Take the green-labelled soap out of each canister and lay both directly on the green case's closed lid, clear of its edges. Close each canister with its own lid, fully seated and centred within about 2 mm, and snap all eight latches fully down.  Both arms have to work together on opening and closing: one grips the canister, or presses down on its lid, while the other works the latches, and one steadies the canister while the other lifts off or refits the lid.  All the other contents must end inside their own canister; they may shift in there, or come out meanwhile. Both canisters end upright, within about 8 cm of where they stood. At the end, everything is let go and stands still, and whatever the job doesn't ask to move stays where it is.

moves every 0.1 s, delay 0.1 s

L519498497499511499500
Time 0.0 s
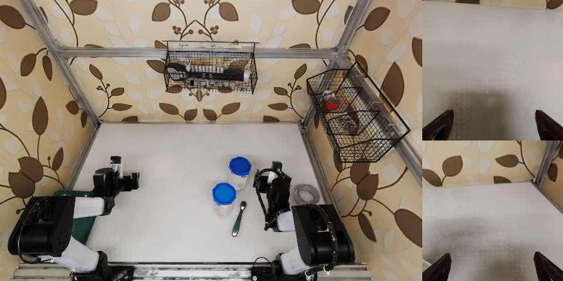C550 R564702376504530595600503494095 L411711380503557582600495500095

L538496495497523498500
L563486497500536496500
L579472502505544495500
L588466505509549493500
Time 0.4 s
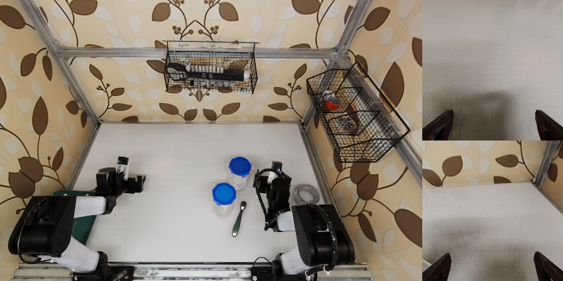C550 R564702376504530595600503494095 L425711379525560576597492475095

L591467503510551492500
L590478499509551492500
L590488494507551491500
L589491491507551490500
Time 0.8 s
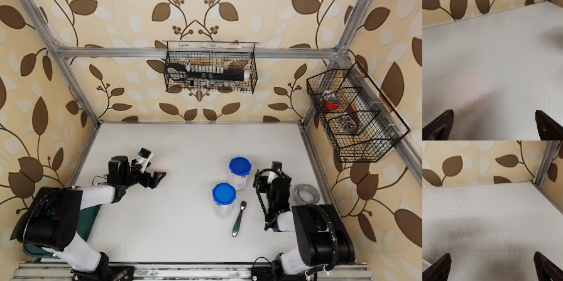C550 R564702376504530595600503494095 L453704382563550560573490432095

L587489491508550488500
L585489491509549486500
L583490490508549484500
L581496490507547483500
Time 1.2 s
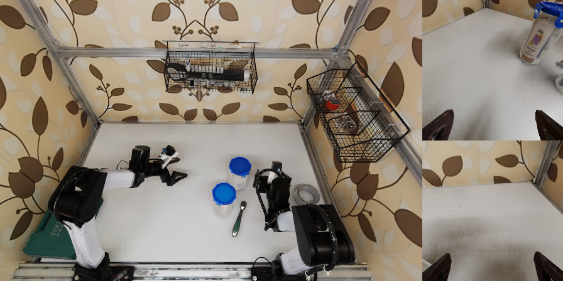C550 R564702376504530595600503494095 L477703384586540531538490408095

L579499491507545483500
L571505494506539484500
L563508497506533486500
L541506496503523489500
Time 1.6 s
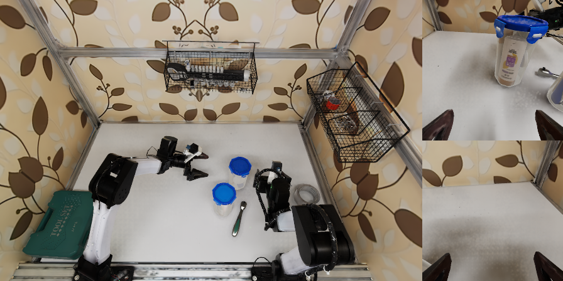C550 R564702376504530595600503494095 L503705386597526496497497400095

L522503493501515493500
L506499491499509495500
L502497493499507497500
L500498495499505497500
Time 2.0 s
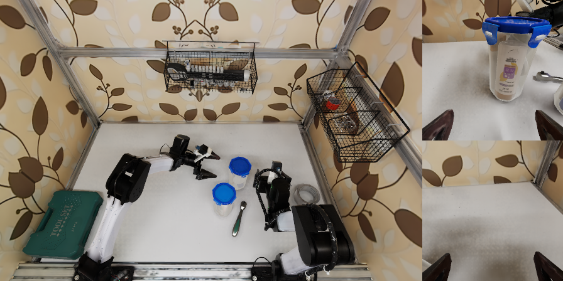C550 R564702376504530595600503494095 L512706386597520484483500401095

L500500497499504498500
L499501496498504498500
L499502496499503498500
L500502497499503499500
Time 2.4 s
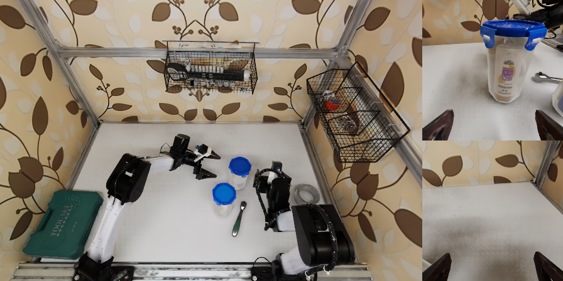C550 R564702376504530595600503494095 L512706385596519481481500402095

L500501498
hold
hold
hold
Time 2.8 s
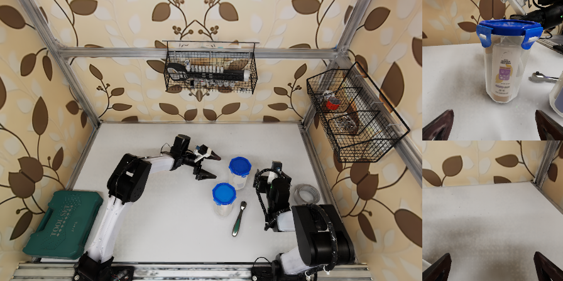C550 R564702376504530595600503494095 L512706384596518479479500402095

hold
hold
L506499496498501501500
L512499491497503502500
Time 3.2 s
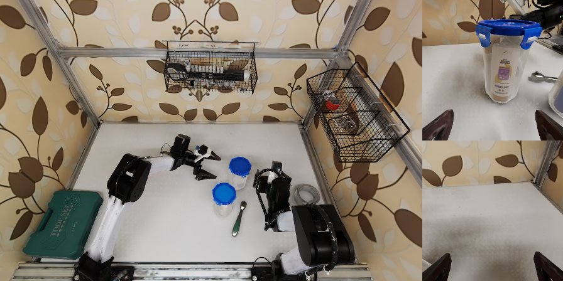C550 R564702376504530595600503494095 L512706384596518479479500402095

L525495485497505501500
L536492478498508501500
L539494477499509501500
L536496479498508501500
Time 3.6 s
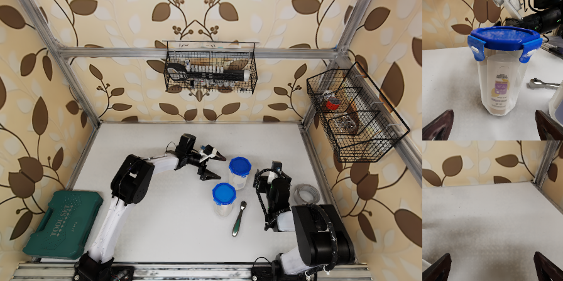C550 R564702376504530595600503494095 L522703380594518472471501404095

L528500485498506501500
L522503489497504502500
L518503492497503502500
L515502493498503501500
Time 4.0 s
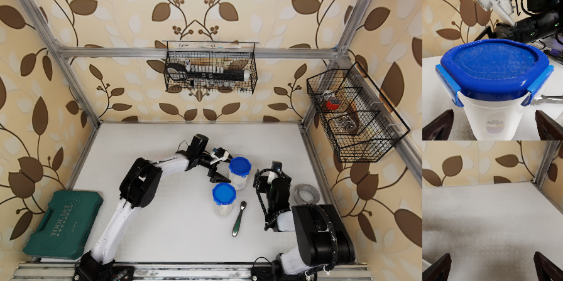C550 R564702376504530595600503494095 L530702376592518466465502406095

L511501494
L506502495
L503502497
L502502498
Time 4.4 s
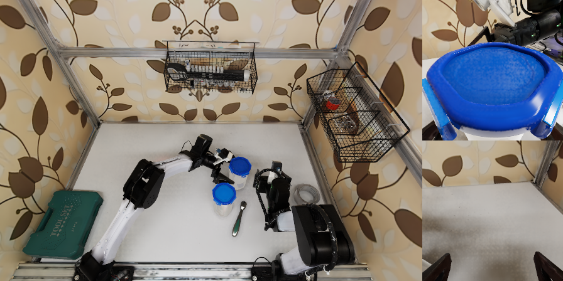C550 R564702376504530595600503494095 L532702375592518464464502407095

L502502498
L502501498
L502501498
L502500498
L501500499
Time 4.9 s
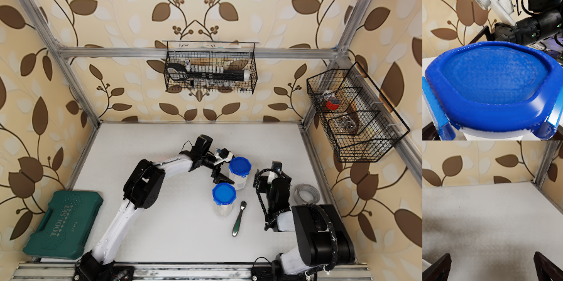C550 R564702376504530595600503494095 L533703375592518464464500407095

hold
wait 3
L501500501
L501500500500500500495
L501500500500500500495
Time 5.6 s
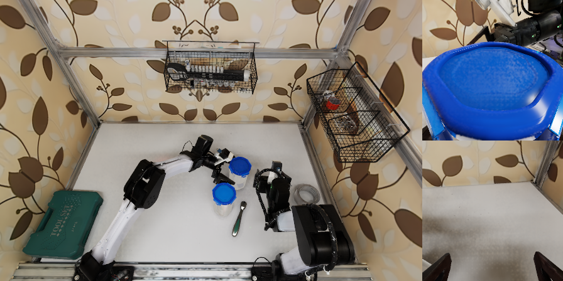C550 R564702376504530595600503494095 L533702374592518464463500407093

L501501499
L502501498
L502501498500500500494
L501501499500500500494
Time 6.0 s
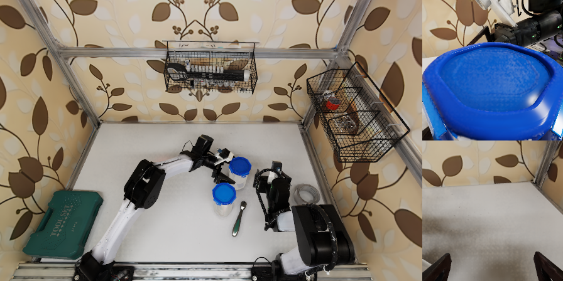C550 R564702376504530595600503494095 L533702374592518464463499407088

L501501499500500500488
L501501500501499500488
L501501500501499500488
L500501500501500500488
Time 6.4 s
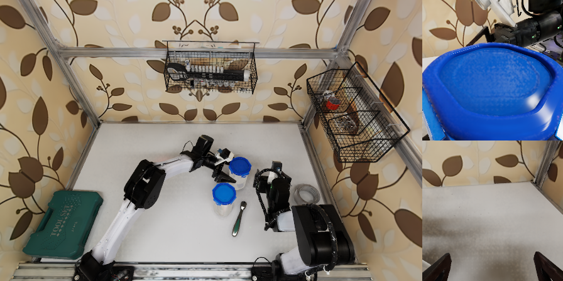C550 R564702376504530595600503494095 L533702374591518464463499407077

L500501500501500500494
L500501500501500500494
L500500500500499500494
L500498500500499500504
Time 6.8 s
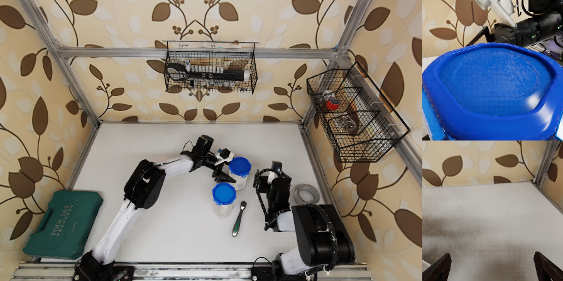C550 R564702376504530595600503494095 L533702374592518464463499407077

L500494502502499499500
L499489503503498498500
L491485505504496498500
L483482506505493497500
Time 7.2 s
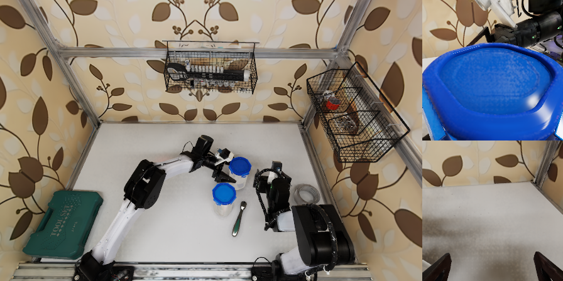C550 R564702376504530595600503494095 L533702374592516464464500407077

L468482508504489499500
L456482509503487499500
L447483514502484499500
L443483517503483499500
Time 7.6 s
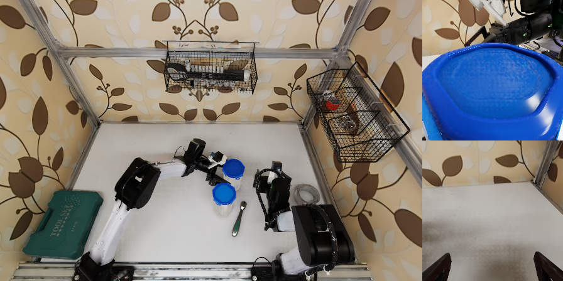C550 R564702376504530595600503494095 L523702372594517472472500404077

L443482517503483499500
L443482515503483499500
L444482514504483499500
L444482513503483499500
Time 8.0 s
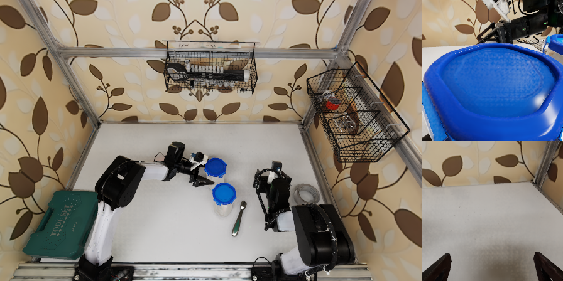C550 R564702376504530595600503494095 L505702374598518487487499401077

L444483513503483499500
L444483513503483499500
L443483512503484499500
L443483512503484499500
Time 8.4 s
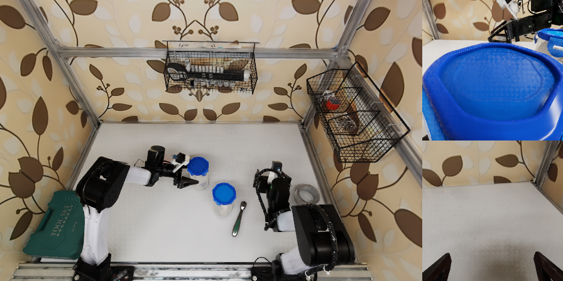C550 R564702376504530595600503494095 L487702375598518502503498400077

L445484511503484500500
L447484510504485500500
L456484509504487500500
L463484508505490499500
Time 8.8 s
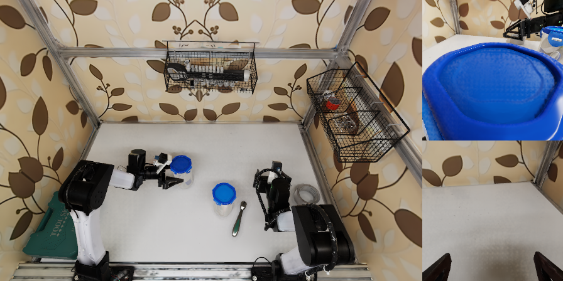C550 R564702376504530595600503494095 L471702377597519517518496402077

L476486507505493499500
L484487505506495500500
L491489504505497500500
L492492504505497500500
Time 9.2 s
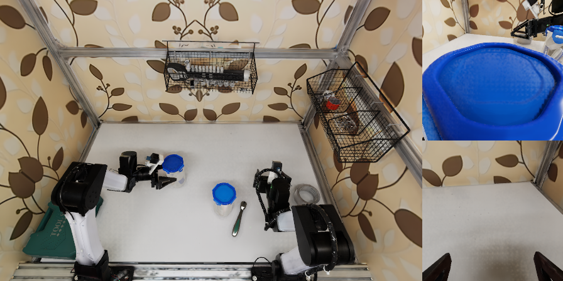C550 R564702376504530595600503494095 L466702378596519522523497403077

L493495504504497500500
L493497504503497500500
L493499505503498500500
L493501505502498500500
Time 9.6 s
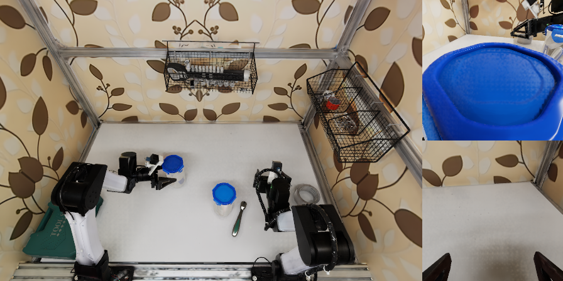C550 R564702376504530595600503494095 L466702377596518522523498403077

L493501505
L493501505
L493501505501497501500
L493501505501497501500
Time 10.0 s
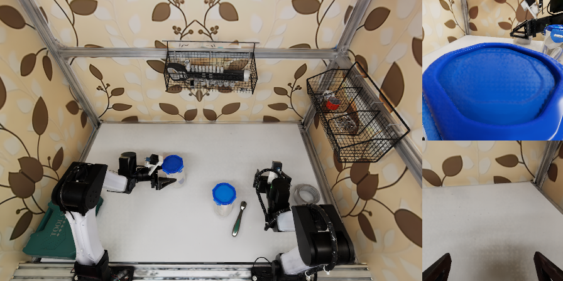C550 R564702376504530595600503494095 L466702377596517522522499403077

L494501505501497501500
L495501504
L497501502
hold
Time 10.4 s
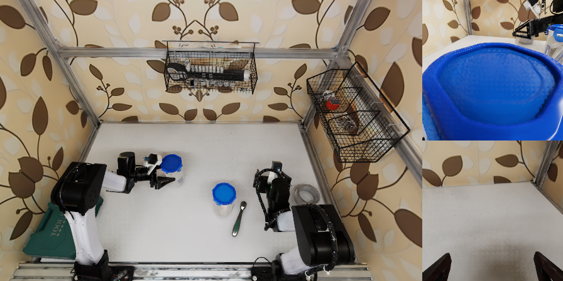C550 R564702376504530595600503494095 L464702378596517524524499403077

hold
hold
R488515486488490499500 L499501501500499500519
R476530472477480497500 L500501500500500500519
R466512461478470496495 L499500500500500500512
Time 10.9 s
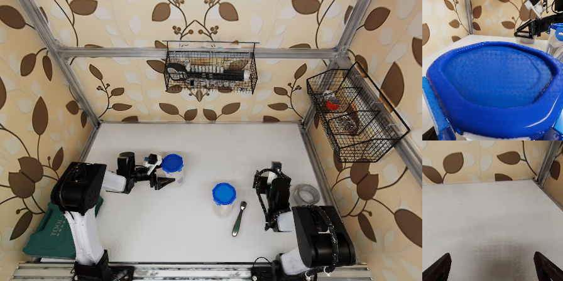C550 R562703374499536593600502500095 L463703379595518526526500403095

R461495454481465496495 L501498498
R457478448485460496493 L497497497501500499500
R455471446487457496495 L492497496500499499500
R454473442486455495493 L484496494501496499500
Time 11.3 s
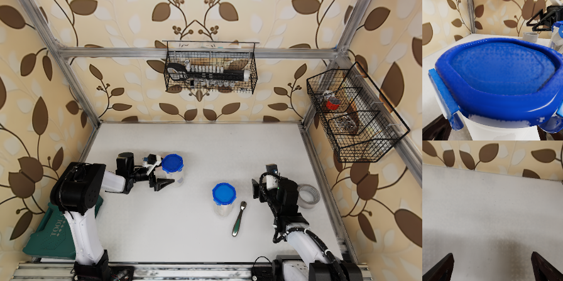C550 R553692362472542586595497532086 L462704379594519527528500404095

R453477437484453494495 L478492493502495499500
R452478432482452494492 L467489492502491499500
R453474429483451494494 L459484492503487499500
R454470428484451494491 L453476502505484500500
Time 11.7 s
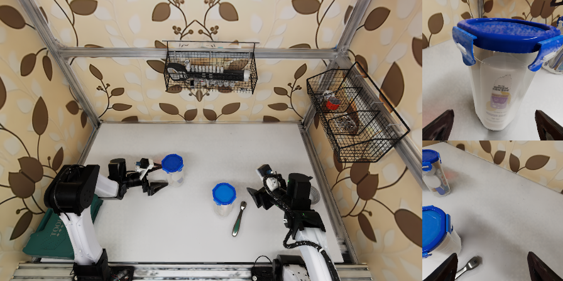C550 R542678347444553564572494569077 L451707376590521538539496408095

R454469428485451494494 L452471512506482501500
R451472431485450494491 L458456528513483503500
R452473434486451494494 L464445536516484504500
R458478444488457495493 L475433536521487504500
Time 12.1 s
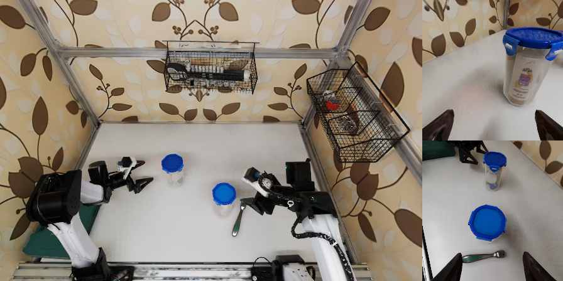C550 R529666332428563527532496595066 L434699382580520557557505418095

R465482452490465497500 L482423535524490505500
R479492465492477499500 L498421523524495504500
R489494474494487500500 L511422513522500503500
R496496483495493501500 L532425499519505500500
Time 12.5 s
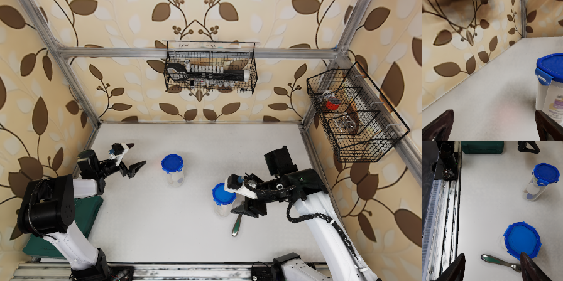C550 R521662324427568504505500600062 L429682390573512567563525427095

R496495487496495502500 L549426489518510499500
R497495490497496502500 L561430476516511495500
R497495490497497503500 L562433469515510492500
R497495492497497502500 L560443456512510489500
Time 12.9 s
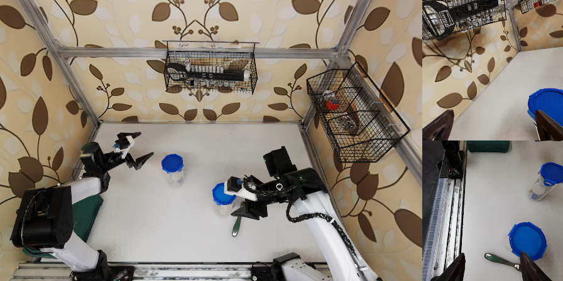C550 R521662322427568500502502600062 L447662386580500560556539426095

R497496494498498502500 L558455446508510486500
R498497497 L553470438503512487500
L550478434500514488500
L537499440494515493500
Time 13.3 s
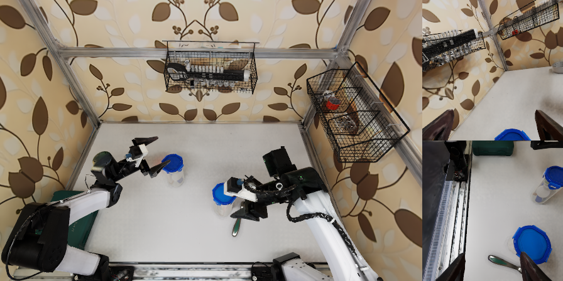C550 R520661320426567497500504600062 L466656368587490549549537421095

L527519446488515497500
L515538455483513502500
L510549456480513504500
L509549459481511505500
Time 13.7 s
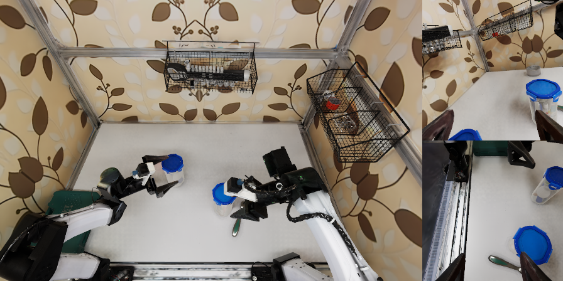C550 R520661320425567497500504600062 L471668354591498541540524412095

L510548462482510504500
L519547471484508504500
L526549481485507504500
L539546490488507504500
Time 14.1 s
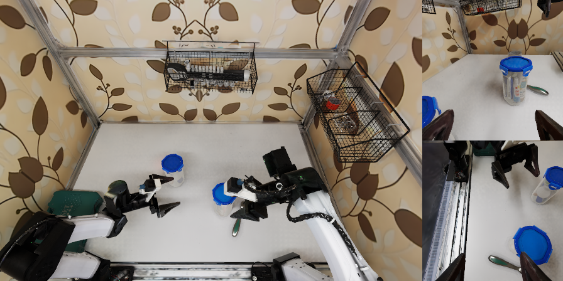C550 R520661320425567497500504600062 L476688344594513532531507405095

L547539497492507502500
L546521501498506499500
L541506505502505497500
L526491505505503495500
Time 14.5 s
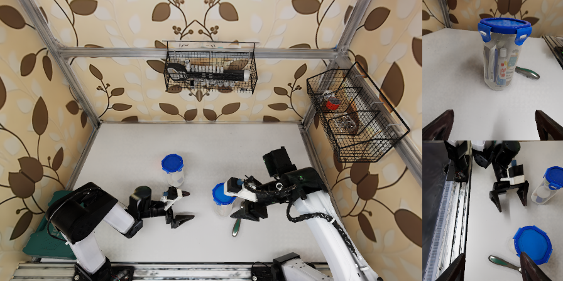C550 R520661320425567497500504600062 L488705342594524523524498403095

L515486503504502494500
L508487501503501495500
L507488500502501496500
L507490499501502496500
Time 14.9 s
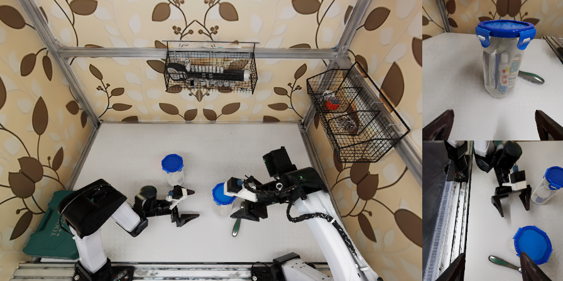C550 R520661320425567497500504600062 L490704343595522524524501403095

L507491498500502497500
L507491498500502497500
L505494498
L502496499
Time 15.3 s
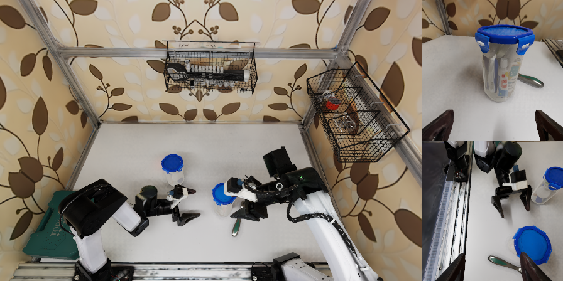C550 R520661320425567498500504600062 L492702343595520523523501403095

L501497499
L501498499
hold
hold
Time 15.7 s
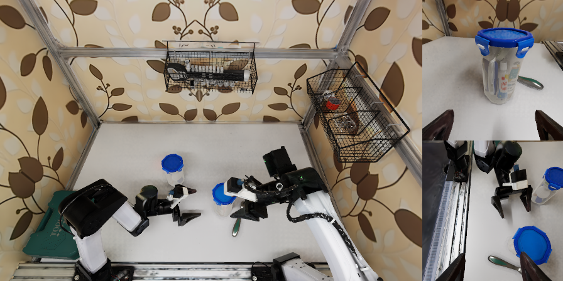C550 R520661321425566498500504600062 L492702343595519523523500403095

hold
hold
hold
hold
L506502501499500501500
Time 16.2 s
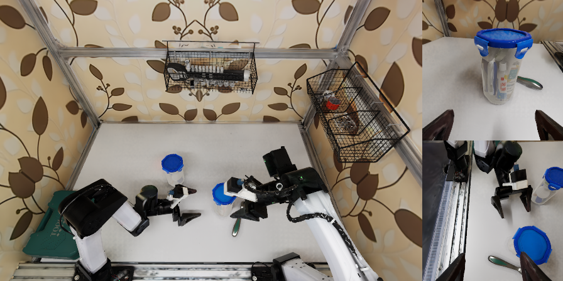C550 R520661321425566498500504600062 L492702343596519522523500403095

L512504502
L526505503498503502500
L536509504498503502500
L538512506497503503500
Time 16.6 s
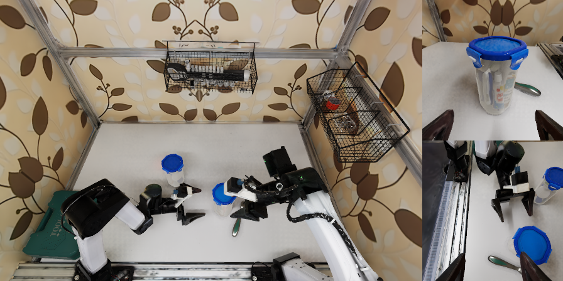C550 R520661321425566498500504600062 L500699343597516517517502401095

L534515505496502504500
L526515506496501504500
L522514507496500504500
L519514506497499504500
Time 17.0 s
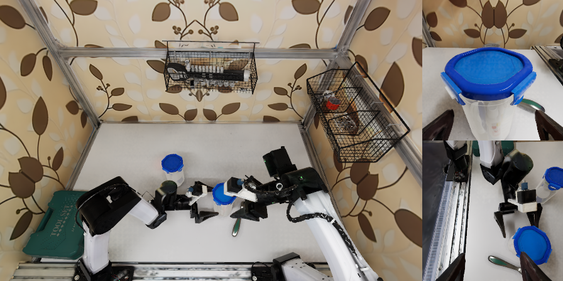C550 R520661321425566498500504600062 L512699343598515511511503401095

L517513506497499504500
L511513505497498504500
L506514506497498504500
L501515505497497504500
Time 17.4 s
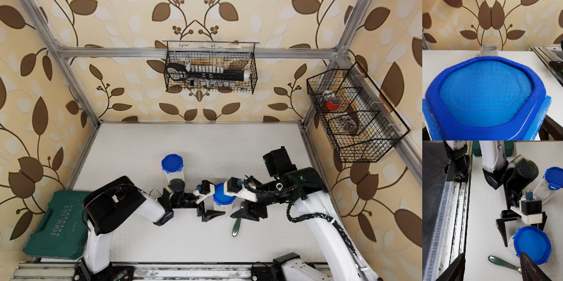C550 R520661321425566498500504600062 L517698344598515509509503400095

L499515505497497503500
L498514504497497503500
L499513504498497503500
L499512504498497503500
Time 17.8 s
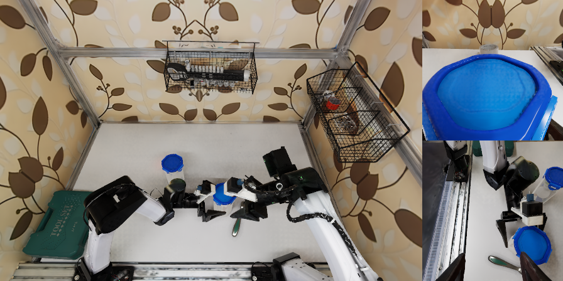C550 R520661320425567498500504600062 L517700344598516509509502400095

L499510504498497502500
L499507503
L499503502
hold
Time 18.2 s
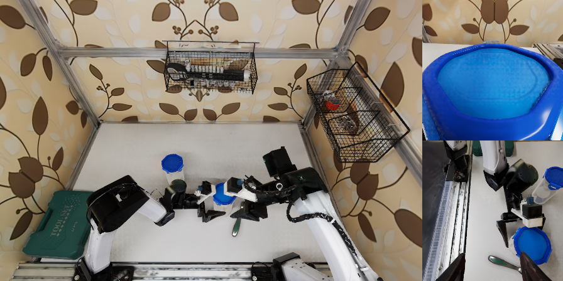C550 R520661321425567498500504600062 L516702345598519511511500401095

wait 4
L500499499
L500499499501500500496
L499499499
L499499498501500500495
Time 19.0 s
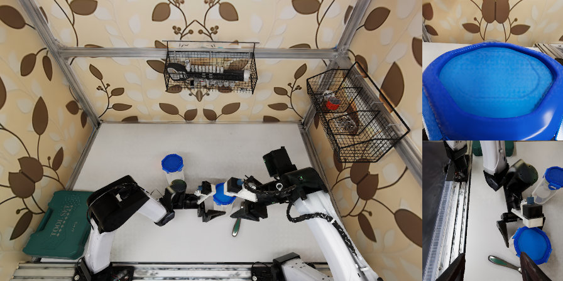C550 R520661321425567498500504600062 L516702345598519512512500401092

L499499498
L499499498501501500488
L500498498501501500488
L500498499501501500488
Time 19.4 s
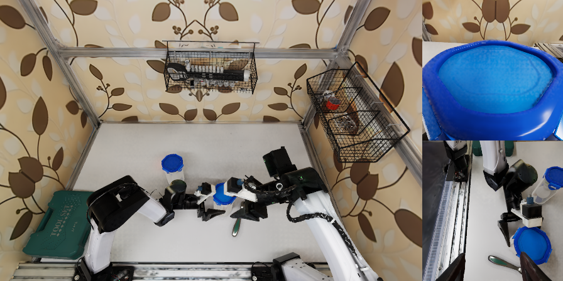C550 R520661321425567498500504600062 L516703345597519512512500401078

L500498498501501500488
L500498498501501500488
L500498498501501500494
L500498498501501500494
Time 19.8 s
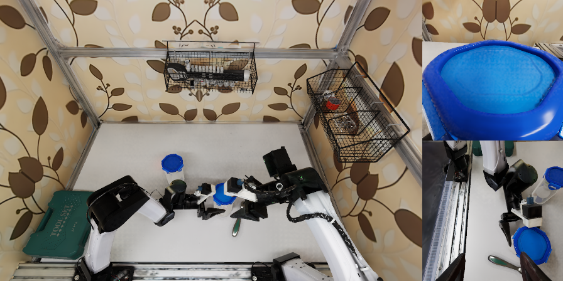C550 R520661321425567498500504600062 L516703345597519512512500401077

L500499498500501500494
L500499498499501501504
L500497498
L499495498498501502500
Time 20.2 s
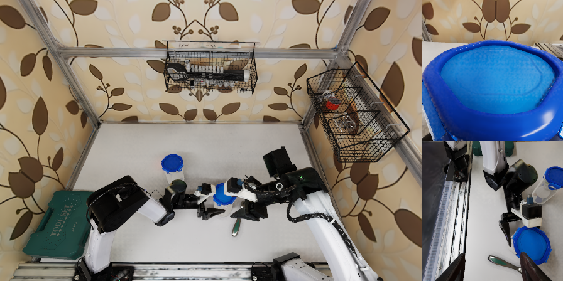C550 R520661321425567498500504600062 L516703345597519512512500401077

L500489498
L500484498
L501477497499502499500
L502469497501503497500
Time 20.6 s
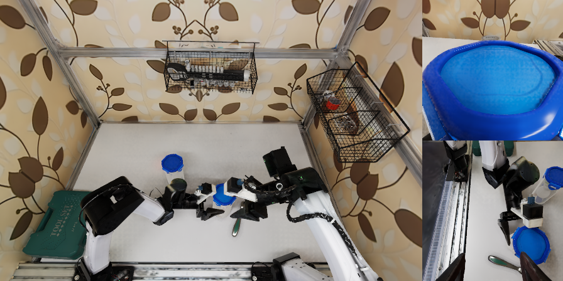C550 R520661321425567498500504600062 L515703344596524511512498401077

L502461494504506494500
L502454491507509491500
L498459487508512490500
L494467484508514489500
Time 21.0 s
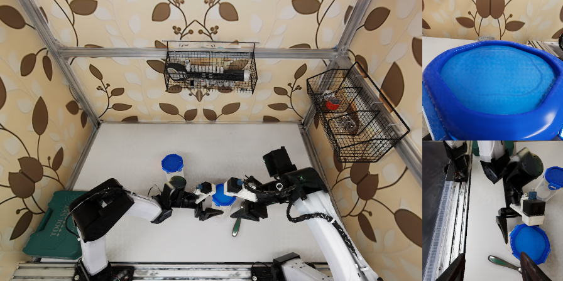C550 R520661321425567498500504600062 L515697341597525506507497400077

L489486480506516491500
L485500478504517493500
L482505476503519494500
L482508474503521494500
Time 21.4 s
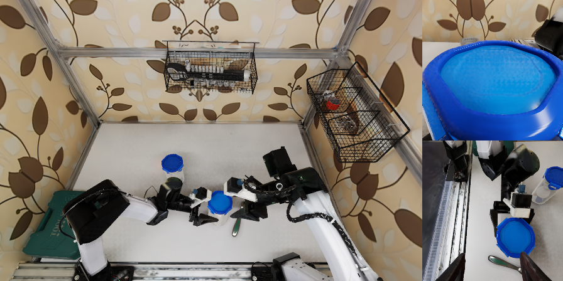C550 R520661321425567498500504600062 L510699332597523490491496401077

L480504473503521494500
L479500472502521495500
L481494477502518495500
L485487482502516494500
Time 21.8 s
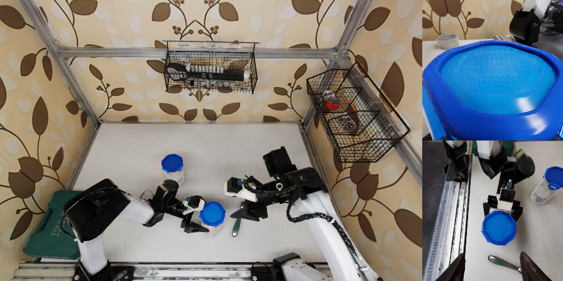C550 R520661321425567498500504600062 L504702324594523473473497404077

L489486488502512493500
L493487492503509493500
L496490496502506494500
L498492499502505494500
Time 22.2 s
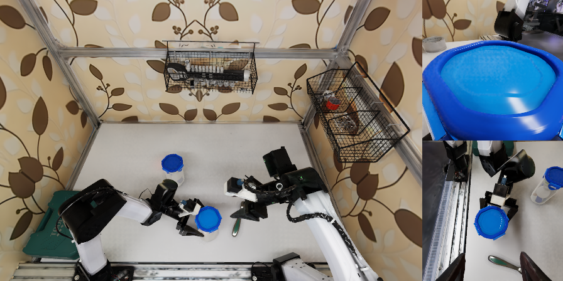C550 R520661321425567498500504600062 L501702320592522467466498406077

R495504500505489504500 L498495500501504495500
R490508500510478507500 L499498501500503495500
R485524505507470510500 L499500501500503496500
R482535509503467512500 L499502501499503496500
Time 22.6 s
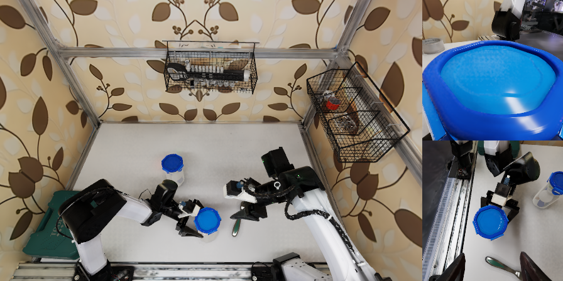C550 R518664321425565490485498599062 L501703320592521466465500406077

R483540512497472512500 L499500502499503496500
R484538512494477512500 L499500502499502497500
R489519506497484512500 L499500502499502498500
R492507503499490510500 L499500502499502498500
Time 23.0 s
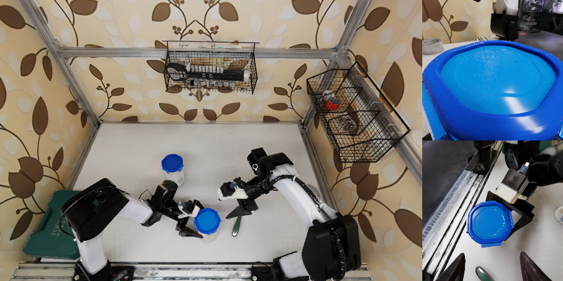C550 R514681327427559466461506592062 L501703320592520465464501407077

R495496499500495508500 L499500502499502498500
R496493498499498506500 L499500502498501498500
R497493498498499505500 L499500502
R497493498497500504500 L500500502
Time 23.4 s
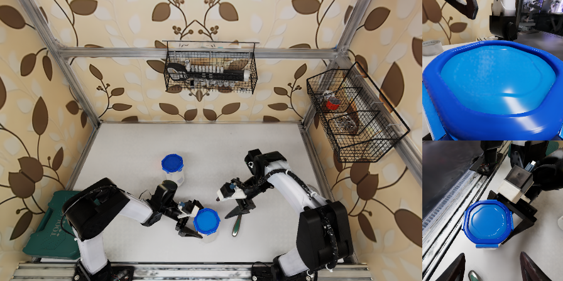C550 R513681327427558464457502590062 L501703320591518464463501407077

R497494498496500504500 L501500502
R498494498496500503500 L501500502
R498495498496500502500
R499495499497501502500
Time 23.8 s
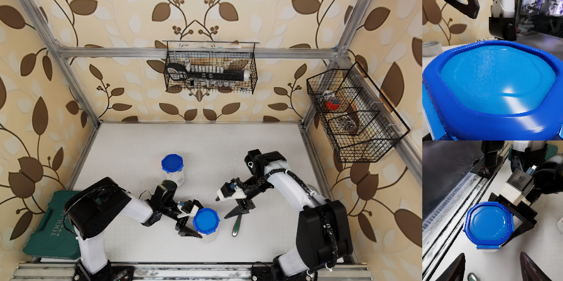C550 R512681327426555463457502590062 L501703320591518464463501407077

R500496499
R500498500
hold
hold
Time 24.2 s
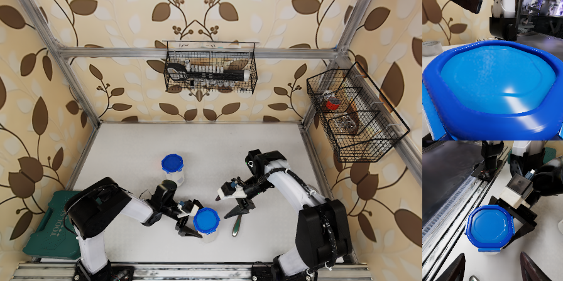C550 R512680326424553462457503590062 L501703320591518464463500407077

hold
R497505501503499503500
R493509503506499508500
R494522499503500509500
R497534495498501508500
R498533495497501505500
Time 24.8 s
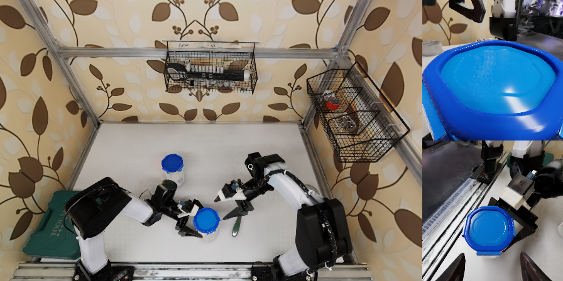C550 R511683325422549462457501590062 L501703320591518464463500407077

R498528498498500503500
R497517500
R498510500
R499507500
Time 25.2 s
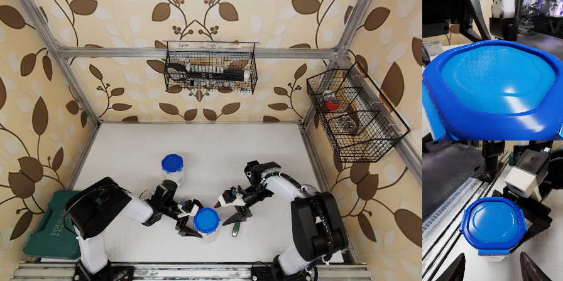C550 R511690324420546461458504591062 L501703320591518464463500407077

R499506499
R499506498
R500506498
R500504499
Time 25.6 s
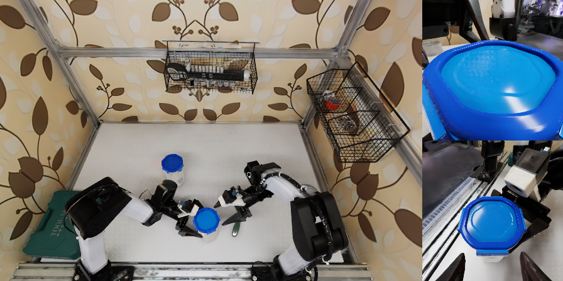C550 R511691324420546461458503591062 L501703320591518464463500407077

R500503500
hold
hold
hold
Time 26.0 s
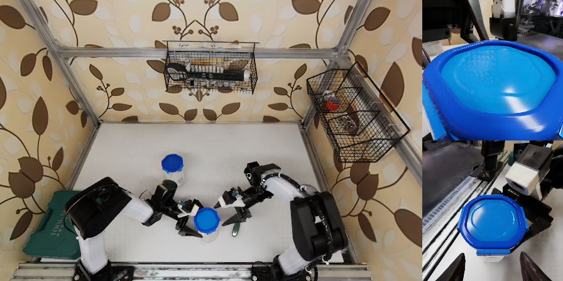C550 R511692324420546462458502591062 L501703320591518464463500407077

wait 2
R499501500
R498502501500501500500
R496503500499500500494
R495503498499500500494
R495502498499500500488
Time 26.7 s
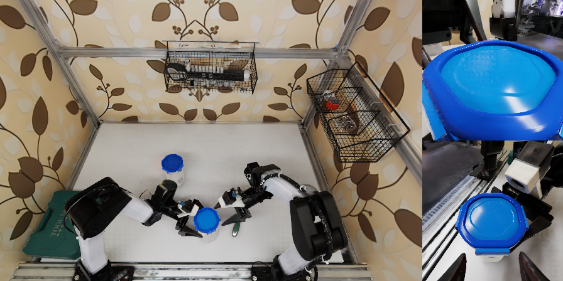C550 R510693325420546462458502591057 L501703320591518464463500407077

R496501497499500500491
R497500498499500500492
R497499499
R498498499
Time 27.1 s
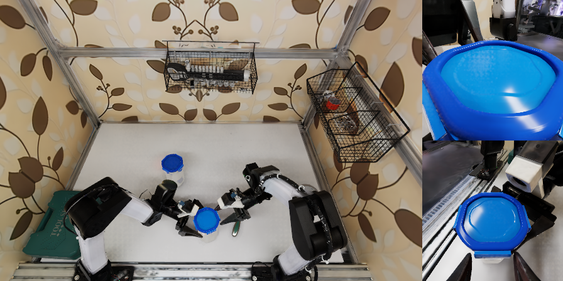C550 R510694324420545462458502591045 L501703320591518464463500407077

R498498499
R498498498
R498498499
hold
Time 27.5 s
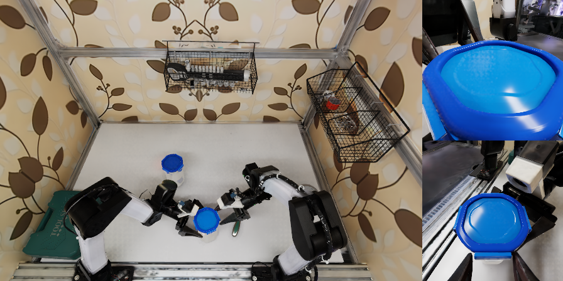C550 R510694324420545461458503591045 L501703320591518464463500407077

hold
hold
hold
hold
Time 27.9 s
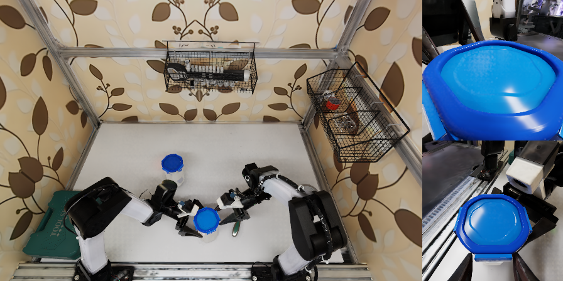C550 R509694324420545461458504591045 L501703320591518464463500407077

R500499500501500501494
R500499501501500501494
R500499500501500500488
R500500500501499500488
R500500500501499500488
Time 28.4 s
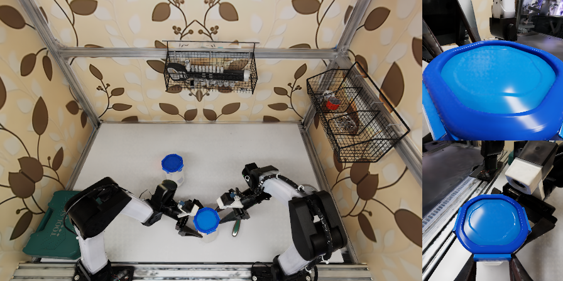C550 R509693324420545461458503591033 L501703320591518463463500407077

R500500500501499500489
R500500500500500500494
R500500500500500500494
R503503500500500495494
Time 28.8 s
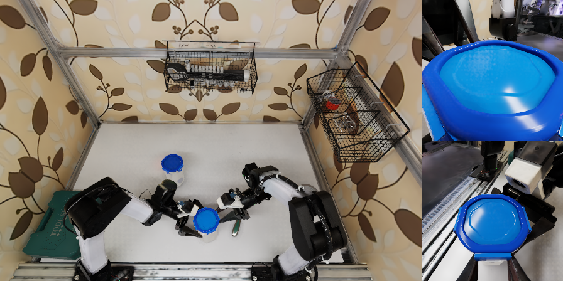C550 R509693324420545461458503591033 L501703320591518463463500407077

R505507501500501490504
R507508501502501484500
R509509502504502479500
R511509502507502474500
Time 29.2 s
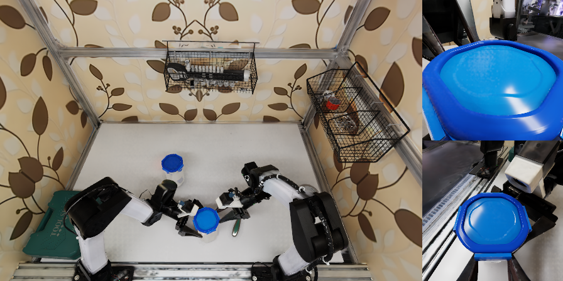C550 R510693324423552462458504591033 L501703320591518464463500407077

R513509503508502472500
R514509503509502470500
R515509503509503468500
R517508503510504467500
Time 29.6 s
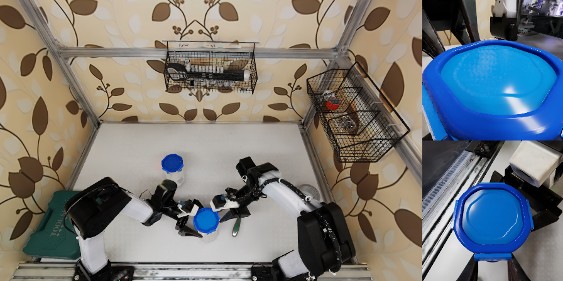C550 R511693325438572468459504591033 L501703320591518464463500407077

R519507504510505466500
R517504503510504466500
R516502503511504467500
R511500502511502472500
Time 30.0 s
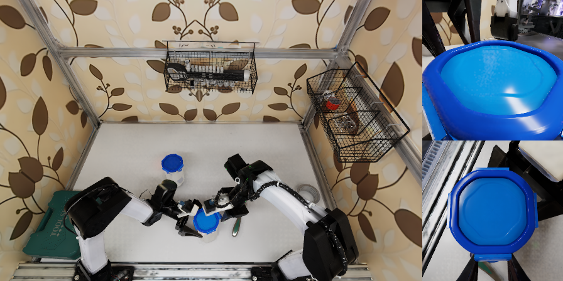C550 R513692326462590479460504591033 L501703320591518464463500407077

R505498501509501477500
R503498501505501484500
R501499500502501490500
R501500500501501496500
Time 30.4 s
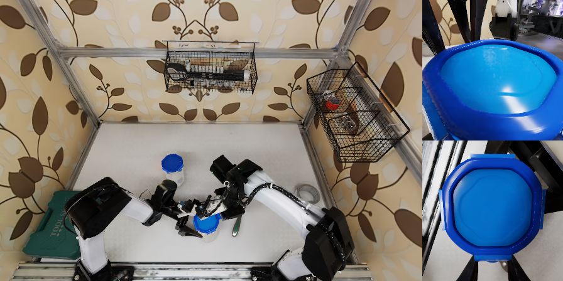C550 R514690326478597486460504591033 L501703320591518464463500407077

R500500500
R500500500500500499517
R500500500500500499517
R500500500500501499512
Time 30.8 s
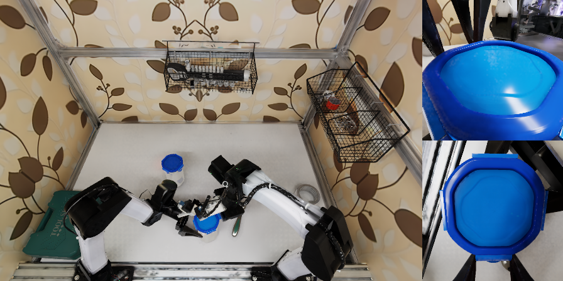C550 R514690326480597487460504591043 L501703320592518464463500407077

R500500502
R500500503
R500500503
R500501502
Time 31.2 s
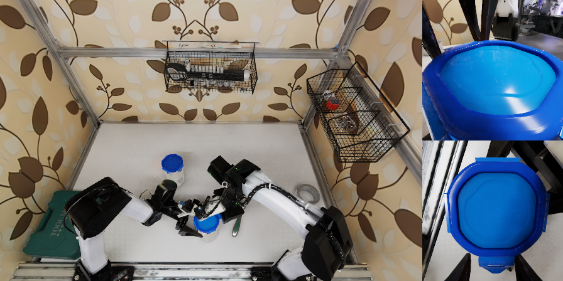C550 R514690326480597486460505592049 L501703320592518464464500407077

R501501502
R501501501
R501501501
R501501501
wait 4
R505496497498500498500
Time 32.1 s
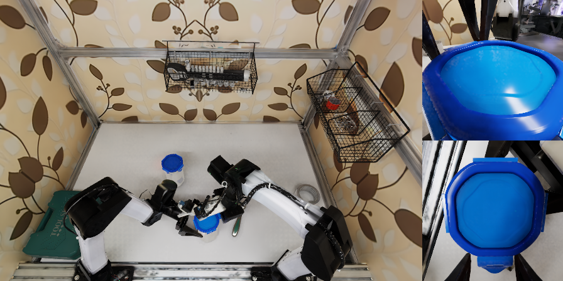C550 R514690326480597487461505592049 L501703320592518464464500407077

R508491492496500496500
R503479497498504498509
R496469504500509501509
R481462516505522509508
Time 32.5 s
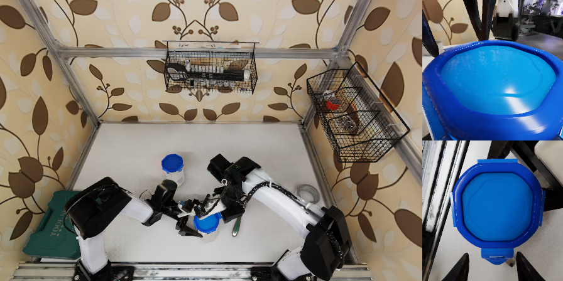C550 R514685326480597487463505593057 L501703320592518464464500407077

R469460525508533514500
R463463523511546521500
R460462521515555528500
R471468511517562533500
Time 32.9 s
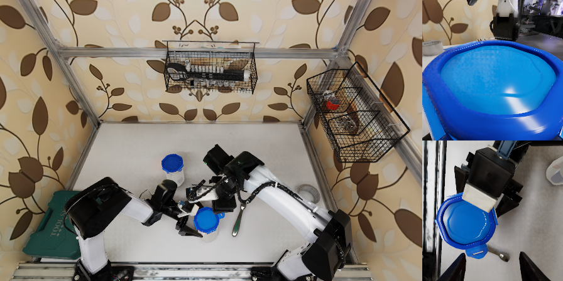C550 R506676330468595502492496600061 L501703320592518464464500407077

R483476504517566535500
R494486499516568537500
R499489498516568538500
R507496493515564539500
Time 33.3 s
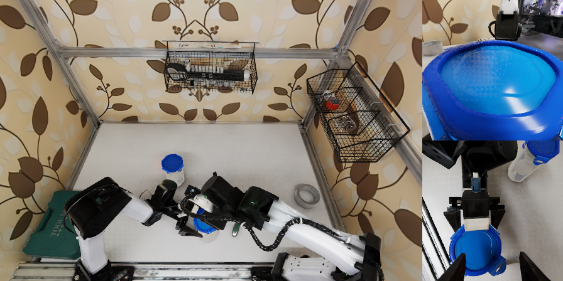C550 R502676321456580541553486584061 L501703320592518464464500407077

R513499487515561539500
R511503481515548538500
R506503478516537536500
R506513486515525528500
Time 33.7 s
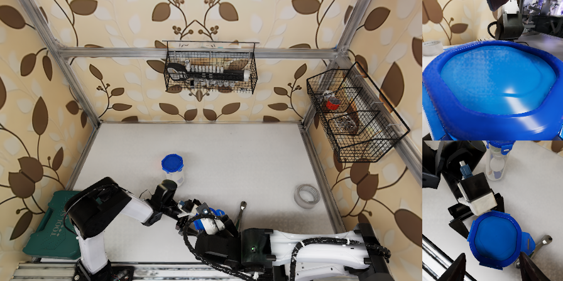C550 R502681311459565564581495558061 L501703320592518464463500407077

R505522494515517520500
R508523505513512513500
R506518509511508509500
R502507508508505509500
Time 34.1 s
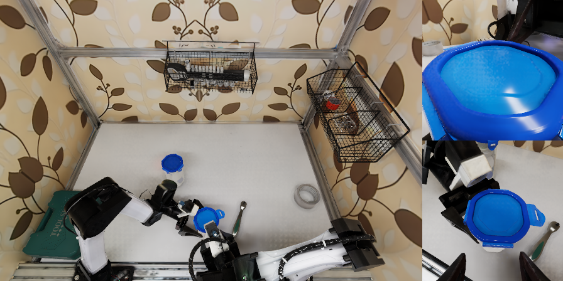C550 R505693307462553576589498546061 L501703320592518464463500407077

R499500507506504508500
R498495505505503507500
R498494505505502505500
R500494505505502504500
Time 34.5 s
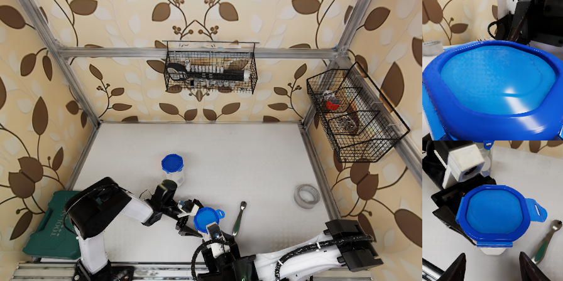C550 R504694307461550577590501544061 L501703320592518464463500407077

R501495505505502503500
R501495505505502502500
R501495504505502502500
R501496504504501502500
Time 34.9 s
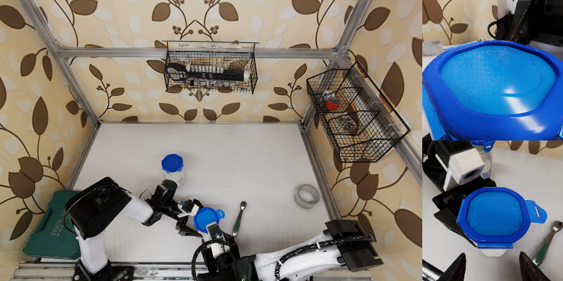C550 R504694308462548579590501543061 L501703320592518464463500407077

R501497502503501502500
R501498501
R500497500
hold
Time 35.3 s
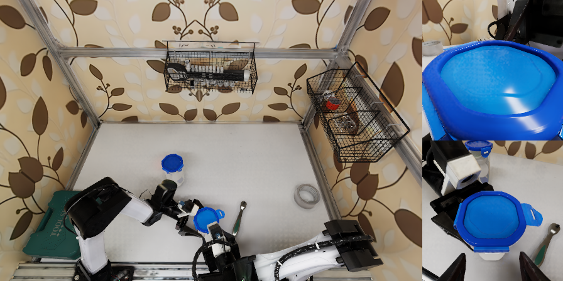C550 R504693309462545581591501542061 L501703320592518464463500407077

hold
hold
hold
hold
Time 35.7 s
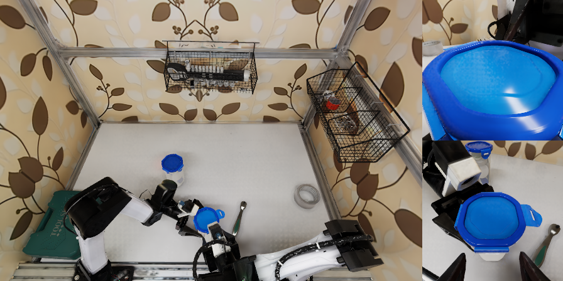C550 R504693309462545580590501543061 L501703320592518464463500407077

hold
R498500500
R497500501
R496500503499500500494
R496500505499501500494
R497500504499501499489
R498501504499501499492
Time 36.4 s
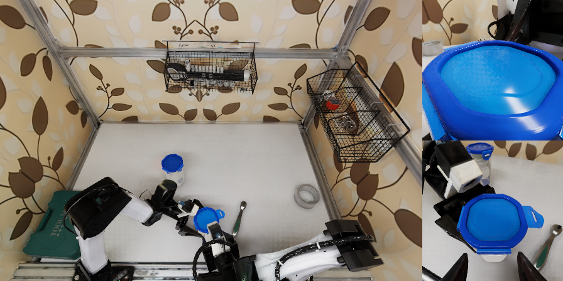C550 R504693309461545581591503542054 L501703320592518464463500407077

R498501502499500498492
R498501502
R498501502
R498501502
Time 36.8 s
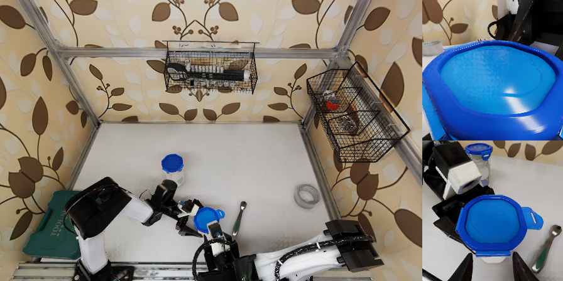C550 R504693309462545581591502542045 L501703320592518464463500407077

R498501501
R497501499
R497501499
R498500499
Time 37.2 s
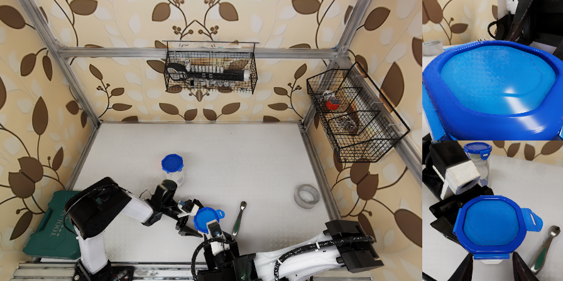C550 R504693310462546581591501542045 L501703320592518464463500407077

hold
hold
hold
R500499500500500501494
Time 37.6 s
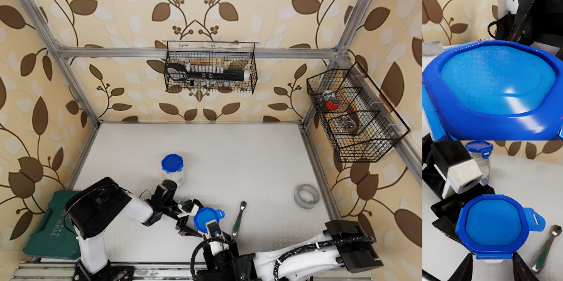C550 R503693310462546580591501542045 L501703320592518464463500407077

R500500500500500501494
R500500500500500501488
R500500500500500500488
R501500500500500500488
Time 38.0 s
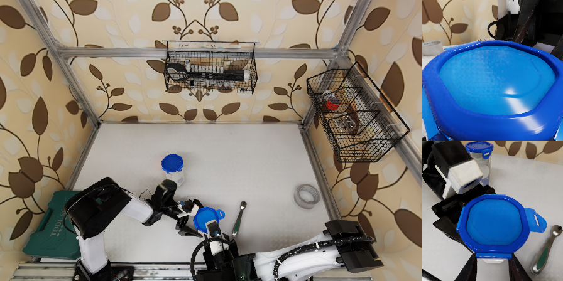C550 R503693310462546580591501542033 L501703320592518464463500407077

R500500500500500501489
R500500500500500501494
R500500500500500501494
R503505497496499497494
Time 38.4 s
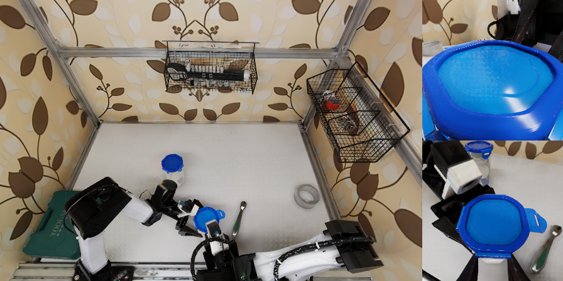C550 R503693310462546580591501542033 L501703320592518464463500407077

R505510495491498493504
R506511493486498490500
R507512491481497487500
R508512489478497486500
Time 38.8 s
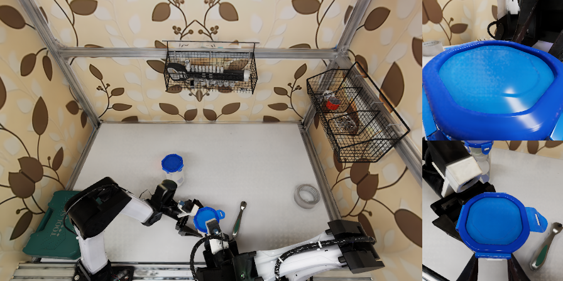C550 R503693309463554576591502542033 L501703320592518464463500407077

R509511487475496485500
R509511486473496484500
R510510484471496483500
R511509483470495482500
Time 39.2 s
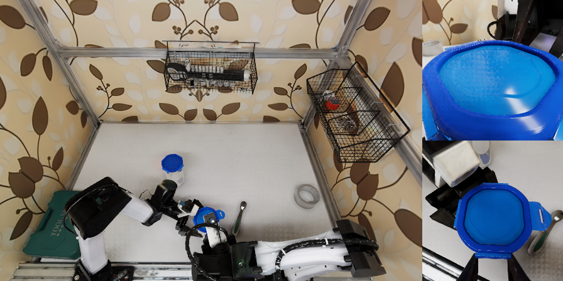C550 R504692308469573561591504541033 L501703320592518464463500407077

R512510481469495482500
R511507483468495483500
R510504484468496483500
R507501489473498486500
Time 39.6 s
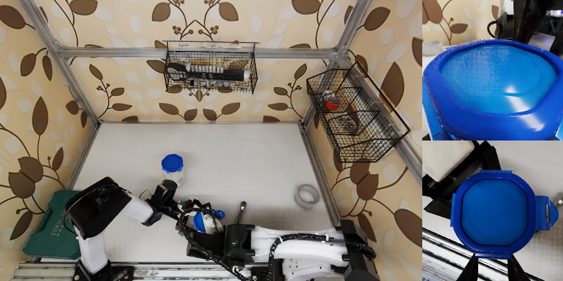C550 R504691306478590538591505540033 L501703320592518464463500407077

R505499493477499488500
R504500494484499492500
R503500496490499494500
R503500497495499496500
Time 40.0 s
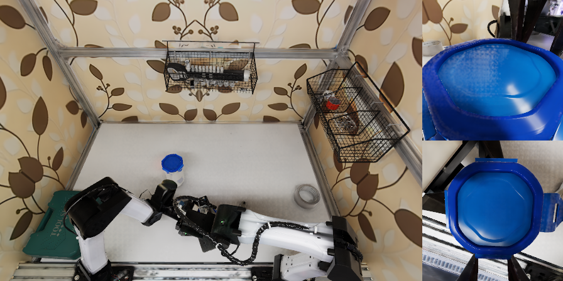C550 R505690305485597521592505538033 L501703320592518464463500407077

R502500497497499497500
R502501497497499497517
R503501497498499497517
R503501497498499497512
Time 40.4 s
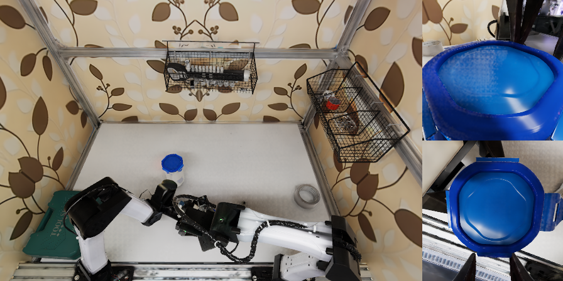C550 R504689305485597520592506539048 L501703320592518464463500407077

R504502497498499497500
R503502497498499497500
R503502498498500497500
R502501499 L500500500500500500519
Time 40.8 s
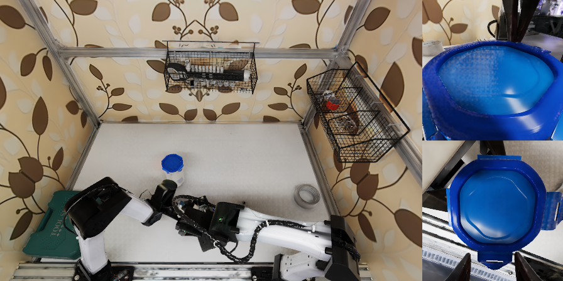C550 R505689305487597519592505539049 L501703320592518464463500407077

L500500500500500500519
L500500500500500500512
hold
hold
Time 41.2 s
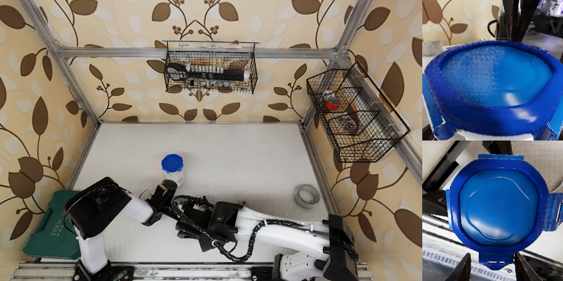C550 R505690305488598518592504539049 L501703320592518464463500407094

hold
R504499499500500499500 L499500500
R508498498499500497500 L498499501
R508488497499501497506 L494499503501498499500
R507479497499501498506 L490499505501497499500
R500472498497508502510 L481498508502494499500
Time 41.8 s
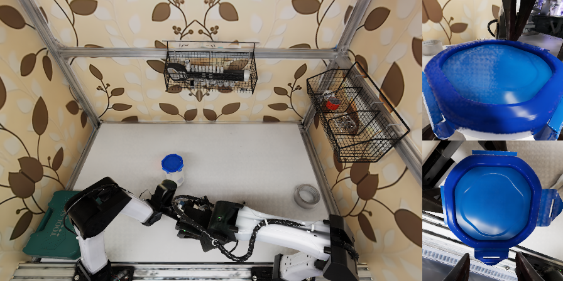C550 R506686304489598518592503539054 L500703321592518465464499407095

R496470498495514504507 L476497511502492499500
R493478507491529506517 L466495515502488499500
R491486514487541507514 L458495518502484499500
R492495524485549507521 L458496518502484499500
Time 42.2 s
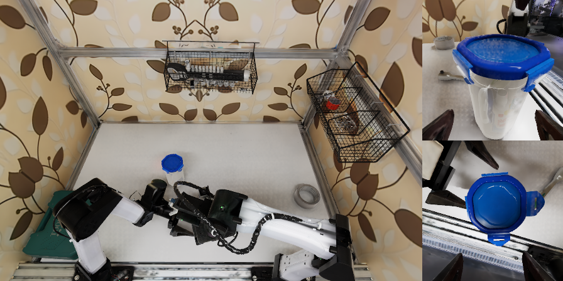C550 R503677306485598516597511523071 L492702325595519475475498403095

R490499528485551506514 L463497516503485499500
R492505523487542504514 L478498510503491498500
R493509517489532501507 L488499504503496499500
R497511506492519499500 L496499501503499499500
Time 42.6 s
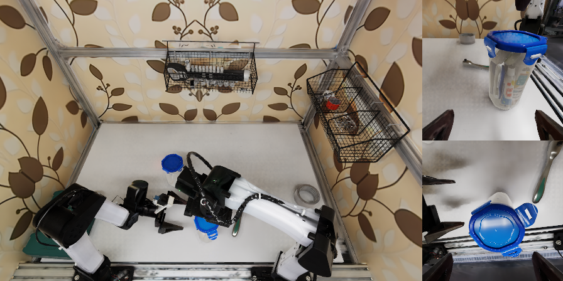C550 R498677317486599509595516471094 L480702330598519491491497400095

R498509501495510498500 L498499500503500499500
R499505498497505499500 L498499499503500499500
R500503498498503499500 L498499499
R500502498 L498499500
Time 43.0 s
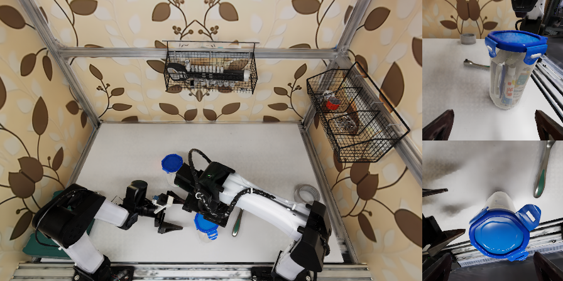C550 R497679318488599506592514464094 L480702330598518491491498400095

R501502498
R501502499
R501502499
R501502499
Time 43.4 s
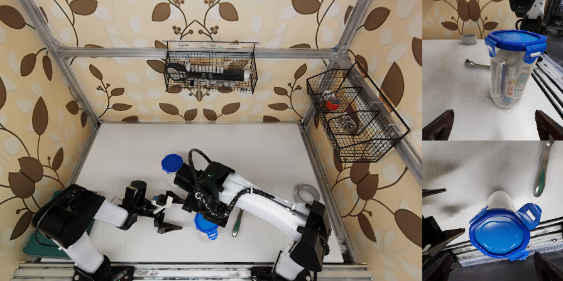C550 R497679318488599506592513463094 L480702330598518492491500400095

hold
hold
hold
R501501500500501500500
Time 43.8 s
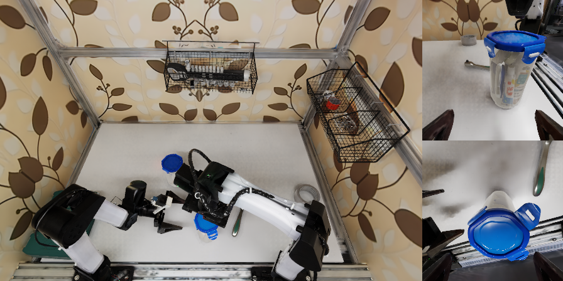C550 R497679318489599505592513462094 L480701330598518491491501400095

R501502500500502500500
R502503500500503499500
R504505500500503499500
R504507500499503498500
R505510500499502497500
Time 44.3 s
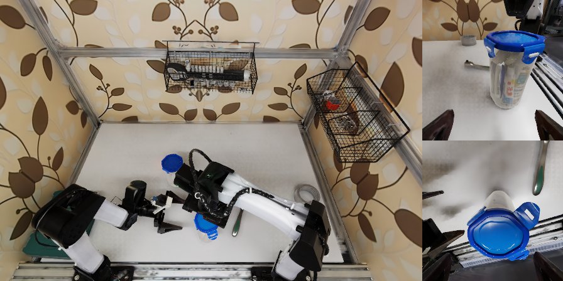C550 R498679318489599505591512460094 L480701330598518491491501400095

R504512500499501497500
R503514500498501496500
R501516502498501496500
R499517503498500496500
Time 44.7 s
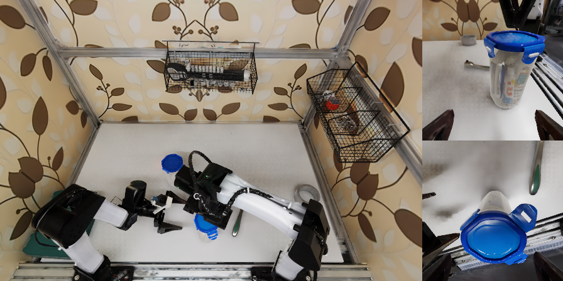C550 R498682317493600503591508459094 L480701330598518491491501400095

R500518502499500497500
R501517501499500497500
R502514500
R501511501
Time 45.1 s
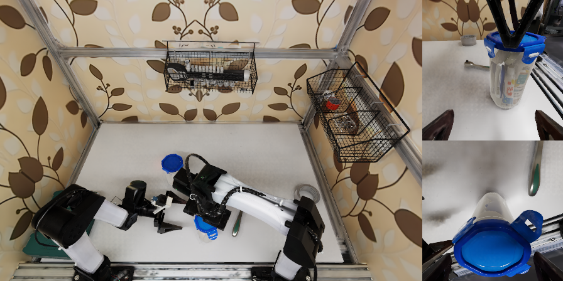C550 R499686317496600501591504458094 L480701330598518491491501400095

R501508501
R500506501
R500505501
R501504501
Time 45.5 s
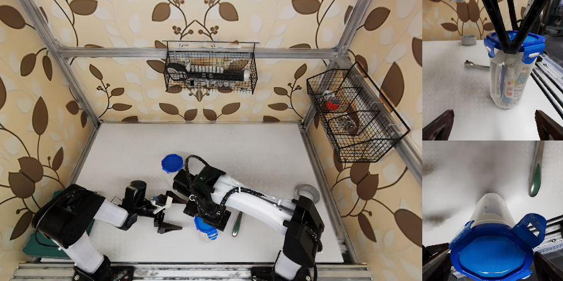C550 R499687317496600501591504458094 L480701330598518491491501400095

R501504501
R501504501
R501503501
R501502501
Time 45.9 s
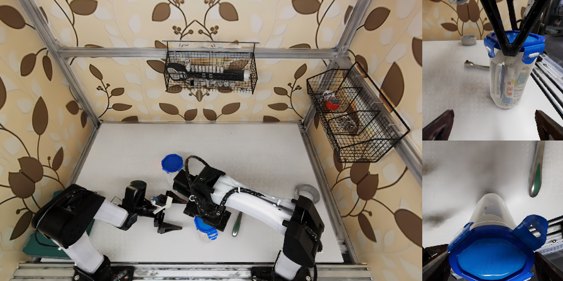C550 R499688317496600501591504458094 L480701330598518491491501400095

hold
hold
hold
hold
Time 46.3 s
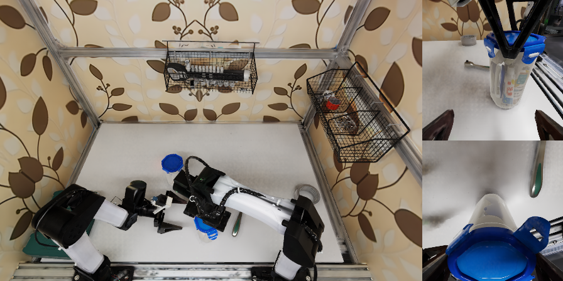C550 R499689318496600501591504458094 L480701330598518491491501400095

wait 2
R501499501500500500494
R501499500500500500494
R500499500500500500488
R500499500500500500488
R500499499500500500488
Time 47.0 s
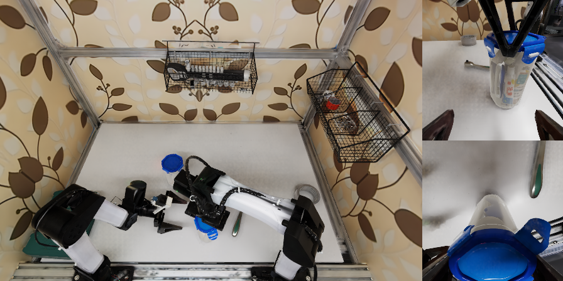C550 R499689318496600501591504458085 L480701330598518491491501400095

R500499499500500500494
R500499499500500500494
R500499499500486500494
R500499499500473500504
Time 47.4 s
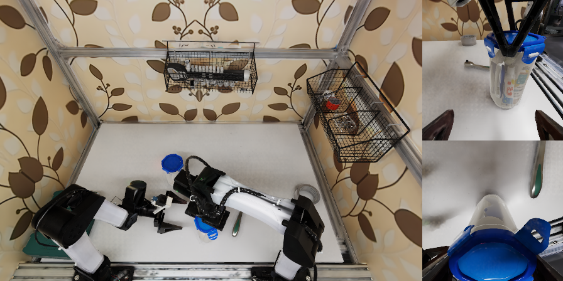C550 R499689318496600501591504459085 L480701330598518491491501400095

R500499499500458500500
R500500499500449500500
R500500499500441500500
R500500500500437500500
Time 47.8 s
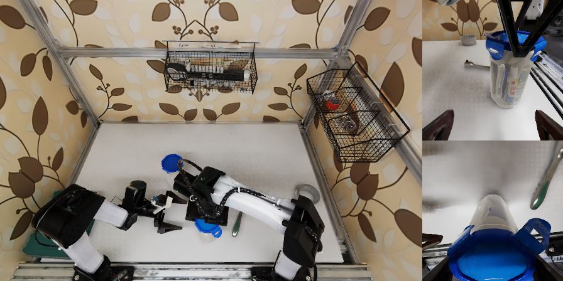C550 R500689317496600500600504500085 L480701330598518491491501400095

R500500500500434500500
R500500499500432500500
R499500499500431500500
R499500499500431500500
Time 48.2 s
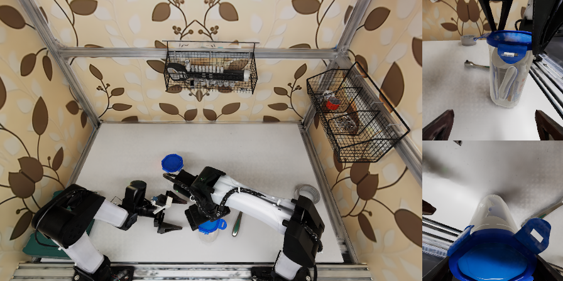C550 R501689318497600498586504551085 L480701330598518491491501400095

R499500499499431500500
R499500499499431500500
R498500498499431501500
R498500498498431501500
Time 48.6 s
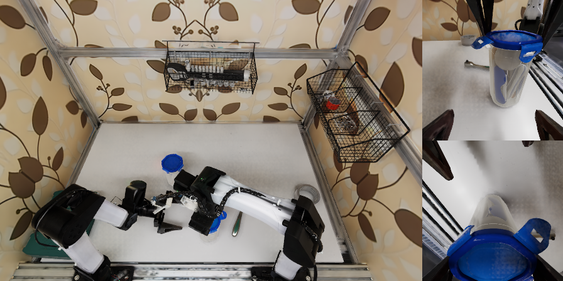C550 R503689319499600497530503595085 L480701330598518491491501400095

R498501498498431501500
R497501498498430501500
R497501497498430501500
R497501497498430501500
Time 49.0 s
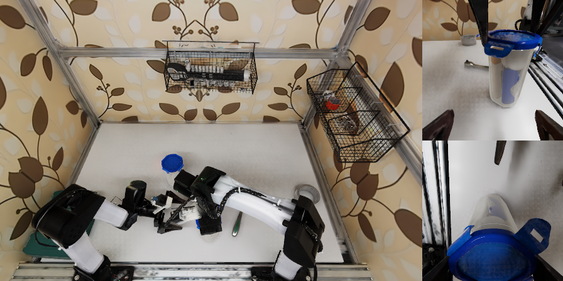C550 R503689321502600497466503594085 L480701330598518491491501400095

R497501497498434501500
R497501497498437501500
R497501497498446501500
R497501497497455501500
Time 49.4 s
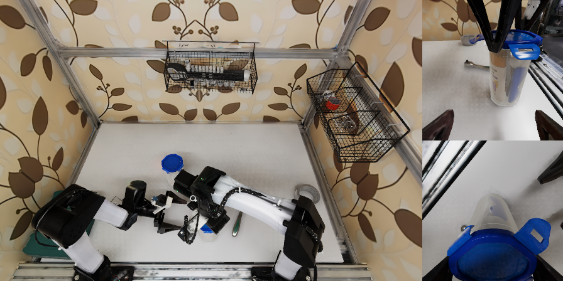C550 R503688323505600499420504559085 L480701330598518491491501400095

R497501497497468501500
R497502496497478501500
R497502495497486501500
R497502496497492501500
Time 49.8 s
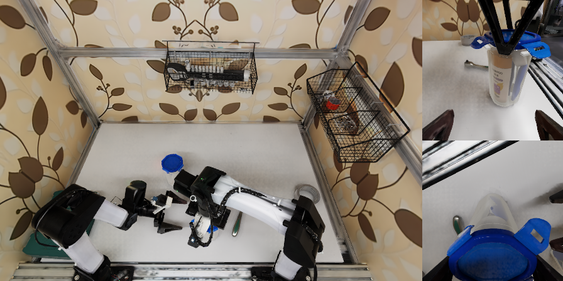C550 R502688323505600500407505537085 L480701330598518491491501400095

R497502496497495501514
R497502496497497501510
R497502495497497501507
R497502496497498501500
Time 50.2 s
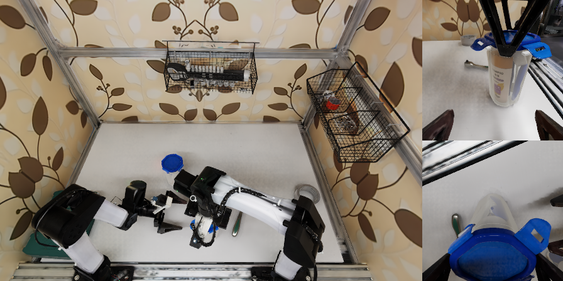C550 R502688323505600500406505534094 L480701330598518491491501400095

R497502496497499501500
R498502497
R498501498
R499500499499501501500
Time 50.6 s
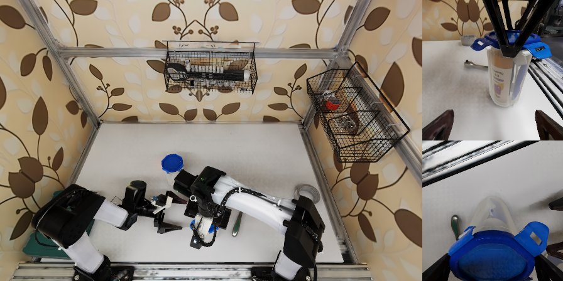C550 R501689322504600498406504532094 L480701330598518491491501400095

R499495500501501502500
R499490500503501504500
R499480501505501507500
R499470501507501511500
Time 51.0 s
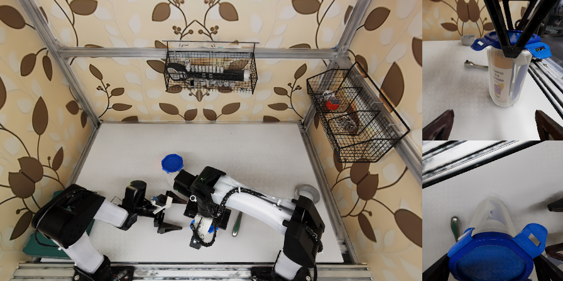C550 R501688322503600498405503532094 L480701330598518491491501400095

R500467501508501512500
R499468502507501511500
R498477502505501508500
R498485503504501505500
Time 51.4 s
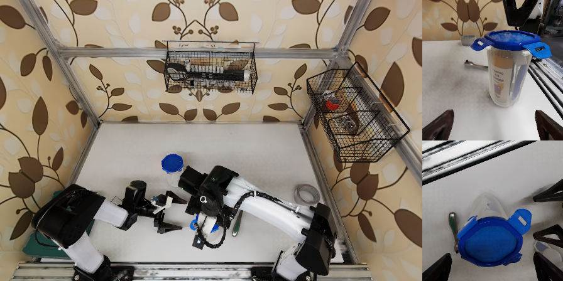C550 R501681322494600503406493532094 L480701330598518491491501400095

R498489502503501503500
R499490502503501503500
R499490502503501503500
R499490502503501503500
R499490502502501503500
R499493502
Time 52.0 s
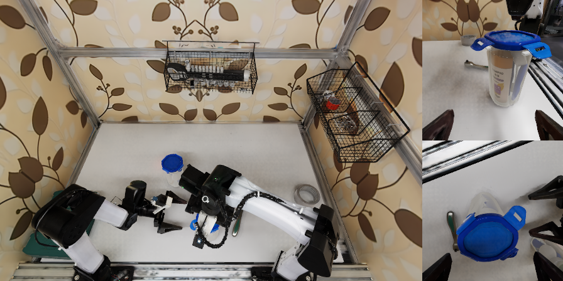C550 R501678322491599505406489532094 L480701330598518491491501400095

R500497501
hold
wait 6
R498494490487503507500 L507501497499503500500
R495487479474506515500 L514502494499506500500
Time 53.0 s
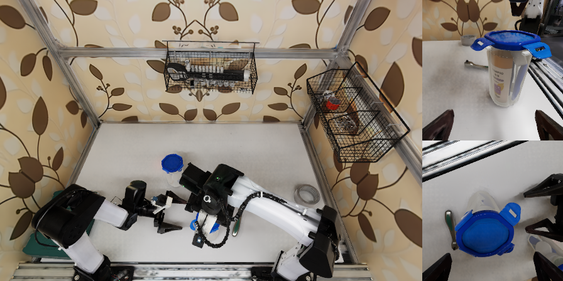C550 R501677322489599504406488533094 L480701330598518491491501400095

R499479486464515525494 L529502490499511500500
R502474495458522532494 L541504486499516501500
R508479505457527536488 L541504486499515501500
R509488506457527538488 L536504487498513501500
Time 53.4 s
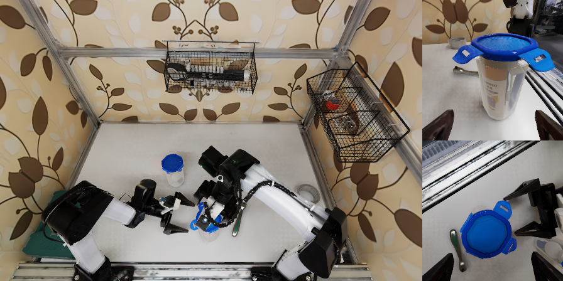C550 R505673325462590479423482561085 L491701326596517477476502403095

R511509505459524536488 L528506488498510501500
R510520508463523535488 L525506490498508502500
R505530506471517530488 L521505491498507502500
R501537505476512525491 L518504493498506501500
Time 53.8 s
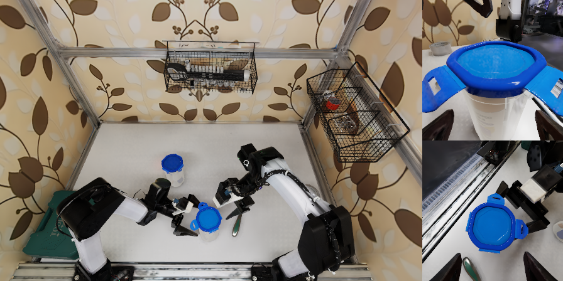C550 R514682327431563464451496587066 L498701322593517467466502406095

R494531500485506519500 L512506496498503502500
R492523498491503514500 L508507497498502502500
R492511498497501510500 L505506498
R493505499498501508500 L505505499
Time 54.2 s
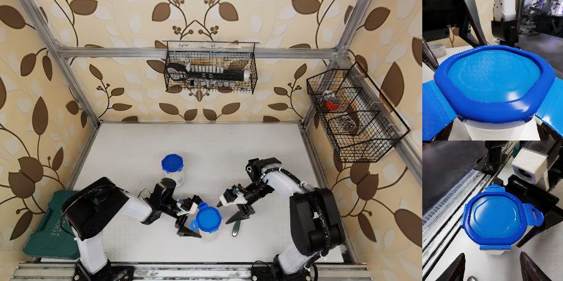C550 R514692326424551459454504589062 L501701322592517465464502407095

R495503499498501506500 L504505499
R496502498497501505500 L504505499
R497501498497501505500 L503505499
R497501497496501505500 L502503500
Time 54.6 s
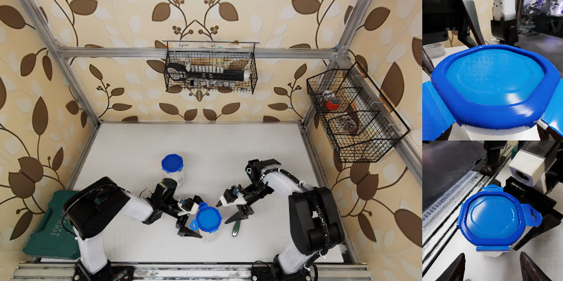C550 R513692326423549460455502589062 L501702321592518464463501407095

R497501497496501504500 L501502501
R497501498497501503500
hold
hold
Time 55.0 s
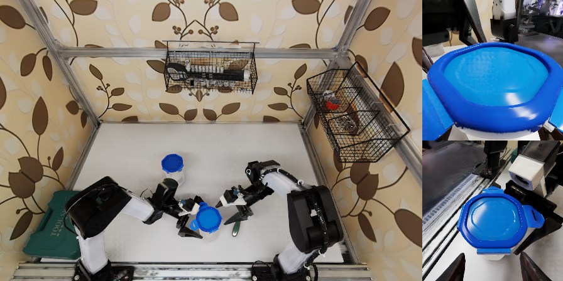C550 R512693326421546459455503589062 L502702321591518464463500407095

hold
hold
hold
hold
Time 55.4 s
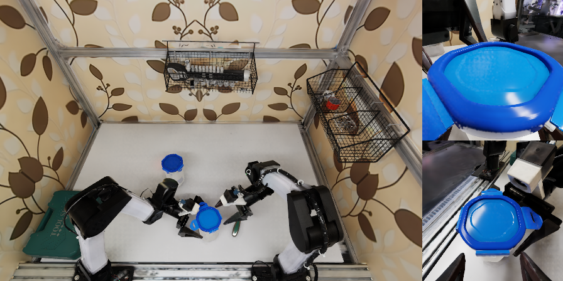C550 R512693326421545459455502589062 L502702321592518464463500407095

R500501500 L501499500
R499502501
R498502500500501500494
R498502498500501500494 L501499499
R498501498500501500488 L501499498500500499494
R497499498501500500491 L502499498500500499494
R497497499501500500492 L501500498
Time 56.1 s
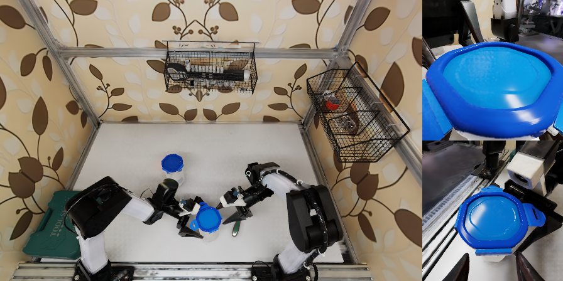C550 R512694326420545460457504590048 L502702321592518464463500407089

R498496498
R498496498
R498496498
R498496498 L499501499
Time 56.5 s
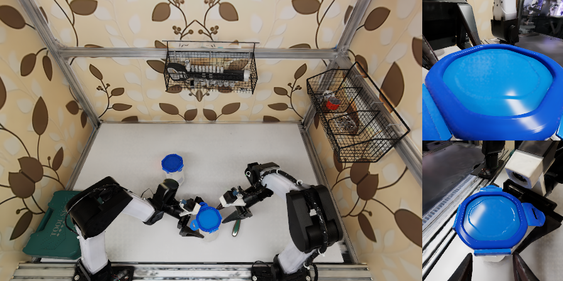C550 R512694325420545460457504590045 L502702321592517464463500407089

R499496499 L498501498
R499497499 L498501498
R500498500501500500494 L499501498500500501494
R500499500500500500494 L500500499500500500494
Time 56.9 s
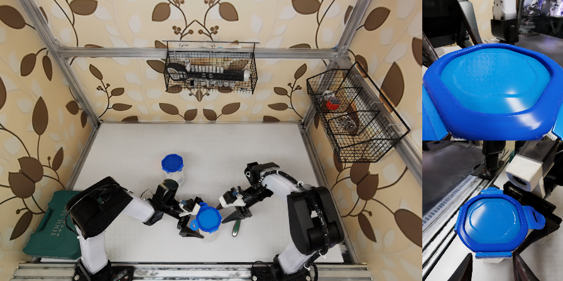C550 R511693325420545460456503590043 L502702321592517464463500407087

R500499500500500500488 L500500500500500500488
R500500500500500500488 L499500500500500500488
R500500500500500500488 L499500500500500500488
R500500500500500500489 L499500500500500500488
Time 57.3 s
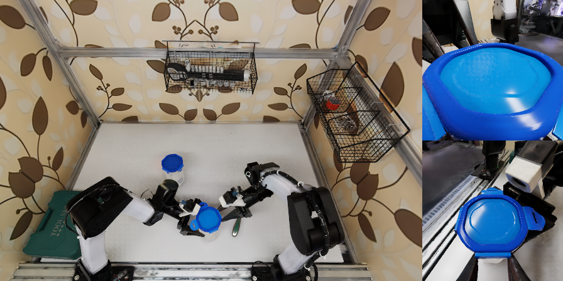C550 R511693325420545460456503590033 L502702321592518464464500407077

R500500500500500500494 L499500500500500500494
R500500500500500500494 L499500500500500500494
R502504501500500495494 L500500500500500500494
R504507502501501490504 L500500500500500500504
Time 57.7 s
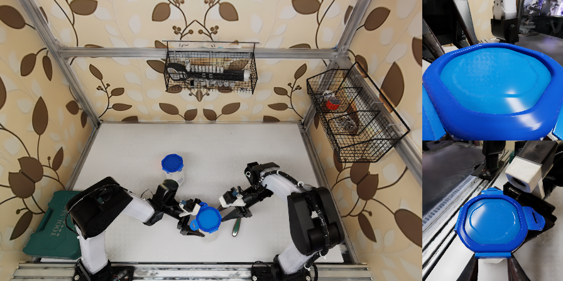C550 R511693325420545460457503590033 L502702321592518464464500407077

R507509503503501484500 L500501500
R509511503506501479500
R510511504508501475500
R512511505509501472500
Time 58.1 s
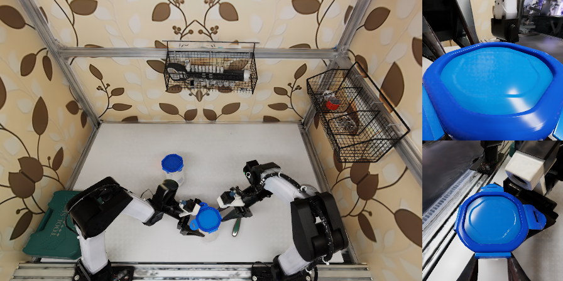C550 R512693325426556463458504591033 L502702321592517464464501407077

R514511506509501469500
R515511506510502467500
R517510506510502465500
R519509506511503464500
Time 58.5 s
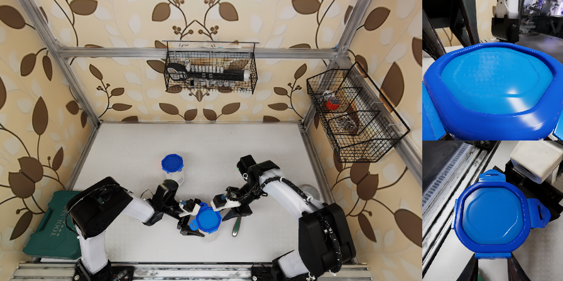C550 R514692326442576470459504591033 L502702321592517464464501407077

R518507506512503465500
R517504506512502466500
R512501505512501470500
R507499504510499475500
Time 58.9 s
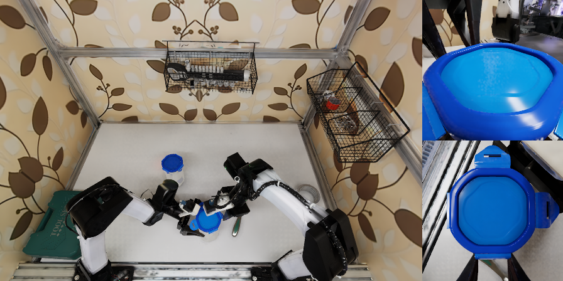C550 R515691327466592481459504591033 L502702321592517464463501407077

R505499503507499482500
R503500503504499489500
R503500502502500493500
R502500502501500496500
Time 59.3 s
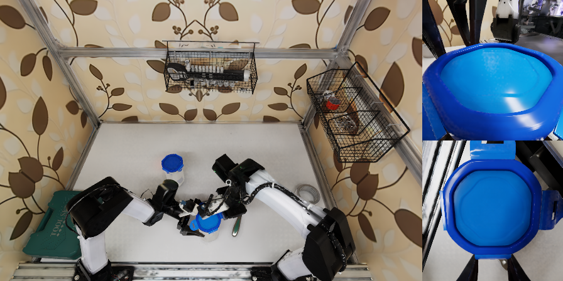C550 R516690327478597487460503591033 L502702321592517464463501407077

R502500502500499496517
R502500502500499497517
R501500503500499497512
R501501505
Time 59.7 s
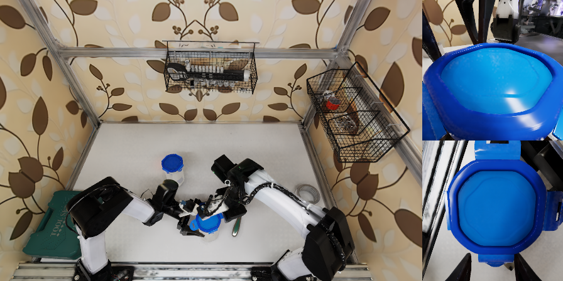C550 R516690326480597485460506591049 L502702321592517464463501407077

R501501505
R501501504
R501500504
R500500503
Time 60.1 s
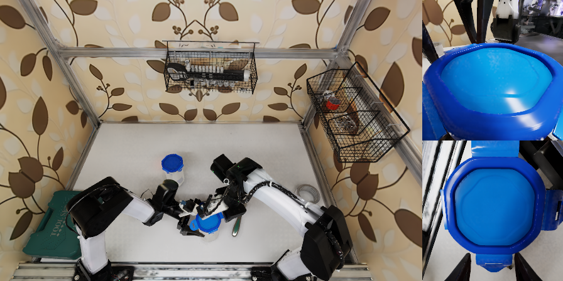C550 R516690327481597486459506591049 L502702321592517464463501407077

hold
hold
R504495496499500499500
R507490491496500497500
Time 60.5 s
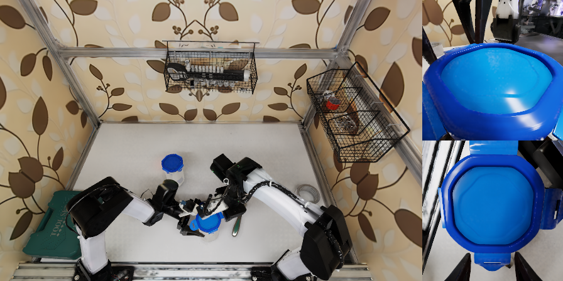C550 R516690327481597486459505591049 L502702321592517464463501407077

R502478497498505499509
R496469503500509502509
R481463516504522509508
R470461524507534514500
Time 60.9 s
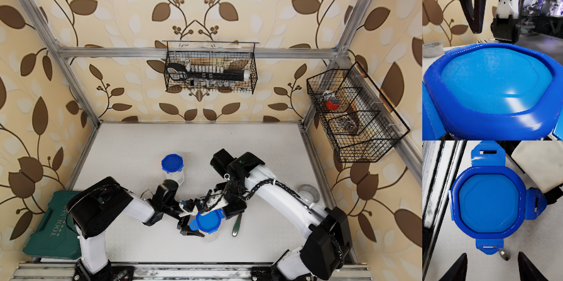C550 R514681329478597490465501594059 L502702321592517464463501407077

R464464523510548522500
R460465521513557528500
R472471511515564533500
R483478505515568536500
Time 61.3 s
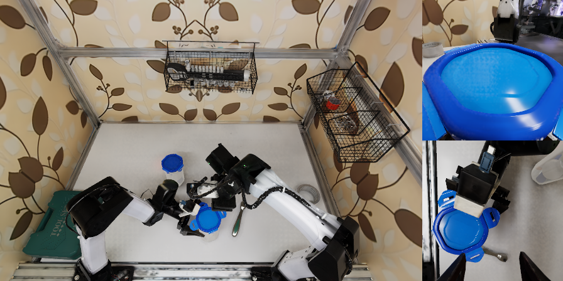C550 R505673330461591514509488599061 L502702321592517464463501407077

R495488500515569537500
R500490498515570539500
R507497493514566540500
R514501487514562540500
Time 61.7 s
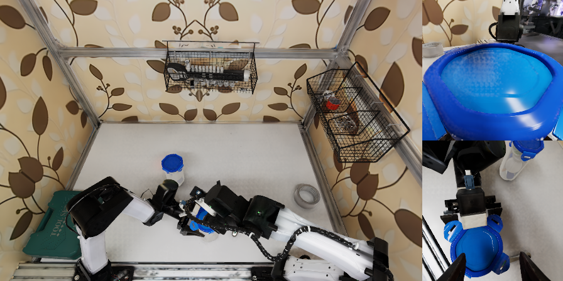C550 R504676320457576548562486577061 L502702321592517464463500407077

R511505481514549539500
R505505477514538538500
R503513485514526531500
R503521493514518524500
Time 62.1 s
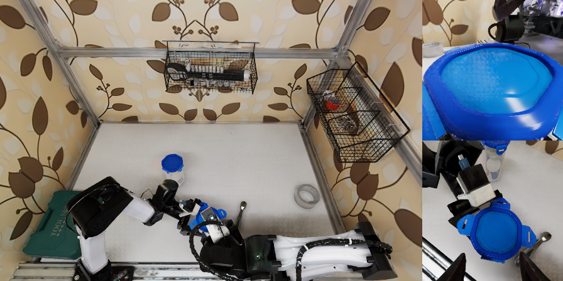C550 R504683309458561567583496556061 L502702321592517464463500407077

R506524505512514516500
R506520509510510511500
R502508509507507511500
R500501507505505510500
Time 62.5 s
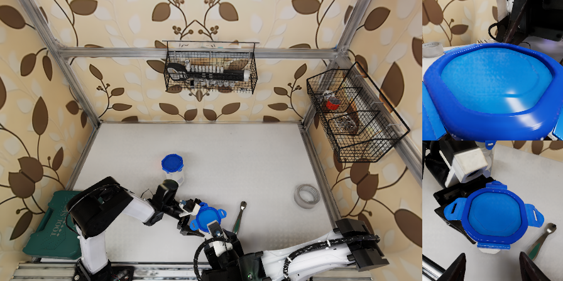C550 R507693308461552576588496548061 L502702321592517464463500407077

R499496506504504509500
R499495505504504507500
R501496505504504506500
R501496505503503505500
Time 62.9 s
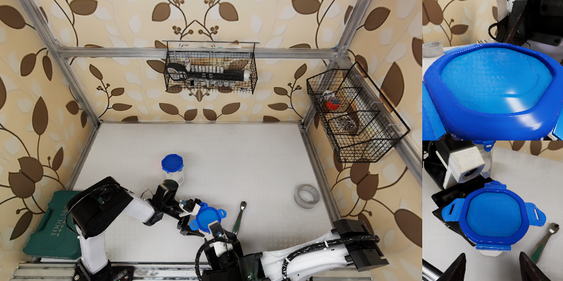C550 R506694308460550577588499547061 L502702321592517464463500407077

R501496505503503505500
R501496505503503505500
R502496504503503505500
R502497503502502504500
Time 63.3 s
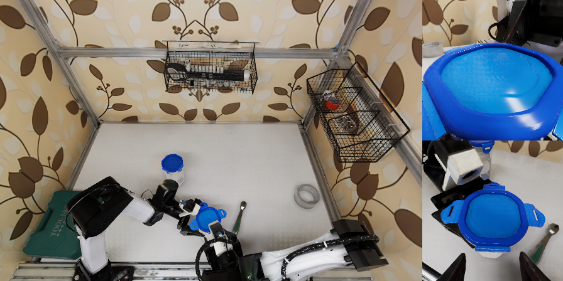C550 R506694309460548578589499545061 L502702321592517464463500407077

R501497502501501503500
hold
hold
hold
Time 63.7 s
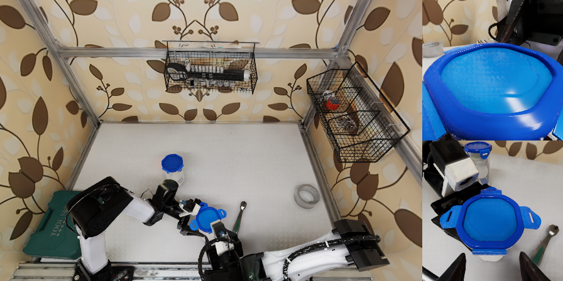C550 R506693310460545579590502544061 L502702321592517464463500407077

hold
R499501500
R498501501500501499500
R497502501500501499494
R496502502500502499494
R496500502500502500489
R496498502500502500492
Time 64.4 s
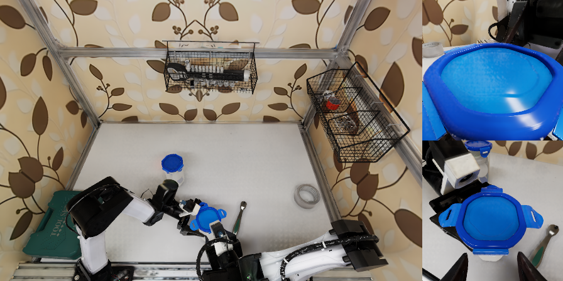C550 R506694310461546580590500544052 L502702321592517464463500407077

R496496501499501501492
R496496501
R495495500
R495495500
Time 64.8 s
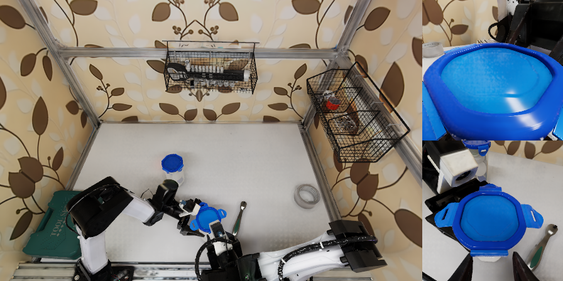C550 R506694310462546580590500543045 L502702321592517464463500407077

R496496499
R498498500
hold
hold
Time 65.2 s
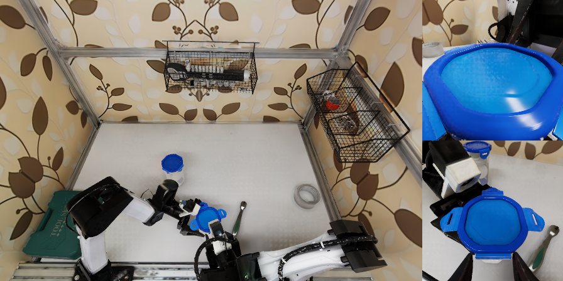C550 R505693310462546580591501542045 L502702321592517464463500407077

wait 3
R500501499500500500494
R500501499500500500494
R500501499500500500488
R500501499500500500488
R500500500500500500488
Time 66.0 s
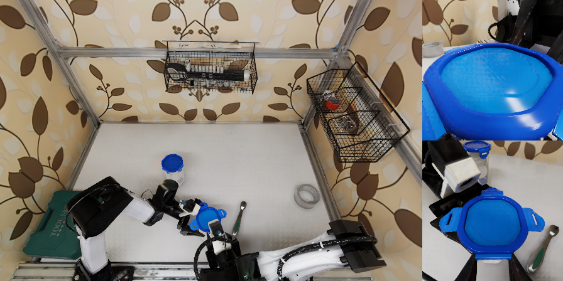C550 R505693310462546580591501542033 L502702321592517464463500407077

R500500500500500500489
R500500500500500500494
R500500499500500500494
R502505497496499496494
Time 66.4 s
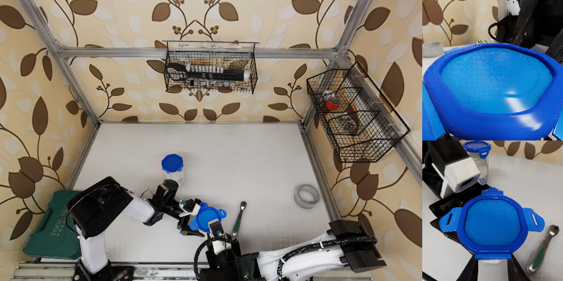C550 R505693310462546580591501542033 L502702321592517464463500407077

R505510495491498493504
R506512493486497490500
R506514490481496488500
R507514488477496487500
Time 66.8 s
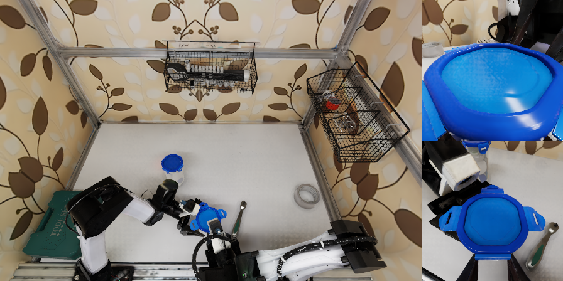C550 R505693310464553577591501542033 L502702321592517464463500407077

R508514487474496486500
R508513485472495485500
R509513483470495484500
R510512482469494483500
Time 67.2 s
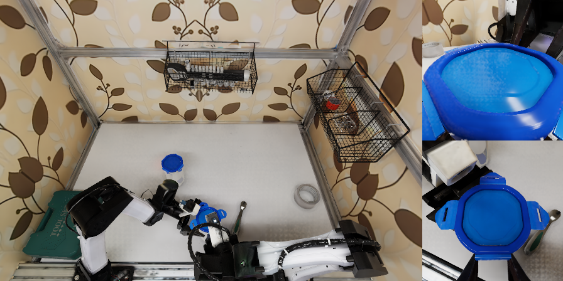C550 R506692308470572562591503541033 L502702321592517464463500407077

R512511481468494483500
R511508482468495484500
R510505483468495484500
R507502488472497487500
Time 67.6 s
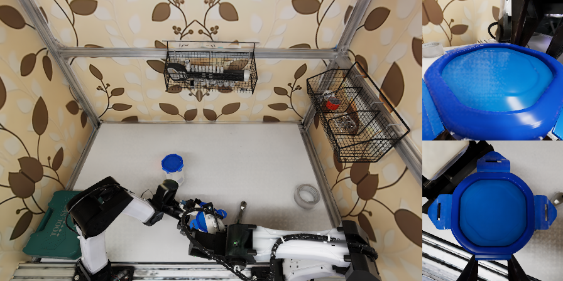C550 R506692307478588542592503540033 L502702321592517464463500407077

R504499493476498490500
R503499493483498493500
R502499495489497496500
R502499496495497498500
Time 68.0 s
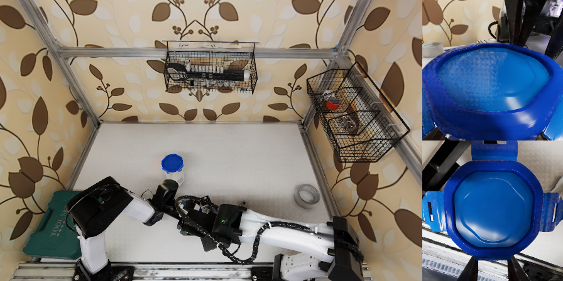C550 R506690306488597522593503537033 L502702321592517464463500407077

R502500496497497499500
R501500496498498499517
R501500497498498499517
R501500497498498499512
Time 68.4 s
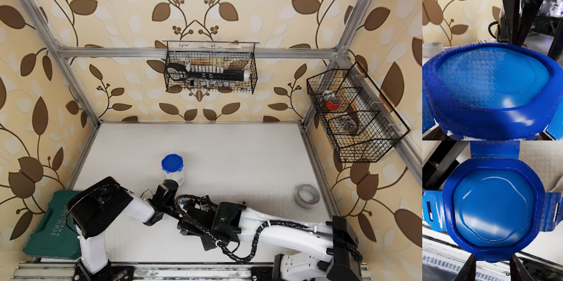C550 R507690306488597521593504538048 L502702321592517464463500407077

R501501497498498499500
R501501497498498499500
R501501498
hold
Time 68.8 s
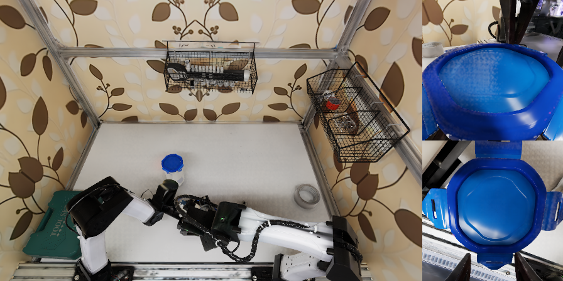C550 R507690305488597519592504539049 L502702321592517464463500407077

hold
hold
hold
R505496499499500498500
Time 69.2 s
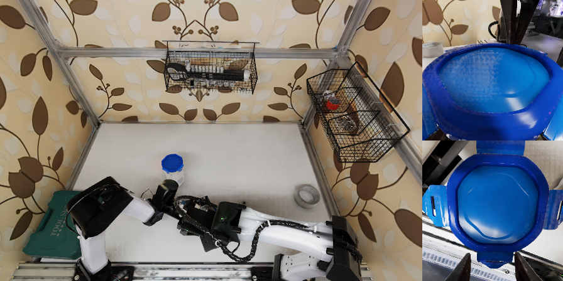C550 R507690305488597519592504540049 L502702321592517464463500407077

R509493498499500496500
R508484498499500496507
R506477498499500497507
R501473499500497499508
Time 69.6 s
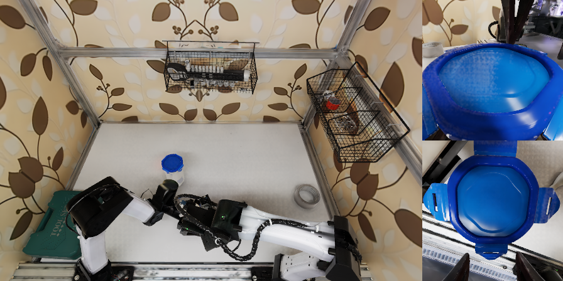C550 R507685305489598518592503540055 L502702321592517464463500407077

R499473498500494500505
R490473500501481504508
R480472503502470508506
R473467515510458516515
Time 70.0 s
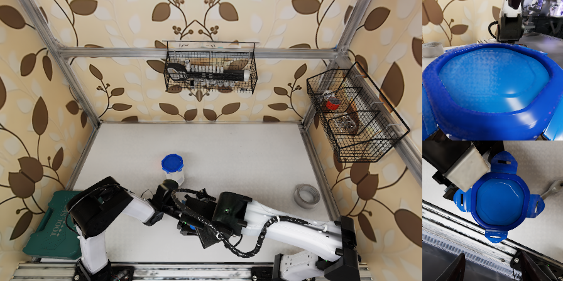C550 R505677305484597518587505548063 L502702321592517464463500407077

R468461527517450524512
R477473532523451525519
R485488531528454523513
R494516520522464513512
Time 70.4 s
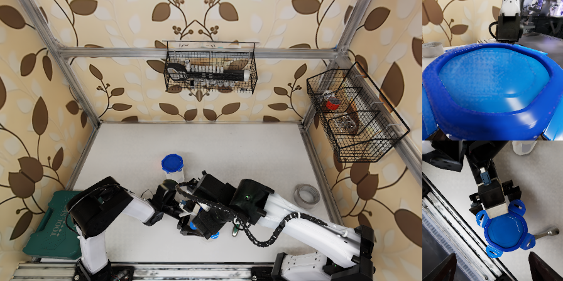C550 R502669315460589519561511579085 L502702321592517464463500407077

R496529512515473507506
R491524507509482504500
R489517504504489503500
R487504503503493504500
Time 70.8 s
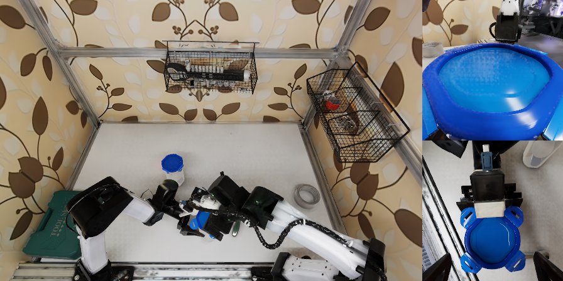C550 R505679319453587518540503591094 L502702321592517464463500407077

R489502502502496504500
R492502501501498504500
R493502501501499504500
R494502500501499503500
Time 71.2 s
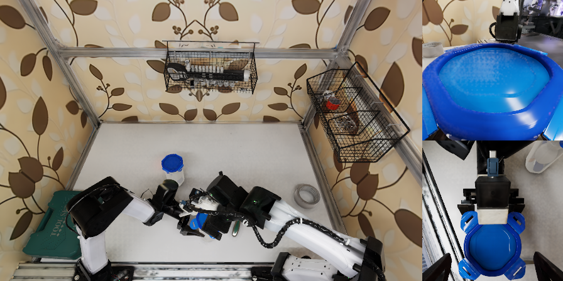C550 R503680319452586518537501593094 L502702321592517464463500407077

R494502500500499503500
R494501500500499503500
R494501500500499503500
R495502500500499503500
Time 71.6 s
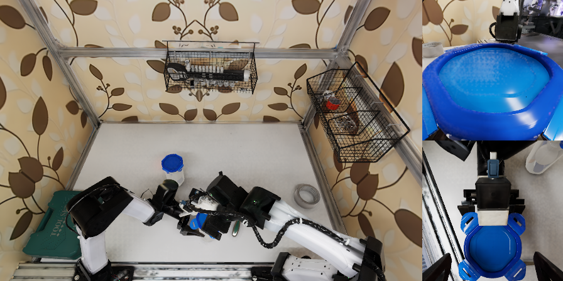C550 R503680320451585518537502593094 L502702321592517464463500407077

R497501500
R498500500
R499498500
hold
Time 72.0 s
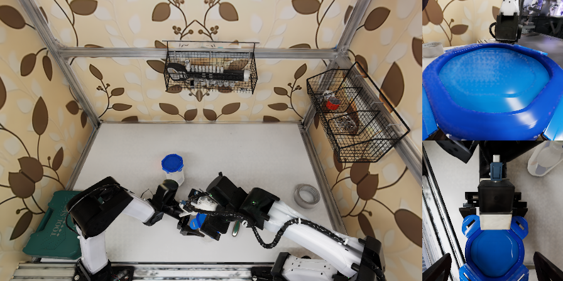C550 R502680319450585517536502593094 L502702321592517464463500407077

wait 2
R501500501500501500500
R502500502500502500500
R502502502500503499500
R501503502500504499500
R501505502499504498500
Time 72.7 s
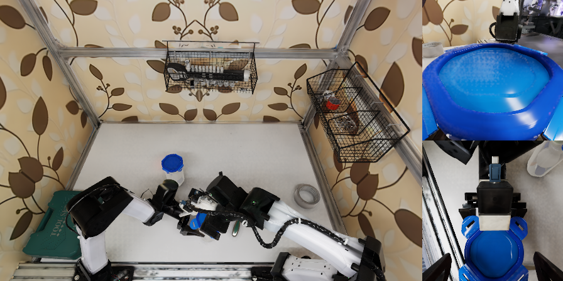C550 R502681320450585517536503593094 L502702321592517464463500407077

R501506503499504498500
R502509504499503496500
R501512503498502495500
R500515503498502495500
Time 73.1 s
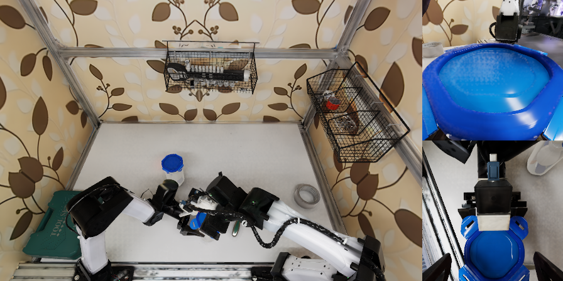C550 R502681320450585517537504593094 L502702321592517464463500407077

R500516503498502495500
R501516503498502495500
R502516502499502496500
R502513502499502497500
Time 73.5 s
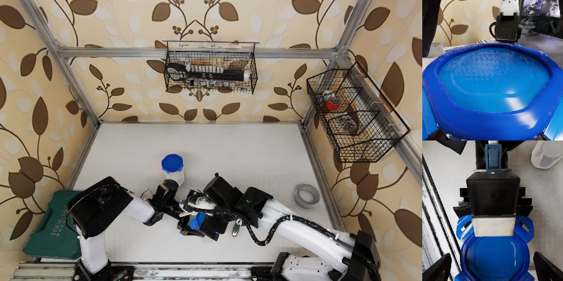C550 R502685320453587515538505593094 L502702321592517464463500407077

R503510502500502497500
R501505503
R501504503
R501504503
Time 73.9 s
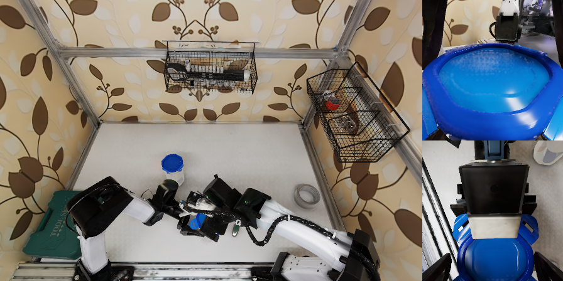C550 R502687320454588514538505593094 L502702321592517464463500407077

R502505503500502498500
R502504502500502498500
R502504502
R501502502
hold
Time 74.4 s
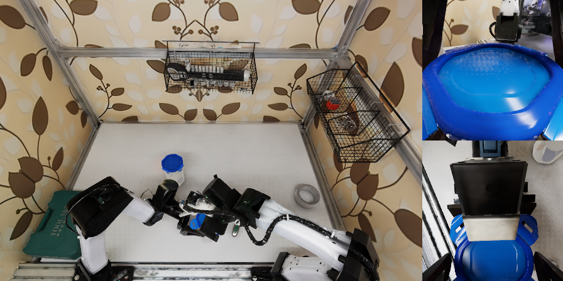C550 R502688320455588515539504592094 L502702321592517464463500407077

hold
hold
R500499500500500500494
R500499500500500500494
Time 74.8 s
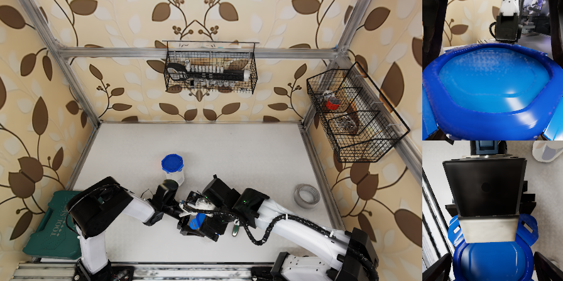C550 R502688320456589515539504592092 L502702321592517464463500407077

R500500499500500500488
R500499499500500500488
R500499499500500500488
R500499500500500500494
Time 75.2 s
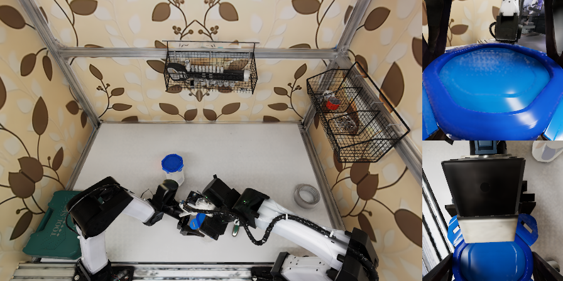C550 R502688320456589515539504592085 L502702321592517464463500407077

R500500500500500500494
R501499499500500499494
R502498498499500499504
R502496499
R502493499
R502490498
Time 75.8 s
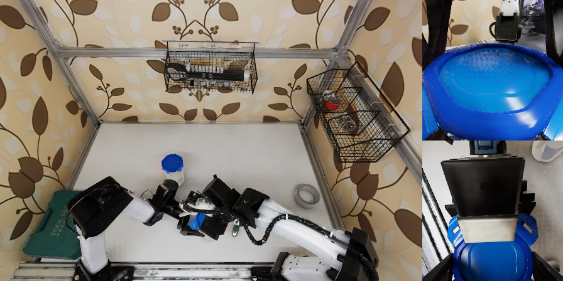C550 R502688320456589515540505592085 L502702321592517464463500407077

R502488498
R505489497
R506489497499499499500
R509488495
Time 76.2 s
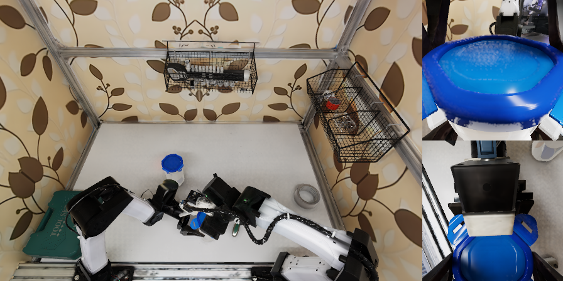C550 R503687319458590514540505592085 L502702321592517464463500407077

R511484494
R516482491501498500500
R521482488
R528484484500497500500
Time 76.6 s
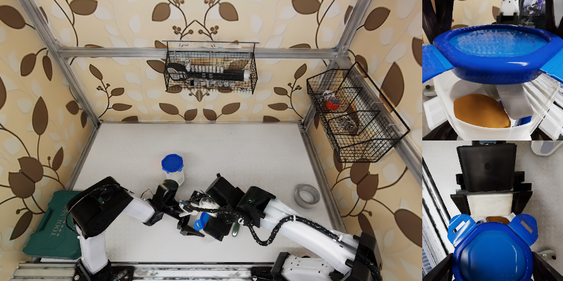C550 R506684318458590513540505591085 L502702321592517464463500407077

R535488482499497500500
R538491480499497500500
R538496478499497500500
R530499481498498500500
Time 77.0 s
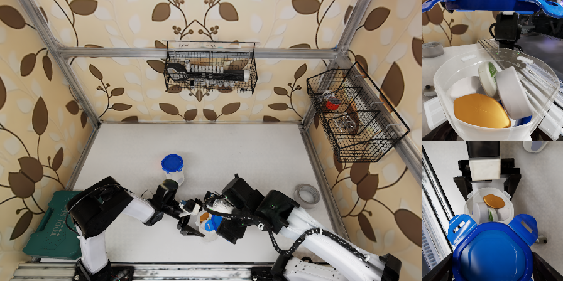C550 R518679314456588517541503591085 L502702321592517464463500407077

R522500485498498500500
R512502489498498499500
R506504491497497499500
R502504493497497499500
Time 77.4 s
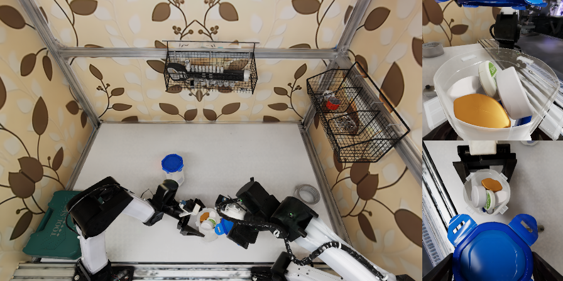C550 R523678312456588518542502591085 L502702321592517464463500407077

R501503494498497500500
R501502494498497500500
R501502494498497500500
R500501495
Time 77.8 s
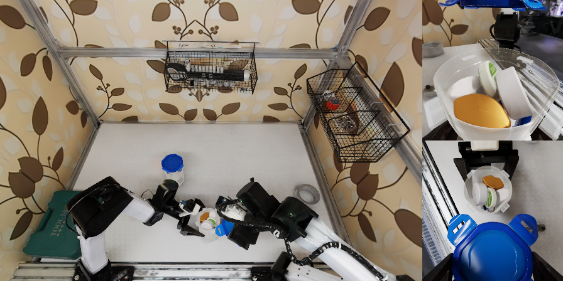C550 R523678311457589517541503591085 L502702321592517464463500407077

R500501497
hold
hold
hold
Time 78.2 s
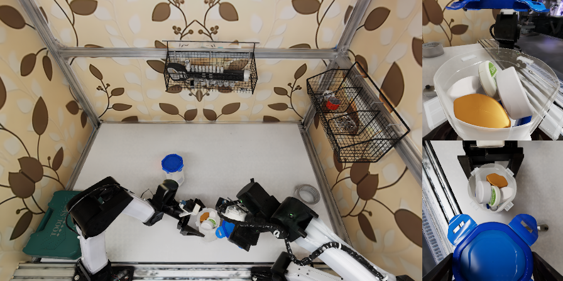C550 R523679310456589515539504592085 L502702321592517464463500407077

hold
hold
R511502489497497498500 L499500500500500500519
R522504477495493495500 L499500500500500500519
R533501471496493497500 L499498500501500499512
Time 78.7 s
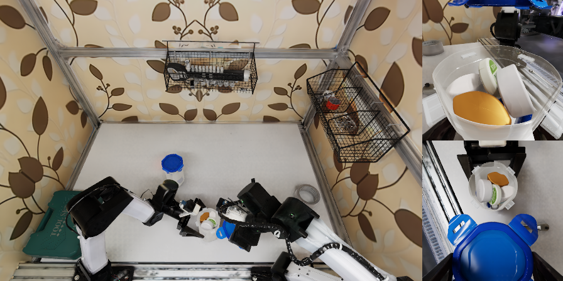C550 R526679309457589513538505592085 L502704320591519464464497407094

R539497469497494499500 L501492502503501496500
R538495478499501501500 L497490504504499496500
R533495486500505501500 L492490506504498495500
R519497491 L483492508503495496500
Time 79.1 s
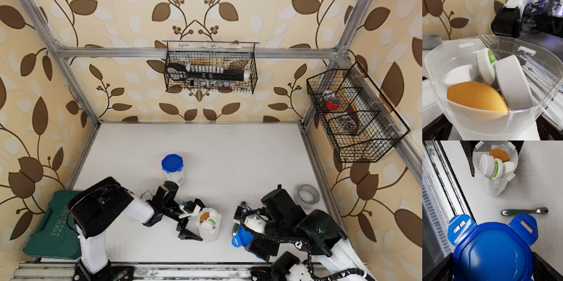C550 R538677303456588517542504590085 L500706320591521465465494406095

R508498493499499500500 L477490512503493497500
R500497494500496501500 L469489510500491500500
R499496496500497501500 L463488507498490502500
R498496497 L464477498497493504496
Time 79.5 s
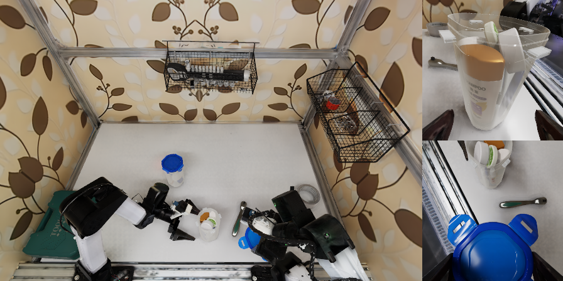C550 R541677302457589516543505590085 L492708322593523473475489404095

R499496498 L469467491497496505500
R499496499 L478457487499499506492
R499496500 L481458484498501508494
R499497500 L485463485495501513489
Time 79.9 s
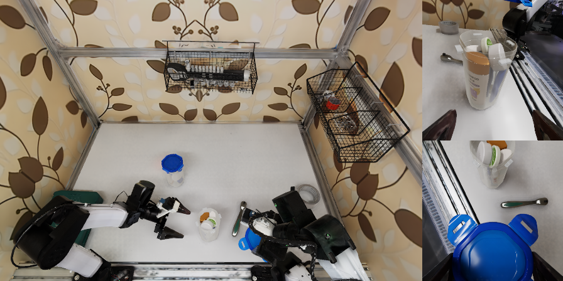C550 R541677302456588516542505591085 L482697319593530479482486403086

L486466486494501517491
L490463486494502522488
L494461484494504526488
L504457486496509529488
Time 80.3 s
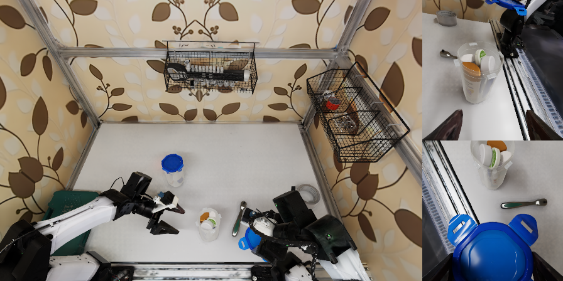C550 R540676302456588516542505591085 L480685318585547476485479403068

L510456488498512531488
L520467495498513530488
L526477499499514529488
L535494504499513525488
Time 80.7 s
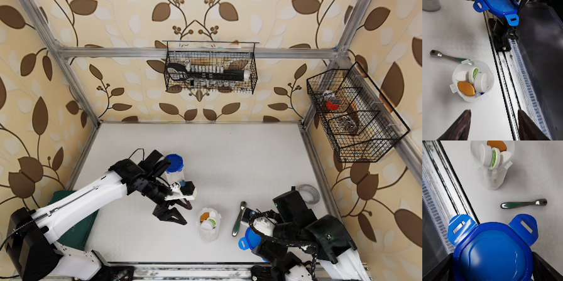C550 R540676302456588516542505591085 L489673318564569465478474406051

L543504510500513520488
L537513510499510514488
L531516509499507510488
L515509503499504505488
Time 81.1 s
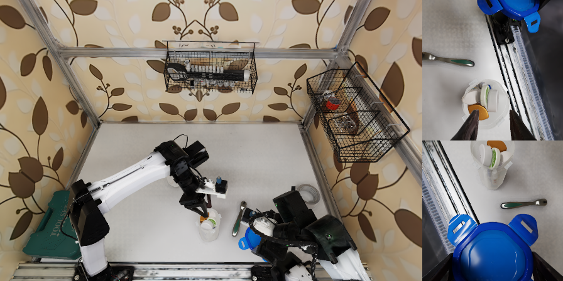C550 R540676302456588516542505591085 L503679323544579458472467410032

L508501500500502501489
L503493498500501498494
L504490499500501497500
L505489499501501496500
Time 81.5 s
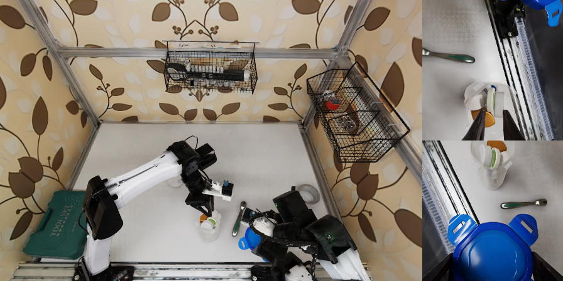C550 R540676302456588516542505591085 L503682323539581456473465411022

L506489500501500495500
L507490500501500495500
L507490500501500495500
L507490500501500495500
L506490500501500496500
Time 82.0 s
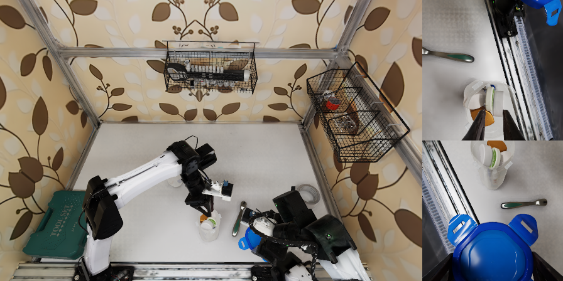C550 R540676302456588516542505591085 L503682323539581456473465410022

L505491499500500496500
L503493498
L502495498
L501496498
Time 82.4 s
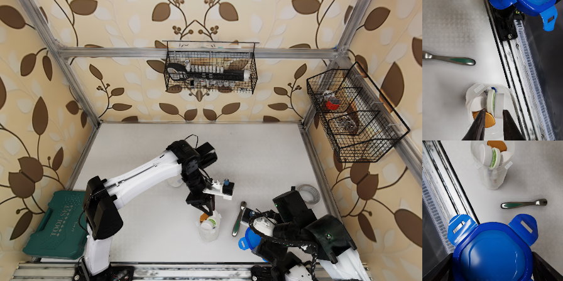C550 R540676302456588516542505591085 L505680323541580457471466410022

L500497498
L500497499
L499498499
L499498500
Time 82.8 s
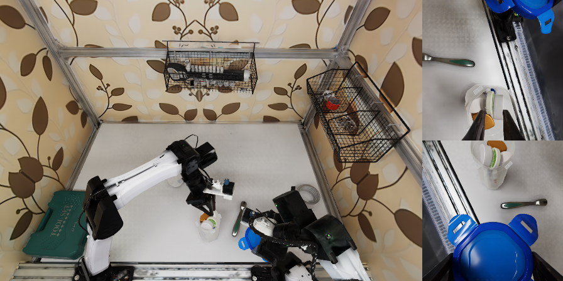C550 R540676302456588516542505591085 L505680323542579456471466411022

hold
hold
hold
hold
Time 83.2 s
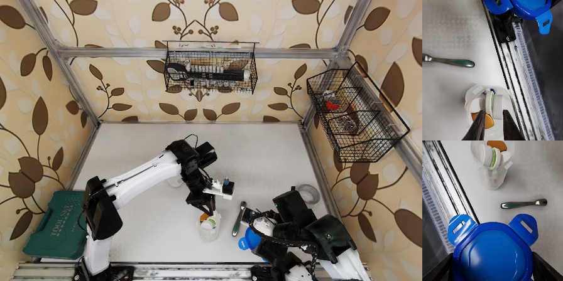C550 R540676302456588516542505591085 L505680323542579456471466410022

hold
L500503500
L500506500499499502500
L500512500498499504500
L500519499496499505500
L500522499496500506500
L500525498495500506500
L500525499495500506500
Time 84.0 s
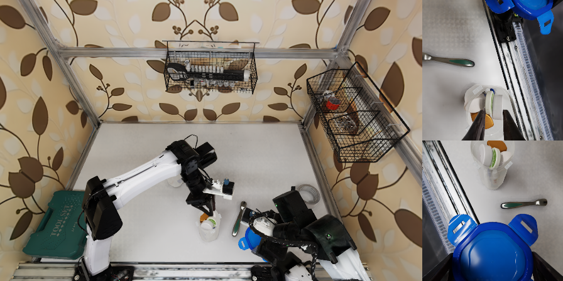C550 R540676302456588516542505591085 L505680323542579456472465411022

L500526499495500507500
L501523500496500506500
L501521499496500505500
L500519499497500505500
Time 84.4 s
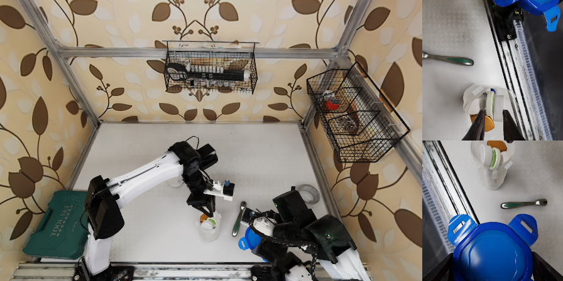C550 R540676302456588516542505591085 L505682323541579455473463411022

L500518499497500504500
L500518500497500504500
L500518500497500504500
L500515500497500504500
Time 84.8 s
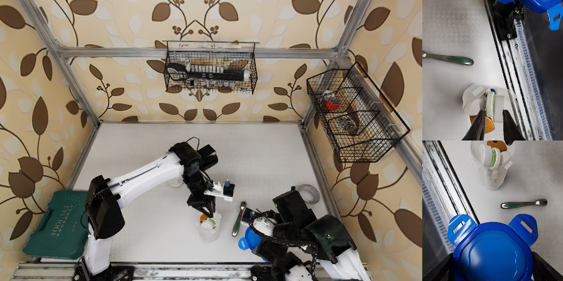C550 R540676302456588516542505591085 L505684323540579454473462411022

L500511500498500503500
L500504500
hold
hold
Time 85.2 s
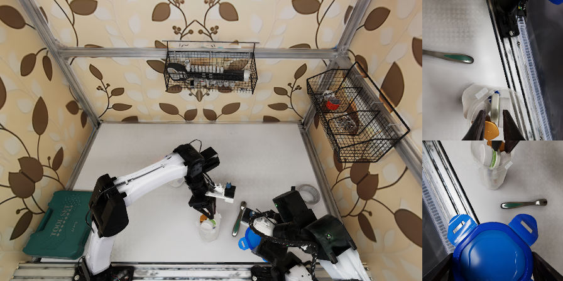C550 R540676302456588516542505591085 L505687323538579453474460412022

L500500500
hold
L500501500
L501502499
L502503498
L502505497
L502505496
L502505496
L502503497
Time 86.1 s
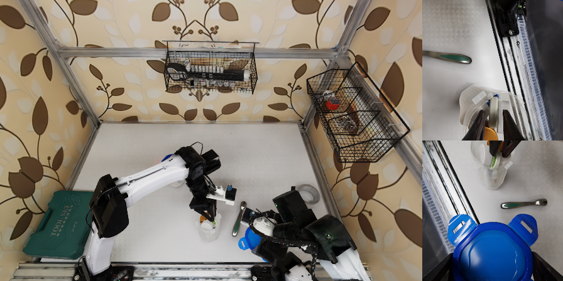C550 R540676302456588516542505591085 L506689321537579451474459413022

L501502498
hold
L499499502
L498498503
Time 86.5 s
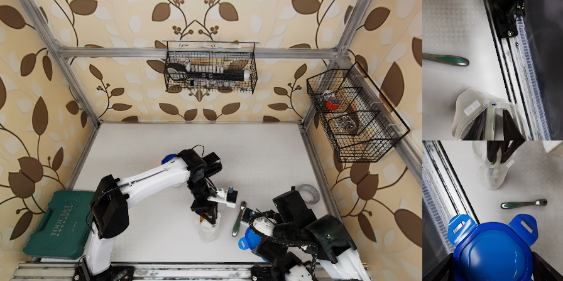C550 R540676302456588516542505591085 L507690320537579451474458413022

L498498502
L497498502503500500495
L497498502503500500495
L498497502503500500492
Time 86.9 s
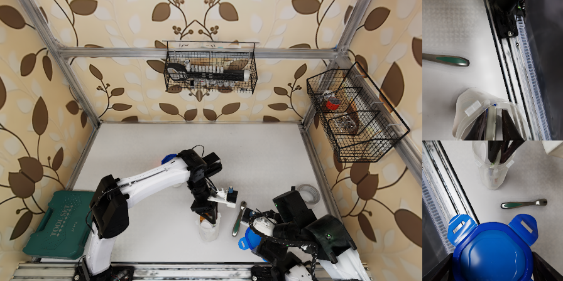C550 R540676302456588516542505591085 L507690320538579451474458413017

L497497502502500500493
L498497502502500500494
L498496502502500500495
L499496501501500500495
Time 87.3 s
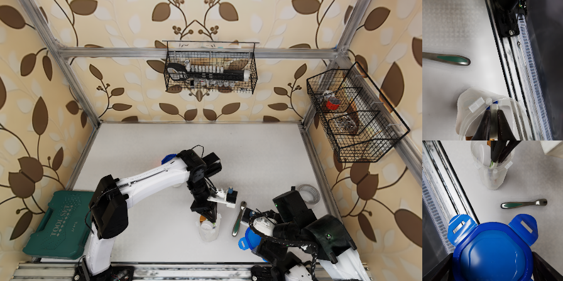C550 R540676302456588516542505591085 L506690320537580452474459412009

L499497501501500499495
L500497500500500499495
L500497500500500499506
L499497500
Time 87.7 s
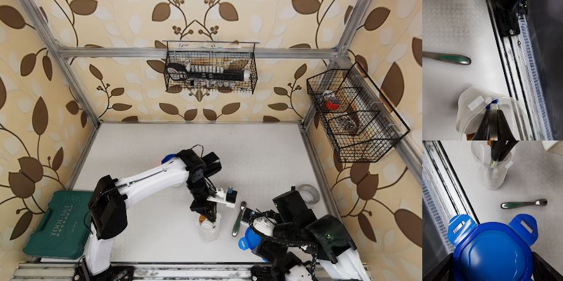C550 R540676302456588516542505591085 L506690320537580453474460412009

L497497500499500501500
L497493502
L497490503500500499500
L499485505501500497500
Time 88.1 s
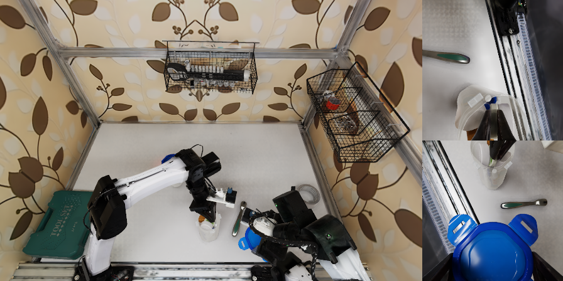C550 R540676302456588516542505591085 L506689320537580453475460412009

L499482505502500495500
L500477504504501494500
L501474503505501492500
L502470503506501491500
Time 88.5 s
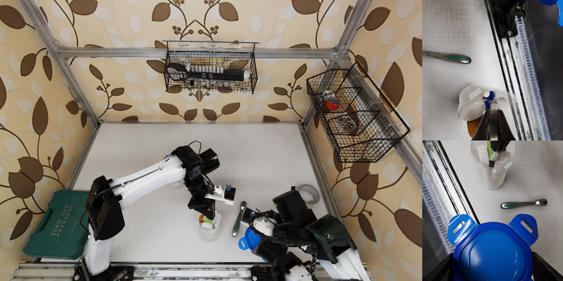C550 R540676302456588516542505591085 L505684321539580455474463411009

L503469503506501491500
L503472503506501491500
L503476503505501492500
L503485503503501495500
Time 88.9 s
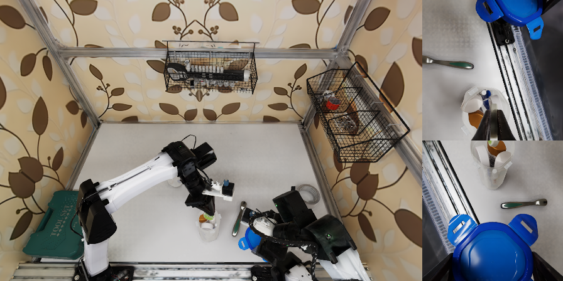C550 R540676302456588516542505591085 L505675321545580460471470409009

L503492503502501496500
L503497504501501497500
L503498503
L503499503
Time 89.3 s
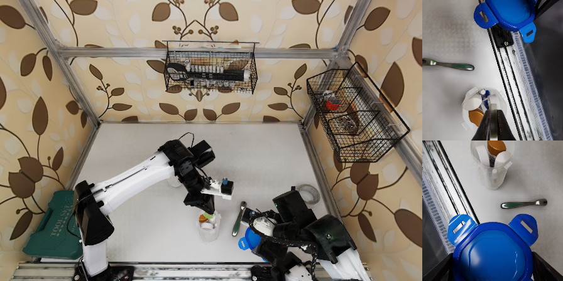C550 R540676302456588516542505591085 L505674321546579460471471409009

L503499503
L503499503
L503499503
L503499502
L503499501
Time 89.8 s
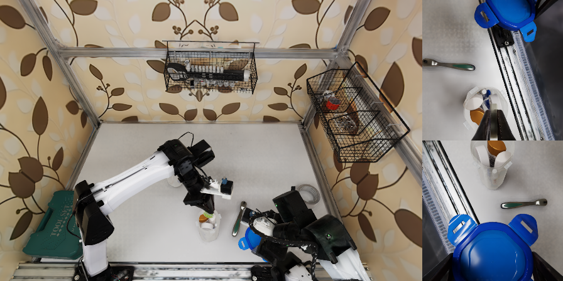C550 R540676302456588516542505591085 L505674321546579461470472409009

L503499500
L502499500
hold
hold
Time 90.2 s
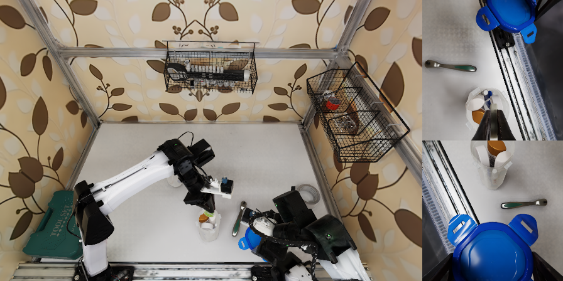C550 R540676302456588516542505591085 L505673322547579461470473409009

L501502499
L500502499
L500502500
L500502500
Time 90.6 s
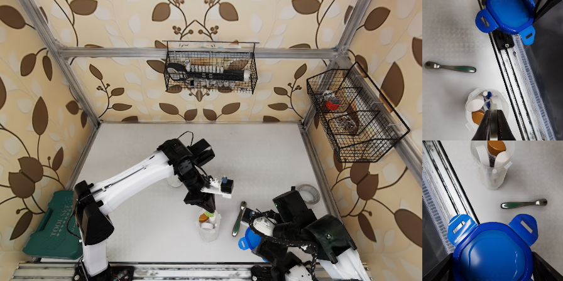C550 R540676302456588516542505591085 L506672322548579461469473409009

L500502500
L500502500
L498502507499487501500
L496501514498473501500
L470503511494458503500
L448497507494447504500
L430495503493440504500
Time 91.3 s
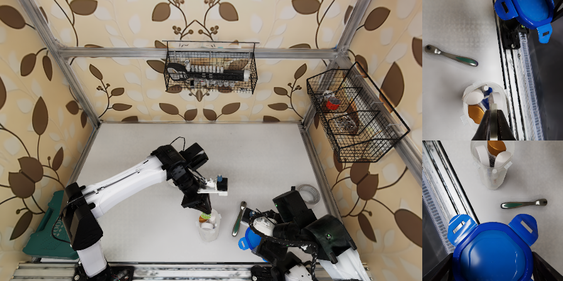C550 R540676302456588516542505591085 L496677321553579469500464407009

L425496503493435504500
L424503502492433503500
L422510502490432503500
L423511500490434501500
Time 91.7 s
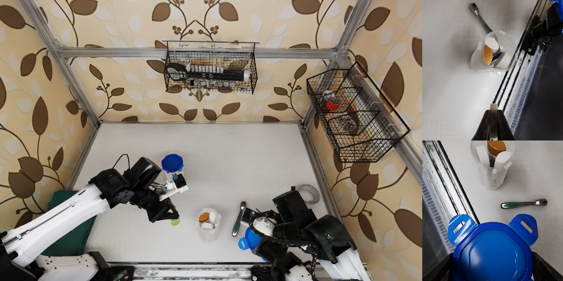C550 R540676302456588516542505591085 L471676318561579499554457428009

L423512499490436499500
L426512497491441497500
L428513494491445495500
L437513495493451495500
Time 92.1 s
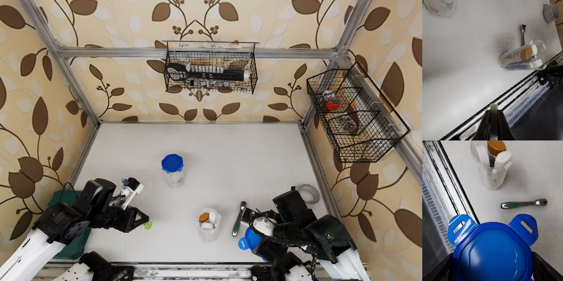C550 R540676302456588516542505591085 L450676317559576529580450468009

L444513494494457494500
L455513494494465494500
L461512495496470495500
L465510496499474495500
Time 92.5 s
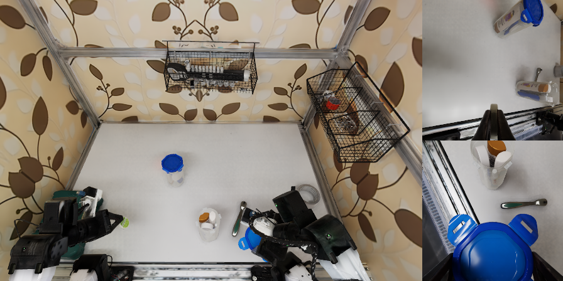C550 R540676302456588516542505591085 L430678318542573554581443515009

L466508498500475496500
L457507500501469494500
L451506502501465492500
L432506499503453489500
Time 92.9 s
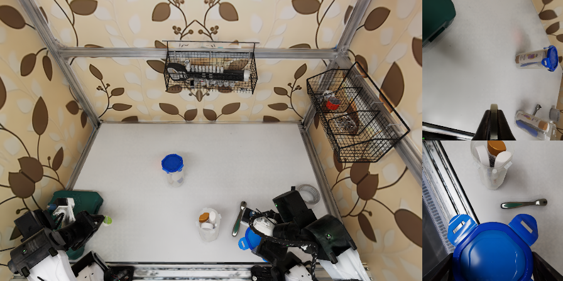C550 R540676302456588516542505591085 L412679318519572567562438549009

L421506496505446488500
L413506490508440487500
L408504488511437488500
L413502489514440491500
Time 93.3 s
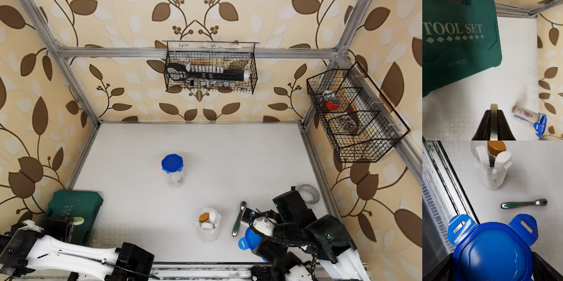C550 R540676302456588516542505591085 L384681316481568571508429570009

L415501490515442493500
L432508493512453494500
L445512496510463496500
L464518497506475497500
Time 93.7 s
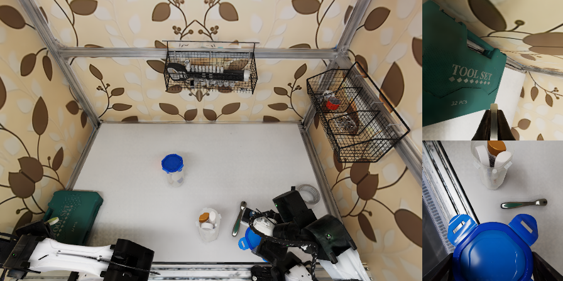C550 R540676302456588516542505591085 L366685315458563565470423556009

L477522496503483499500
L485515495500489501500
L489509495499492503500
L490502496499494504500
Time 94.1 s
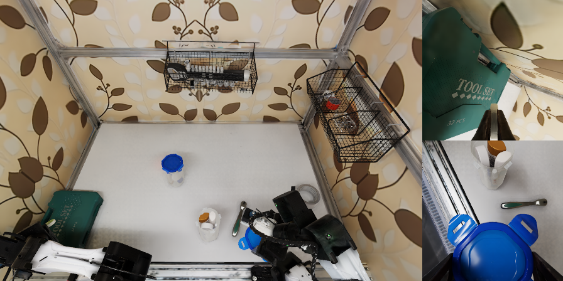C550 R540676302456588516542505591085 L362691315454563562460423549009

L492502497498496504500
L494503497498496503500
L494503497498496503500
L495502496498496503500
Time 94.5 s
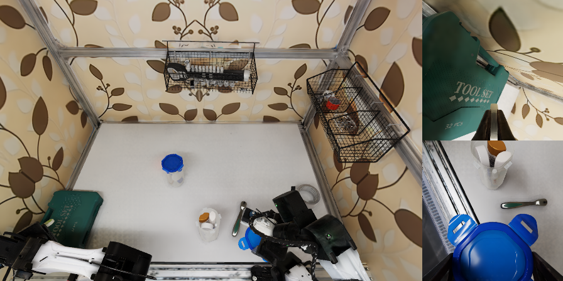C550 R540676302456588516542505591085 L361691315453563562460422549009

L495503496498497502500
L496502497498497502500
L497501498
L498500499
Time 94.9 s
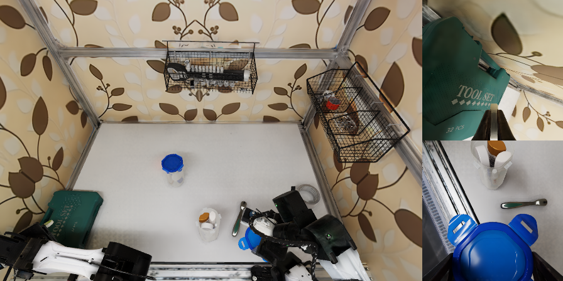C550 R540676302456588516542505591085 L360692314451563560460423549009

hold
hold
hold
hold
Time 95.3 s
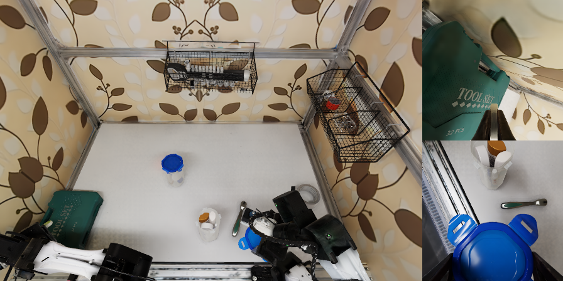C550 R540676302456588516542505591085 L360692314450563559460423549009

L498502501500501502500
L495504501501501504500
L497514501501501502500
L499521501
L501520501500501500500
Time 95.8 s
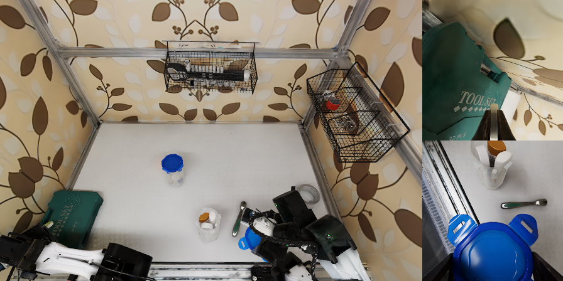C550 R540676302456588516542505591085 L360696314449563559460422549009

L500515501
L499509501500501501500
L499508500
L500506500
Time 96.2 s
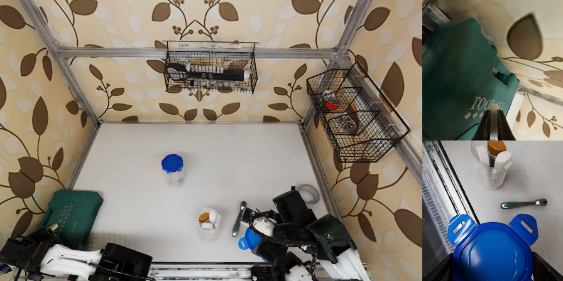C550 R540676302456588516542505591085 L360701314449563559460422548009

L500504500
hold
hold
L500501500500501500517
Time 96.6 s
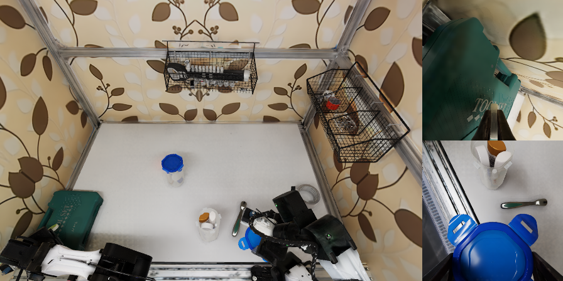C550 R540676302456588516542505591085 L360701314449562559461422548009

L501501500500501499517
L501501500500501499510
hold
hold
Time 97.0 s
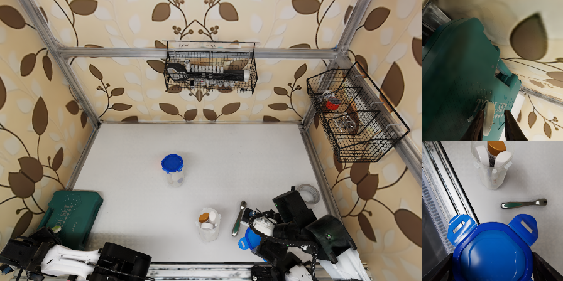C550 R540676302456588516542505591085 L360702314449563559460422549025

hold
hold
hold
hold
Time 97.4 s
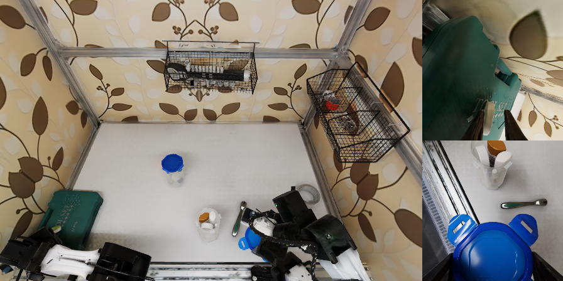C550 R540676302456588516542505591085 L360702314450563560461422549025

hold
L509503499499503498500
L518507499499506495500
L523505493499505494500
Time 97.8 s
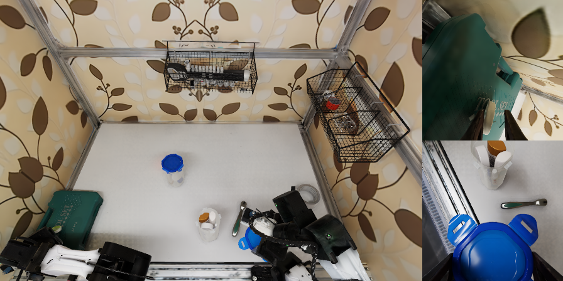C550 R540676302456588516542505591085 L361702314452564560460423550025

L524501489500503494500
L520483488501502497500
L517468491501503500500
L521455503501512505500
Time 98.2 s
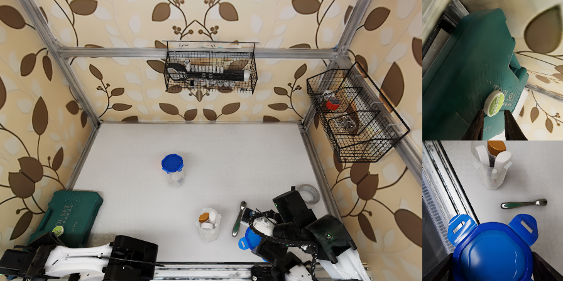C550 R540676302456588516542505591085 L366699309453565560458424549025

L529452512500519508500
L546459526500531513508
L558466534500539517508
L565477536501543519511
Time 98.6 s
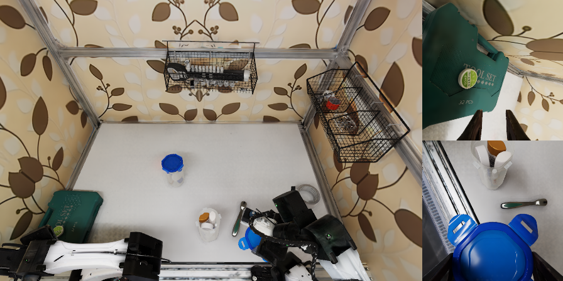C550 R540676302456588516542505591085 L375684314459558570484420557032

L563481533502543521507
L556487527503539521509
L551490524503537522506
L547492522505535522508
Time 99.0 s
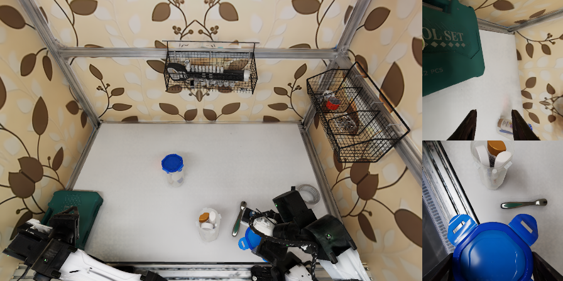C550 R540676302456588516542505591085 L396678325485550586530420552044

L542493521507532522505
L543489522513533523508
L546483523518535524506
L555481522526540524510
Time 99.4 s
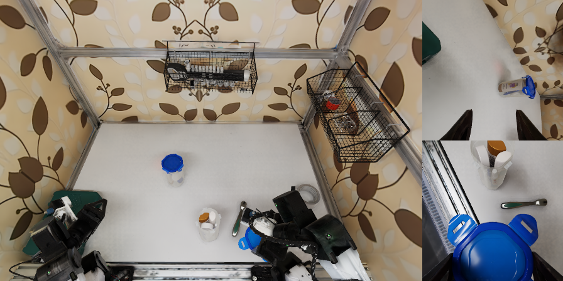C550 R540676302456588516542505591085 L415678330517544588562426525053

L563479521532545524507
L567481518537547523510
L569480516541549521507
L569486512543549517511
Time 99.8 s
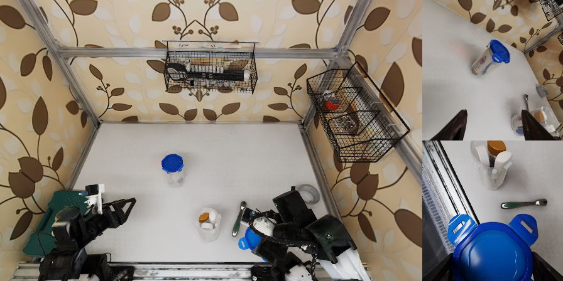C550 R540676302456588516542505591085 L440678335560532573574443464067

L568488507545550514508
L564495499546549509510
L561499492547548505507
R490498513503505502500 L556507485544546500509
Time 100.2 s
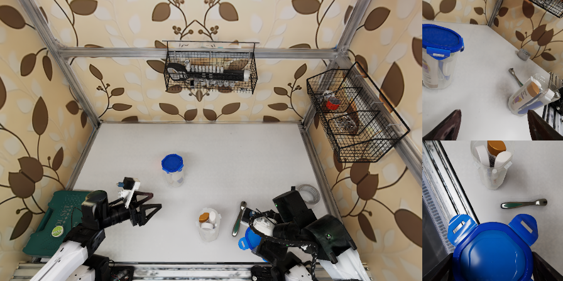C550 R540676302456588516542505591085 L461687336587527541549464420081

R480495526506510504500 L553512480542546497506
R465499528504506503500 L549518479536543495509
R455505526500502501500 L547524480530542493507
R460509520498500500500 L541513488525533492506
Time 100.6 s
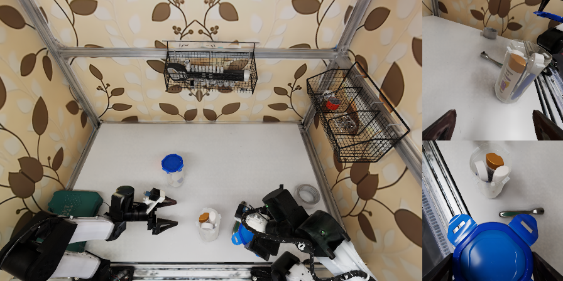C550 R534676305454587517541504591085 L475699330597524508513480403091

R469508517499501499500 L534507493521526492500
R484503512501503501500 L520497494516516493500
R492500507502503502500 L510495495510510494500
R498498505503503502500 L503496494505505497500
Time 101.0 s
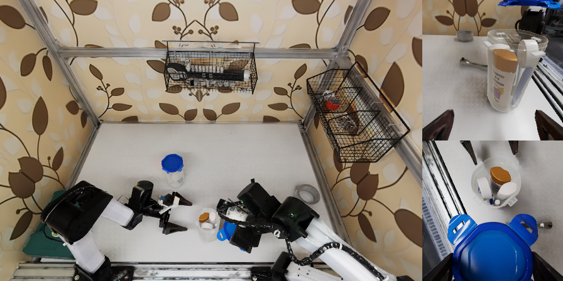C550 R524679309457589512540506592085 L485703329597520488489496401094

R499499503502502501500 L503498495502504498500
R500499502 L502498495501503498500
L502498496
L502499496
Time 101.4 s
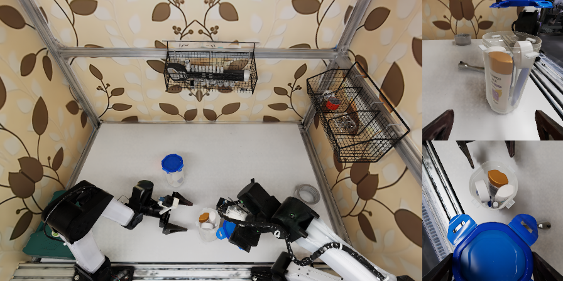C550 R524678310456589514541506591085 L485703329597519486486500401094

L502500497
L501500498
hold
hold
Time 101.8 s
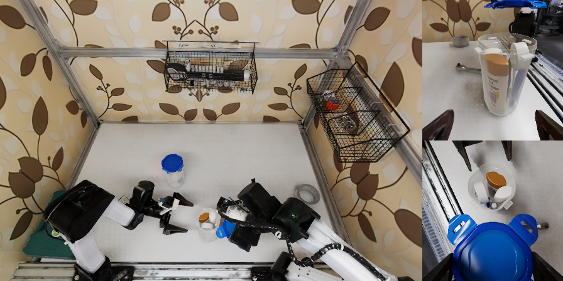C550 R524678310456588515542505591085 L485702328597518485484501401094

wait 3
L504502497498502501500
L509504494497505502500
L518503491498509502500
L525501490499511501500
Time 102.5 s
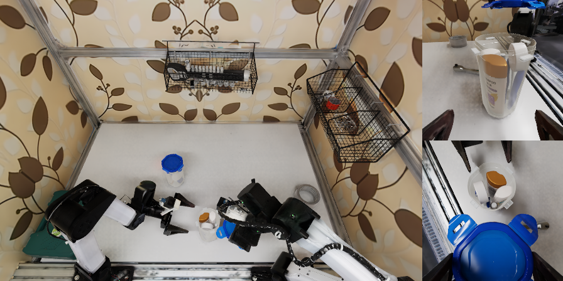C550 R524678310456589515542505591085 L488703326596518480480499402094

L525501489500511501500
L522502489500510501500
L518502491500508501500
L516502492500507501500
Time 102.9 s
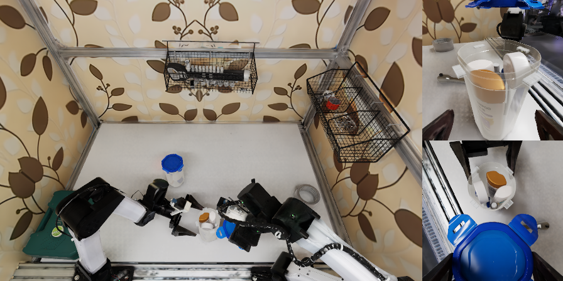C550 R524678310456589515542505591085 L496702323594518470470500405094

L514502493500505501500
L512502494500505500500
L509501495500503500500
L507501497500502500500
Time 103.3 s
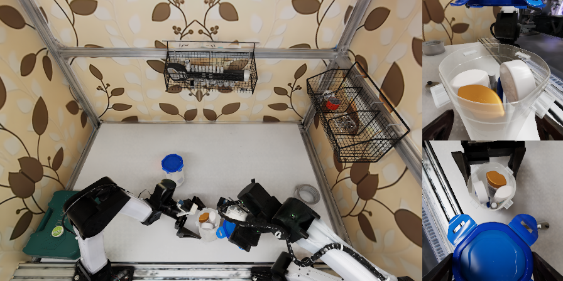C550 R524678310456589515542505591085 L500703321592518464464500407094

L504499499
L503499501
L502499502500500500494
L502499502500500500494
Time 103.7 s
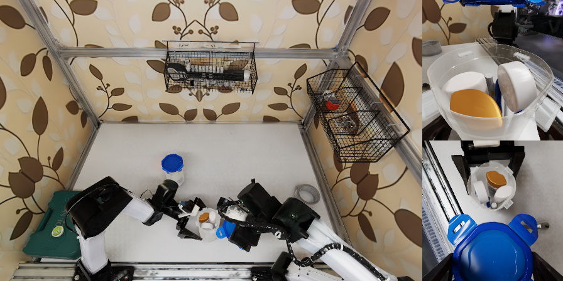C550 R524678310456589515542505591085 L501703320591518463462500407092

L502499502
L502499502
hold
hold
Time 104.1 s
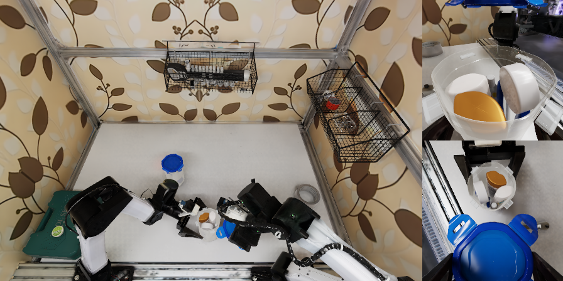C550 R524678310456589515542505591085 L502703321591518463462501407089

hold
hold
hold
hold
hold
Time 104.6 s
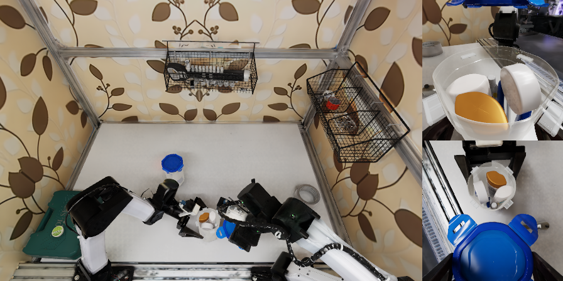C550 R524678310456589515542505591085 L502703321591518463462500407089

L500500500500500500494
L500500500500500500494
L500500500500500500488
L500500500500500500488
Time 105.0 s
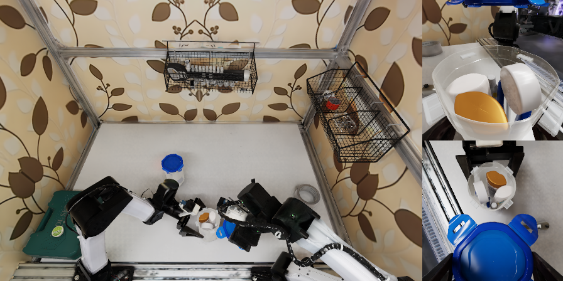C550 R524678310456589515542505591085 L502703321591518463462500407079

L500500500500500500488
L500500500500500500488
L500500500500500500494
L500500500500500500494
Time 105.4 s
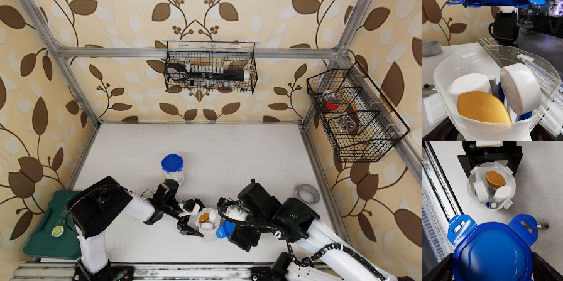C550 R524678310456589515542505591085 L502703321591518463462500407077

L500501500500500500494
L500501500500500500504
hold
L500502500
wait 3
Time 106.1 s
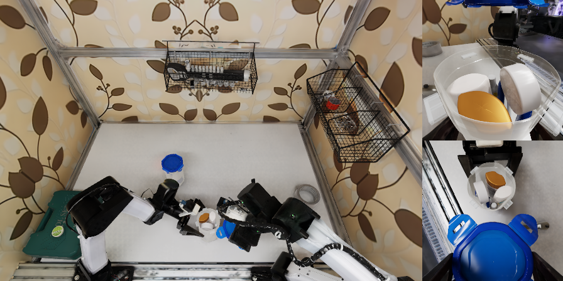C550 R524678310456589515542505591085 L502703321591518462462500408077

hold
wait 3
R489497509503502504500
R477494518506504508500
R465497523507504509500
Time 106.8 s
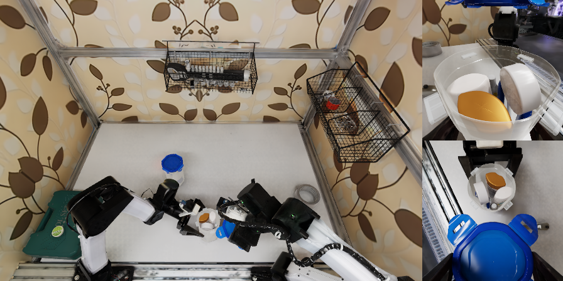C550 R522678311454587516542505591085 L502703320591517462462500408077

R457500525507504509500
R456505523506503507500
R459507521505503506500
R468506518505503505500
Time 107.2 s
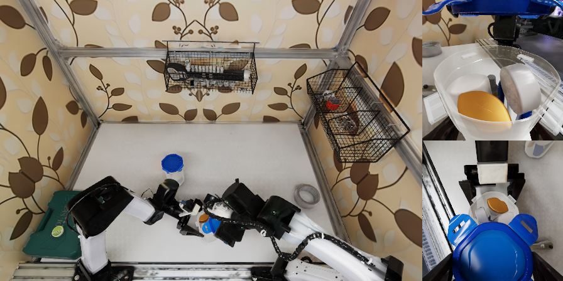C550 R510682315452586518541504591085 L502703320591517462462500408077

R476504516504503505500
R484504513503503503500
R488506511502503502500
R492504508502502501500
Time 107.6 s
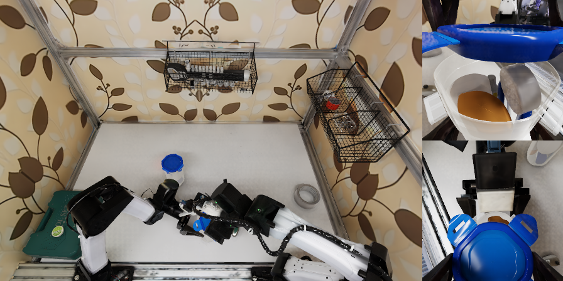C550 R504685317450585519542504591085 L502703320591517462462500408077

R495502507502502501500
R496498506502502501500
R497498505502502501500
R497498505
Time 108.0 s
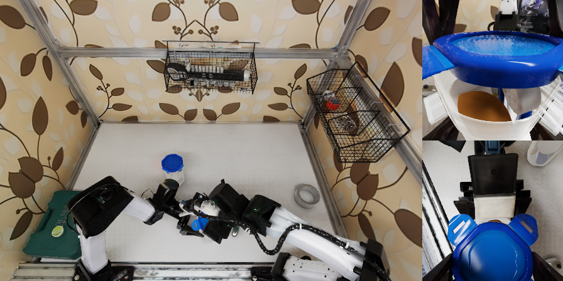C550 R504686318450585519542504591085 L502703320591517462462500408077

R497498505
R498498505
R498498503
R499498502
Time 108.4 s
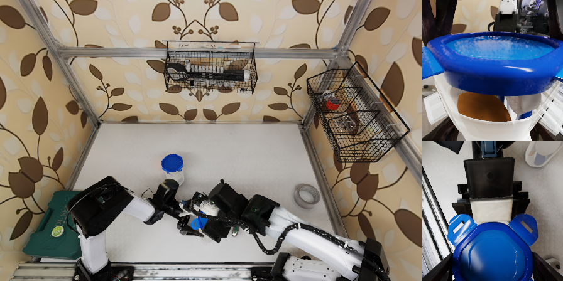C550 R503686319450584520543503590085 L502703320591517462462500408077

R499498501
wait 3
R499499501
R498499501501499501500
R497499501
R497500502
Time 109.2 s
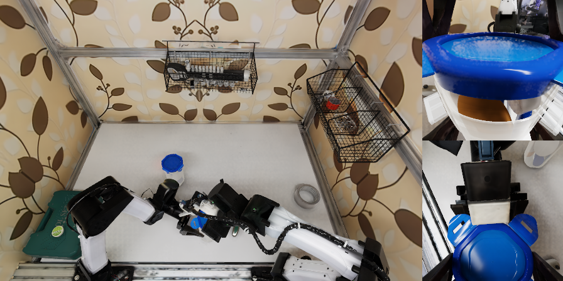C550 R503686319450584521543503590085 L502703320591517462462500408077

R498503501
R499506501
R500507500
R501510499
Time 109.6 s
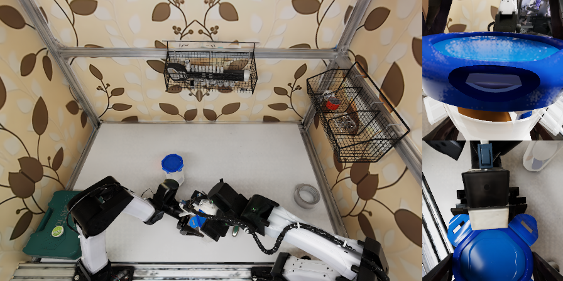C550 R502686320449583522543503590085 L502703320591517462462500408077

R501510499
R501508499
R501508499498500498500
R502509499498500496500
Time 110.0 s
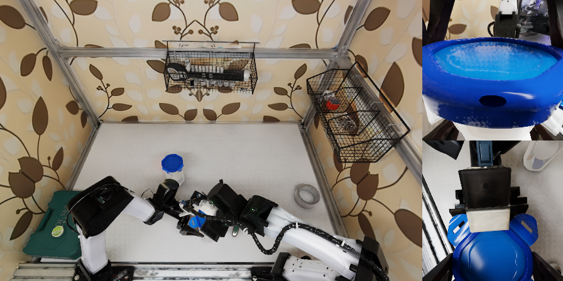C550 R502687320449583522543503590085 L502703320591517462462500408077

R503510498497500494500
R503508498496500493500
R503507499496500492500
R502507499496500492500
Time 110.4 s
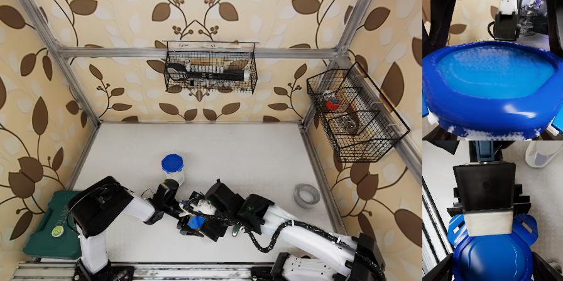C550 R502688320453586519543503590085 L502703320591517462462500408077

R502506499497500493500
R502505499497500495500
R502504499498500497500
R502504499
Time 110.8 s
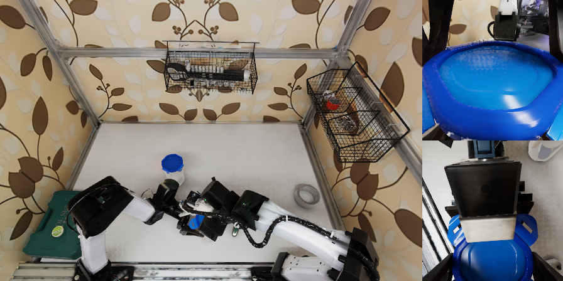C550 R502688320457588517543504590085 L502703320591517462462500408077

R502504499
R502504499
R502503499
R502503499
R502503499
R502503499
R502503499
R502503499
R502503499
R502503499
R502503499
R502503499
R502503499
R502503500 L500500499500500500519
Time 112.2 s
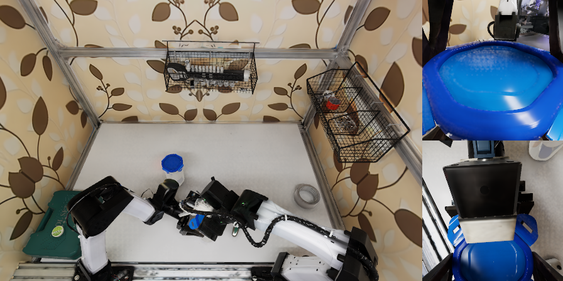C550 R501688320457589517543504590085 L502703320591517462462500408077

R502502500 L500500499500500500519
R502502499 L500497501501500499512
R501502499500500500500 L503487505504501495500
R502502499 L499484508506499494500
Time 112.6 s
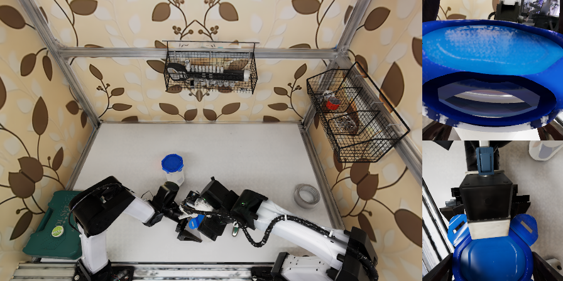C550 R501688320457589517543504590085 L501707319590521463463494407094

R502502499 L494484510506498494500
R502502499 L486483513505495494500
R502502499 L480482516505492494500
R502502499 L470481519505489495500
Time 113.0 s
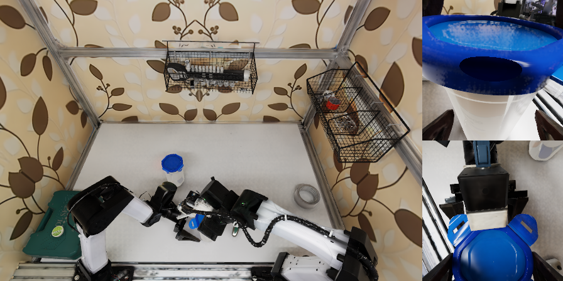C550 R501688320457589517543504590085 L497708321592522467468493406094

R502502499 L464481520504487495500
R502502499 L464477519504487495500
R502502499 L467474515503489495500
R502502499 L479463510506495493496
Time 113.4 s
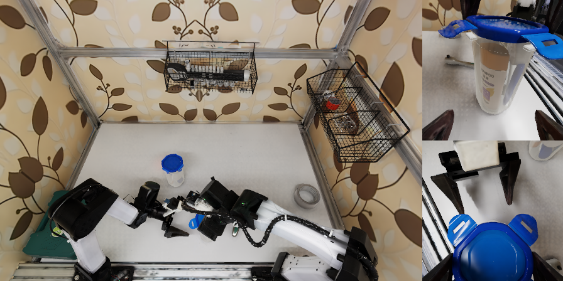C550 R501688320457589517543504590085 L485705326596522482484492402094

R502502499 L487455506508500491500
R502502499 L494449502510505490494
R502502499 L497447501510507489500
R502502499 L502446501511508489500
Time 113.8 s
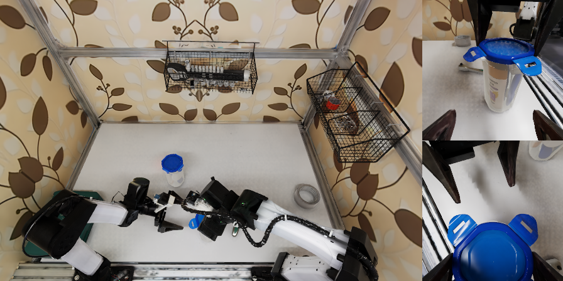C550 R501688320457589517543504590085 L482696328597519486486499401089

R502502499 L505447500512509489500
R502502499 L511455496510511491500
R502502499 L517460493509513492500
R502502499 L519472489506514493494
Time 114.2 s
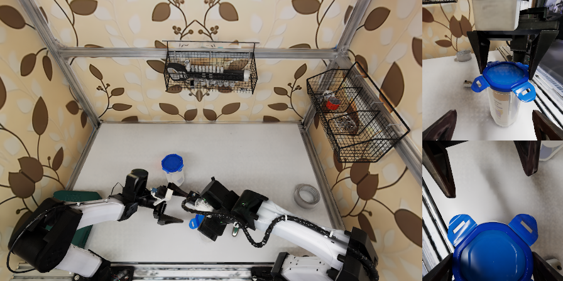C550 R501688320457588517543504590085 L485684329597514480479509403088

R501502499 L518481488503513495494
R501502499 L516491490500511496490
R502502499 L515494491500510497492
R501502499 L511491494501508496494
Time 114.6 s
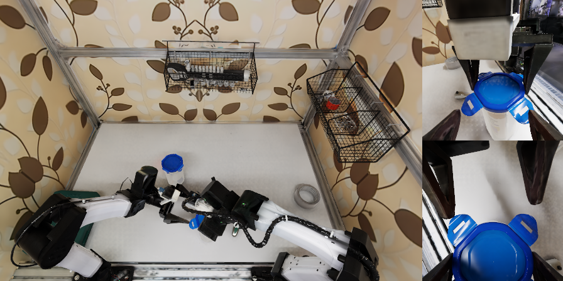C550 R501688320456588517543504590085 L490684326594514470469507405075

R501502499 L508487497502507495500
R501502500 L504485499503505494500
R501502499 L503485499503504494500
R501502499 L502485499503504494500
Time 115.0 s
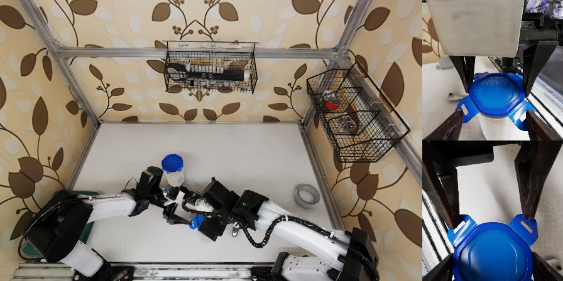C550 R501689320456588517543504590085 L492685325594514468467506406074

R501502499 L502485499504504495500
R501502500 L502485499503504495500
R501502499 L502485499503504495500
R501502499 L501487499503503495500
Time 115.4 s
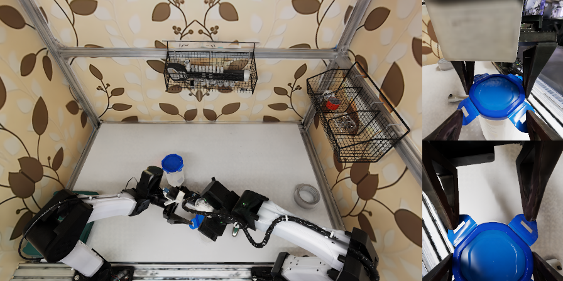C550 R501689320456588517543504590085 L492684325593513467466507406074

R501502500 L500490499502502496500
R501502499 L500493500502501498500
R501502499 L500495500
R501502500 L500497501
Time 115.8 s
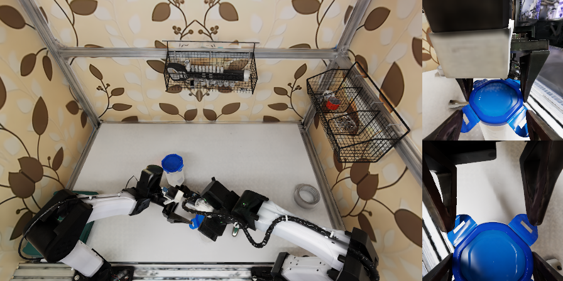C550 R501689320456588517543504590085 L493681325593511465464510407074

R501502499 L500498500
R501502499
R501502499
R501502499
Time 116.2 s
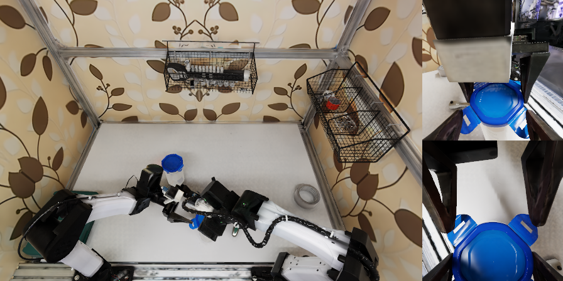C550 R501689320456588517543504590085 L493681325593511465464510407074

R502502499
R502502499
R501502499
R501502499 L500502501
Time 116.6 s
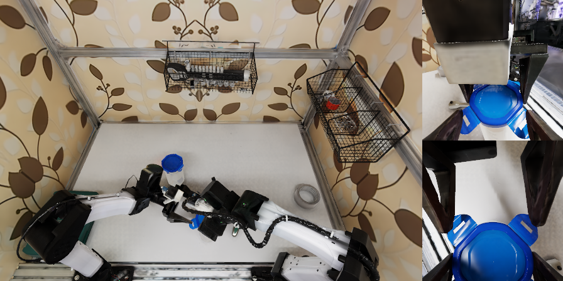C550 R501689320456588517543504590085 L493681325593511465464510407074

R501502500 L500502501
R501502499 L500508501498499501500
R501502499 L500513500496499502500
R502502499 L500518500495499503500
R501502500 L499523500493500505500
R501502499 L499525499492500505500
R501502499 L498523498492500505500
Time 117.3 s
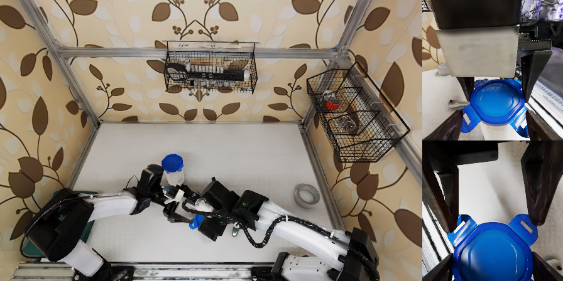C550 R501689320456588517543504590085 L493683325593511465464507407074

R501502500 L498518498494500504500
R501502500 L498515498496500503500
R501502499 L498514498496499503500
R501502499 L498513498496500502500
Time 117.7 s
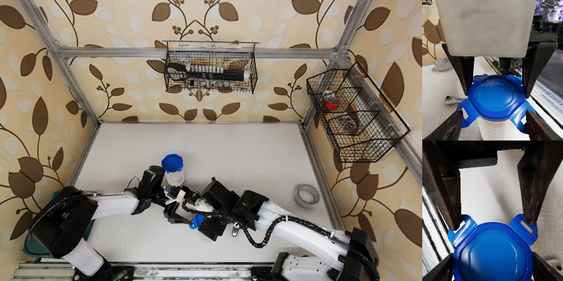C550 R501689320456588517543504590085 L493685325593512464464504407074

R501502499 L498513498496500502500
R501502500 L498513498496500502500
R501502499 L498512498497499502500
R501502499 L498509499497499502500
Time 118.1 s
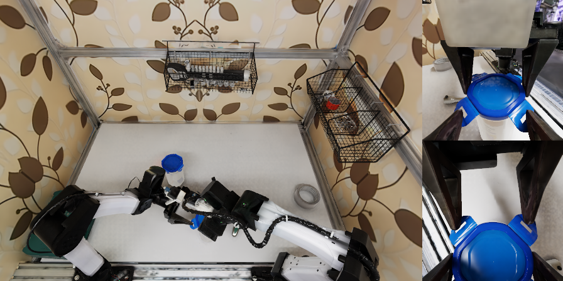C550 R501689320456588517543504590085 L493686325593511464463504407074

R502502499 L499507500498499502500
R501502499 L499506500498499502500
R501502500 L499505500498499502500
R501502500 L499504500498499502500
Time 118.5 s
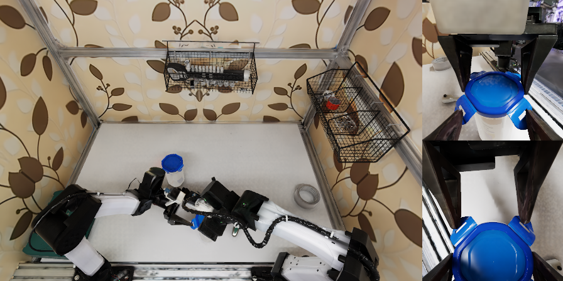C550 R501689320456588517543504590085 L493687324592511464463503407074

R501502499 L500504500498499502500
R502502499 L500503500
R501502500 L500503501
R501502499 L500503501
R501502499 L500502501
R501502499
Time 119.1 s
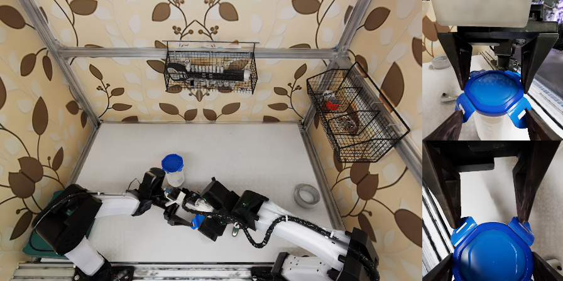C550 R501689320456588517543504590085 L492688324592511464463502407074

R501502499
R502502500 L501501500
R502502499
R501502499 L502501500500500500494
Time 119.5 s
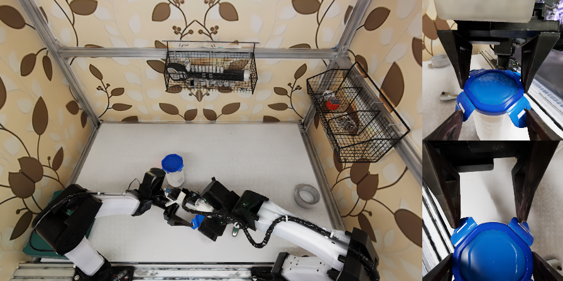C550 R501689320456588517543504590085 L492688324592512464463500407074

R502502499 L503501499500501500494
R502502499 L504501499501502500488
R501502499 L504500499502502499488
R502502499 L505498499503502499488
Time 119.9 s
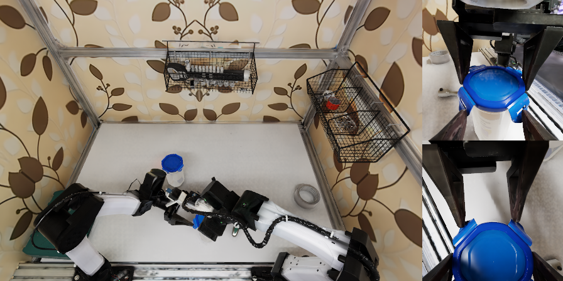C550 R501689320456588517543504590085 L492691324592514464464494407058

R502502499 L506493499505503496488
R502502499 L506488499506503495488
R502502499 L505487500506504494493
R502502499 L505485501507503493500
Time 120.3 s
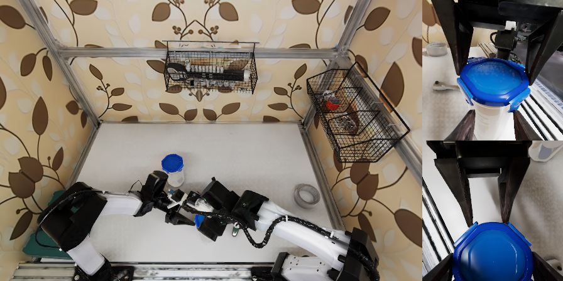C550 R501689320456588518543504590085 L493693323592516464465491407043

R502502499 L505485501507503493500
R502502499 L505484501507503493509
R502502499 L504484501507503493509
R502502499 L504485501507503493505
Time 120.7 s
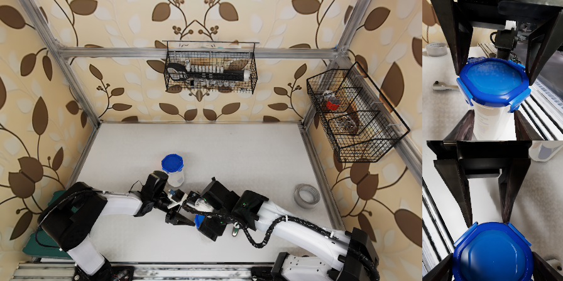C550 R501689320456588518543504590085 L493693323592516464465492407049

R502502499 L503486501505503494500
R502502499 L502489500504503495500
R502502499 L501490500503503496500
R502502499 L501490500503502496521
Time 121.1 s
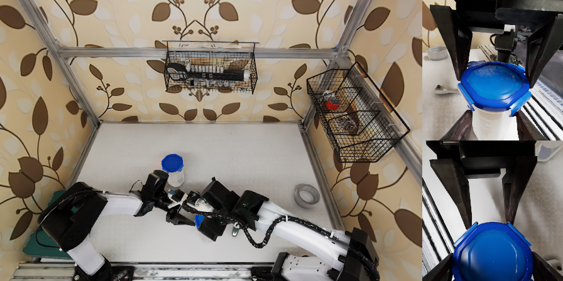C550 R501689320456588518543504590085 L494692324592515464464496407051

R502502499 L501491500502502497521
R501502499 L500495499501501498511
R501502499 L498502497
R502502499 L498504497498499502500
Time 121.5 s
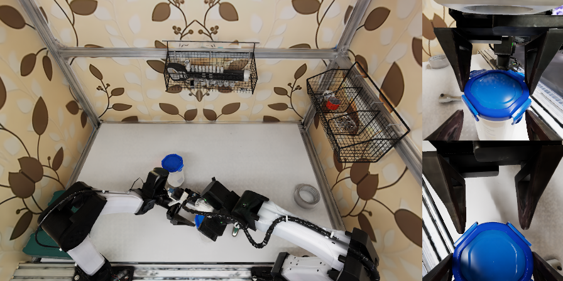C550 R501689320456588518543504590085 L495689324592512462461502408072

R502502499 L498504498498499502500
R502502499 L496506503500495502517
R501502499 L494508509503491501517
R502502499 L490514512504488502514
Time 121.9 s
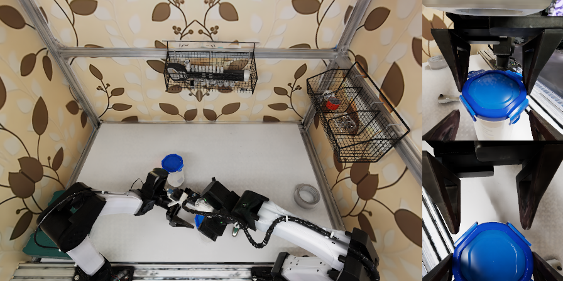C550 R501689320456588518543504590085 L494689323592512462462501408089

R502502499 L489519515504485503506
R502502499 L494524513502487504500
R502502499 L501528509501490505500
R502502499 L511528503500496505500
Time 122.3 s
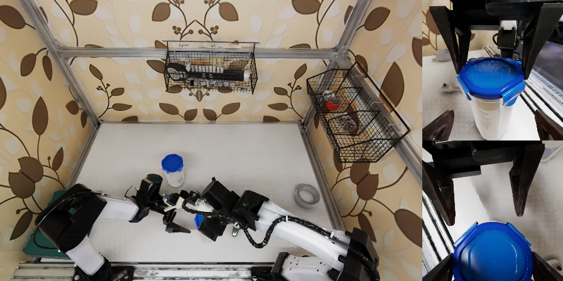C550 R501689320456588518543504590085 L491694324595514471470503405094

R502502499 L517531498498500506500
R502502499 L522524494498503505500
R502502499 L525516497500504503500
R502502499 L522508502501502501500
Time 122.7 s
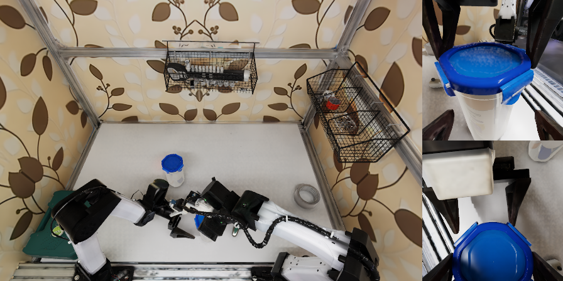C550 R501689320456588518543504590085 L496701320592517465465499406094

R502502499 L518507503501501501500
R502502499 L512508504
R502502499 L510508505500499503500
R502502499 L507509505500498503500
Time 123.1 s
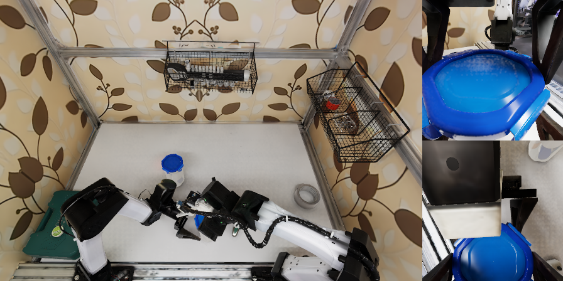C550 R501689320456588518543504590085 L501700319591516461460502408094

R502502499 L505510506499498503500
R502502499 L503512506499497503494
R502502499 L503511506499497503494
R502502499 L503510506499497503500
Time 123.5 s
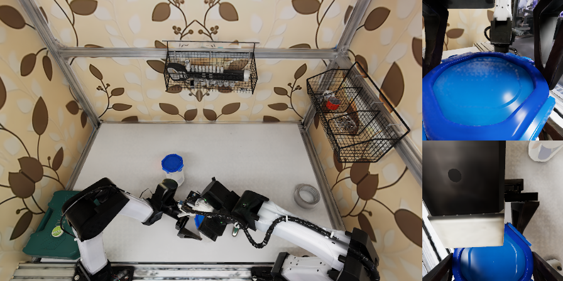C550 R501689320456588518543504590085 L501700319591516461460502408091

R502502499 L502510505498498503500
R502502499 L502509504499498503500
R502502499 L502505504
R502502499 L501502503
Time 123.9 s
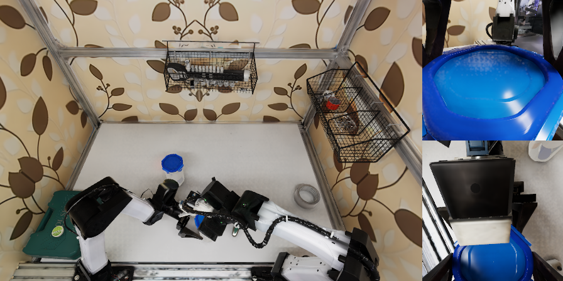C550 R501689320456588518543504590085 L502702320591517462461500408089

R502502499 L500501502
R502502499 L500501500
R502502499
R502502499
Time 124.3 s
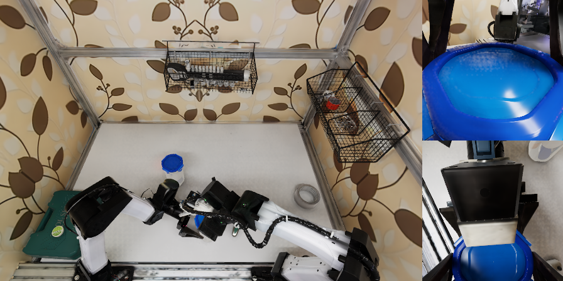C550 R501689320456588518543504590085 L502702320591518463462500407089

R502502499 L500500499500500500494
R502502499 L500500500500500500494
R502502499 L500500499500500500488
R502502499 L500500499500500500488
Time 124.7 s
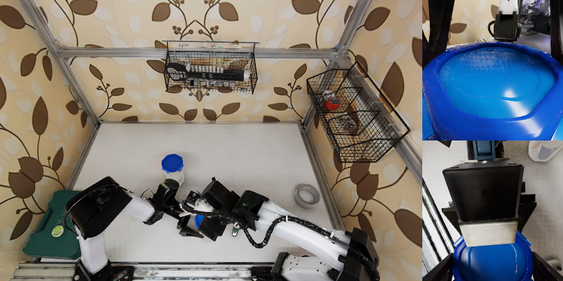C550 R501689320456588518543504590085 L502703320591518463462500407079

R502502499 L500500499500500500488
R502502499 L500500499500500500488
R502502499 L500500500500500500494
R502502499 L500500499500500500494
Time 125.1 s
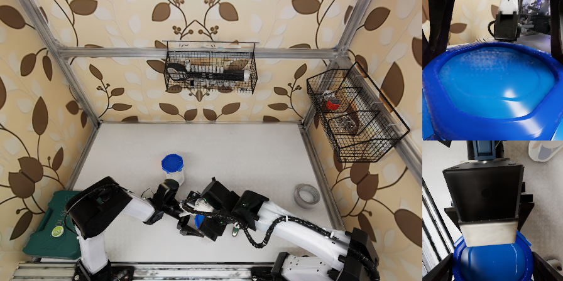C550 R501689320456588518543504590085 L502703320591518463462500407077

R502502499 L500500500500500499494
R502502499 L500501500500500499504
R502502499
R502502499 L500501499
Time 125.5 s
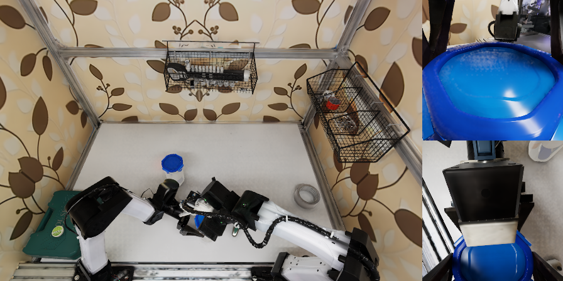C550 R501689320456588518543504590085 L502703320591518463462500407077

R502502499
R502502499
R502502499
R502502499
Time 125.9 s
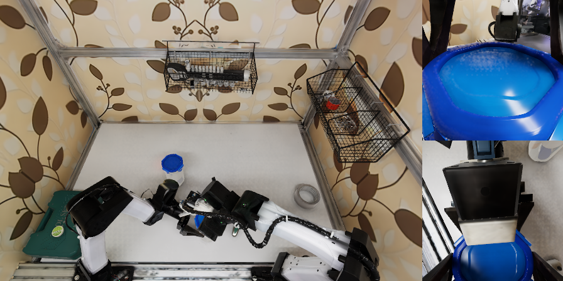C550 R501689320456588518543504590085 L502703320591517463463500407077

R502502499
R502502499
R502502499
R502502499
R502502499
R502502499
R502502499
R502502499
R502502499
R501501500
R500500500500500500500 L500501500
hold
L500502500
R500500500500500500514 L500502500
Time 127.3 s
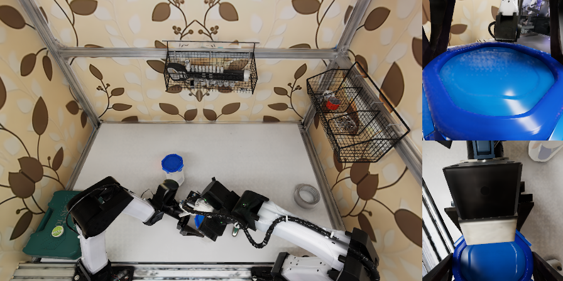C550 R501689320456588518543504590085 L502703320591517463463500407077

R500500500500500500510 L500502500
R499498500500500500507 L500502500
R497491502502500503500 L499503500
R497487502503500504500 L499502501
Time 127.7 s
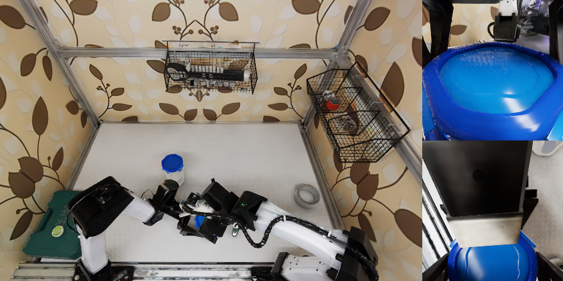C550 R502691319458589516543504590094 L502703320591517463462501408077

R497484502503500505500 L499502501
R494476503505499508500 L499502501
R491468505507499512500 L499503501
R487455505511498520500 L499503501
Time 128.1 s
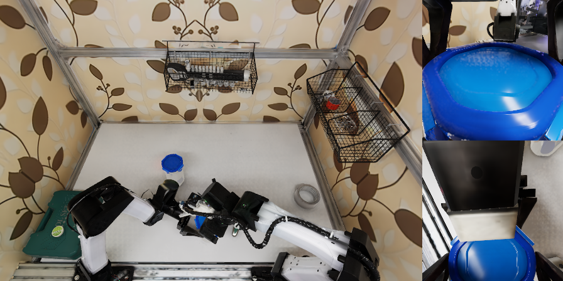C550 R503689319456588517543504590094 L502702320591517462461501408077

R485443506515498527500 L499502501
R494442500519498535500 L499502501
R506449493521497539500 L499502501
R514461490521497538494 L499502501
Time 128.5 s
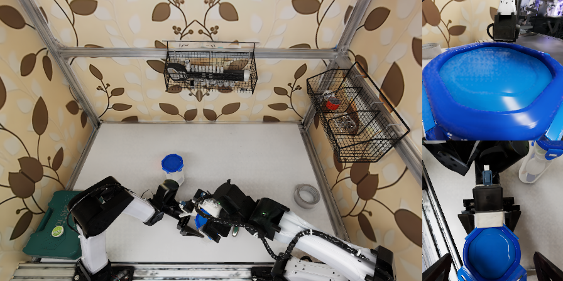C550 R504678318436571529543501591094 L502702320591517462461501408077

R513464493521498538494 L499502501
R506474496519498532490 L499502501
R503482497517497526493 L499502500
R499489498513497519493
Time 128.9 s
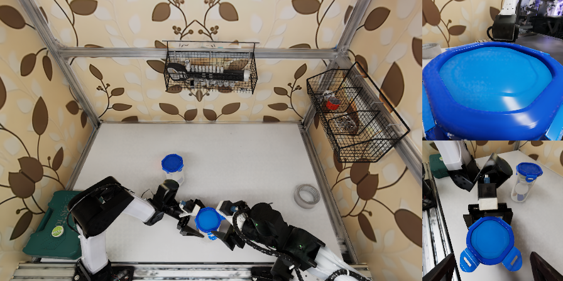C550 R511678315420545539544500590083 L502703320591517462461501408077

R499492500510498515500
R496493500507498510500
R495495501505498507500
R494492501504498506500
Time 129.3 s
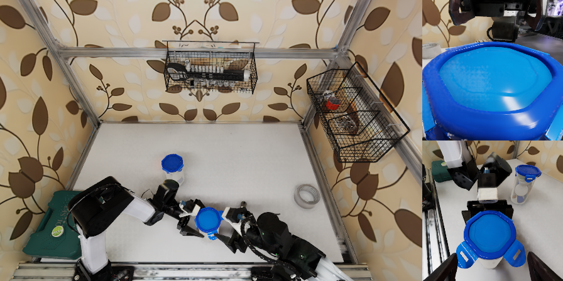C550 R512684315418541540544499590079 L502703320591517462461501408077

R494490501504498505500
R494486501505498506500
R494484501505498506500
R495484502505498506500
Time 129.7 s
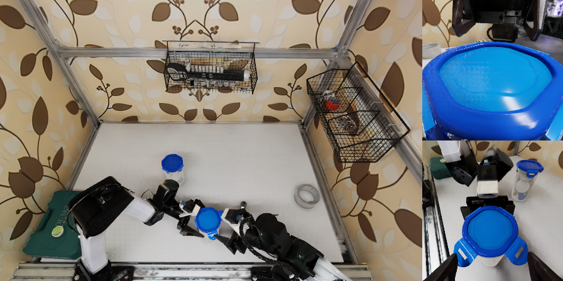C550 R512686315418542540544500590079 L502703320591517462461501408077

R495483502505498506500
R494483502505498506500
R494482501505498507500
R495484501504498506500
R497488501503499504500
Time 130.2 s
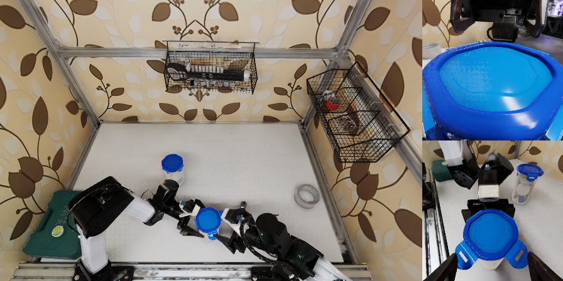C550 R511684315417538540543499591079 L502702320591517462461501408077

R498492501502499503500
R499494500
R500496500
R500498500
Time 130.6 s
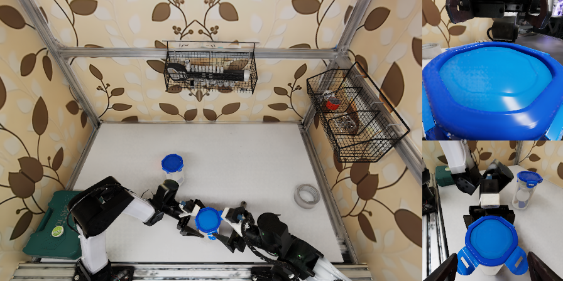C550 R510682315415536539542499591079 L502703320591517462462501408077

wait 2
R501501500
R502502500499501499500
R501507500498501498500
R501513500497501496500
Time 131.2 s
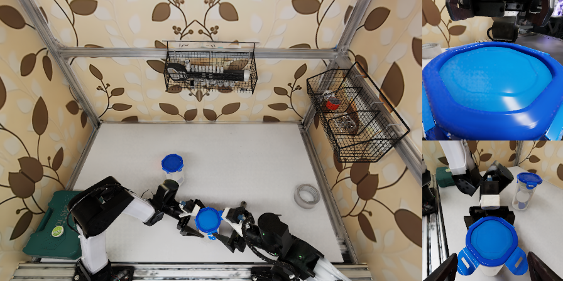C550 R510682315415535540542498591079 L502703320591517462462501408077

R501518500496501495500
R502523501494501493500
R502526501494502493500
R502526500494501493500
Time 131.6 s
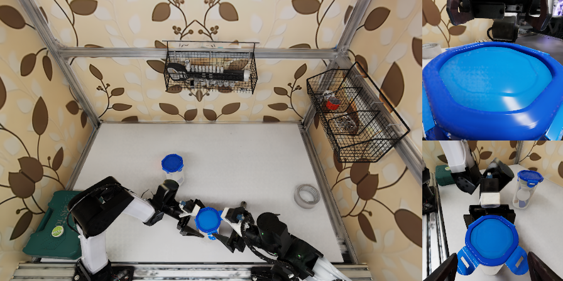C550 R510683315416537539542499591079 L502703320591517462462501408077

R502523499495501494500
R502520500495501494500
R502517499496501495500
R502515500496501496500
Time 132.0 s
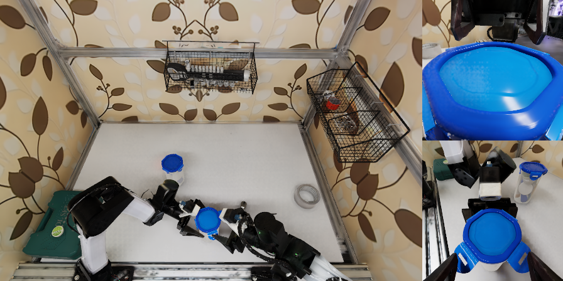C550 R510686315417541538542500591079 L502703320591517462462501408077

R503514499497501496500
R503513499497501496500
R502513499497501496500
R502513499497501496500
R503513500497501496500
R503510500498501497500
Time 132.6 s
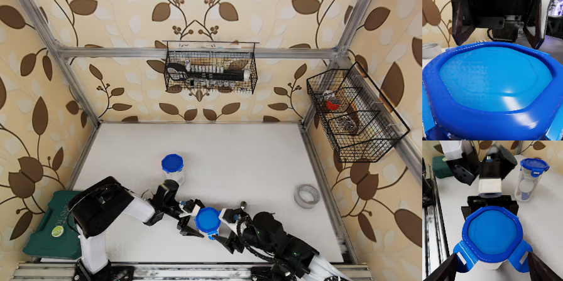C550 R510688315418543537542501591079 L502703320591517462462501408077

R502506499
R501506499
R502505500
R502505500
R502505499
R502504499
R501504499
R501503499
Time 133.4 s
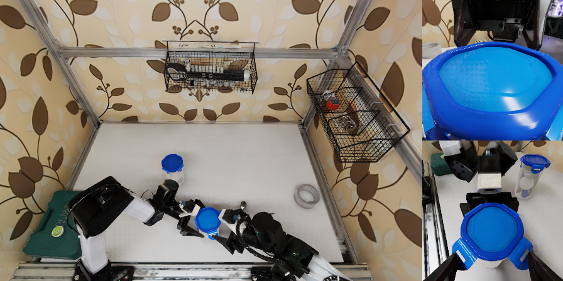C550 R510689315418544538542501591079 L502703320591517462462501408077

R501503499
R501503499
R501502499
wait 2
R500501500
R499502500499500499500
R498503500498500498494
R497504501497500497494
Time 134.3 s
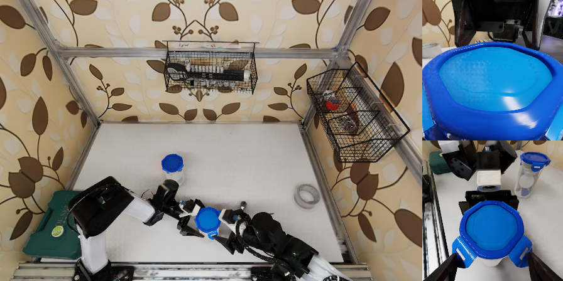C550 R511690315419545538542501591077 L502703320591517463462501408077

R497504501496500497488
R496502502496500497488
R496501502497499497488
R495497502498499498491
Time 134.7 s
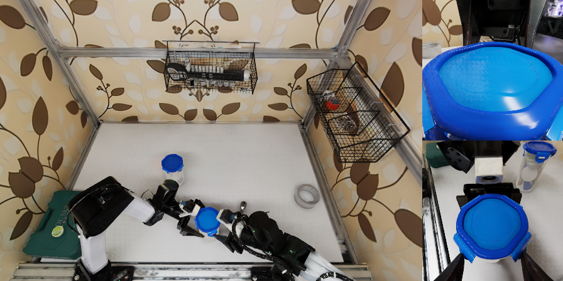C550 R511694315422551535543502590063 L502703320591517463462501408077

R493487504501499502492
R491479506503499506495
R490475506505499507500
R489473507505499508500
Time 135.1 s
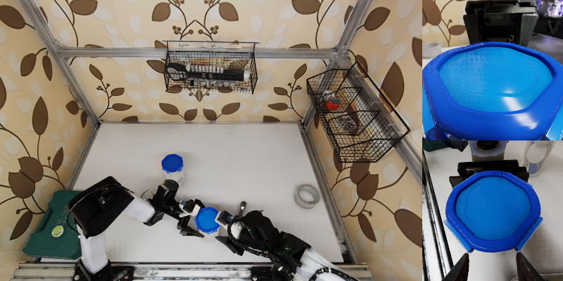C550 R512699314426559532543505590053 L502703320591517463462501408077

R491473506506500509507
R493474505506500509507
R499479501507500509521
R505485497506501508517
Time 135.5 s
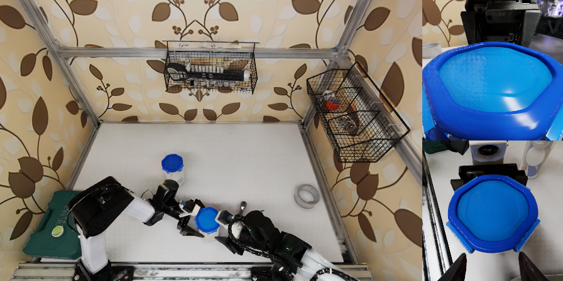C550 R512696314424556534543504590067 L502703320591517463462501408077

R509481496508502510520
R511479497509502511512
R511473499511503512512
R509471501512504512506
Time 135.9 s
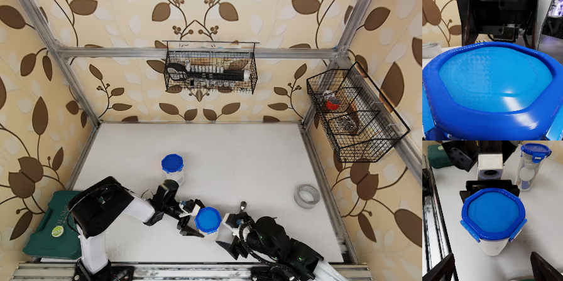C550 R515690312419543540544500590090 L502703320591517463462501408077

R505482502502503499505
R501492502493502486500
R496492501483499473500
R493485500479498467500
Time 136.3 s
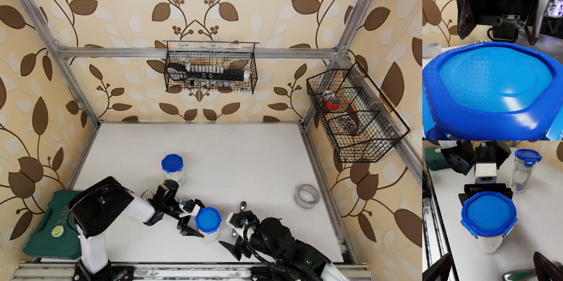C550 R516688312426555538545499589094 L502703320591517463462501408077

R485475506479499468500
R479470510481499469500
R479473511486499478500
R481477511491500485500
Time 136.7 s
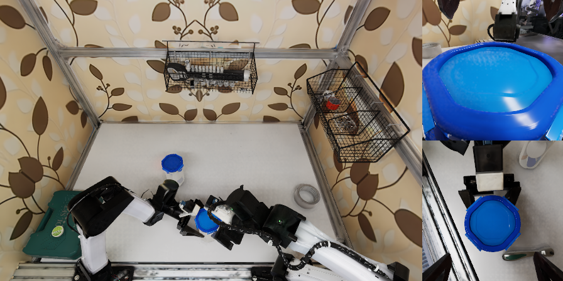C550 R510680315448582523543503590094 L502703320591517463462501408077

R493488503495500492500
R498491500498500497500
R500495498
R498494500
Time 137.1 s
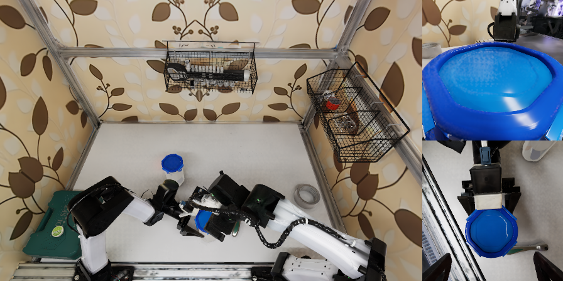C550 R508677317459590517544504590094 L502703320591517463462501408077

R496492501501500503500
R495492502501500504500
R495492502501500504500
R495493502501500503500
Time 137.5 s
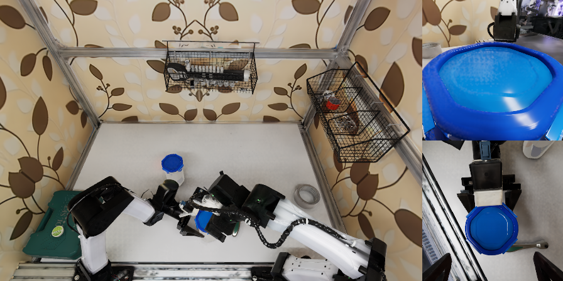C550 R508677317459589517544504590094 L502703320591517463462501408077

R496495502
R497496502
R498499501
R498499501
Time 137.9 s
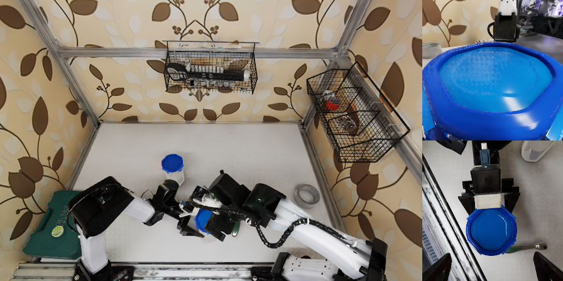C550 R507675317458589517544503590094 L502703320591517463462501408077

R498499501
hold
hold
hold
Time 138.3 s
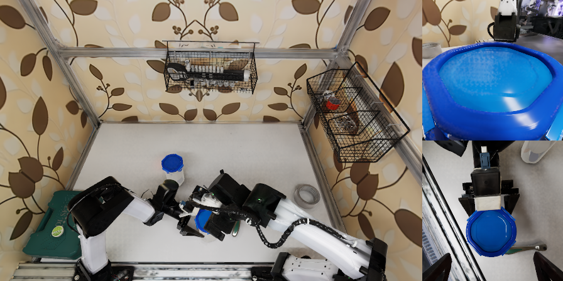C550 R507675317457588518544503590094 L502703320591517463462501408077

hold
R499497490498485504496 L500500499499500501500
R497494480496469508500
R508490482498462515488 L501496502499499501500
R519488485501460520488 L502492505499497501500
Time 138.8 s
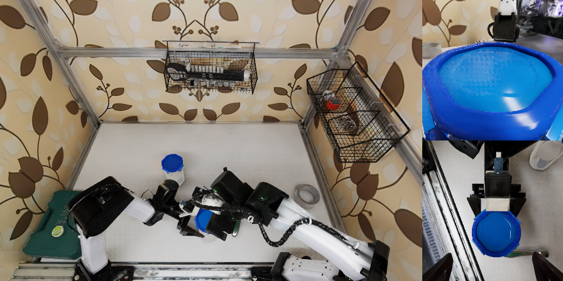C550 R507673316448585508528507596086 L502703320591517463462501408077

R530491494504469522488 L504487512500493501500
R531495497505475522488 L506483520501489500500
R524501497504483517488 L508481530502483499500
R516504494502487513490 L510481539503478498500
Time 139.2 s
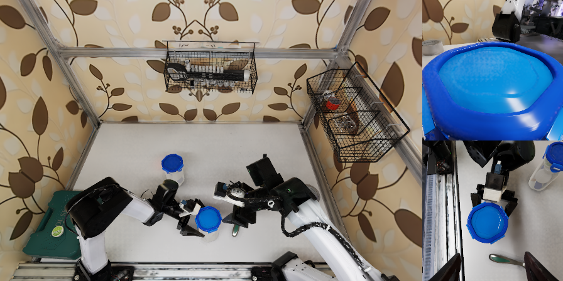C550 R519670323431572506513503599068 L502702321592518466466496406077

R505504487500489509494 L512482550505472498500
R500504486498491506500 L513483559506468498500
R499504486496494504500 L513484564507465497500
R499506487495496502500 L512485565507465497500
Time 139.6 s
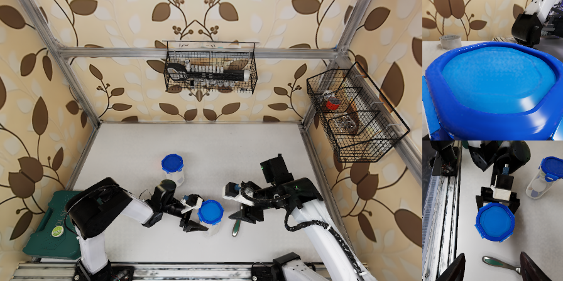C550 R519669323426567504505499600062 L504702330597521485486495401077

R500507488494497501500 L511485565506465497500
R501507489494498501500 L510486564505465497500
R501506491495498501500 L511486562505467497500
R501504494496499500500 L511487559505468497500
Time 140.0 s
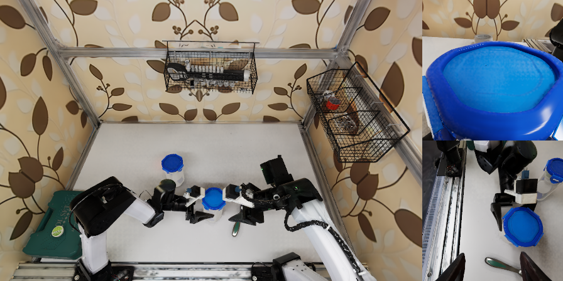C550 R520670321425567500503502600062 L507702343597522511511497401077

R500502496 L510486551505473497500
L509486544505477496500
L507487534505483496500
L506487527505488496500
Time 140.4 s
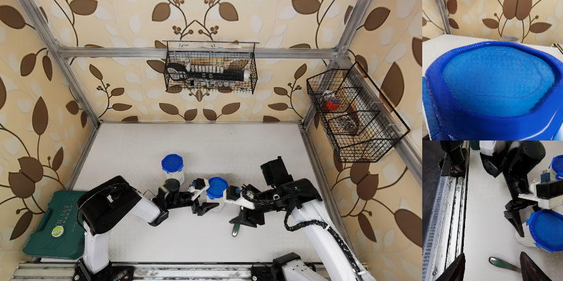C550 R520671320425567499502504600062 L510703353593522529530498405077

L504490521505491496500
L503492517505493496500
L503495515504494497500
L502498514503495498500
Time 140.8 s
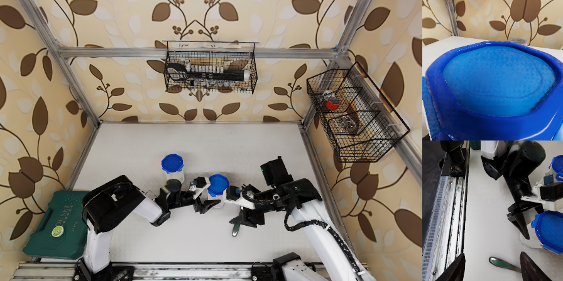C550 R520671320425567499502504600062 L510703354592520532533499406077

L502500512502495499500
L502503512502495499500
L502503512502495500500
L501504511502495501500
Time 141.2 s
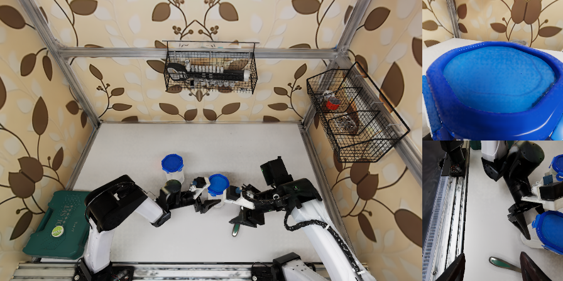C550 R520671320425567499502504600062 L510703355593518533534500406077

L501503511502496501500
L501503511501496501500
L501504511501496502500
L501503511501496502500
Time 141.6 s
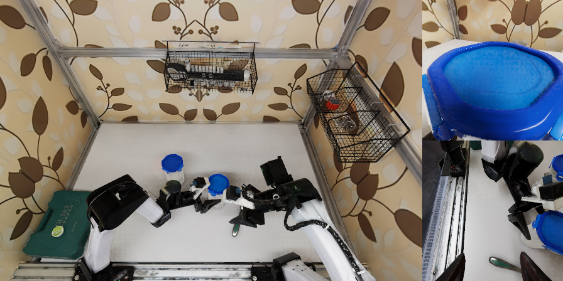C550 R520671320425567499502504600062 L510703355593517533534500406077

L501503510501496502500
L501503511501496502500
L500503509501496501500
L500503508501496501500
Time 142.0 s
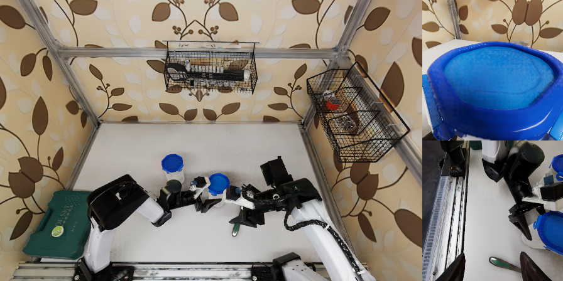C550 R520671320425567499502504600062 L511703356592517534534500406077

L499503507501497501500
L499503506501497502500
L499503506501497502500
L499503506501497502500
L499503506501497502500
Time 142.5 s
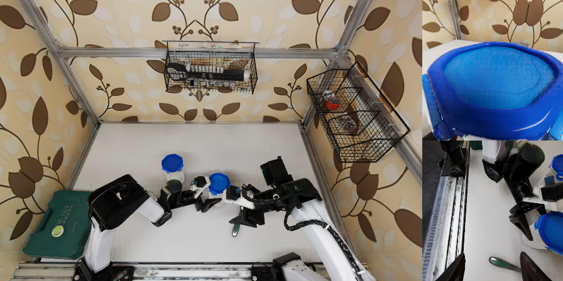C550 R520671320425567499502505600062 L511703356592517534535500406077

L499503505501497502500
L498503504
L498503504
L498503503
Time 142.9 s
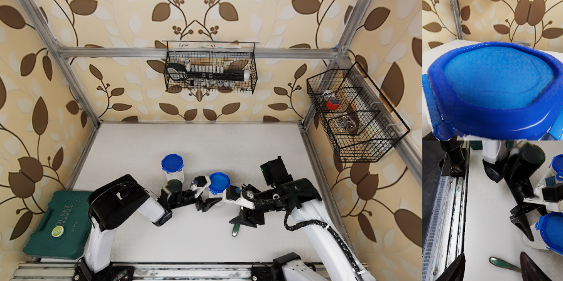C550 R520671320425567499502504600062 L511703357592517536536500407077

L498503503
L498503503
L498503503
L498503503
L498503503
L498503503
L498503503
R500500501 L498503503501499501519
L498503503501499501519
L499495501502500498512
L503474498505503492500
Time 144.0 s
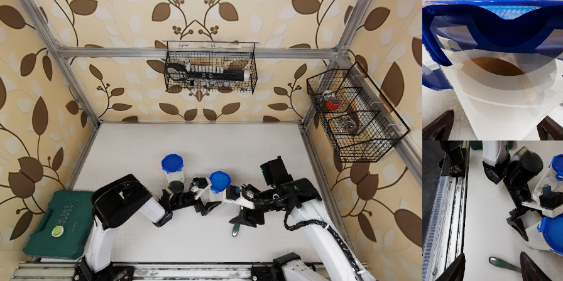C550 R520671320426567499502504600062 L509710358588527539541500409095

L500471494505504491500
L496470492506504491500
L488468489506504490500
L485462487508504489500
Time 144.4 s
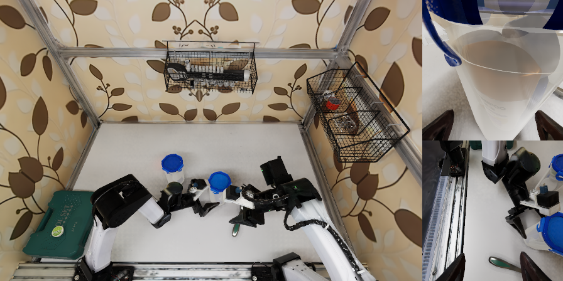C550 R520671320426567499502504600062 L505714357587530540542499409095

L476461482507504489500
L470458480507504489500
L464458474503505491500
L463459469499506494500
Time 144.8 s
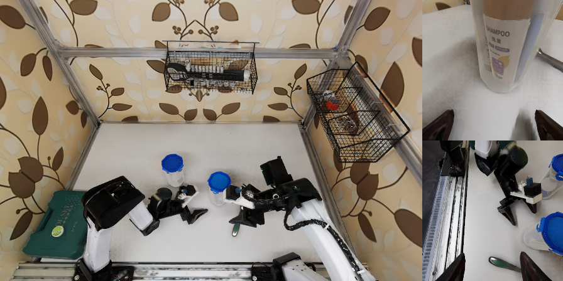C550 R520671320426567499502504600062 L492718351583538541546496411095

L467442467500509493500
L471431465501511491500
L475420465505514489500
L476420462507517488500
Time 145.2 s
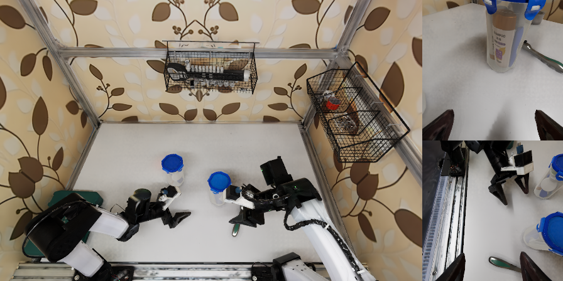C550 R520671320426567499502504600062 L477705345582539543548495413095

L470427470510518489500
L464433479512518490500
L454443506516512491500
L449447525520508491500
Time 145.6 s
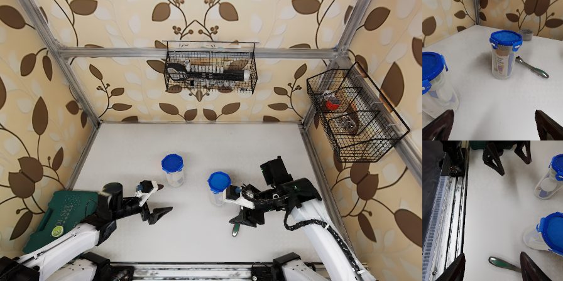C550 R520671320426567499502504600062 L459685344584531546548501412095

L454468538520505492500
L463482543521506493500
L483503540518509492500
L496512539518509492500
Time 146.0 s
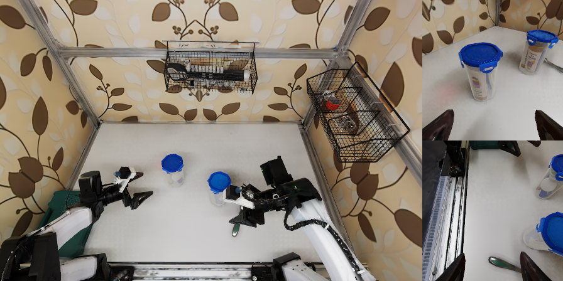C550 R520671320426567499502504600062 L441693360580530552556495417095

L506512533516510492500
L509505529516509493500
L510482523519509493500
L510468516520509493500
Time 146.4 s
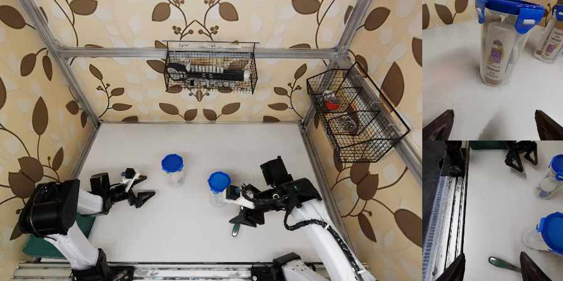C550 R520671320426567499502504600062 L440711367581531550556488418095

L511460508519509494500
L511461505518509494500
L511464502515509494500
L511465502514509494500
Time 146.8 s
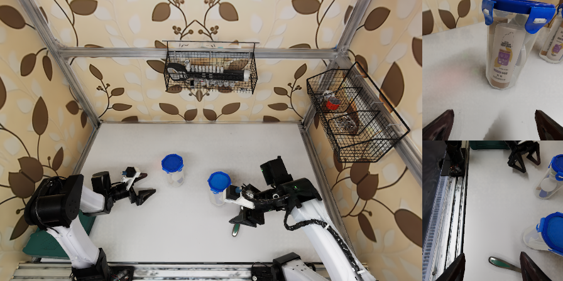C550 R520671320426567499502504600062 L440710369581529552556493417095

L511466501513509494500
L509468501513509495500
L507473500512507496500
L505479499510506497500
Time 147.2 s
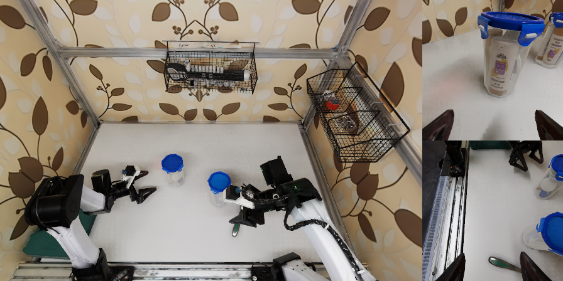C550 R520671320426567499502504600062 L442706370583524550552495415095

L503486499507504498500
L502493499504502499500
L501497500
hold
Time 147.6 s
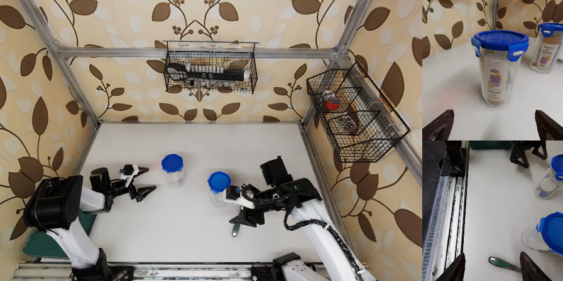C550 R520671320426567499502504600062 L443701370586518547548501412095

hold
L499502500
L499502500
L499502500
L499502500
L499502500
L499502500
L499502500
L505504502497502500500
L511506504496504500500
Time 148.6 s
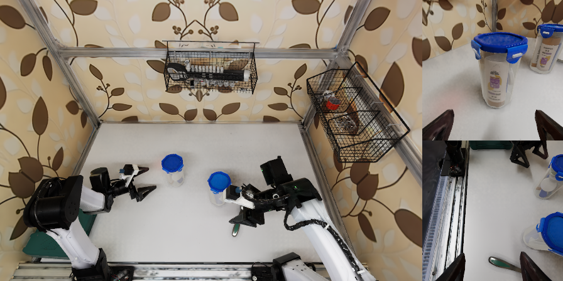C550 R520671320426567499502504600062 L443701370586518547548500412095

L523506512497508500500
L532509518498511500500
L534512518497512500500
L532512515496511500500
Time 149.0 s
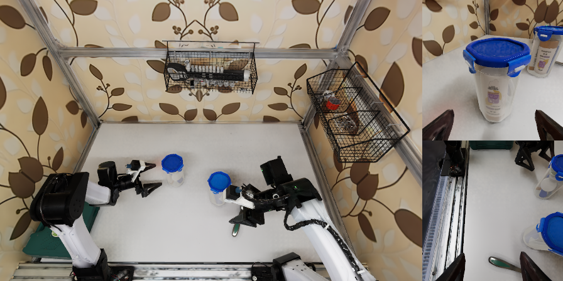C550 R520671320426567499502504600062 L453700375591517537538502407095

L527511510497509500500
L525510507497508500500
L522511504497507500500
L519510503497506500500
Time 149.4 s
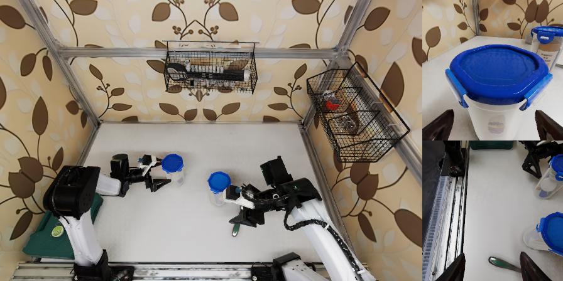C550 R520671320426567499502504600062 L461700378594517529529502404095

L513510502497504500500
L508510501497503500500
L503510501497501500500
L502510501497501500500
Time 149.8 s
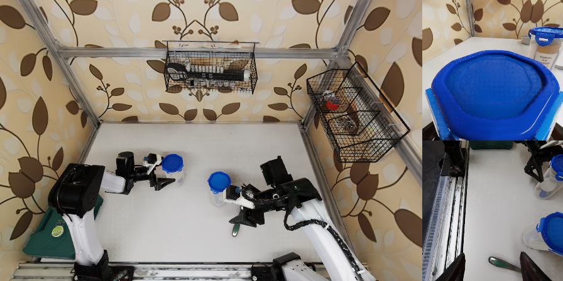C550 R520671320426567499502504600062 L464700378595517526526502404095

L501510500497501500500
L501510500497501500500
L501510500497501500500
L501510500
L501508500
L501504499
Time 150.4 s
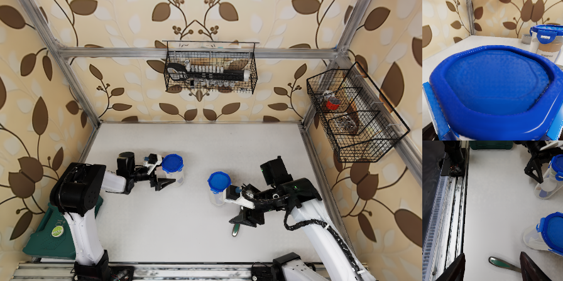C550 R520671320426567499502504600062 L464703379595518526526500404095

hold
hold
hold
hold
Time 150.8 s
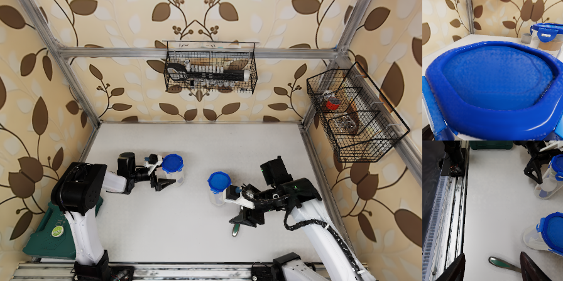C550 R520671320426567499502504600062 L464703378595518525526499403095

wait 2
L501500500
L501500500500500500496
L502500499
L501500499501500500495
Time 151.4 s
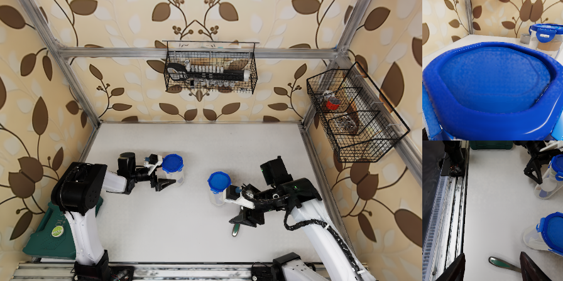C550 R520671320426567499502504600062 L465703378595518525525499403091

hold
L500500500501499500488
L500500500501499500488
L500500500500499500488
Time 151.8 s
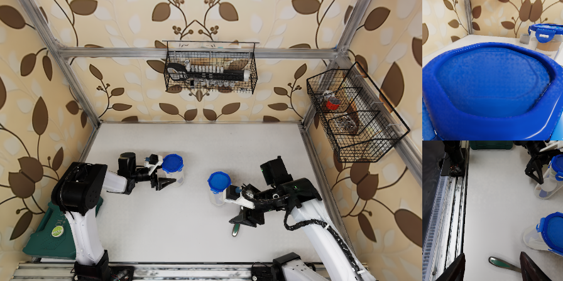C550 R520671320426567499502504600062 L465703378595518525525500403078

L500501499500499501488
L500501499500500501488
L500501499500500501494
L500501499500500501494
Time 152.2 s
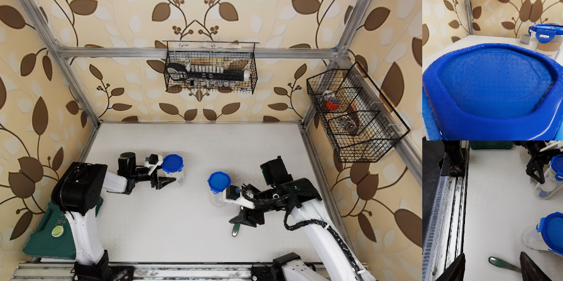C550 R520671320426567499502504600062 L465702378595518525525500403077

L500500499499500501494
L500500498498500501504
L501497496499501501500
L501495493
L503493484499504500500
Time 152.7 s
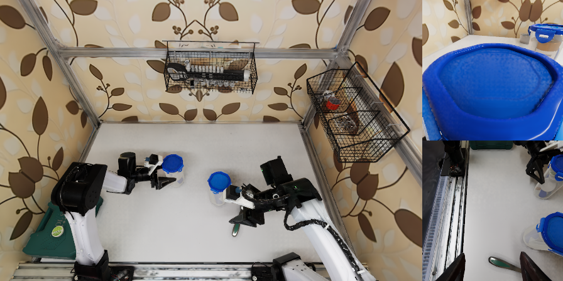C550 R520671320426567499502504600062 L465702378595518524525500403077

L505491477500507500500
L509490466500510499500
L512489457500513499500
L516489451501515498500
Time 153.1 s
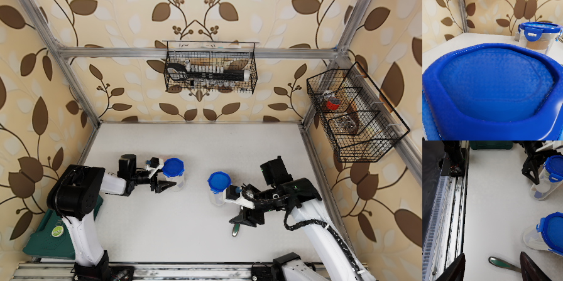C550 R520671320426567499502504600062 L467702370596521519520499402077

L518488449501517497500
L520488450502517496500
L521487451502517496500
L524486453502517495500
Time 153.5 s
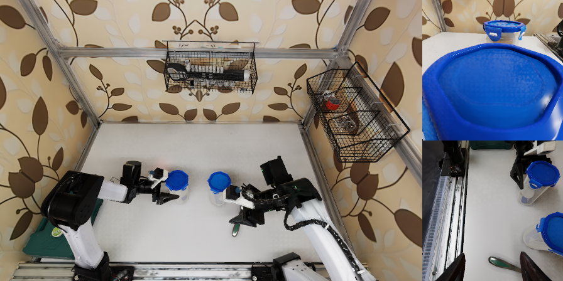C550 R520671320426567499502504600062 L474702355597522505505498400077

L526486455502516495500
L528485458503516495500
L529485460503515495500
L531485463502515496500
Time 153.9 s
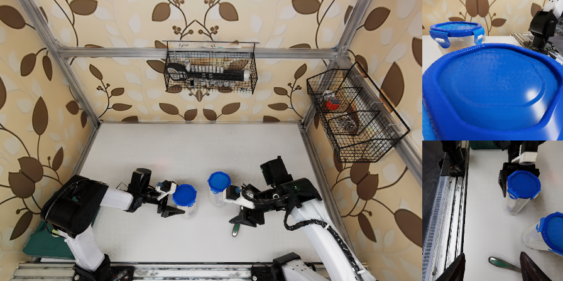C550 R520671320426567499502504600062 L483702339597521488488498401077

L532485465502514496500
L533486468502513496500
L533486470502513495500
L529487477503511495500
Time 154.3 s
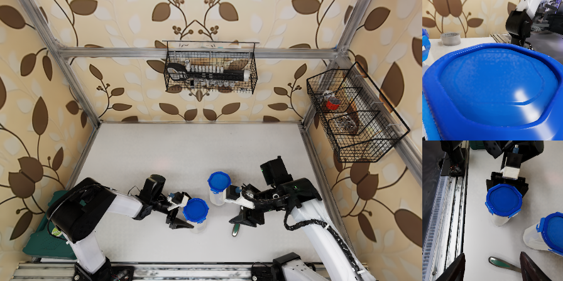C550 R520671320426567499502504600062 L493702327594522473473496404077

L526487485503509494500
L519488496504505494500
L514490503504503494500
L508492506503501494500
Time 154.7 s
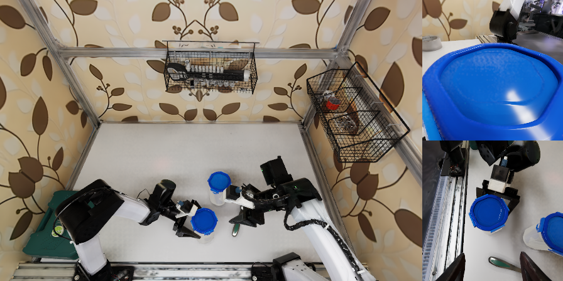C550 R520671320426567499502504600062 L499702319591521464464497407077

L506495508503500495500
R496500498504489504500 L505497507502500496500
R491501496508478507500 L504500506501500497500
R487509500505470510500 L504502505
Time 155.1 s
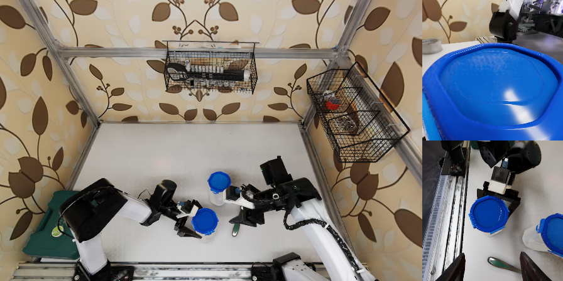C550 R519671320425566497498502600062 L500702319591519464463499407077

R485515505501468512500 L503503505
R485519509497472512500 L503503505
R485517509495476512500 L502504505
R489506503497484511500 L502504505
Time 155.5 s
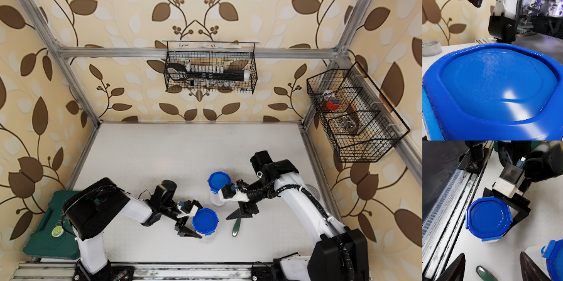C550 R514680326425561472468503595062 L500702319591518463462500407077

R493499499498490509500 L502504505
R497495493498494506500 L502504505
R498493492497497505500 L502504505
R499495493495499503500 L502504505
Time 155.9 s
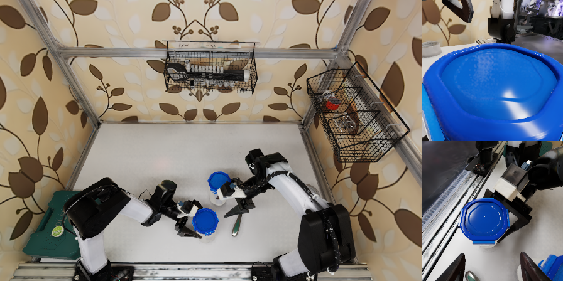C550 R513681328425558468460499591062 L500702319591517462462500408077

R499496492494499503500 L502504505
R499497492494500502500 L501503504
R500497494495500502500 L501503504
R500498496496500501500 L501503504
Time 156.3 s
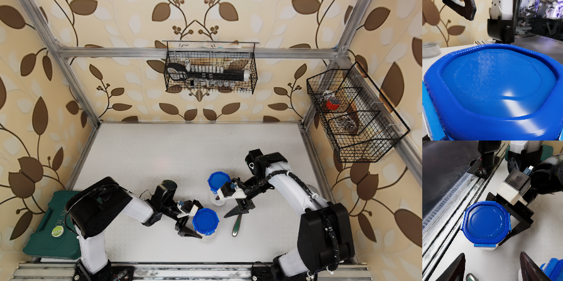C550 R512681327424556466459500591062 L501702319591516462461500408077

R500499497 L501503504
L501503504
L500503504
L500503503
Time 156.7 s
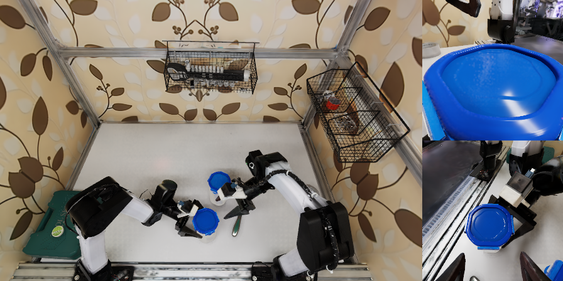C550 R512680326424554464459503591062 L501702319591516462461500408077

L500503503
L501503502
L500503503
L500503503
L500503503
L501503502
L501503501
L501503502
L500503502
R496505502503502504500 L500503502
R492509504506503508500 L500503502
R493522498502504509500 L500503502
R496530494499504509500 L500503502
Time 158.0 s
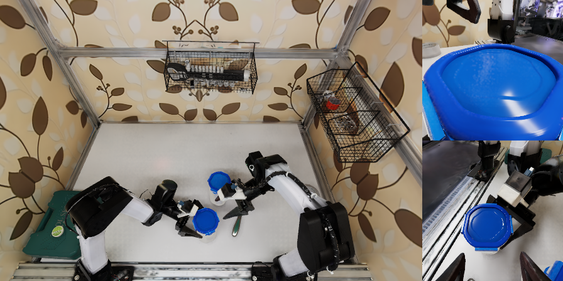C550 R511683326421551466461501592062 L501702319591516462461500408077

R497528494497503507500 L500503501
R497522496498502505500 L500503501
R497512500499501504500 L501503501
R497508500500501503500 L500503502
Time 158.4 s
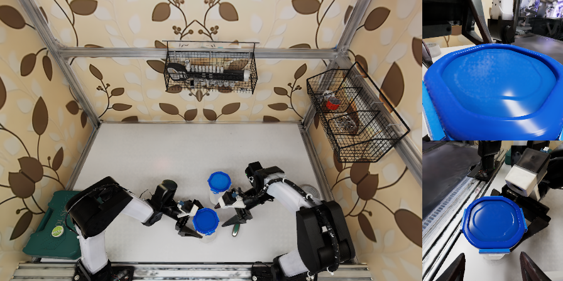C550 R511691323419547465462502592062 L501702319591516462461500408077

R498505500 L500503502
R499504498 L500503502
R500503498 L500503501
R500503497 L500503501
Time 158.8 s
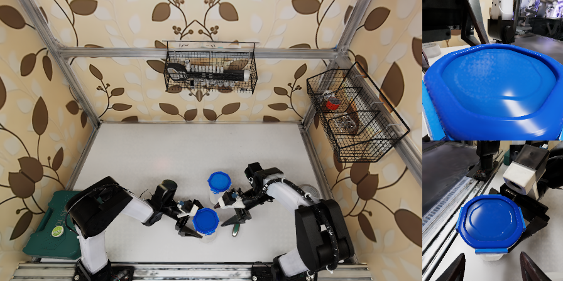C550 R510692324418546466462501593062 L501702319591516462461500408077

R500502498 L500502502
L500503502
L500503502
L501503501
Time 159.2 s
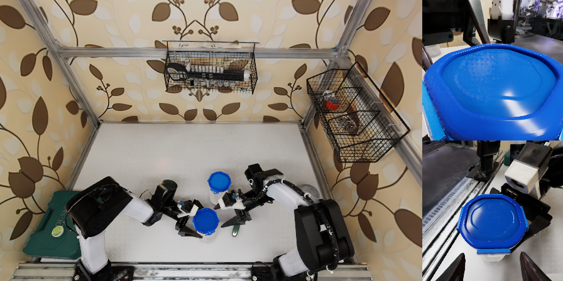C550 R510692323418545466462502593062 L501702319591516462461500408077

L501503501
L500503501
L500503502
L500503502
L500503502
R499501500 L500503502
R498501501 L500503502
R497502500500499500494 L500503501
R496502499500499500494 L500503501
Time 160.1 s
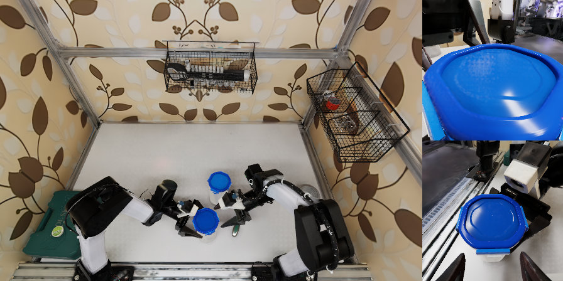C550 R510692324417545466463502593061 L501702319591516462461500408077

R496502499500498500488 L500503501
R495502498499498500491 L500503502
R496502498499498500492 L500502502
R497502499 L500503501
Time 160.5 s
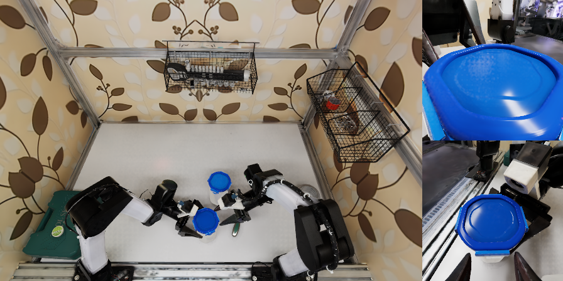C550 R510693324417545466463502593048 L501702319591516462461500408077

R497502500 L501503501
R498502500 L500503501
R498501499 L500503502
R498501500 L500503502
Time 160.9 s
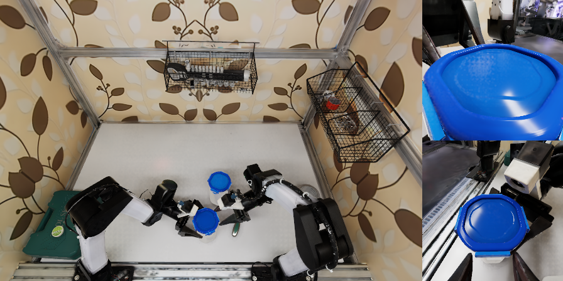C550 R509693323418545465462503593045 L501702319591516462461500408077

L500503502
L500503501
L500503501
R499498501 L500503501
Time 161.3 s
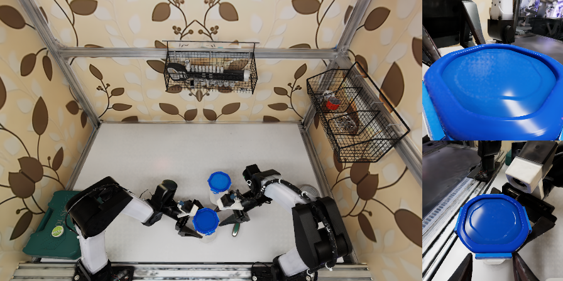C550 R509694323418545464461503592045 L501702319591516462461500408077

R499498501 L500503502
R500498501501500500494 L500503502
R500499501501500500494 L500503501
R500499501501500500488 L500503501
R500499501501500500488 L500503501
R500499501501500500488 L500503502
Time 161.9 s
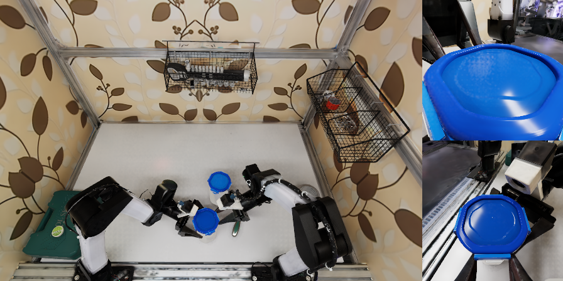C550 R509693323418545464461502592033 L501702319591516462461500408077

R500499500500500500489 L500502502
R500499500500500500494 L500503501
R500499500500500500494 L501502501
R503503500500501494494 L501503501
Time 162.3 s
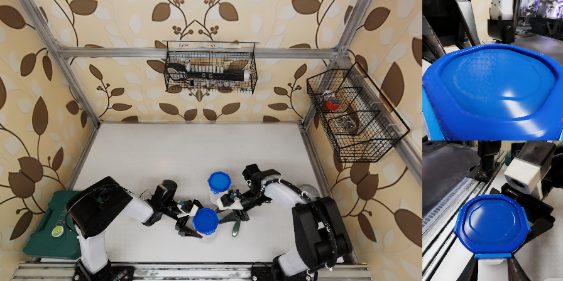C550 R509693323418545464461502592033 L501702319591516462461500408077

R505507500500502489504 L500503502
R507508501502502483500 L500503502
R510509501503502479500 L500503502
R512509502505502475500 L500503502
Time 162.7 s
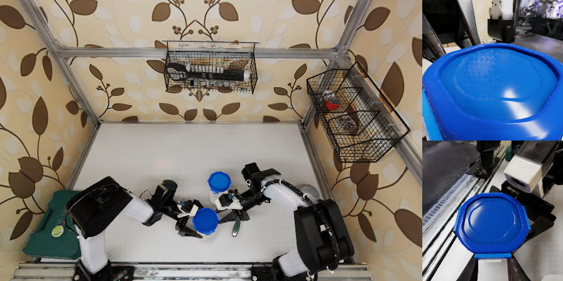C550 R509693324422552466462503592033 L501702319591516462461500408077

R513510501506503472500 L500503502
R515510502507503469500 L500503502
R517510502508504468500 L501503501
R519509502508505466500 L500503501
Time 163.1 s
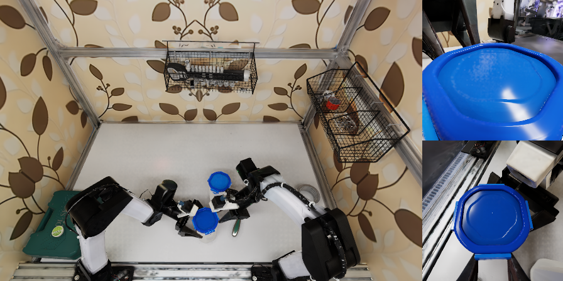C550 R511693324436572471462504593033 L501702319591516462461500408077

R520508503508505465500 L500502501
R519505503509504465500 L500502502
R518503502510504466500 L500503502
R512502502509502471500 L500503502
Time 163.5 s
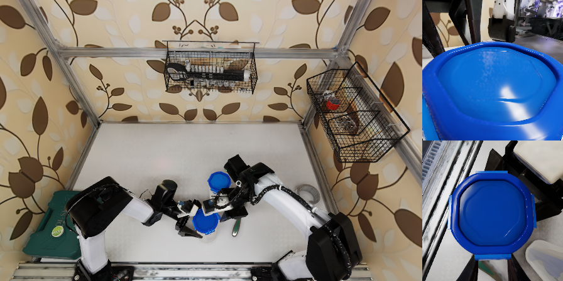C550 R512691325456587479463503593033 L501702319591516462461500408077

R508501502508502475500 L500503502
R506501501505501482500 L501502501
R505502501503502488500 L501503501
R504502501501502494500 L500503501
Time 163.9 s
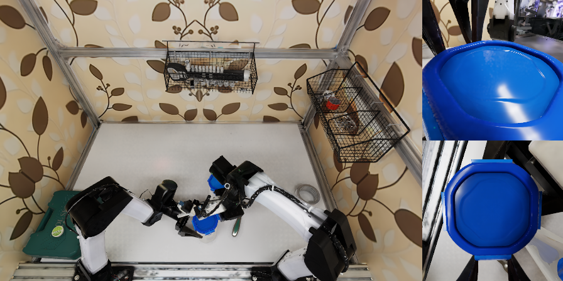C550 R513690325477597488463503593033 L501702319591516462461500408077

R503502501500502496500 L500503502
R503502500500501497517 L500502502
R503502501500501497517 L500503502
R503502501500501497512 L500503502
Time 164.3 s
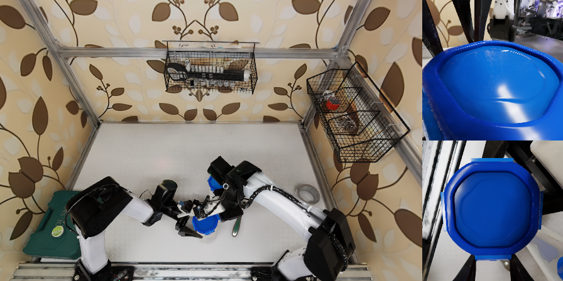C550 R513689325478597488463503593048 L501702319591516462461500408077

R503503501500501497500 L500503502
R503503501500501497500 L500503501
R503503502 L500503501
R503502502 L500503501
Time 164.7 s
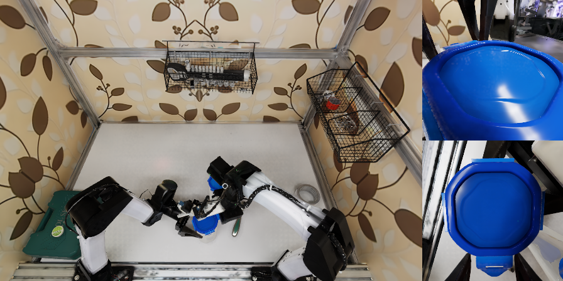C550 R513690325479597487464505593049 L501702319591516462461500408077

R502501502 L500502502
R501500501 L500503502
R501500501 L500503501
L500502501
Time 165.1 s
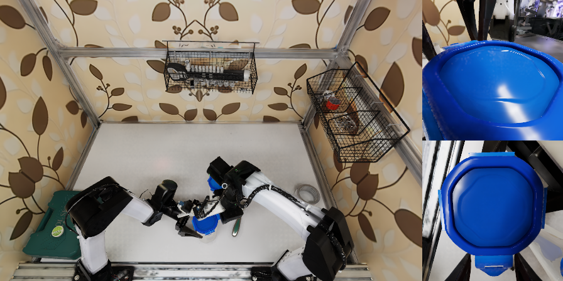C550 R514690325480597488464505593049 L501702319591516462461500408077

L500503501
L500503502
L500502501
L500503501
L500503501
L500503502
L500503502
L500503501
R504495496498500499500 L500503501
R508491491496500497500 L500503501
R502479496497504499509 L500502502
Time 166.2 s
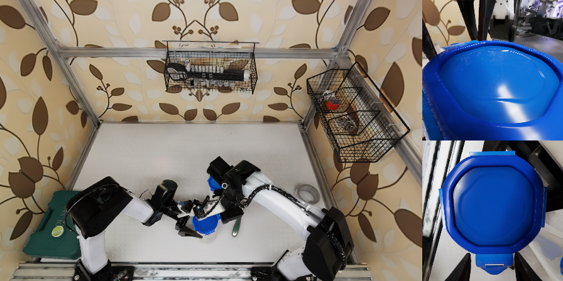C550 R514689325481597487464505593049 L501702319591516462461500408077

R496471502499507501509 L500503501
R492465510503521507508 L500503501
R491465513506533511500 L500503501
R497463511510549518500 L500502502
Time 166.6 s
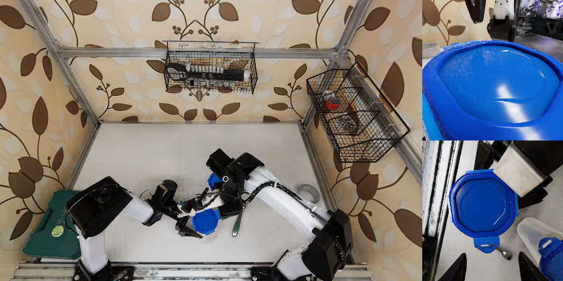C550 R513679327476597492478502597060 L501702319591516462461500408077

R499455512517561525500 L500502502
R501460503520568530500 L500503501
R501469497520571533500 L500503501
R497482492517569536500 L500503501
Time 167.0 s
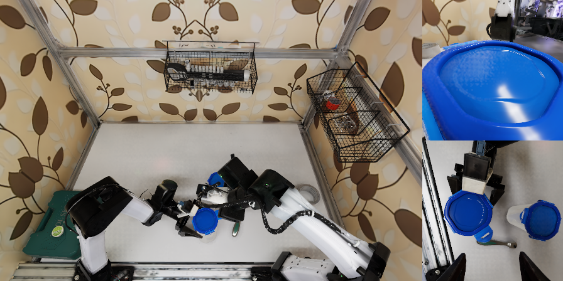C550 R514669323460589523526487596060 L501702319591516462461500408077

R494487491516568540500 L500503501
R486493488514562542500 L500503501
R480496485513558544500 L500503501
R476510487514548541500 L500503502
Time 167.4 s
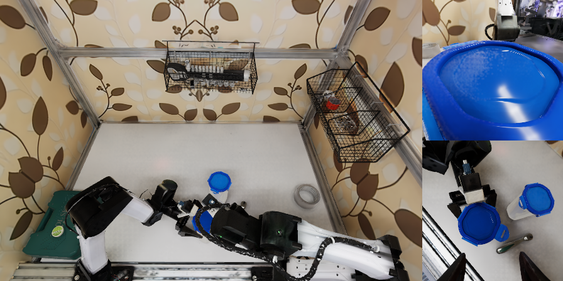C550 R509670310458572555573491568060 L501702319591516462461500408077

R474523490515541537500 L500503502
R483536498516530528500 L500502502
R492537507516521523500 L500502501
R500528511514513518500 L500503501
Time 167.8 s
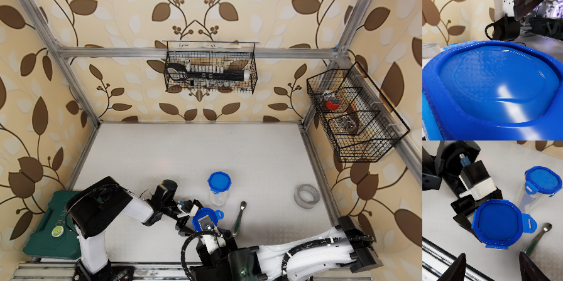C550 R503685305465558574589496545060 L501702319591516462461500408077

R501523510512507513500 L500503501
R499513508509504510500 L500503501
R499506507507503508500 L500503501
R497499505506502507500 L500503501
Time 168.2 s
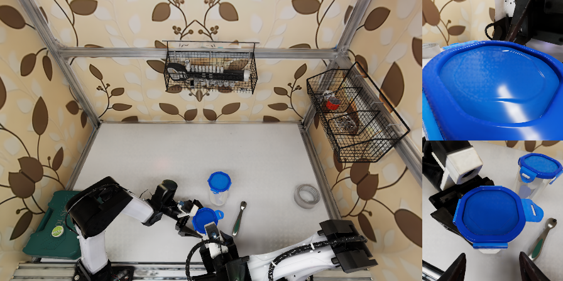C550 R504694307466552579591499540060 L501702319591516462461500408077

R498497505506502506500 L500503502
R500497505506502505500 L500503502
R501496505505502504500 L500503501
R502496505505502503500 L500503501
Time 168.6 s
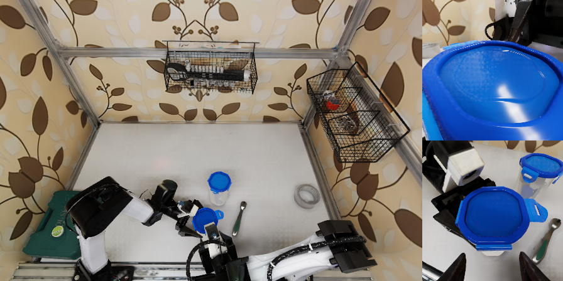C550 R503694307465550579592501540060 L501702319591516462461500408077

R502496504505502503500 L500503501
R502497504504502503500 L500503502
R501498503503501502500 L500502501
L500503501
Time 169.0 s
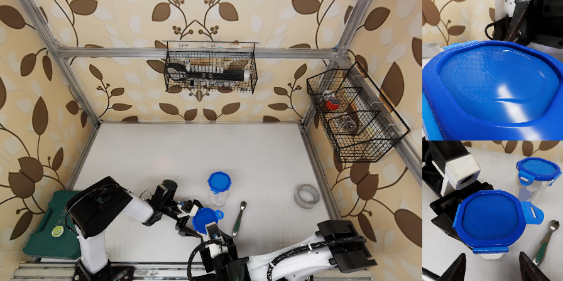C550 R503693308465547581592501539060 L501702319591516462461500408077

L500503501
L500502502
L500502502
L500503501
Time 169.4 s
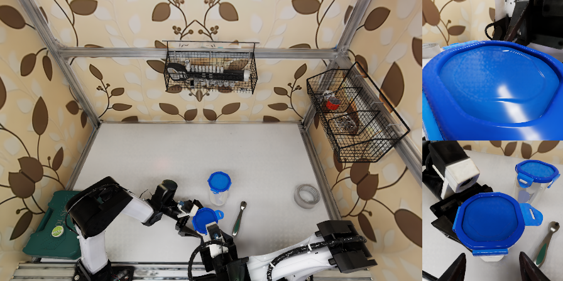C550 R503693308465545582592502538060 L501702319591516462461500408077

R498499499500498499500 L500503501
R496499499500497499500 L500502501
R496498500500496499494 L500502502
R498498502499497499494 L500503501
R499498503499498500489 L500503501
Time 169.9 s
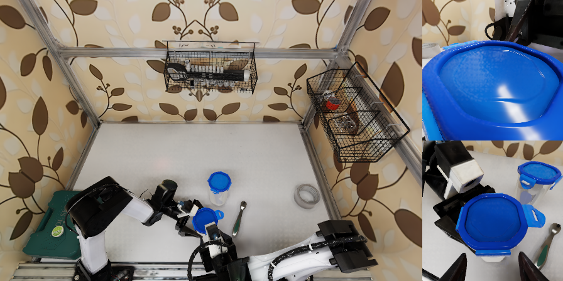C550 R502692308463545581591501541055 L501702319591516462461500408077

R499499502499498500492 L500502501
R499501502498499499493 L500503502
R499502501 L500503502
R499502501 L500502501
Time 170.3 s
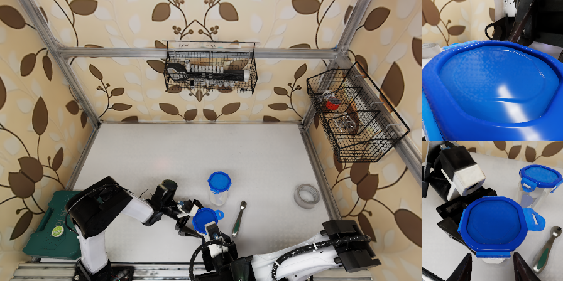C550 R502692309462544581591501542046 L501702319591516462461500408077

R499502500 L500502501
R499502500 L500503501
R499502500 L500503502
R499501499 L500503501
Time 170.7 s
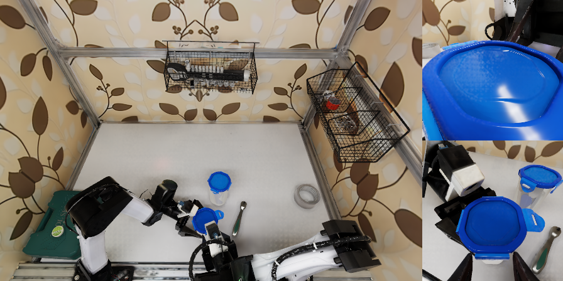C550 R502692309462545581591501542046 L501702319591516462461500408077

R499501499 L500502501
L500503501
L500503501
L500503501
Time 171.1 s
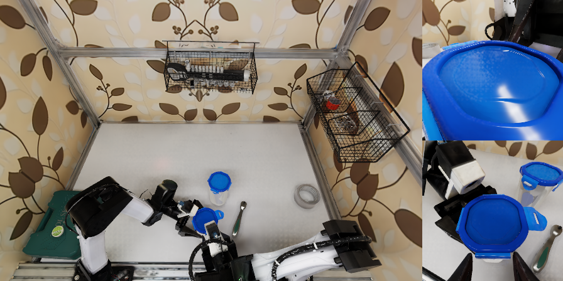C550 R502692309462546580591501542046 L501702319591516462461500408077

R499499500500500501494 L500502502
R499499500501500501494 L500502502
R499499500501500500488 L500503502
R500499500501500500488 L500502501
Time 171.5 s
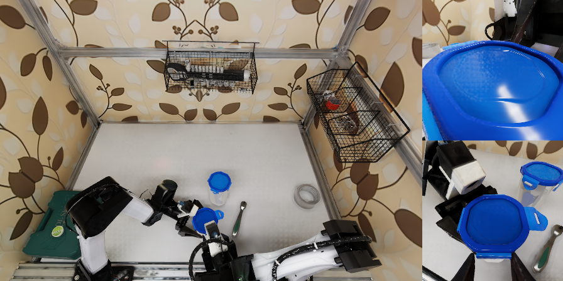C550 R502692309462546580591502542036 L501702319591516462461500408077

R500499500501500500488 L500502501
R499499500500500500489 L500503501
R500499500500500500494 L500503501
R500499500500500500494 L500502501
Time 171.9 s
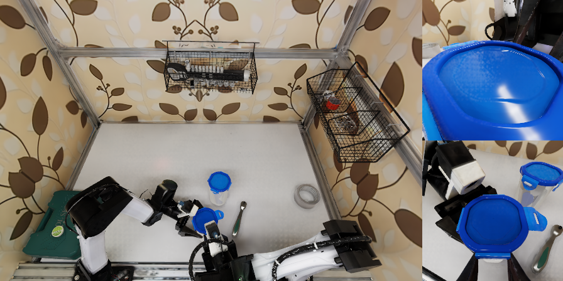C550 R502692309462546580591501542033 L501702319591516462461500408077

R502504497496499496494 L500502501
R504509495492498493504 L500503501
R505510493486498490500 L500503502
R506511491482497488500 L500503502
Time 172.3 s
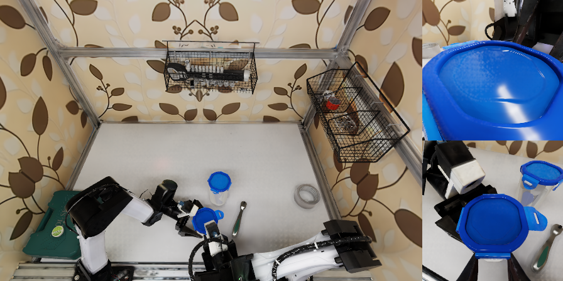C550 R502692309462548579591501542033 L501702319591516462461500408077

R507511489477497486500 L500503502
R508511487474496485500 L500503501
R509510485472496484500 L500502501
R509510483471495484500 L500503501
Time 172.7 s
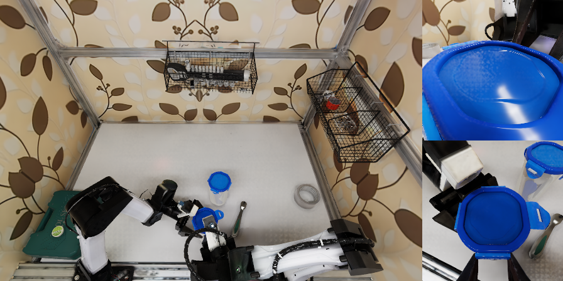C550 R503692307468567567591502541033 L501702319591516462461500408077

R510509482469495483500 L500502501
R511509480467495482500 L500502501
R510507481467495483500 L500503501
R508504482467496485500 L500503501
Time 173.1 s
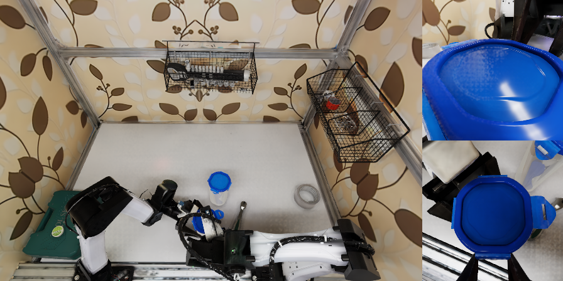C550 R504690306477586546591503540033 L501702319591516462461500408077

R505501487471498488500 L500502502
R502499491475499490500 L500502502
R502499492483499492500 L500502502
R504500492488498494500 L500503501
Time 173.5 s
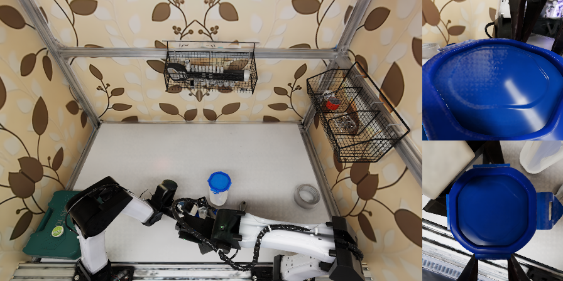C550 R503689306484595527592504538033 L501702319591516462461500408077

R505501492492498496500 L500503501
R504501493494499497500 L500502501
R503501493495499498517 L500502501
R502501493495499498517 L500503501
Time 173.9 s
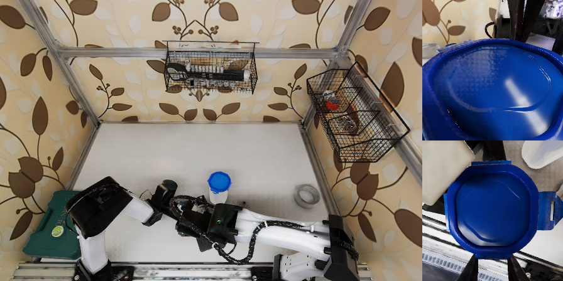C550 R503689305486596523592504539038 L501702319591516462461500408077

R503501494496499498512 L500503501
R503501495496499498500 L500503501
R503501496497500498500 L500502501
R502502497 L500502502
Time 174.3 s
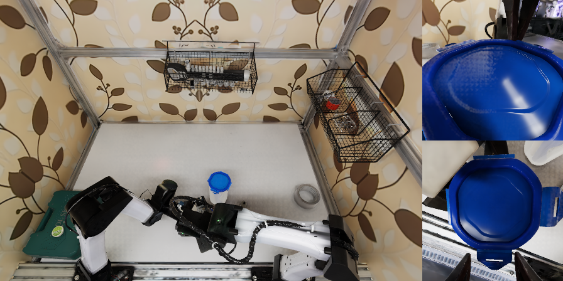C550 R503688304486597520592505540049 L501702319591516462461500408077

R507497497498500496500 L500503502500498501519
R512492497498500494500 L500502501500499501519
R508480497498503497509 L499499499499500500512
R503472497498506500509 L497490493498504496500
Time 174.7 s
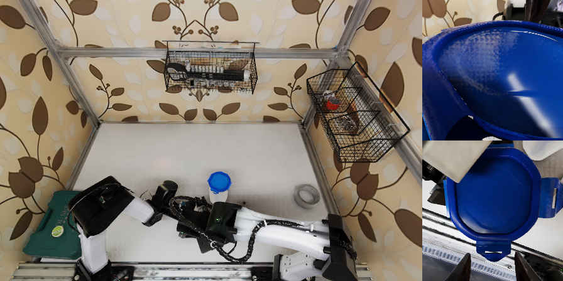C550 R505686303490598518592503540053 L501706322592522468467500405095

R496471501495517504514 L492487495499503495500
R493475505492528507510 L488487497499502495500
R492486517488542507520 L480487501499499496500
R491494525485551507515 L476484504500497495500
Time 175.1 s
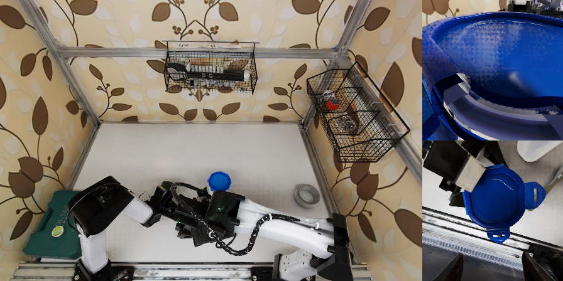C550 R501676306485598515598512519074 L498708323593522471471498404095

R491501528486550506519 L466481508501493494500
R491505527487544504512 L458481511501490494500
R494508516491531501508 L458482511501489494500
R496510509493520499500 L463482510502490494500
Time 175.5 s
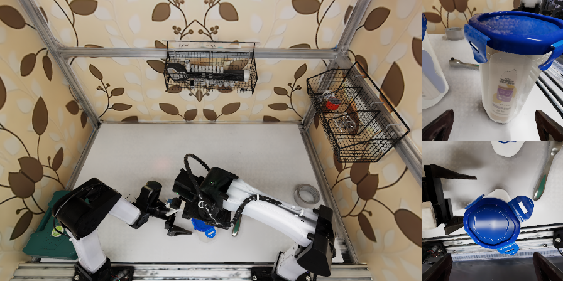C550 R497676316487599508595515472093 L485706329597523487488497401095

R499508502496511499500 L479484502502496494500
R500504499497506499500 L490485497502501494500
R500502499499504500500 L498485494502504494500
L499486493502505495500
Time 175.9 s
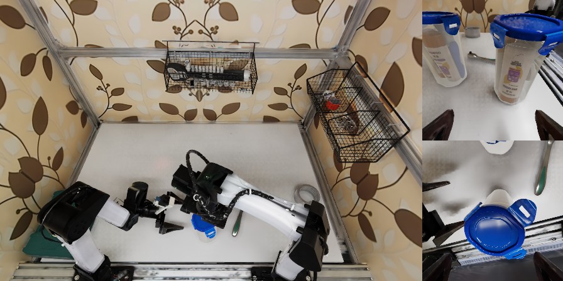C550 R496678317488599506592513464094 L480706332597522495495498400095

L500486493502505495500
L500486493502505495500
L500487493501505495500
L499488493501505495500
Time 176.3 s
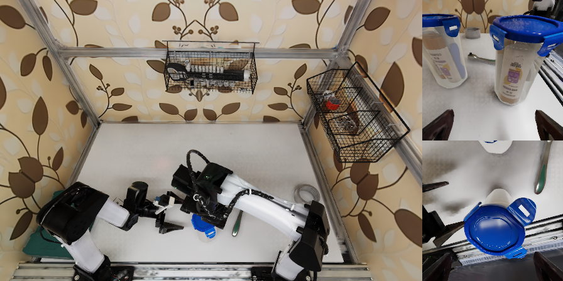C550 R496678317488599506592513463094 L480705332597522495495499400095

L499489493500505495500
L499492493500504496500
L500495495500503497500
L500497497
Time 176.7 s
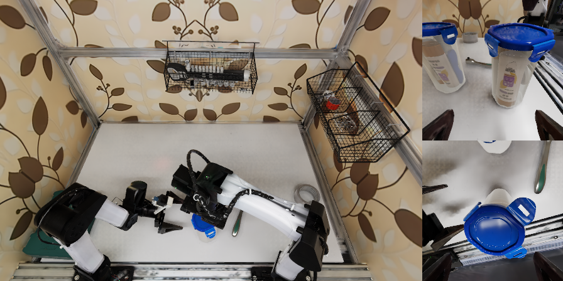C550 R496678317488599506592513462094 L480703330598519492492500400095

L500498499
hold
hold
hold
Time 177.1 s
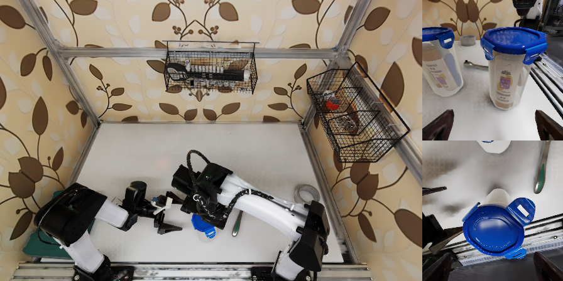C550 R497678316489599506592513462094 L480702330598517491490501400095

hold
hold
hold
hold
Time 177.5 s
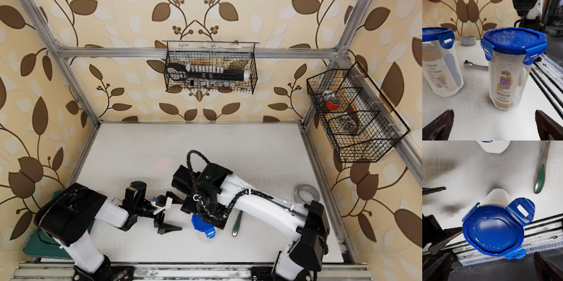C550 R497678316489599506592513462094 L480702330598517491491501400095

hold
R500501501
R500501502
R500503504500501499500
R500504506499501498500
R500506506499501498500
R500506505499501498500
R499506503499500498500
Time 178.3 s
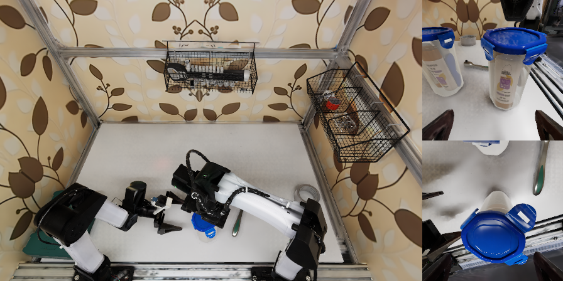C550 R497681318491599505591510460094 L480702330598517491491500400095

R499508502499500497500
R498511502498500497500
R498513502498500497500
R499513501499499497500
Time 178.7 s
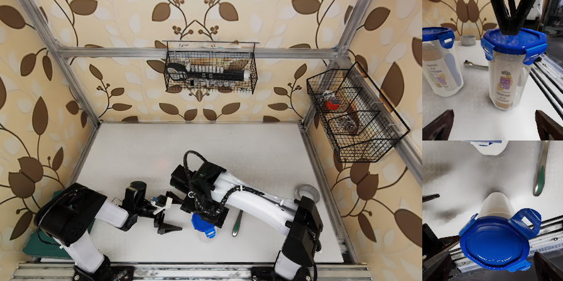C550 R496684319494600503591507460094 L480702330598517491491500400095

R500513500499499497500
R501510499
R501508499
R501504500
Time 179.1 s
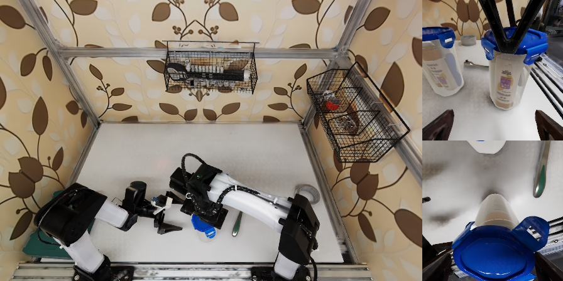C550 R497687319496600501591504459094 L480702330598517491491501400095

hold
hold
hold
hold
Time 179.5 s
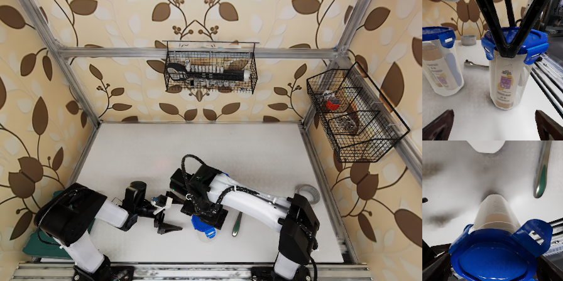C550 R496688319496600501591504459094 L480702330598517491491501400095

R501499500500499499494
R500499500500499500494
R500499500500500500488
R500499500500500500488
R499499500500500500488
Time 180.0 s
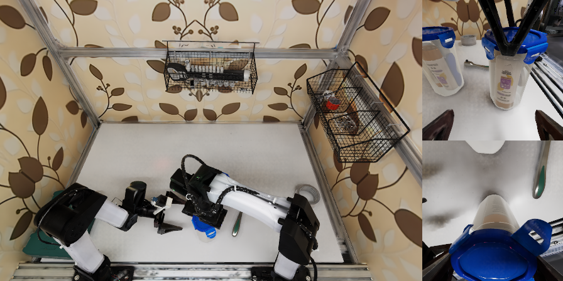C550 R497688319497600501592503460086 L480702330598517491491501400095

R499499500500500500494
R499499500500500500494
R499499500500487500494
R500500500500474500504
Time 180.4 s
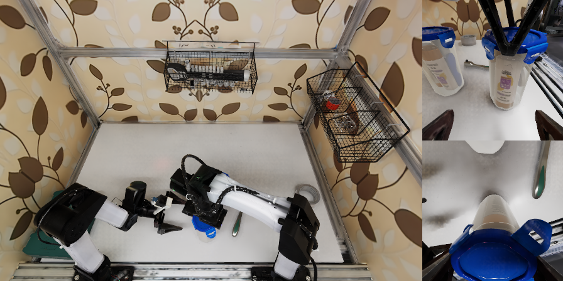C550 R497688319497600501592503462086 L480702330598517491491501400095

R499500501500459500500
R499500500499450500500
R499500499499443500500
R499500499499438500500
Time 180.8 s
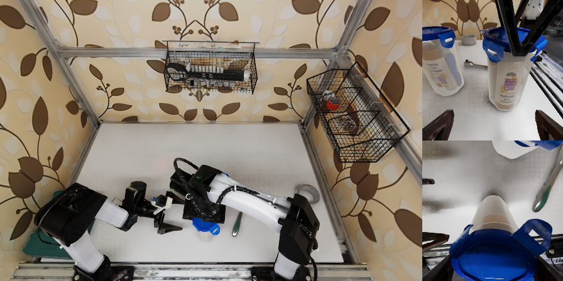C550 R498688319496600501600504503086 L480702330598517491491500400095

R499500499499435500500
R500500499499434500500
R500500499499433500500
R499500498499433500500
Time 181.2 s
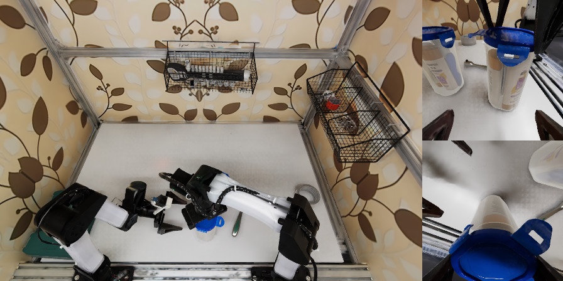C550 R499688319497600498580503560086 L480702330598517491491500400095

R499500498499433500500
R499500498498432500500
R500500498498432500500
R499500498498432500500
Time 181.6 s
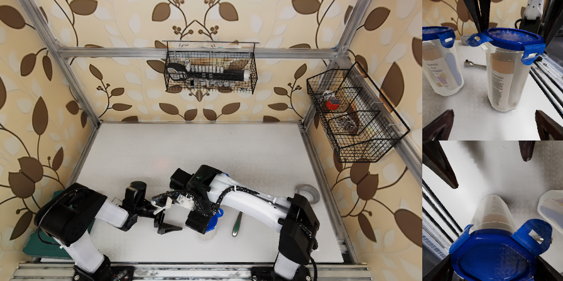C550 R500688320499600497527503596086 L480702330598517491491500400095

R499500497498432500500
R499500497498433500500
R499500497498433500500
R499500497498433500500
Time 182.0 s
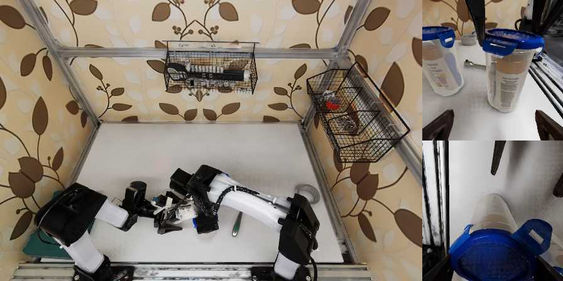C550 R500688322502600497464503593086 L480702330598517491491500400095

R499500497498435500500
R499500497498438500500
R499500497498448500500
R499500497498457500500
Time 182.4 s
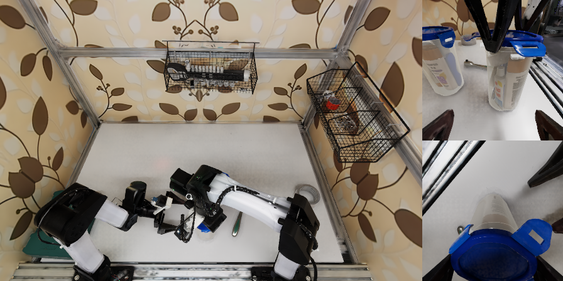C550 R500688323504600499418504558086 L480702330598518491491500400095

R499500496497470501500
R499501496497479501500
R499501496497488501500
R499501495497493501500
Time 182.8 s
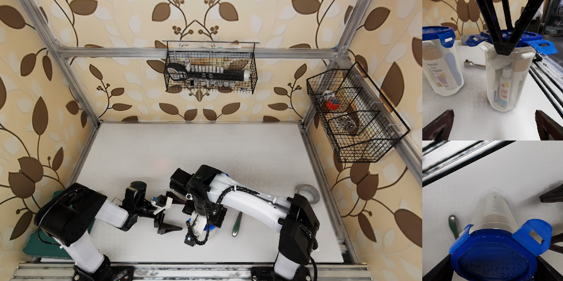C550 R499688324505600500407505536086 L480702330598518491491500400095

R499501495497496501514
R499501495497498501509
R499501495497499501507
R499501495
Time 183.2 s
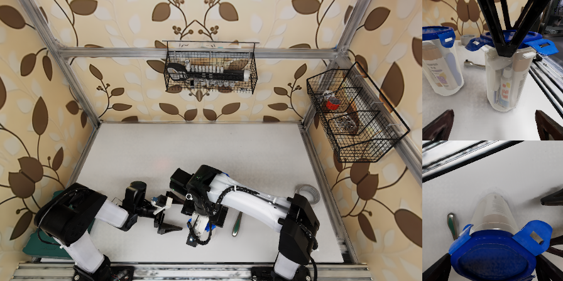C550 R499688324505600500406505533093 L480702330598518491491500400095

R499501496
R499501496
R500500497
R500499498
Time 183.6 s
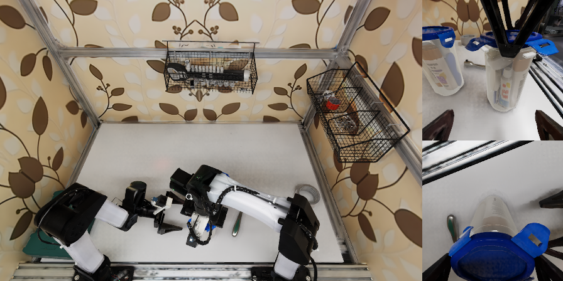C550 R499688323504600498406504532094 L480702330598518491491500400095

R501494499501500502500
R501489500502500503500
R500479500505500507500
R500470500507500510500
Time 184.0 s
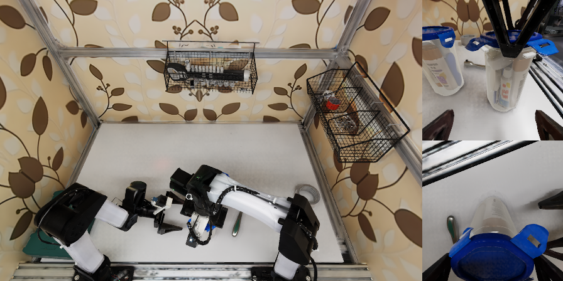C550 R499687323503600498405503532094 L480702330598518491491500400095

R500466501507500511500
R499468502507501510500
R498478502505501507500
R499485501503500505500
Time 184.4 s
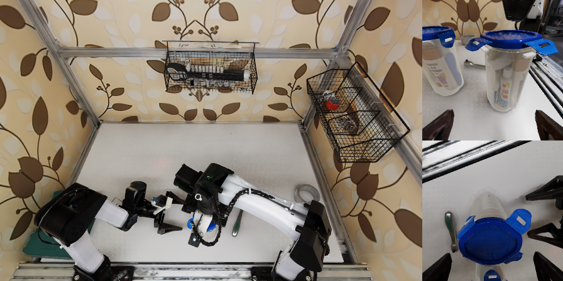C550 R499680323493600504406493532094 L480702330598518491491500400095

R500489501503501503500
R499490501502501503500
R499490501502500503500
R499490502502501503500
R499491501502500503500
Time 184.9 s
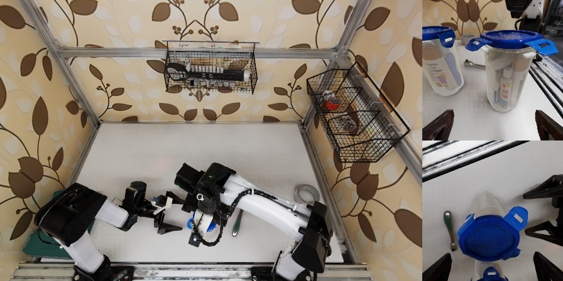C550 R499679323493600504406492532094 L480702330598518491491500400095

R499493501
R500497500
hold
hold
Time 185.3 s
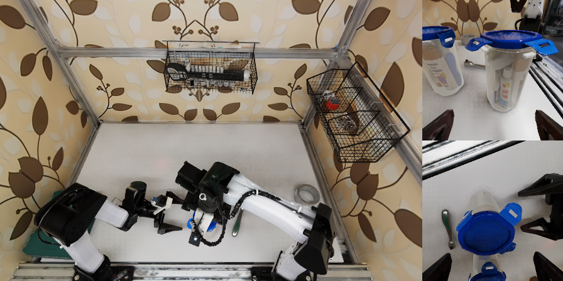C550 R498677323490599506406488532094 L480702330598518491491500400095

hold
R501495488485503503500 L507501497499503501500
R502488475470506508500 L513502494498506501500
R502481487459515517494 L526501491499511501500
R501481501453522523494 L537499488500515500500
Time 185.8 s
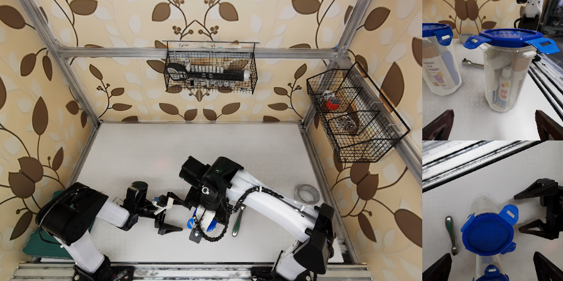C550 R500672321481598489410487541092 L482703328597518487487498401095

R503490514453527529488 L539497488501515499500
R503497517456528534488 L535498488501514499500
R508513511461527536488 L528498490501511499500
R511525509466526536488 L526497490501510499500
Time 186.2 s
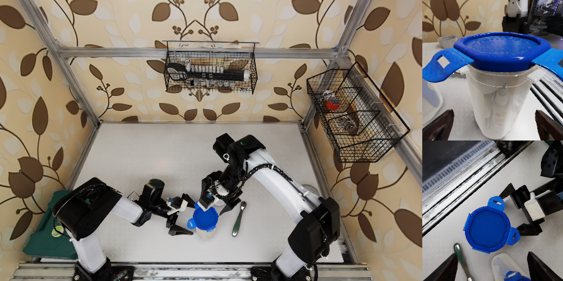C550 R506674329448577462435493575075 L494703325594518472472498404095

R508532504474520530488 L521497490501508499500
R504534503482515525491 L519497491501507499500
R496528500489508519500 L513497495501505499500
R493526498491504513500 L509497497501503499500
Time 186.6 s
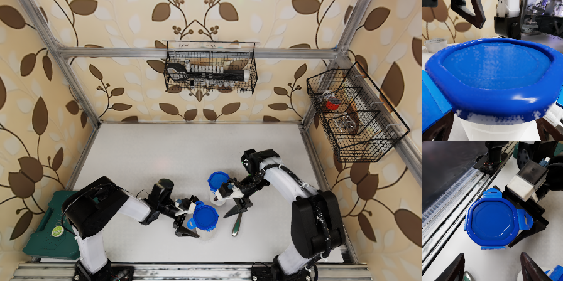C550 R511687328426553459452502588062 L499703322592518466465499406095

R493517499495502509500 L505497499
R495510499497501506500 L504497498
R496506499497501504500 L504497498
R497504498496501503500 L504497498
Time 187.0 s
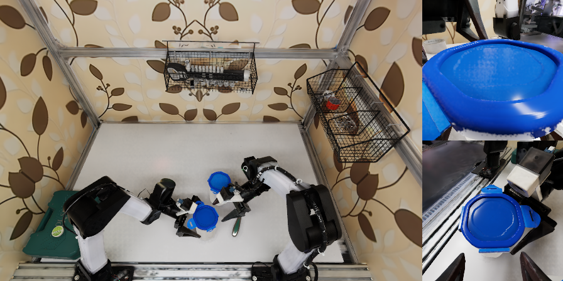C550 R510691328423549459453501588062 L500703322592518466465499406095

R498505497496501503500 L504498499
R498505497495501502500 L503498500
R499505496495501502500
R499504497496500502500
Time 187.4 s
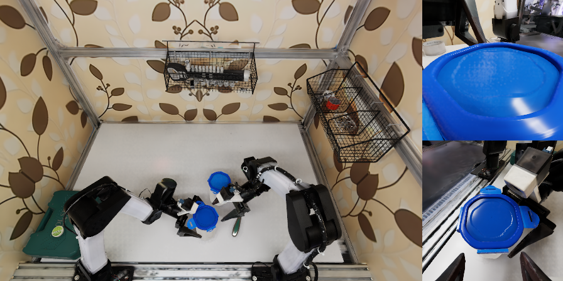C550 R510691328422547458453502588062 L501702322592518465464500407095

R499502498
hold
hold
hold
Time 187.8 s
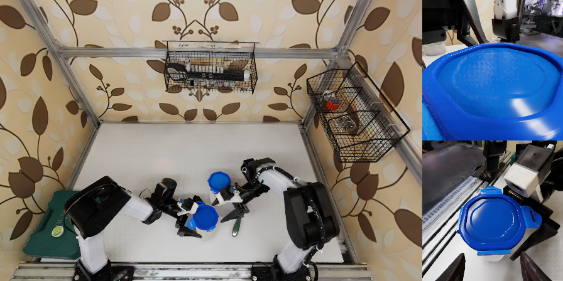C550 R509692327422545457453502588062 L501702322592518465464500407095

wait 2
L499500499
R499500499
R498501499499500499494 L498500499
R497501498499499499494 L497500499
R498501499500499499488 L497500499499501500494
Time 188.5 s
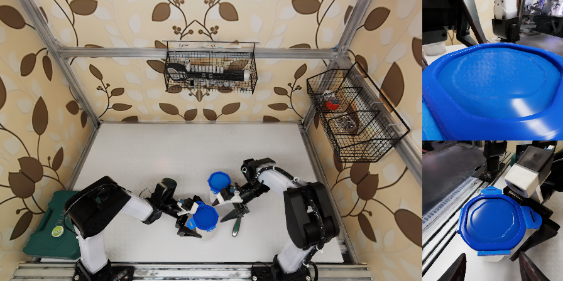C550 R509692327422545457453502588057 L501703322592518465464500407095

R498501499500499499491 L496500499499501500494
R498501499500499499492 L497499499
R498501499 L497499500
R498501499 L498498500
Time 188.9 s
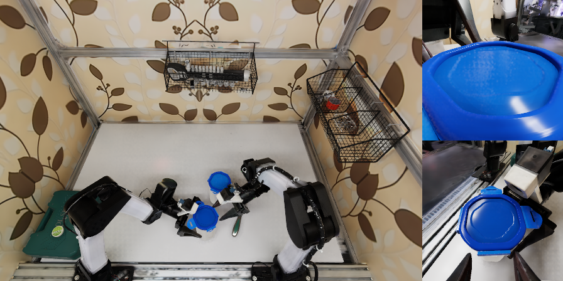C550 R509692327422545457453502588046 L500703321591518464463498407090

R498501499 L498498501
R498501499 L499498500
L499498501
L499498501
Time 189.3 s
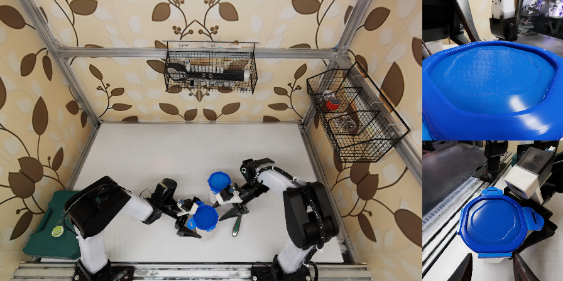C550 R509692327422545456452503588045 L500703321591518463463499407090

R500500501501500500494 L499498501501499500494
R500500501501500500494 L499498501501499500494
R500500501501500500488 L499498501501499500488
R500500500500500500488 L499498501501499500488
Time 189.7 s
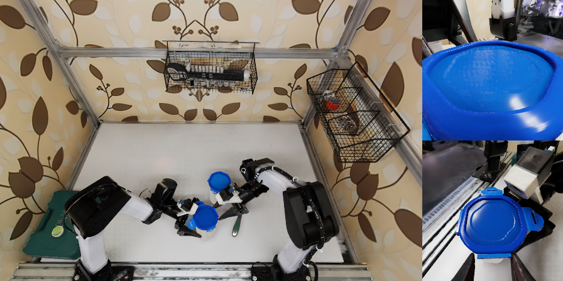C550 R508692327422545457453503588036 L500703321591518463463499407080

R500500500500500500488 L500498501501500500488
R500500500500500500489 L500498500501500500488
R500500500500500500494 L500498500501500500494
R501500500500500500494 L500499501501500500494
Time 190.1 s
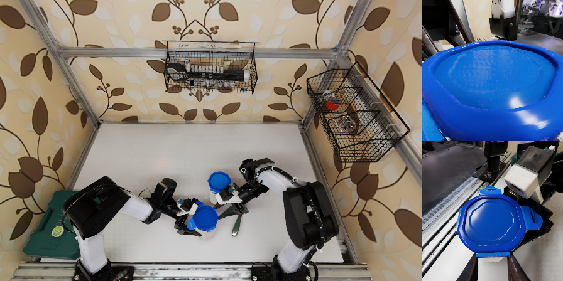C550 R508692327422545457452503588033 L500703321591518463463499407077

R503504501501501495494 L501499501501500499494
R505508502501501490504 L501499501501500499504
R507509503503502484500
R509510503506502479500 L501500500
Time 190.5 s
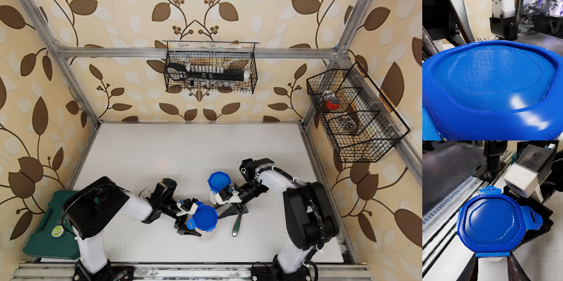C550 R508692327423547457453504588033 L500703321591519463463498407077

R511510504509502474500
R513510504510502471500
R515510505511502469500
R517510505511503467500
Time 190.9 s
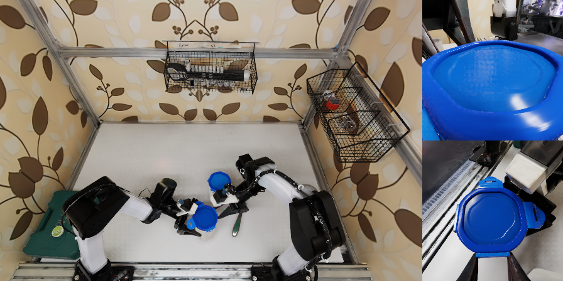C550 R509692327434565463454504588033 L500703321591519463463498407077

R519509505512504465500
R521509505512504464500
R520506505513504464500
R520503505514504465500
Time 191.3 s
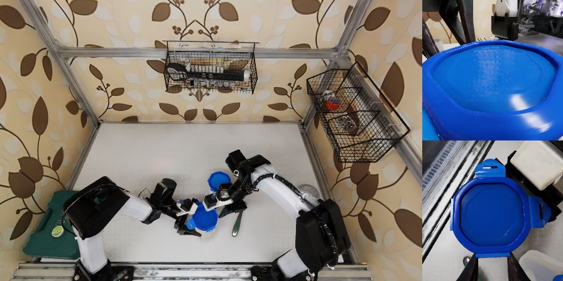C550 R510691328451582471454504589033 L500703321591519464463498407077

R515501504513503470500
R510499502512501475500
R509499502508501482500
R508499502504501488500
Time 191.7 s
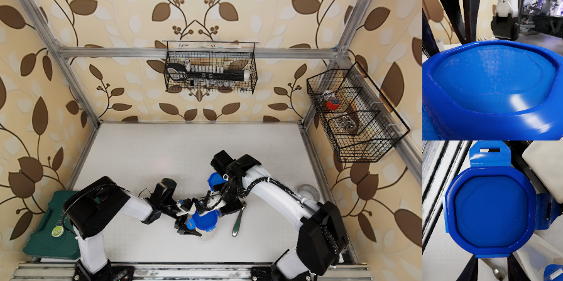C550 R511690329476596484454503589033 L500703321592518464463500407077

R507500501501502492500
R507500501501502494500
R507500501501502495517
R507500501500502496517
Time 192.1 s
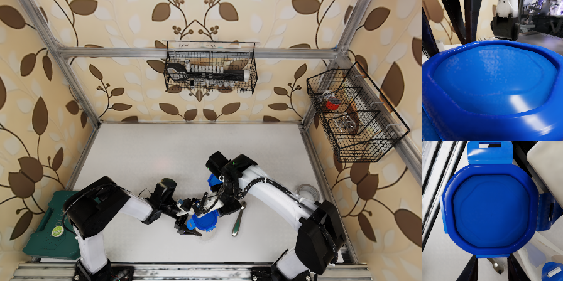C550 R512689329479597485454504589038 L500703321592518464463500407077

R506500501500501497512
R503499502
R501498503
R499498504
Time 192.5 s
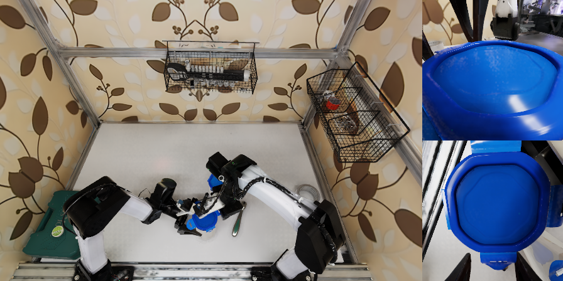C550 R513690328482597484455506589049 L500703321592518464463501407077

R499498503
R499498502
hold
hold
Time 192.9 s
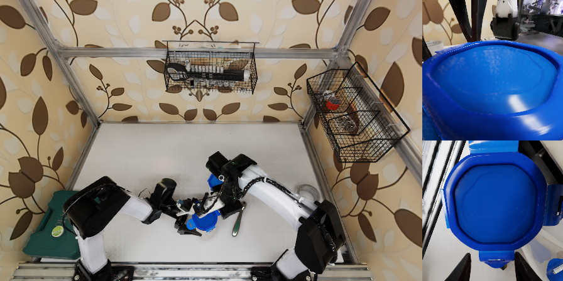C550 R513689329482597485455505589049 L500703321592518464463501407077

R503494496499500499500
R507489491496500497500
R502478496498504499509
R496469502499509501509
R478462516504522509508
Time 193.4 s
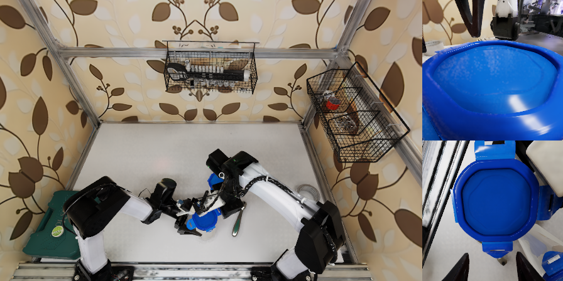C550 R513685329482597486456505590055 L500703322592518464463501407077

R464459527507533515500
R460465524509547523500
R458468520512556529500
R472475508514563533500
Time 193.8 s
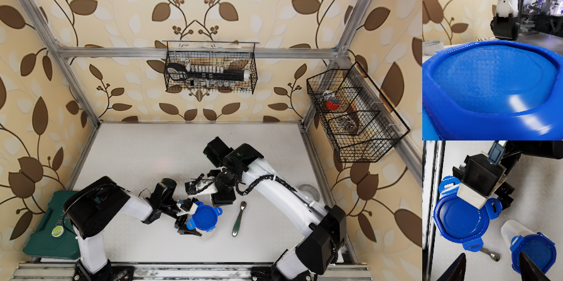C550 R505674334467594501487494599060 L500703322591518464463500407077

R484478503515568536500
R496486498515570539500
R502490496515571541500
R506497488515565541500
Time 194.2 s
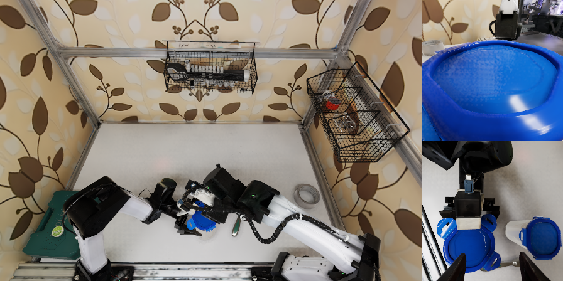C550 R502674325455579540551486585060 L500703321591518464463500407077

R509501482515560542500
R506506478514545539500
R502508476515533537500
R503515487514522529500
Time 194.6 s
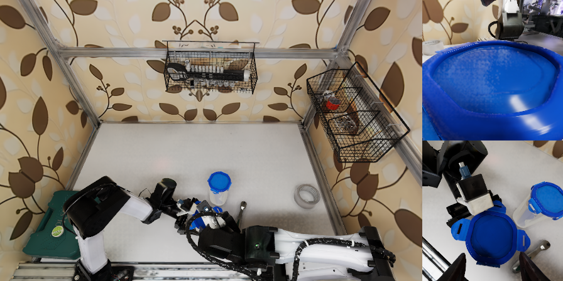C550 R502682312456562565581495559060 L500703321591518464463500407077

R505522495513515521500
R506521506510512514500
R504516508509509510500
R499504506506506509500
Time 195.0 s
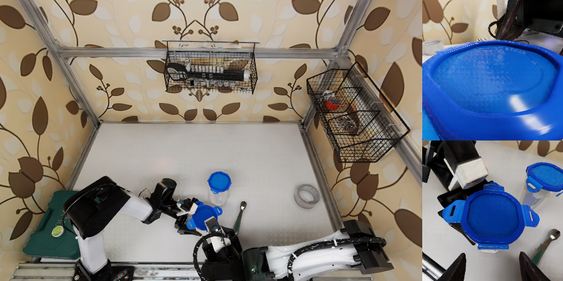C550 R505692310458552574586497551060 L500703321591518464463500407077

R498498505505504508500
R498495504504503508500
R499496503504502506500
R500496503504502505500
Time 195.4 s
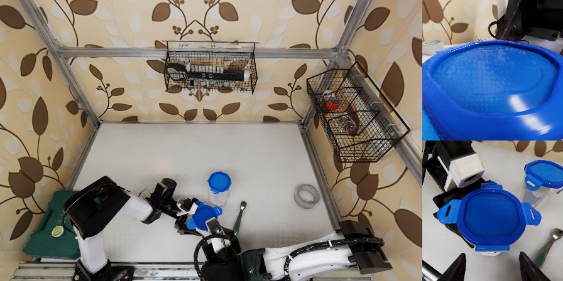C550 R504693310458551575587499549061 L500703321591518464463500407077

R501496503504502505500
R501496503504502505500
R500496503503502504500
R499495501502501503500
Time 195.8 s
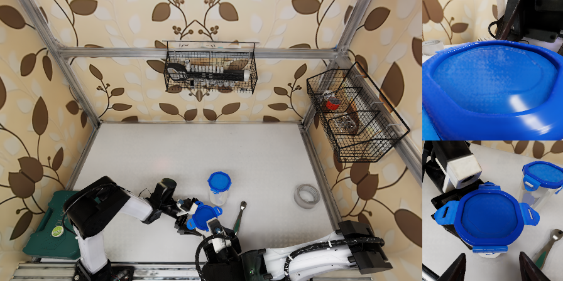C550 R504693311458548577588500548061 L500703321591518464463500407077

R499497501
hold
hold
hold
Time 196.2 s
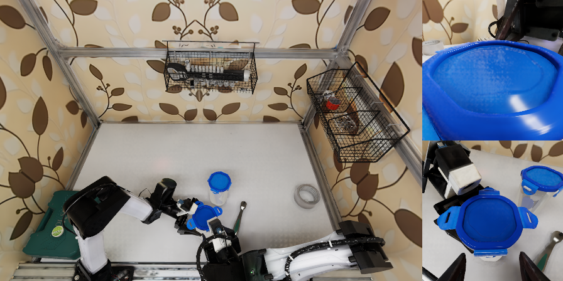C550 R504691311457546578588502548061 L500703321591518464463500407077

R501502500
hold
R498501499500499500500
R495501499500497500500
R495502501500497500494
R496503502500497499494
R497503502499498499489
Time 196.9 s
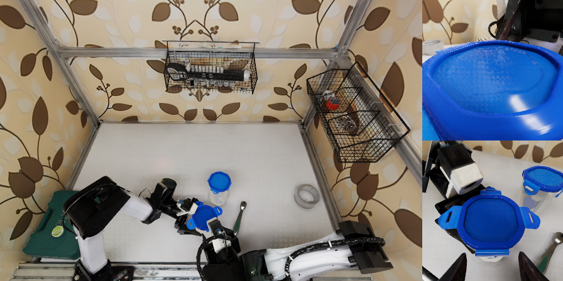C550 R504692311456545578587501549057 L500703321591518464463500407077

R497503502499499499492
R497503501498499500492
R498504500
R499504500
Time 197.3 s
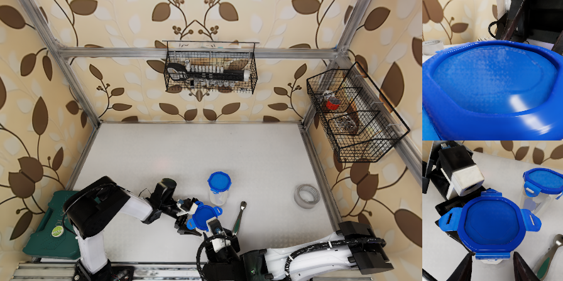C550 R503692312455544578587501549045 L500703321591518464463500407077

R498504500
R498503500
R498503499
R499502499
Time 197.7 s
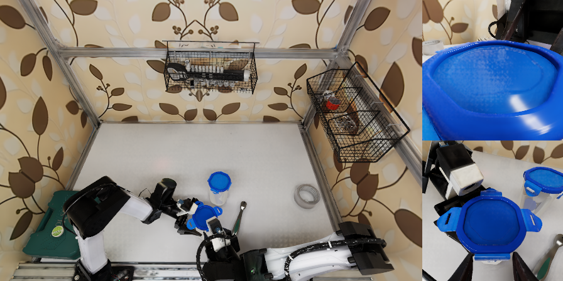C550 R503693312455545577587502550045 L500703321591518464463500407077

hold
hold
hold
hold
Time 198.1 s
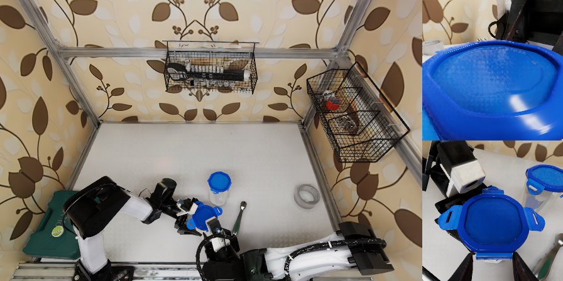C550 R503693312455546576586502550045 L500703321591518464463500407077

R500500500500500500494
R500500500500500500494
R500500500500500500488
R500500500500500500488
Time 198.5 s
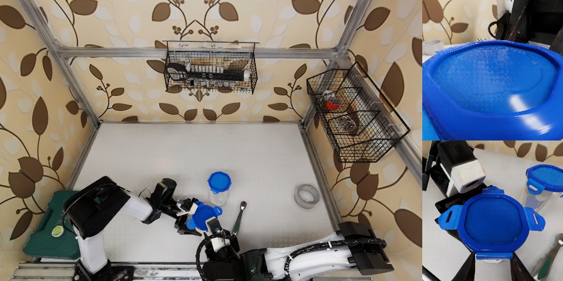C550 R503693312455546576586502550037 L500703321591518464463500407077

R500500500500500500488
R500500500500500500489
R500500500500500500494
R500500500500500500494
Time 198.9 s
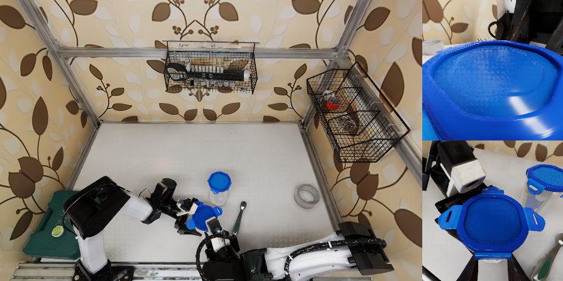C550 R503693312455546576586502550033 L500703321591518464463500407077

R503506497496499496494
R506512495492498492504
R507513492487497488500
R508513490482497486500
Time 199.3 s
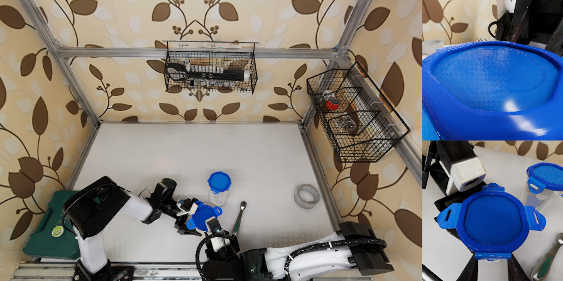C550 R503693311455550574586501551033 L500703321591518464463500407077

R509513489478497484500
R509513487475498483500
R510512486473498482500
R511512484472498482500
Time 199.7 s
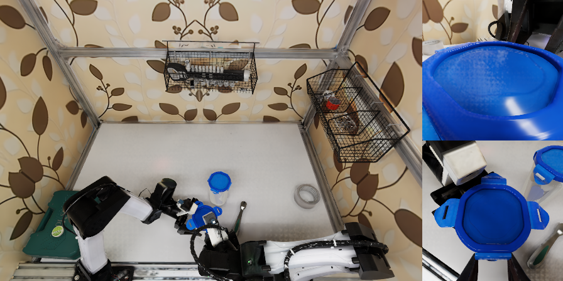C550 R504693310461568563586501551033 L500703321591518464463500407077

R513511483470497482500
R514509481469497481500
R513506483469497480500
R512503484469498481500
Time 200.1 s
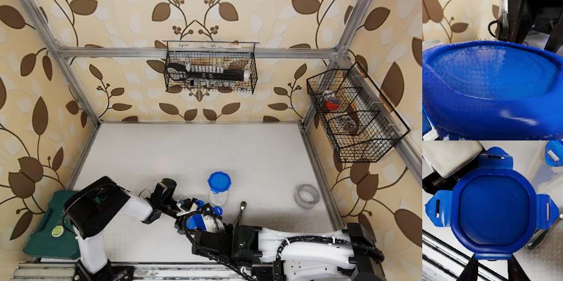C550 R504692309470584545587504550033 L500703321591518464463500407077

R507499489474499484500
R504496494478500487500
R503496496485500491500
R502496498491500494500
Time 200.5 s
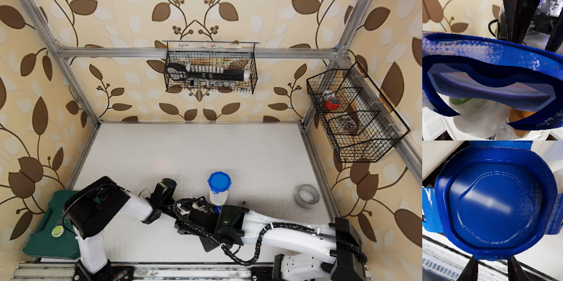C550 R505691307483596523588504547033 L500703322591518464463500407077

R502497498496499497500
R502497498498499497500
R502497499498500498517
R502497499499500498517
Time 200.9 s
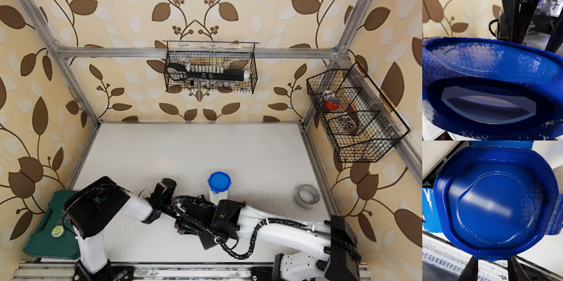C550 R505691307485597519588504547038 L500703322591518464463499407077

R501497499499500498512
R501497498
R501498498
R502500498
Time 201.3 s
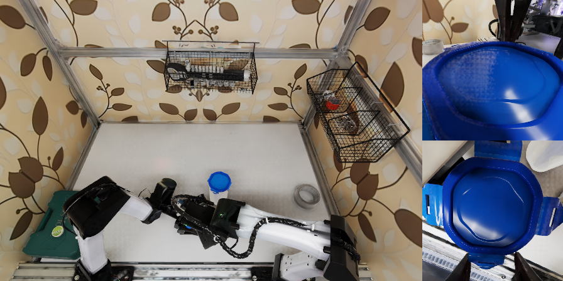C550 R505690307486597519588504547049 L500703322591518464463499407077

R502500498
hold
hold
hold
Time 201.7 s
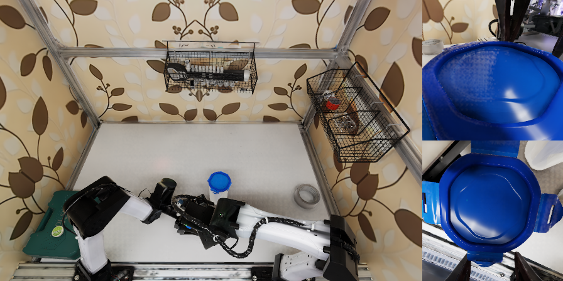C550 R506690307487598518588503547049 L500703322591518464463499407077

R503497499499500499500
R508493497498500496500
R507484497499500497507
R505477498499500498507
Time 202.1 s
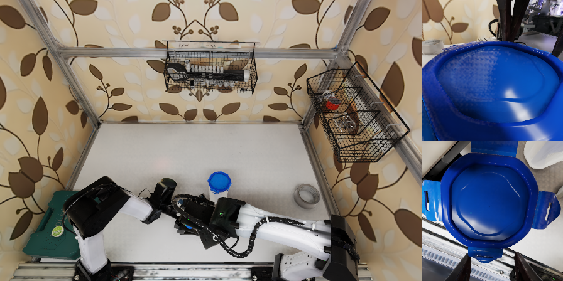C550 R506688307488598517588502547052 L500703322591518464463499407077

R501473498499497499508
R498473498499493500505
R489472500501481504508
R481472502502470509506
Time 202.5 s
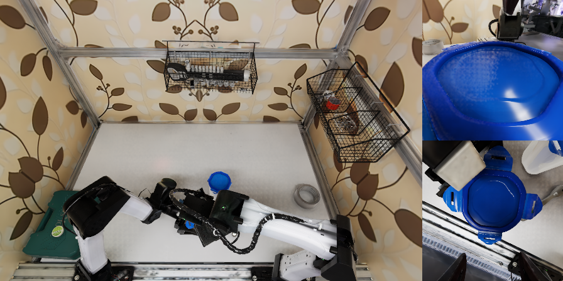C550 R505679307485597517586504550061 L500703322591518464463499407077

R473467515510458517515
R467461527517450525512
R474472532523451526519
R482487531527453524513
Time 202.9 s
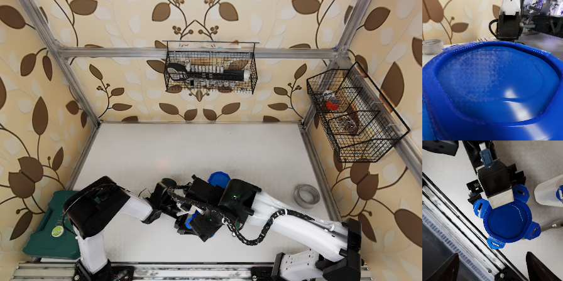C550 R500670313466593515563511577079 L500703322591518464463499407077

R492514520521463514512
R495528513515473507506
R491524507508482504500
R489517504504488503500
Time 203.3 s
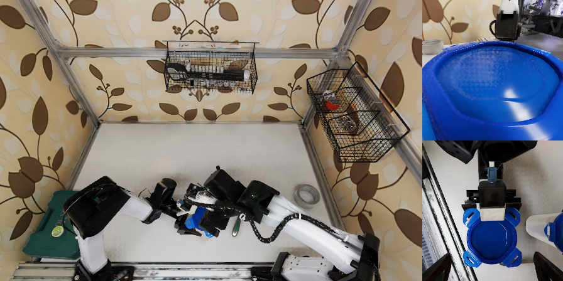C550 R502678320453587515534502594094 L500703322591518464463500407077

R488505504503493505500
R490504503502496504500
R493503502501497503500
R495502501501498503500
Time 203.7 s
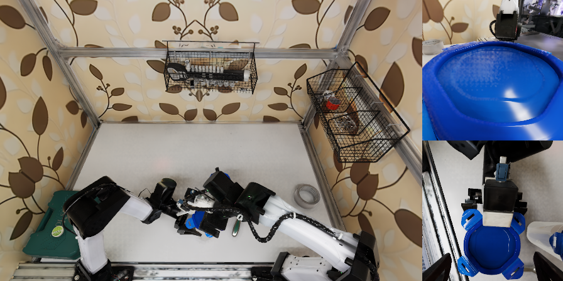C550 R500679321451586514529501596094 L500703322591518464463500407077

R495502501501498503500
R495501501501499503500
R496501501500499503500
R497499501
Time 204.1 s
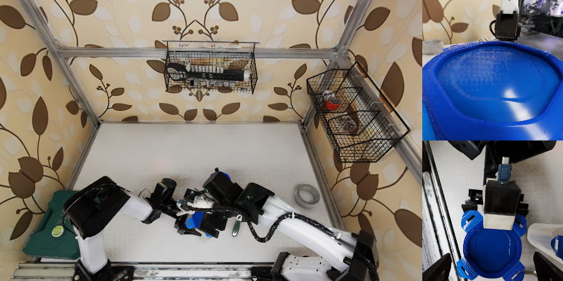C550 R499680321450585514528501596094 L500703322591518464463500407077

hold
hold
hold
hold
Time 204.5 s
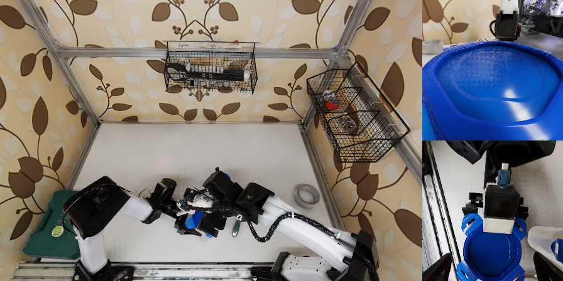C550 R499680321448585513528502596094 L500703322591518464463500407077

hold
R501500501500504500500
R501501503500507500500
R500502503500508499500
R500502504500509499500
R499504502500508498500
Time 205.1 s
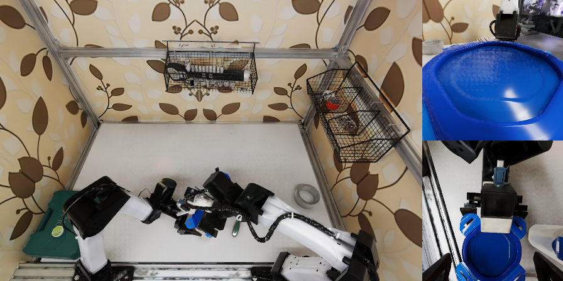C550 R499681321449585515532503595094 L500703322591518464463500407077

R499506501499506498500
R499510501499505497500
R500513502498503496500
R499515502498503495500
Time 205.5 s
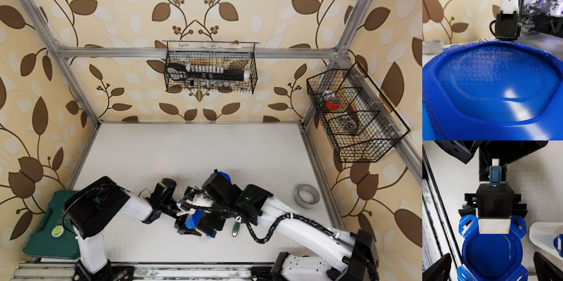C550 R499682321450585515535504594094 L500703322591518464463500407077

R498515502498502495500
R499515502499502495500
R500515501499502496500
R501513501500502497500
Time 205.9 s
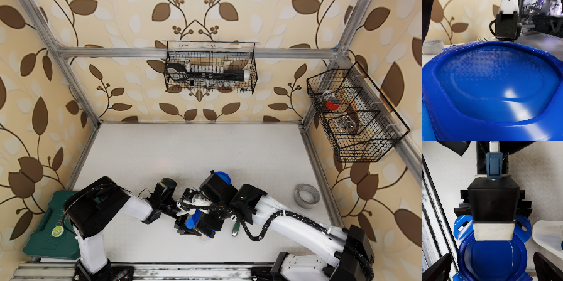C550 R498686321453587513536505593094 L500703322591518464463500407077

R501510500500502497500
R500506501
R499504501
R499504501
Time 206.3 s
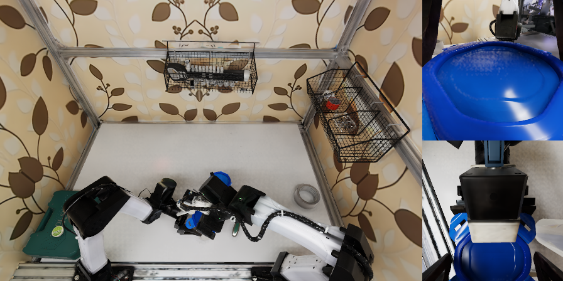C550 R499687321454588513536505593094 L500703322591518464463500407077

R500504501
R500504501
R500504501
R500503501
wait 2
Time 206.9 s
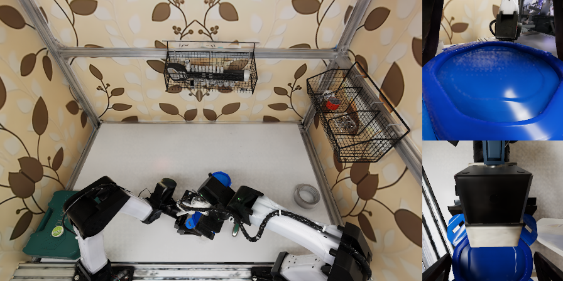C550 R499689321456589514537504593094 L500703322591518464463500407077

hold
R500499500500499500494
R500499500500499500494
R500499500500499500488
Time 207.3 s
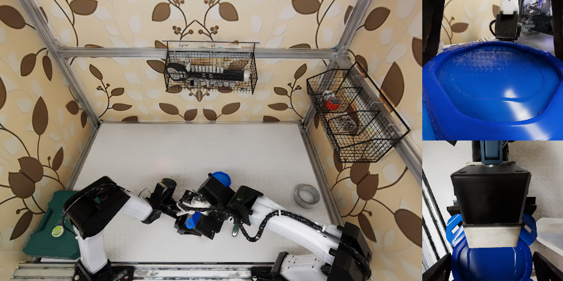C550 R499689321456589514538504592090 L500703322591518464463500407077

R500499500500500500488
R500499500500500500488
R500499500500500500494
R500499500500500500494
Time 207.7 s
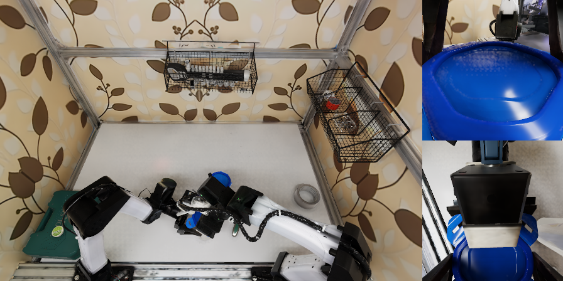C550 R499689321456589514538504592085 L500703322591518464463500407077

R501499499500500500494
R502498499500500499504
R502495499
R502493499
R501490498
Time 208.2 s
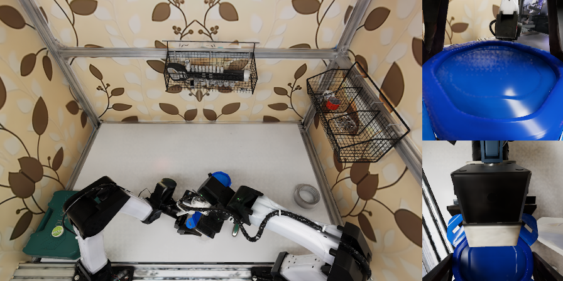C550 R499688321456589514538504592085 L500703322591518464463500407077

R502489498
R503490497
R505490496499499499500
R509489494
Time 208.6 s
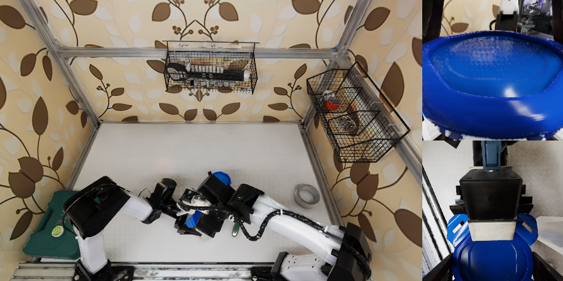C550 R499686321457589514538504592085 L500703322591518464463500407077

R512487493
R518486491500498500500
R522484489
R529486485499498501500
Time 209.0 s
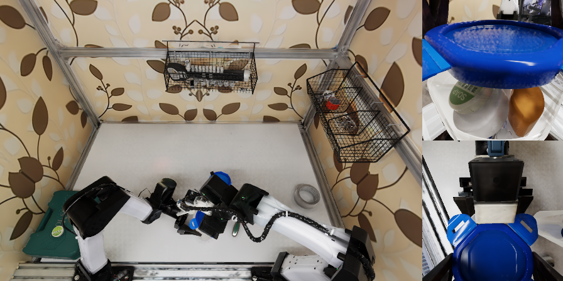C550 R503683319458590513537504593085 L500703322591518464463500407077

R536489482
R540493481
R541498479498499500500
R533501483
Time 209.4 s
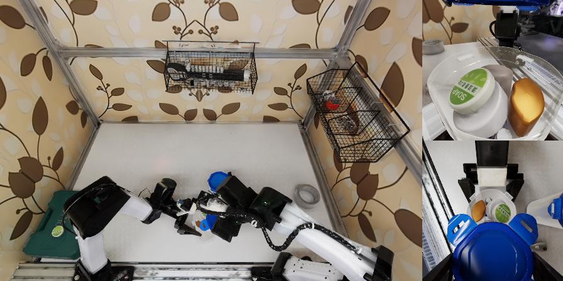C550 R514678315456588516538502593085 L500703322591518464463500407077

R525502486498499500500
R514503490
R507505492497499500500
R504505494497499500500
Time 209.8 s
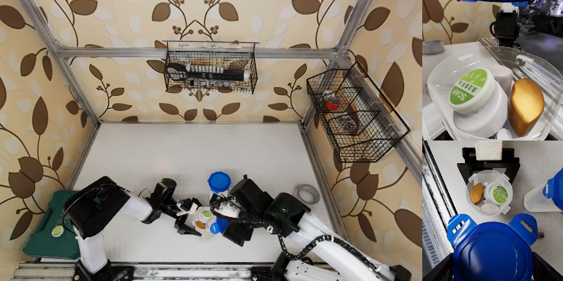C550 R519677313456588517538502592085 L500703322591518464463500407077

R503505495
R503504495
R502504495
R502503496
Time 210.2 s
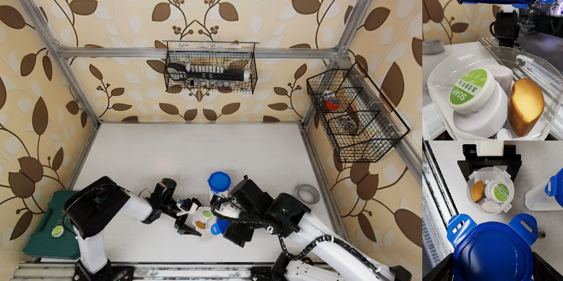C550 R520678313456589515538503592085 L500703322591518464463500407077

R501501497
hold
hold
hold
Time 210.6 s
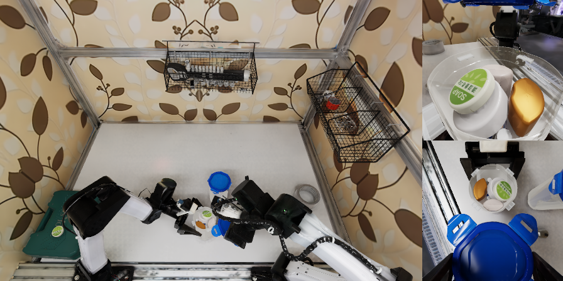C550 R520678312455588514537504593085 L500703322591518464463500407077

hold
hold
R509502493500482496500 L500500500500500500519
R518503486499463492500 L500500501500500500519
R529498497499458493500 L499501501500499500512
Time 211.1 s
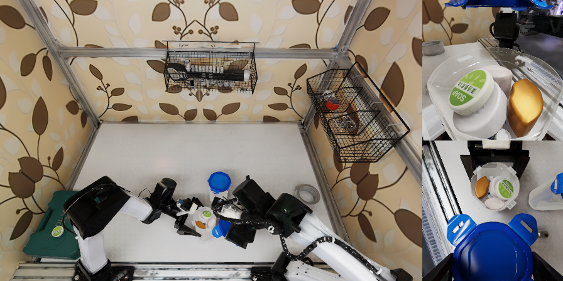C550 R523680312457590510528503596085 L500702321591517463463501407095

R533490508499457498500 L498502502
R536487522499468504500 L494503503499497501500
R537489524499476508500 L489503504498496502500
R526492515499483509500 L481504508497492503500
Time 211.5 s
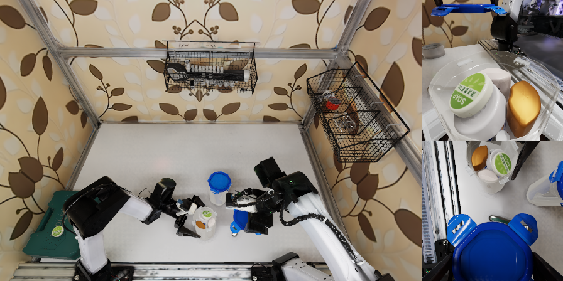C550 R537678322459591498507506600085 L499702322592517464463502407095

R516492506500486508500 L475504511497490503500
R502492497500488506500 L466509513492483509500
R498492495499492505500 L461514514486478514500
R496493495498495504500 L459510507481472521495
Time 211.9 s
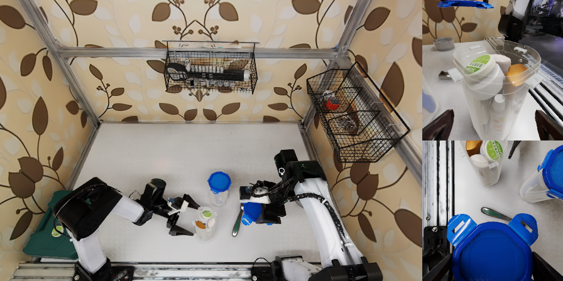C550 R542678325455589495498504600085 L491703325595518474474498404095

R496494495498497503500 L461506501478468526495
R496495496497498502500 L466497498479463530490
R497495496497499502500 L468494500479458532493
R497496497497500502500 L472494502478453534488
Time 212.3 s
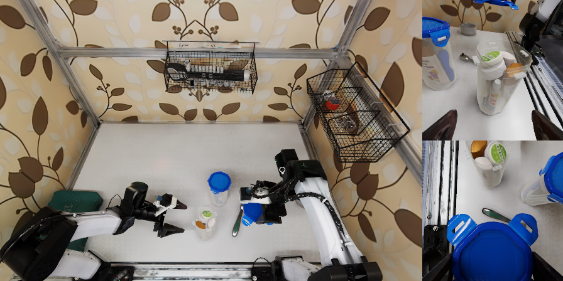C550 R541677325454589494495504600085 L480693325594533503508487401084

R498498497 L474497501476449535491
R499499497 L482495502476447536488
L484491503477446536489
L495491505479448536488
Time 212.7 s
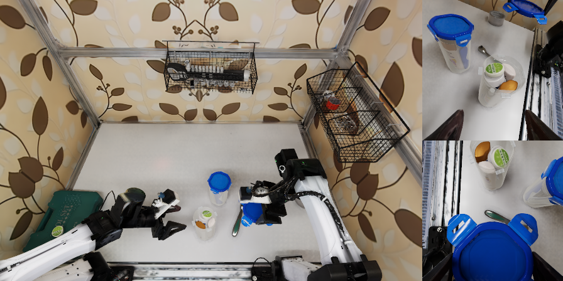C550 R541677324453588492494507600085 L482681319578557524543478413067

L502490509482450535488
L519496517487455532488
L529500522491461528488
L522510523496470523491
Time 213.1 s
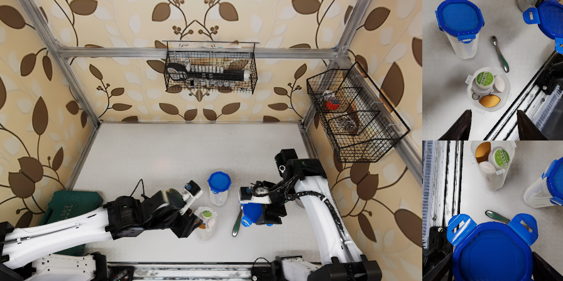C550 R541677324453588491494507600085 L494675319553578532572478434051

L511516520499478519495
L492516514501485515500
L487511510502489511500
L486506508503492508500
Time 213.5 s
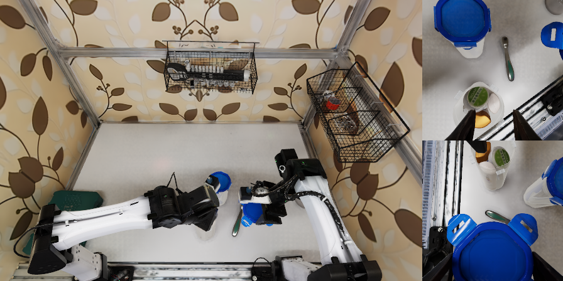C550 R541677324453588491494507600085 L502679323535587535585486449044

L488504508504494507500
L490503508505495506500
L491502508505495506500
L491502508505495506500
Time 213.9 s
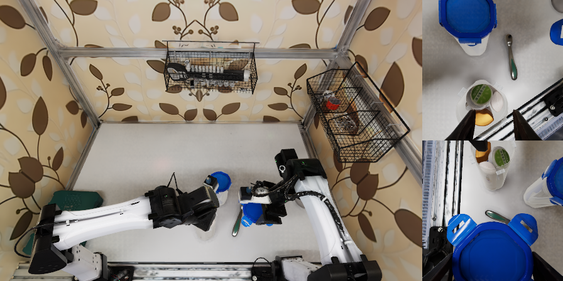C550 R541677324453588491494507600085 L501679323534587535585487450044

L492502508505495506500
L493502507504496505500
L495502505503497504500
L496501504502499502500
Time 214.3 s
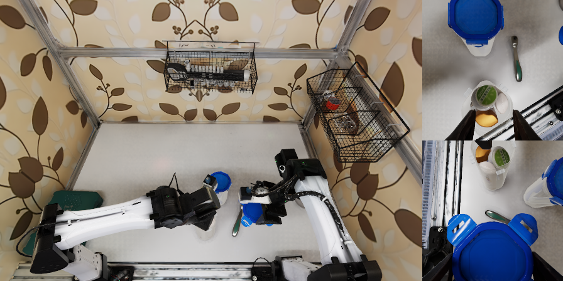C550 R541677324453588491494507600085 L499679324529588539588492452044

L498500502
hold
hold
hold
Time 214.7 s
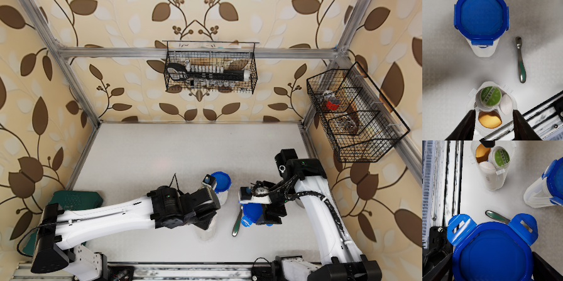C550 R541677324453588491494507600085 L499680325528587540588493453044

hold
L501502500500500501500
L501505500
L501511501499500503500
L501517502498500504500
L501521502498500505500
L500521501498500506500
L500519500498500505500
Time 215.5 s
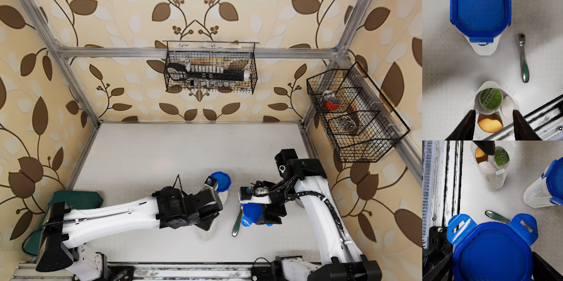C550 R541677324453588492494506600085 L499683325525589539588496453044

L499519500498500505500
L498518500498500505500
L498518500498500505500
L498519500498500505500
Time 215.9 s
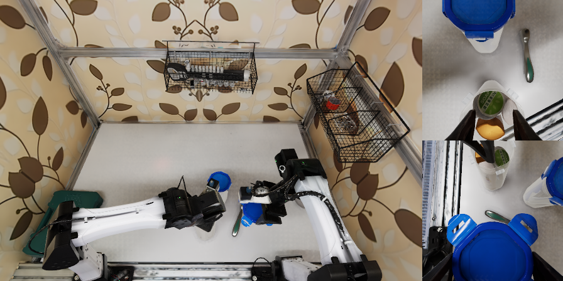C550 R541677324453588492494506600085 L500687325521590538588499453044

L498519500498500505500
L498517501498500504500
L499514502498500504500
L499511503499500503500
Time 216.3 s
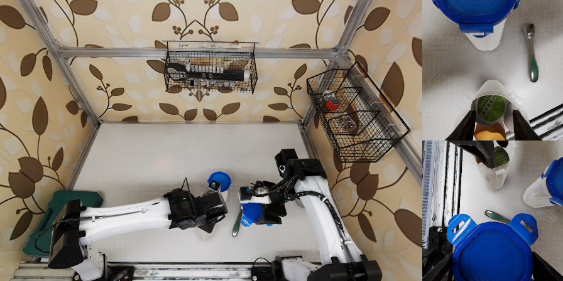C550 R541677324453588492494506600085 L500690325518591537588501453044

L499509504
L499506504
L499504503
L499504503
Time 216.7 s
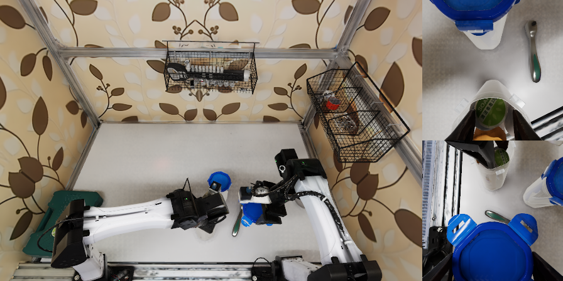C550 R541677324453588492494506600085 L500692326517592536588502453044

L499504503
L499504503499500501495
L500503501499500500495
L500503500499500501492
L500503499499501501492
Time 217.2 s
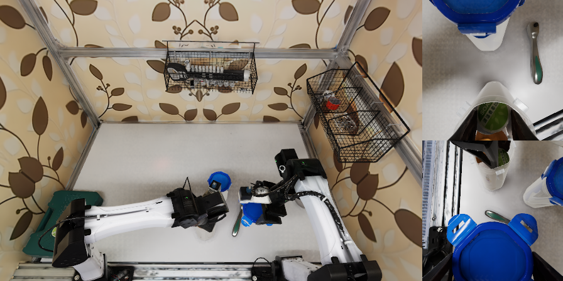C550 R541677324453588492494506600085 L500692327517592537588503453039

L500503498499501501492
L500502498499501501495
L500502498499500500495
L500501498499500500506
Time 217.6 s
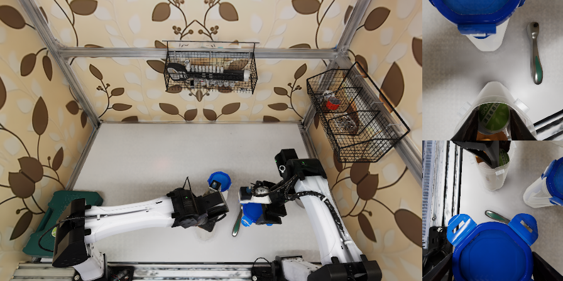C550 R541677324453588492494506600085 L500692327517592537588503453037

L500499498
L499495497500500498500
L499491497
L499487496500500496500
L499482496501500494500
L499475496502500492500
L499467496502500490500
L499456496504500487500
L500449497505500485500
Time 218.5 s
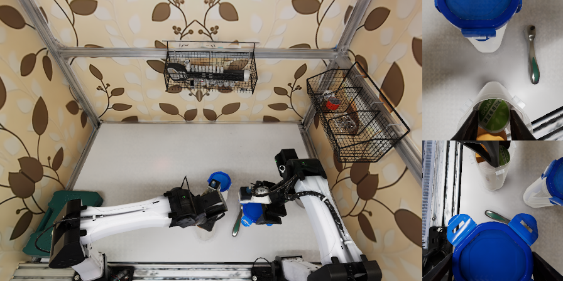C550 R541677324453588492494506600085 L500688326521590538588499453037

L500450497505500485500
L501454498504500486500
L501465499503500489500
L501474499502500492500
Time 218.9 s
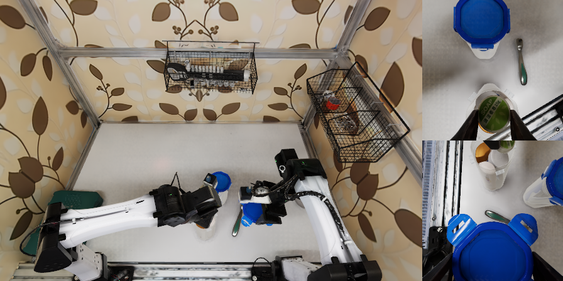C550 R541677324453588492494506600085 L500679327529587540588493453037

L501479498502500494500
L501480497502500494500
L501480497502500494500
L501480498502500494500
L501481499502500494500
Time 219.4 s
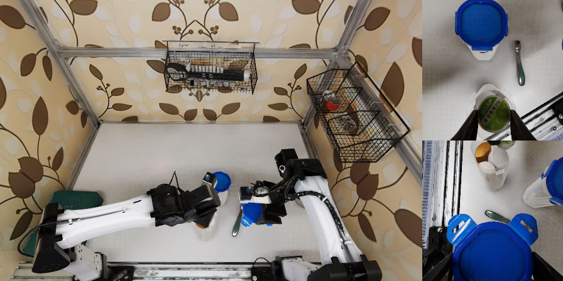C550 R541677324453588492494506600085 L500678327530586541588492453037

L501486499501500495500
L500494499
hold
L501502499
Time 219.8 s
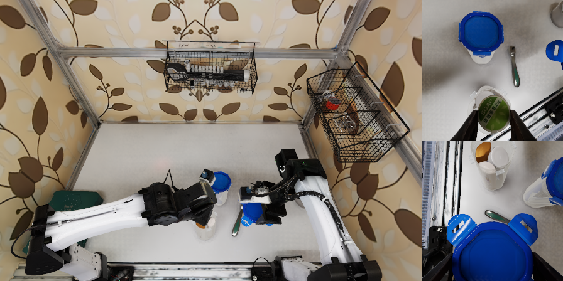C550 R541677324453588492494506600085 L500673326534584542587489453037

L501503499
L501502499
L501503500
L501502500
L501502500
L501502500
L501502500
L500503500
L485503504502491501500
L470504508504483501500
L444506509506475502500
L424503509508470502500
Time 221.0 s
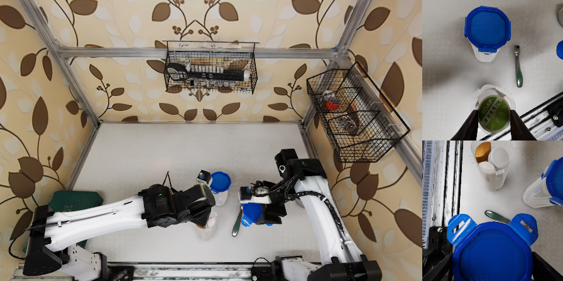C550 R541677324453588492494506600085 L494676327529584545592489462037

L411503509509467502500
L407504510510465503500
L407506511510465505500
L406508512509465507500
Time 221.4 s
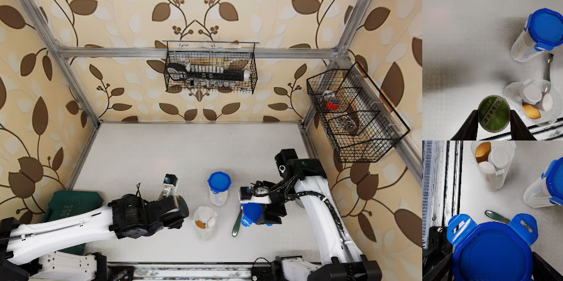C550 R541677324453588492494506600085 L469677327515581557599490489037

L407507512509466508500
L407507511509468509500
L410507510509470510500
L412507510508472511500
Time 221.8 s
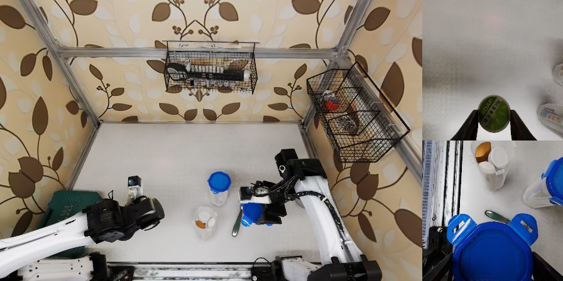C550 R541677324453588492494506600085 L443680329493577563598492521037

L414506512507473511500
L416505513507474510500
L416503514507474511500
L417501515507475511500
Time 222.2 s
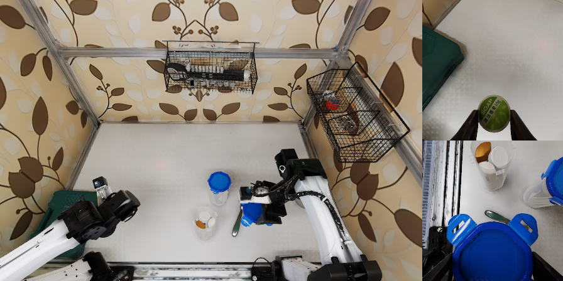C550 R541677324453588492494506600085 L416683333469573561585493552037

L414499514507473512500
L412499513507472512500
L414501509505472511500
L415503507503472510500
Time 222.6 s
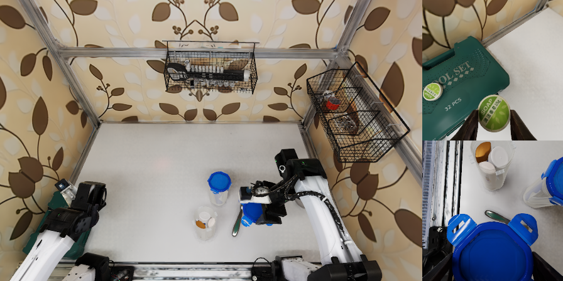C550 R541677324453588492494506600085 L385684333440565547558495582037

L431511504499477508500
L444518502497482506500
L469519501497491503500
L483515500498496502500
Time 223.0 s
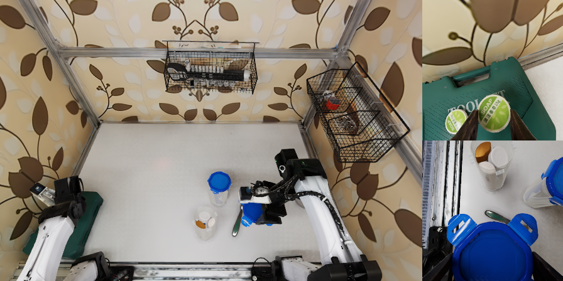C550 R541677324453588492494506600085 L366691332429564527537501593037

L493506501
L496503501
L497502500
L497502498
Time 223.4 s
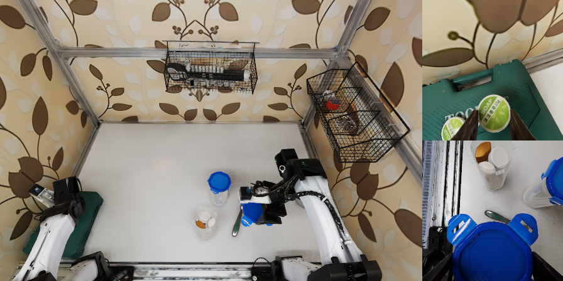C550 R541677324453588492494506600085 L364693333427564526535501594037

L497503498
L498503497
L498503497
L499502498
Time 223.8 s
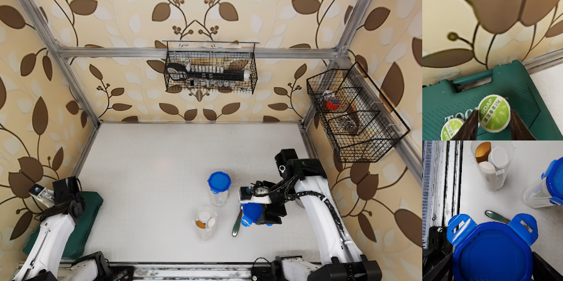C550 R541677324453588492494506600085 L364693333427564526535502594037

L499501498
hold
L499501503503499502500
L498502508506498503500
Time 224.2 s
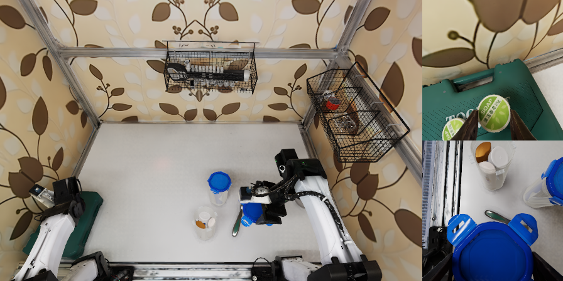C550 R541677324453588492494506600085 L364694332427564526535503594037

L502511510504498502500
L505519511502499501500
L506520509
L504517506502499501500
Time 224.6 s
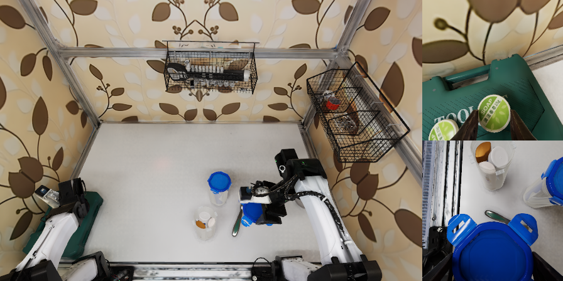C550 R541677324453588492494506600085 L365701334428565525536504593037

L501510504503498502500
L500507502503498502500
L499504501502498502500
L499501500502498502500
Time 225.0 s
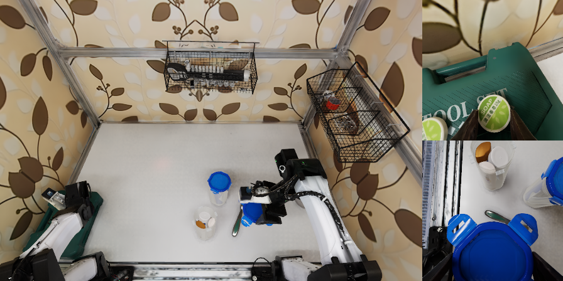C550 R541677324453588492494506600085 L366705335428565525537504593037

L499498501502498502500
L499498500501498502500
L499498500501498502514
L500498500501498502514
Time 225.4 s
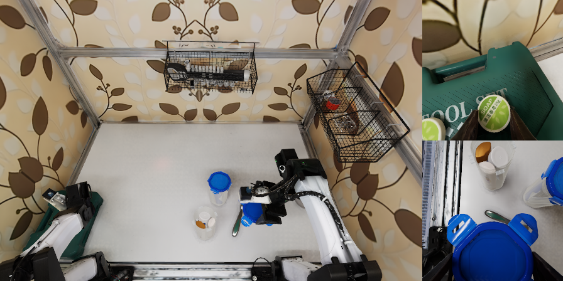C550 R541677324453588492494506600085 L366706335428565526536504593039

L500498500501498501509
hold
hold
hold
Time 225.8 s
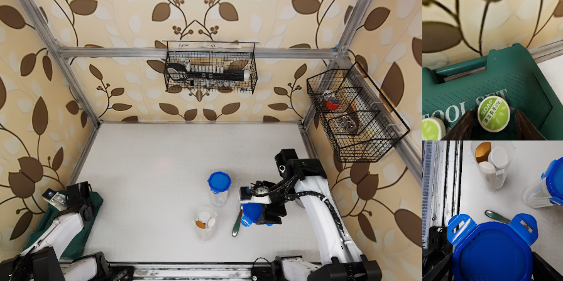C550 R541677324453588492494506600085 L365706335427563525535503594050

hold
hold
hold
hold
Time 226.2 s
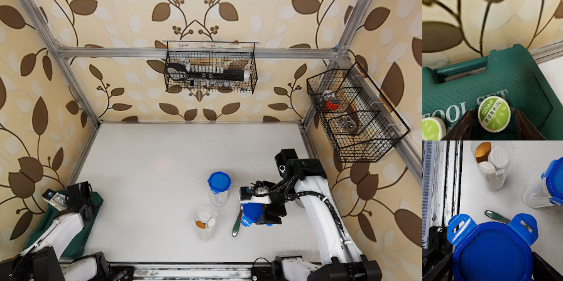C550 R541677324453588492494506600085 L365706335427563525534503594050

L502500494495501499500
L504500488491501497500
L509489492491506495500
L514476499493510493500
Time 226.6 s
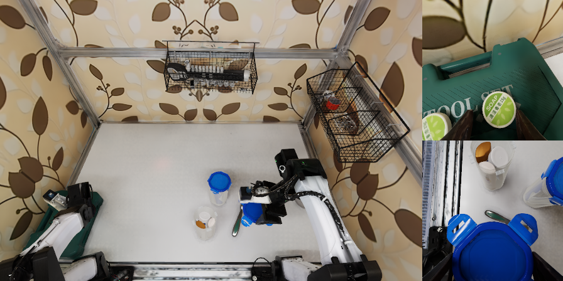C550 R541677324453588492494506600085 L366706332428566520535509593050

L533469506496524489500
L551470509497537484500
L573480504499552482509
L587487501500562481509
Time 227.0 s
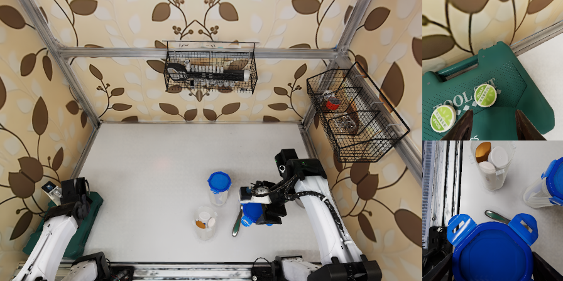C550 R541677324453588492494506600085 L374695335439570537554503584052

L596493500502569483510
L599496500504572485506
L598497500508572488508
L598497499512572489506
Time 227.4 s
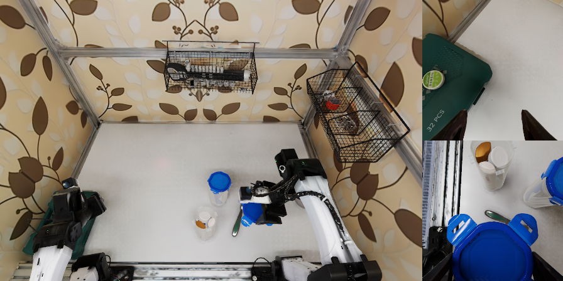C550 R541677324453588492494506600085 L399689336481572567592489538065

L596494499518571491509
L595488501524571491506
L594482502531570491508
L593476503536569490505
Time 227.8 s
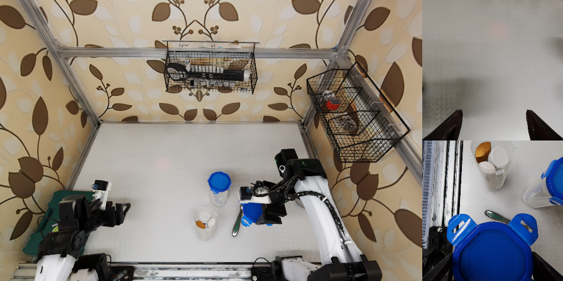C550 R541677324453588492494506600085 L425691336533564569594479475076

L590477500538567488508
L587477497540565486505
R496502507499518495500 L581482492540561483507
R492504513497535491500 L576483488539558480505
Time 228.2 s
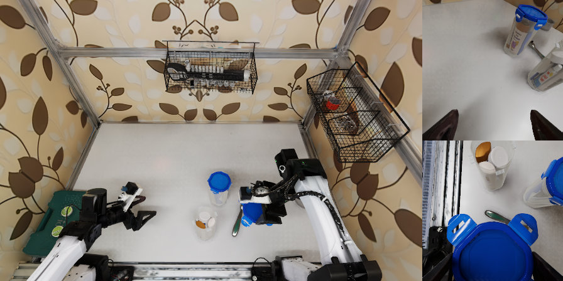C550 R541677324453588492496507600085 L452695336576547544558480421085

R472503504499540493500 L568491486533553478507
R455502494502539498500 L562496485529549477505
R451503481503530503500 L551498489523540479505
R454503477503523507500 L542495494519532481500
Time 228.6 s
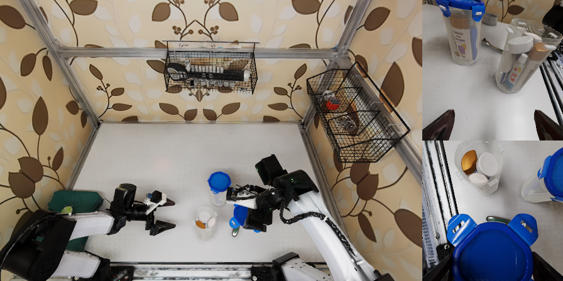C550 R529678317459591504522506597085 L475706331595532501506484401094

R469502489502519507500 L527486497517521483500
R480501499501515506500 L515484495513515486500
R488499509502512505500 L506483493510510489500
R492499510503508504500 L503484494507508491500
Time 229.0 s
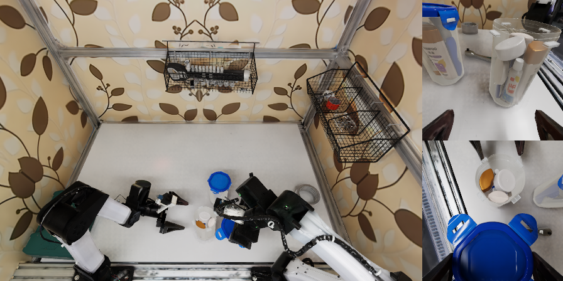C550 R523679311457590508532507594085 L481706331597525492493494400094

R492498508503504503500 L502487494505507493500
R493498507503502503500 L501488493504507493500
R493498506503500502500 L501489493504507494500
R493498506503500502500 L501490494503506494500
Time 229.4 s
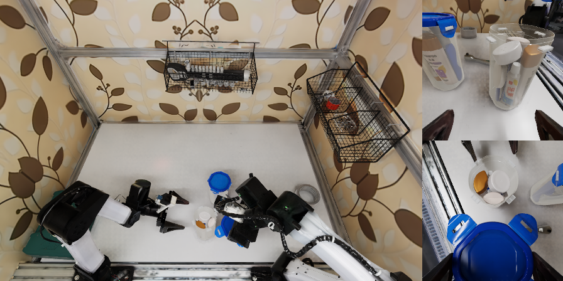C550 R523679312456589510537508592085 L481705331597522490491497400094

R494498505503500502500 L501493495502505496500
R495499504 L500496497501503497500
R497500502 L500499498
hold
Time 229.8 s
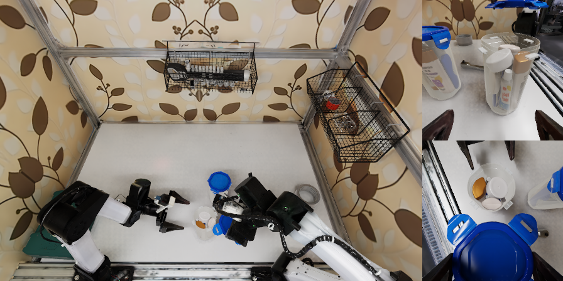C550 R521678313454588513537506593085 L482702330597518486486501401094

hold
L499502500
L499502500
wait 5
L505502497498501501500
L510503494498504502500
L519502490498507502500
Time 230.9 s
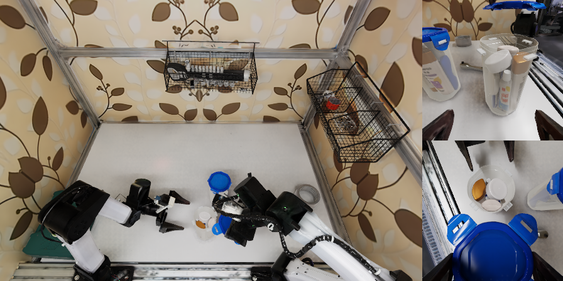C550 R521678313454588513537506593085 L482702329597517485485500401095

L527500489499510501500
L528500490500510501500
L526500492500509501500
L521500494500507501500
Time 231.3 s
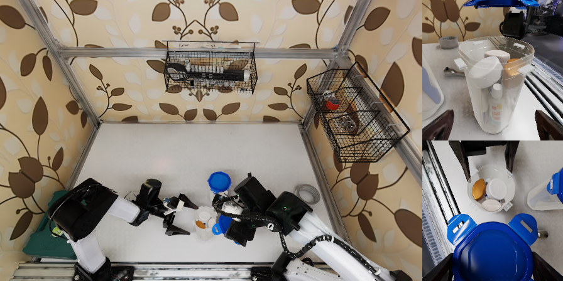C550 R521678313454588513537506593085 L491703324594518472472500404095

L519500495500506501500
L516501495500504501500
L514500496500504501500
L511500498
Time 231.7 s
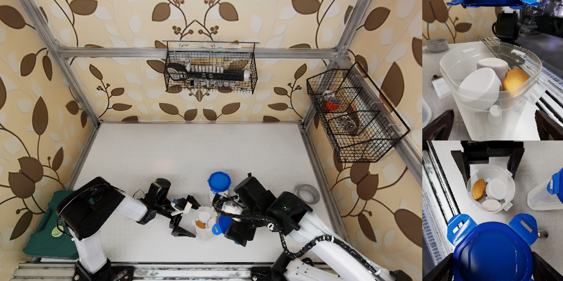C550 R521678313454588513537506593085 L496703322592518465465499406095

L510499501500501500500
L507500501
L506499502
L505497503502500500494
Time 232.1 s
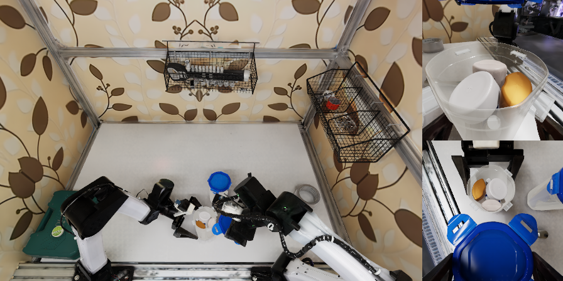C550 R521678313454588513537506593085 L497703321592518464464498407095

L505497504502500500494
L504497503
L503498502
L502499501
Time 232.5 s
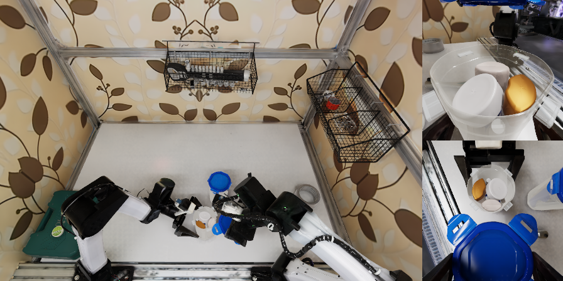C550 R521678313454588513537506593085 L498703321591518463463498407089

L502499502
L502499502
L501499502
hold
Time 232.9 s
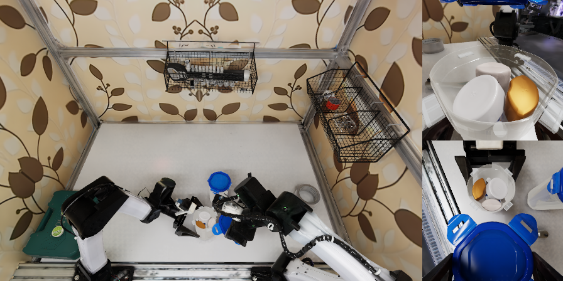C550 R521678313455588513537506593085 L499703322591518464463499407089

hold
hold
L500499500500500499494
L500499500500500499494
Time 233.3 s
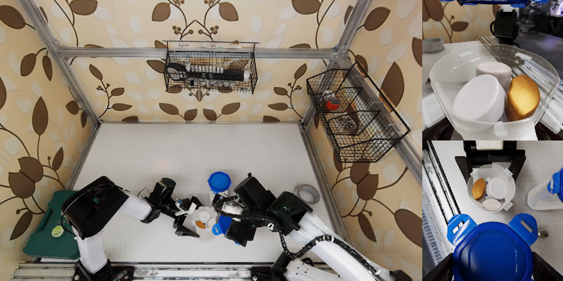C550 R521678313455588513537506593085 L499703322591519464464499407087

L500499500500500499488
L500499500500500499488
L500500499500500500488
L500500499500500500488
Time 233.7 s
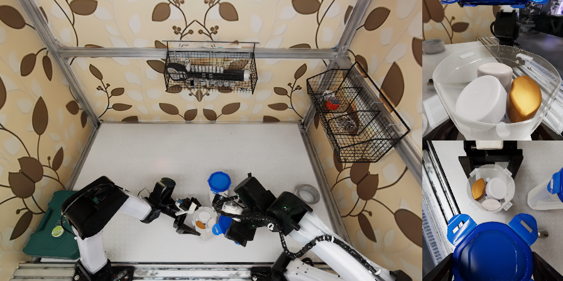C550 R521678313455588513537506593085 L499703322592518464464500407077

L500500499500500500494
L499500499500500500494
L499500499500500500494
L500500499500500500504
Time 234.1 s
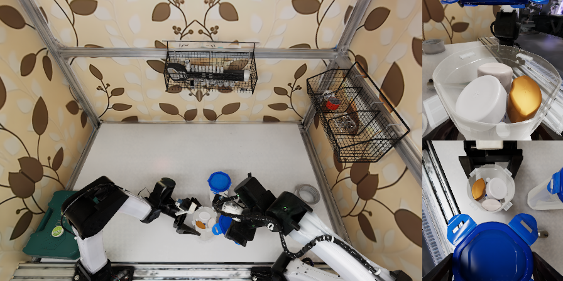C550 R521678313455588513537506593085 L499703322592518464464500407077

L499501499
hold
hold
hold
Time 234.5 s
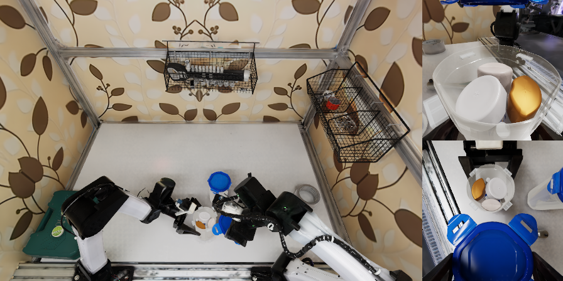C550 R521678313455588513537506593085 L499703322592518464464500407077

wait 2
R490498509503502503500
R479495517506504507500
R465497521507504509500
R456499523508503510500
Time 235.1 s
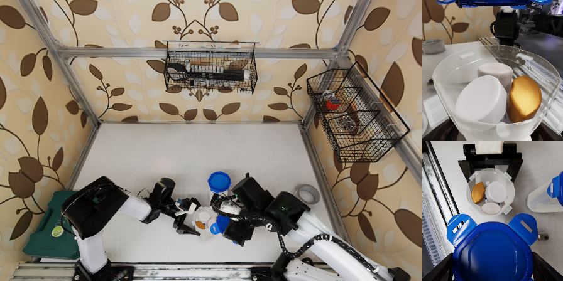C550 R517679315453587514538505592085 L499703322592518464464500407077

R455503521506502508500
R458505519506502508500
R467504517505502507500
R474504515504502506500
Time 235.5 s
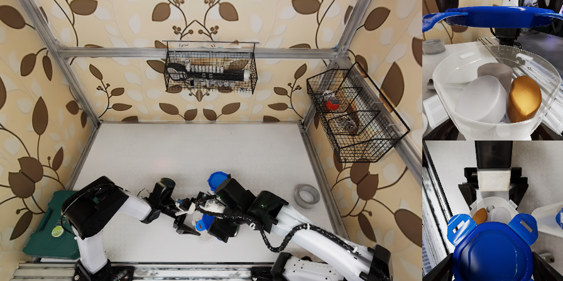C550 R505684317450585515536505593085 L499703322592518464464500407077

R481503513504502504500
R485504510503501503500
R490502508503501503500
R493500507503501503500
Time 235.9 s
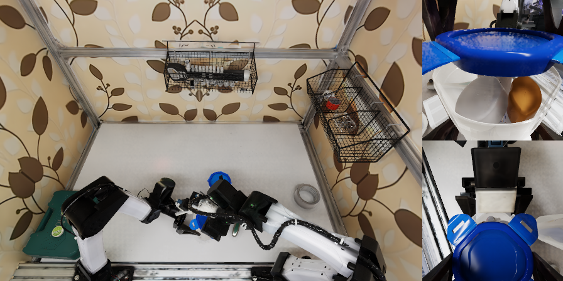C550 R502686319450585516536505593085 L499703322592518464464500407077

R494497506503501503500
R494496506502501502500
R495496506502501502500
R495496506502501502500
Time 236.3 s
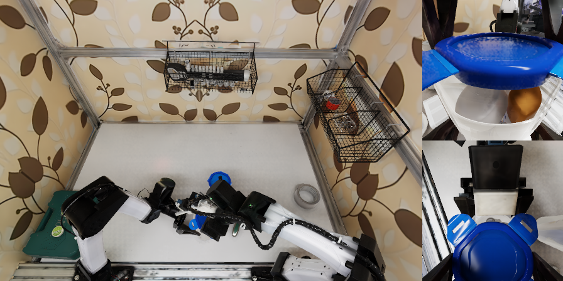C550 R501687319450585516537504593085 L499703322592518464464500407077

R495494505503501503500
R496495504502501502500
R498496503
R499497501
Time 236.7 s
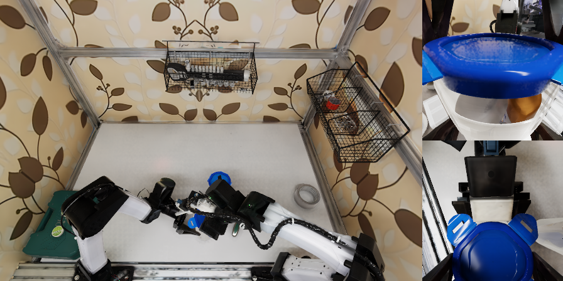C550 R500686321448584518537503593085 L499703322592518464464500407077

R499497501
R499497501
R499497501
R499498500
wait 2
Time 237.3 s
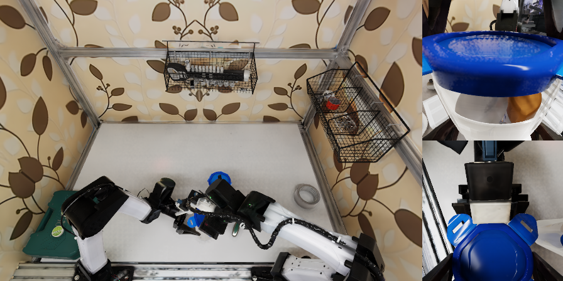C550 R500686321448584518537503593085 L499703322592518464464500407077

hold
R499500500
R499500501500500501500
R498501500
R497502500
R498505500
R498508499
R500510499
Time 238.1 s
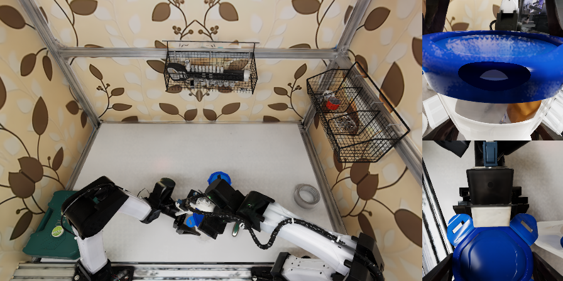C550 R499685321447583519537503593085 L499703322592518464464500407077

R501512498
R502513498
R501511499
R502512499498500497500
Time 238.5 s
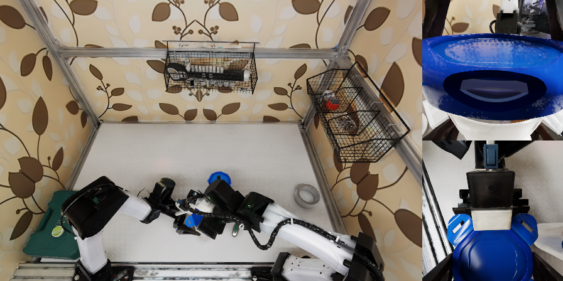C550 R498686321446582519537503593085 L499703322592518464464500407077

R503514498498501495500
R504513497497501493500
R504511497496500492500
R504509498496500492500
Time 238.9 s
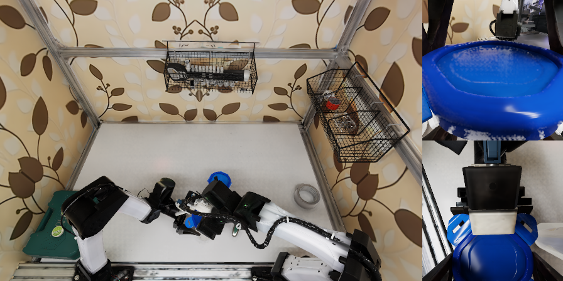C550 R498688321450585518538503593085 L499703322592518464464500407077

R504508498496500492500
R503507499497500493500
R503506498497500494500
R503505498498500496500
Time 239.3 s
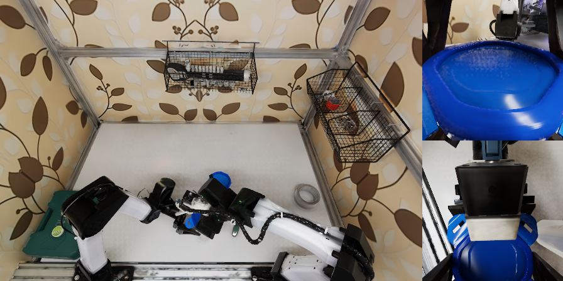C550 R498688321455588515538504592085 L499703322592518464464500407077

R503505498
R503505498
R503504498
R503504498
R503504498
R503504498
R503504498
R503504498
R503504498
R503504498
R503504498
R503504498
R503504498
R503504498
R503503499 L501500500500500500519
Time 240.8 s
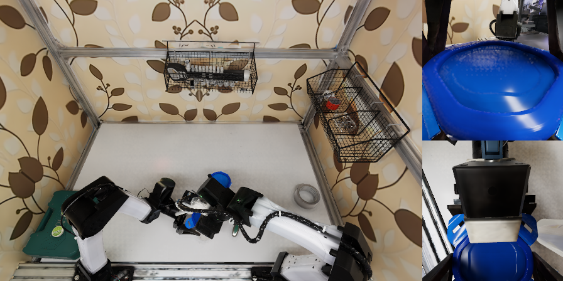C550 R498689321455588515538504592085 L499703322592518464464500407077

R502503499 L500500500500500500519
R502503499 L501499502501500499512
R502503499500500499500 L503494506504499496500
R502503499 L499493509505497496500
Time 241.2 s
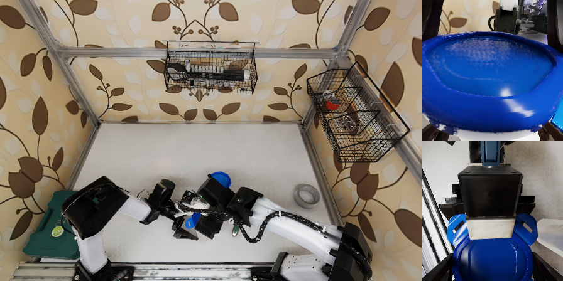C550 R498689321455588515538504592085 L497705320591520463464495407095

R502503499 L494493510505496496500
R502503499 L486494512504493497500
R502502499 L480491517504490497500
R502502499 L471488520504487497500
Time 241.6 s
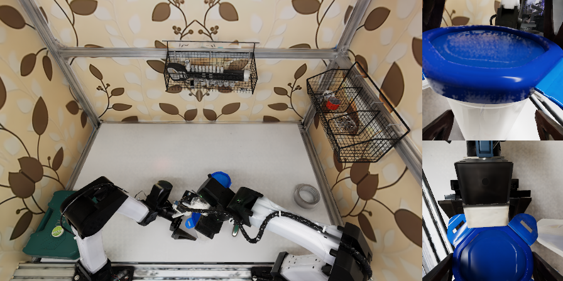C550 R498689321455588515538504592085 L493706321593520468469494405095

R502502499 L465487522504484497500
R502502499 L464484520504485497500
R502502499 L467480517503486497500
R502502499 L478469511506492495496
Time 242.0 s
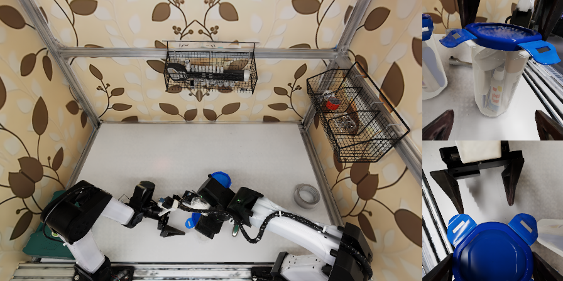C550 R498689321455588515538504592085 L482704326596520483484493402095

R502502499 L486462505508496494500
R502502499 L494457502509501493494
R502502499 L497456500510503492500
R502503499 L502457501510505492500
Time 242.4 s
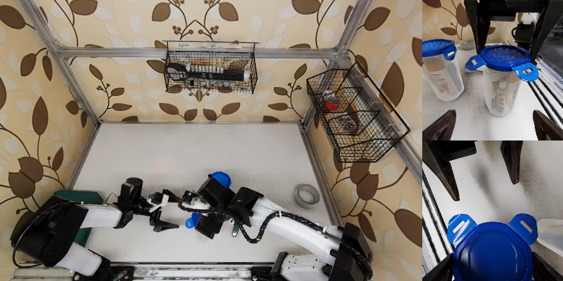C550 R498689321455588515538504592085 L478692328598516490489502401088

R502502499 L506456502511506492500
R502502499 L513461501510508493500
R502502499 L518467497508510494500
R502502499 L521479494505511496494
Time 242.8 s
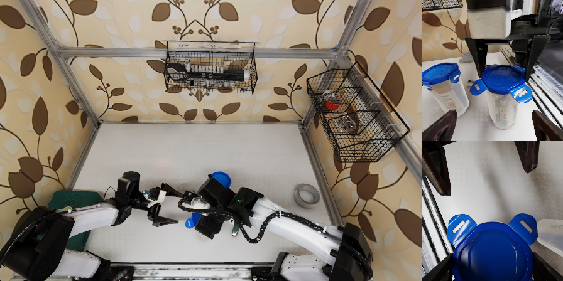C550 R498689321455588515538504592085 L480682328598512485484511402088

R502502499 L521488494502510497494
R501502500 L519496496499509499490
R501502500 L517499497499508499492
R501502500 L513496499500506498494
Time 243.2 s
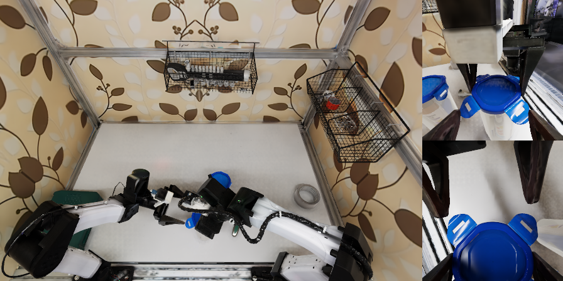C550 R498689321455588515538504592085 L486682325596512475474509404075

R501502500 L510494500501504498500
R501502500 L507492502502503498500
R501502500 L505490503503502497500
R501502500 L504491504503502497500
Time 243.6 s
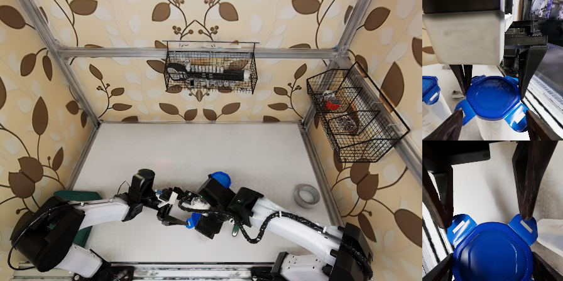C550 R498689321455588515538504592085 L488683325595512473472508404074

R501502500 L503493503503502497500
R501502500 L503493503503501497500
R501502500 L503492503503501497500
R501502500 L503492503503501497500
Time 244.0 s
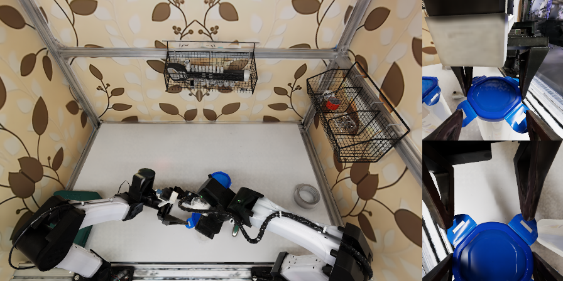C550 R498689321455588515538504592085 L488683325595512472471508405074

R501502500 L503493502502501498500
R501502500 L502496501
R501502500
R501502500
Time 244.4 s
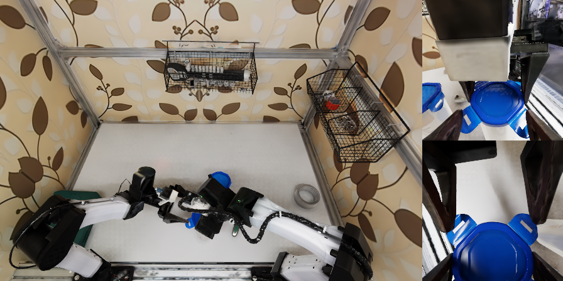C550 R498689321455588515538504592085 L489681326595510472471511405074

R501502500
R501502500
R501502500 L499502499
R501502500 L498504498499500501500
R501502500 L498508498497500502500
R501502500 L497512498495500503500
R501502500 L497516498494500504500
R501502500 L497518498493500504500
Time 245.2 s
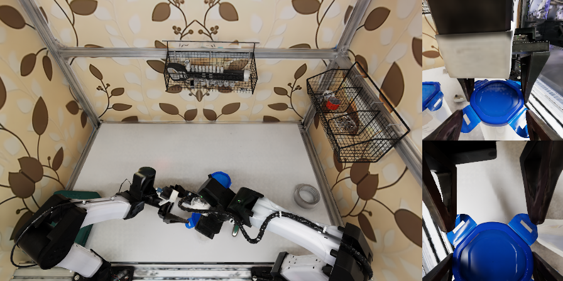C550 R498689321455588515538504592085 L489683325595511471470508405074

R501502500 L497516498494500504500
R501502500 L497514498495500503500
R501502500 L497511498496499503500
R501502500 L497509498497499502500
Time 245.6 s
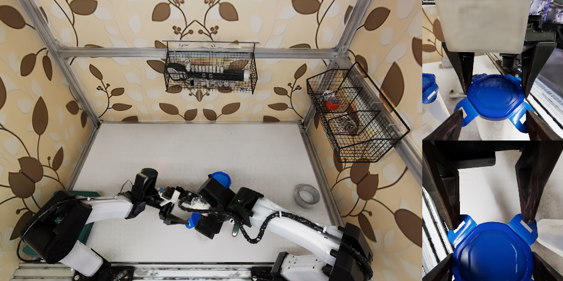C550 R498689321455588515538504592085 L489685325595511470470503405074

R501502500 L497508498498499502500
R501502500 L497508499498499502500
R501502500 L497508499498499502500
R501502500 L497508499498499502500
R501502500 L497507498498499502500
R501502500 L498506498
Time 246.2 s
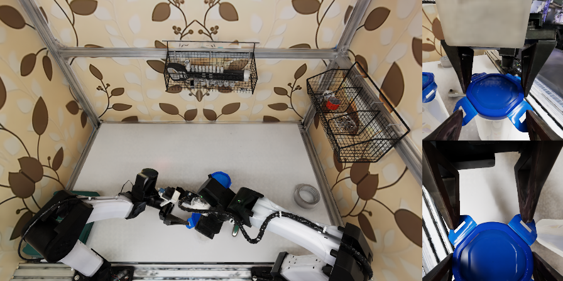C550 R498689321455588515538504592085 L489686325595511470469503405074

R501502500 L498505498
R501502500 L499504499
R501502500 L499504499
R501502500 L499503500
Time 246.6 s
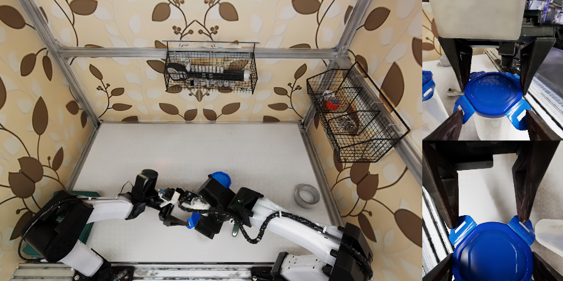C550 R498689321455588515538504593085 L489686325595512470469502405074

R501502500 L499503500
R501502500 L499502500
R501502500 L500502500
R501502500
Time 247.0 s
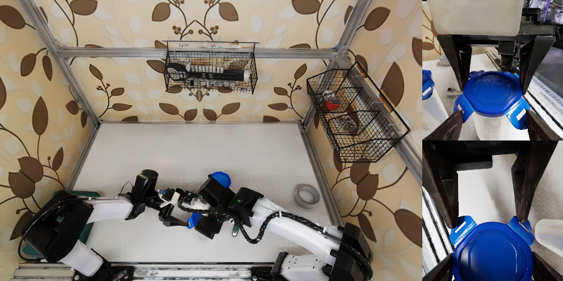C550 R498689321455588515538504593085 L488687324595512470469502405074

R501502500
R501502500
R501502500 L501502500
R501502500 L502502500499500501494
R501502500 L503502500499501501494
R501502500 L503502500499501500488
R501502500 L504501500499502500488
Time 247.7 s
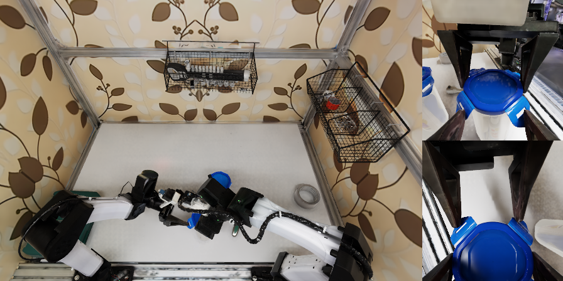C550 R498689321455588515538504593085 L488688325595513470470500405066

R501502500 L504501499500502500488
R501502500 L505498500501502499488
R501502500 L506494501504502497488
R501502500 L506493502505502496493
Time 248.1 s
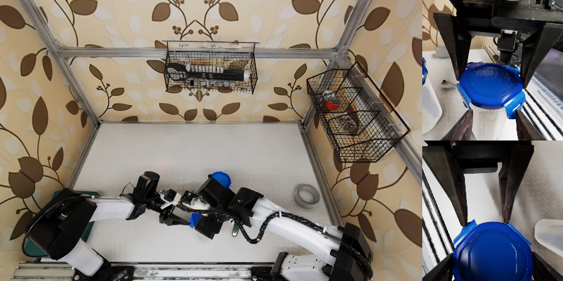C550 R498689321455588515538504593085 L488691324594515469470493405045

R501502500 L506490503505502496500
R501502500 L505489503506502496500
R501502500 L506488503506502495509
R501502500 L506488504507502495509
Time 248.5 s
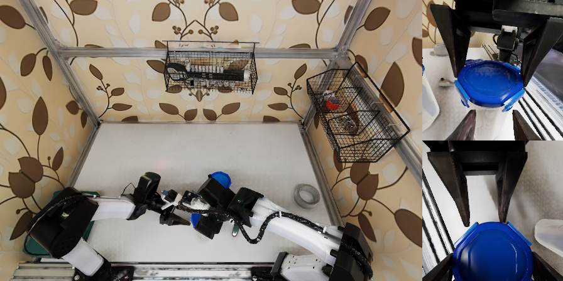C550 R498689321455588515538504593085 L489692323594515469470492405047

R501502500 L506488506508501494526
R501502500 L506489507508500495521
R501502500 L502492509509498495527
R501502500 L496498509508495497517
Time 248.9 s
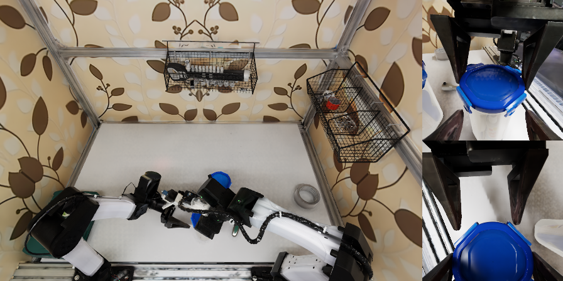C550 R498689321455588515538504592085 L490690324594514469469499405080

R501502500 L491508509506492499515
R501502500 L487517508504491501506
R501502500 L492522507502493503500
R501502500 L500525505501495503500
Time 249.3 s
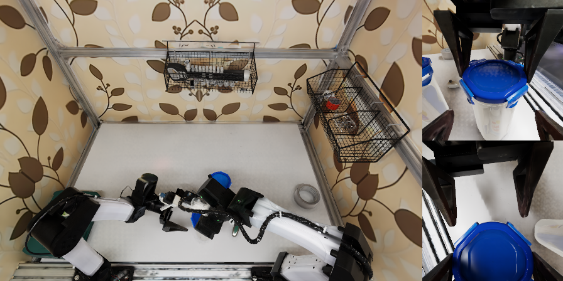C550 R498689321455588515538504592085 L487694325596515475475501403094

R501502500 L510525499500501503500
L516523493499504502500
R501502500 L522513490501507501500
L524504493503508499500
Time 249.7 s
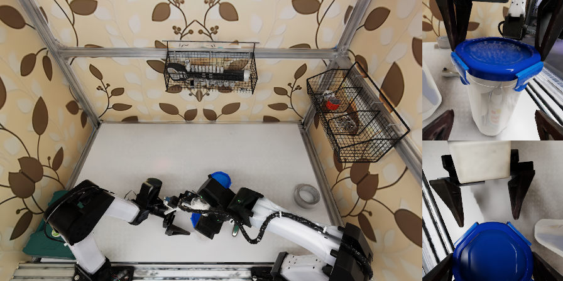C550 R498689321455588515538504592085 L490702324594519472472496404094

R501502500 L521497497504506498500
R501502500 L516497498503505498500
R501502500 L510499498501503499500
R501502500 L508499500
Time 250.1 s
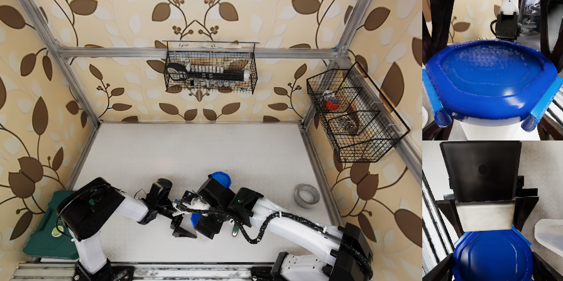C550 R498689321455588515538504592085 L497702321592518465465499406094

R501502500 L505499501
R501502500 L503499501
R501502500 L502499502501500499494
R501502500 L502499502501500499494
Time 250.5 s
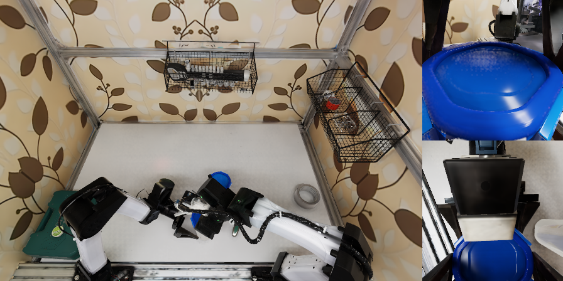C550 R498689321455588515538504592085 L498703321592518464464499407092

R501502500 L502499502
R501502500 L502498502
R501502500 L501498501
R501502500
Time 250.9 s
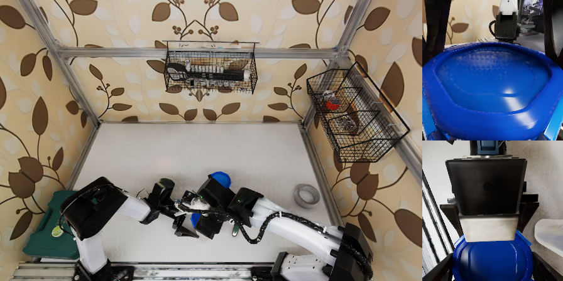C550 R498689321455588515538504592085 L498702321592518464464500407089

R501502500
R501502500
R501502500
R501502500
R501502500
R501502500 L500500500500500500494
R501502500 L500500500500500500494
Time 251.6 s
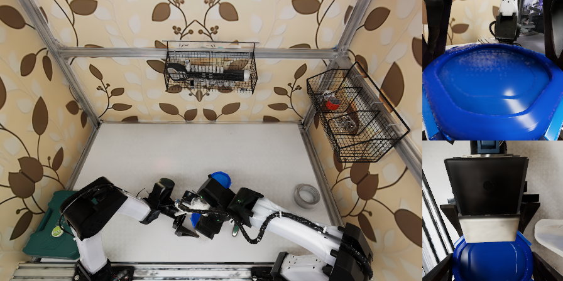C550 R498689321455588515538504592085 L498702321592518464464500407086

R501502500 L500500500500500500488
R501502500 L500500500500500500488
R501502500 L500500500500500500488
R501502500 L499500498499501500488
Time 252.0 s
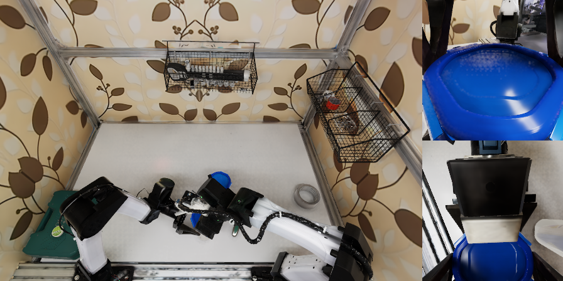C550 R498689321455588515538504592085 L498702322592518465464500407077

R501502500 L499500498499501500494
R501502500 L499500498499501500494
R501502500 L499501498499501500494
R501502500 L499501498499501500504
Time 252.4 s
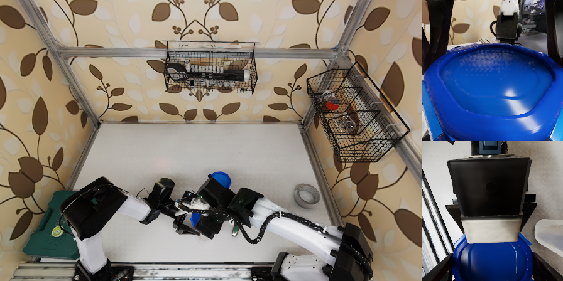C550 R498689321455588515538504592085 L498702322592518465464500407077

R501502500 L499501498
R501502500 L499502498
R501502500 L499502499
R501502500 L499502499
R501502500 L499502499
R501502500 L499502499
R501502500 L499502499
R501502500 L499502499
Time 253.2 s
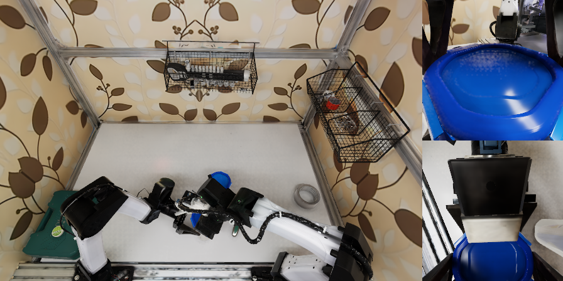C550 R498689321455588515538504592085 L498702322592518465464500407077

R501502500 L499502499
R501502500 L499502499
R501502500 L499502499
R501502500 L499501499
L499502499
R501502500 L499502499
L499501499
hold
R501501500 L500501499
L500502499
R500500500 L499502499
R500500500500500500514 L499503499
R500500500500500500510 L500503499
R500499501500500500507 L500503499
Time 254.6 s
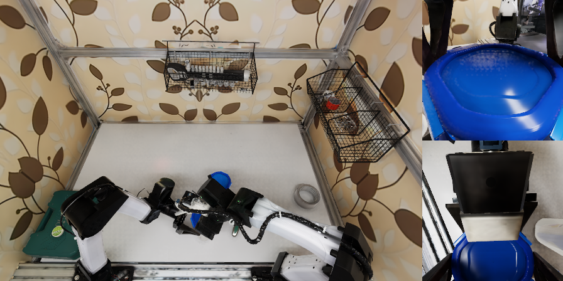C550 R499690320457589514538504592094 L498702322592517464463500407077

R497493502 L500503500
R497489503502500504500 L500503501
R497486503503500505500 L500503501
R494478504505500508500 L500503500
R490469505507499512500 L500503501
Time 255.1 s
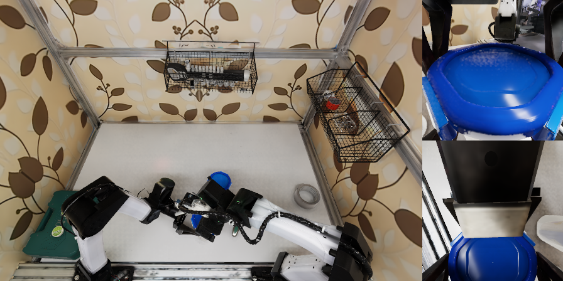C550 R500690320457589514538504592094 L498702321592517463463501407077

R486453505511498521500 L500503501
R481439506515497530500 L500503501
R490437503519496539500 L500502501
R500440498522496545500 L500502501
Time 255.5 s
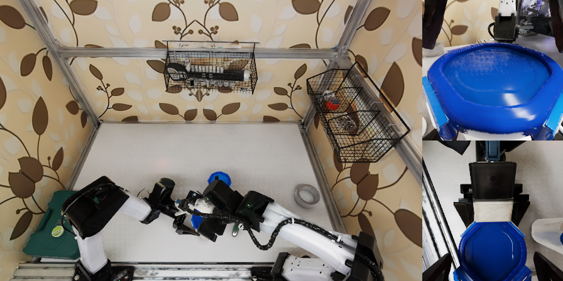C550 R500682319443580521537502593094 L498702321592517463463501407077

R509450497523497545494 L500502501
R510453498524497543494 L500502501
R504464501522497536489 L500502501
R502474501519497529492 L500502501
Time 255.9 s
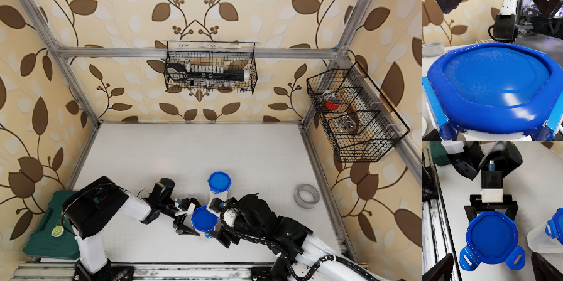C550 R507679317423556532538500593087 L498702321592517463463501407077

R497482502515497521494
R496484503512498516500
R493483504509497512500
R493483504507498510500
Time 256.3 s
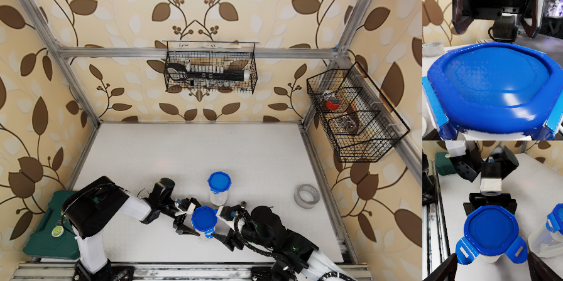C550 R509685316418545534538499593080 L498702321592517463463501407077

R493480505507498509500
R492479504507498509500
R492476505507498509500
R492474505508498510500
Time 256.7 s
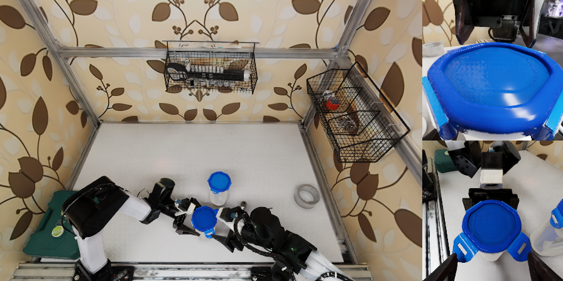C550 R509688316418546534538500593080 L498702321592516463463501407077

R492473505508498510500
R492473505508498510500
R493472505508499510500
R494475505507499509500
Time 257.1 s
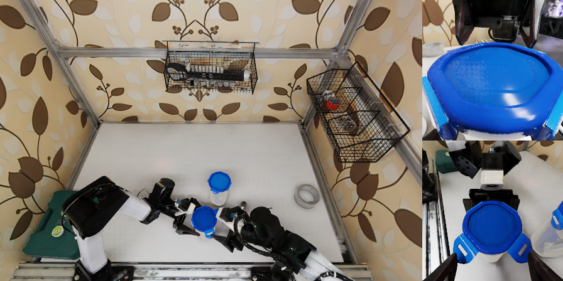C550 R509687316417544533537499593080 L498702321592516463463501407077

R495478504506499507500
R496483503505499505500
R497488502504500504500
R498491501502500502500
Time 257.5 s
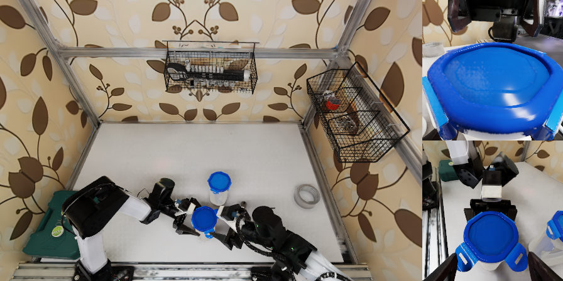C550 R507683317414538534536497593080 L498702321592516463463501407077

R499494501
R500497501
hold
R501502500
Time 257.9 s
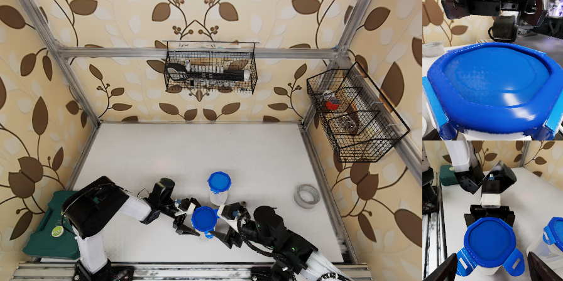C550 R507681317414536535536496593080 L498702321592516463463501407077

R501503500
R501503500
R501503500
R501503500
R501503500
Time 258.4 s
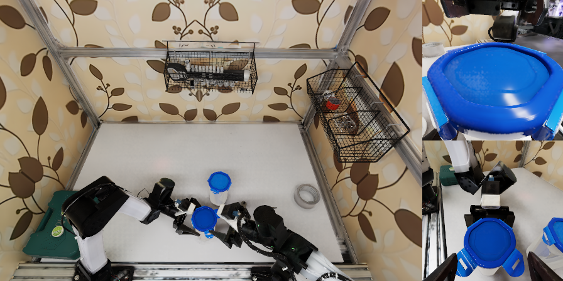C550 R507681317414536535536496593080 L498702321592516463463501407077

R501502500
R501502500
hold
hold
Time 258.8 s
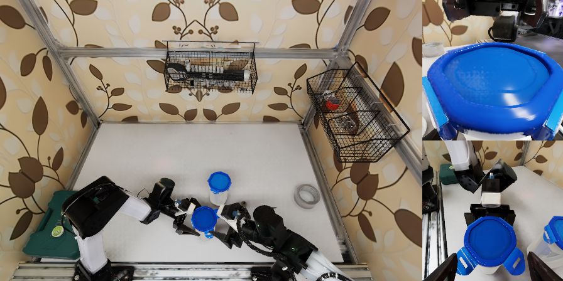C550 R507681317414537535536497593080 L498702321592516463463501407077

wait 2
R501502500500501500500
R501505500499502500500
R501510498498502499500
R500516496497501498500
R500521496496500497500
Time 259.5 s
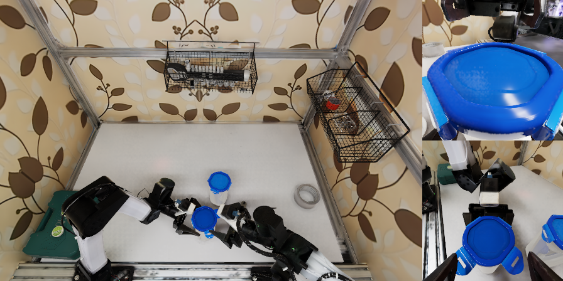C550 R507682317415537536538497593080 L498702321592516463463501407077

R501525497495500496500
R500523498494500495500
R500522498494500495500
R500519498495500496500
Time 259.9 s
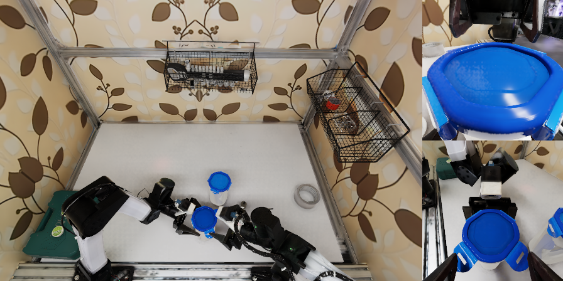C550 R507687317416543535538499593080 L498702321592516463463501407077

R501516498496500497500
R501514497497500498500
R501513497497500498500
R501512497
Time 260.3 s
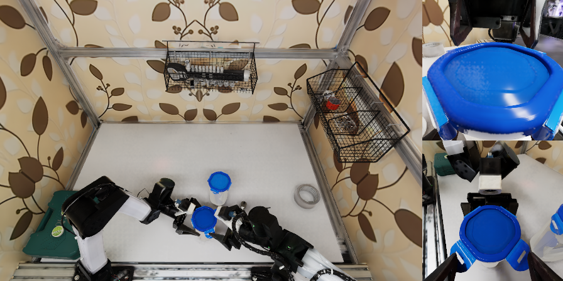C550 R507687317417544534538499593080 L498702321592516463463501407077

R501512497
R501512497
R501512497
R500510497
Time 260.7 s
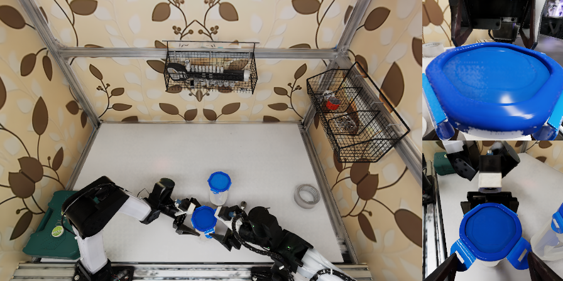C550 R508688317417544534538500592080 L498702321592516463463501407077

R500508498
R501506498
R501505499
R501505499
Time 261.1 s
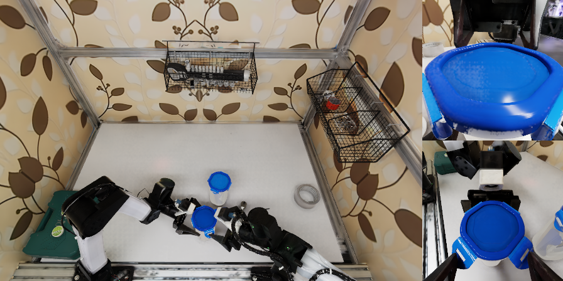C550 R507689317417544534538500593080 L498702321592517463463501407077

R501505499
R501504499
R501504499
R501504499
R501504499
R501503499
R501503499
R501503499
R501503499
R501503499
R501503499
R501502499
R501502499
hold
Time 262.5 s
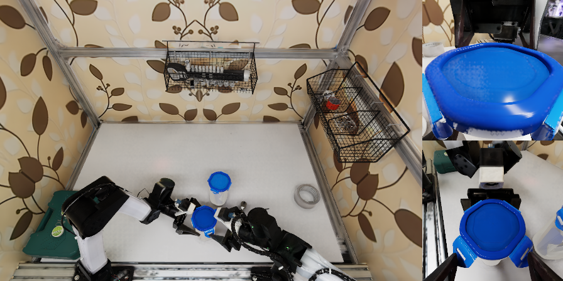C550 R507690316417545534538501593080 L498702321592517463463501407077

hold
hold
hold
hold
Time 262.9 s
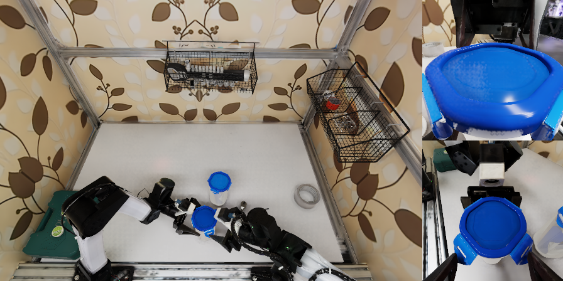C550 R508691316418546533538501593080 L498702321592517463463501407077

R499499501
R499499501
R498500501499499500494
R497501502499499499494
R496501503498500498488
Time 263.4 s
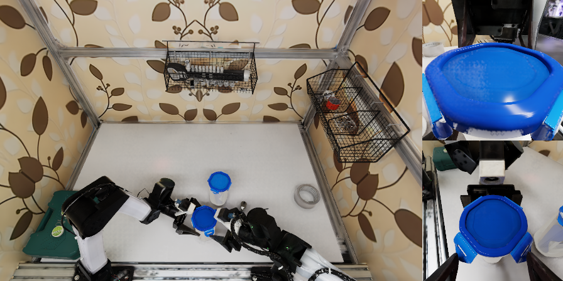C550 R508692316419548532538502593075 L498702321592517463463501407077

R495498503499499499488
R494493504500499500488
R493487505502499502490
R491480507504499505491
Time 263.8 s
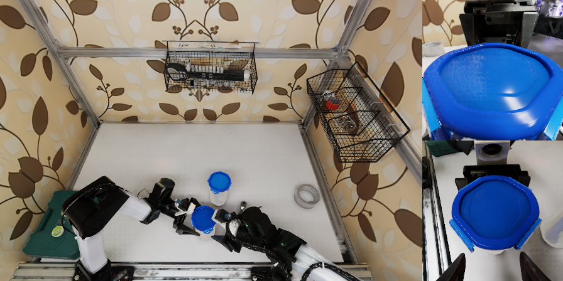C550 R509699315423558528538506592057 L498702321592517463463501407077

R490475508506499506495
R489473508507499507500
R489471508507499508500
R491471507507500509507
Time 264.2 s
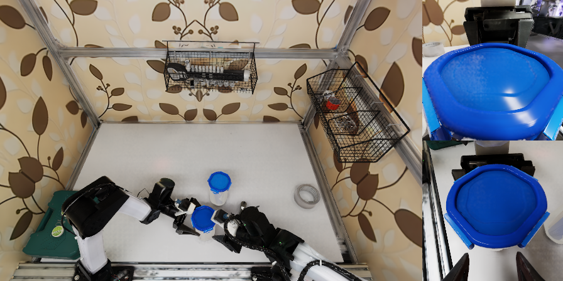C550 R509700315424559527538507592053 L498702321592517463463501407077

R493472506508500509507
R499477500507498508521
R504484494505497506517
R511483494504499505520
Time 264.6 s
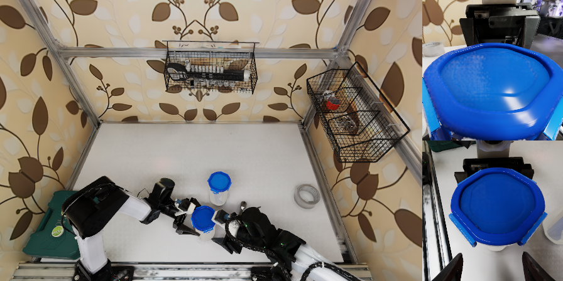C550 R510699314423557528537506593075 L498702321592517463463501407077

R514479496503500504512
R515470503502503500512
R513461507502505496507
R501454507498502487505
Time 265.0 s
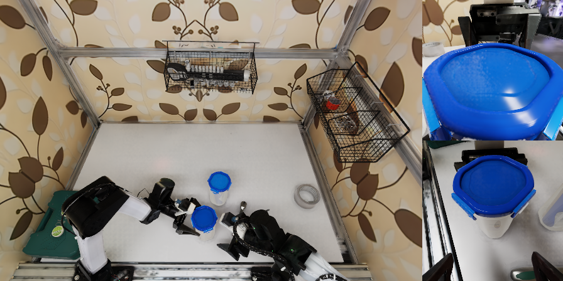C550 R516698312426560529541507591091 L498702321592517463463501407077

R494457506493500478500
R479460510490498473500
R470460515490497472500
R469461518495499481500
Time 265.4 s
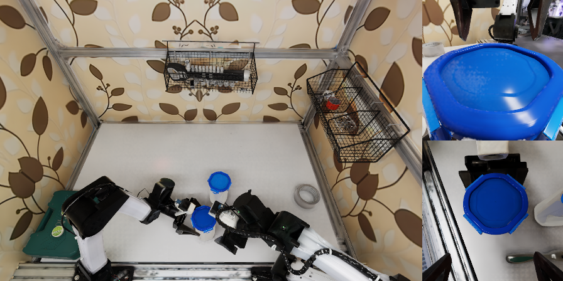C550 R511685314447583517539506592094 L498702321592517463463501407077

R472465518498500489500
R487475510501501497500
R493480507
R496485505503501503500
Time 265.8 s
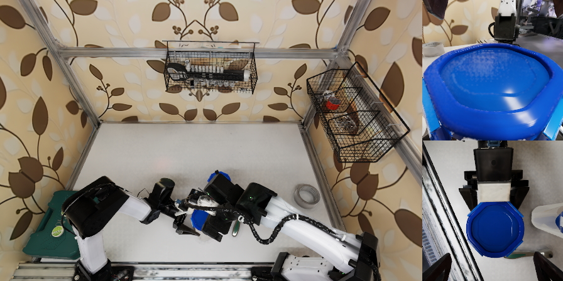C550 R505680317459590512539506592094 L498702321592517463463501407077

R493484505504500505500
R491482507504500506500
R489482507505500506500
R490484507504500506500
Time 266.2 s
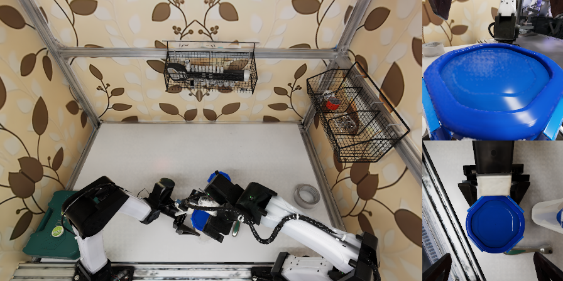C550 R505678317459590512539505592094 L498702321592517463463501407077

R493490505503500504500
R495494504502500503500
R496496503502500503500
R497496502
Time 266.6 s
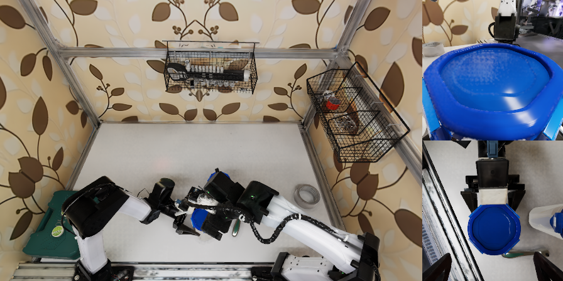C550 R504677318457589514539505592094 L498702321592517463463501407077

R498498501
hold
hold
hold
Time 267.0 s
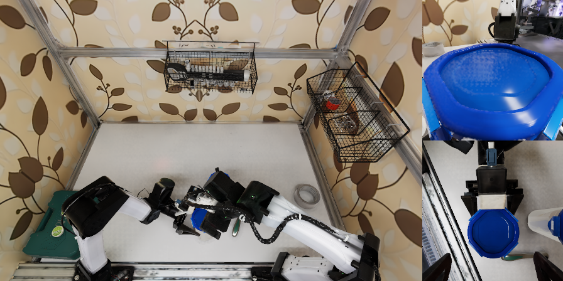C550 R503676318455588515539504592094 L498702321592517463463501407077

hold
R501501499
R501502500
R501502500
R501502500
R501502500
R513502501498506497500 L499501500
R524502501497512495500 L499500499498500502500
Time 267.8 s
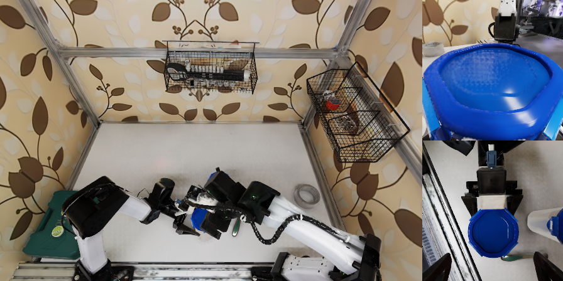C550 R503676318455588515539504592094 L498702321592517463463501407077

R542497505496520495500 L499498499498500503500
R556493508496526494500 L498495498497500503500
R569487513497532495500 L498489498497500503500
R574483515497535496500 L498483498497500502500
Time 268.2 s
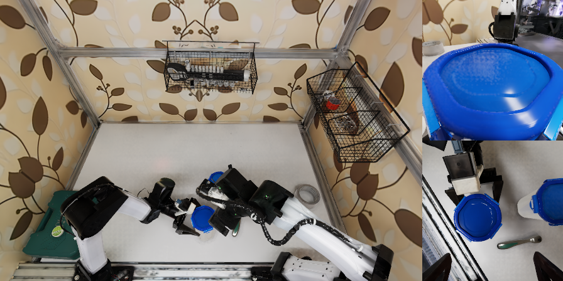C550 R514673321459589522556504583094 L498702321591518464463500407077

R577478518498538498500 L501474503499498501500
R576475519498539499500 L505465508501496498500
R576476519498539499500 L511459515503492496500
R576477518497540498500 L518452521507488493500
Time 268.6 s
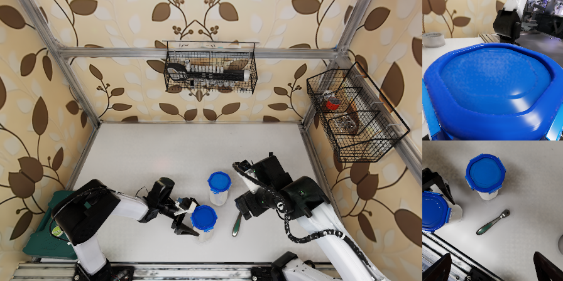C550 R540664330474588541589504546094 L498702322592524468469491405077

R576478518497540499500 L525450524510482490500
R575478518497539499500 L531449526512477488500
R567481516497535500500 L537450526513473487500
R558484515497530500500 L540451527513470486500
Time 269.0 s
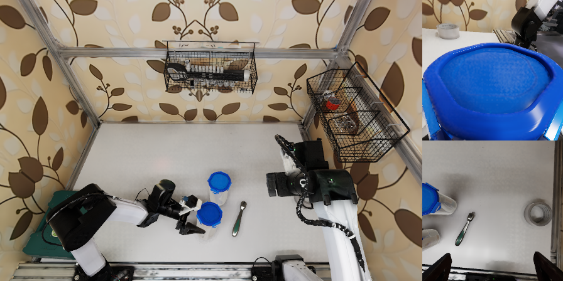C550 R565655338496587549600504501094 L503701324594530485488489401077

R542489510497521500500 L540453528513468486500
R530491505498515500500 L539454530512467486500
R516495500498508500500 L538455533511466486500
R507499498498505501500 L536457535510466487500
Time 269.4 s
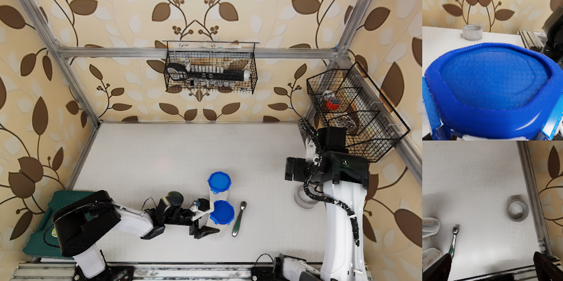C550 R575652342505587549598504483094 L512701326594533509511495401077

R503501497497502501500 L535458537509465487500
R502501498497502501500 L533460538509465488500
R502501498497502501500 L531461538508465488500
R502501498 L529462538507465488500
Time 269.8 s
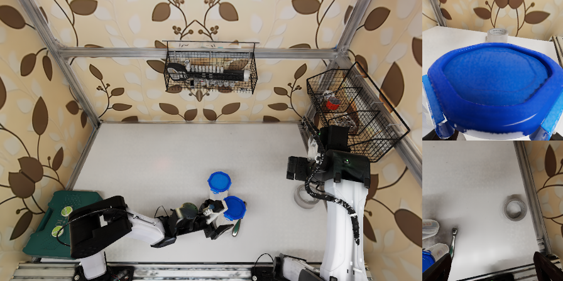C550 R576652342506588548598504481094 L523701332585533541542503409077

R502501498 L526464537507466489500
R501501498 L524465537506466489500
L522466537506466490500
L521467537506467490500
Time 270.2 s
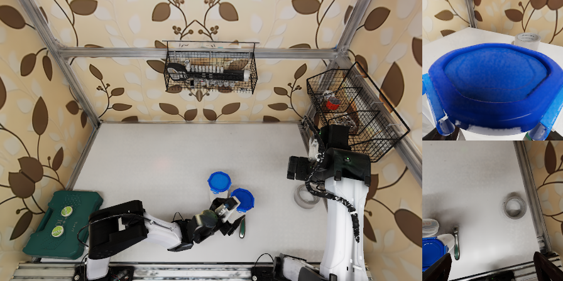C550 R576652342506589546598504479094 L530701340568531566567510427077

L519468537505467490500
L517469537505467490500
L515470538505468491500
L514472538505468491500
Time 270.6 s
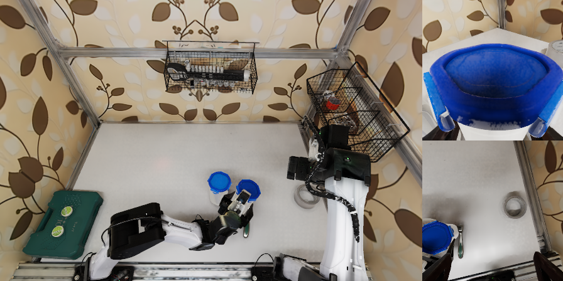C550 R576652342506589546598504479094 L536701350544529585586515451077

L514471539505469490500
L515469539505470489500
L517468537506474486500
L517467537506478484500
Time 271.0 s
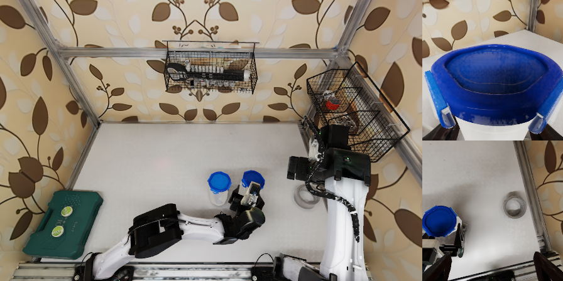C550 R576652342506589546598504479094 L542701360518525595596518477077

L513471531506483483500
L510475526505487482500
L505483518505492484500
L504491514504495486500
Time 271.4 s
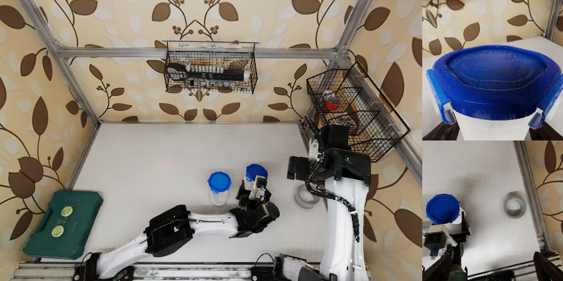C550 R576652342506589546598504479094 L545701365507522597598515489077

L503496512503497487500
L503501511502498489500
L504503511501500491500
L505506510500501492500
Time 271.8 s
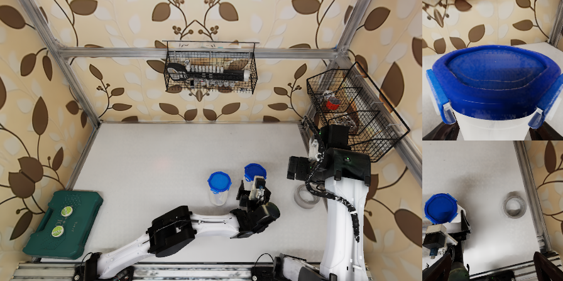C550 R576652342506589546598504479094 L544701366504518598599510494077

L505508509500502493500
L505510509499502494500
L505511509499503495500
L505512509498503496500
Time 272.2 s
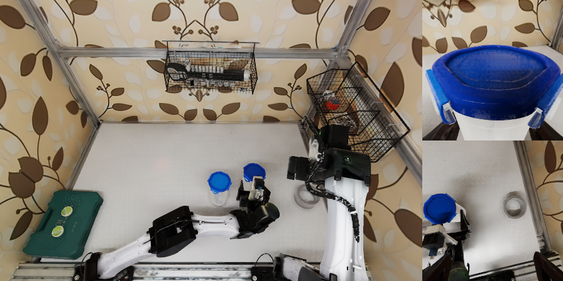C550 R576652342506589546598504479094 L544702366503516599600507496077

L505511509498503497500
L505511509498503498500
L506511508498504498500
L506511509498504498500
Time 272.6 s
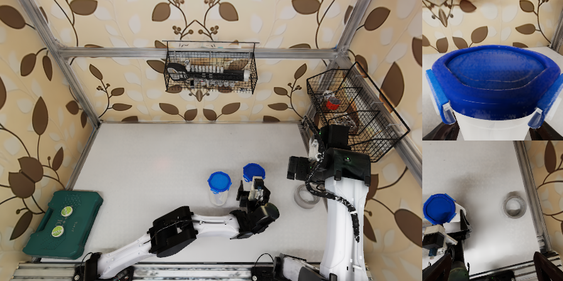C550 R576652342506589546598504479094 L544702366502516599600506497077

L506511509498504498500
L506511508497504498500
L505510506497504499500
L505510505497504500500
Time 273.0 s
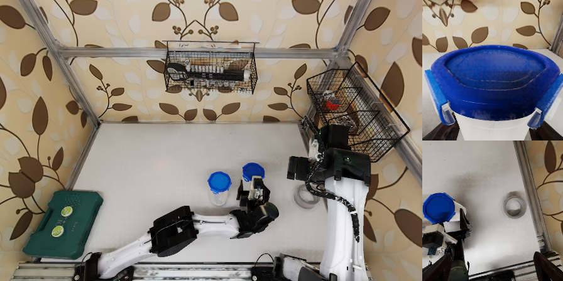C550 R576652342506589546598504479094 L544702367502515599600503497077

L505510504497504501500
L505509503497504501500
L505510503497504501500
L504509502497504501500
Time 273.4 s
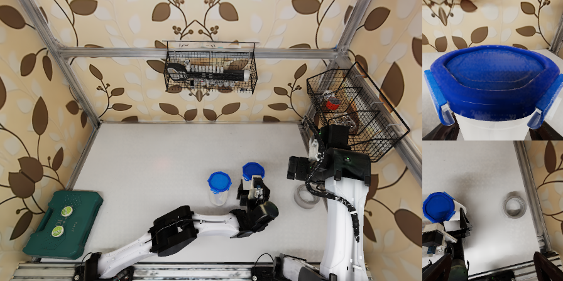C550 R576652342506589546598504479094 L544702368502515599600503497077

L505509502497504501500
L504510502497504501500
L505509502497504501500
L505509502497504501500
L505510502497504501500
L504509503497504501500
L504509502497504501519
L505509502497504501519
L504505502498503499512
L503486500501500495500
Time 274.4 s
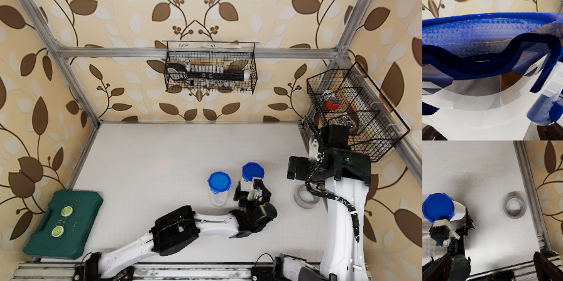C550 R577652342506589546598504479094 L545710368506521598599510492095

L502476501503498493500
L501476501504498493500
L502475500504498493500
L502475499504498492500
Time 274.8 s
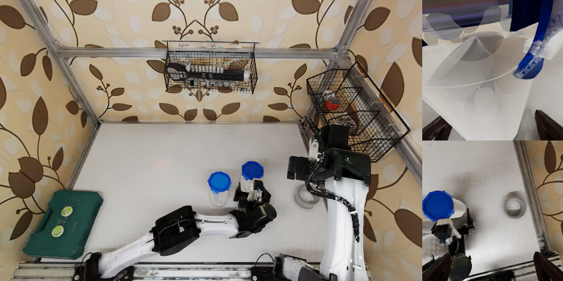C550 R577652342506589546598504479094 L545711368507521597599509491095

L501477493503499493500
L501477488503500493500
L501476479503502493500
L502472473504503492500
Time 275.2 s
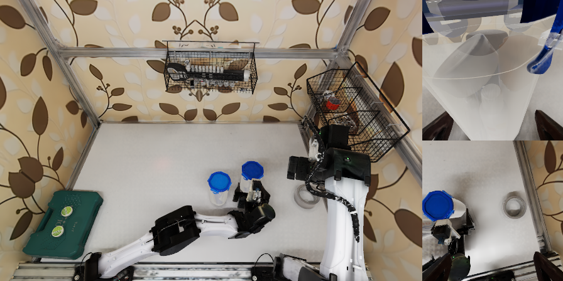C550 R577652342506589546598504479094 L544712368507521597599508491095

L503472458503506494500
L505471446503508495500
L504464443502509497500
L503458446502509497500
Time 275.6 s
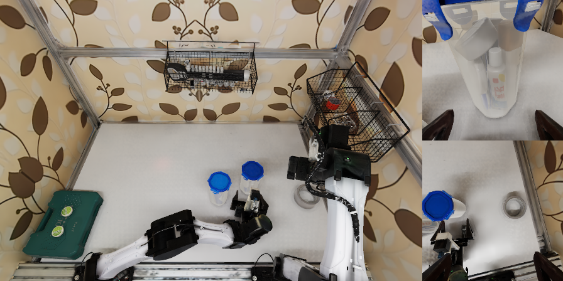C550 R577652342506589546598504479094 L543712354515523596598511482095

L503441458503506495500
L503430468503505493500
L502436479503502492500
L500449485502501494500
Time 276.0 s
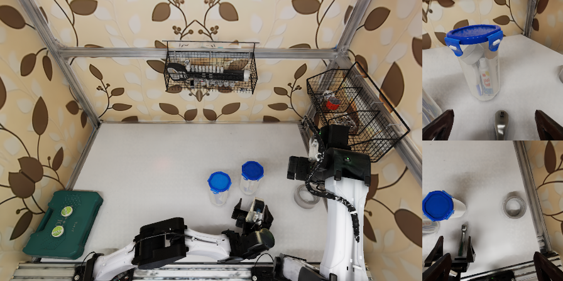C550 R577652342506589546598504479094 L545697343523521595597506475095

L499469490502500497500
L498483492
L499486492
L499486492
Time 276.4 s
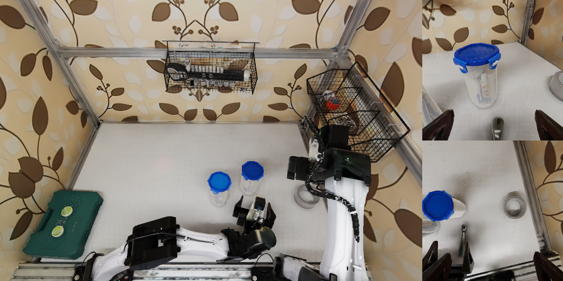C550 R577652342506589546598504479094 L545693342524520595597505474095

L499485492
L500485492
L499485493
L499486496
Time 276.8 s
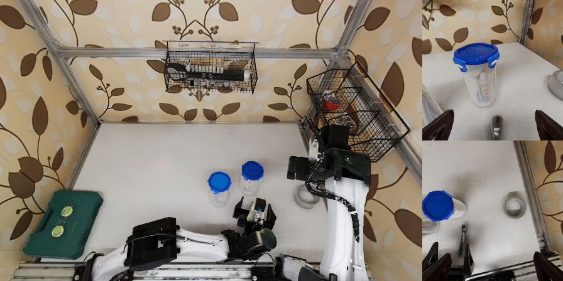C550 R577652342506589546598504479094 L545692341525520595596505474095

L498490500
L498496502
hold
L500502501
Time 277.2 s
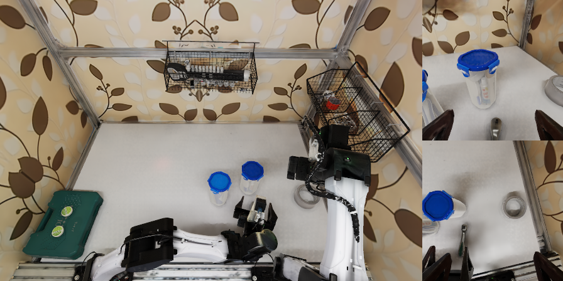C550 R577652342506589546598504479094 L545689340524518595597504475095

L500502501
L500502501
L500502501
L500502500
L501502500
L501502500
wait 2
L499525493488507508494
L497547486477513516494
L490557480464515521488
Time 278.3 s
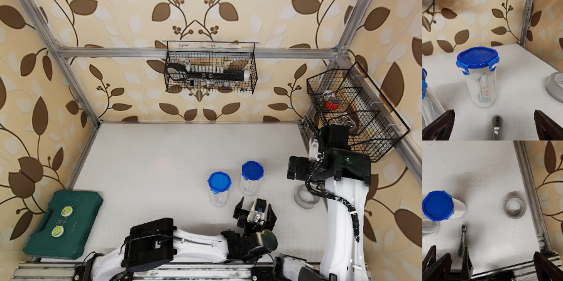C550 R577652342506589546598504479094 L544692339525523594596507472091

L482555477456513521488
L483540482453506517488
L486528487454500514488
L496518493462497509488
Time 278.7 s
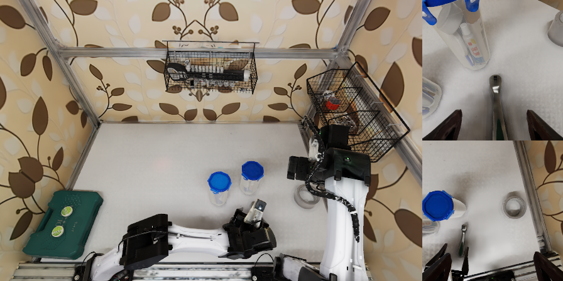C550 R577652342506589546598504479094 L542706335528560575590512458073

L500524496470496507488
L494537493478497510488
L490541491484498511488
L489531491490498509488
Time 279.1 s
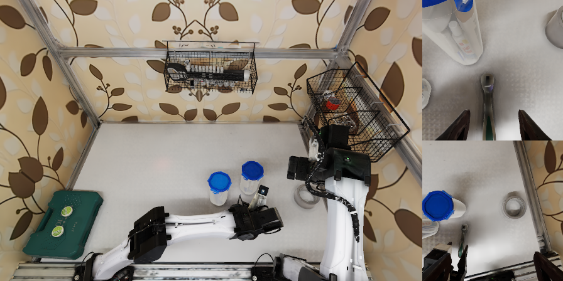C550 R577652342506589546598504479094 L544706335525578558591502458053

L494520494493498505490
L497513497495498503495
L499513498496499502500
L498513499497499502500
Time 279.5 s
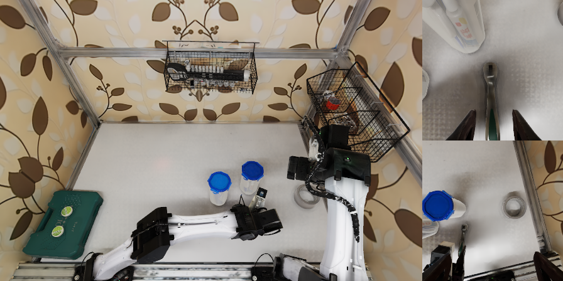C550 R577652342506589546598504479094 L544709334522581555591503459043

L497511500
L497506501
L498502502
hold
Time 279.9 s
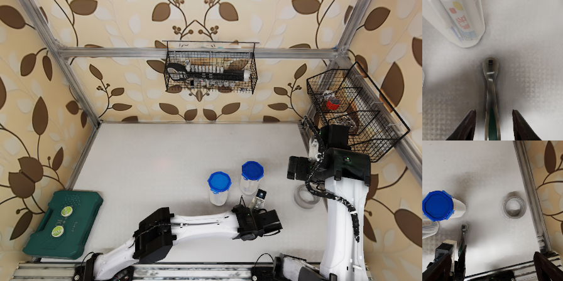C550 R577652342506589546598504479094 L543711333521582553591503459043

hold
hold
hold
L502503501501499499500
L504505502501499497500
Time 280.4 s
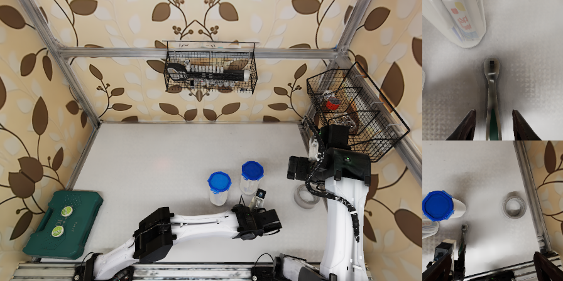C550 R577652342506589546598504479094 L543711334520582553591504460043

L503512503501498498495
L501520504501498499495
L501520504
L500520505
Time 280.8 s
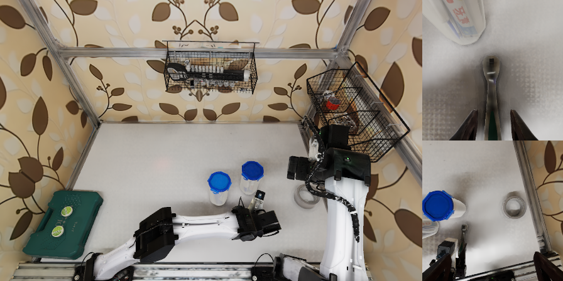C550 R577652342506589546598504479094 L542716334520582553592503461039

L500516504502498500500
L501511504
L501507503
L500505503
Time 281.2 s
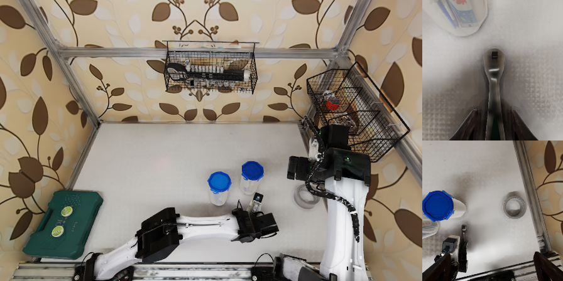C550 R577652342506589546598504479094 L542720334519583553592503461039

L501503503
L501501503
L501500503502499500495
L500500503502499500495
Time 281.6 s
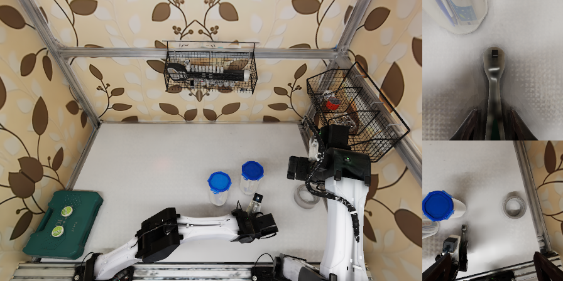C550 R577652342506589546598504479094 L542721334519583553592503461038

L500501503502499500490
L500500503502499500490
L500500502501500500490
L500500501501500501490
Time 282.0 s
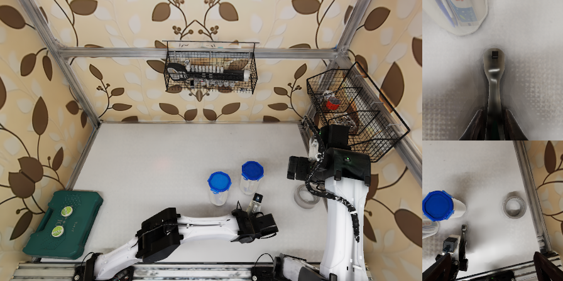C550 R577652342506589546598504479094 L542721335519582554592503462023

L500500501501500501490
L500500501501500501491
L500500500500500501495
L500500500500500500495
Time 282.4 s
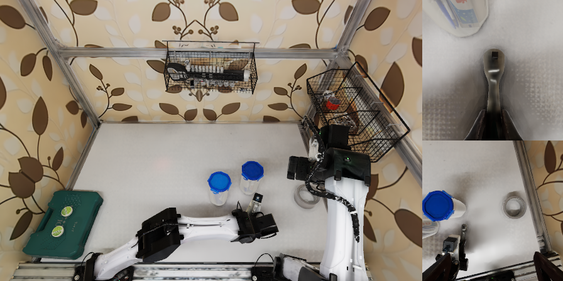C550 R577652342506589546598504479094 L542721335519582554593503462019

L498499499500500501495
L497497499499500502505
L498493499500500501500
L499489499
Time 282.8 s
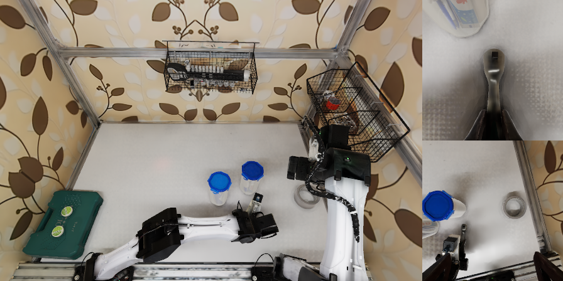C550 R577652342506589546598504479094 L542721335519582555593504462019

L500488499
L502487499
L504487500
L505488500500500496500
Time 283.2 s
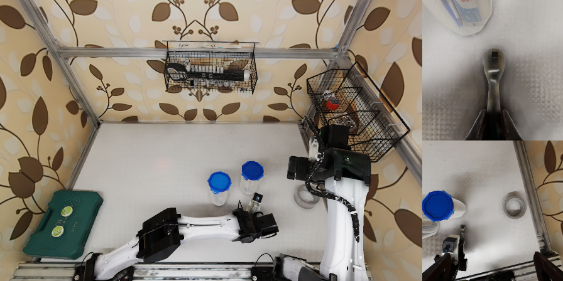C550 R577652342506589546598504479094 L541721335516582554592507462019

L505488500500501496500
L505488500500501496500
L505488500500500496500
L505488500500500496500
L505489500500500496500
L505489500500500496500
L504489500500500497500
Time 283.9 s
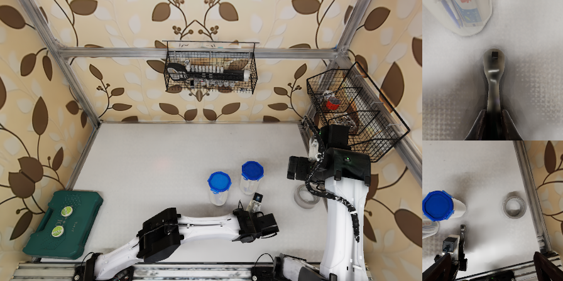C550 R577652342506589546598504479094 L541721335516582554592506462019

L503490500
L503490499
L502491499
L502491500
L502493500
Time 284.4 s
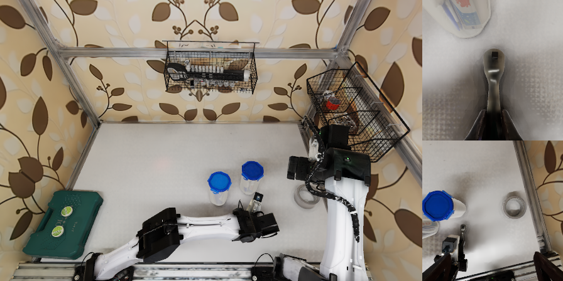C550 R577652342506589546598504479094 L542720335517582554592505462019

L501497500
hold
L499502499
L499502499
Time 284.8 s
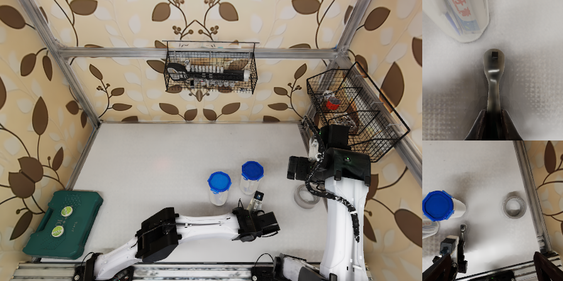C550 R577652342506589546598504479094 L542718335519582554593504462019

hold
hold
hold
L500502500
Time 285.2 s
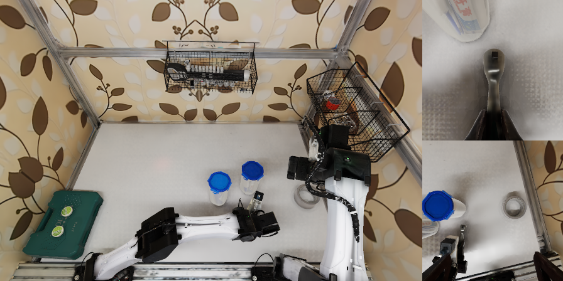C550 R577652342506589546598504479094 L542718335519582554593504463019

L500502500
L500502500
L500503500
L499503500
L498501500500500499500
L497500501501499497500
L489500501501499497500
L482497501501498498500
L479495501501497498500
L479495503501497497500
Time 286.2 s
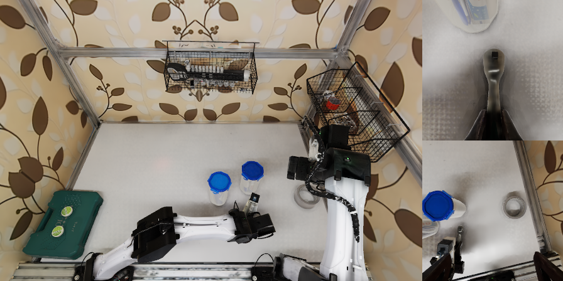C550 R577652342506589546598504479094 L537719334517582554593505463019

L483500504501497498500
L486504505
L493507504
L494508503
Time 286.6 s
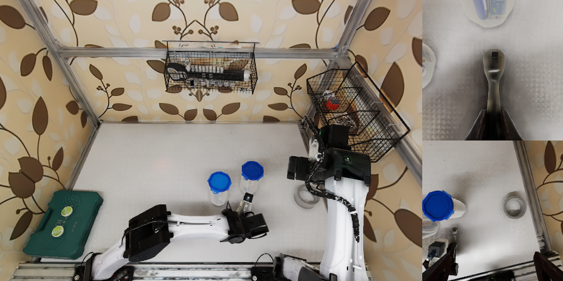C550 R577652342506589546598504479094 L532720334517583554593504464019

L497504503
L497502503
L496502503
L495502503
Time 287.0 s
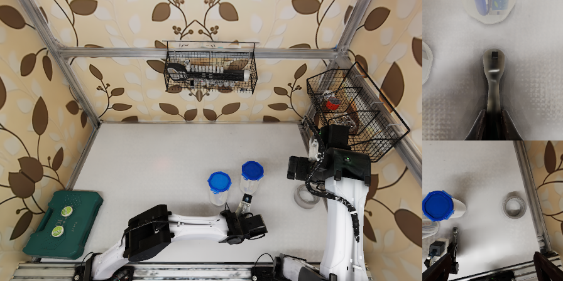C550 R577652342506589546598504479094 L533721334518582554593503465019

L495501503501499501521
L494501503501499501521
L494501503501499501512
L494502502
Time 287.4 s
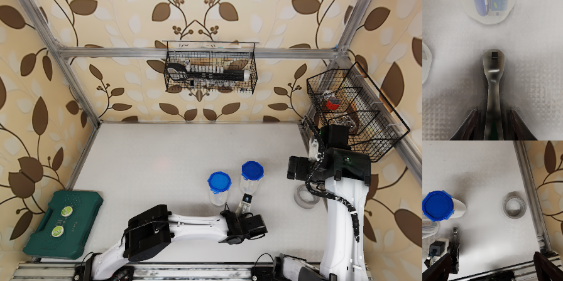C550 R577652342506589546598504479094 L533721334518582554593502465038

L494503502
L494504502
L493501501500499503500
L492497500500500504500
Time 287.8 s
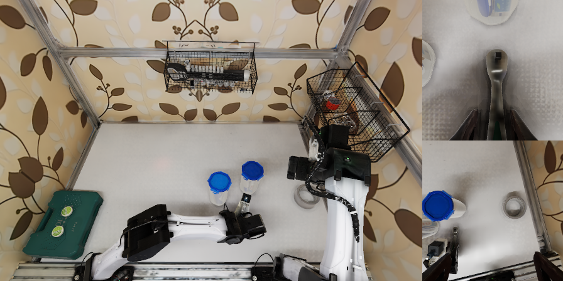C550 R577652342506589546598504479094 L532721334518582555594503465038

L494486500501501504500
L496475500502502503500
L498460498504503501519
L499448496506505499519
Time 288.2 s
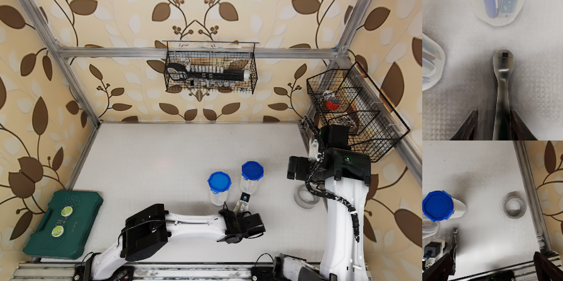C550 R577652342506589546598504479094 L530718335516582555594505466043

L500441492507507498528
L500440490508508497519
L501456488506507499515
L502472488504506500506
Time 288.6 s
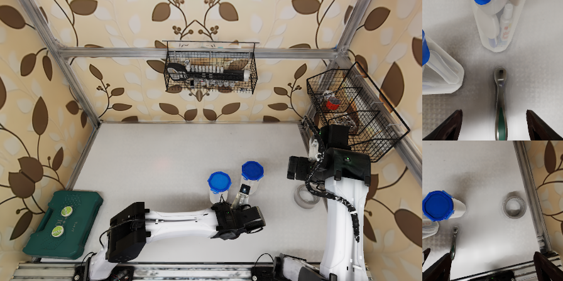C550 R577652342506589546598504479094 L530697334524576561593501463078

L501490491502505503500
L501499494501504504500
L502500494501503503500
L503499494501503502500
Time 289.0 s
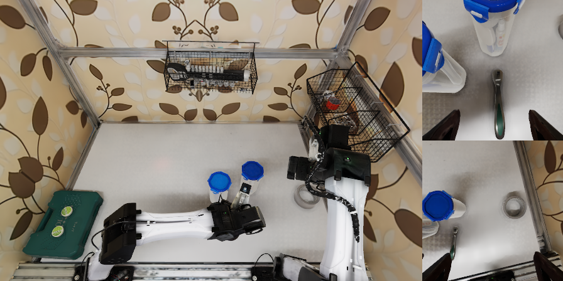C550 R577652342506589546598504479094 L529695333524575561592502461080

L503499494501503502500
L503499494501503502500
L503499495500503502500
L503499497
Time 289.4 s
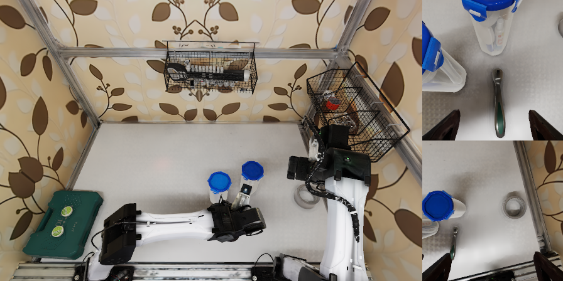C550 R577652342506589546598504479094 L529695332524575561591503459080

L502500499
L501503500
L500505500
L500504500
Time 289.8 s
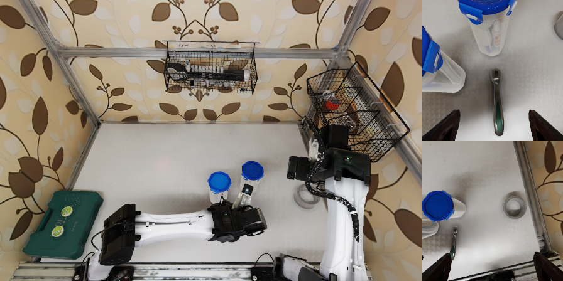C550 R577652342506589546598504479094 L530694332525575561591504459080

L500504500
L500504500
L500504500
L501504500
L500504500
L501504500
L501504500
L500504500
L501503500
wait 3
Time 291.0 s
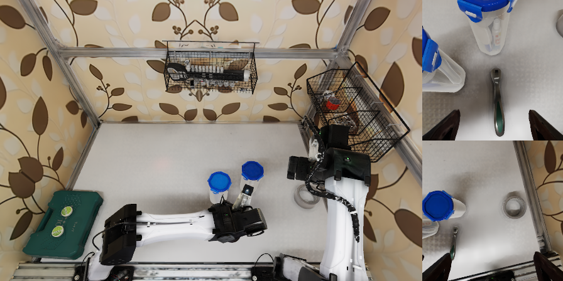C550 R577652342506589546598504479094 L530695332524576561591504459080

hold
hold
hold
hold
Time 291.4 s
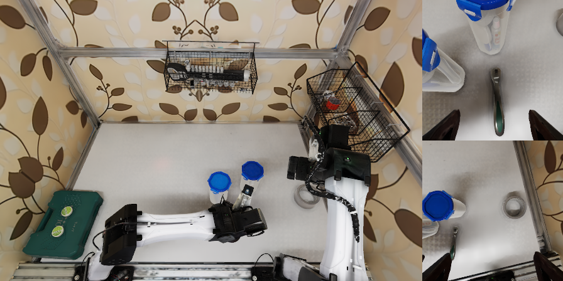C550 R577652342506589546598504479094 L530695332524576561591504458080

done
